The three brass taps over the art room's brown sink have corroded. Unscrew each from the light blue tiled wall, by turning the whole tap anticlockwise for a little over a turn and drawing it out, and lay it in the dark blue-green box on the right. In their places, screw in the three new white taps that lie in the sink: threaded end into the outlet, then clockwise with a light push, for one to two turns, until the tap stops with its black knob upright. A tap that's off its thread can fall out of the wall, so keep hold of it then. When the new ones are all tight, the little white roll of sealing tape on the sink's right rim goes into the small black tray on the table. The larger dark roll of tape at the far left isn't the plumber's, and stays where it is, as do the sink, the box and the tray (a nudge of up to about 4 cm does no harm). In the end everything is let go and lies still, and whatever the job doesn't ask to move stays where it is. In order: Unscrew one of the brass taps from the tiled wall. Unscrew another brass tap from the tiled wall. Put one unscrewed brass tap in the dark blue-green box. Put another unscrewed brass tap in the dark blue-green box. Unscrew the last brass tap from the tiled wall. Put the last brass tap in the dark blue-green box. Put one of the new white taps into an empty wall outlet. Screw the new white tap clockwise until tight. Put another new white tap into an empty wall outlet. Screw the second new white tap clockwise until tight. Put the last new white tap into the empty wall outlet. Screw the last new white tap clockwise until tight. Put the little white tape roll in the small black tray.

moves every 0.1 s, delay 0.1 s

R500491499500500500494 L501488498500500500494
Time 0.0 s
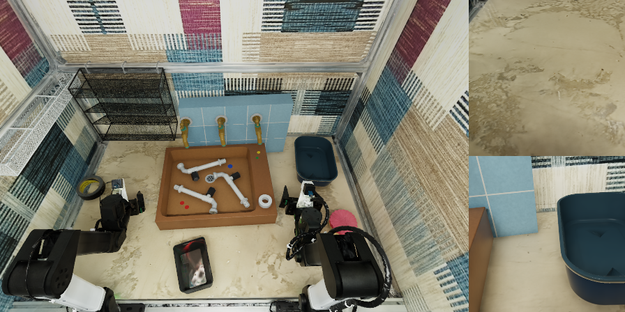C551 R558694373508511599599505491093 L395709375476543587597510522093

R500483498500500500494 L502477495500500500494
R493462502501499499500 L515450499504502501500
R486447508501497497500 L528428505507504501500
R468449525500494494500 L546432516510506501500
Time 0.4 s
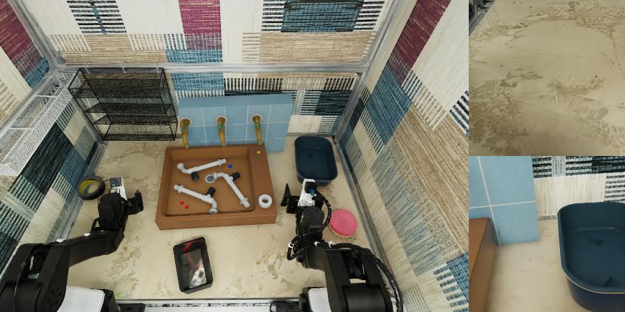C551 R557682373507507600600505493088 L400697374479539590598510518087

R455462536497493491500 L554449522510506500500
R444487544494492488500 L559473524508506499500
R441498546495493487500 L559480526509505498500
R444496544499493487500 L560471528514504495500
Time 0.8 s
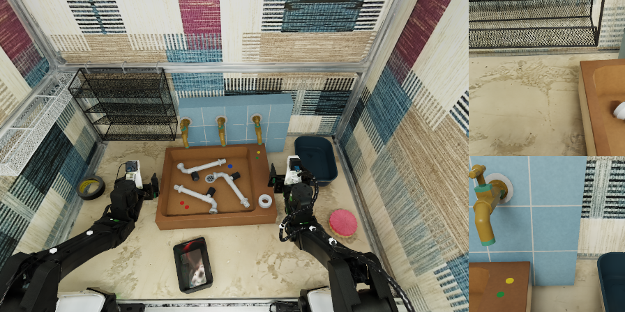C551 R541671384496506600600498504088 L419684380490531595599508508087

R446490543502494488500 L562458531519503491500
R463486531504496491500 L563453530521503488500
R476487521504498494500 L563453529520504487500
R491492509502500497500 L548462522517502488500
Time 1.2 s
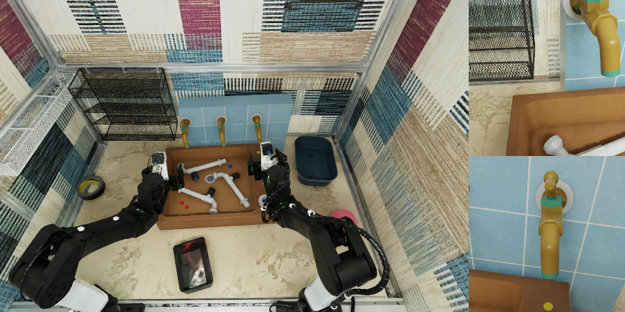C551 R525670397488507599598488513088 L442678389501520598600503499087

R496495506 L535469517513501490500
R497496504 L515478510509499492500
R497496504 L505483506507498494500
R497495504 L500488504505498496500
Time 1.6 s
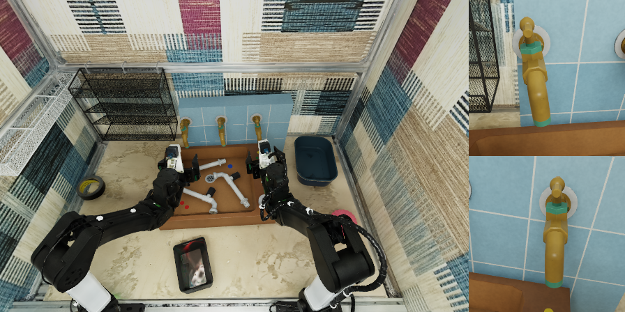C551 R524670398488507599598486513088 L454671393506510599600495495087

R497495504 L500490503504498497500
R497496503 L500492503503498497500
R498499502 L501493503503498497500
L501493502503499498500
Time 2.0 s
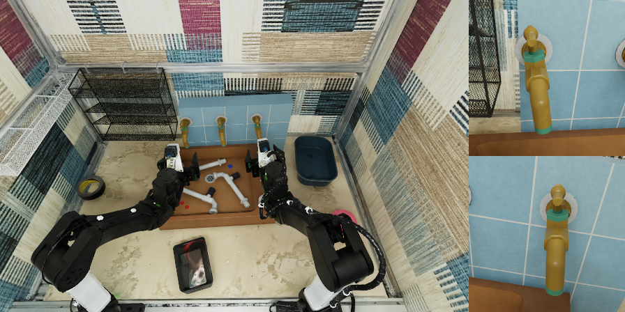C551 R524668398489506599598486512088 L454670394505508600600494496087

L501495501
L500497501
R500498500
hold
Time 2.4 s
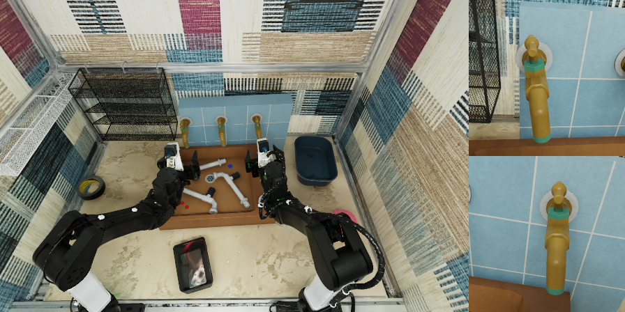C551 R524669399489506599598485512088 L454669394504506600600492497087

hold
hold
R500499508501501500500 L499502509500499500500
R501498517502502500500 L497502518500498499500
R500498533503503500500 L495502533501496498500
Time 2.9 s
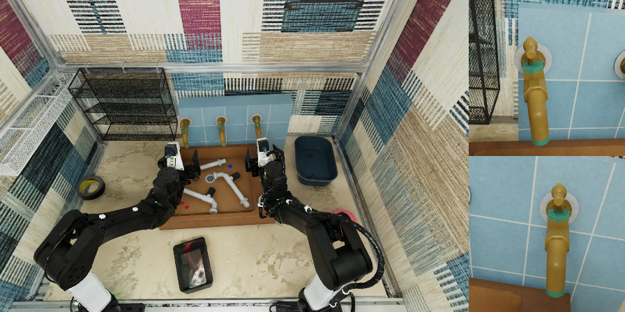C551 R523669401489506599598485512088 L455669396504505600600492497087

R502498543504504500500 L492502543502495497500
R502496549505504501500 L489502550503494496500
R506495550506505501500 L489503550503494496500
R507494542506504501500 L491502543503495496500
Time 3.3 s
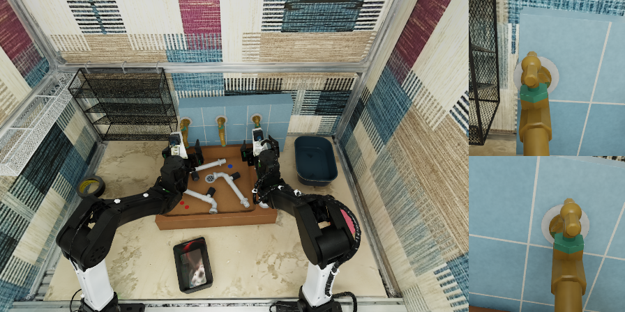C551 R521669414491504599598485510088 L454670409498503600599489502087

R507494533505504501500 L492501537503496497500
R508496518504503501500 L493501523501497498500
R507496509503502501500 L493501512
R508498503502502500460 L494503504499499499460
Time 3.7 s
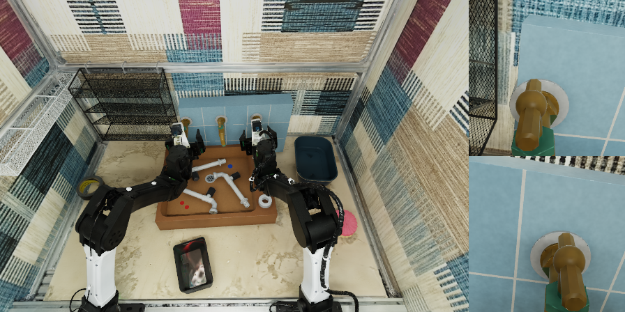C551 R520669424493500600599485507088 L454670420494500600599486506087

R508498503502502500460 L495503502499500500460
R508498503502501500460 L495504502499500500460
R508498503502501501460 L495504502499500500460
R506499502501501501462 L495504502499499500462
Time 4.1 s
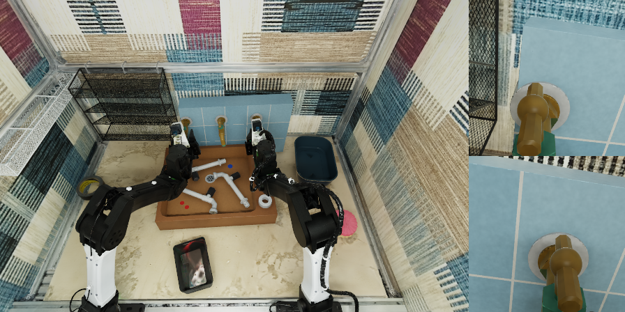C551 R521668424494500600599485506030 L453669421493500600599485507030

R502500501501500500480 L502503501499502500479
R502500501501500500480 L502503501499502501479
R502500501501500500480 L502503501499502501479
R502499500502500485490 L502502500501502485490
R502499500503500469490 L502502499502502469490
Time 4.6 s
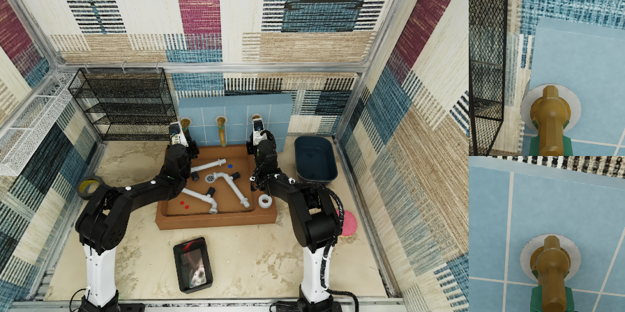C551 R522668424495499600599484505022 L452670421492500600598484508022

R502499499504501446490 L503502499504503446490
R502499499505502430490 L503501498506503430490
R502498498506502419490 L503501497507503419490
R502498497507502414490 L503500497508503414490
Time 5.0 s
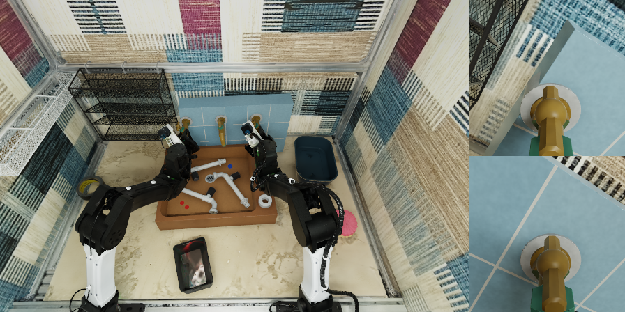C551 R522668424494499600580440504022 L452669421491500600580440507022

R502498497507502411490 L504500497508504411490
R503498497507502410490 L504499496509504410490
R503497497506502424490 L504499496507504425490
R503497497505502439490 L504498496506503439490
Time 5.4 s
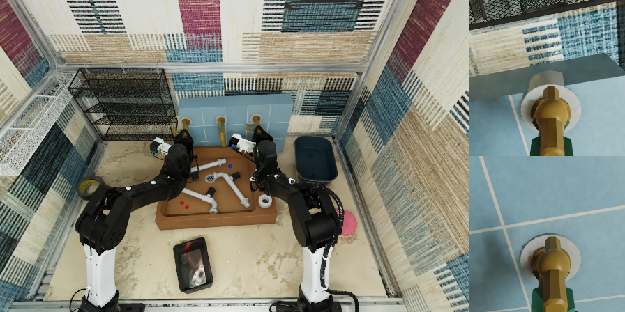C551 R521668424493500600509400500022 L452669421491501600509400502022

R503497497504501461490 L504497497504503461490
R503496497503501477490 L504497497503503477490
R503496496502500488540 L504497496502503488540
R503496496501500494540 L504497495501503494540
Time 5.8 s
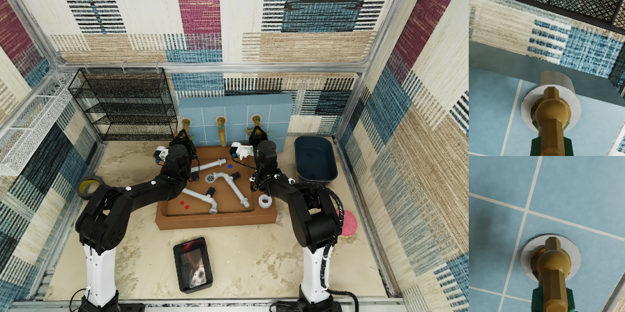C551 R521668424493500600468405498030 L452669421492501600469405499029

R503497474500499497540 L507497473499505498540
R503498452498497498527 L507497452497506500527
R503496440496496518522 L506494440496507520522
R501485442496496538509 L509480440499509538509
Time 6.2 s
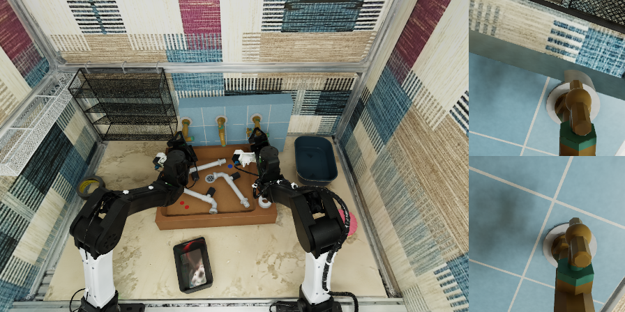C551 R524671416493504600465406502081 L452674413496507600470405505081

R496483462496498560500 L507479460501508558500
R494491479494499574500 L503486478501505573500
R494499491491499582500 L501493491501504582500
R495504494489499586500 L500498493500503587500
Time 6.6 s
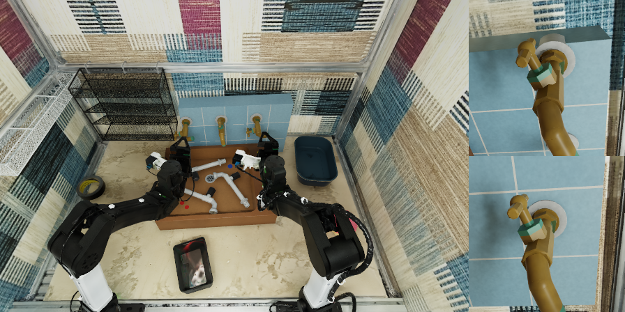C551 R525666406491501600516401503086 L454669402502505600520402505085

R496504494489499588500 L499498493500503589500
R496505494489499589500 L499498493500503590500
R496505494489499590500 L499498494500503590500
R495504494489499590500 L499498493500503590500
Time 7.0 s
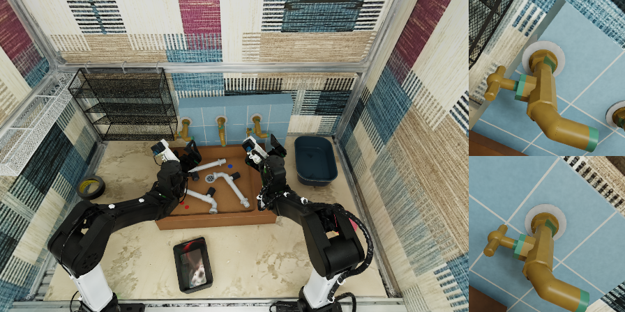C551 R525666406492501600583444507086 L454670402501505600585448502085

R495504494489499590500 L499497493500503590500
R496504494489499590500 L500497493500503591500
R496504494489499590500 L499497494500503591500
R495504494489499590500 L499498494500503591500
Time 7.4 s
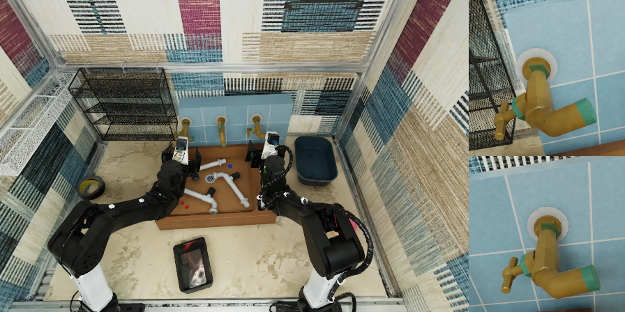C551 R525667405493502600597525507086 L453670402501505600596529497085

R496504505491500582500 L497498505500501582500
R496505517492500574500 L496498517501499573500
R495504535496501552500 L496498535502496550500
R494503549499501533500 L493498549503494530500
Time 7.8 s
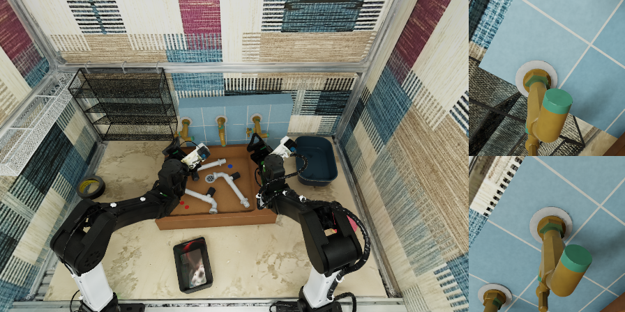C551 R523668408493503600553585502086 L453670405500505600549587496085

R496501545501502518500 L491497545504494514500
R498501535501501510500 L492495534503495507500
R498501518500500505500 L496495517502497504500
R498501508500500503500 L499494507502498502500
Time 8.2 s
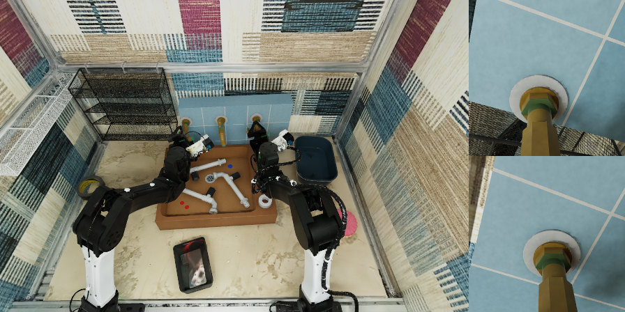C551 R522668423495499600534594502086 L451671420494501600533594501085

R498503502 L500497501
R498504501
R498504501
R498504501 L499498500
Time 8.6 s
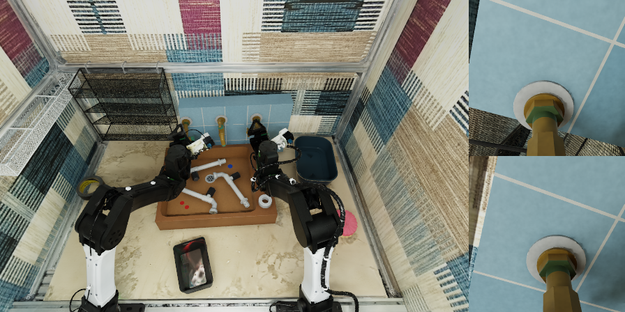C551 R522668423495499600533594503086 L451670421494501600533595501085

R498503501 L499497500
R499502501 L499497500
hold
hold
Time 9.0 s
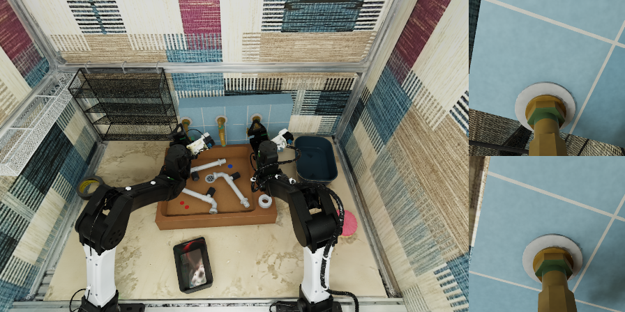C551 R522669424495499600532595502086 L451670421494500600532595502085

hold
hold
hold
hold
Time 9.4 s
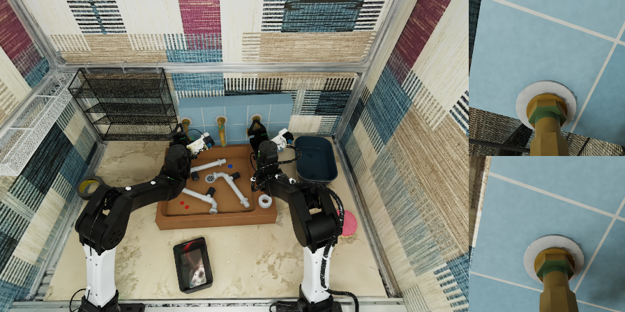C551 R522669424495499600532595502086 L451670421493500600532595502085

R499501500499500500460 L501500499500500500460
R500501500499500500460 L501500499500500500460
R500501500499500500460 L500500500500500500460
R500501500499500500460 L500500500500500500460
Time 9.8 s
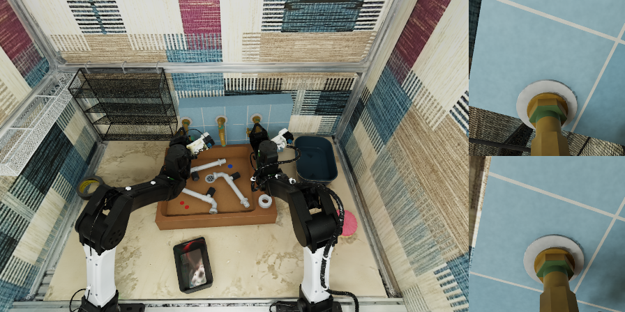C551 R522669424495499600532595502042 L451670421493500600532595502042

R500501499500500500464 L500500500500500500463
R500500499500500500480 L501500500500500500479
R500500500500500500480 L500500500500500500479
R500500500500500500480 L500500500500500500479
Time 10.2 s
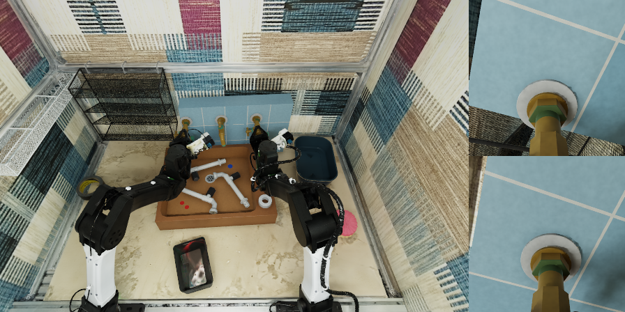C551 R522669424495500600532595501022 L451670421493500600532595502022

R500500499501500484490 L500500499502500484490
R500500499502501468490 L500500499503500468490
R499500498504501445490 L500500498505501445490
R499500497505502428490 L500500498507501429490
R500501497505502417490 L500500497508501418490
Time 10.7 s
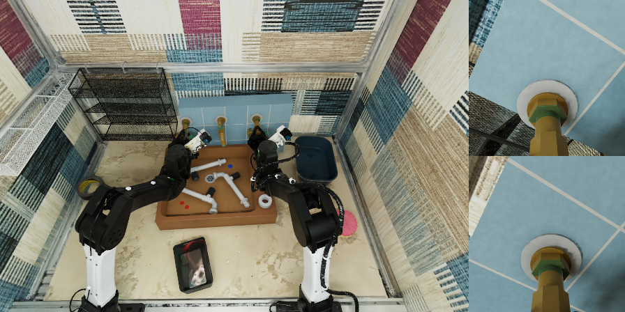C551 R522669424495500600559581503022 L451670421493500600559581504022

R500501497506502411490 L500500497509501412490
R500501496506502409490 L500500497509501409490
R500501496506502408490 L500500497509501408490
R500502496506502407490 L500501496509501407490
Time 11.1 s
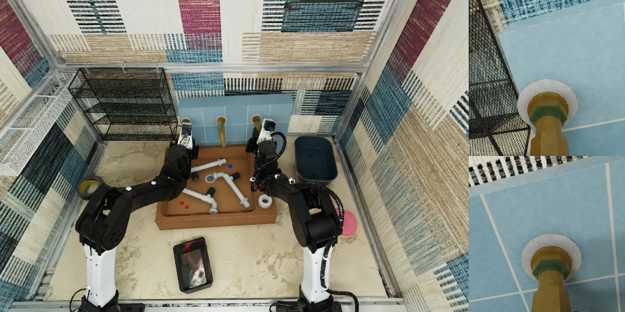C551 R522668424495499600600502505022 L452670420493500600600502507022

R501501496506502407490 L500501496510501407490
R501501496506503407490 L500501496510502407490
R501501496506503407490 L500501496510502407490
R502500496507503407490 L500501496510502407490
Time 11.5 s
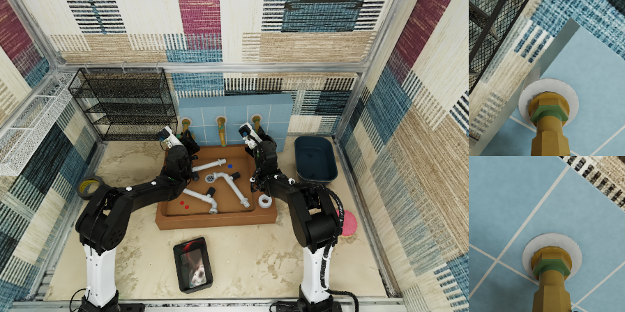C551 R522668423494499600573431504022 L453670420492500600573432506022

R502500496507502407490 L500501496510503407490
R502500496505502427490 L500501496508502426490
R502499496504501446490 L500501497506502445490
R502498495503501468540 L501501496503502467540
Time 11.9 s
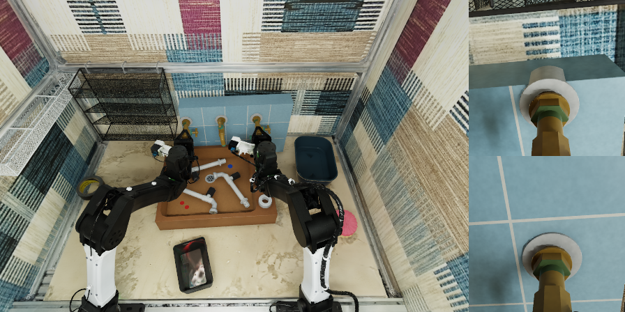C551 R521668423493499600501400499022 L453669420492500600502400500022

R502498494502500481540 L501501494502502481540
R503498471500498490540 L503501471499504491540
R504499447498497495527 L505503448496507497527
R505493439496497519522 L507499439494508522521
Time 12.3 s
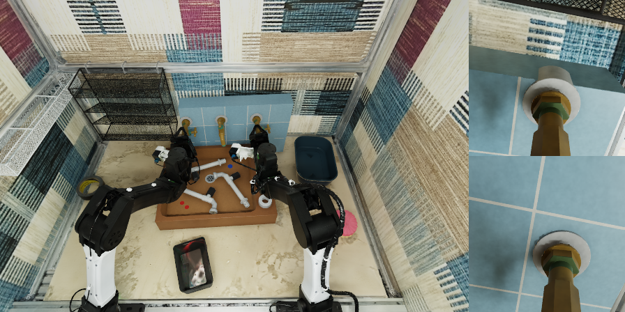C551 R522671420493503600479402502071 L453672417493501600483402500070

R502479444498497543509 L508484444497508542509
R497478465497499566500 L504481466499507563500
R497490481494500578500 L499492482498504577500
R497497492492500585500 L498500492497503586500
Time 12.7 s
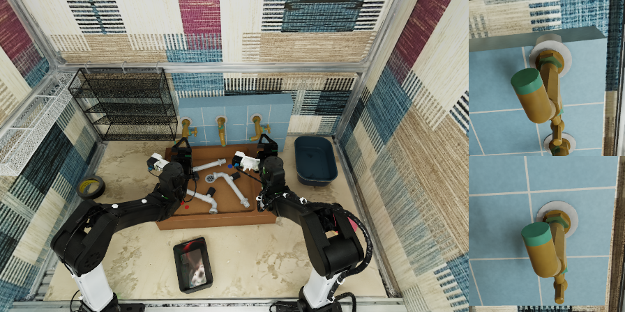C551 R524667405491503600525403506086 L455668401500502600528404502085

R497500493491500589500 L498504494496502591500
R497500493491501591500 L498503494496502593500
R497500493490501592500 L498503494497502594500
R497499494491501593500 L498503494497502594500
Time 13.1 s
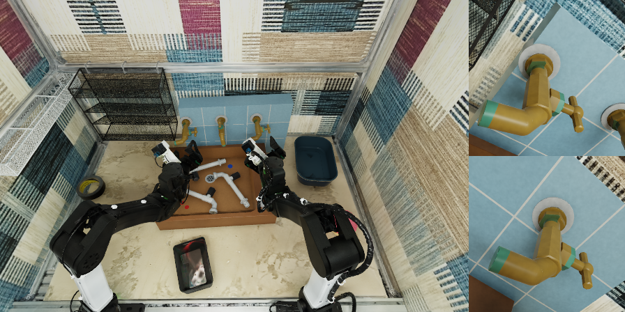C551 R525668405492504600583445509086 L455669401500502600585448502085

R497499494491501593500 L498503494497502594500
R497499494491501593500 L498502495497502594500
R497499494491501593500 L497502495497502594500
R497499495491501593500 L497502496496502594500
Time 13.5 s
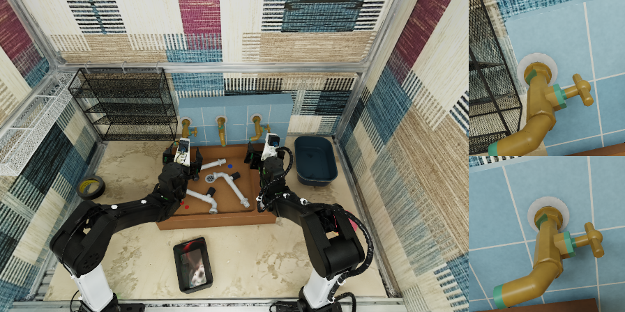C551 R524669405492504600595530506086 L454670401499502600594533500085

R497500497491501593500 L497503498496502594500
R496500514494501577500 L495503514497499577500
R496500530497502560500 L493504530498497560500
R495499546501502539500 L491504547500495537500
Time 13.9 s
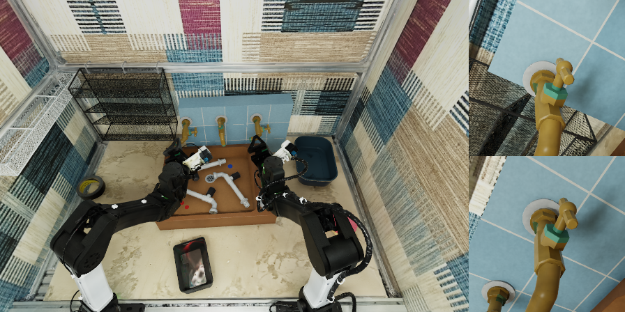C551 R522671408492506600537593498086 L453669405498501600535594500085

R495496551503503524500 L489505553501494521500
R499492537504502513500 L491503538501496510500
R501491522504502507500 L495501523500498505500
R502494507503501504460 L498500508499500503460
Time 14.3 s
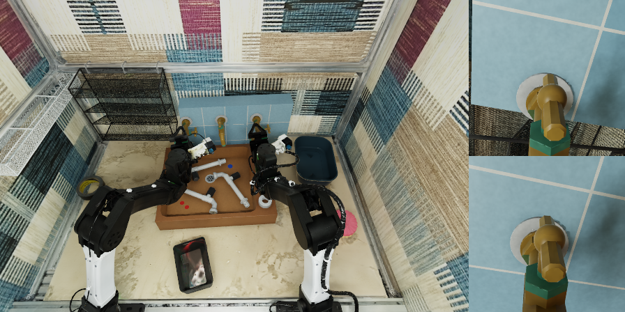C551 R520671421494503600520598499086 L451671418492499600519598503085

R502496503502501502460 L499499503499500502460
R502498502501501501460 L499503502498500502460
R503497502501501501460 L499504501498501501460
R503497501502501501463 L499505501498501501463
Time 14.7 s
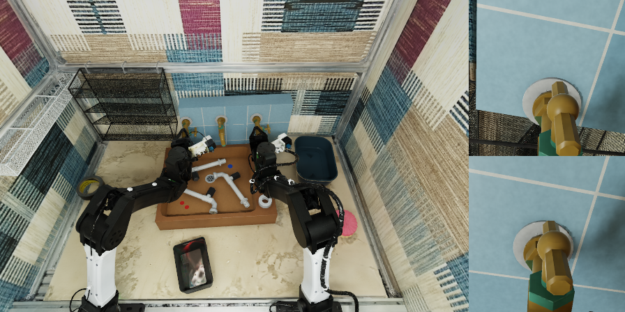C551 R520671422494502600518598499030 L451669419492497600518598504030

R503499501501501500479 L498504501498500501479
R503499501501501500480 L498504501498500501479
R503499501501501500480 L498504501498501501479
R503499500501501490490 L499504501499501491490
R503499500502501480490 L499503500500501481490
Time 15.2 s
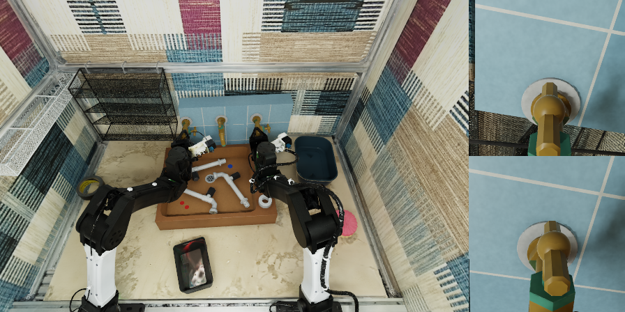C551 R520670423494501600518598500022 L451669419492498600518598504022

R503498499504501457490 L500502499503502458490
R504497498505502438490 L500502498505502439490
R504497498506502425490 L501502498506503425490
R503496497507502418490 L501501497507503418490
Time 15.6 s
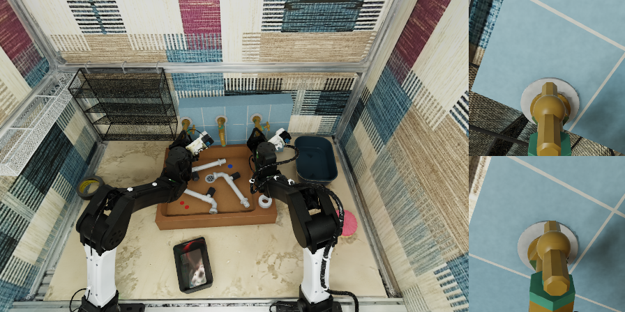C551 R521671423495501600560580502022 L451670419491498600560580507022

R503495497507501414490 L501501496507503415490
R502495496507501413490 L502501496508504413490
R502494496507501412490 L502501496508504412490
R502494495507501412490 L503500495508504412490
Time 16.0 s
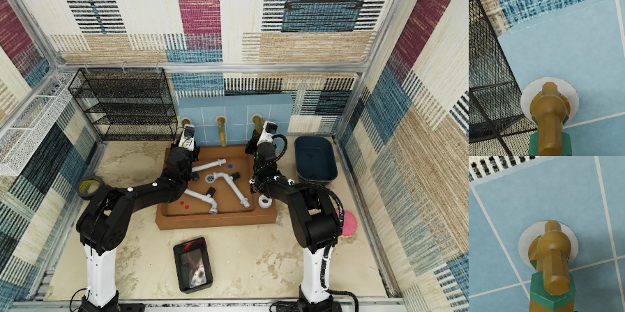C551 R522671422496501600598521504022 L452670419491498600597521510022

R501494495507501411490 L503500495508504411490
R500494495507500411490 L503500494509504409490
R499494488506500416490 L504500488509504411490
R498495482505499420490 L505501482509504413490
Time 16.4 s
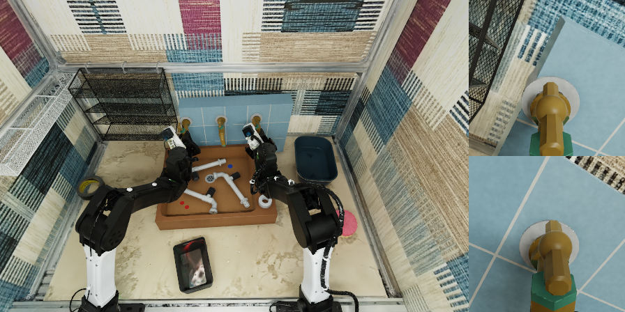C551 R523669422497499600575433502022 L453670419491499600579439507022

R498496471503498443490 L506501471506503436490
R498496463502498465490 L505500462503502460490
R498497465501498482490 L505499464501501480490
R496493470501498491490 L504497469501500489490
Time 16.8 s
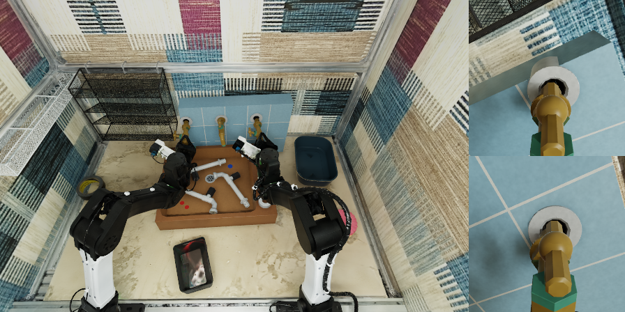C551 R525671416496501600539408503022 L453672413493501600541409503022

R493483480504498497490 L501488480503499493490
R493477485505498500490 L499481486504499494490
R494478489505498501490 L499478490505499495490
R494481490505498501490 L499480491505499496490
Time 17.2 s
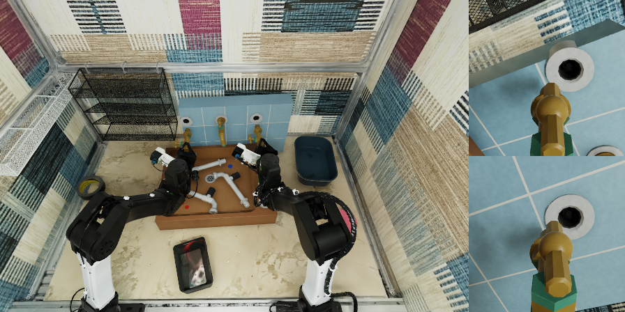C551 R525672412496503600533406504022 L454674409494504600537407506022

R494482490505498501490 L500482491504499497490
R494482490505498501490 L500483491504499497490
R494483492504498501490 L500484493504499497490
R497486495504498501490 L500489495503499498490
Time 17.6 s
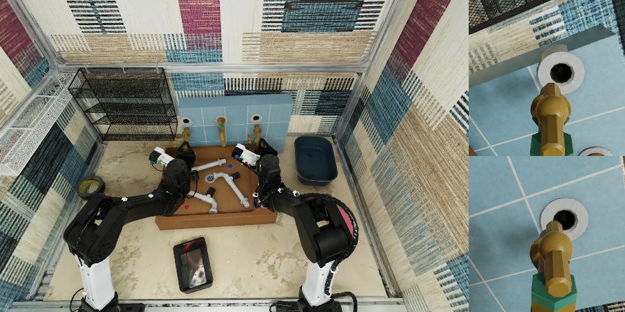C551 R523669410495501600533406503022 L454671407493501600535406504022

R499494498 L500496498
hold
R499505501
R500504501
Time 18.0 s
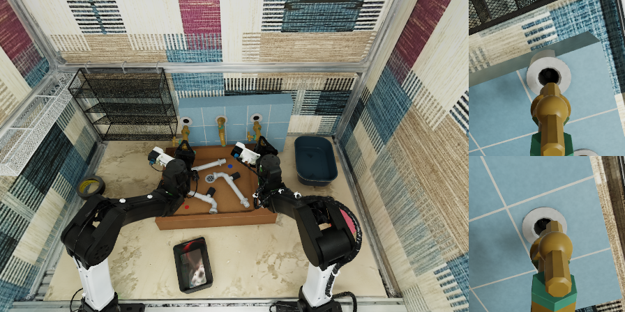C551 R523667409494498600534406500022 L454669406492500600534406503022

R500504501
R500504501
R500504501
R500503501
R500503501
R500504501
R500503501
R511506499497502506490 L507501492499506504490
R522509497495503512490 L515500484498511508490
R545517493490506529490 L531500466497523518490
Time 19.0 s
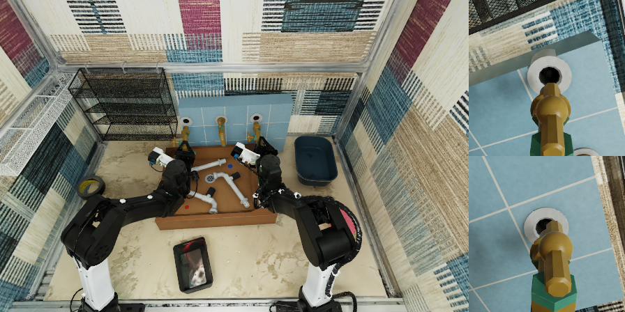C551 R524668409494499600535406501022 L454671405494501600535406503022

R565518491488510544490 L547494452498535525490
R575516493488515558490 L560496443501546532490
R574516497489518566490 L567502441503552536490
R568521506490520570490 L572511446506558538490
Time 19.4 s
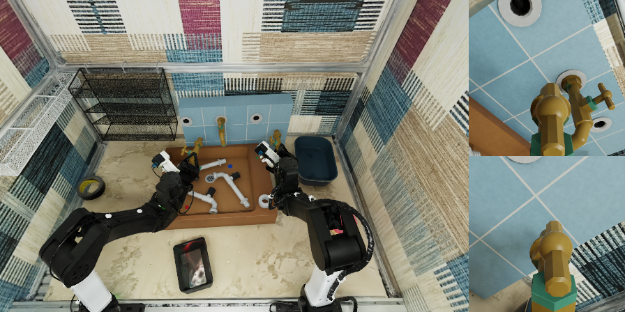C551 R545675407506509599568427502022 L466670390525504597553416490022

R566526513490522572490 L575519449509562539490
R565524524493524572490 L572518458513564534490
R565523534495527571490 L567514465515564528490
R563530537496527567490 L552505478515555519490
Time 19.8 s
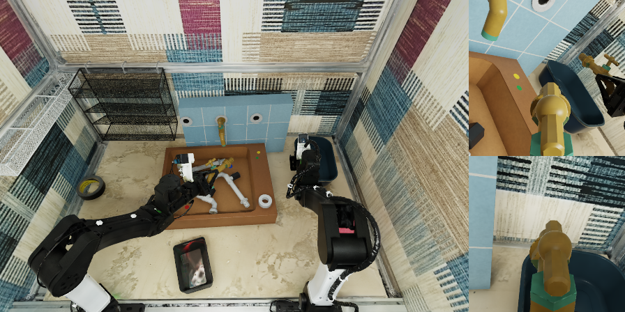C551 R569681411520523595597484483022 L486674376572514568560438450022

R560536536496527563490 L536507486513545513490
R544540526497521549490 L519510488508530508490
R529543517497516536490 L510509491504519505490
R512547507497509522490 L504506494502511503490
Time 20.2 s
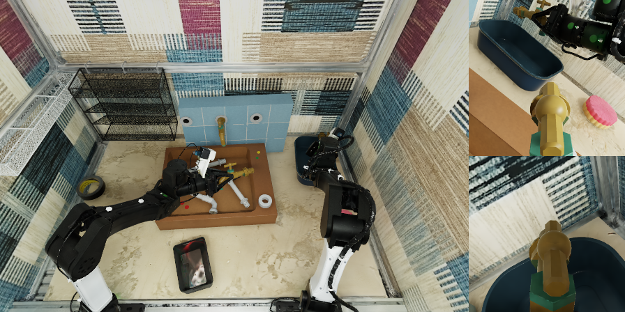C551 R589690422528536589584536458022 L496675372591517537541452422022

R503546505498505513490 L501502499502506502490
R500542505500502507490 L500500503501503501490
R500539504502502503490 L499500505
R501531502502501502490 L499500506
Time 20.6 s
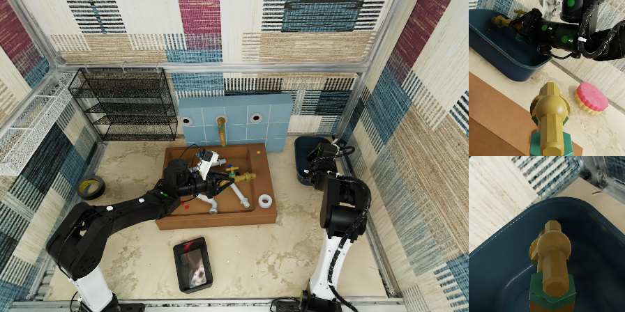C551 R590705422528544586575546452022 L497675370593518531536453419022

R501522502 L499502504
R501509503503501500490 L500503501
R501500504503501500490
R501500502
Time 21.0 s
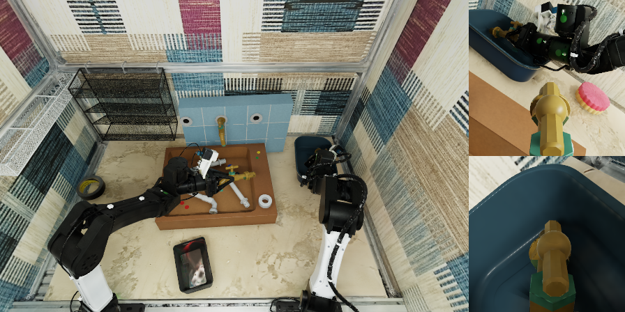C551 R590712423527544586575547453022 L497676371593518531536453419022

R501503501
R501504500
R501504500
R501505500
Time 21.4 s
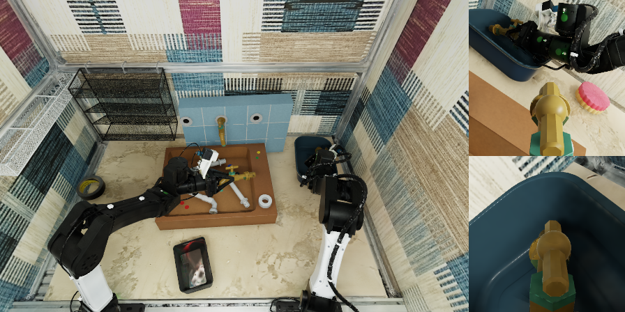C551 R590711423528542586575547453022 L497676371593519531536453419022

R500505500
R500503500
hold
hold
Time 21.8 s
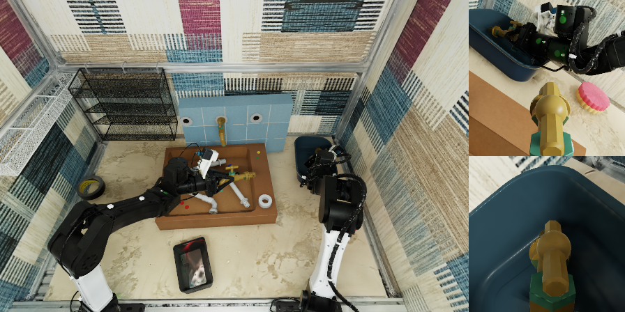C551 R590713423527543586574548453022 L497676371593519531536453419022

hold
R500499500500500500522
R500499500500500500522
R500499500500500500519
hold
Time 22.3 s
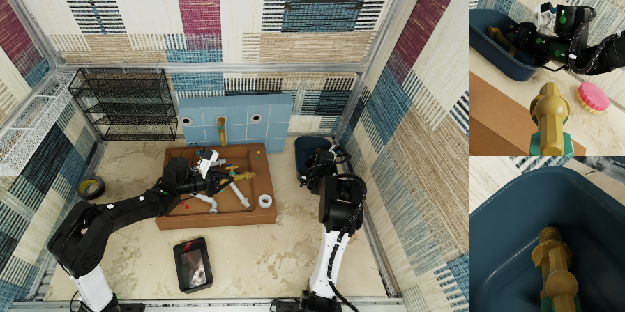C551 R590713423528543586574548453042 L497676371593519531536453419022

hold
hold
R500493499
R499487499
R498465495
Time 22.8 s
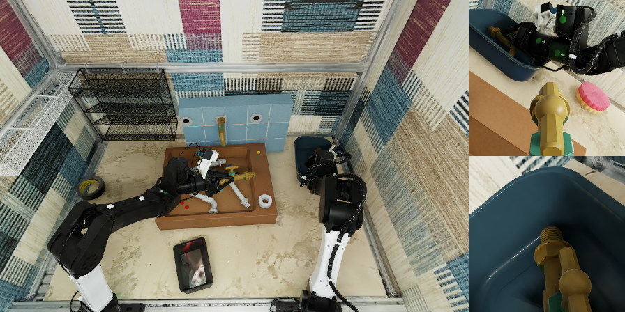C551 R590713423528543586574548453042 L497676371593519531536453419022

R497442492
R488426486500491493500
R479422482500482487500
R462443472497467475500
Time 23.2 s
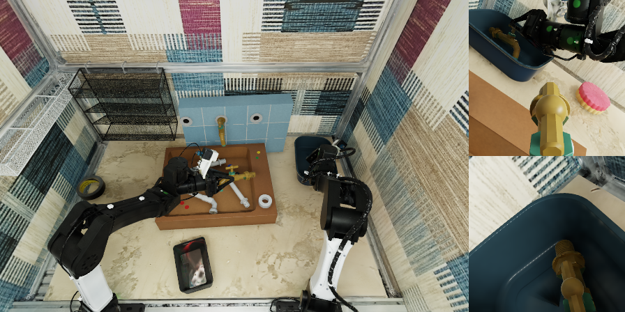C551 R589695420526540588578545457042 L497676371593519531536453419022

R447472462493456466500
R436494454493449459534
R430498452497444456534
R426492451506442454517
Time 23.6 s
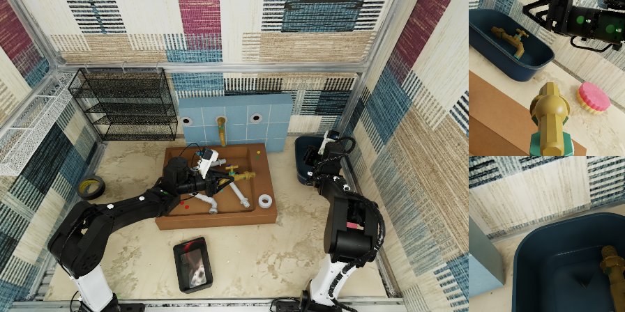C551 R577686411504539592597519487067 L497676371593519531536453419022

R424484450513440454500
R425482448520441455500
R426482446525441456500
R429485443530443458500
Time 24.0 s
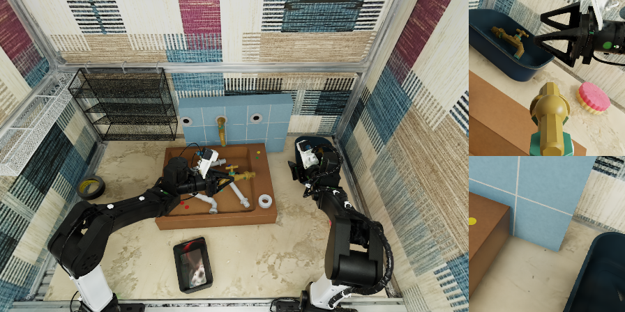C551 R557682397470536589588475540076 L497676371593519531536453419022

R431486441533444460500
R435487440537446464500
R438486439540447467500
R451490447535457475500
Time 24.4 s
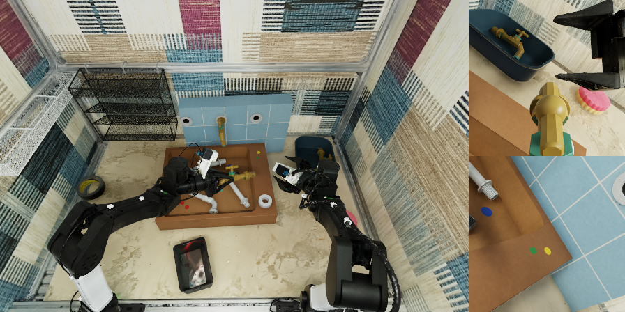C551 R538676383439527575541431559076 L497676371593519531536453419022

R462494455528466482500
R476498469517478490500
R485501479509486494500
R491502486503491498500
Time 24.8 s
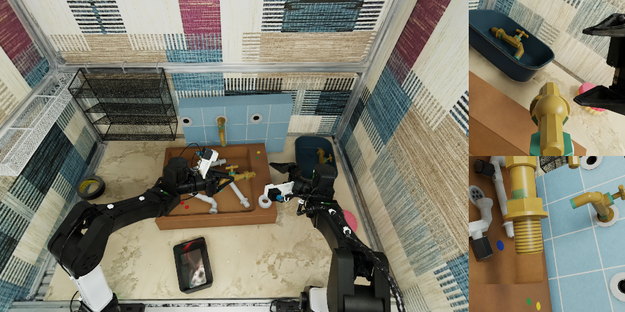C551 R528673374424522561510411544076 L497676371593518531536453419022

R493503488500494499500
R494504489498495500500
R494504489497496500500
R495503491497497501500
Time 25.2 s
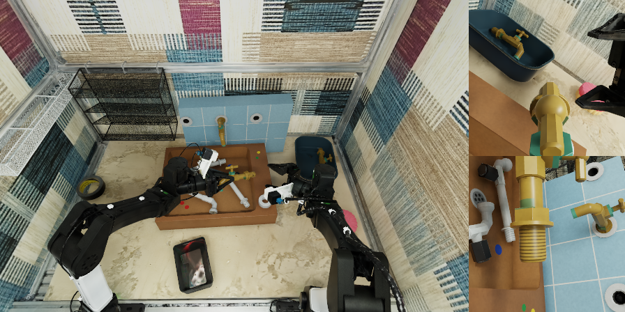C551 R527672373422521558506409542076 L497676371593518531536453419022

R496502493497498501500
R499502497
hold
hold
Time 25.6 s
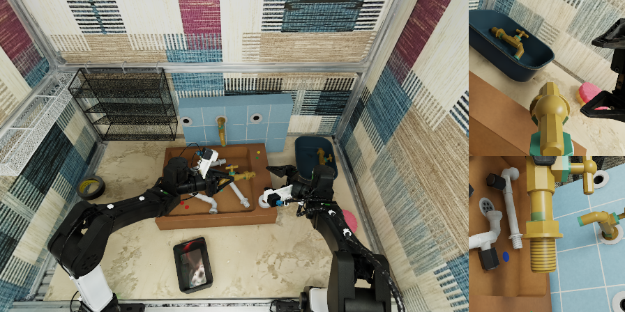C551 R526673371420522556506410544076 L497676371593518531536453419022

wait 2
R493502504499498500500
R486505507497495500500
R472508514495490500500
R464509522494487500500
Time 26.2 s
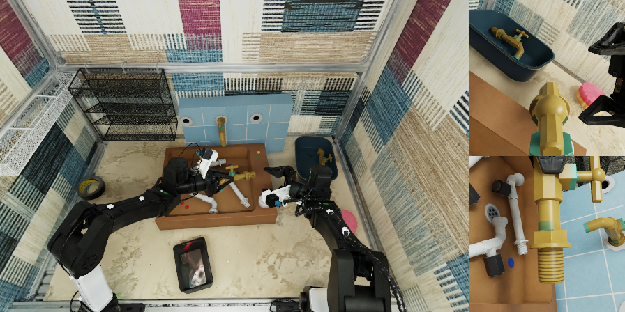C551 R522676371417524551504412548076 L497676371593518531536453419022

R468505522495488500500
R476503517497491500500
R488500509499495500500
R494499505
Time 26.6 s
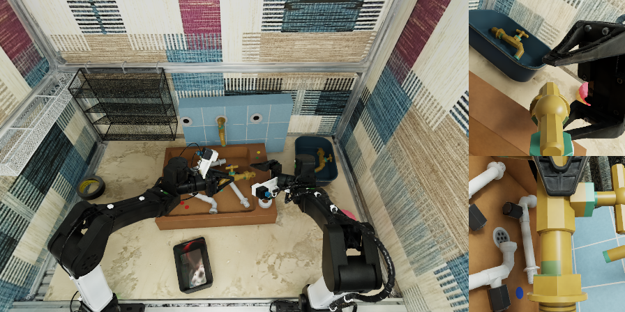C551 R513678376413526541499415552076 L497676371593518531536453419022

R498498504
R499498505
R499498505501499500460
R499497505501499500460
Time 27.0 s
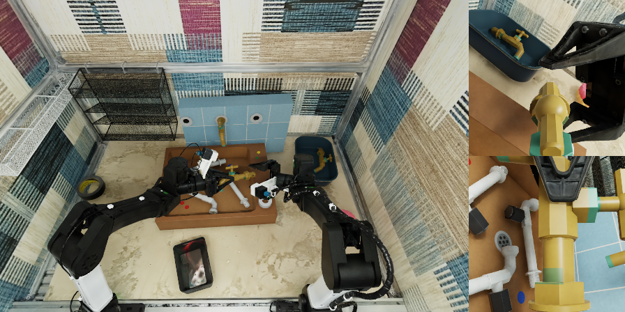C551 R512678376412526540498415553066 L497676371593518531536453419022

R499498504500499500460
R499499502500500500464
R500500501500500500474
R500500501500500500482
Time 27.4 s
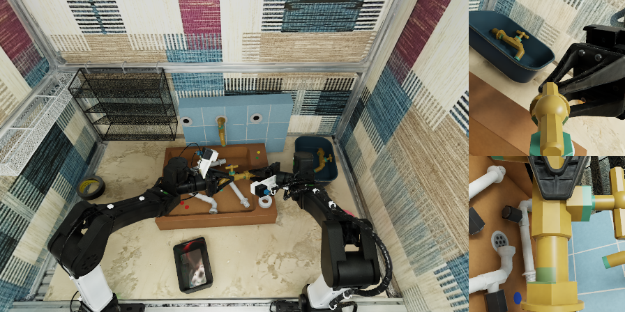C551 R512677377412526539498415552020 L497675371593518531536453419022

R500500501500500500482
R500500501500500500482
L498501499500501500535
L497500499500501500535
L476497491500501500528
L454493483
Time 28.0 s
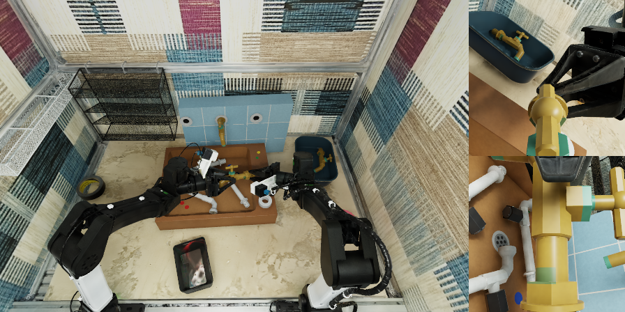C551 R512678377412526539498415553020 L497675371593518531536453419055

R510501508493508500490 L442494473511500507500
R519503515485515500490 L444492466523500512500
R539508528470529501490 L456502456534503520500
R556512539459541502490 L462515452539504527500
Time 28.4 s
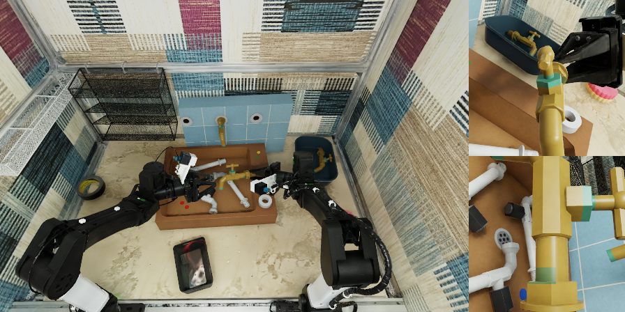C551 R514678379414529542501419559020 L479673364591518536541466415055

R570517543451552503490 L473520466530503523500
R576524541447557504490 L481518483520501518500
R580529534447561506490 L489515497510499511500
R584531529448564506490 L492515500503498508500
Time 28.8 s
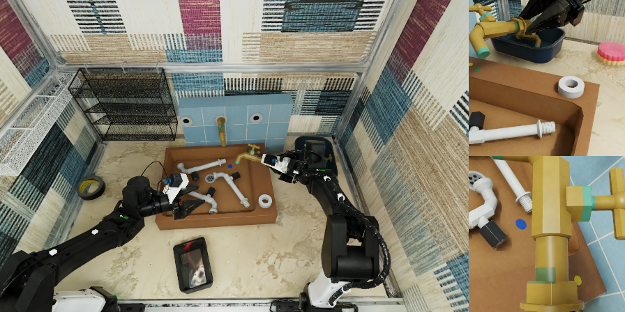C551 R532679393436548560535448578020 L472673354590522539540500408055

R588531524451568506490 L493513500500498505500
R591528520455571504490 L494510500499498504500
R593528514460573502490 L495509499498499503500
R594527509464574499490 L495509499498499503500
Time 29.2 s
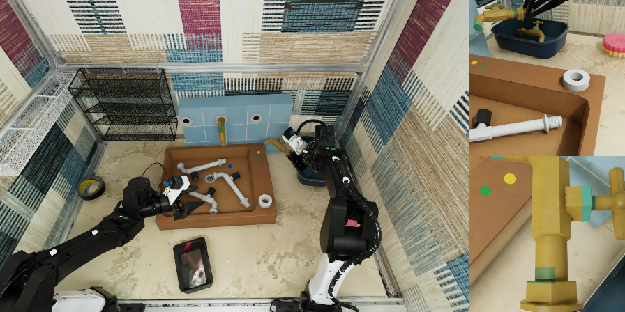C551 R557684404472573562581484556020 L472675354589523540540504408055

R580533500472563497490 L495508499498499502500
R565537493479551495490 L497505499
R542545486485534496490 L498502499
R526545490492521496490
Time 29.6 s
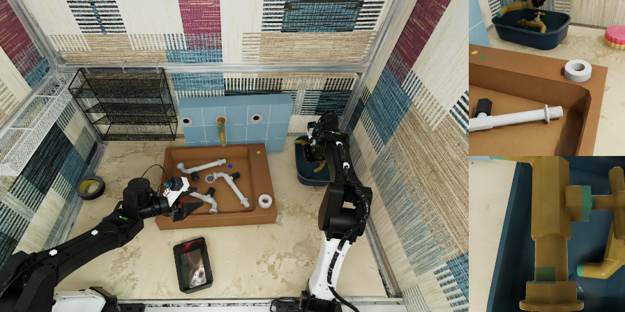C551 R577694407504588546599491507020 L470677354588526540541504409055

R518544495497512496490
R514546498499507496490
R513536503502505496490
R513526506503504496490
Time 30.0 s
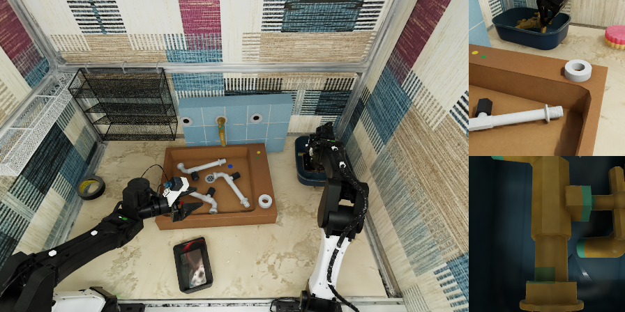C551 R579707404509592538600492497020 L470677354588526540541504409055

R512514506504504497490
R512506506504504497490
R511504503503503497490
R511505501501503497490
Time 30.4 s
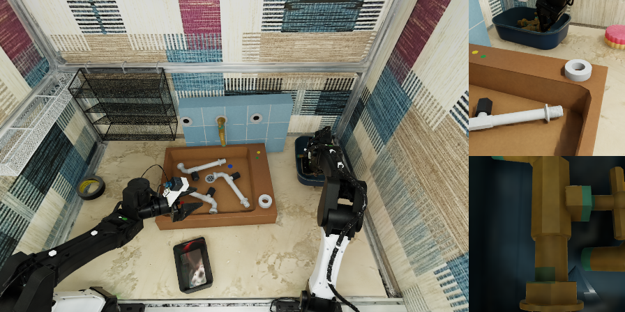C551 R579711405510591541600491496020 L470677354588526540541504409055

R511506499501503497490
R510506499500503497490
R509505498500503497490
R508502500500502498490
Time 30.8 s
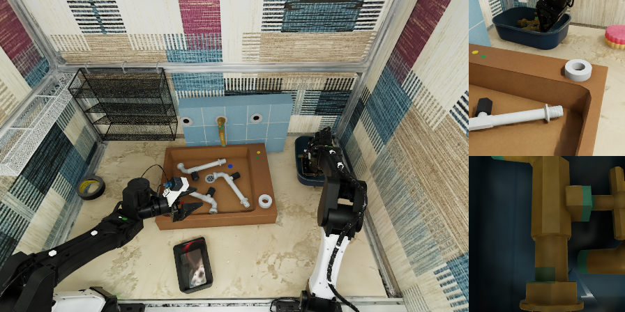C551 R580712405511591541599490495020 L470677354588526540541504409055

R506501500
R504501499
R503501499
hold
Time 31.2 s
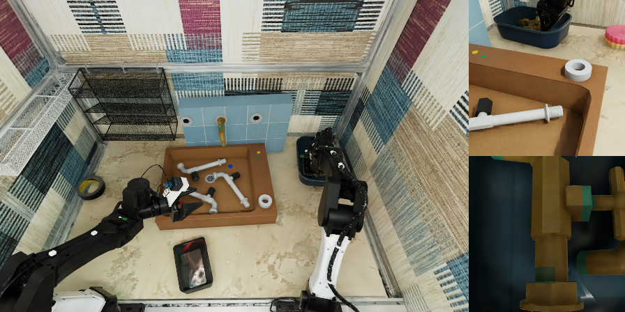C551 R582712405513590541599489494020 L470677354588526540541504409055

hold
hold
R499501499500500500524
R499501499500500500524
R499501500500500500520
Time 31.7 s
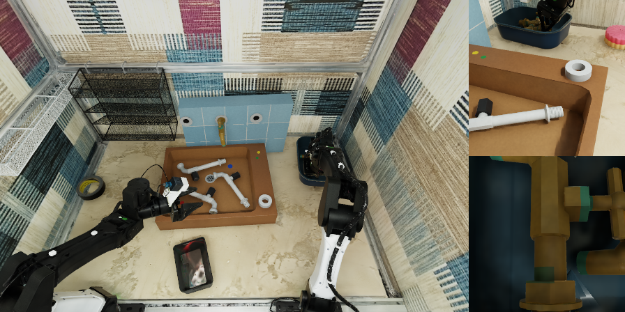C551 R582712405513590541599488494032 L470677354588526540541504409055

hold
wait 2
R498492499
R498484499
R496459497
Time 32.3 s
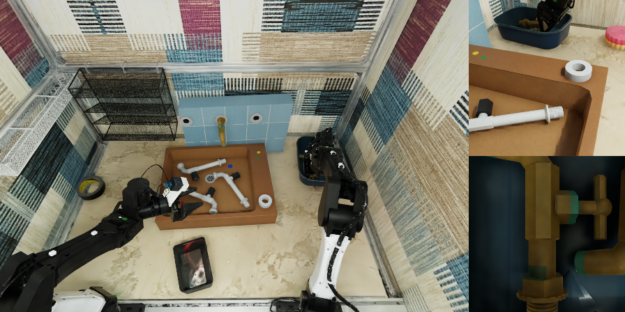C551 R582713405514590541599488493042 L470677354588526540541504409055

R494435497
R478425495506496497500
R461428489510493494500
R437445480515488491500
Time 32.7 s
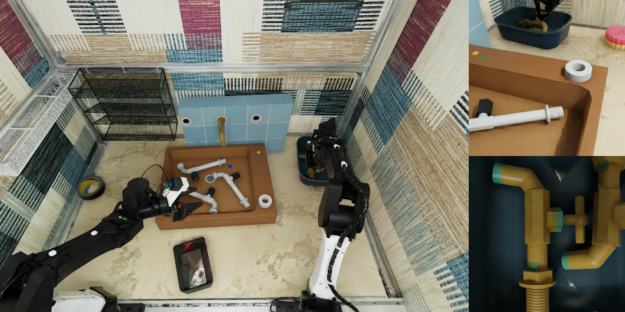C551 R581699406515589543599487493042 L470677354588526540541504409055

R421459480520485489500
R417469484526485489540
R420468494533486491540
R424461503539488495524
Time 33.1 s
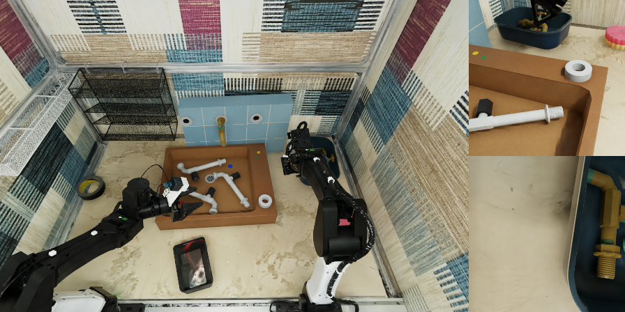C551 R555692396514581557597477509072 L470677354588526540541504409055

R424453508543490498505
R423445513545492503500
R422441515545492507500
R422438516543494512500
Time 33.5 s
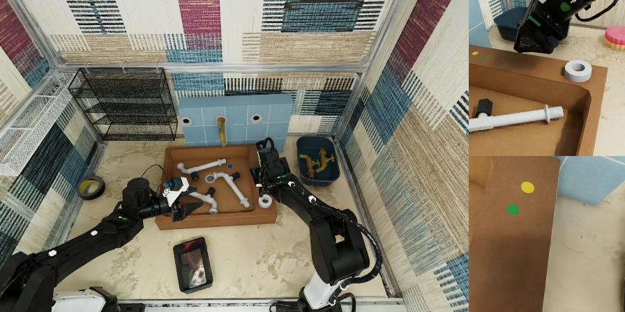C551 R529689395506559580593469517086 L470677354588526540541504409055

R423437517541495515500
R422445517537495517500
R423454515533496518500
R438456513527497517500
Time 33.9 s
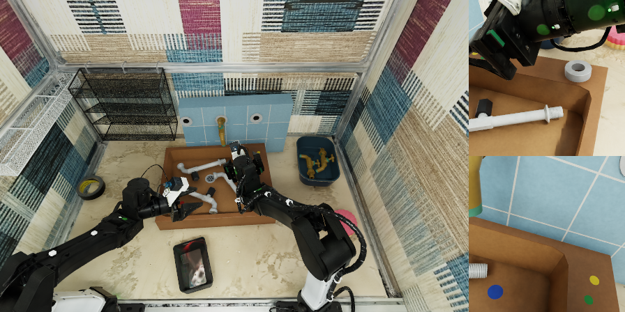C551 R504681399492530595595472516086 L470677354588526540541504409055

R452452511524498516500
R475454507518500513500
R488461505513501510500
R494471502509501506500
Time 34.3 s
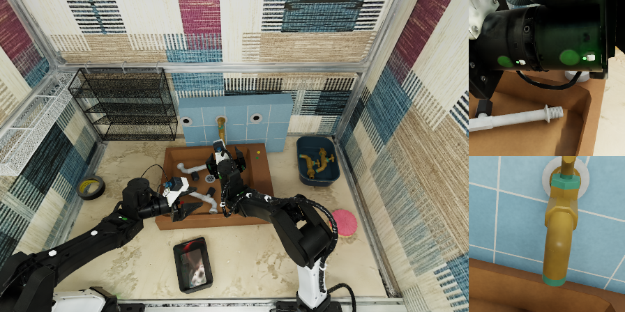C551 R490676402487513598597479515086 L470677354588526540541504409055

R494478501507501505500
R494481500506500504500
R494483500505500503500
R494485500504499503500
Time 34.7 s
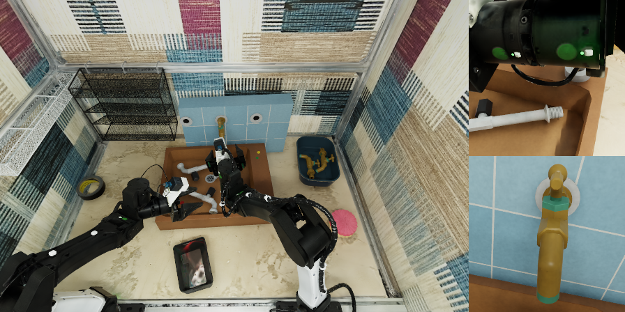C551 R490672403488509599597482513086 L470677354588526540541504409055

R495490500503500502500
R498496500
R499500499
R500502500
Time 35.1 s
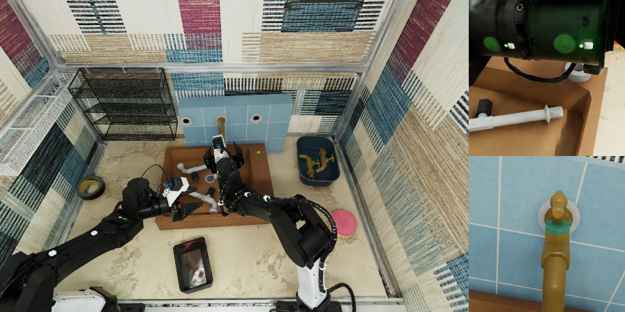C551 R488669403488505599598484513086 L470677354588526540541504409055

R500502500
R500502500
R500502500
R500502500
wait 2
R501501509
R501501518501502500500
R500500534502503501500
R501501544503505501500
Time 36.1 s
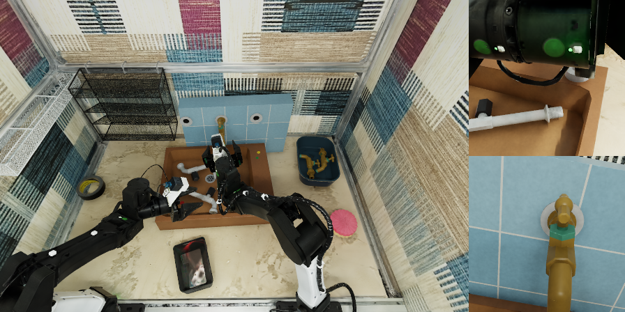C551 R487669406488504599598484512086 L470677354588526540541504409055

R504500547503505501500
R506500543503505501500
R505500527502503500500
R504500514
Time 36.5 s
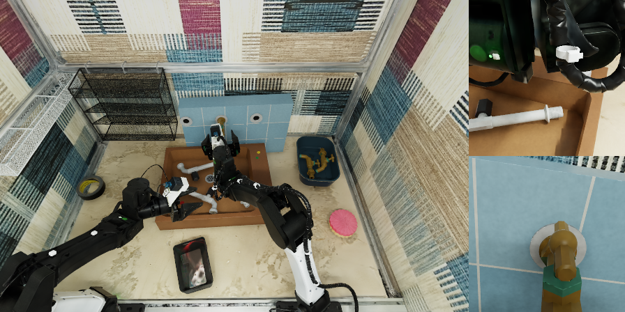C551 R486669419493499600599486506086 L470677354588526540541504409055

R505502505499501499460
R505501504499500499460
R504501504499500499460
R504501504499500499460
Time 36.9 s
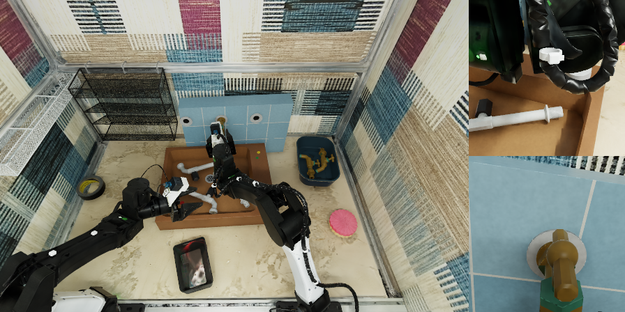C551 R486669421494499600599486506042 L470677354588526540541504409055

R504501503499500499463
R501502502499499499480
R501502502499499499480
R501502502499499499480
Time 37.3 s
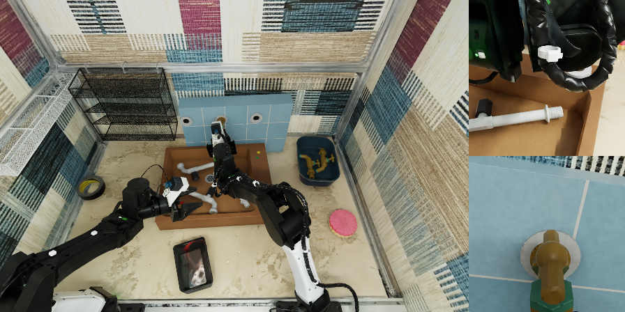C551 R487669421496499600599486504022 L470677354588526540541504409055

R501501501500500484490
R501501501501500468490
R501500500503500445490
R501500499504501429490
R501500499505501418490
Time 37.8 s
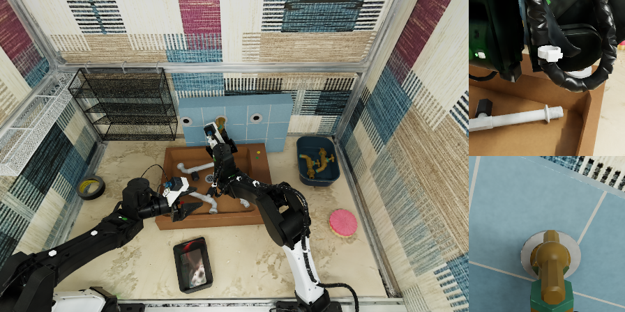C551 R487669421495498600590456504022 L470677354588526540541504409055

R501500498505501413490
R501500498506501410490
R502500498506501409490
R502500498505501423490
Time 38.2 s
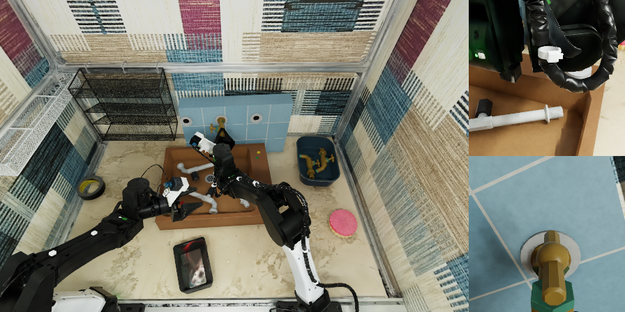C551 R487668421495499600519402500022 L470677354588526540541504409055

R502500498504500438490
R502500498502500460490
R502499498501499477490
R502499497500499488540
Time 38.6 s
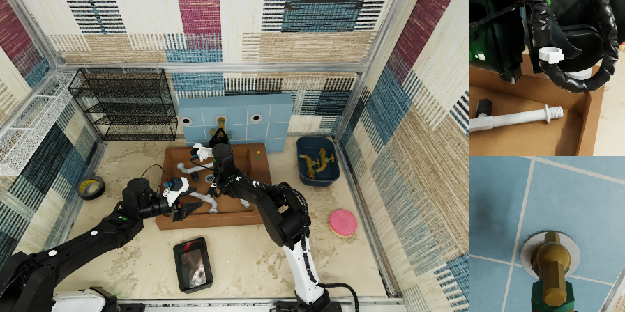C551 R486668421494499600473404497022 L470677354588526540541504409055

R502500496500499493540
R503500475498496495540
R503499452496494496527
R504495440494493516521
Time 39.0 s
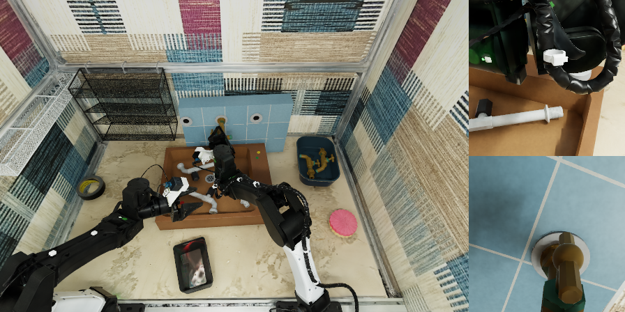C551 R488674417493505600462407502078 L470677354588526540541504409055

R500479439495494537509
R496475458495497561500
R497483476492500574500
R499492489490503582500
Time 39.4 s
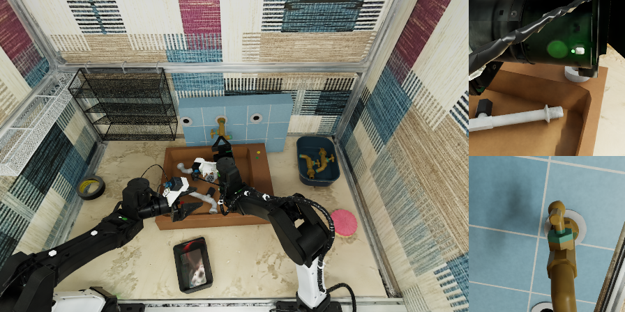C551 R489669404488506599494400506086 L470677354588526540541504409055

R499497492488503586500
R499497492488503588500
R499497492487503589500
R499497492487503590500
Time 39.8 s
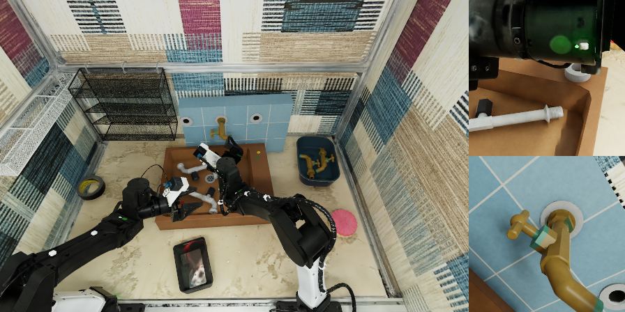C551 R489669404488506599566426512086 L470677354588526540541504409055

R499497492487503590500
R499497492487503590500
R499497492487503590500
R500497492487503590500
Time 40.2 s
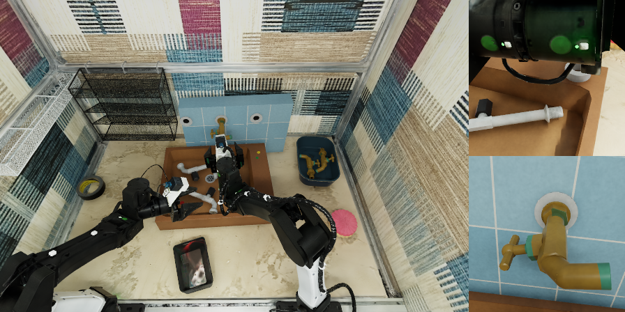C551 R489670404489506599599502511086 L470677354588526540541504409055

R499497492488503589500
R500497504490504582500
R500497516492505575500
R499497534498505554500
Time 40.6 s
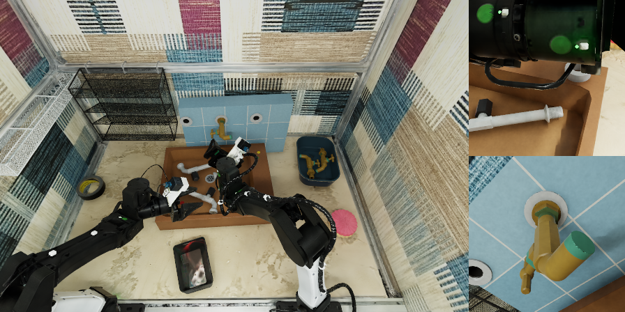C551 R488670404489507599567574502086 L470677354588526540541504409055

R498499548501506535500
R499501544503505519500
R499500534503504511500
R498498516502502507500
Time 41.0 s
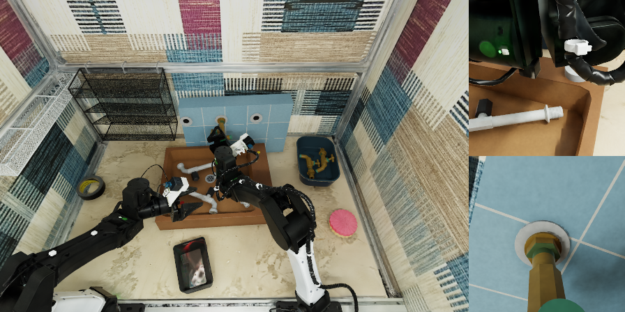C551 R487671419494503600537593499086 L470677354588526540541504409055

R498496506502500504500
R499498500
R498500498
R498500498
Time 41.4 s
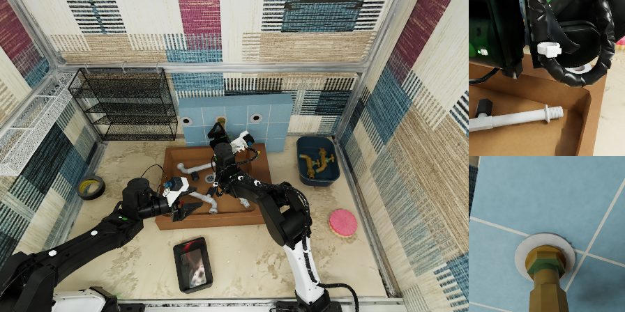C551 R487670422495501600534594500086 L470677354588526540541504409055

R498500498
hold
R499500499500500501460
R500500499500500501460
R500501499500500500460
R501501500500500500460
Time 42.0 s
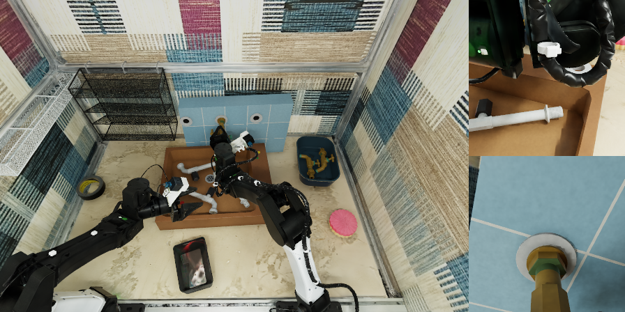C551 R487670422495501600533594501042 L470677354588526540541504409055

R500501500500500500463
R500501499500500500480
R500501499500500500480
R501502500500500500480
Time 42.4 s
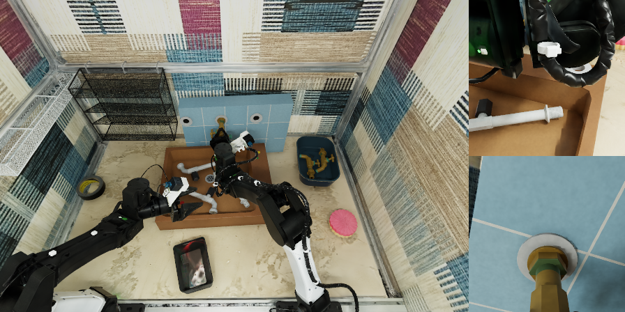C551 R487670422495501600533595501022 L470677354588526540541504409055

R501501499501501484490
R500500498502501468490
R500500498504501445490
R500499497505502429490
R500500496506502418490
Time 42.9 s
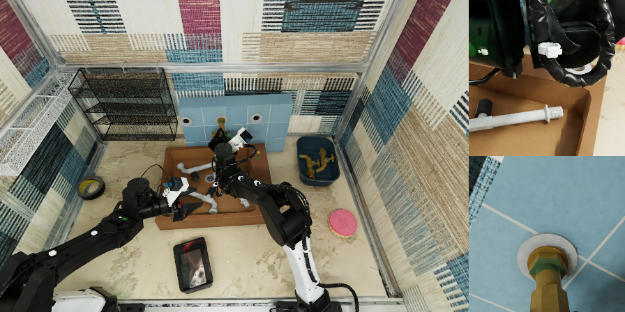C551 R487670422495500600559581503022 L470677354588526540541504409055

R500500496506502412490
R500500496506502409490
R499500496506503407490
R499500495506503406490
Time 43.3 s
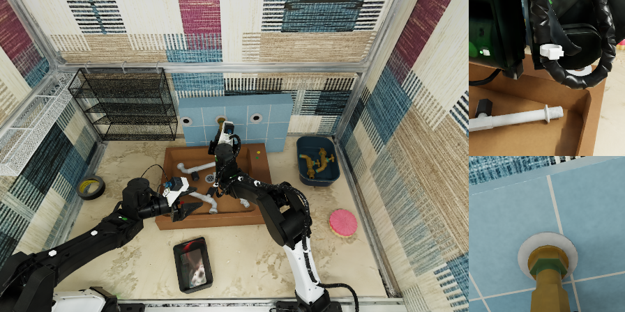C551 R488669421495498600599513506022 L470677354588526540541504409055

R500500495506503406490
R500501495506503406490
R500501495505504406490
R500500495505504407490
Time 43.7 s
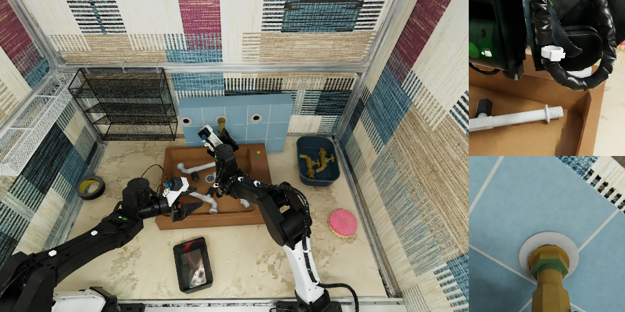C551 R487668421493497600573431503022 L470677354588526540541504409055

R501500495505504407490
R501500495504504426490
R502500496502503445490
R502499495501502467540
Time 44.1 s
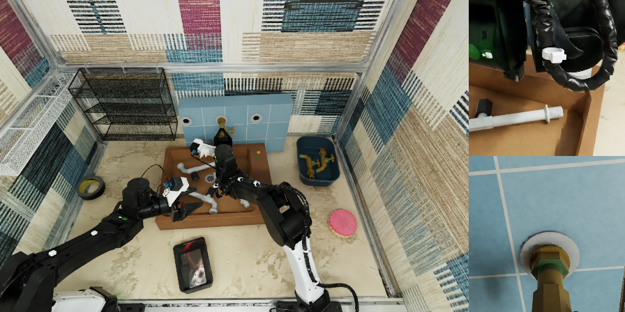C551 R487668421492497600502400497022 L470677354588526540541504409055

R502499494499502481540
R503498470497499488540
R504494448496496492527
R503488439494495516522
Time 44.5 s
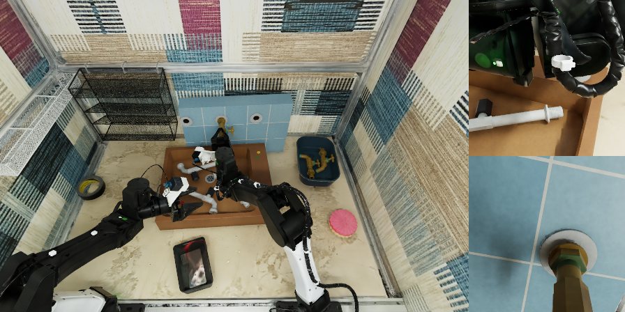C551 R488675415490505599477403503078 L470677354588526540541504409055

R500474444494496542509
R501473467493501566500
R503482484489504578500
R503490495487505585500
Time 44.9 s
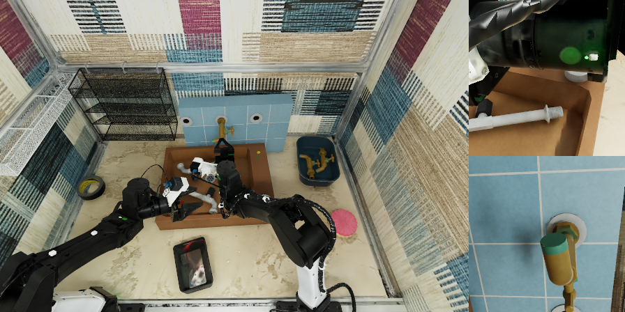C551 R487670402485505599513401507086 L470677354588526540541504409055

R502493496486505588500
R502492496486505590500
R502493496486505592500
R503493496486505592500
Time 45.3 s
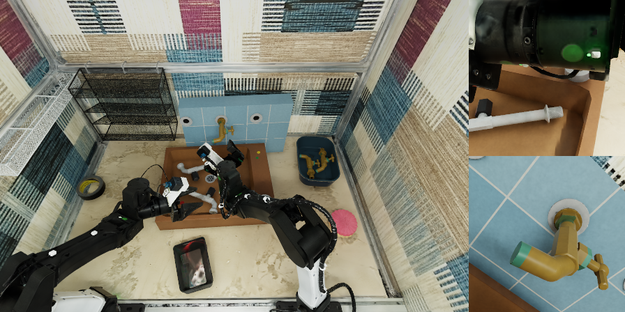C551 R488670402486505599581444515086 L470677354588526540541504409055

R502492496485505592500
R502492496486505593500
R502492496486505593500
R502492498486505593500
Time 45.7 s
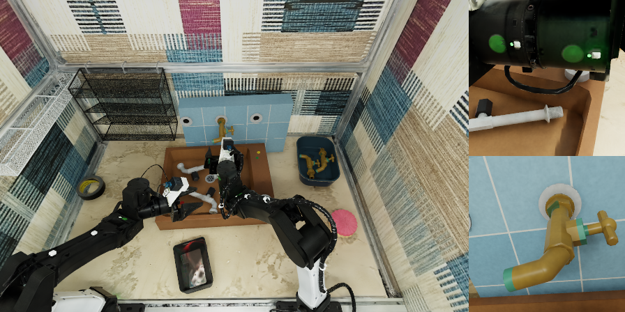C551 R488671401486506599595528512086 L470677354588526540541504409055

R502492500486505592500
R501492516491506577500
R501492533495507561500
R498493549500508541500
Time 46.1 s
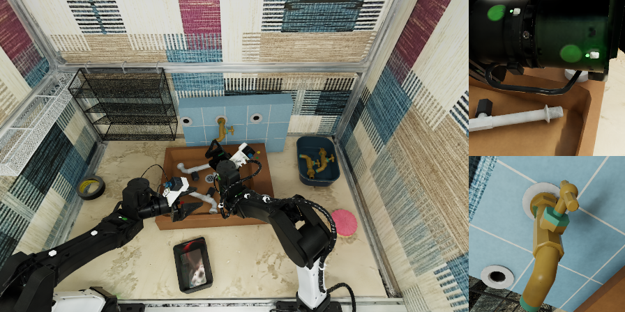C551 R486671403486506599545589501086 L470677354588526540541504409055

R501495556502508525500
R502496541502507514500
R502494525502505508500
R502493510501503504460
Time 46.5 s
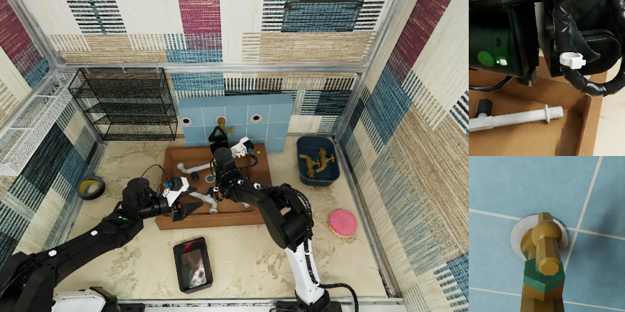C551 R486672418492502600520598500086 L470677354588526540541504409055

R501493505501502502460
R501495503500502501460
R501496503500502500460
R501496503500502500463
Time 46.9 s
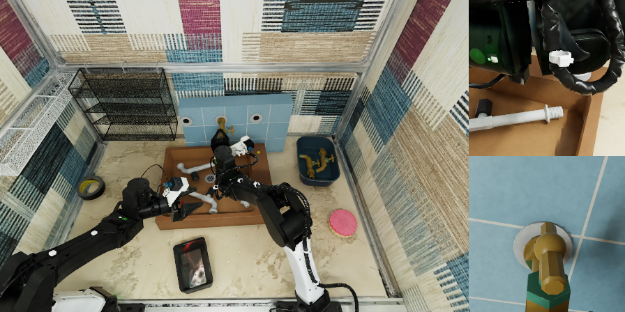C551 R486671420493500600517599501030 L470677354588526540541504409055

R502499503499502499479
R501499502499502500480
R501499502499501500480
R501499501500501490490
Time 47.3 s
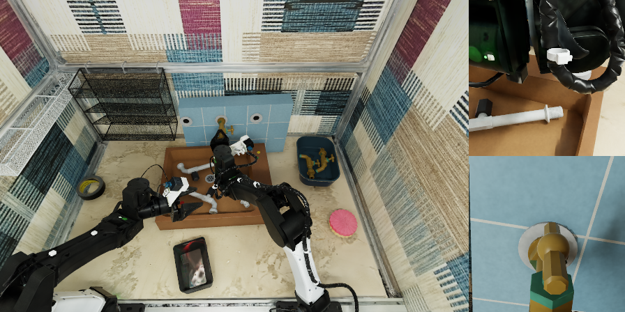C551 R486670420494501600517599501022 L470677354588526540541504409055

R501499500502501480490
R501499499503501457490
R502498499505501439490
R502497498506501425490
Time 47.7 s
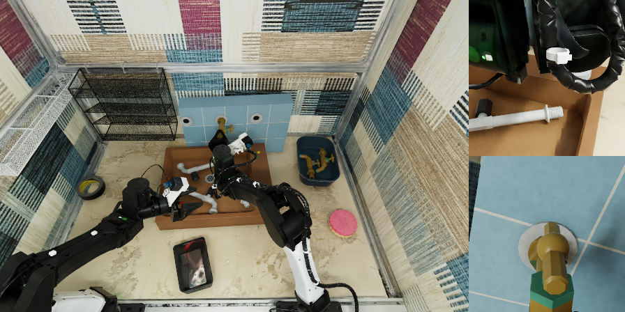C551 R486670420495501600538592501022 L470677354588526540541504409055

R501497497507501418490
R501496497507501415490
R502496496507501413490
R502495496507500413490
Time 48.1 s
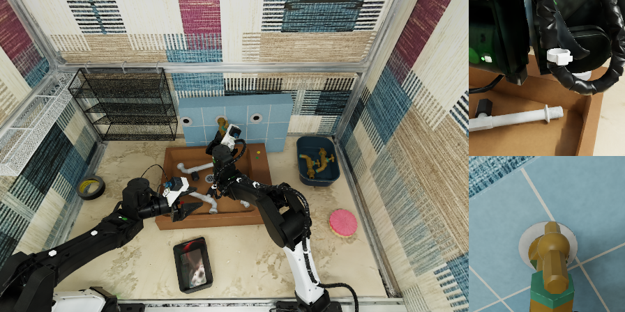C551 R487670420497501600595531503022 L470677354588526540541504409055

R501496496507500412490
R500496495507499412490
R500496495506499412490
R499496489506498416490
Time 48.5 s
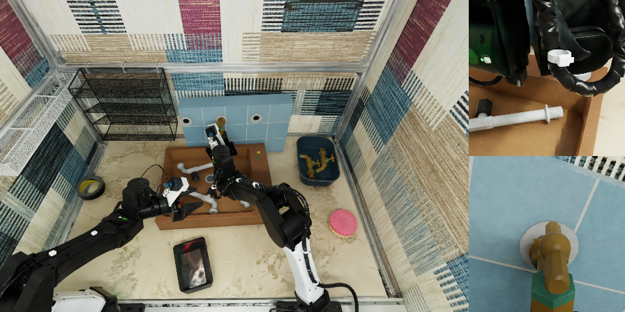C551 R488669419498500600591459502022 L470677354588526540541504409055

R499497482505498421490
R500497471504497444490
R502498464502498465490
R500498464501498481490
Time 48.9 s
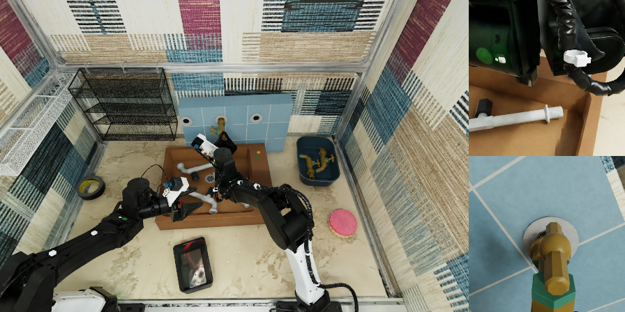C551 R488669416495499600545411501022 L470677354588526540541504409055

R499495469501498491490
R500484479503499498490
R502475486505499502490
R503471489506500504490
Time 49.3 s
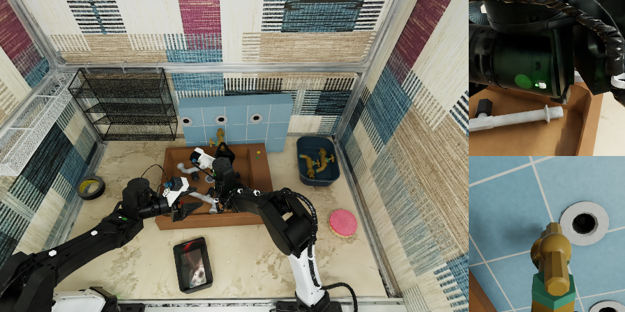C551 R487675409494505600531405506022 L470677354588526540541504409055

R502474490506499504490
R502476490505499504490
R501477490505499504490
R500477492505499504490
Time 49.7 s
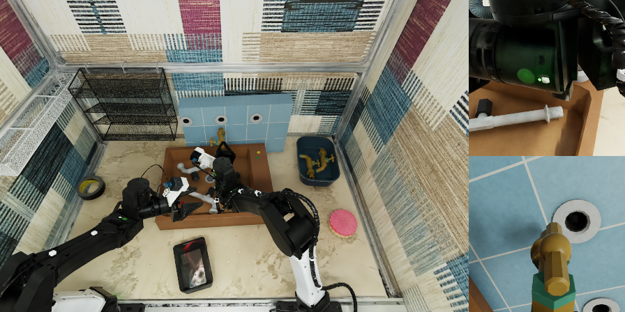C551 R488672408494503600531405505022 L470677354588526540541504409055

R499483495505499503490
R499493497503499502490
hold
R499505500
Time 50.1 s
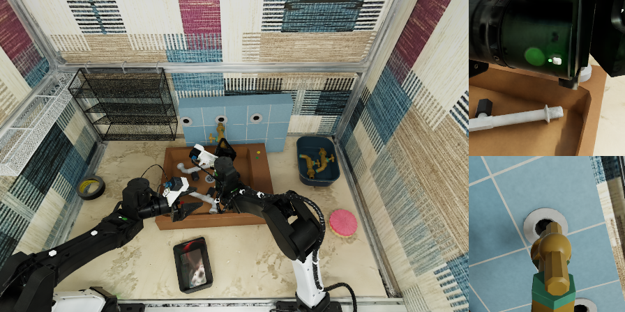C551 R488667407494498600535406501022 L470677354588526540541504409055

R499503501
R499502501
R499503501
R499503501
R499502501
R500502501
R500502501
R500502501
R511504501498501503490 L501503510500499503487
R522505502497501508490 L501507521499498506487
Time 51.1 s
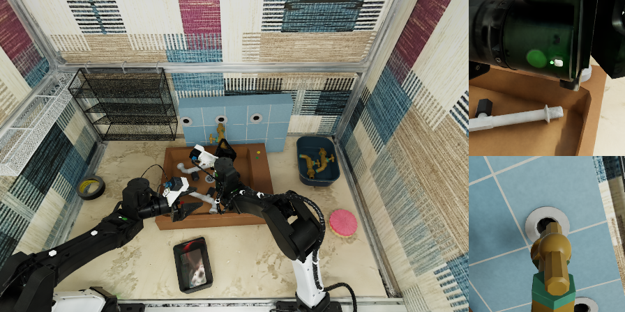C551 R488667407494498600535406501022 L470677354588526540541504409052

R547509501493502519490 L502513546498496512492
R569507500492504529490 L502516566499495517500
R583504501491506540490 L501521577499495521500
R583505501490507546490 L499527577498496523500
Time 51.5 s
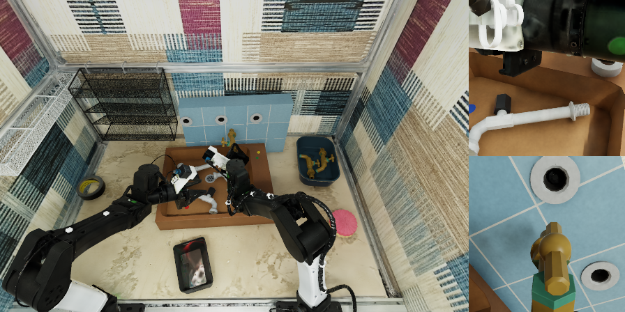C551 R507673406499505600553415505022 L473681373583537543543507410043

R577514502489506551490 L497533574496497525500
R573523503487506554490 L495537573495499525500
R571528507486508558490 L493541567493500526500
R570529511486510561490 L490544560492502526500
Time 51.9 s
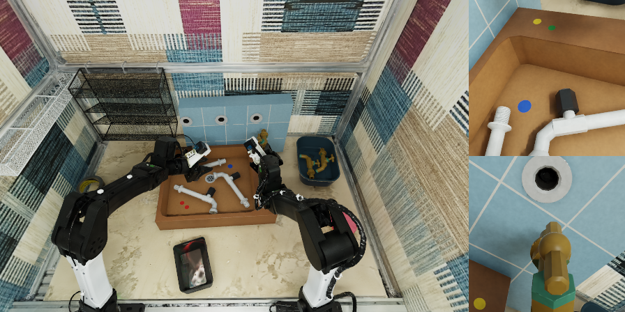C551 R532675408506513599584445502022 L475687397573551544543515411043

R569527515487512562490 L488546547491503525500
R568524519488514563490 L487546536490504524500
R567519525491515561490 L486541518490503519500
R566522529491516560490 L487533505491503515500
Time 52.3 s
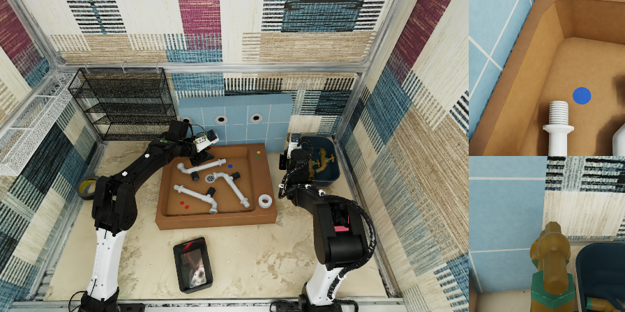C551 R558682412512526596599499488022 L474697417562566542538521410043

R564530527490515557490 L489524494492502510500
R563533525490515554490 L493513494495501507500
R546537518492511543490 L495508496497501504500
R530540512494508532490 L496506498498501503500
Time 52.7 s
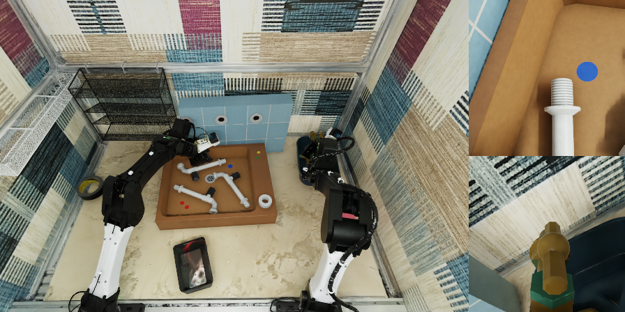C551 R582687421514535592582548469022 L472702417557574537535519408043

R511547505495503521490 L497505499
R500550504496500513490 L497505499
R499547503498499507490 L497506499
R500545502500500503490 L498506500
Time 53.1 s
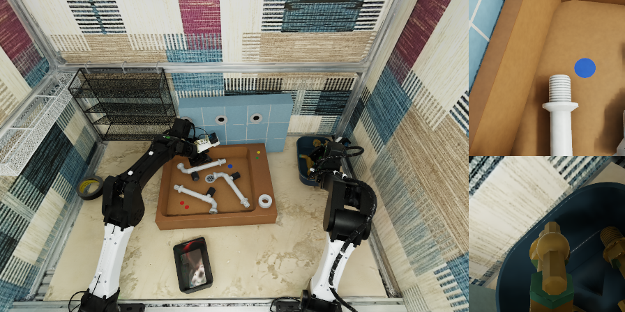C551 R587700422511543590569562462022 L472702417556575536534519408043

R500537500 L499504500
R501528500
R502515501
R503507502
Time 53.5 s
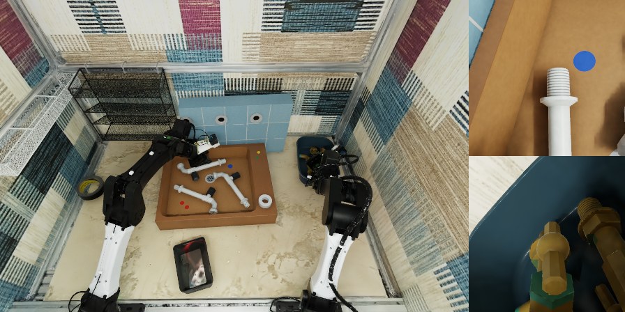C551 R587711422511544589568563461022 L471704417555576535533518408043

R502506501 L500498500
R502508499
R502510499
R502511498
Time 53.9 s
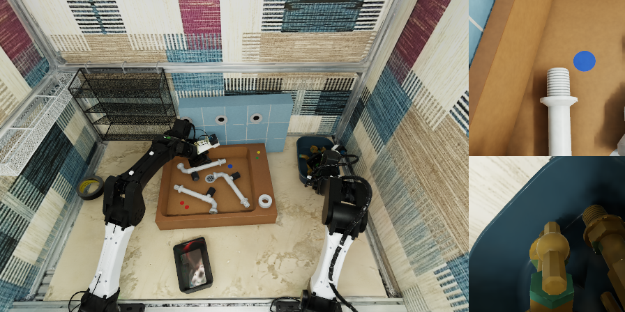C551 R587710423511541590568563463022 L471704417555576535533518408043

R501511498
R500508498
R500504499
hold
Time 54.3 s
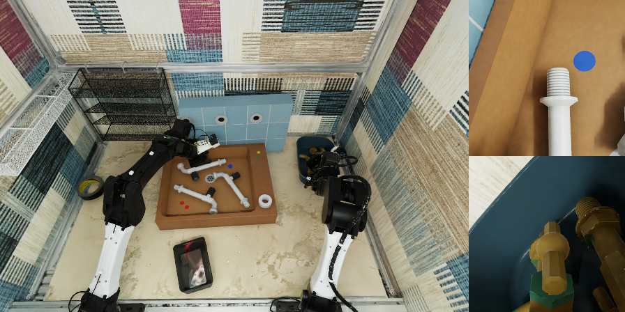C551 R587712423511542590568563462022 L471704417555576535533518408043

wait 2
R500500500500500501522 L503503501
R500500500500500501522 L506507502
R500500500500500500518 L511518503
L516529504
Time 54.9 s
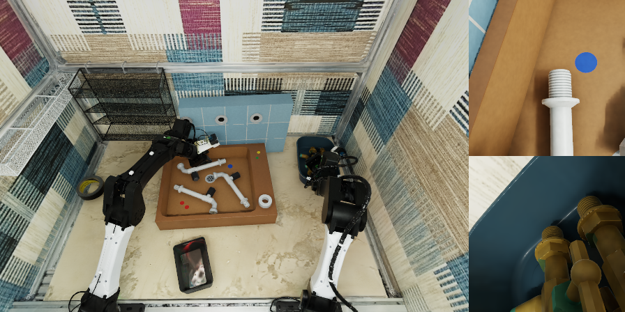C551 R587712423510542590567564463042 L471704417555575536533519408043

R501494499 L519541505
R500487498 L521550504497500501500
R500463494 L520544502497500501500
R500439491 L518532501
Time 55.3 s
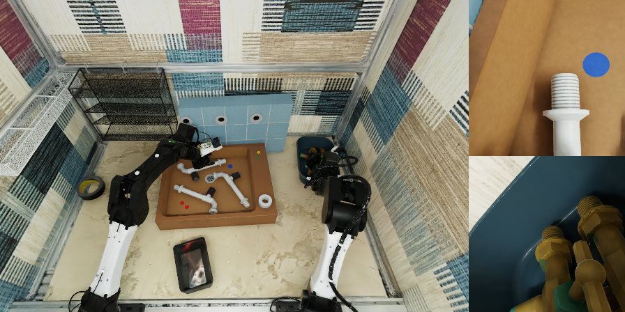C551 R587712423510543590567564462042 L474713419555575536533520408043

R491425486502499498500 L513516502
R483423483504498495500 L509506503
R463443473505496491500 L508504502
R445468463504495487500 L507505500
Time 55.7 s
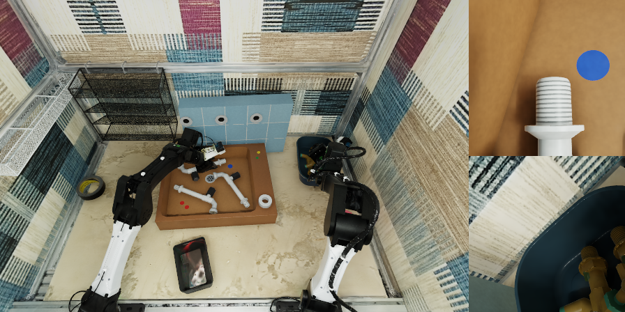C551 R583688419510536593570564467042 L476717419555575536533520408043

R432485454504494484534 L507506500
R434481455508495482534 L507506499
R442469455513497481518 L506506499
R447460456517498481500 L505505499
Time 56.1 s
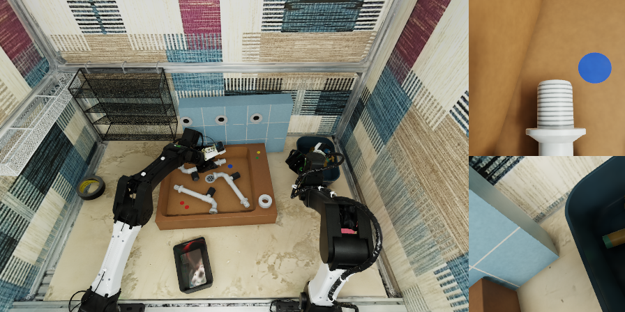C551 R558690403503536593581554476076 L477718419555576536534519408043

R449459454519499482500 L503502500
R450462452518500484500 L501499502
R453466449518501485500 L500497502
R455467447517503487500 L499497502
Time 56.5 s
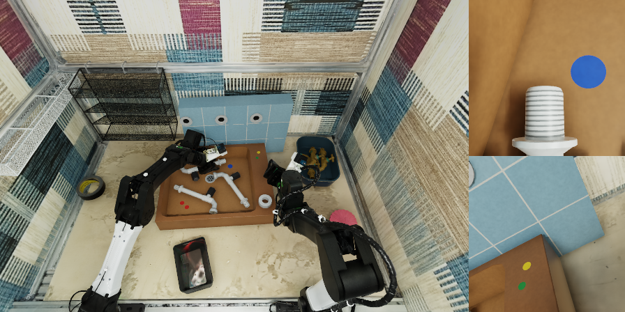C551 R536682388499521598590543492076 L478719419555576536534519408043

R459468445517504489500
R462468443516505491500
R468470441514506494500
R472472440512507495500
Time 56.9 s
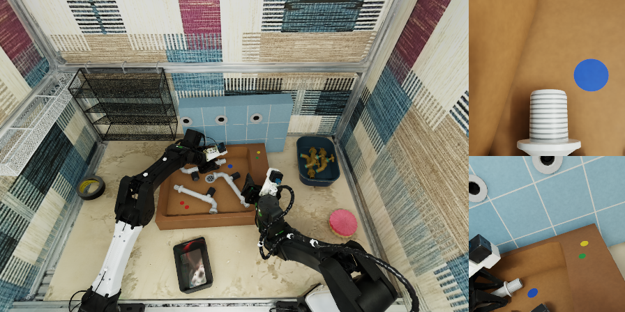C551 R518677372494509599594534503076 L478719419555575536534519408043

R485477451509508497500
R496483463506509498500
R508489481504510499500
R512493491502509499500
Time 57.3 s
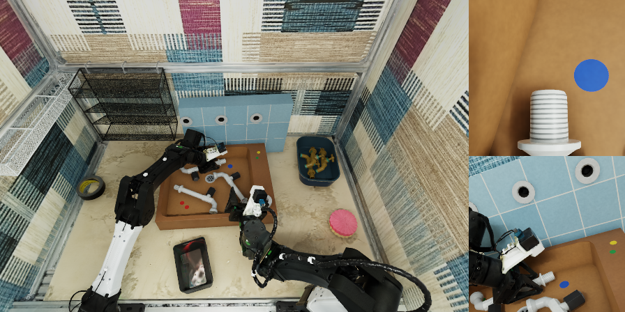C551 R508671357493499600595532507076 L478719419555575536534519408043

R511496496501507499500
R508498497500505499500
R506499497500503498500
R504499497
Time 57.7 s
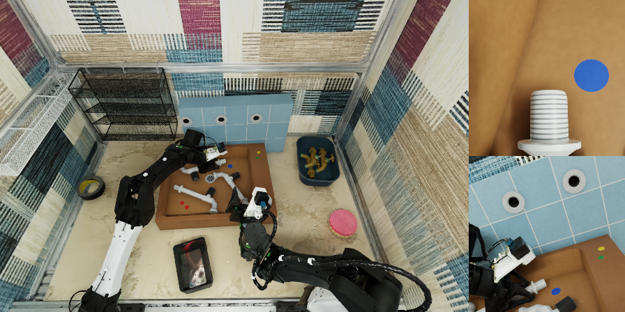C551 R510669356499498600595532502076 L478719419555575536534519408043

R503499497
R502499498
hold
hold
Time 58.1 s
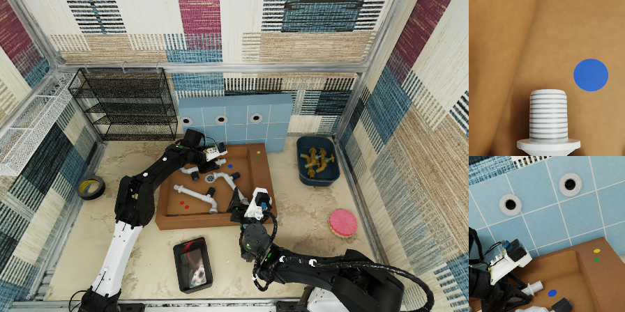C551 R511669355500497600595531501076 L478719419555576536534519408043

R500502500
hold
hold
hold
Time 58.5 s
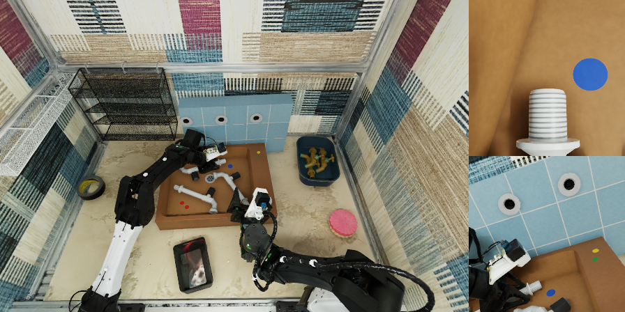C551 R511669355501497600595531500076 L478719419555576536534519408043

hold
hold
hold
hold
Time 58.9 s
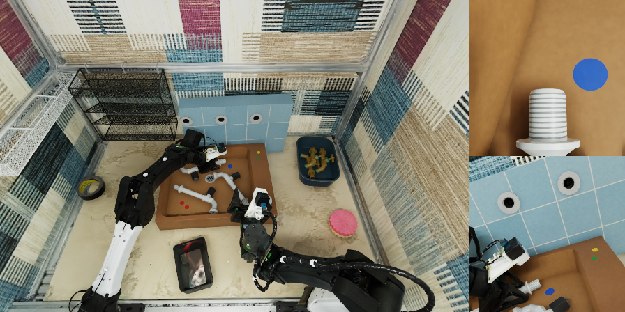C551 R511669355501498600595530500076 L478719419555576536534519408043

R499500500 L500500500500500500460
L500500500500500500460
L500500500500500500480
L500500499500500500483
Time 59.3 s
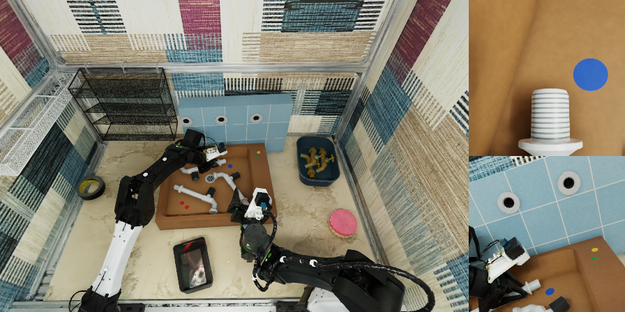C551 R511669355501498600595530500076 L478719419555576536534519408018

L500494499500500500483
L500487500500500500483
L500470499
L500454501
L507448499499495495490
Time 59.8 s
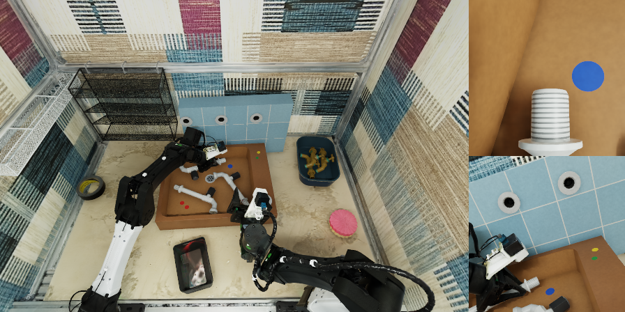C551 R511669355500498600595530500076 L478714419555576535534519408018

L513452496495490492490
L529461487485478481490
L546457483480468470490
L559450479475461460490
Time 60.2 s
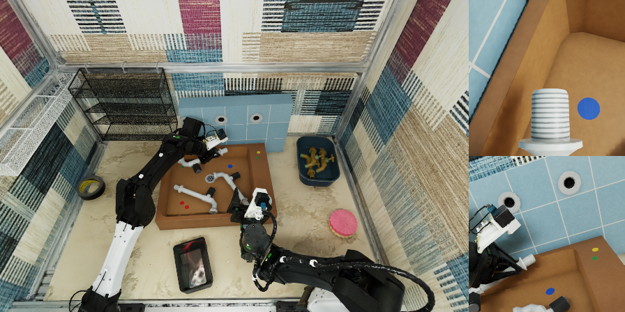C551 R511669355500498600595530500076 L482703419557573537546509412018

L565431483476457453490
L564412490477456447490
L559404494476457443490
L554406494472461441490
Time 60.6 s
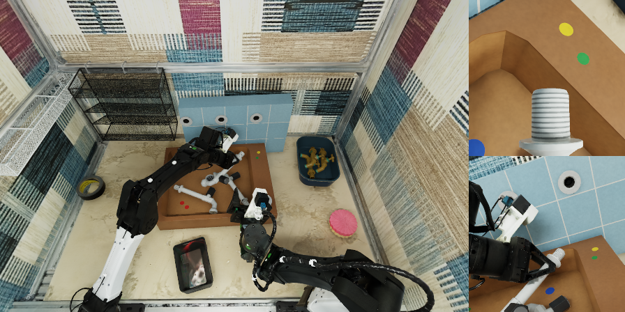C551 R511669355500498600595530500076 L503697408566564539571463439018

L551412492469465441490
L538424494473473450490
L529434494479480459490
L514444498489487471490
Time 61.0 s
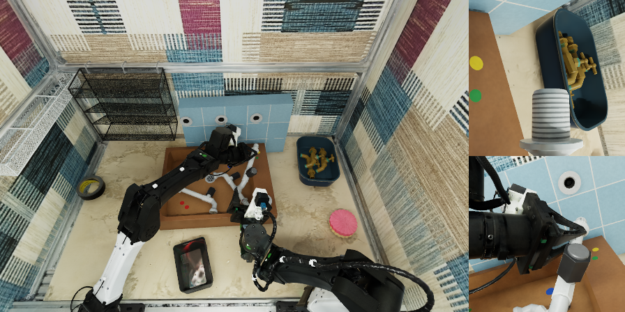C551 R511669355500498600595530500076 L520683404577545545557420481018

L503452501497491481490
L498458502502494487490
L496459502504496491490
L496458502506497492490
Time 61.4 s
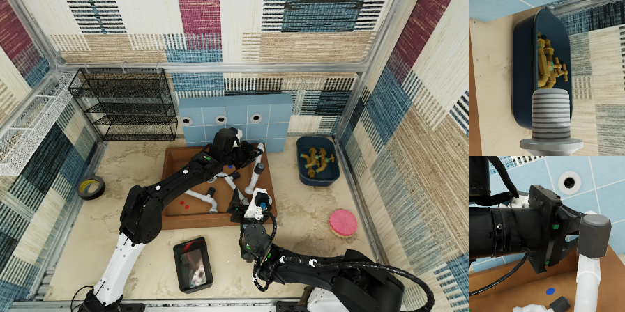C551 R511669355500498600595530500076 L524680403580540546547412495018

L496458502507497493490
L496461502507498494490
L497470501506499495490
L498485501504499497490
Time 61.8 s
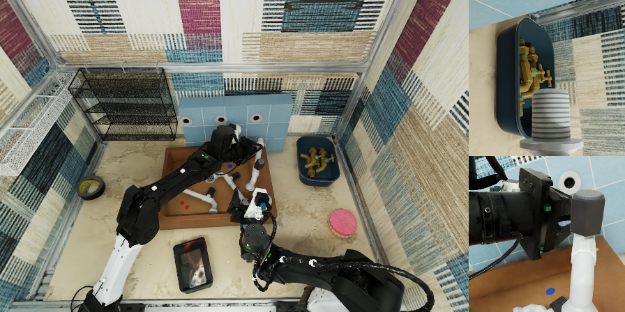C551 R511669355500498600595530500076 L523669403581532549541409491018

L499502502
L500513502
L500514502497500502490
L500512501498500502490
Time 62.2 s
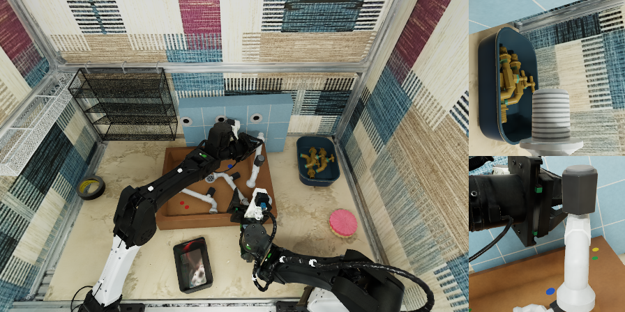C551 R511669355500498600595530500076 L523667403582529550539409489018

L500512501498500502490
L500512501498500502490
L500512501498500502490
L500511501498500502490
L500511501
L500510501
L500508501
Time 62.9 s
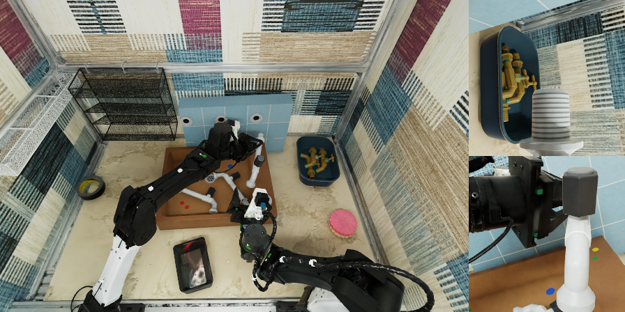C551 R511669355500498600595530500076 L523668403581530550540409490018

L500505501
hold
hold
L500498500
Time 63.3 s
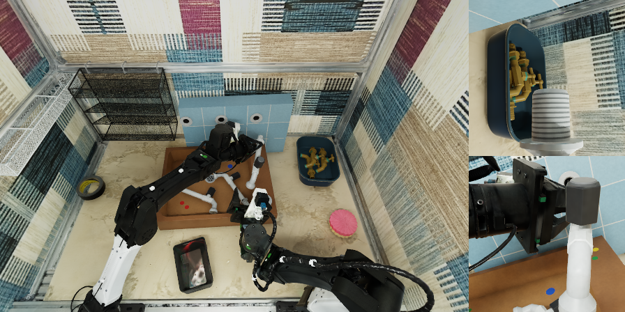C551 R511669355500498600595530500076 L523670403581532549541409492018

L500498500
L500498500
L500498500
L500498500
L500498500
L500498500
L500498500
R503500509500502500500 L500498500
R505501517499503500500
R510500533499507499500 L500498500
R513497544500510499500
R513498549500510498500
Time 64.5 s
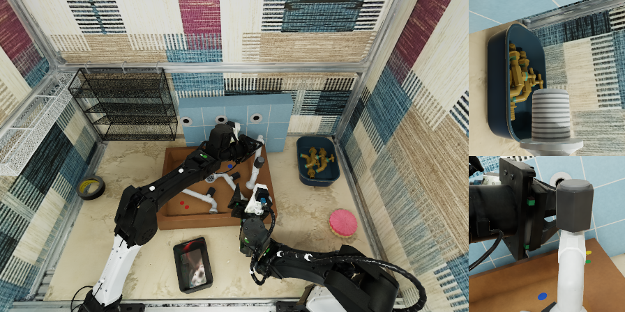C551 R513670361506499600596529494076 L523670403581532549541409491018

R512498548500509498500
R509496535500506500500
R506494523501503500500
R503496511
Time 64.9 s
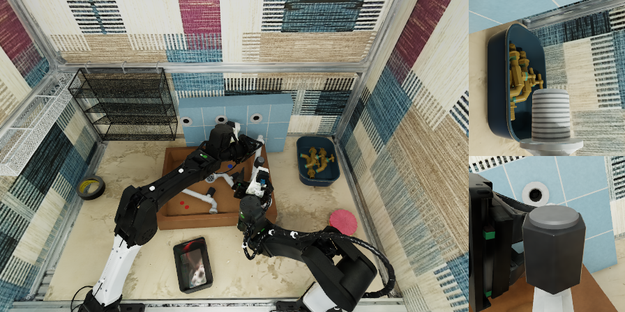C551 R517670374517499598595527483076 L523670403581532549541409491018

R502499506
R502500505
R502499504
R502499504500501499460
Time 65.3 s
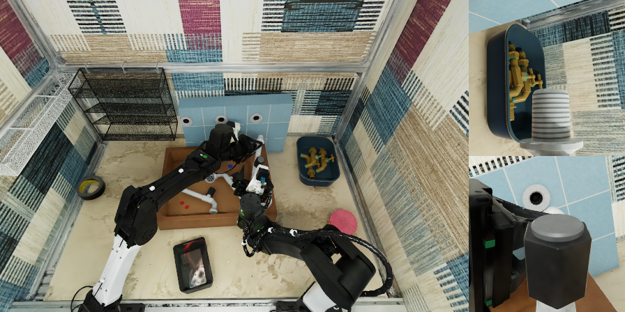C551 R517670376517499599595528484076 L523670403581532549541409491018

R502499504500501499460
R501499503500500500460
R501499502500500500464
R500499501500500500474
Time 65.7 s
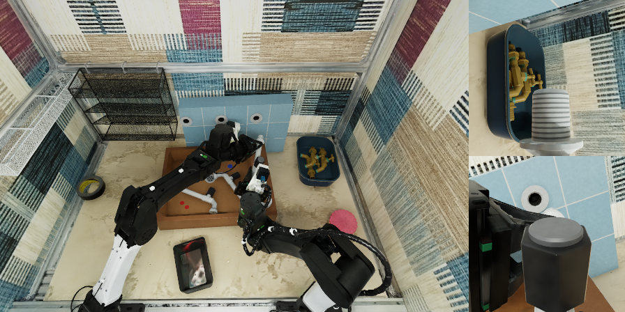C551 R517670376518499598595527483024 L523670403581532550541409491018

R499499500500500500481
R499499500500500500481
R499499500500500500481
L500499499500500500539
L500499499500500500539
R500499501500500499490 L484494491500500500529
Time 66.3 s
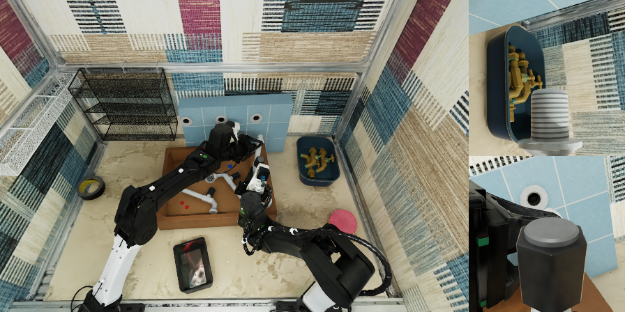C551 R517670377518500598595527483021 L523669403581531550541409491040

R501499501500499498490 L469491482
R503498507499497485490 L454489477495498504500
R506498514497494472490 L448476478495497504500
R512496521498492457490 L441484475488494510500
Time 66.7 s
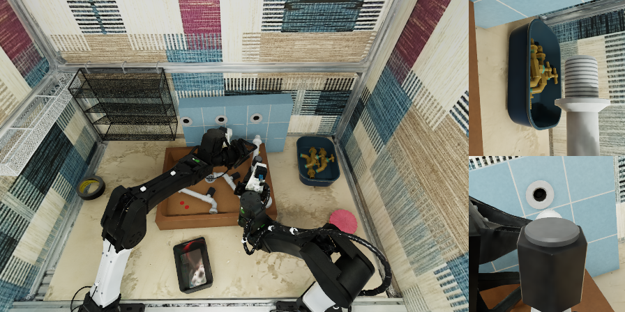C551 R517670378515500599597519485021 L513672399578536550544410496055

R511495525497489445490 L436505469480493515500
R507495526498486438490 L432524464472492520500
R503495527499484435490 L428538460467491523500
R499496527501485445490 L426542456465490523500
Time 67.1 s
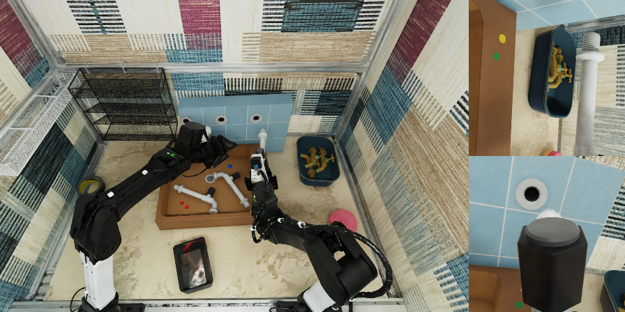C551 R525670387507500600592462494021 L492667392569553549554417515055

R495497526502486455490 L425540451464490523500
R492496519502489471490 L438532454470492519500
R491495512502493484490 L452524459475494515500
R493494505503495493490 L471515469483497510500
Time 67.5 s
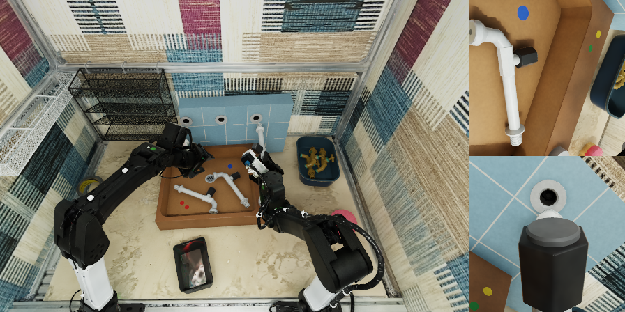C551 R525670394497501600574433503021 L475675384554574540563433538055

R496494502503497497490 L483510477488499507500
R499495500 L490505484492500505500
R501493500 L492501488495500504500
R501493500 L493499490496500503500
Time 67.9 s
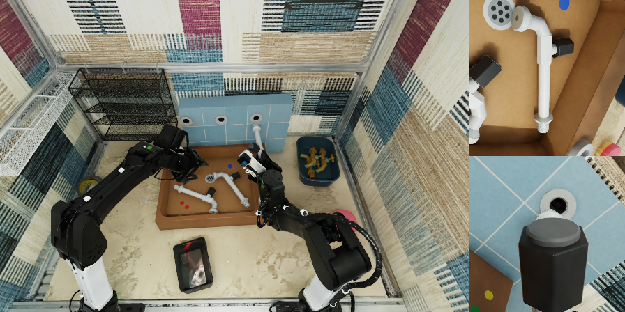C551 R523670395493502600570429506021 L471678380550580533566440545055

R502493500503501502490 L494498492497499503500
R502493500503501502490 L495497493
R502493500502501502490 L496496496
R502494500 L498496498
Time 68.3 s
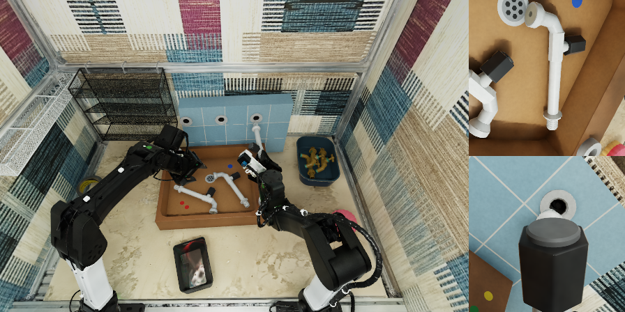C551 R523670395493501600570428506021 L469678378547583531568444547055

R501495500 L500496499
R501495500
R501496500
R500496500
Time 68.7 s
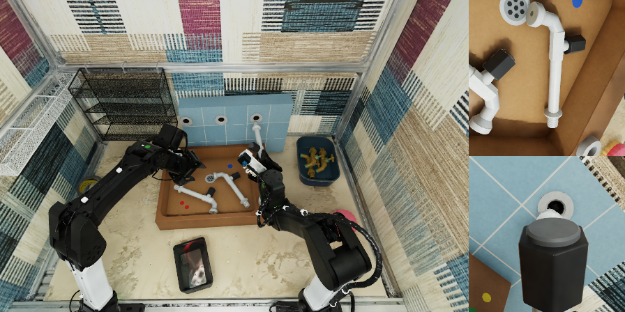C551 R524669395493501600570429505021 L469677378547583531568444547055

R500497500
R500498500
hold
hold
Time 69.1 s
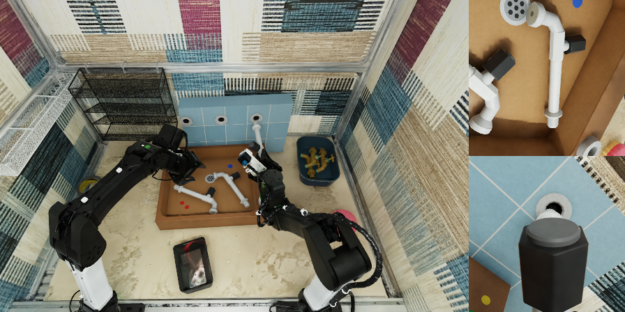C551 R524669395493500600571429505021 L469677378547583531568444547055

hold
R501499504
R502498508
R502499512
R501503515
R498510511498499498490
R496513507497499498490
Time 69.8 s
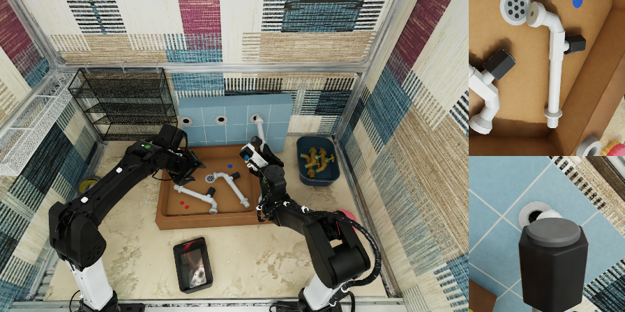C551 R525665399495497600572430501021 L469677378547583531568444548055

R496513503497498498490
R497510502497499498490
R497509502498499498490
R497509502498499498490
R497509502498499498490
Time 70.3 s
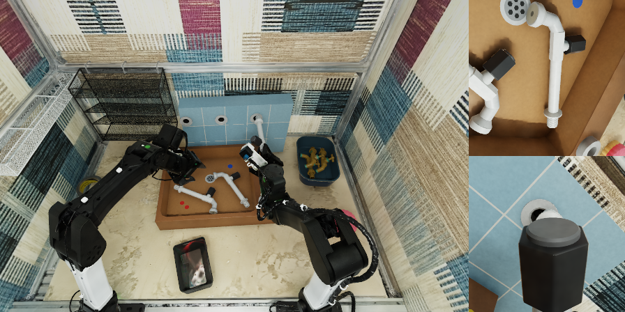C551 R525667400495498600571430502021 L469677378547583531568444548055

R498506502
R498502505
R498500508
R499500511
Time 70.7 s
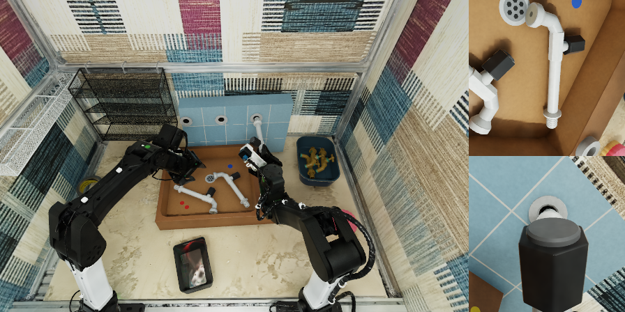C551 R524668401494499600571429503021 L469677378547583531568444548055

R500503512
R500501513
R499500512
R499500509
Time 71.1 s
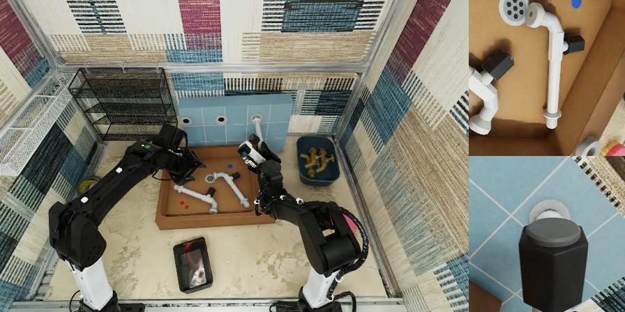C551 R524668405495499600571429503021 L469677378547583531568444548055

R500500506
R500500503499499511490
R500500503498499523490
R499501503496498545490
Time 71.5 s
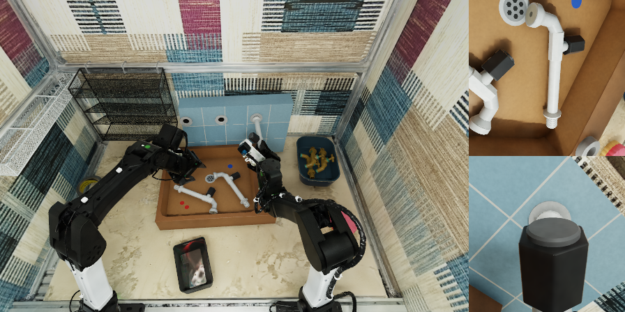C551 R524669406495499600573432503021 L469677378547583531568444548055

R499500503495498563490
R499500504494498576490
R498500503493497583490
R498500503493497586490
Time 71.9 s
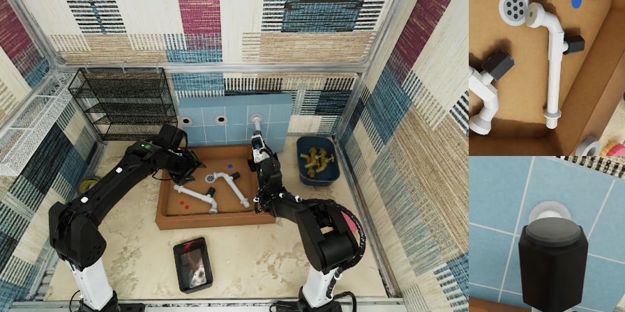C551 R523669406495499600599491505021 L469677378547583531568444548055

R498500503493497587490
R498500503493497588490
R498499503493497588490
R498499502493497589490
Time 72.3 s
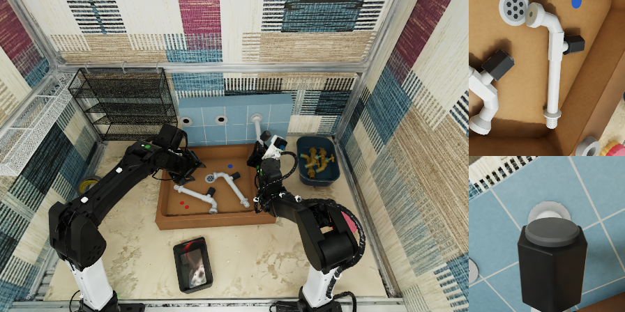C551 R523670406495500600574568504021 L469677378547583531568444548055

R498499501493498588490
R499499500493498582490
R499499500494498575490
R500499500496499553490
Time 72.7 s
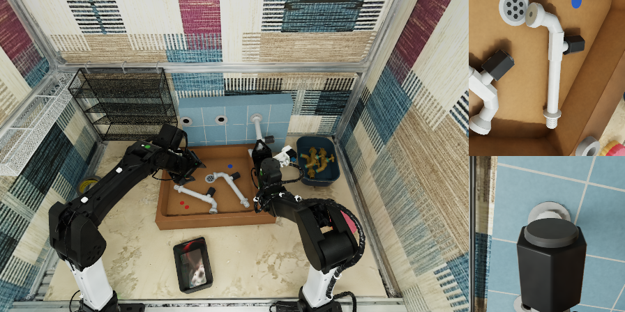C551 R522670406494500600511599500021 L469677378547583531568444548055

R499499500497499532490
R500499500499500516490
R500500500499500508490
R500500500499500504490
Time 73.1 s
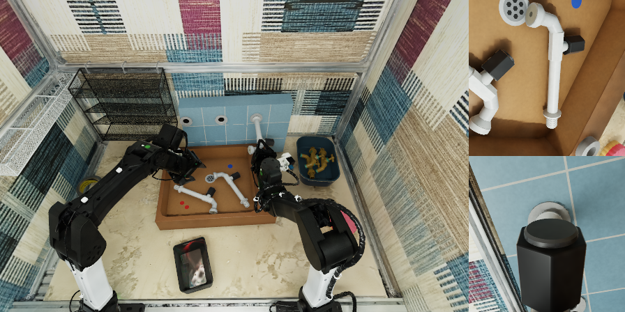C551 R521669406494501600477597498021 L469677378547583531568444548055

hold
hold
hold
hold
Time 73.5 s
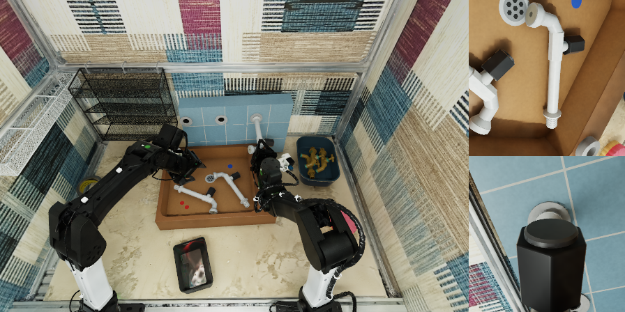C551 R521669406494501600474597498021 L469677378547583531568444548055

R500500498500500499540
R500500497500500499540
R502501474500498499540
R504502451499496499528
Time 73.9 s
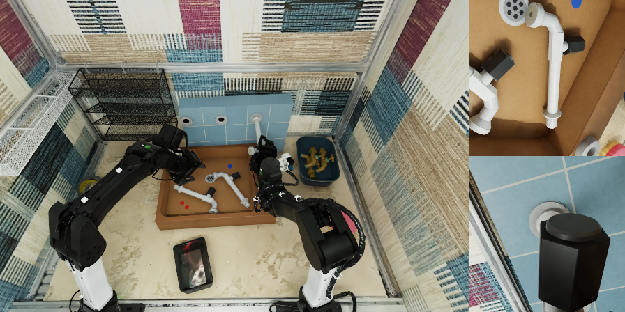C551 R522669406494500600474596498064 L469677378547583531568444548055

R506504434500495483522
R503501431503495467509
R500504455506497444500
R499511476507499427500
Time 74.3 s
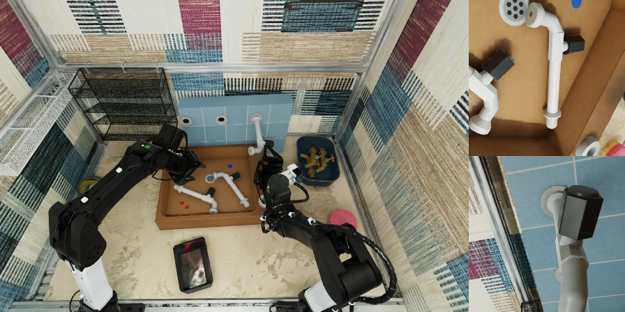C551 R523665386489498599495600502086 L469677378547583531568444548055

R499516492508502416500
R499519494508503410500
R499519494508503408500
R499519494508503406500
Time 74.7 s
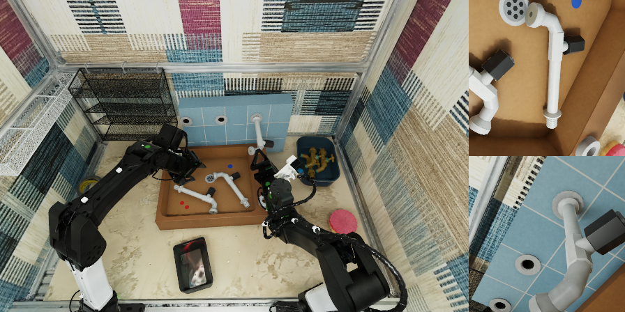C551 R524665386489496599558581509086 L469677378547583531568444548055

R499519494508503406500
R499519494508503406500
R499519494508503406500
R499519494508503405500
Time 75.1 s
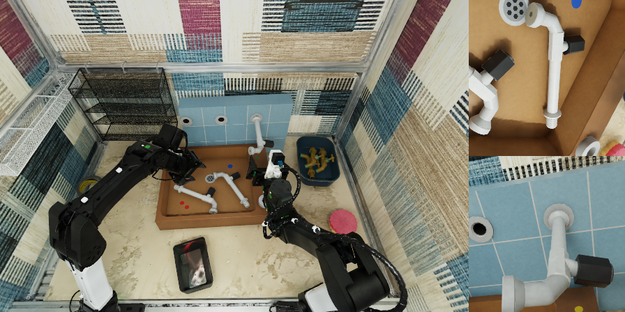C551 R525664386489495599599507511086 L469677378547583531568444548055

R499519495508503405500
R499520496508503405500
R499520512506504420500
R500521527504505434500
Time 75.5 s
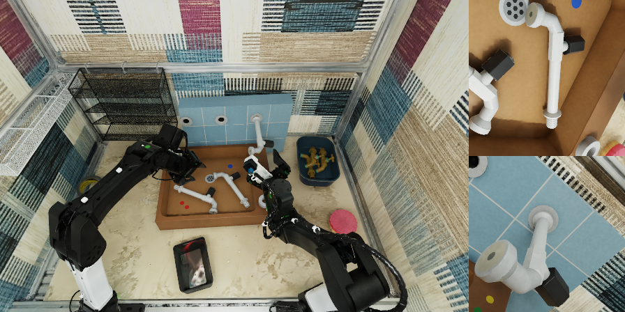C551 R525664386489495599569427504086 L469677378547583531568444548055

R499519545501505456500
R500511553501505474500
R501506546501504487500
R500507535500503493500
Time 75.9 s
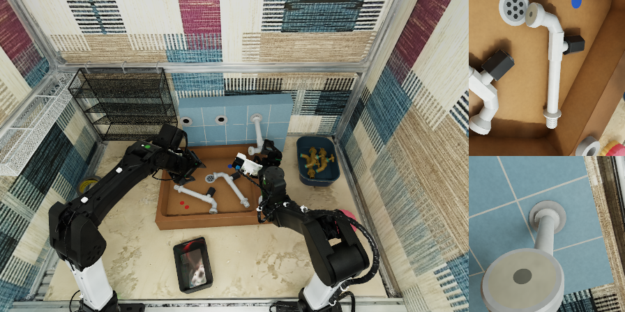C551 R523667400492498600532405500086 L469677378547583531568444548055

R501510518498502496460
R501511507497501497460
R502512501497501498460
R502513500497501498460
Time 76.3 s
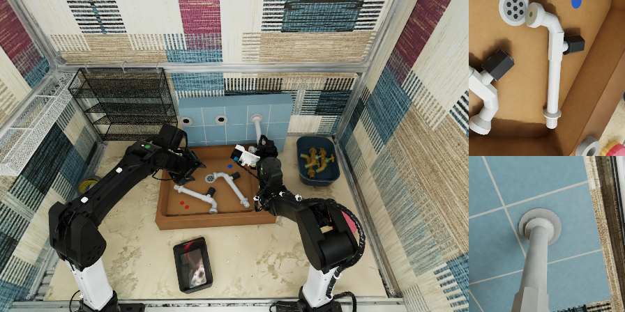C551 R523666407493496600529404498042 L469677378547583531568444548055

R503512500497501498464
R504508500498501499480
R504507500498501499480
R504508500498501499480
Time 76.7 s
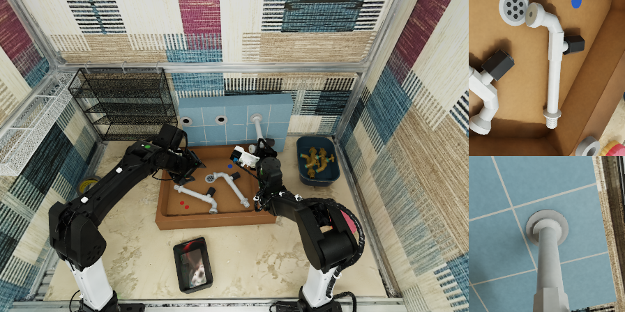C551 R522667407492498600528404500021 L469677378547583531568444548055

R503507500497501515490
R503506500496500531490
R502506500494499554490
R502505500493499570490
R501505500492498581490
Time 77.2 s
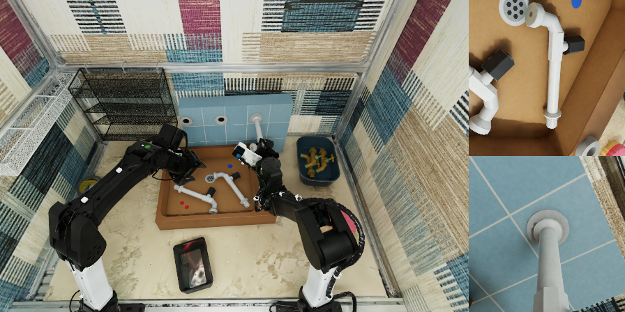C551 R523667407493497600556417502021 L469677378547583531568444548055

R500505500491498587490
R500505501491498590490
R500504501491497591490
R499505501491497592490
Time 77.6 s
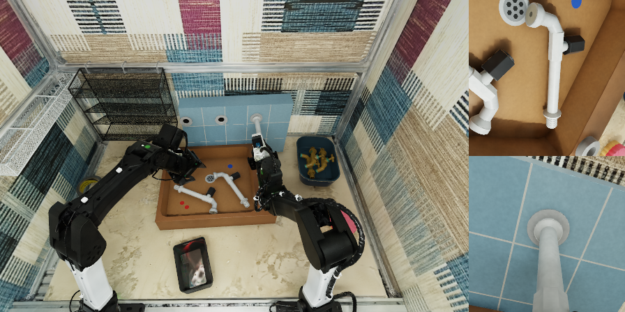C551 R524668407495498600598483505021 L469677378547583531568444548055

R498505501491497592490
R498504501491497592490
R498504501492497592490
R498503501492497592490
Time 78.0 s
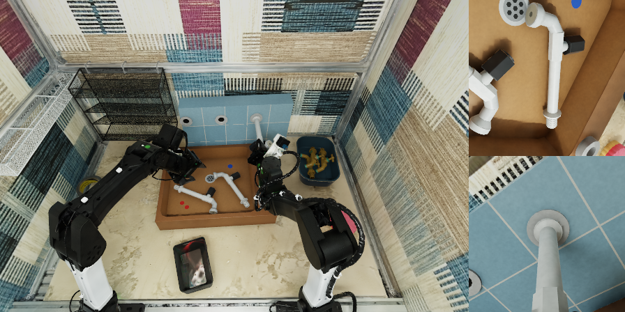C551 R524669407496499600576565503021 L469677378547583531568444548055

R497503501492497592490
R497502501494497575490
R497501501496497557490
R497500500498498536490
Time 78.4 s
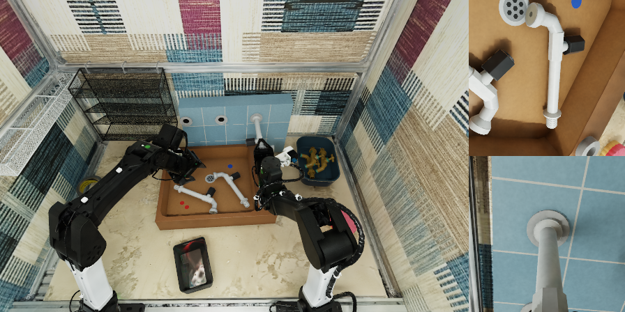C551 R523670407496501600505600499021 L469677378547583531568444548055

R497499500499498521490
R497499499500498511540
R497499497500498505540
R498500474500496502540
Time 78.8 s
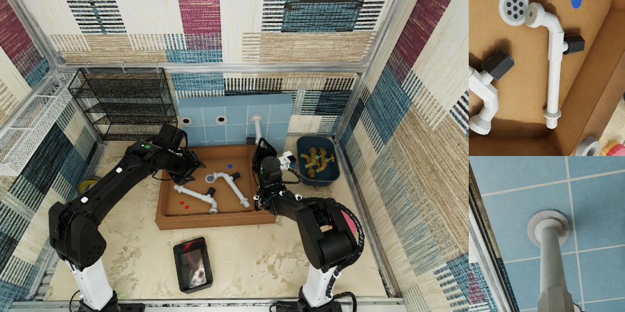C551 R523669407496501600483598498044 L469677378547583531568444548055

R500502450499495501528
R502503433500494484522
R500498430503494468509
R499498454507496445500
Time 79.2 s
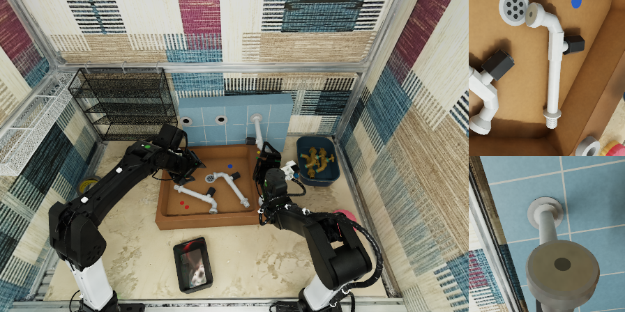C551 R524669394492501600487599498086 L469677378547583531568444548055

R498506475508498428500
R498513492508501416500
R498517494508502410500
R498517494508502408500
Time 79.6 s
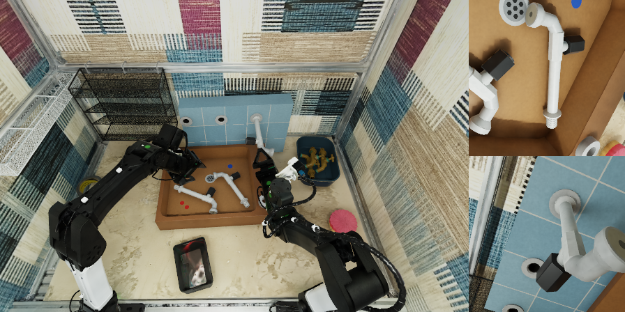C551 R524665386490497599547588507086 L469677378547583531568444548055

R498517494508502406500
R498517494509502406500
R498517494509502405500
R498517494509502405500
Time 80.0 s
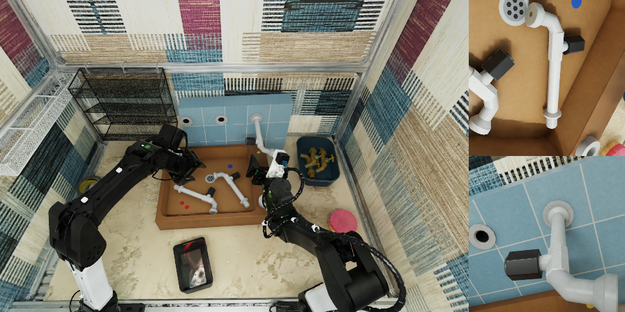C551 R525665386490496599597520510086 L469677378547583531568444548055

R497516495509502405500
R498516495509502406500
R497516496509502406500
R497516511506503419500
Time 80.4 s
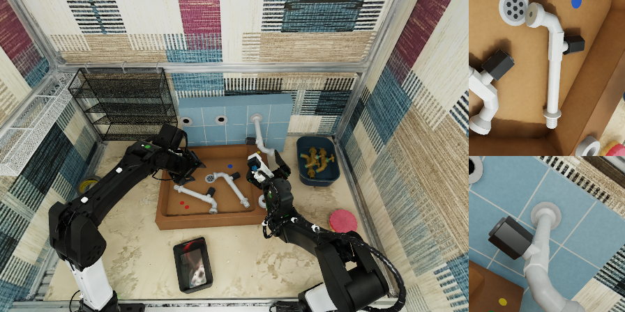C551 R525664386489496599569428505086 L469677378547583531568444548055

R497517526505504432500
R496514544502504455500
R497508553502504473500
R499503547501504487500
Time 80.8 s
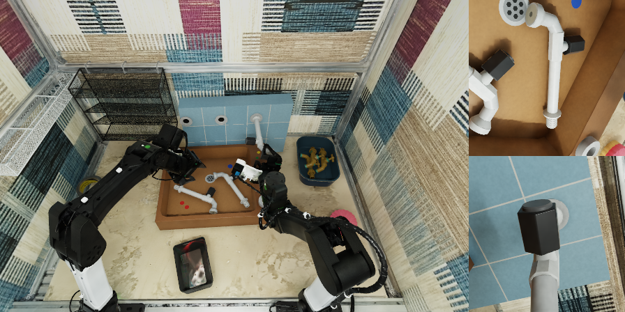C551 R523667398491499600523403501086 L469677378547583531568444548055

R498504537500503493500
R499508518499501496500
R500510508498501497500
R502513501497501497500
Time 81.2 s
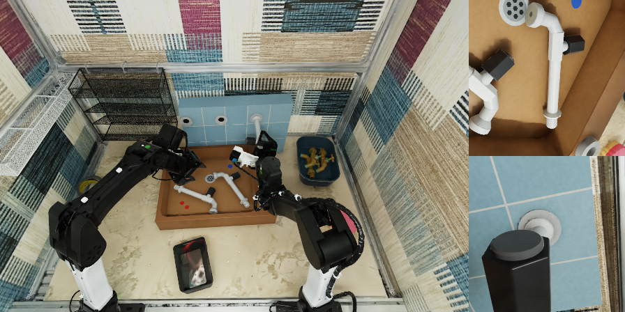C551 R522666407493496600519402497086 L469677378547583531568444548055

R501511500497500498500
R501511500497500498500
R501511500497500499500
R501511500497500499500
R501510500497500499500
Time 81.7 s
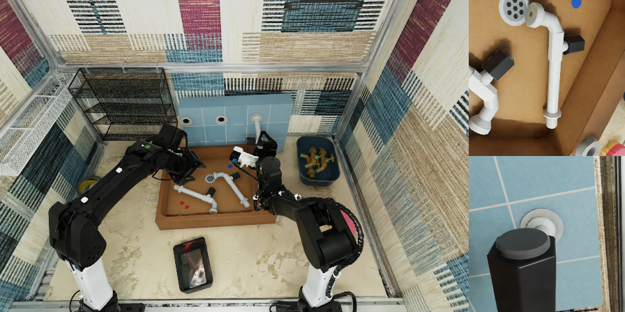C551 R523666407493497600518402498086 L469677378547583531568444548055

R501509500
R501507499
R500507499
R500506499
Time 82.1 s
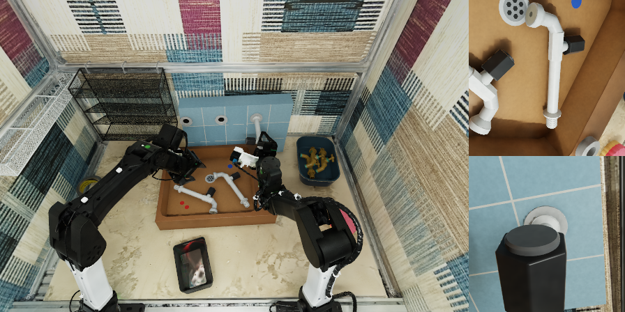C551 R523667408494497600518402499086 L469677378547583531568444548055

R500505499
R500503499
hold
hold
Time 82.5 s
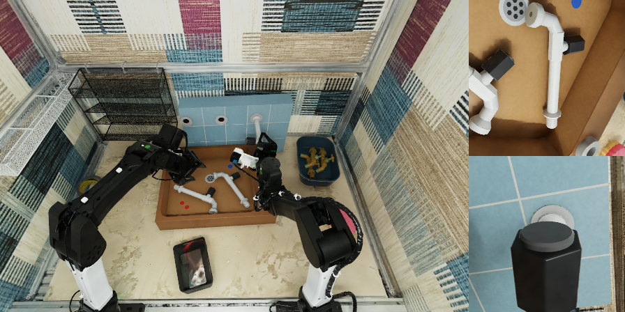C551 R523669408493499600517402500086 L469677378547583531568444548055

hold
hold
R500499500500500500460
R500499500500500500460
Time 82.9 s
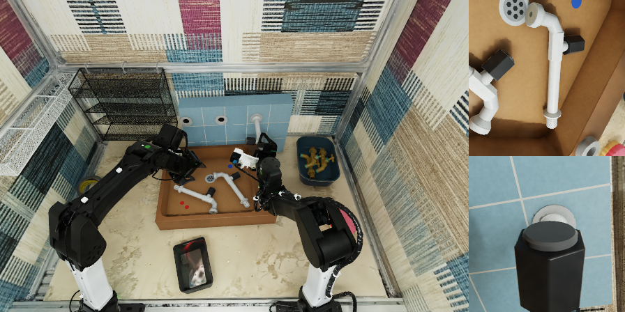C551 R523669407493499600517401500076 L469677378547583531568444548055

R500499500500500500460
R500499500501500500460
R500498500501500500464
R500498500501500500480
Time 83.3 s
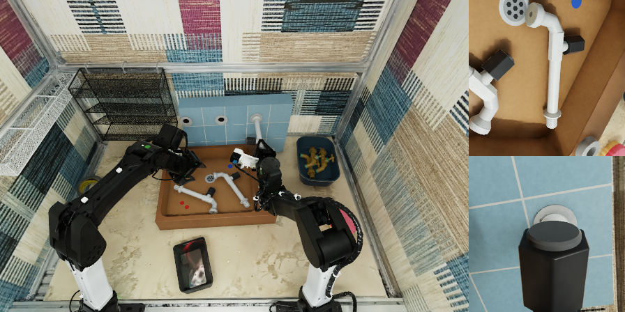C551 R523669407493500600517401501021 L469677378547583531568444548055

R500498500501500500480
R500498500501500500480
R500497500500500516490
R500496500498500532490
R500495501496499555490
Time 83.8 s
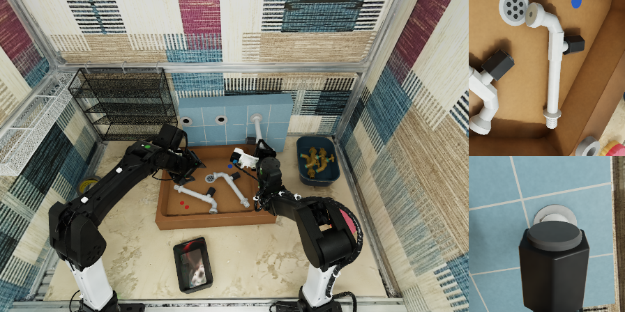C551 R523669407493500600523403501021 L469677378547583531568444548055

R500495501495499572490
R500495501494499583490
R500495501493499588490
R500496501494499582490
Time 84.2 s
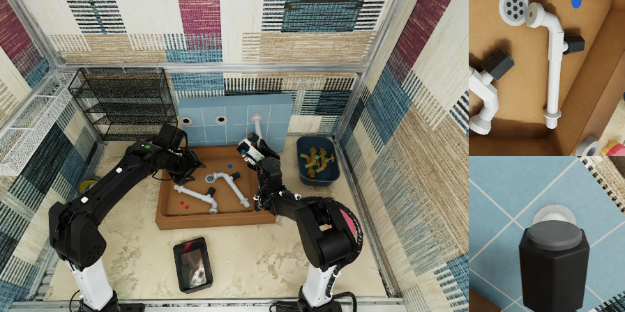C551 R523669408493499600576435505021 L469677378547583531568444548055

R500496501494499575490
R500497500495499566490
R499497500495499560490
R499498500496500546490
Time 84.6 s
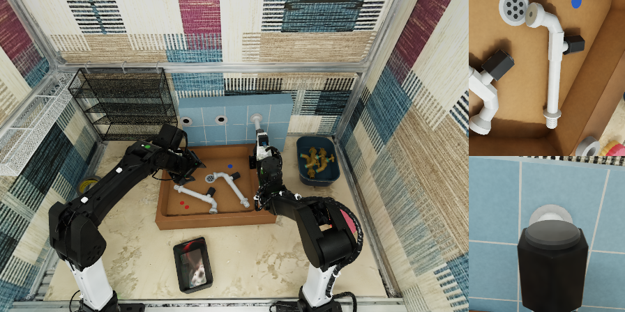C551 R523669408494499600600497506021 L469677378547583531568444548055

R499499500496500536490
R499499500497500529490
R499499500497500524490
R499499500498500520490
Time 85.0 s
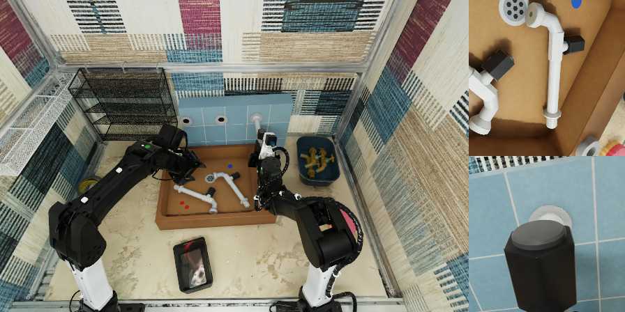C551 R523669408494499600598517506022 L469677378547583531568444548055

R499499500498500518490
R499499500498500518528
R499499500498500517528
R500498501498500514523
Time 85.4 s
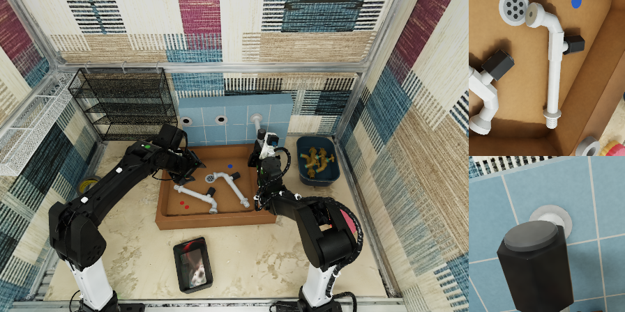C551 R523669408494499600596526506036 L469677378547583531568444548055

R501498501499501506500
R501496501
R501494501501501498500
R500493501502501496500
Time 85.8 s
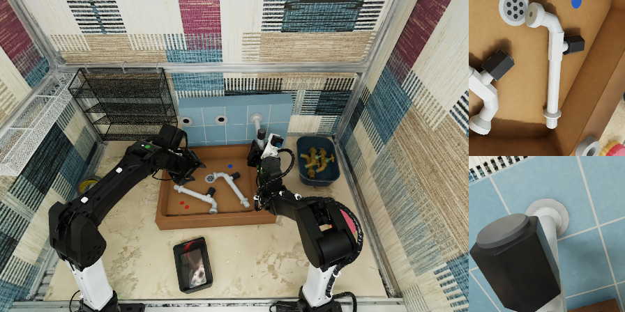C551 R523671408494501600593537505048 L469677378547583531568444548055

R500493501502500496500
R500494500502500497500
R499495500
R500496499
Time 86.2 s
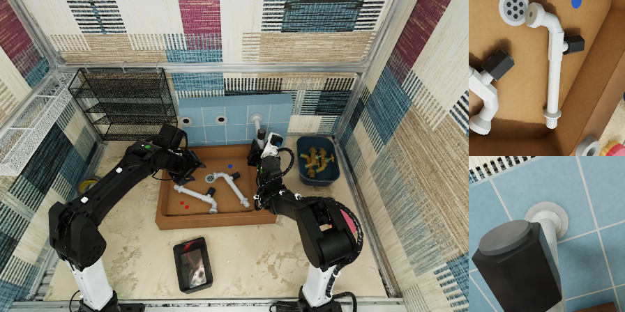C551 R523670408495501600593535504048 L469677378547583531568444548055

R499496499
R500497499
R500497499
R500497499
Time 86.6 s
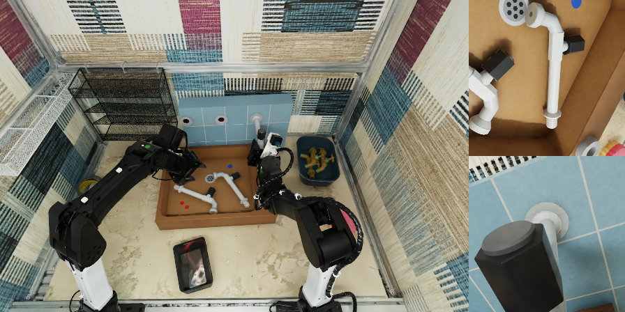C551 R523670408495501600594534505048 L469677378547583531568444548055

R500497499
R499497499
hold
hold
hold
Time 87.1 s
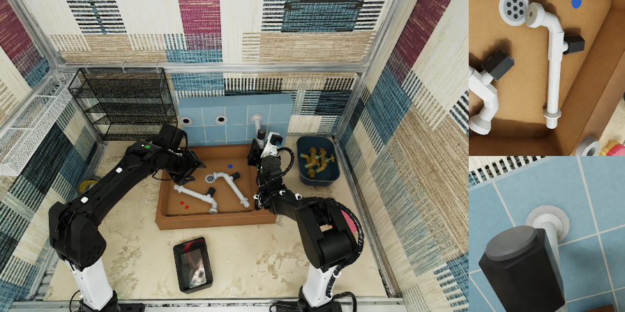C551 R524669408495500600594534505048 L469677378547583531568444548055

hold
R499500497500500500528 L500494496508504499520
R499500495500499500528 L501488493515508499520
R500501474500498500515 L500471484534514500511
R500504453499496500500 L501449483552519499500
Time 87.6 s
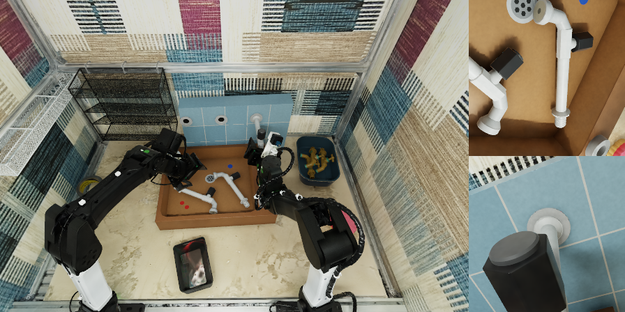C551 R524668407495499600594534505076 L467680375547582533570443543074

R498511441495494497500 L501435479566521500500
R496511442494494495500 L502425484575520500500
R487525455484492487466 L500426488575515501500
R479546465474490478466 L498429488571510501500
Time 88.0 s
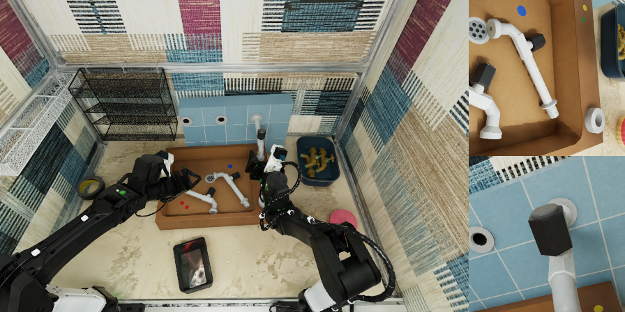C551 R523665389489499599594534511068 L465670362558556559573432493075

R475563474465488470483 L499439495555505500500
R475572476459487464500 L500448500540502499500
R476568479458485462500 L501459506526500498500
R478564478457483462500 L501473505516500499500
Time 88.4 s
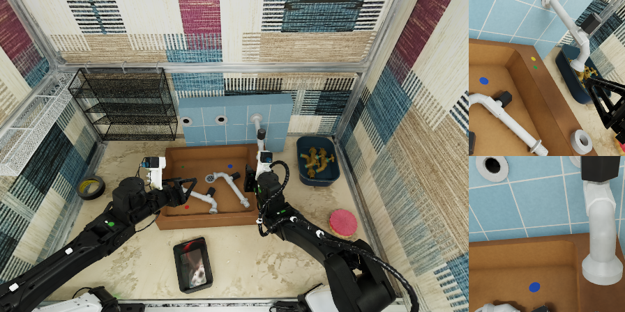C551 R515674382481527594598515515043 L464659358563525574572445458075

R479566482454481462500 L501482503510500499500
R481572484451479461500 L501486502507500499500
R483575488449479464500 L501488501506500499500
R486575489449479467500 L501489501505500499500
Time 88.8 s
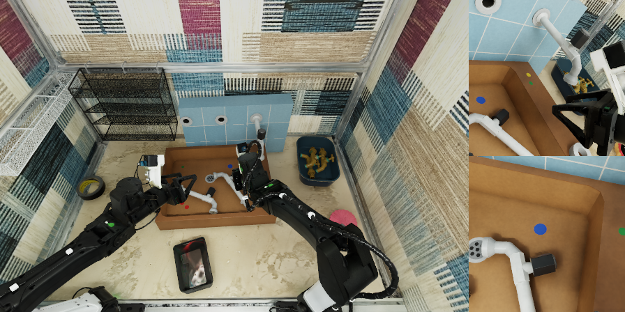C551 R506682384481563576595493530043 L464655359563519575572448454075

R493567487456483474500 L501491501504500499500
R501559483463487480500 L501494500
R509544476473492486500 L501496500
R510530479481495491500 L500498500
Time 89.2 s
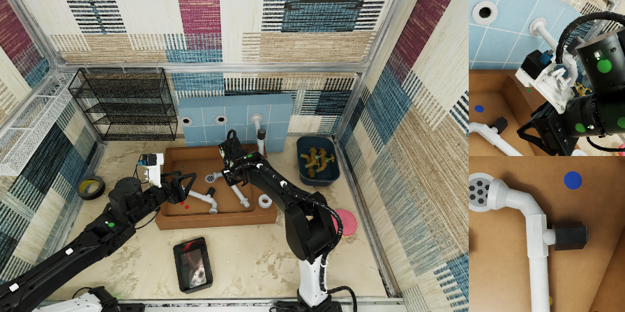C551 R499695387487587547587486548043 L464653360563516576571449452075

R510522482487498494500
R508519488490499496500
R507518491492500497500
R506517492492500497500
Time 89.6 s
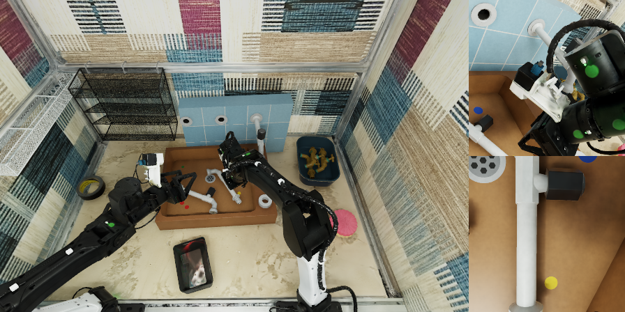C551 R500697384489591540585487551043 L464653360563516576571449452075

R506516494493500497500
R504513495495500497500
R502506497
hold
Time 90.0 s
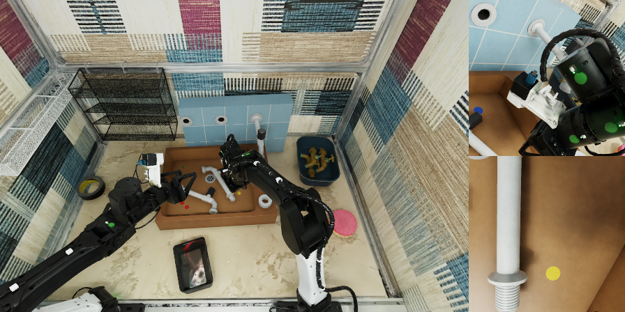C551 R502701382492593535585488552043 L464653360563516576571449452075

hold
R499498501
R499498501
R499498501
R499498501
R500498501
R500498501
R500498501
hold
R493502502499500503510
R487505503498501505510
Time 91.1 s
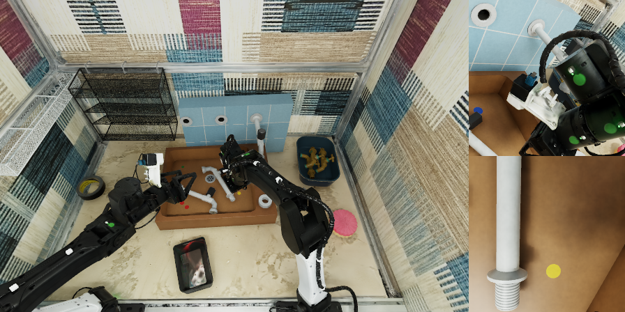C551 R502701382492594534585488552045 L464653360563516576571449452075

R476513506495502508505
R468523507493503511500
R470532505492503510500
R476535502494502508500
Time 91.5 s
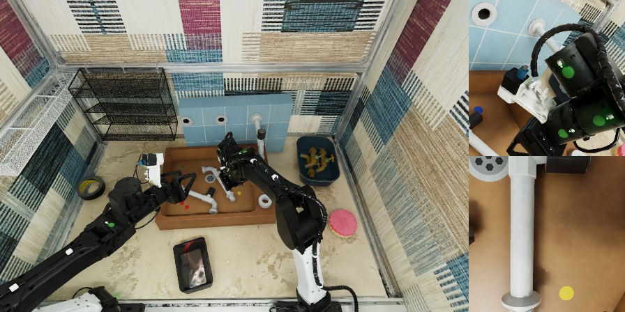C551 R497704385487594532586495550052 L464653360563516576571449452075

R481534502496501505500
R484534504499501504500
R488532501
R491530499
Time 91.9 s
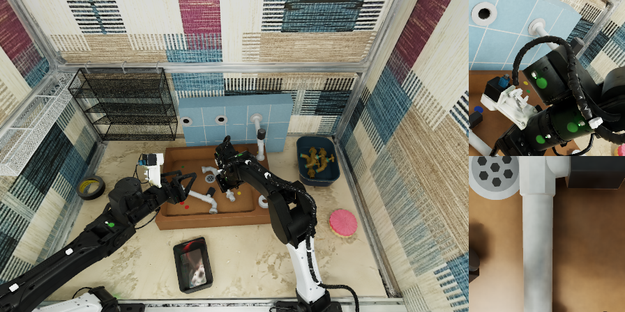C551 R493712387483594530587500549052 L464653360563516576571449452075

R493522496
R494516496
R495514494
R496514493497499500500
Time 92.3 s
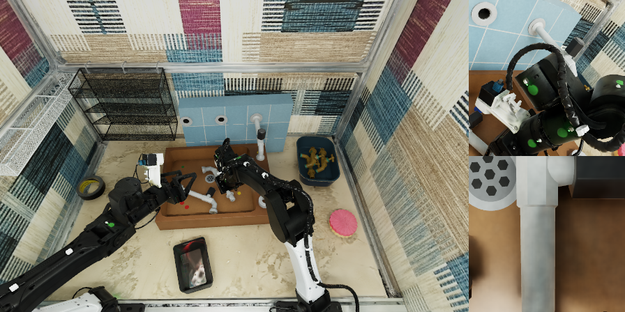C551 R492715389482593531587500549052 L464653360563516576571449452075

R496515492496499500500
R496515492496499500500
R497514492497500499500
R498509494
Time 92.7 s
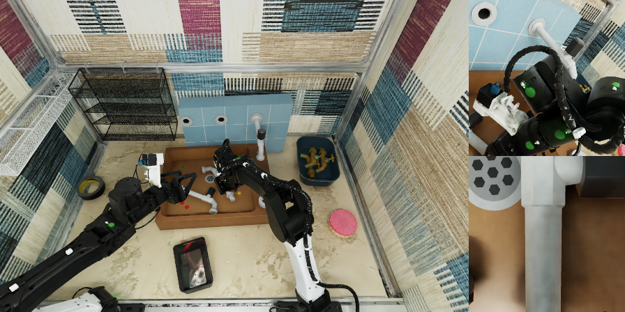C551 R491717388482594530587501549052 L464653360563516576571449452075

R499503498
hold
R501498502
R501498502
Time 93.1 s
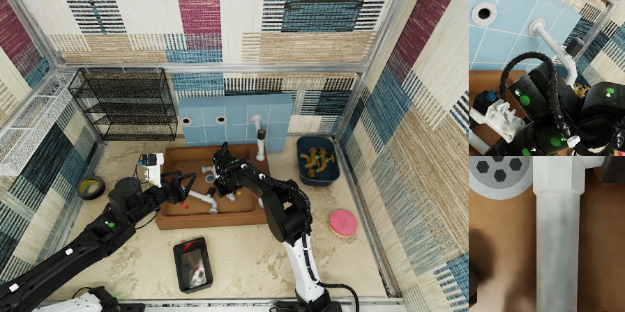C551 R490719386482594528587502549052 L464653360563516576571449452075

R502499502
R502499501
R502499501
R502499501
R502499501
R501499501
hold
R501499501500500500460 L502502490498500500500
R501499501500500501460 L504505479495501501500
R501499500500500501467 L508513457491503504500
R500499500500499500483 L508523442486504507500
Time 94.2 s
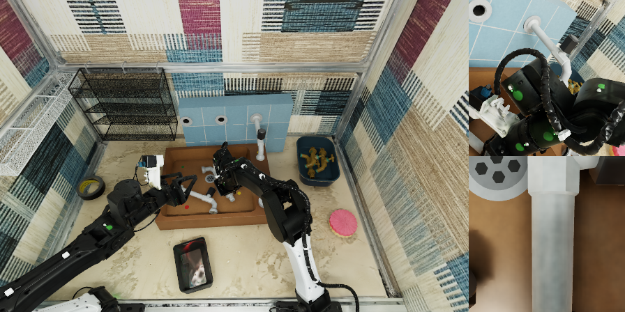C551 R490719386482594529587501549018 L466651353565516574569448450075

R499497499500499500483 L505530449486502509500
R500495499500499500483 L499537465486499511500
R502480496 L494539487488496511500
R504465494 L493536498491496509500
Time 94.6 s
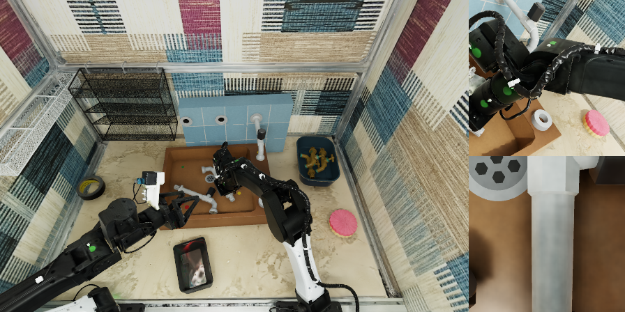C551 R490719386482594529587501549018 L469651338569523569568446449075

R506450491500498501490 L494527501494497506500
R508437489501497503490 L497521501496498505500
R503435489507483511490 L498519500497498504500
R500440490512470519490 L498517501497498504500
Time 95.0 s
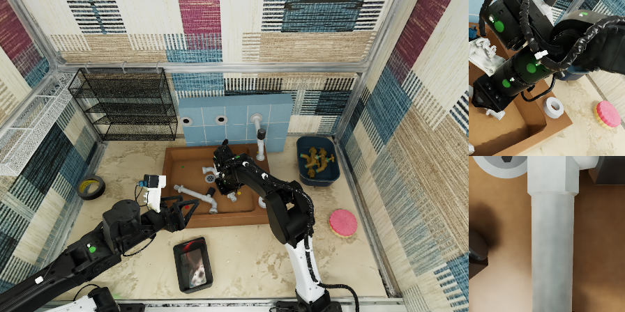C551 R492712383482595525586502551018 L468655338567528569571447453075

R497450487521456525490 L498515501497499503500
R491459486528447528490 L499509500
R483459486539442529490 L500505500
R476451489548440531490 L501503500
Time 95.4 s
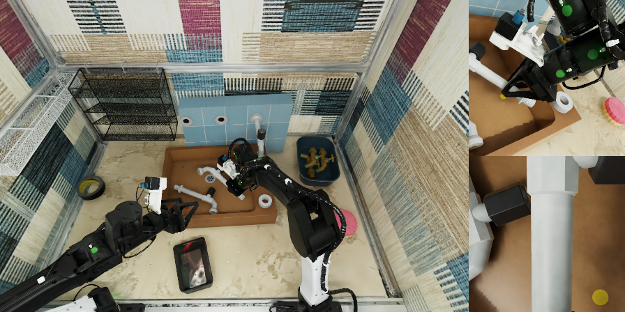C551 R496703377456586525562509578018 L467658338565531569573448455075

R476443488556441532490
R478437487562443532490
R483437483567446530490
R487439478569449528490
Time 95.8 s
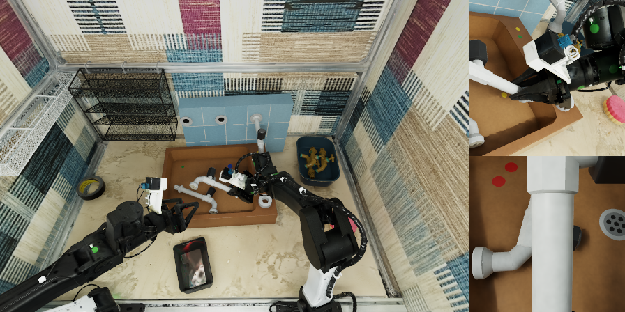C551 R493698373424560524517483597018 L467659338565532569573448455075

R490445479560459524490
R493451481551468520490
R494459486535478515490
R496467489523485511490
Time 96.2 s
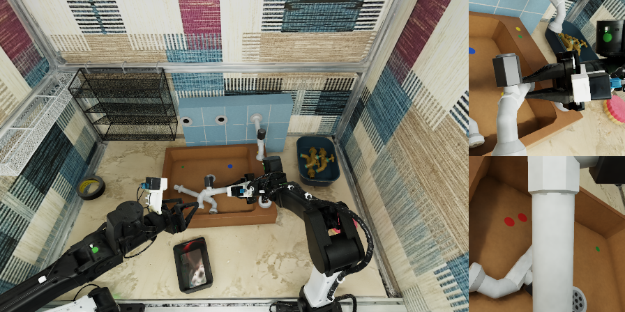C551 R491689369408535517491439579018 L467659338565532569573448455075

R497473492514491508490
R498478493509494506490
R499481493506495505490
R500483493505496504490
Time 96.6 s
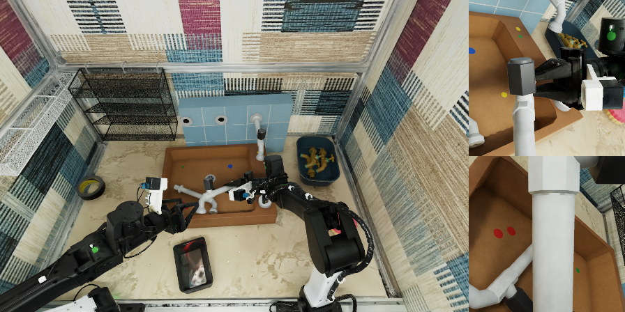C551 R490686369405528514489429570018 L467659338565532569573448455075

R500485494504497504490
R500491496502498502490
R500498498
R500502500
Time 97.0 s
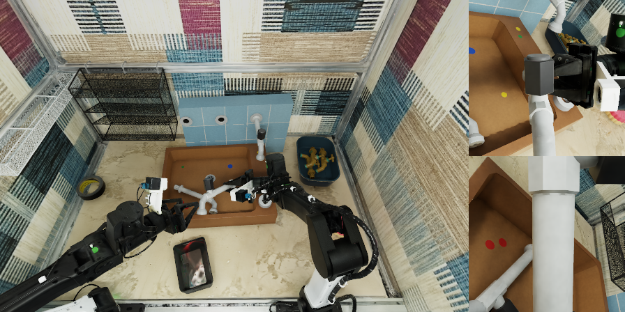C551 R490681367404524512489425565018 L467659338565532569573448455075

R500503501
R500503501
R500503501
R500503501
R500503501
R500502501
R500502501
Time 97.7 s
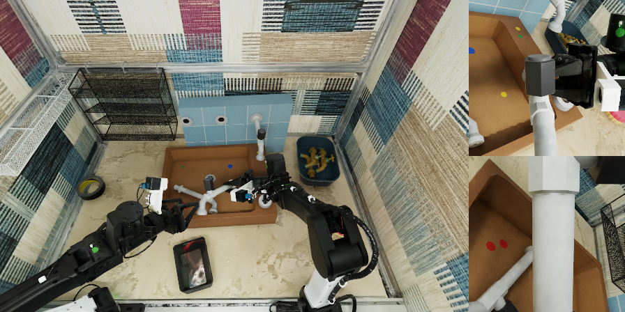C551 R490681367404524511489425566018 L467659338565532569573448455075

R500502502
R500501502
R500501502
R500501502 L506504505499499502500
R500501502 L511509509497499503500
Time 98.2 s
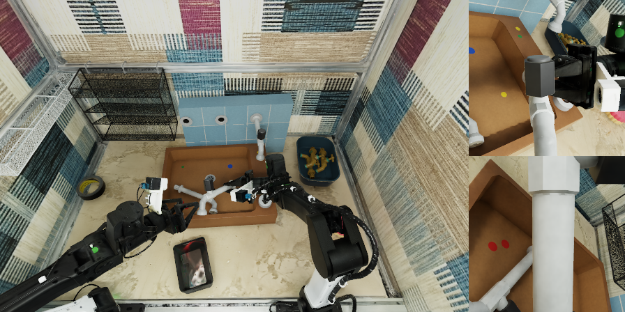C551 R490681366404524511489426566018 L467659338565532569573448455075

R500500502 L519516520495498506500
R500500502 L524514528494497506500
L527508533495496506500
L526504534496495505500
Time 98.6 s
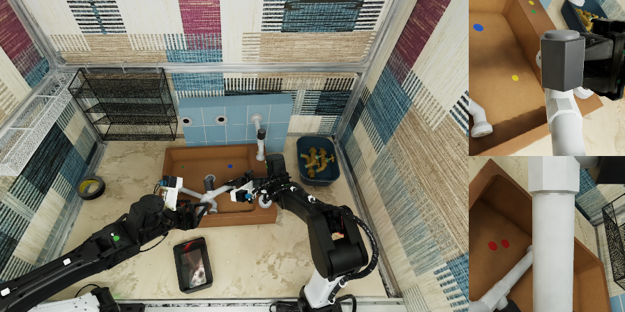C551 R490681366404525511489426566018 L473670344560546565579452461075

L518498525499496503500
L510495516500496502500
L503491508501497500500
L501487506502497499500
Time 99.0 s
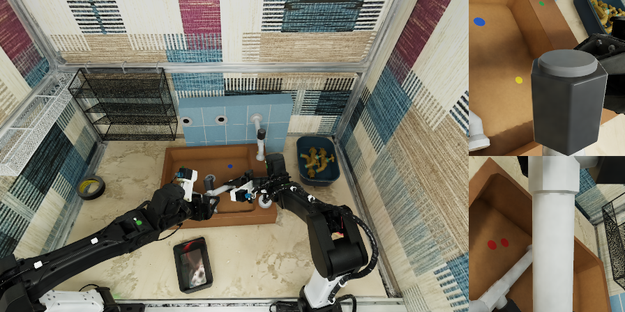C551 R490681367404525512489426566018 L479674351557551564582455464075

L500489504
L500491504
L500491503501498500460
L500491503501498500460
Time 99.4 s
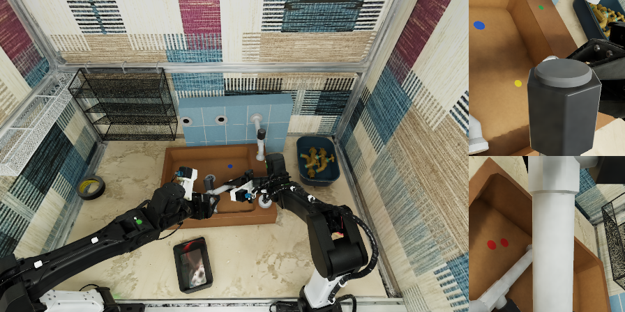C551 R490681367404525512489426566018 L479673351557551565582454465066

L500493502501499500460
L500498501500499501464
L500502499500500501473
L499502500500500501480
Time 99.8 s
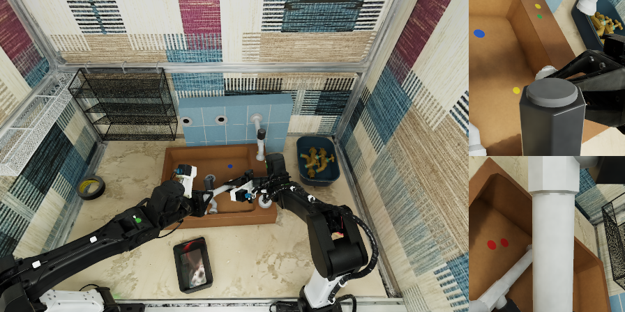C551 R490681367404525512489426566018 L480670352556549566582454465021

L499502500500500501480
L499502500500500501480
R501500500500500500539 L499502500
R501500500500500500539 L499502500
R519496498500500500529 L500502501
R538492496 L503497503502499498490
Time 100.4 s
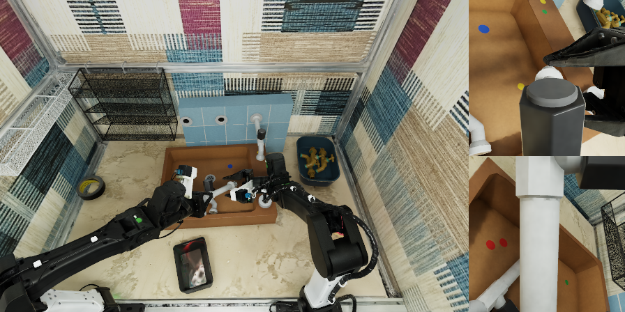C551 R491681367404525512489426566055 L479672352555552566583455466021

R552490496504507497500 L508493519509492495490
R554485493510512495500 L513492534515484493490
R558486493518524490500 L517487554522472486490
R566494498522535486500 L517479568528463481490
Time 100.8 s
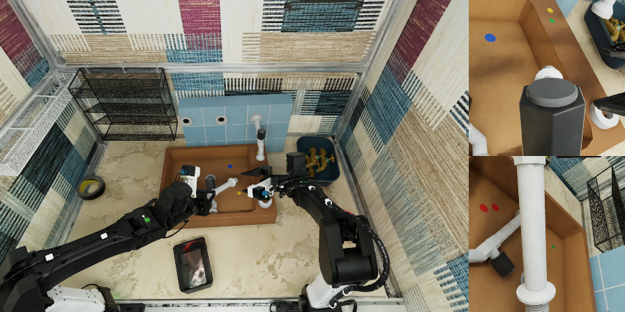C551 R508677369407527525495422562056 L482674357549548573586458470021

R568499505524542485500 L513470577532454472490
R568496513526544486500 L509458581536448465490
R549495514520533490500 L501454574534452463490
R533494512514523494500 L492457563530458464490
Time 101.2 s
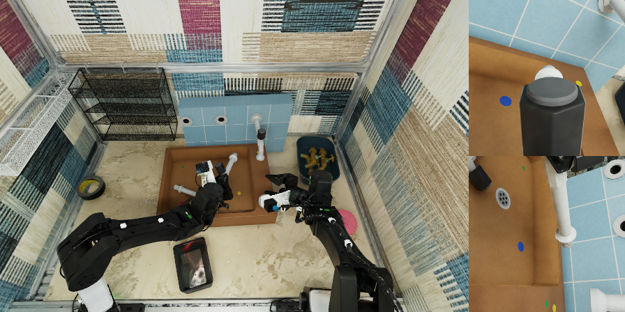C551 R527676367428529563503410544056 L491680380520524595588452494021

R518494509508513497500 L485463540521472472490
R510498504505508499500 L484469524514483480490
R506500501503505500500 L483477512509490487490
R504501499502504500500 L488483508506494491490
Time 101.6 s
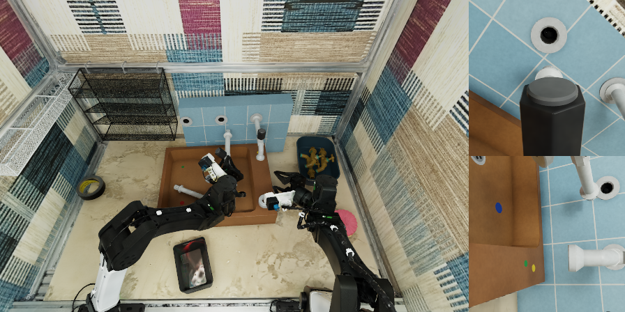C551 R533675370438526574504407536056 L491672393495503600574433506021

R503501498501503500500 L493490505504497494490
R502501498 L496494505503499496490
R501500498 L497495505502500496490
L497495505502500496490
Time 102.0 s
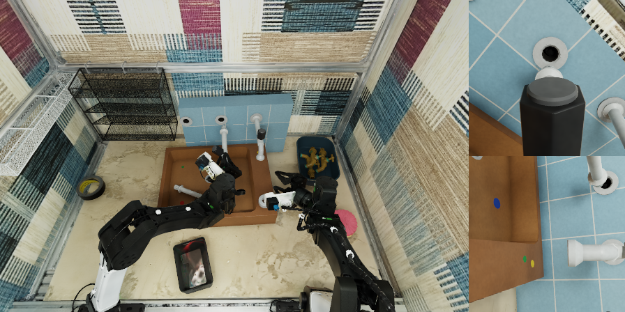C551 R534675370440525576505407535056 L490671393493502600572431506021

L497496505502500497490
L499497504
L500499502
hold
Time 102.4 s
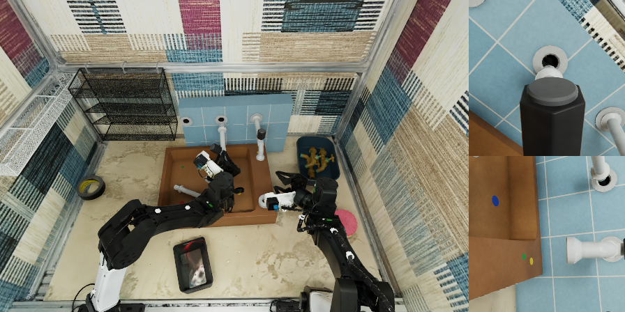C551 R534675370441525576505406535056 L489669394492500600570429506021

hold
hold
L502501499
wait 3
L500500504
L499499508500500499490
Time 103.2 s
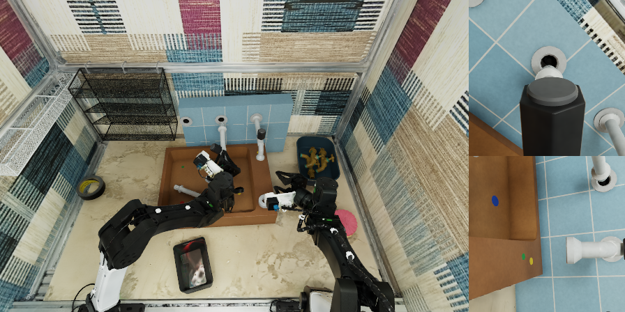C551 R534675370441525576505406535056 L489669394492500600570429506021

L498499512
L496500515501499499490
L496501512
L498502508
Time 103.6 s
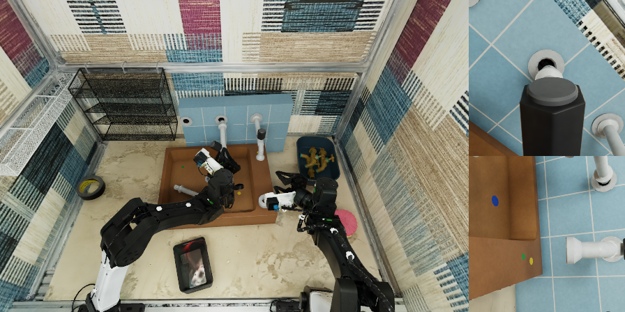C551 R534675370441525576505406535056 L489669397492499600569428505021

L499500504
L500498502
L500497502
L499497502
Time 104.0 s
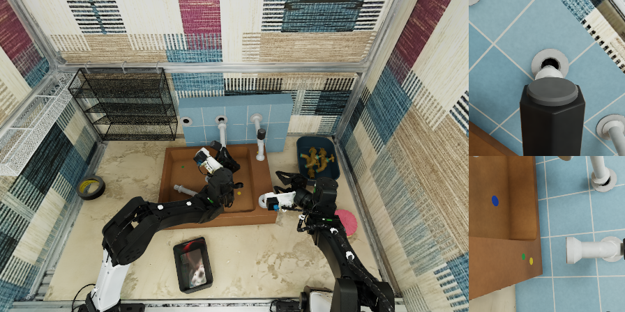C551 R534675370441525576505406535056 L489670398492499600569428505021

L499497502
L499499502
L498500505
L498501508
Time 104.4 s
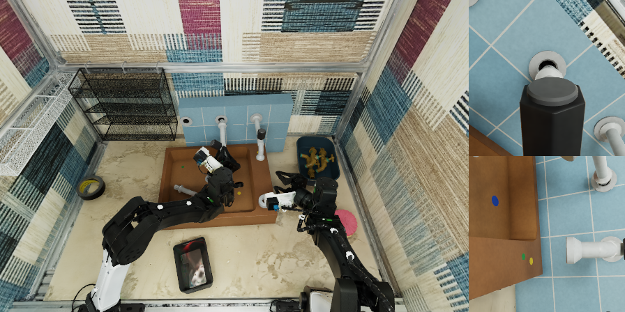C551 R534675370441525576505406535056 L489669399492499600569428505021

L499501510
L499502512
L499501512
L499499513499501501490
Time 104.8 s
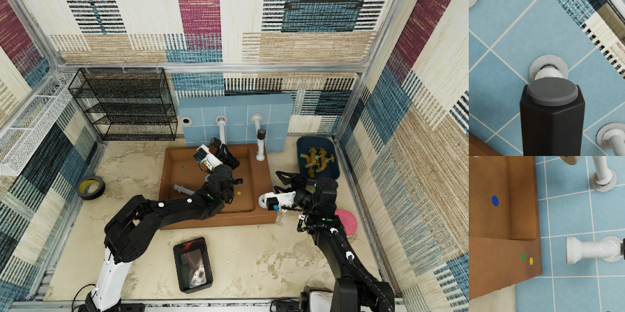C551 R534675370441525576505406535056 L488669403491499600569428505021

L499499510
L500499507
L501499504498501510490
L501498503497500518490
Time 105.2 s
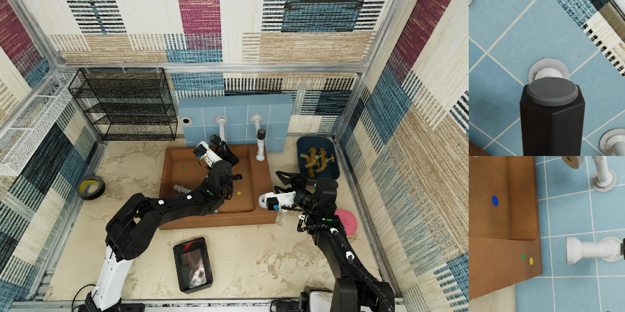C551 R534675370441525576505406535056 L488669405492499600570428505021

L502498503495500542490
L503498503493500561490
L503499503492500576490
L503499503492500583490
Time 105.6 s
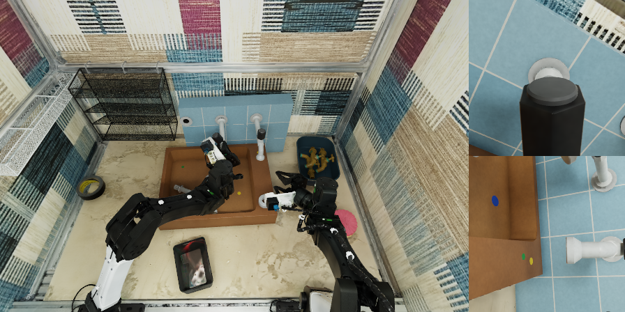C551 R534675370441525576505406535056 L488669405491500600591459508021

L503500503492500587490
L503501503492500589490
L503502503492500590490
L503503503492499590490
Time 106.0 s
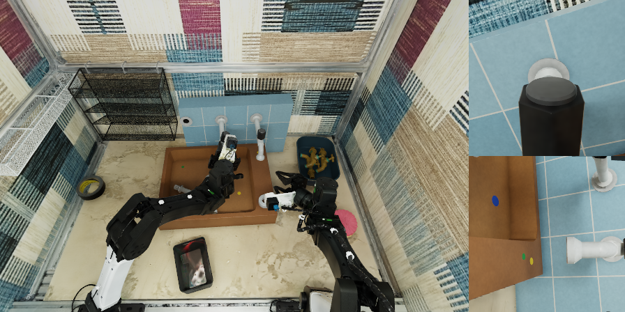C551 R534675370441525576505406535056 L488669405493499600592538507021

L502503502492499590490
L502503501492499590490
L501503500493499583490
L500503499493499576490
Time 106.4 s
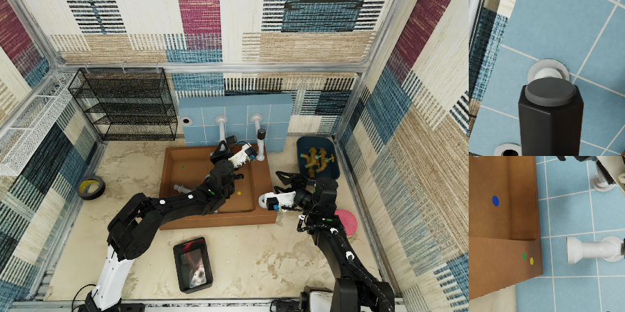C551 R534675370441525576505406535056 L488669405494499600521598502021

L500502499495500553490
L500501499497500532490
L500500499499500516490
L500500499499500508490
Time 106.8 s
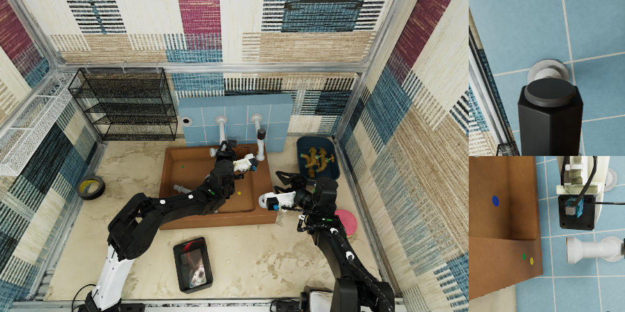C551 R534675370441525576505406535056 L488669405494500600480598499021

L500499498500500504490
hold
hold
hold
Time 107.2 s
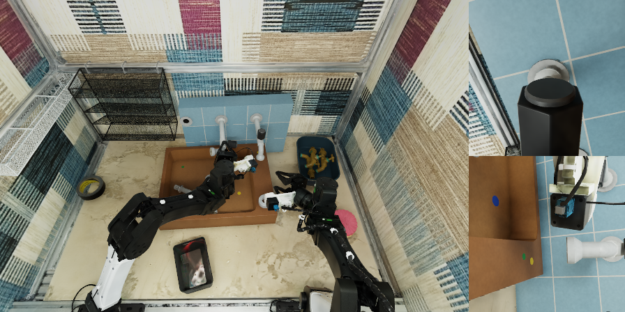C551 R534675370441525576505406535056 L488669405494500600475597499021

hold
L500500497500500499540
L501500496500501499540
L502500473498505502540
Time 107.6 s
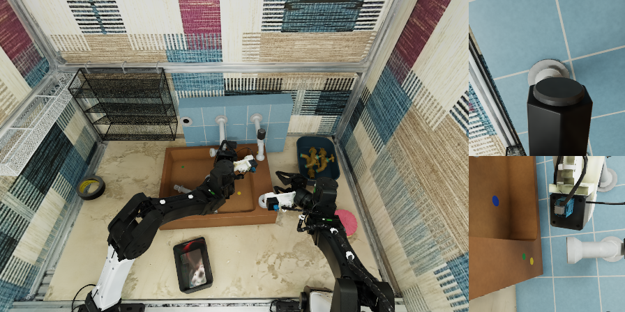C551 R534675370441525576505406535056 L488669405494500600475597499043

L502501450496509504528
L503496435496511489522
L508482431498511470509
L507479455500506444500
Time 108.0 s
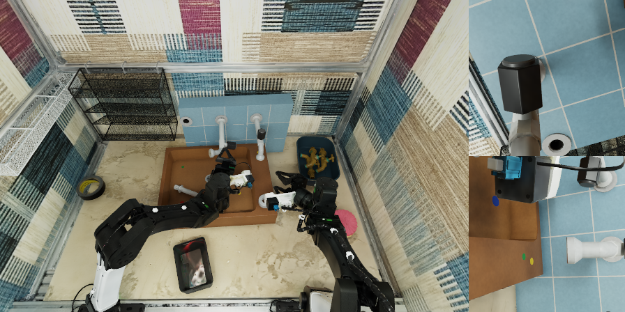C551 R534675370441525576505406535056 L487673392501506600473596495085

L502487478498501428500
L499496495496497417500
L496503499494496413500
L496503499494496410500
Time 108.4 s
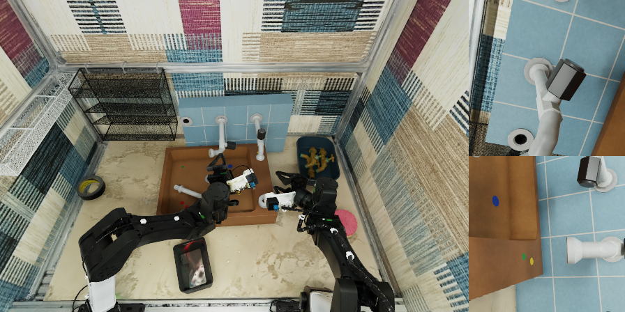C551 R534675370441525576505406535056 L490669383508504600537593494085

L496503499494496409500
L496503499494496409500
L496503500494496408500
L496504499493496408500
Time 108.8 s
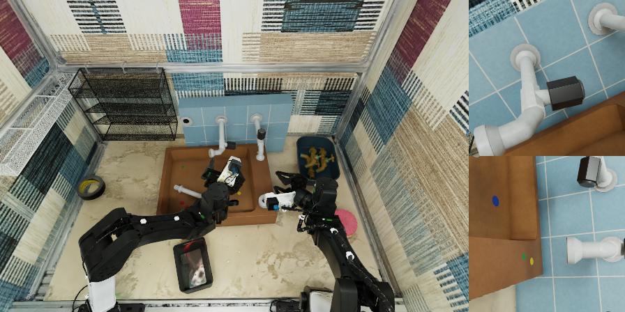C551 R534675370441525576505406535056 L491669383508504600594532491085

L496504499493496408500
L496504501493496409500
L495504502493496409500
L494504517496494422500
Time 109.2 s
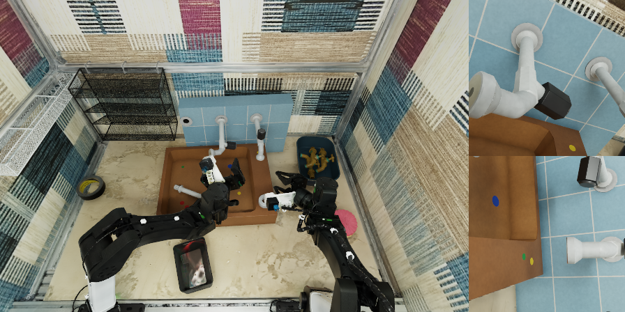C551 R534675370441525576505406535056 L492669383508504600584446495085

L492505533498492435500
L492505550501490456500
L493510559502489473500
L495512550501491486500
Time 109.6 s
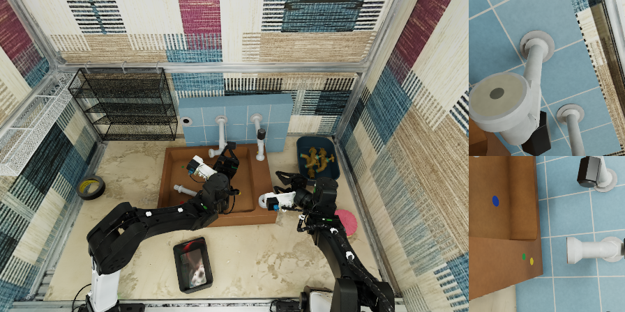C551 R534675370441525576505406535056 L490667393501501600537407500085

L497511539500493493500
L498509521499496497460
L499508510498497500460
L499510504497498502460
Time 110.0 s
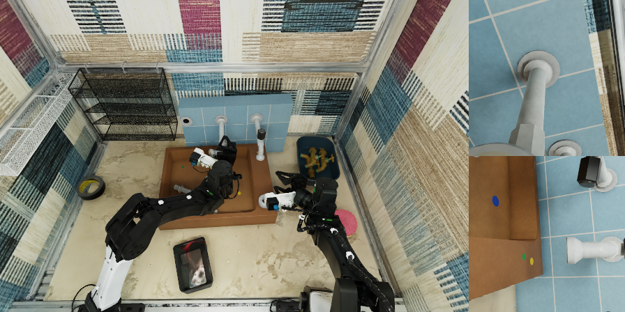C551 R534675370441525576505406535056 L490667405495498600526403499056

L499511503497498502460
L499510503497499502463
L500507503498499501479
L500505503498499501479
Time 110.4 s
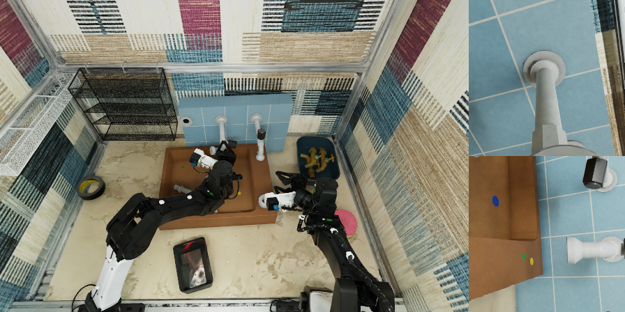C551 R534675370441525576505406535056 L489669405494499600526404501021

L500505503498499501480
L499504503497499517490
L498503503496500533490
L498502503494500556490
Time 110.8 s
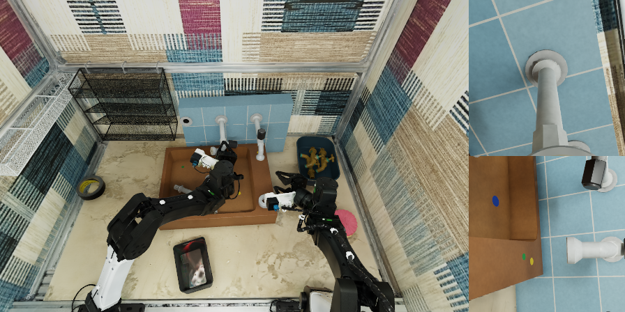C551 R534675370440525576505406535056 L490669405493500600532405502021

L498501503493500572490
L497500503492499583490
L497499503492499589490
L497498503492499592490
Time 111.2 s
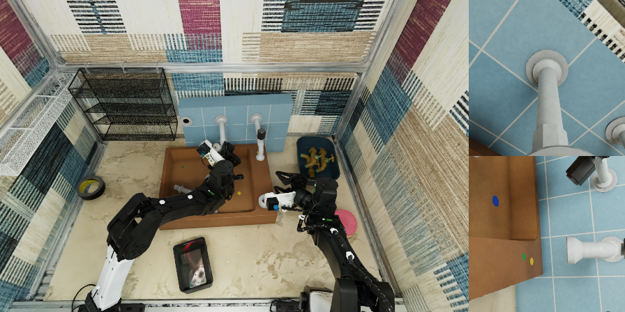C551 R534675370440525576505406535056 L489670405493501600582443506021

L497498503492500593490
L497497503492500593490
L498497503492500593490
L498496503492500593490
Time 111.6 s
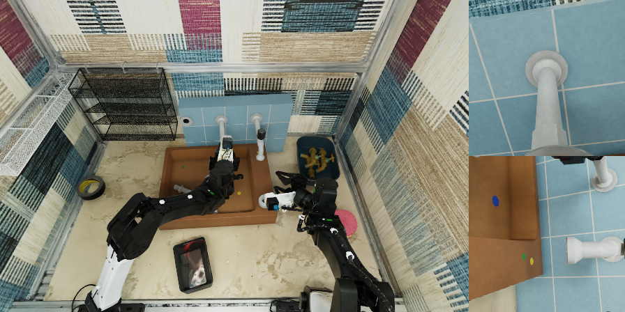C551 R534675370440525576505406535056 L488671405492501600596526507021

L498496503492500593490
L499496503492501593490
L499496503492501593490
L500497503494501576490
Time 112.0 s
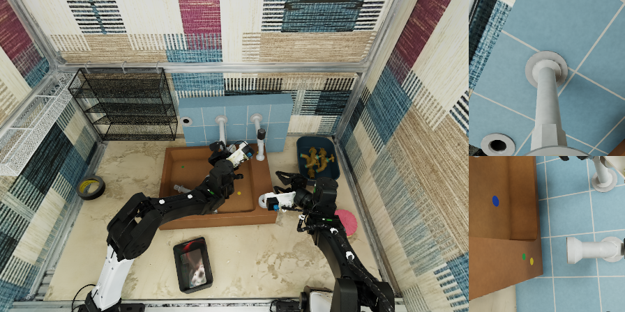C551 R534675370440525576505406535056 L487670405492501600541591503021

L500497503496501558490
L500497503498502536490
L501497503499502521490
L501498501500502511540
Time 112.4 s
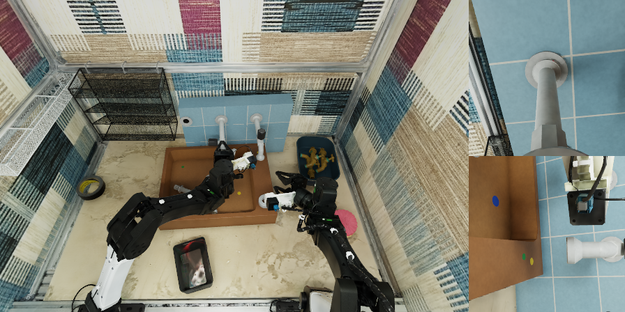C551 R534675370440525576505406535056 L486669406492500600487599499021

L501498500500503505540
L504498476499507505540
L507499450497510505528
L508497432497512489522
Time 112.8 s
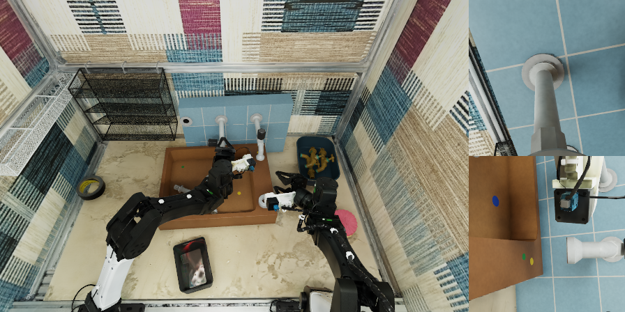C551 R534675370440525576505406535056 L486672404494502600478598496070

L513481426499513469509
L511473448502507443500
L503478472501501425500
L499488490498498415500
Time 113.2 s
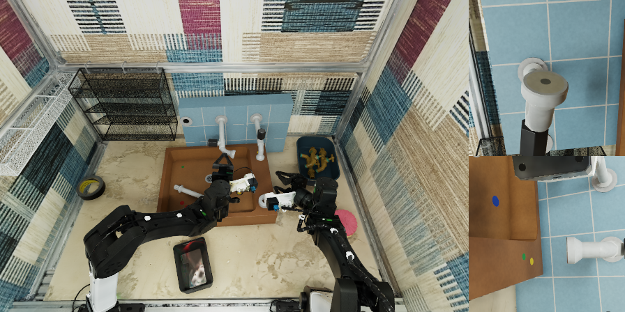C551 R534675370440525576505406535056 L489671385506506600504600494085

L495495494497496411500
L495495494496496408500
L495495494496496407500
L495495494496496406500
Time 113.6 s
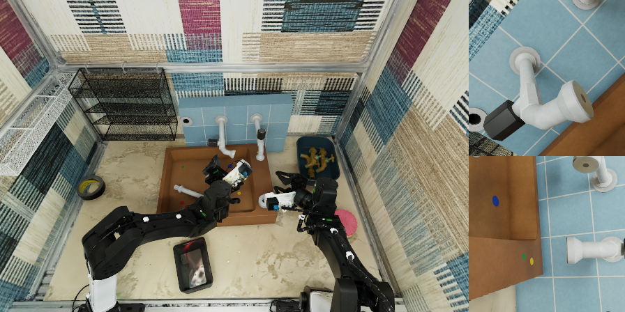C551 R534675370440525576505406535056 L490671385506506600576565491085

L495495494496496406500
L495495494496496406500
L495495494496496406500
L495495495496496407500
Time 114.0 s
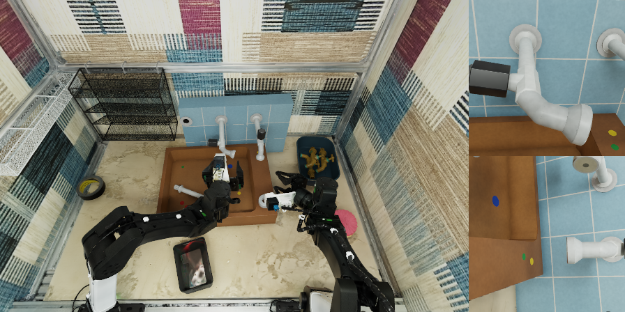C551 R534675370440525576505406535056 L491671385507506600598481495085

L495495496496496407500
L493495511499495419500
L491496526501493430500
L490496544504491452500
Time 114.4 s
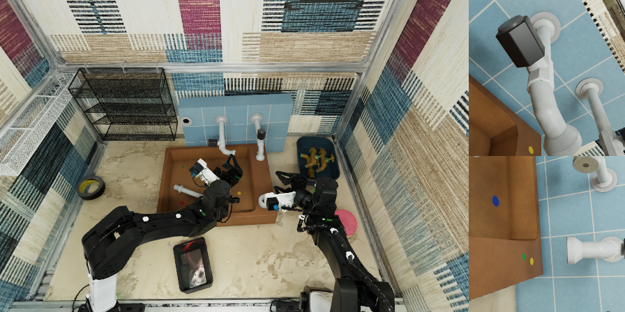C551 R534675370440525576505406535056 L491670386506506600552415502085

L492499554505490469500
L495502546504492483500
L497502535503494490500
L499500516502497495500
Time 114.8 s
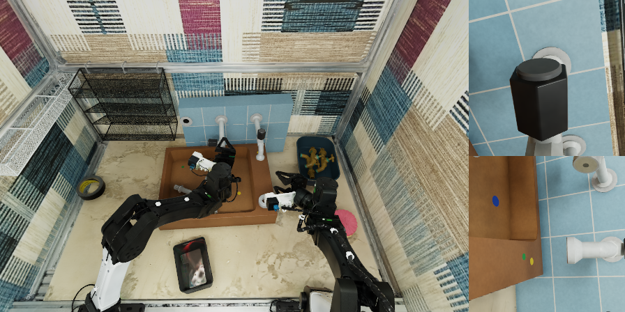C551 R534675370440525576505406535056 L489670404495501600520402502085

L501500505
L501502498
L501502498
L501502498
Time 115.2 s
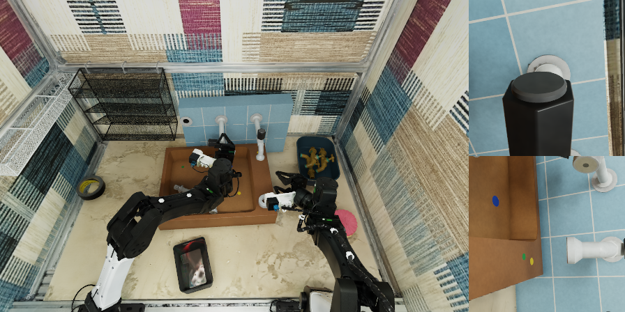C551 R534675370440525576505406535056 L489669407494500600517401501085

L501502498
L501502498
L501502498
L501502498
L501502498
L500502499
L500502499
L499502499
L500502499500500501460
L499502499500500501460
L499502500500500501460
L499502500500500501460
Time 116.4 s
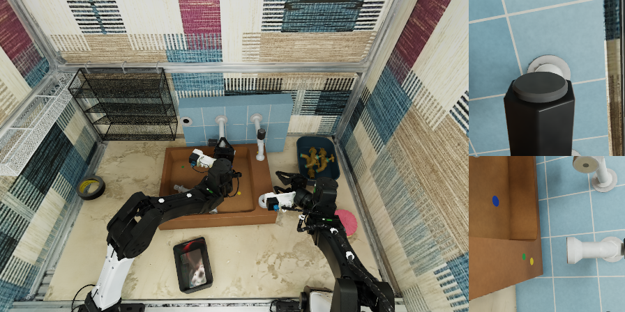C551 R534675370440525576505406535056 L488670407494500600517401501037

L500500500500500500463
L501500500500500500481
L500500500500500500480
L500500500500500500480
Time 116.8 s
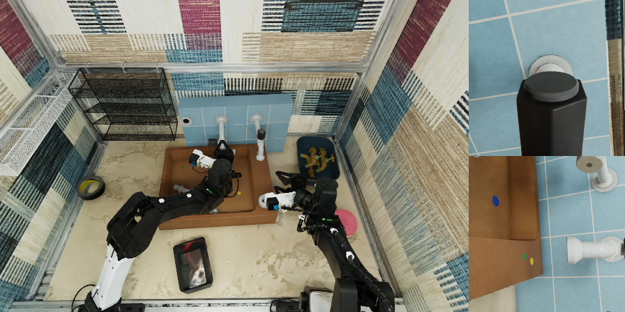C551 R534675370440525576505406535056 L488670407494500600517401501021

L500499500498500516490
L500498500497500532490
L500498500495500554490
L500497500494499570490
L500497500493499581490
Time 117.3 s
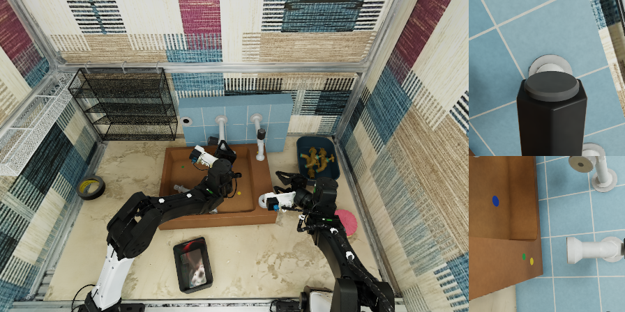C551 R534675370440525576505406535056 L488670407494500600554416504021

L500497500492499587490
L501498500492499581490
L501498500493499573490
L500498500494499565490
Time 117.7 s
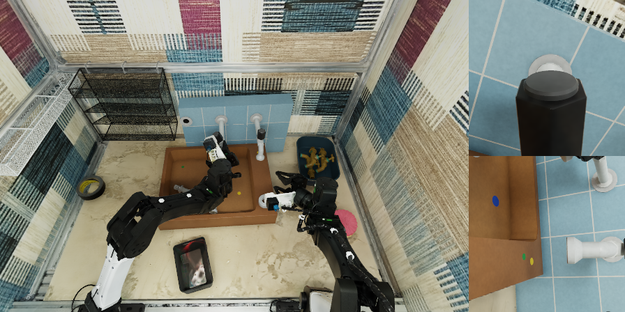C551 R534675370440525576505406535056 L488670407493500600595470506021

L500498500494499559490
L500499500495499546490
L500499500496499538490
L499499500496499530490
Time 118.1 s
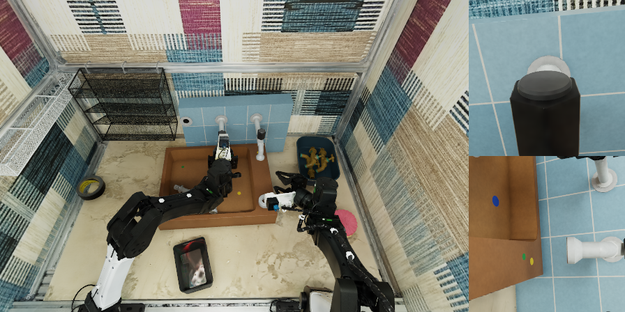C551 R534675370440525576505406535056 L487670407494499600599511506021

L499500500496499524490
L499500500497499520490
L499500500497499519490
L499500500497499519527
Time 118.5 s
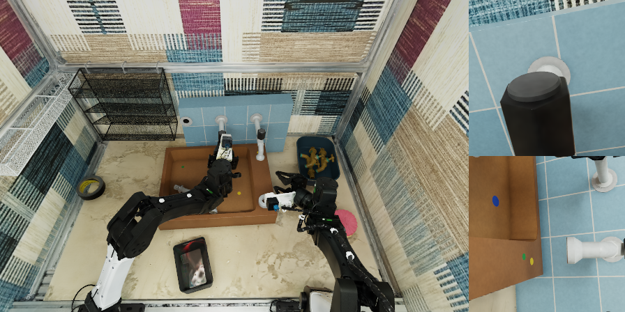C551 R534675370440525576505406535056 L487670407494499600598518506022

L499500500497499519527
L500500500497499516522
L500497500499500505500
L500494500
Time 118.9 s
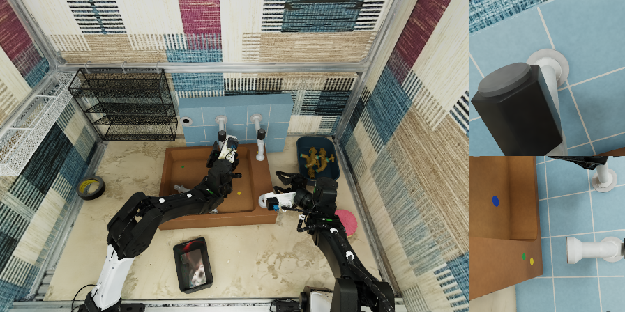C551 R534675370440525576505406535056 L487672407493501600593538506047

L499493500501500495500
L500493500502500494500
L500493500502500494500
L500493500502500494500
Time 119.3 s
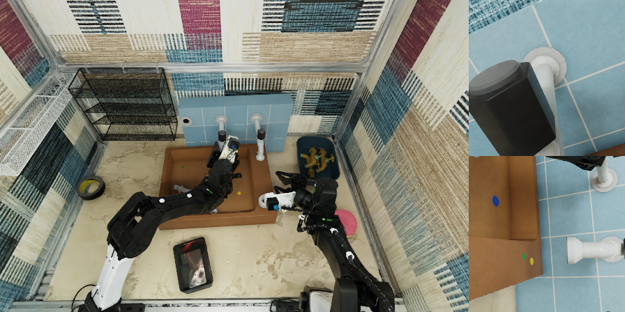C551 R534675370440525576505406535056 L487672407494501600592539505047

L500492500502500495500
L500493500502500496500
L500493500
L500495500
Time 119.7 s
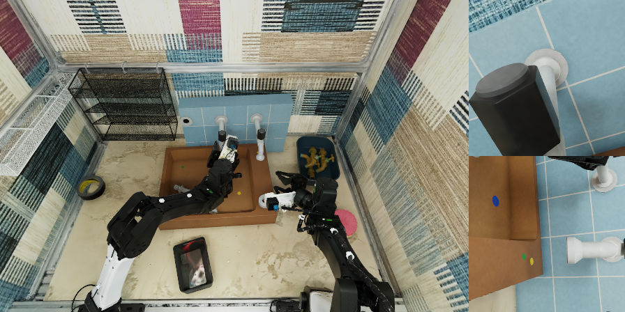C551 R534675370440525576505406535056 L487672407493501600593536506047

L500495500
L500495499
L500496499
L500496499
L499497500
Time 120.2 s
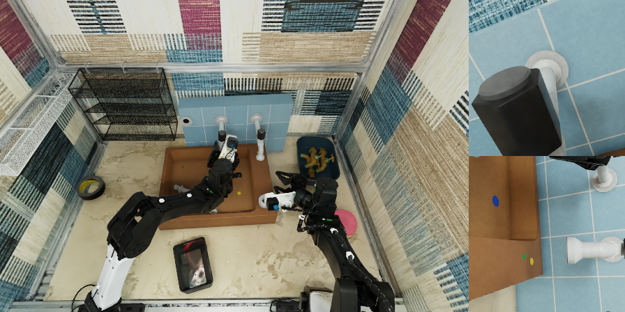C551 R534675370440525576505406535056 L487671407493501600593535506047

L499497500
L500498500
hold
hold
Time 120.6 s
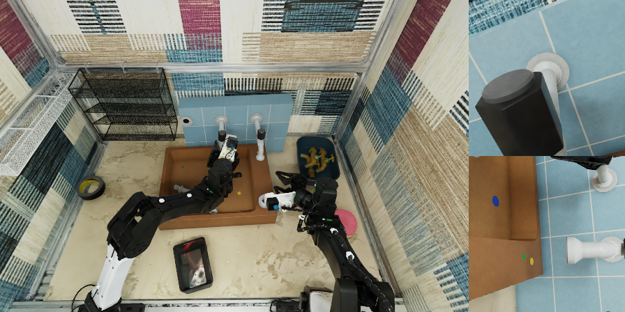C551 R534675370440525576505406535056 L487671407493500600594535506047

L500499497499501501529
L501499494499501501529
L504500473498505503515
L506505452495509505500
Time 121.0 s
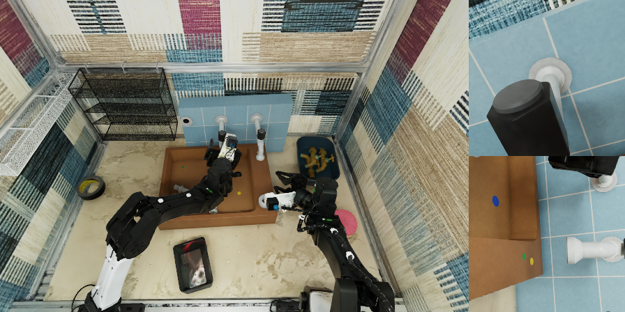C551 R534675370440525576505406535056 L486668406494499600594534506075

L508512443492511509500
L509512446490512510500
L499524470483510513477
L489540491475509517477
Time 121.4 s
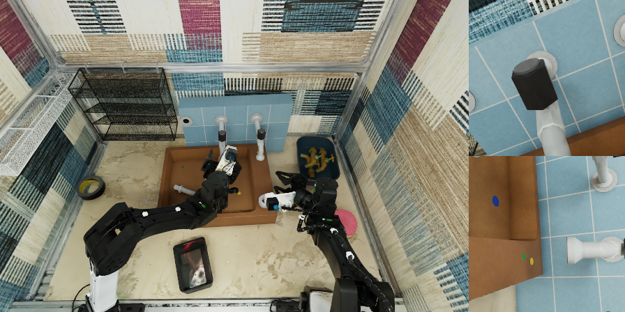C551 R534675370440525576505406535056 L488666389504504600592538495070

L481557502466506513487
L476568504459504509500
L473569499454497496500
L471567492451490486500
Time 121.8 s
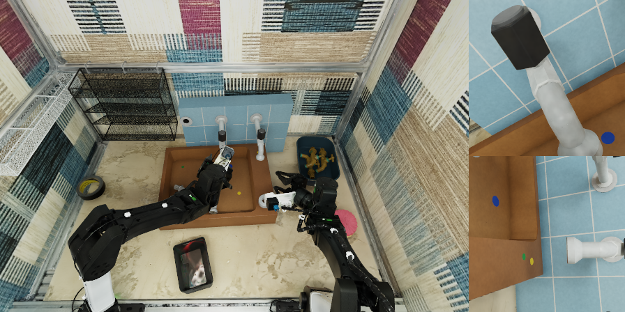C551 R534675370440525576505406535056 L483674390507529595589542480053

L468565484450477475500
L465569479448467470500
L464574474449456469500
L463578469450449470500
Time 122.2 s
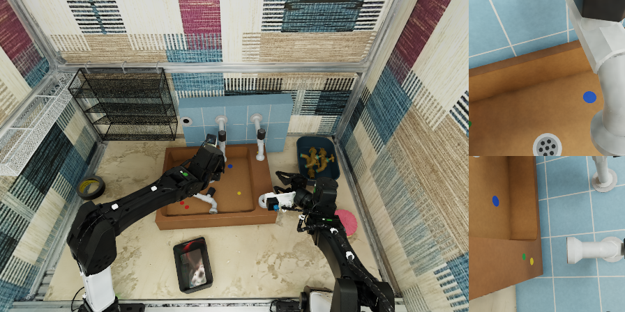C551 R534675370440525576505406535056 L475681391505565576600502492053

L463572465454442472500
L464562463457437474500
L466551464462433478500
L467546464465431481500
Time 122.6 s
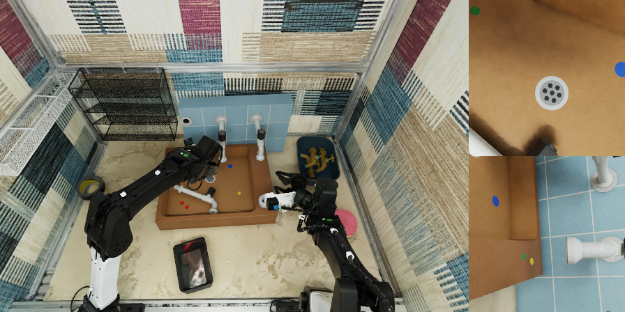C551 R534675370440525576505406535056 L469690388497586551588478541053

L470542465470441489500
L474538465473452494500
L481533470479469500500
L485528476483481502500
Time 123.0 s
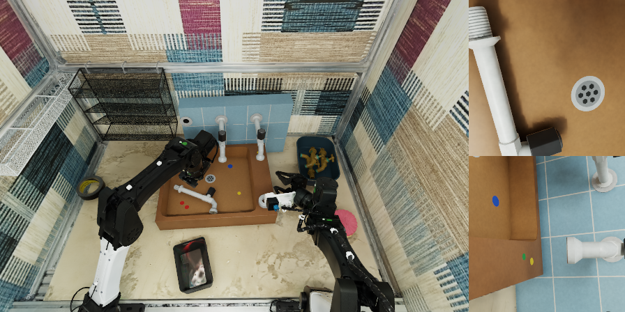C551 R534675370440525576505406535056 L464695385493595530550477584053

L488526480486490504500
L489524484488494505500
L489524486489497506500
L489524487489498506500
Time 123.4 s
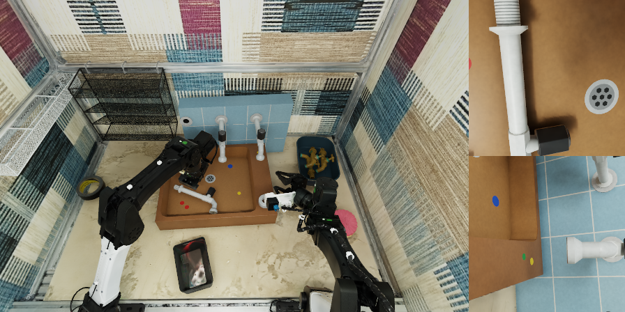C551 R534675370440525576505406535056 L463696382493596525540480589053

L490521489490498505500
L492515491492499504500
L495506494496500502500
L498499497
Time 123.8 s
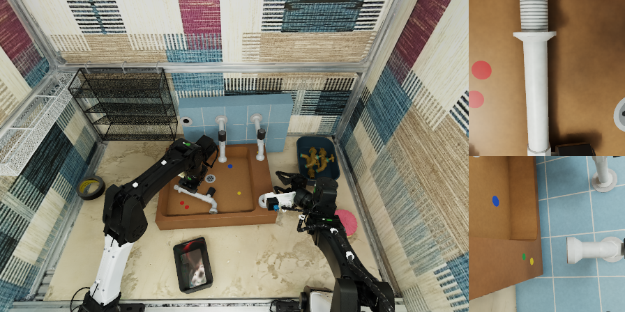C551 R534675370440525576505406535056 L461702380488598517539489591053

L500497499
L500498499
L500497500
L500498500
L500498500
L500498500
L500497500
L501496501
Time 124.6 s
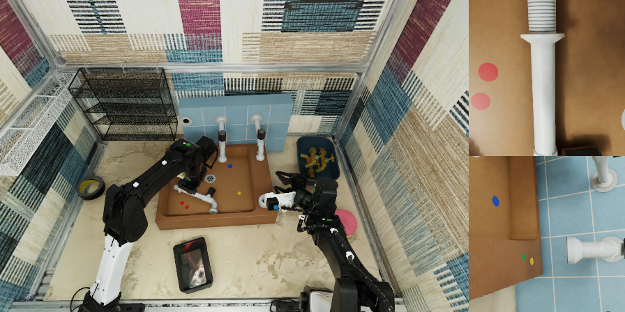C551 R534675370440525576505406535056 L461702379487598516539490592053

L501496501
L501496501
L500501501
L500506501
L498518502
L498528504
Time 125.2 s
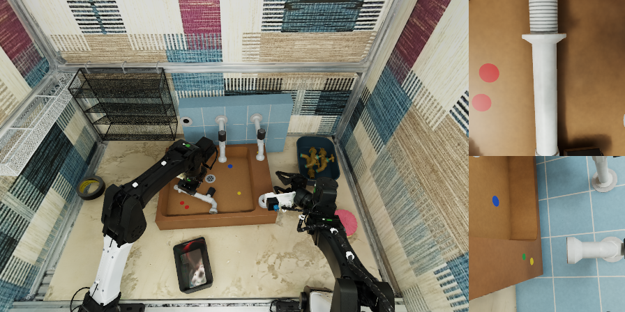C551 R534675370440525576505406535056 L460703379487598516540490591053

L497534506501499500500
L497535509502498499500
L499528510503499498500
L500523509503499498500
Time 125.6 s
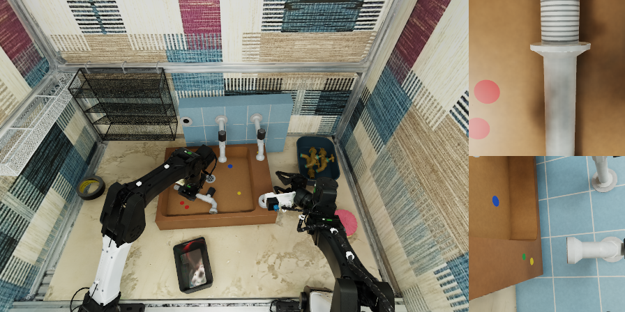C551 R534675370440525576505406535056 L459713379486598515539492592053

L502514508503500499500
L502508507
L502505505
L500505502
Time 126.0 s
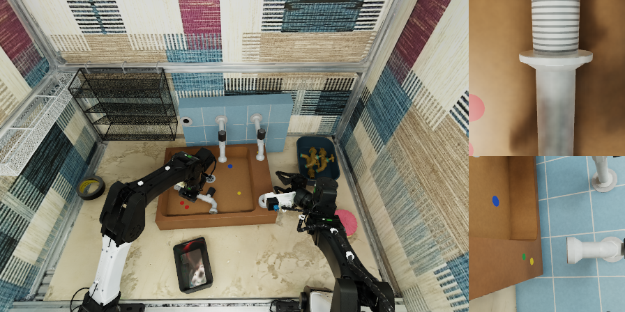C551 R534675370440525576505406535056 L459717380488598517539489591053

L499505501
L499505500
L499504500
L499504500
L499504500
L499504500
L499504500
L499504500
L499504500
L499504500
L499504500
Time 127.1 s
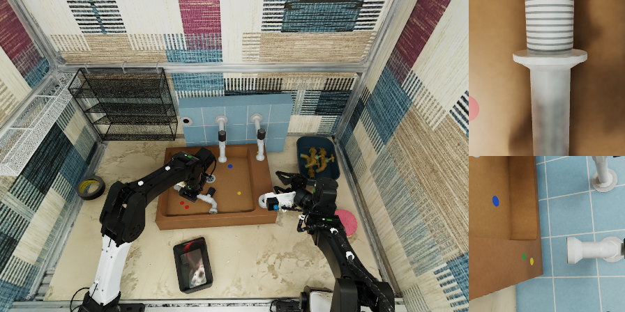C551 R534675370440525576505406535056 L459717380488598517539488591053

L499503500
hold
hold
hold
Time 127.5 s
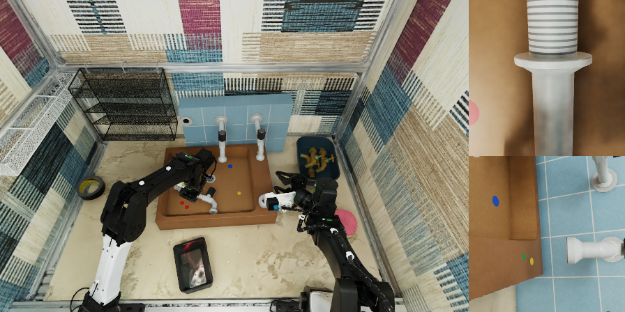C551 R534675370440525576505406535056 L459718380487598517539489591053

R490499499497502504521 L500499500500499500460
R480498498493504508521 L500499500500499500460
R458493496485510521511 L500499500500500500467
R445488494479517532500 L501499501500500499482
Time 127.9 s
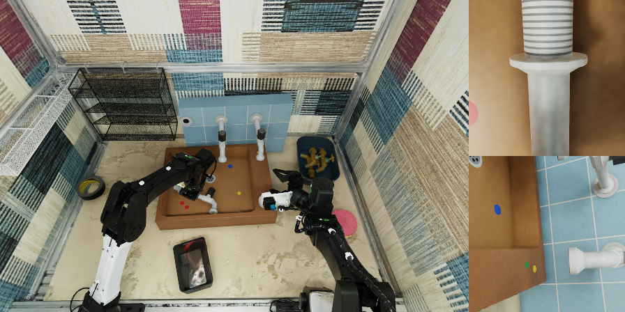C551 R529674369439525575509408538076 L459718380487598517539489591018

R439482493473523545500 L501498501500500499483
R443477495470529553500 L501498501500500499483
R450472496469531559500 L501486501
R454467497470532563500 L501474500
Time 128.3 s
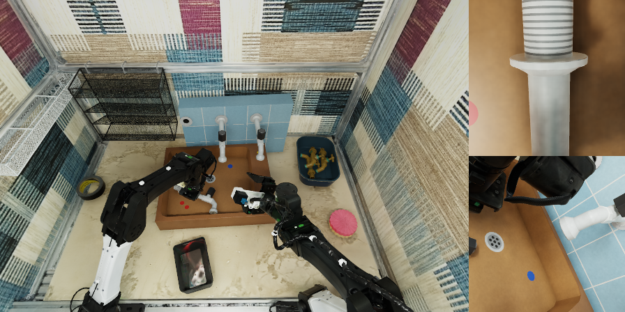C551 R504671363437523575544431558076 L459718380487598517539489591018

R457463498471531566500 L501459501
R457457497473529569500 L500449499501500498490
R458458493474526571500 L500445501503504488490
R458461490475523572500 L500445501505509478490
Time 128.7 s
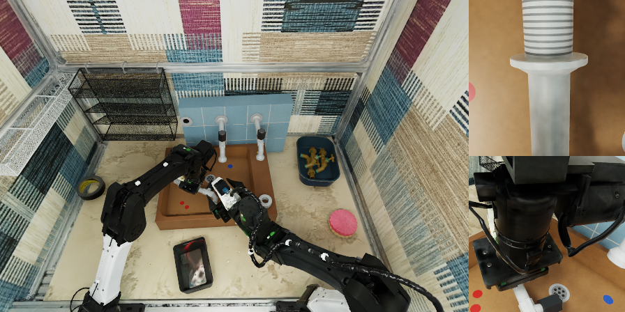C551 R482666356445514582582494556076 L460707383490598519539486591018

R469468492480520561500 L502434506513518464490
R480473495484517551500 L509418514524526454490
R496477502491514535500 L518406521537534451490
R502480505496510523500 L527400526547540452490
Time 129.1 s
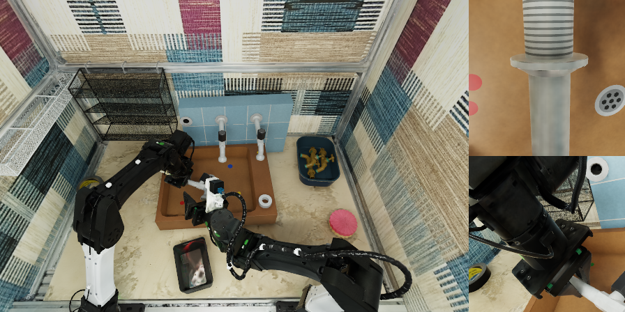C551 R471663351451506587581539543076 L454694383518595525542470586018

R504484505499507514500 L529402522553543459490
R502487504500505509500 L528403517558545465490
R500489503501503506500 L523413510553538474490
R500489502501503505500 L520421504548531480490
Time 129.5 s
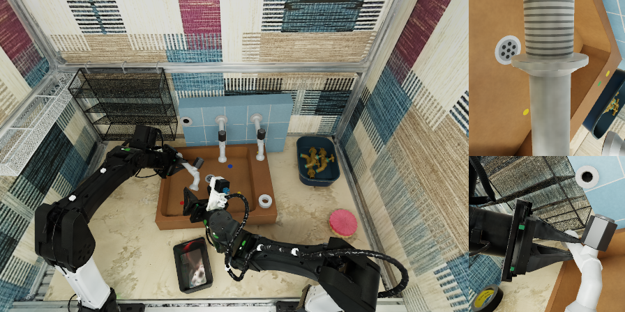C551 R471660352456503590578550537076 L456674389564563544544423547018

R499492501501502504500 L518434499536523486490
R499496500 L515447496526516490490
L512456495519511493490
L509461495516508494490
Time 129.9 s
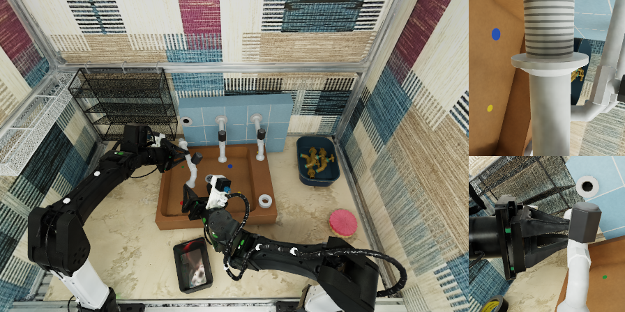C551 R471658353457500590577553536076 L459668390574550545542413526018

L507464495514506495490
L506465495513506495490
L505469495512505496490
L504478497509504497490
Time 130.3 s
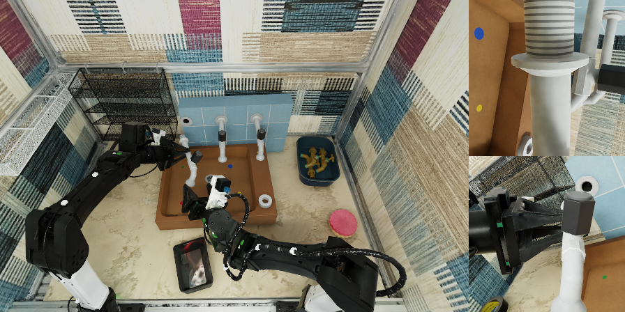C551 R471658353457500590577553536076 L460662389577544545541411518018

L502489499505502498490
hold
L499505501
L499505501
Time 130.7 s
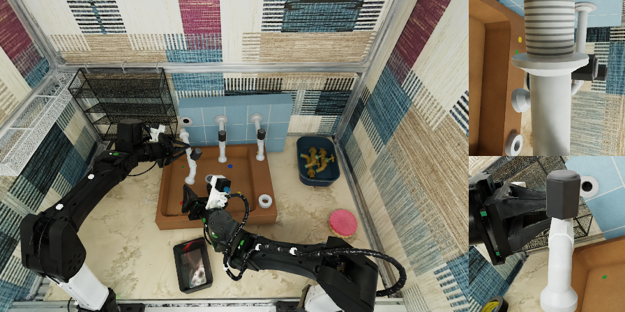C551 R471658353457500590577553536076 L461657389580539545539408510018

L499504502
L499503502
L499503502
L499503502
L499503501
L500503501
L500503501
R498500509500501499500 L500503501
R497499518500503500500 L500503501
R493499533501506500500 L500503501
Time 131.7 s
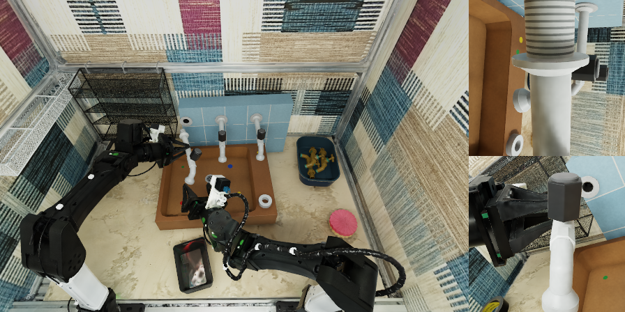C551 R470658353457500591577553536076 L460657389580539546539408511018

R491501544501508499500 L500503501
R490500550501509499500 L500503501
R490498549502508500500 L500503501
R494497536502506500500 L500503501
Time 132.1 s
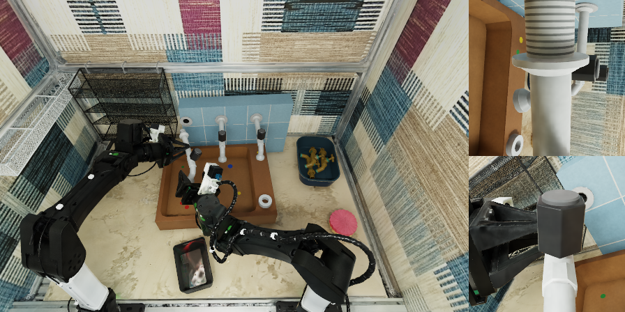C551 R466658366465500594579553530076 L460657389580539546539408511018

R498499524502504499500 L500502501
R501500512
R503499507
R504500506
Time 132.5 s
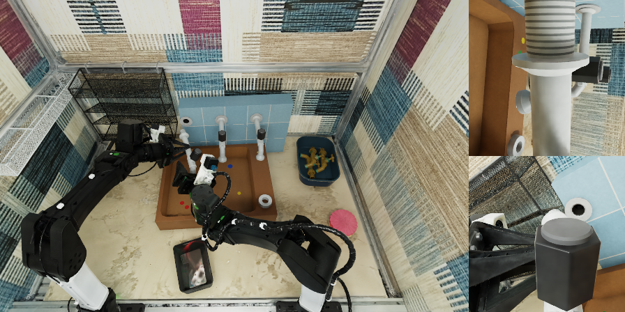C551 R464657373468499595580553527076 L460658389580539546539409511018

R504500506
R504500506501501499460
R504500506501501499460
R503500505501501499460
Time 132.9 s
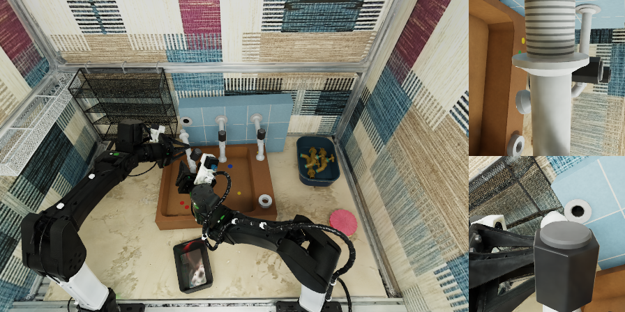C551 R465657373469499595580553527047 L460658389580539546539409511018

R501500502500500500463
R499500500500500500473
R498499499500499500481
R498499499500499500481
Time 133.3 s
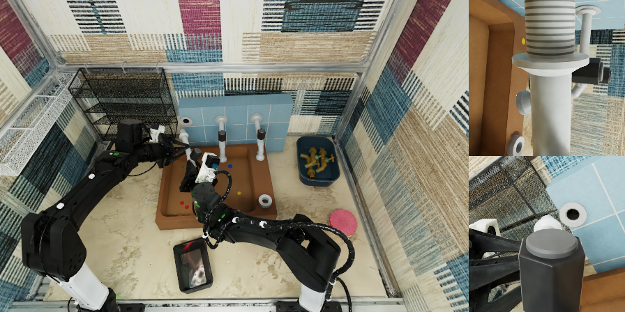C551 R466658375470499595581552526021 L460658389580540546539409512018

R499499499500499500481
L500499498500500500539
L499498498500500500539
R498500500501500497490 L482491488500500500529
R499501502502502494490 L464484478499499501500
R494506508507506478490 L446488473498492503500
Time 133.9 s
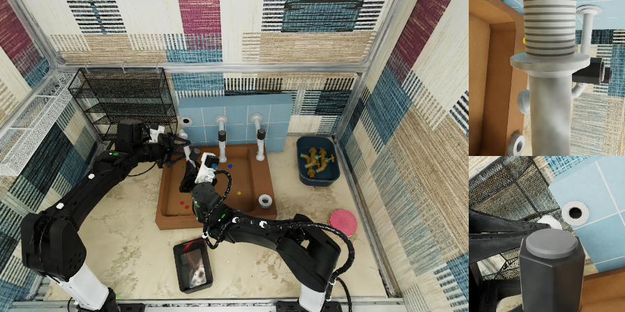C551 R465658375469499595581551528021 L458658389579540546539409513055

R490510513511510463490 L438494471498486506500
R486514517515514448490 L434510470495479508500
R486517518516516438490 L428523473492474511500
R487516517516517432490 L423531475490470512500
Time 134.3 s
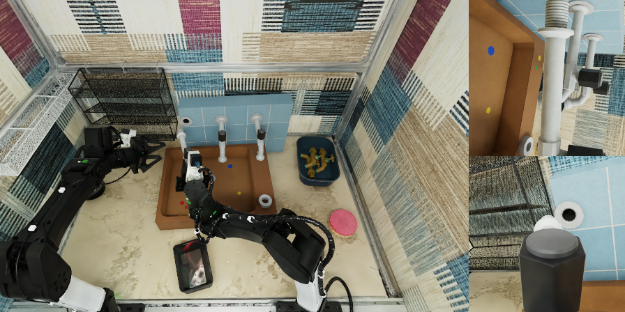C551 R460662380474500597595516526021 L438655382569544558539410521055

R488515517515517429490 L422531476489468512500
R493512520512516436490 L442524480492475510500
R497510523509515443490 L460517484493482507500
R501505519505512461490 L479511490496490504500
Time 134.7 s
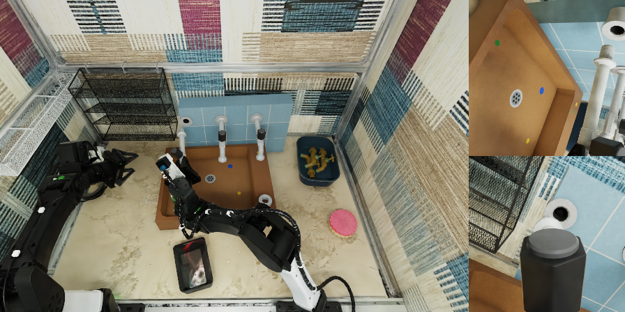C551 R454668387485500599586451513021 L417662377545555570539417540055

R505501515503509476490 L489509493497494503500
R508499509501506488490 L494507494497497502500
R510498506501505495490 L496505494498498501500
R509499504500505498490 L496503494
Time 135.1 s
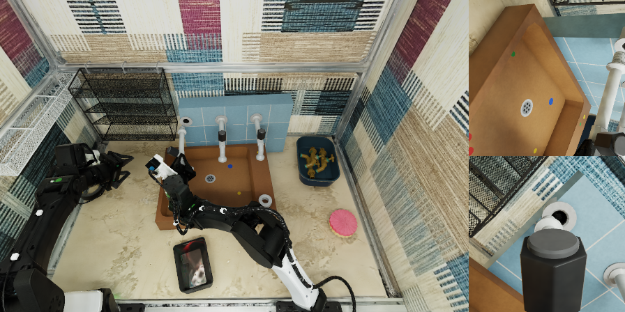C551 R452668390489499599571430507021 L414664376540557571538419544055

R507500502500504500490 L497502495
R506500501500504500490 L497502495
R506500501500504501490 L498502496
R505500501500503501490 L498502498
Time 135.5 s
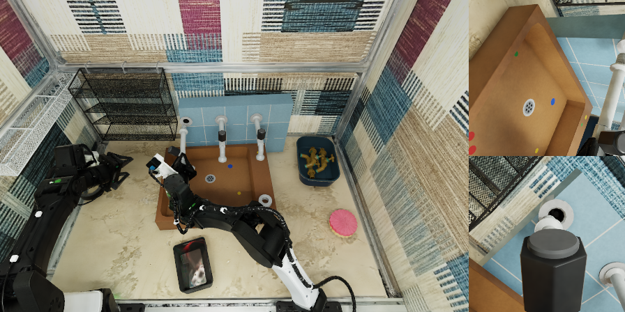C551 R453668391491499600570429506021 L413664375540558571538419545055

R504499501 L499502499
R502499501
hold
hold
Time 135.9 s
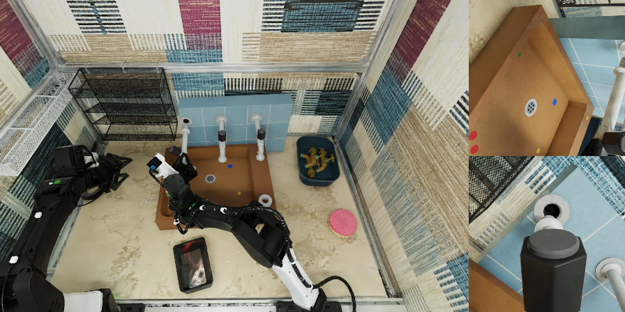C551 R454668391493499600570429504021 L413665375539559571538419545055

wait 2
R499498504
R498497508501500500490
R497497512
R497500513501499499490
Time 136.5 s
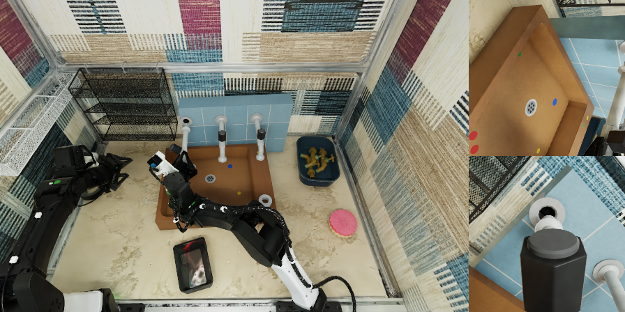C551 R454667392494498600571430503021 L413665375539559571538419545055

R497503509
R497504505
R495503501500498498490
R494501500500497498490
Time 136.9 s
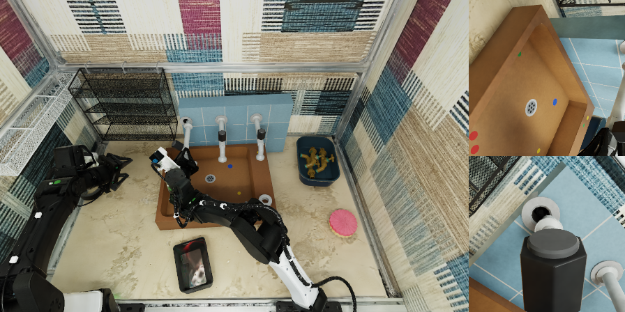C551 R455667396496497600572430501021 L413665375539559571538419545055

R494500499500497498490
R495501499500497498490
R495501499500498498490
R495501499500498498490
R495501503500498498490
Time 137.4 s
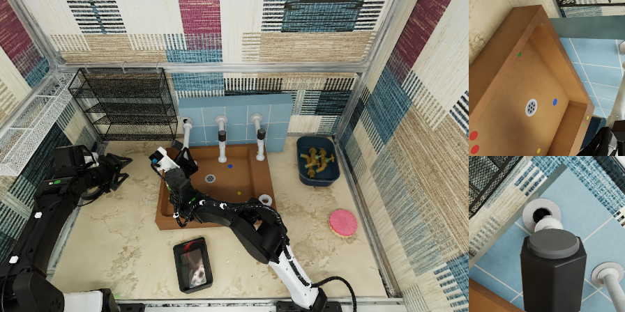C551 R455667396496497600572430501021 L413665375539559571538419545055

R496502507
R496502510
R499502512
R500501514
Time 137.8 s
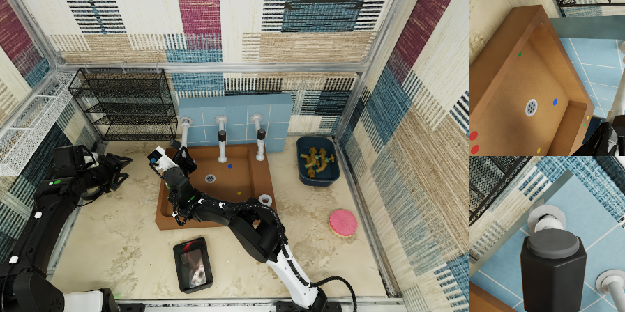C551 R453667398494497600571430502021 L413665375539559571538419545055

R501499514
R500499511
R500500508
R501499504499500510490
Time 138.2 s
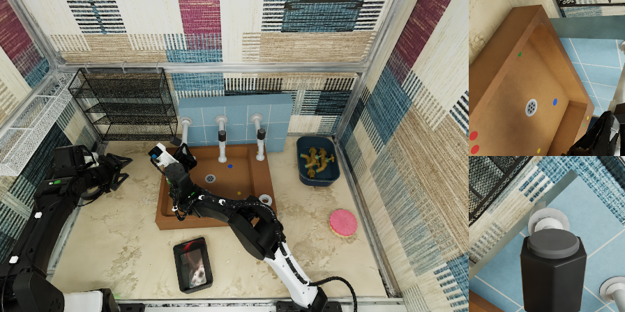C551 R453667401494498600571429503021 L413665375539559571538419545055

R501499504499500520490
R502499504497499543490
R503498504496499562490
R504498504495499576490
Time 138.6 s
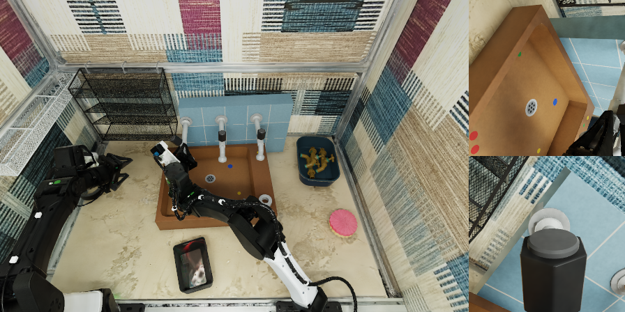C551 R453668401495498600584446503021 L413665375539559571538419545055

R505499504494498583490
R505499504494498587490
R505500504493498588490
R505500504493498589490
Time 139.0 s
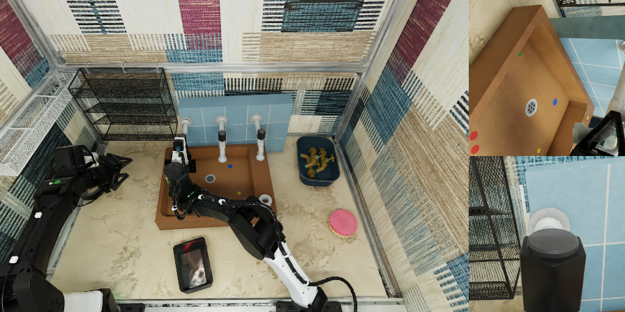C551 R453668402497498600598520504021 L413665375539559571538419545055

R505501504493498589490
R504501503493498589490
R504501502493497589490
R503501501494497582490
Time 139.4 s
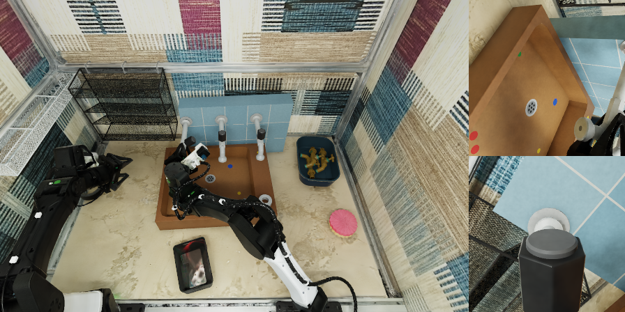C551 R453669402498500600539592501021 L413665375539559571538419545055

R503502500494497575490
R503501500496498552490
R503500500497498532490
R503499500498498516490
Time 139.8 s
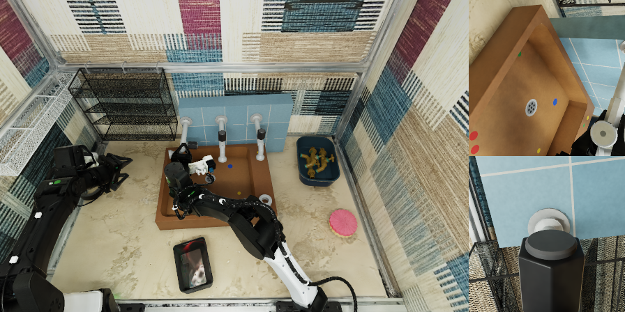C551 R453670402497501600485599498021 L413665375539559571538419545055

R503499500499498508490
R503499500499498504490
R503499500
R503499500
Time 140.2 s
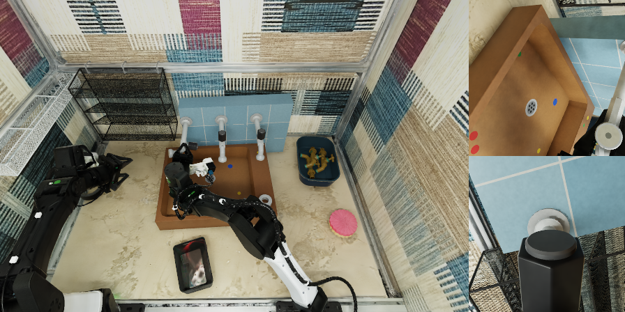C551 R453670402497501600474596498021 L413665375539559571538419545055

R502499499
R501499499
R501499499
hold
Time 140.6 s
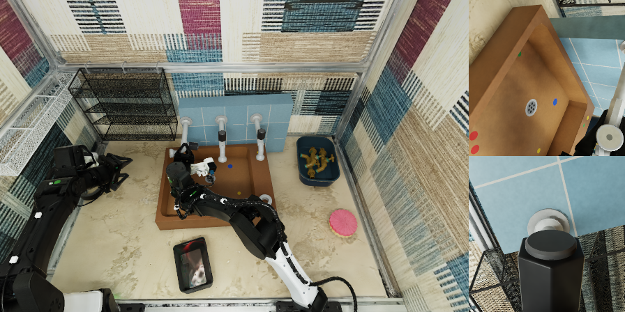C551 R453670402495502600473596497021 L413665375539559571538419545055

hold
hold
hold
hold
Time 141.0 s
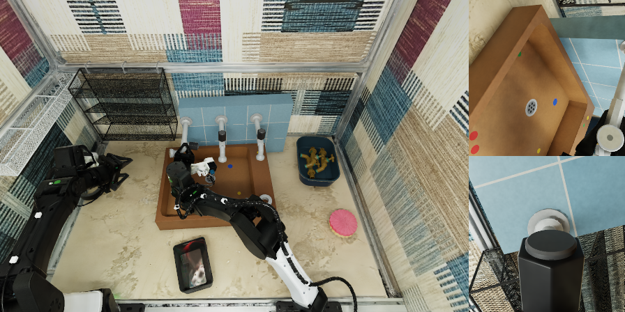C551 R453670402495502600473596497021 L413665375539559571538419545055

hold
R500500498500501499540
R499500497500500499540
R499500473499496497540
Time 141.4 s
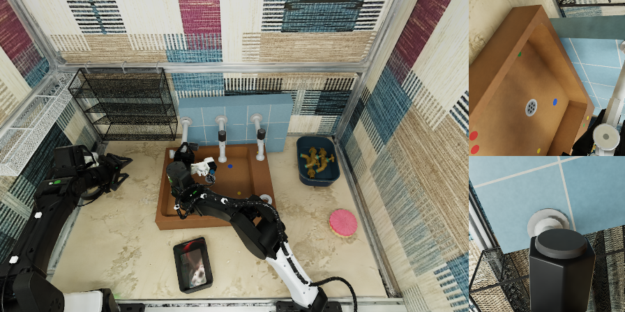C551 R453670402495502600474596496044 L413665375539559571538419545055

R499500450497492495528
R500497436499490479522
R493489431504487465509
R492491454509490445500
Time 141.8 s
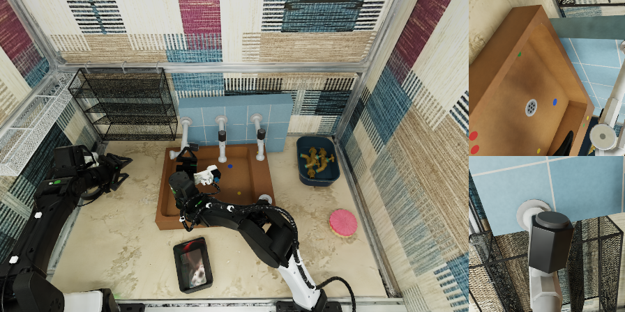C551 R455671388487508599488599491085 L413665375539559571538419545055

R495498478514493431500
R497504495517496421500
R498508499518497415500
R499506500519497413500
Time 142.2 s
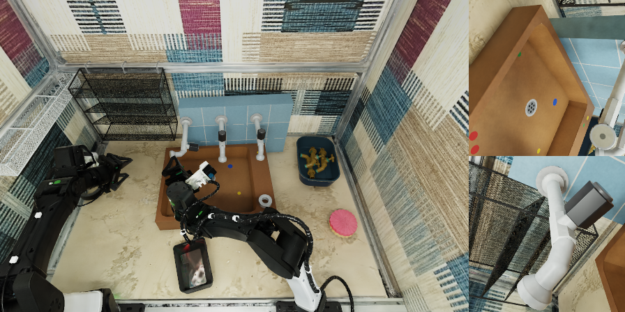C551 R454668379481507598550587503086 L413665375539559571538419545055

R499506500519497412500
R499506500519497411500
R500506501519497411500
R500505501519497411500
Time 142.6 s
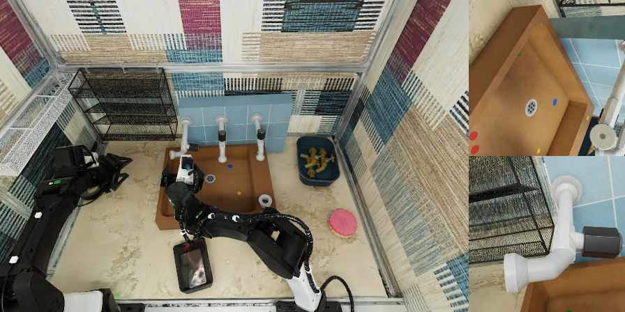C551 R455668380481507598597518517086 L413665375539559571538419545055

R500506501519497411500
R499506501519497411500
R499506502519497411500
R500506518516501427500
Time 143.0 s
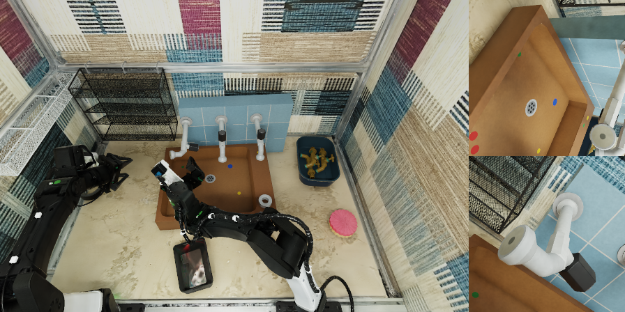C551 R455667380481506598574435519086 L413665375539559571538419545055

R500507534514504442500
R498507552511508466500
R496511561508511484500
R495511552506509495500
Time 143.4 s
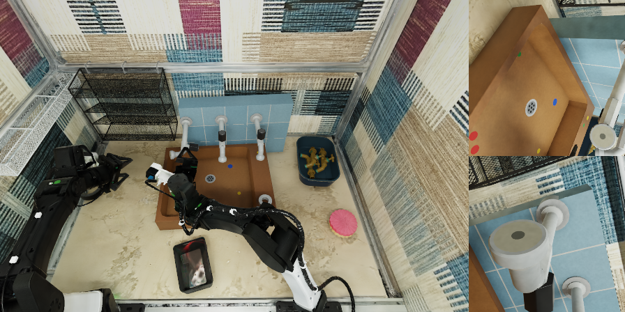C551 R455666390486504599529404507086 L413665375539558571538419545055

R494509539504507501500
R495506521503505503460
R494504510502503504460
R494508503501502503460
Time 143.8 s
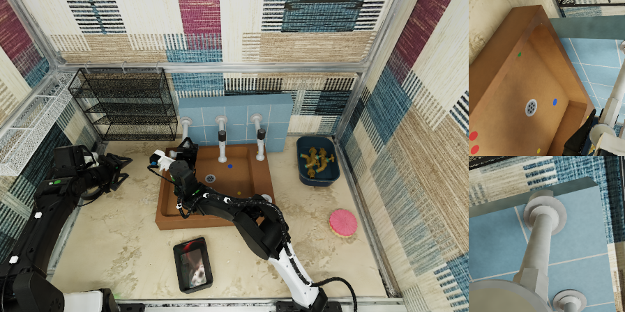C551 R456666402493500600526403502057 L413665375539558571538419545055

R495510503501502502460
R495510503501502503464
R496505502502502504480
R497505503501502504480
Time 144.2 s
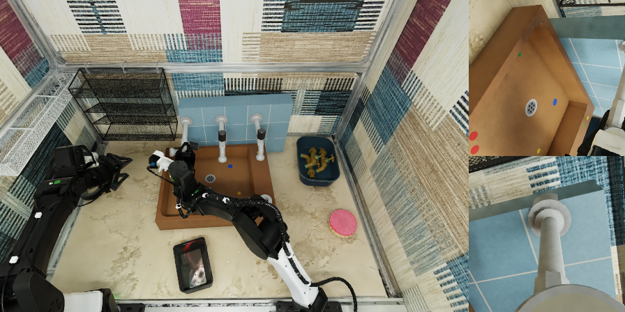C551 R455668402492500600525403502021 L413665375539558571538419545055

R499504502501501503480
R499503502499500518490
R499502501497499533490
R499500501496499555490
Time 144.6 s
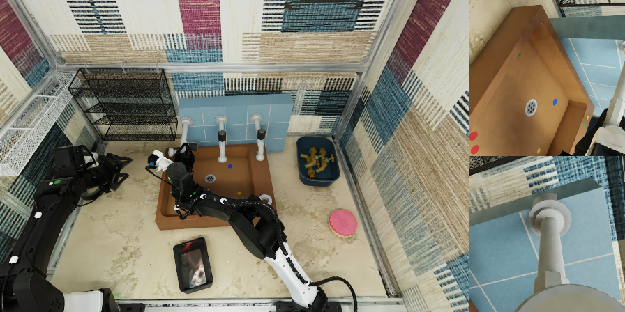C551 R454668402494499600534406501021 L413665375539558571538419545055

R498499501495498570490
R498498501494498580490
R498498502493498586490
R499497502493498589490
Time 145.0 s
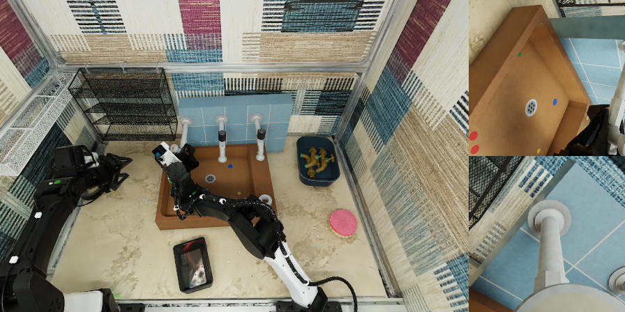C551 R454669402495499600583444503021 L413665375539558571538419545055

R499496502493498591490
R500496502493498591490
R501495502493498592490
R501495502493498592490
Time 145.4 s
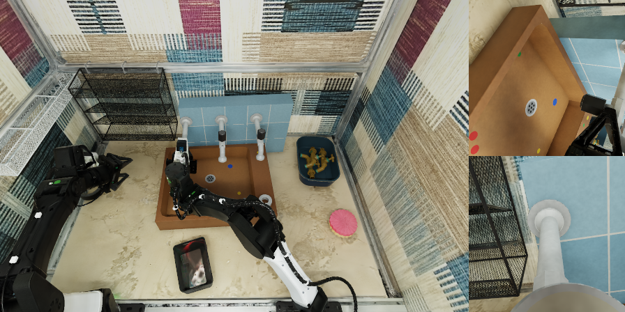C551 R453670403495500600596527505021 L413665375539558571538419545055

R502495502493499591490
R502496502493499591490
R503496502493499591490
R503497502494499573490
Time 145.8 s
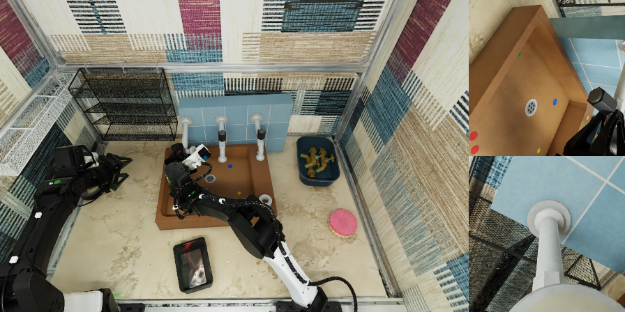C551 R452670403494500600529596501021 L413665375539558571538419545055

R503497502495500556490
R503498502497500534490
R503498502498500519490
R503499500499500508540
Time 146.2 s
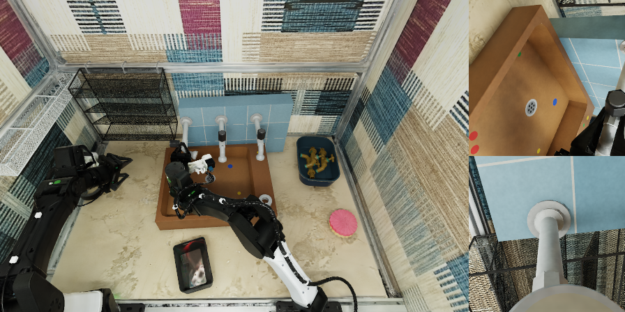C551 R451670403493500600486599499021 L413665375539558571538419545055

R503499499499500503540
R503500474497496498540
R504501450495492493528
R507500434496490475522
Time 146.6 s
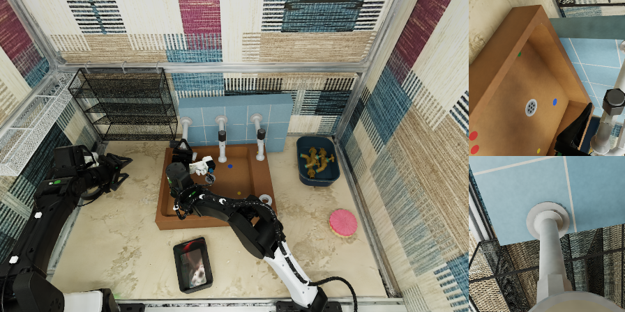C551 R452672401493502600481598497071 L413665375539558571538419545055

R502485426501487462509
R500479448508489443500
R503486472512492427500
R505496491515495416500
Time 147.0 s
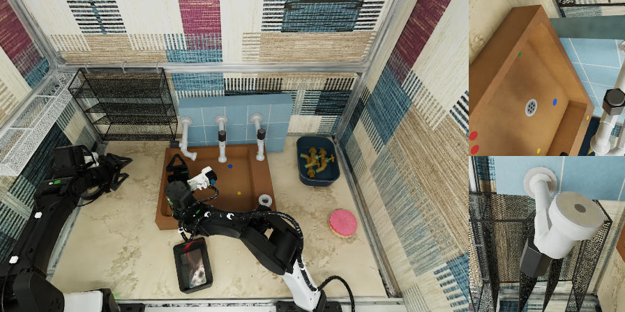C551 R452670382482506598516599497086 L413665375539558571538419545055

R506504496516496409500
R506504496517496406500
R506504496517496404500
R506504496517496403500
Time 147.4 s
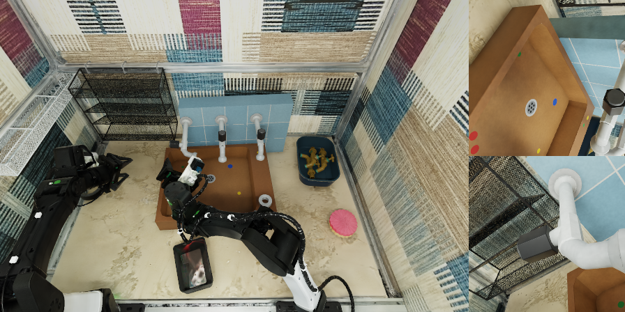C551 R452668381482505598581557512086 L413665375539558571538419545055

R506504496517496403500
R506504496517496402500
R506504496517496402500
R506504497517496402500
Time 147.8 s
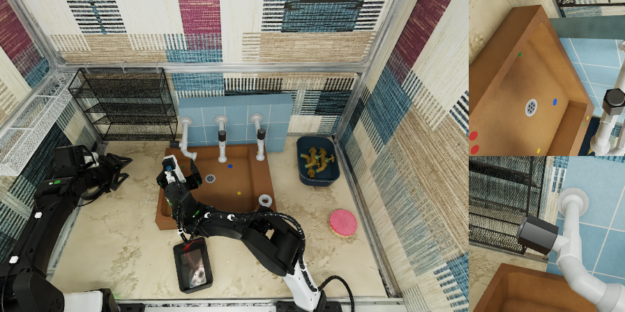C551 R453668381482504598595474519086 L413665375539558571538419545055

R506504497517496402500
R506505513515499416500
R506505528513503431500
R504504546509507456500
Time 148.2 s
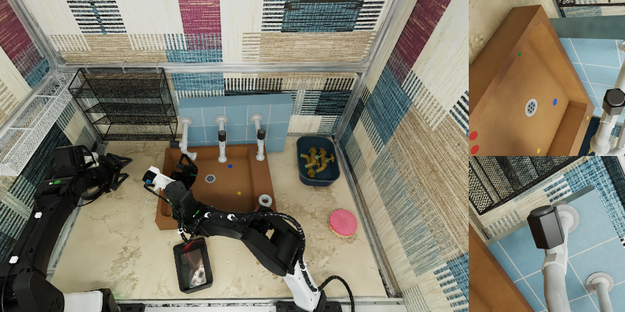C551 R453667383482504598543410511086 L413665375539558571538419545055

R502505556507509476500
R500504548504507489500
R500503537503506495500
R500501518501503496500
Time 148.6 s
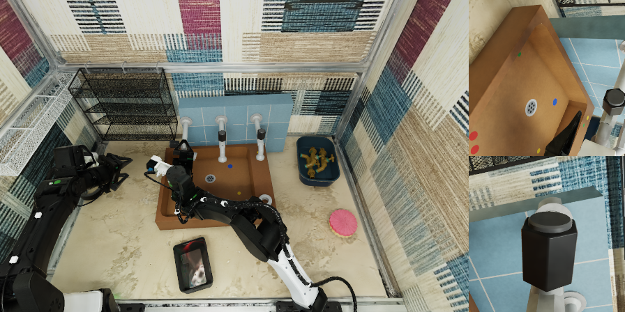C551 R454668400492499600521402501086 L413665375539558571538419545055

R499500506500501497500
R499502499499500496500
R499502499499500497500
R499502498499500497500
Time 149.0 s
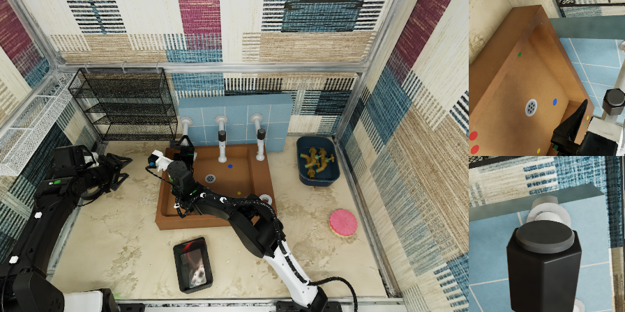C551 R454668404494498600520402499086 L413665375539558571538419545055

R499503498499500497500
R499503498499500497500
R499503498499500497500
R499503499
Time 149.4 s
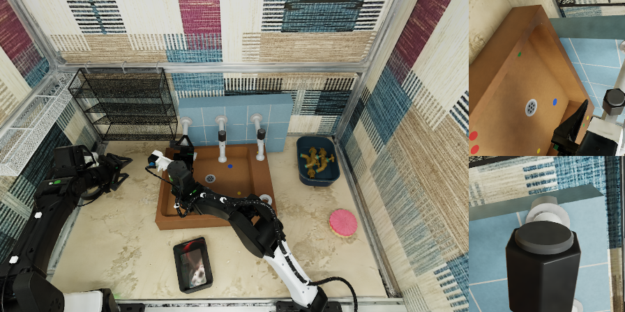C551 R454668404494498600519402499086 L413665375539558571538419545055

R499503499
R499502499
hold
hold
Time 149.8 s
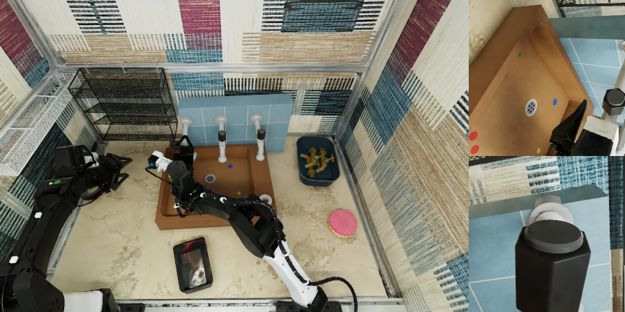C551 R454668404494499600517402500086 L413665375539558571538419545055

hold
R499500499500499500460
R500500499500499501460
R500500499500500500460
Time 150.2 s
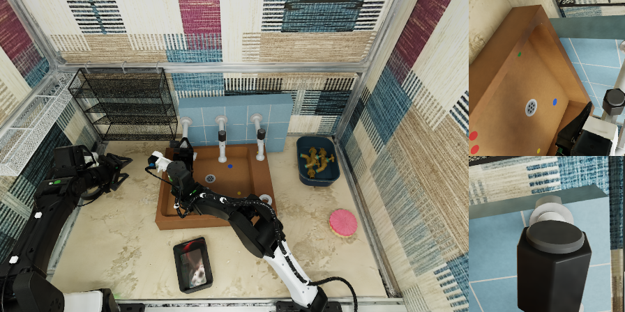C551 R454668404494499600517401500057 L413665375539558571538419545055

R500500499500500500460
R500500500500500500464
R500500500500500501480
R500500500500500501480
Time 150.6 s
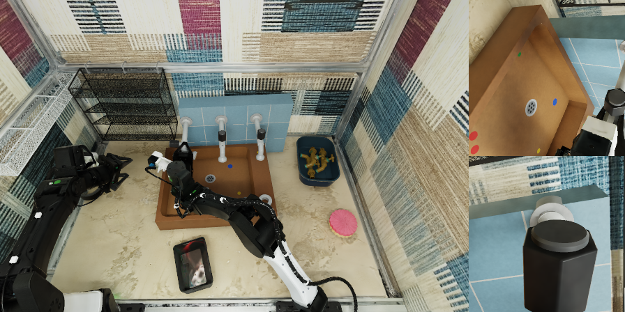C551 R454669404494499600517401500021 L413665375539558571538419545055

R500500500500500501480
R500499500498499516490
R500498499497499532490
R500497499496499554490
R500497500494498570490
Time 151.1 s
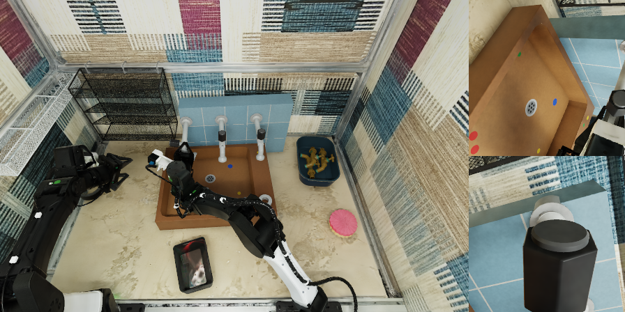C551 R454669404494499600533406501021 L413665375539558571538419545055

R500497500494498581490
R500496500493498587490
R500496500494499581490
R501496500494499574490
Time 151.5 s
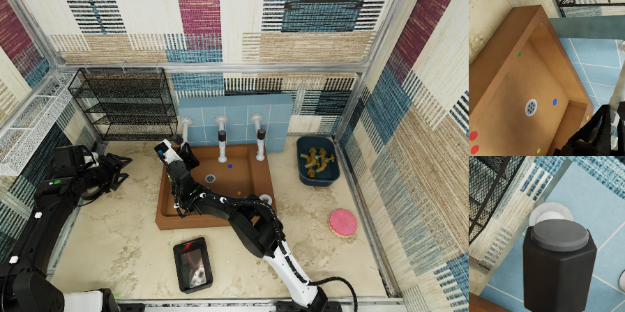C551 R454670404494499600592461505021 L413665375539558571538419545055

R501496499495500565490
R501496499495500560490
R501497499496500547490
R502497499497500538490
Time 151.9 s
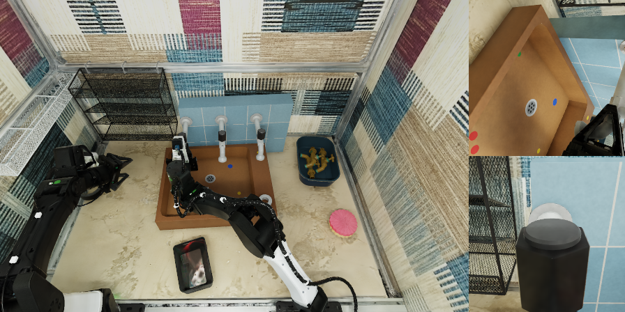C551 R453670404494500600600504506021 L413665375539558571538419545055

R502497499498500530490
R502497499498500525490
R502497499499501521490
R502497499499501520490
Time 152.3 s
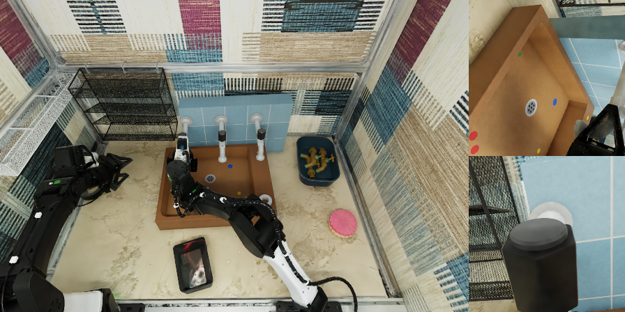C551 R453670404494500600598516506022 L413665375539558571538419545055

R503497499499501520528
R503496499499501520528
R502497499499501517522
R502497500500500507500
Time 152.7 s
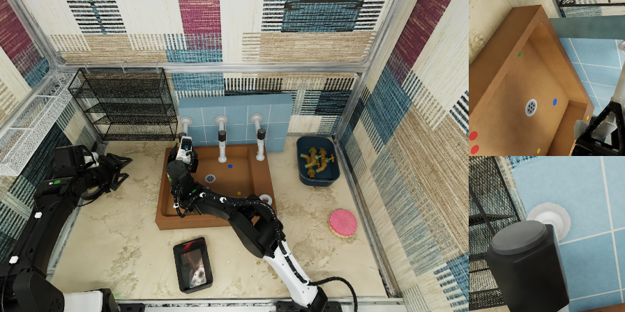C551 R453670404495500600595531505048 L413665375539558571538419545055

R501497500
R501497500
R501498500500500496500
R501498500500500496500
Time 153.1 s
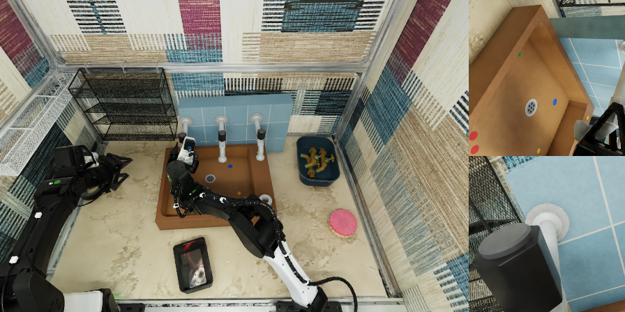C551 R453670404495500600593538505048 L413665375539558571538419545055

R501497500501500496500
R500497500500500497500
R500497500
R500497500
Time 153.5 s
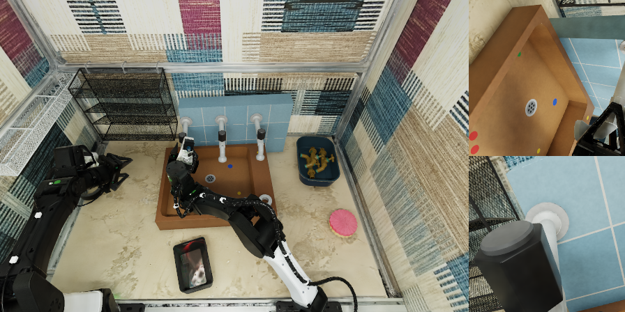C551 R454670404495500600594535505048 L413665375539558571538419545055

R500497500
R500497500
R500497500
R500497500
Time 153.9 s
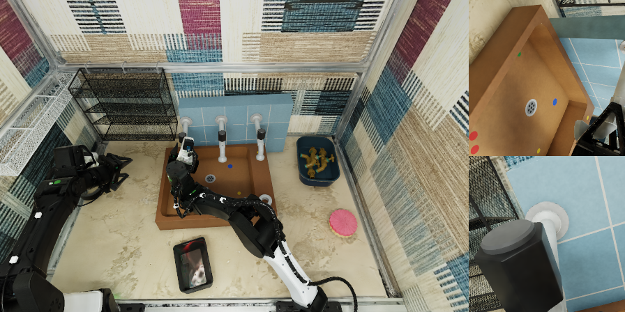C551 R454670404495501600594534504048 L413665375539558571538419545055

R500496500
R500496500
R500495500
R500495500
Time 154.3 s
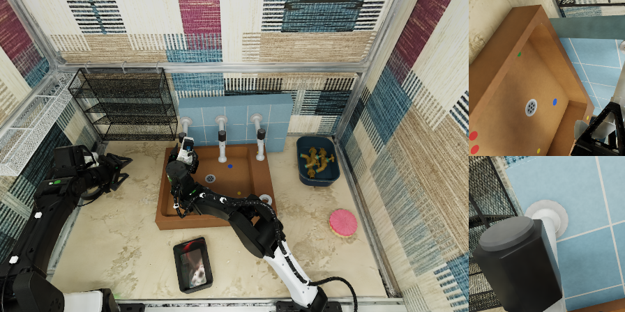C551 R454671404495501600594534504048 L413665375539558571538419545055

R500496500
R500497500
hold
hold
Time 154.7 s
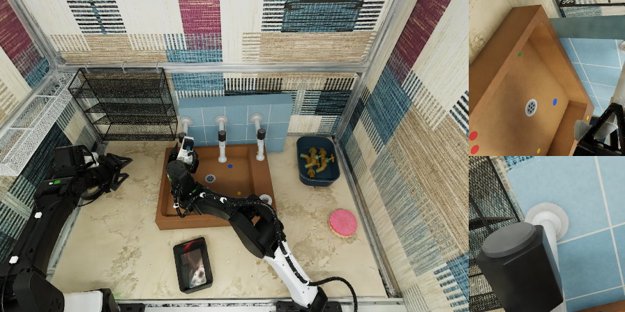C551 R454670404495501600594534504048 L413665375539558571538419545055

R500498498501499500529
R499498496501499500529
R500499476499496498515
R501502457497493495500
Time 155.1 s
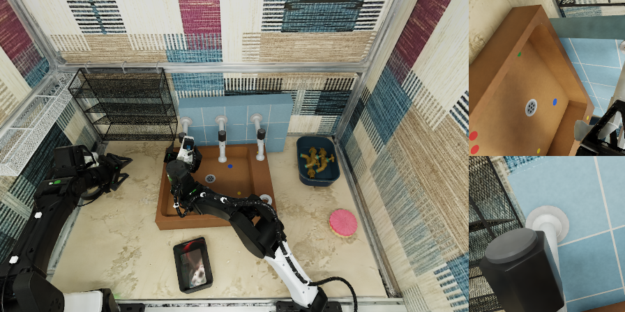C551 R454669403495501600594534505076 L413665375539558571538419545055

R503505444495490493500
R504503443494490492500
R520510464488492489500
R535519483481495485500
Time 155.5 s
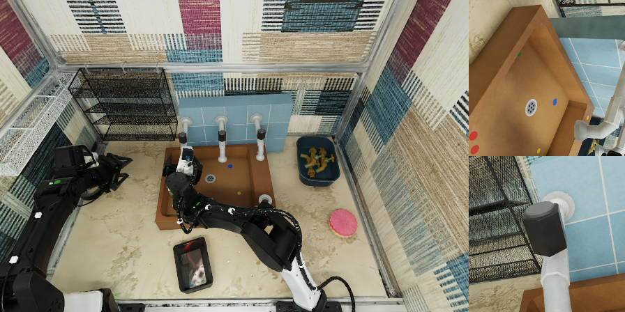C551 R455666386486505599595529512076 L413665375539558571538419545055

R550533494473497482500
R563545499468499480500
R572560495461501480500
R575569488457502481500
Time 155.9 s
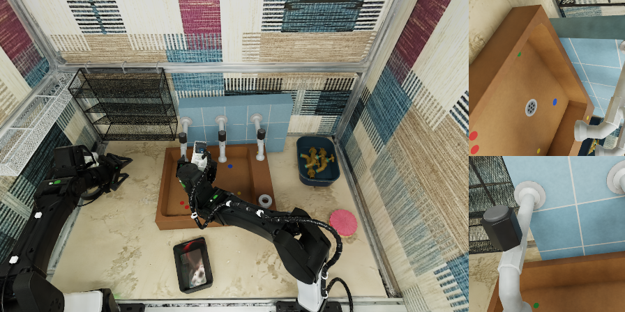C551 R470663384485525596597522510076 L413665375539558571538419545055

R577572479453505484500
R579568473451507487500
R580558466450511492500
R580547461450515496500
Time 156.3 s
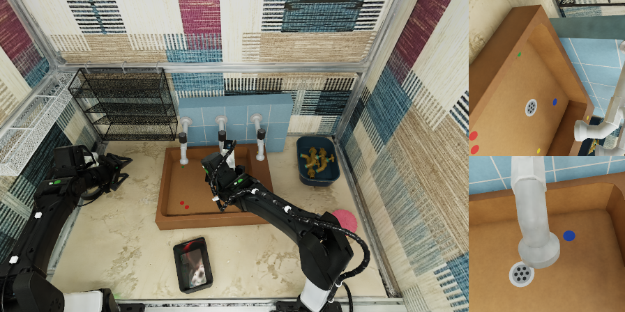C551 R494676381496562579599512496076 L413665375539558571538419545055

R579538453448520500500
R577533447446524503500
R561528449452522504500
R545529453458519503500
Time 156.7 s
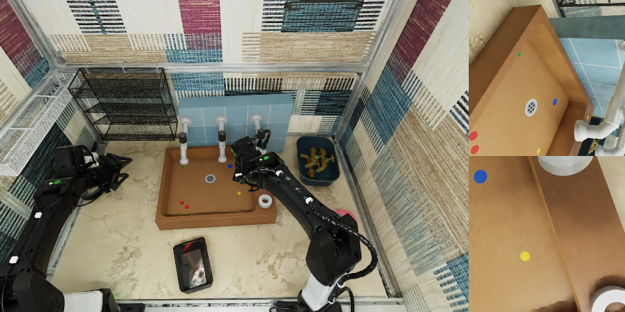C551 R519679373506588547595510470076 L413665375539558571538419545055

R523531463468511501500
R509528472477506499500
R504522482485503498500
R503518489489502498500
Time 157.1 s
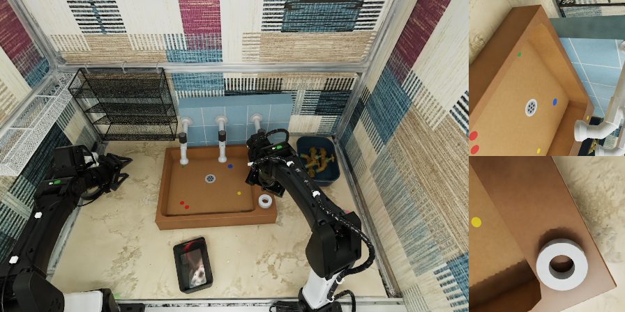C551 R526682364506597524590505457076 L413665375539558571538419545055

R503516493491501498500
R503516495492501498500
R503514496493501498500
R502509497496500498500
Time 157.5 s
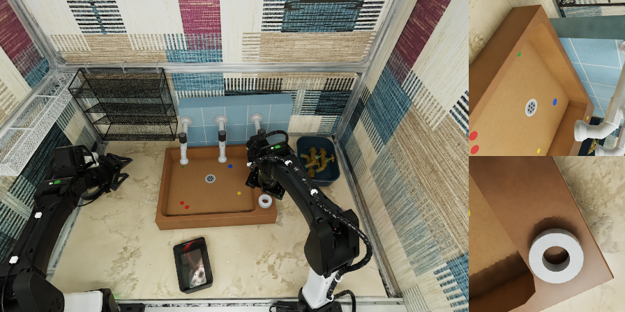C551 R526684362507598519590502457076 L413665375539558571538419545055

R502504498
R502501499
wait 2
R501506501
R502510501
R502522502
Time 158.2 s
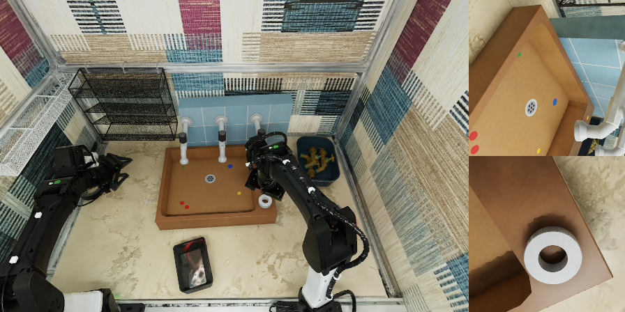C551 R526686362508598516590500457076 L413665375539558571538419545055

R502531504
R501536507
R500537510503500501500
R499529512504500501490
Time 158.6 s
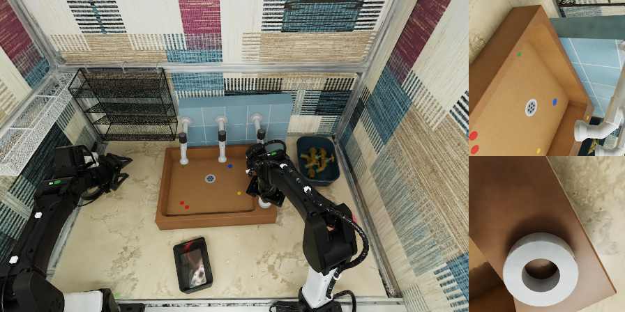C551 R528696360509599512590497456076 L413665375539558571538419545055

R498523512504500501490
R497513510504499501494
R498507508503499501500
R499504505
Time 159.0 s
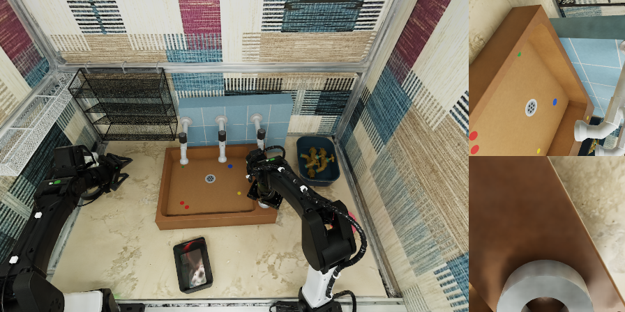C551 R527702362508599514589499455067 L413665375539558571538419545055

R500504504
R500504503
R500504502
R500504501
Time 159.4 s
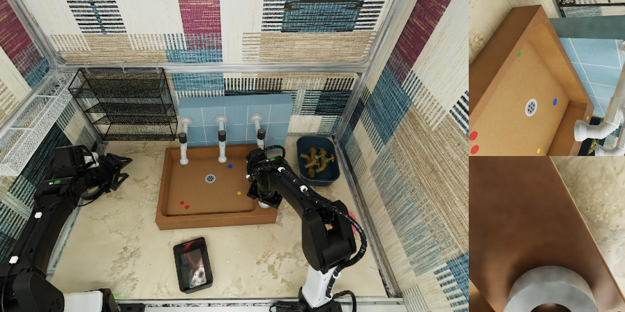C551 R527702363508598516590500455067 L413665375539558571538419545055

R500503500
R500502500
hold
hold
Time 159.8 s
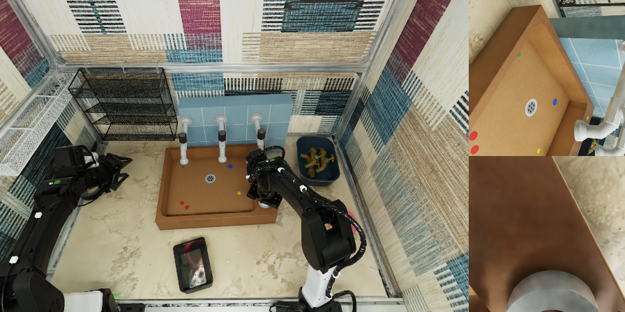C551 R527703363508598516590500456067 L413665375539558571538419545055

hold
R501500500500500500460
R501500500500500500460
R500500500500500500460
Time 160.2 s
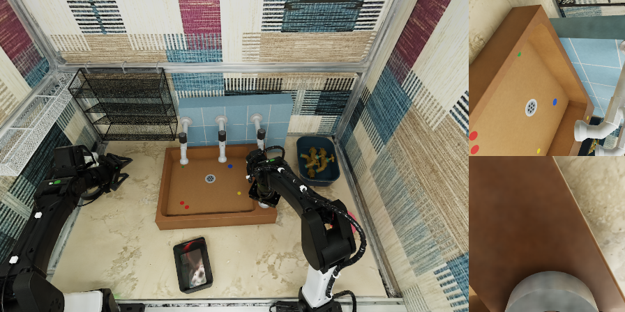C551 R527703363508598516590500456048 L413665375539558571538419545055

R500500500500500500460
R500500500500500500460
R500499500
R500498499
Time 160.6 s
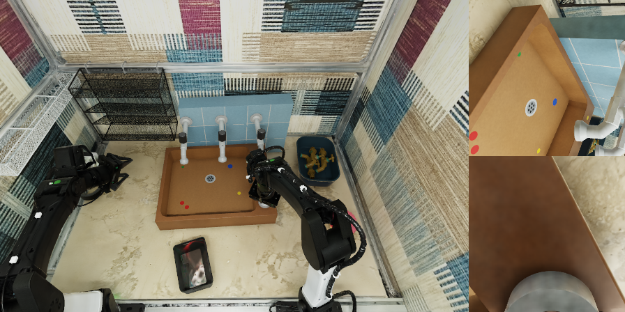C551 R527703363508598516590500456048 L413665375539558571538419545055

R497485496500499500490
R494471493500497500490
R477466482499481499490
R461465472498466499490
R445476457497448498490
R438482448496438498490
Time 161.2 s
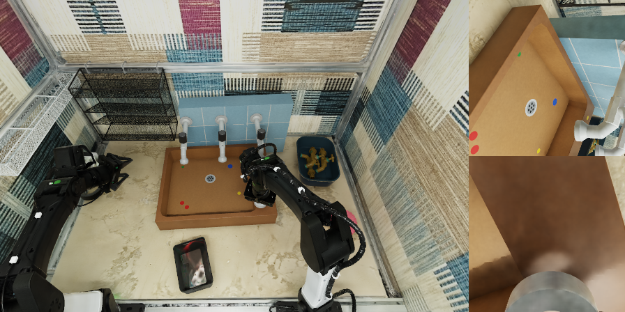C551 R520698359507599515597497474048 L413665375539558571538419545055

R438487445497432499490
R439491444497429499490
R441493442497428500490
R442494441497428500490
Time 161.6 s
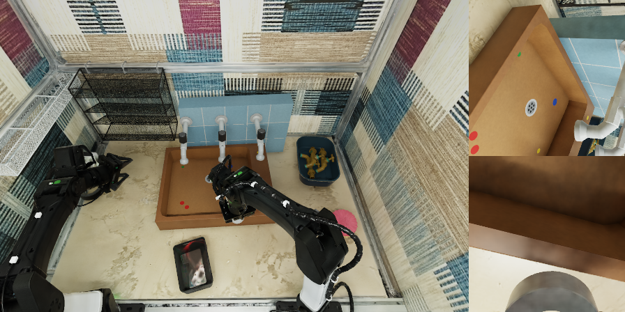C551 R500697344500599513591495541048 L413665375539558571538419545055

R442495439497427500490
R441496439497427500490
R442497440497429500490
R445497440497432501490
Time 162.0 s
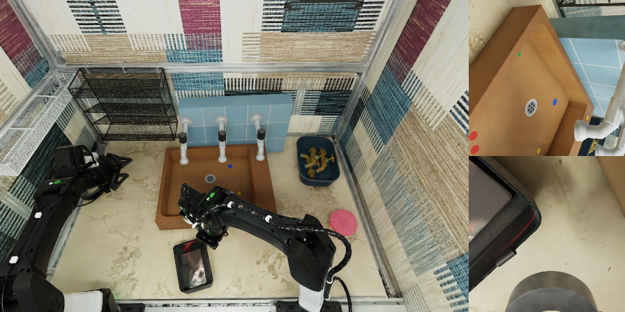C551 R478697324494600507531495595048 L413665375539558571538419545055

R460498453497448502490
R474499465497463502490
R488507481498479501490
R492515490498488502490
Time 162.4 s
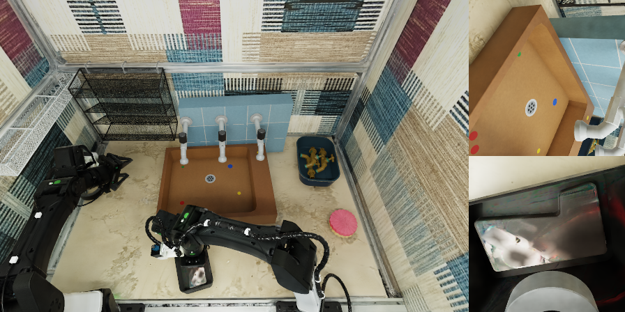C551 R469699313492600502489497599048 L413665375539558571538419545055

R494525493498494502490
R495534493498496501490
R492536494498497502490
R490534495498498503490
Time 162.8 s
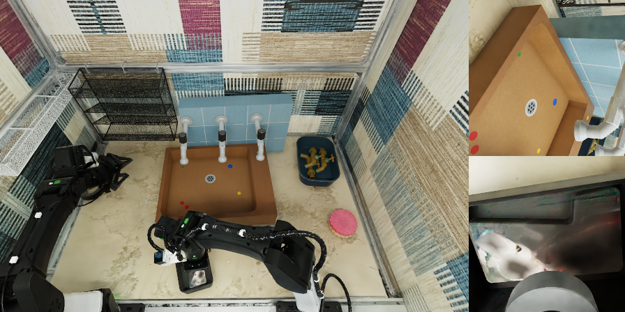C551 R469708313494600501484498599048 L413665375539558571538419545055

R489525495499498504490
R489517495499499505490
R490507495499499505490
R491502495498499504490
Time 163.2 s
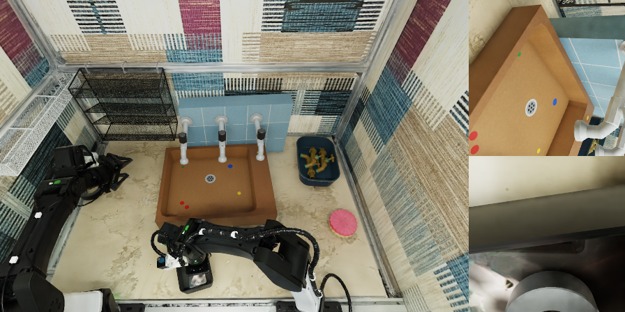C551 R469716313494600501483498599048 L413665375539558571538419545055

R493499494498499503490
R494499494498499502490
R496499493497499501490
R496499493497499501490
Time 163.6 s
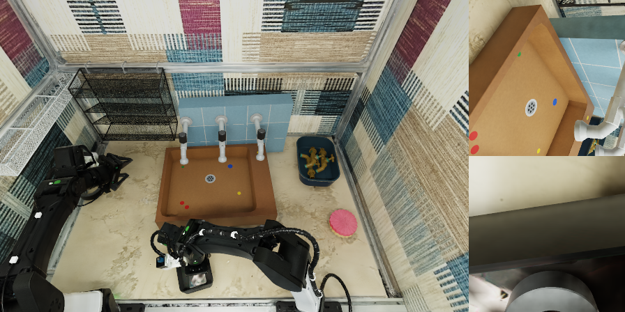C551 R468717313492600502483497599048 L413665375539558571538419545055

R497499494
R497498495
R497498496
R498498498
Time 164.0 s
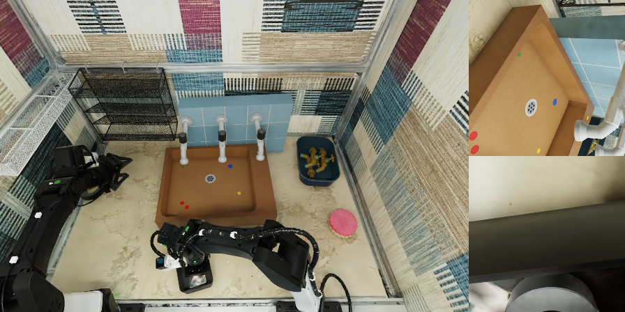C551 R467717312491600500483499598048 L413665375539558571538419545055

R498498499
R499498501
R499498501
hold
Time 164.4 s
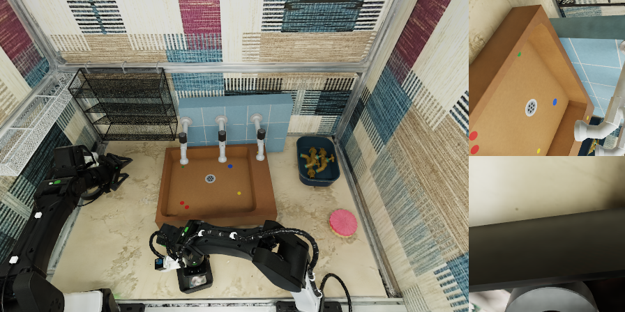C551 R467717311491600499482499598048 L413665375539558571538419545055

hold
hold
R500500501501500500514
R500500501501500500514
R500500501501500500512
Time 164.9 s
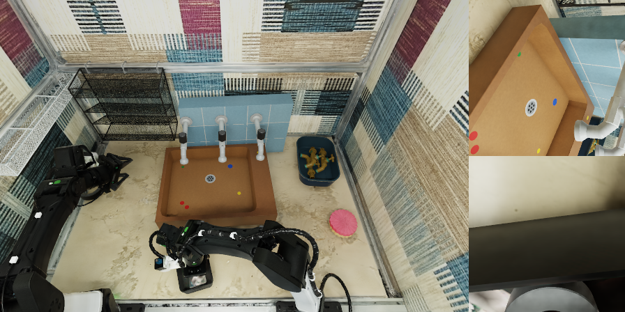C551 R467717312490600499482499598054 L413665375539558571538419545055

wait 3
R501498501
R501495501
R502478501
R502462501
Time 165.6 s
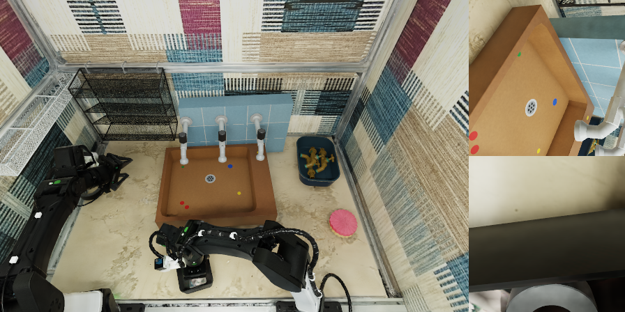C551 R467716312491600499482499598060 L413665375539558571538419545055

R504444501
R508433500
R512439498
R515451497
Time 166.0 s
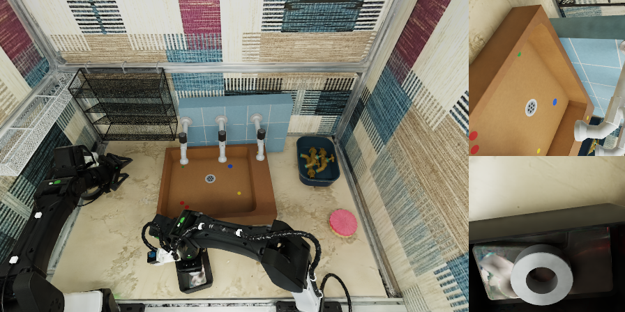C551 R464702313488599500482498598060 L413665375539558571538419545055

R517473496499500497500
R515488496499500496500
R512493498
R508493499
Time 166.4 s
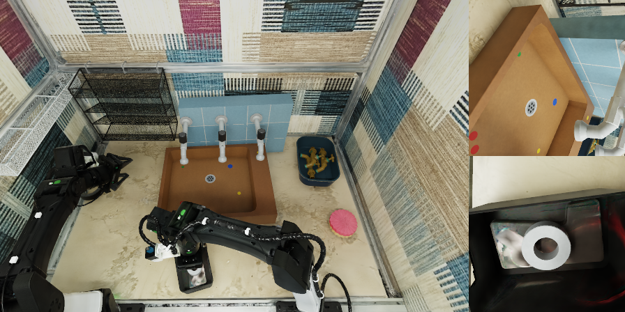C551 R466694312490600500482499598060 L413665375539558571538419545055

R505493500
R504492500
R503492500
R502493501
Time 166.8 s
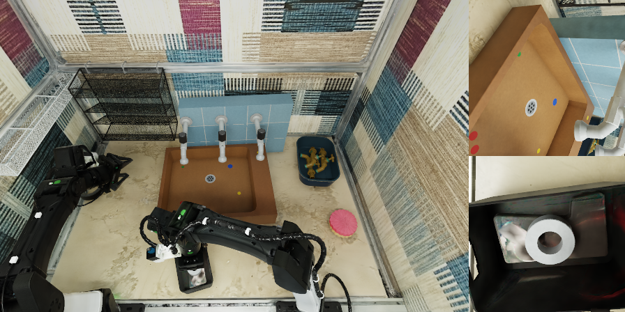C551 R467693312491600499482499598060 L413665375539558571538419545055

R501496501
hold
hold
hold
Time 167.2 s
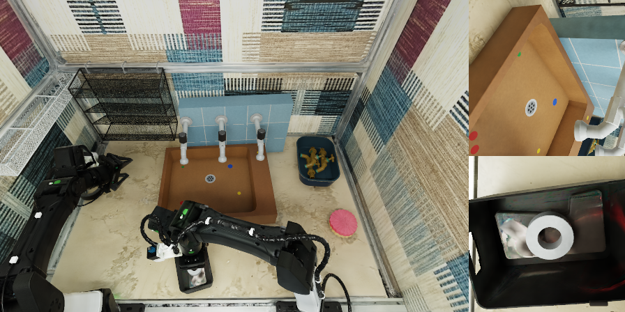C551 R468692312490600500482498598060 L413665375539558571538419545055

hold
hold
hold
hold
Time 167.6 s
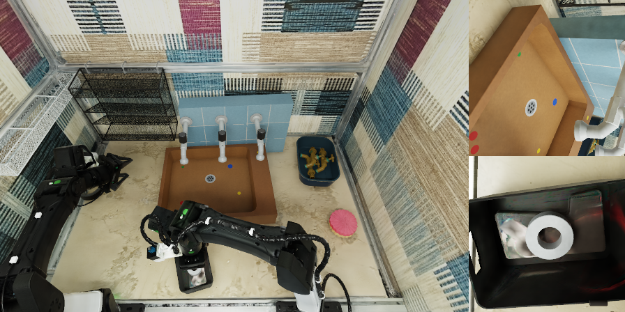C551 R468692312490600500482498598060 L413665375539558571538419545055

hold
hold
hold
hold
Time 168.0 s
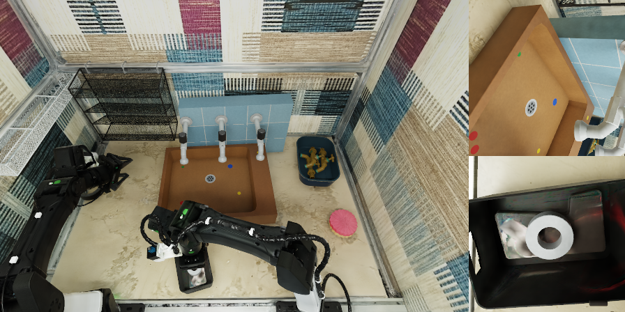C551 R468692312490600500482498598060 L413665375539558571538419545055

hold
hold
hold
hold
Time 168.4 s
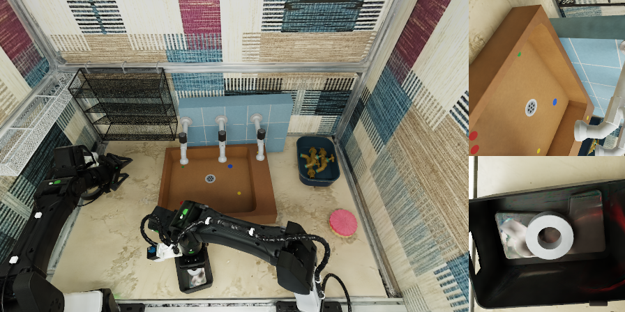C551 R468692312490600500482498598060 L413665375539558571538419545055

done
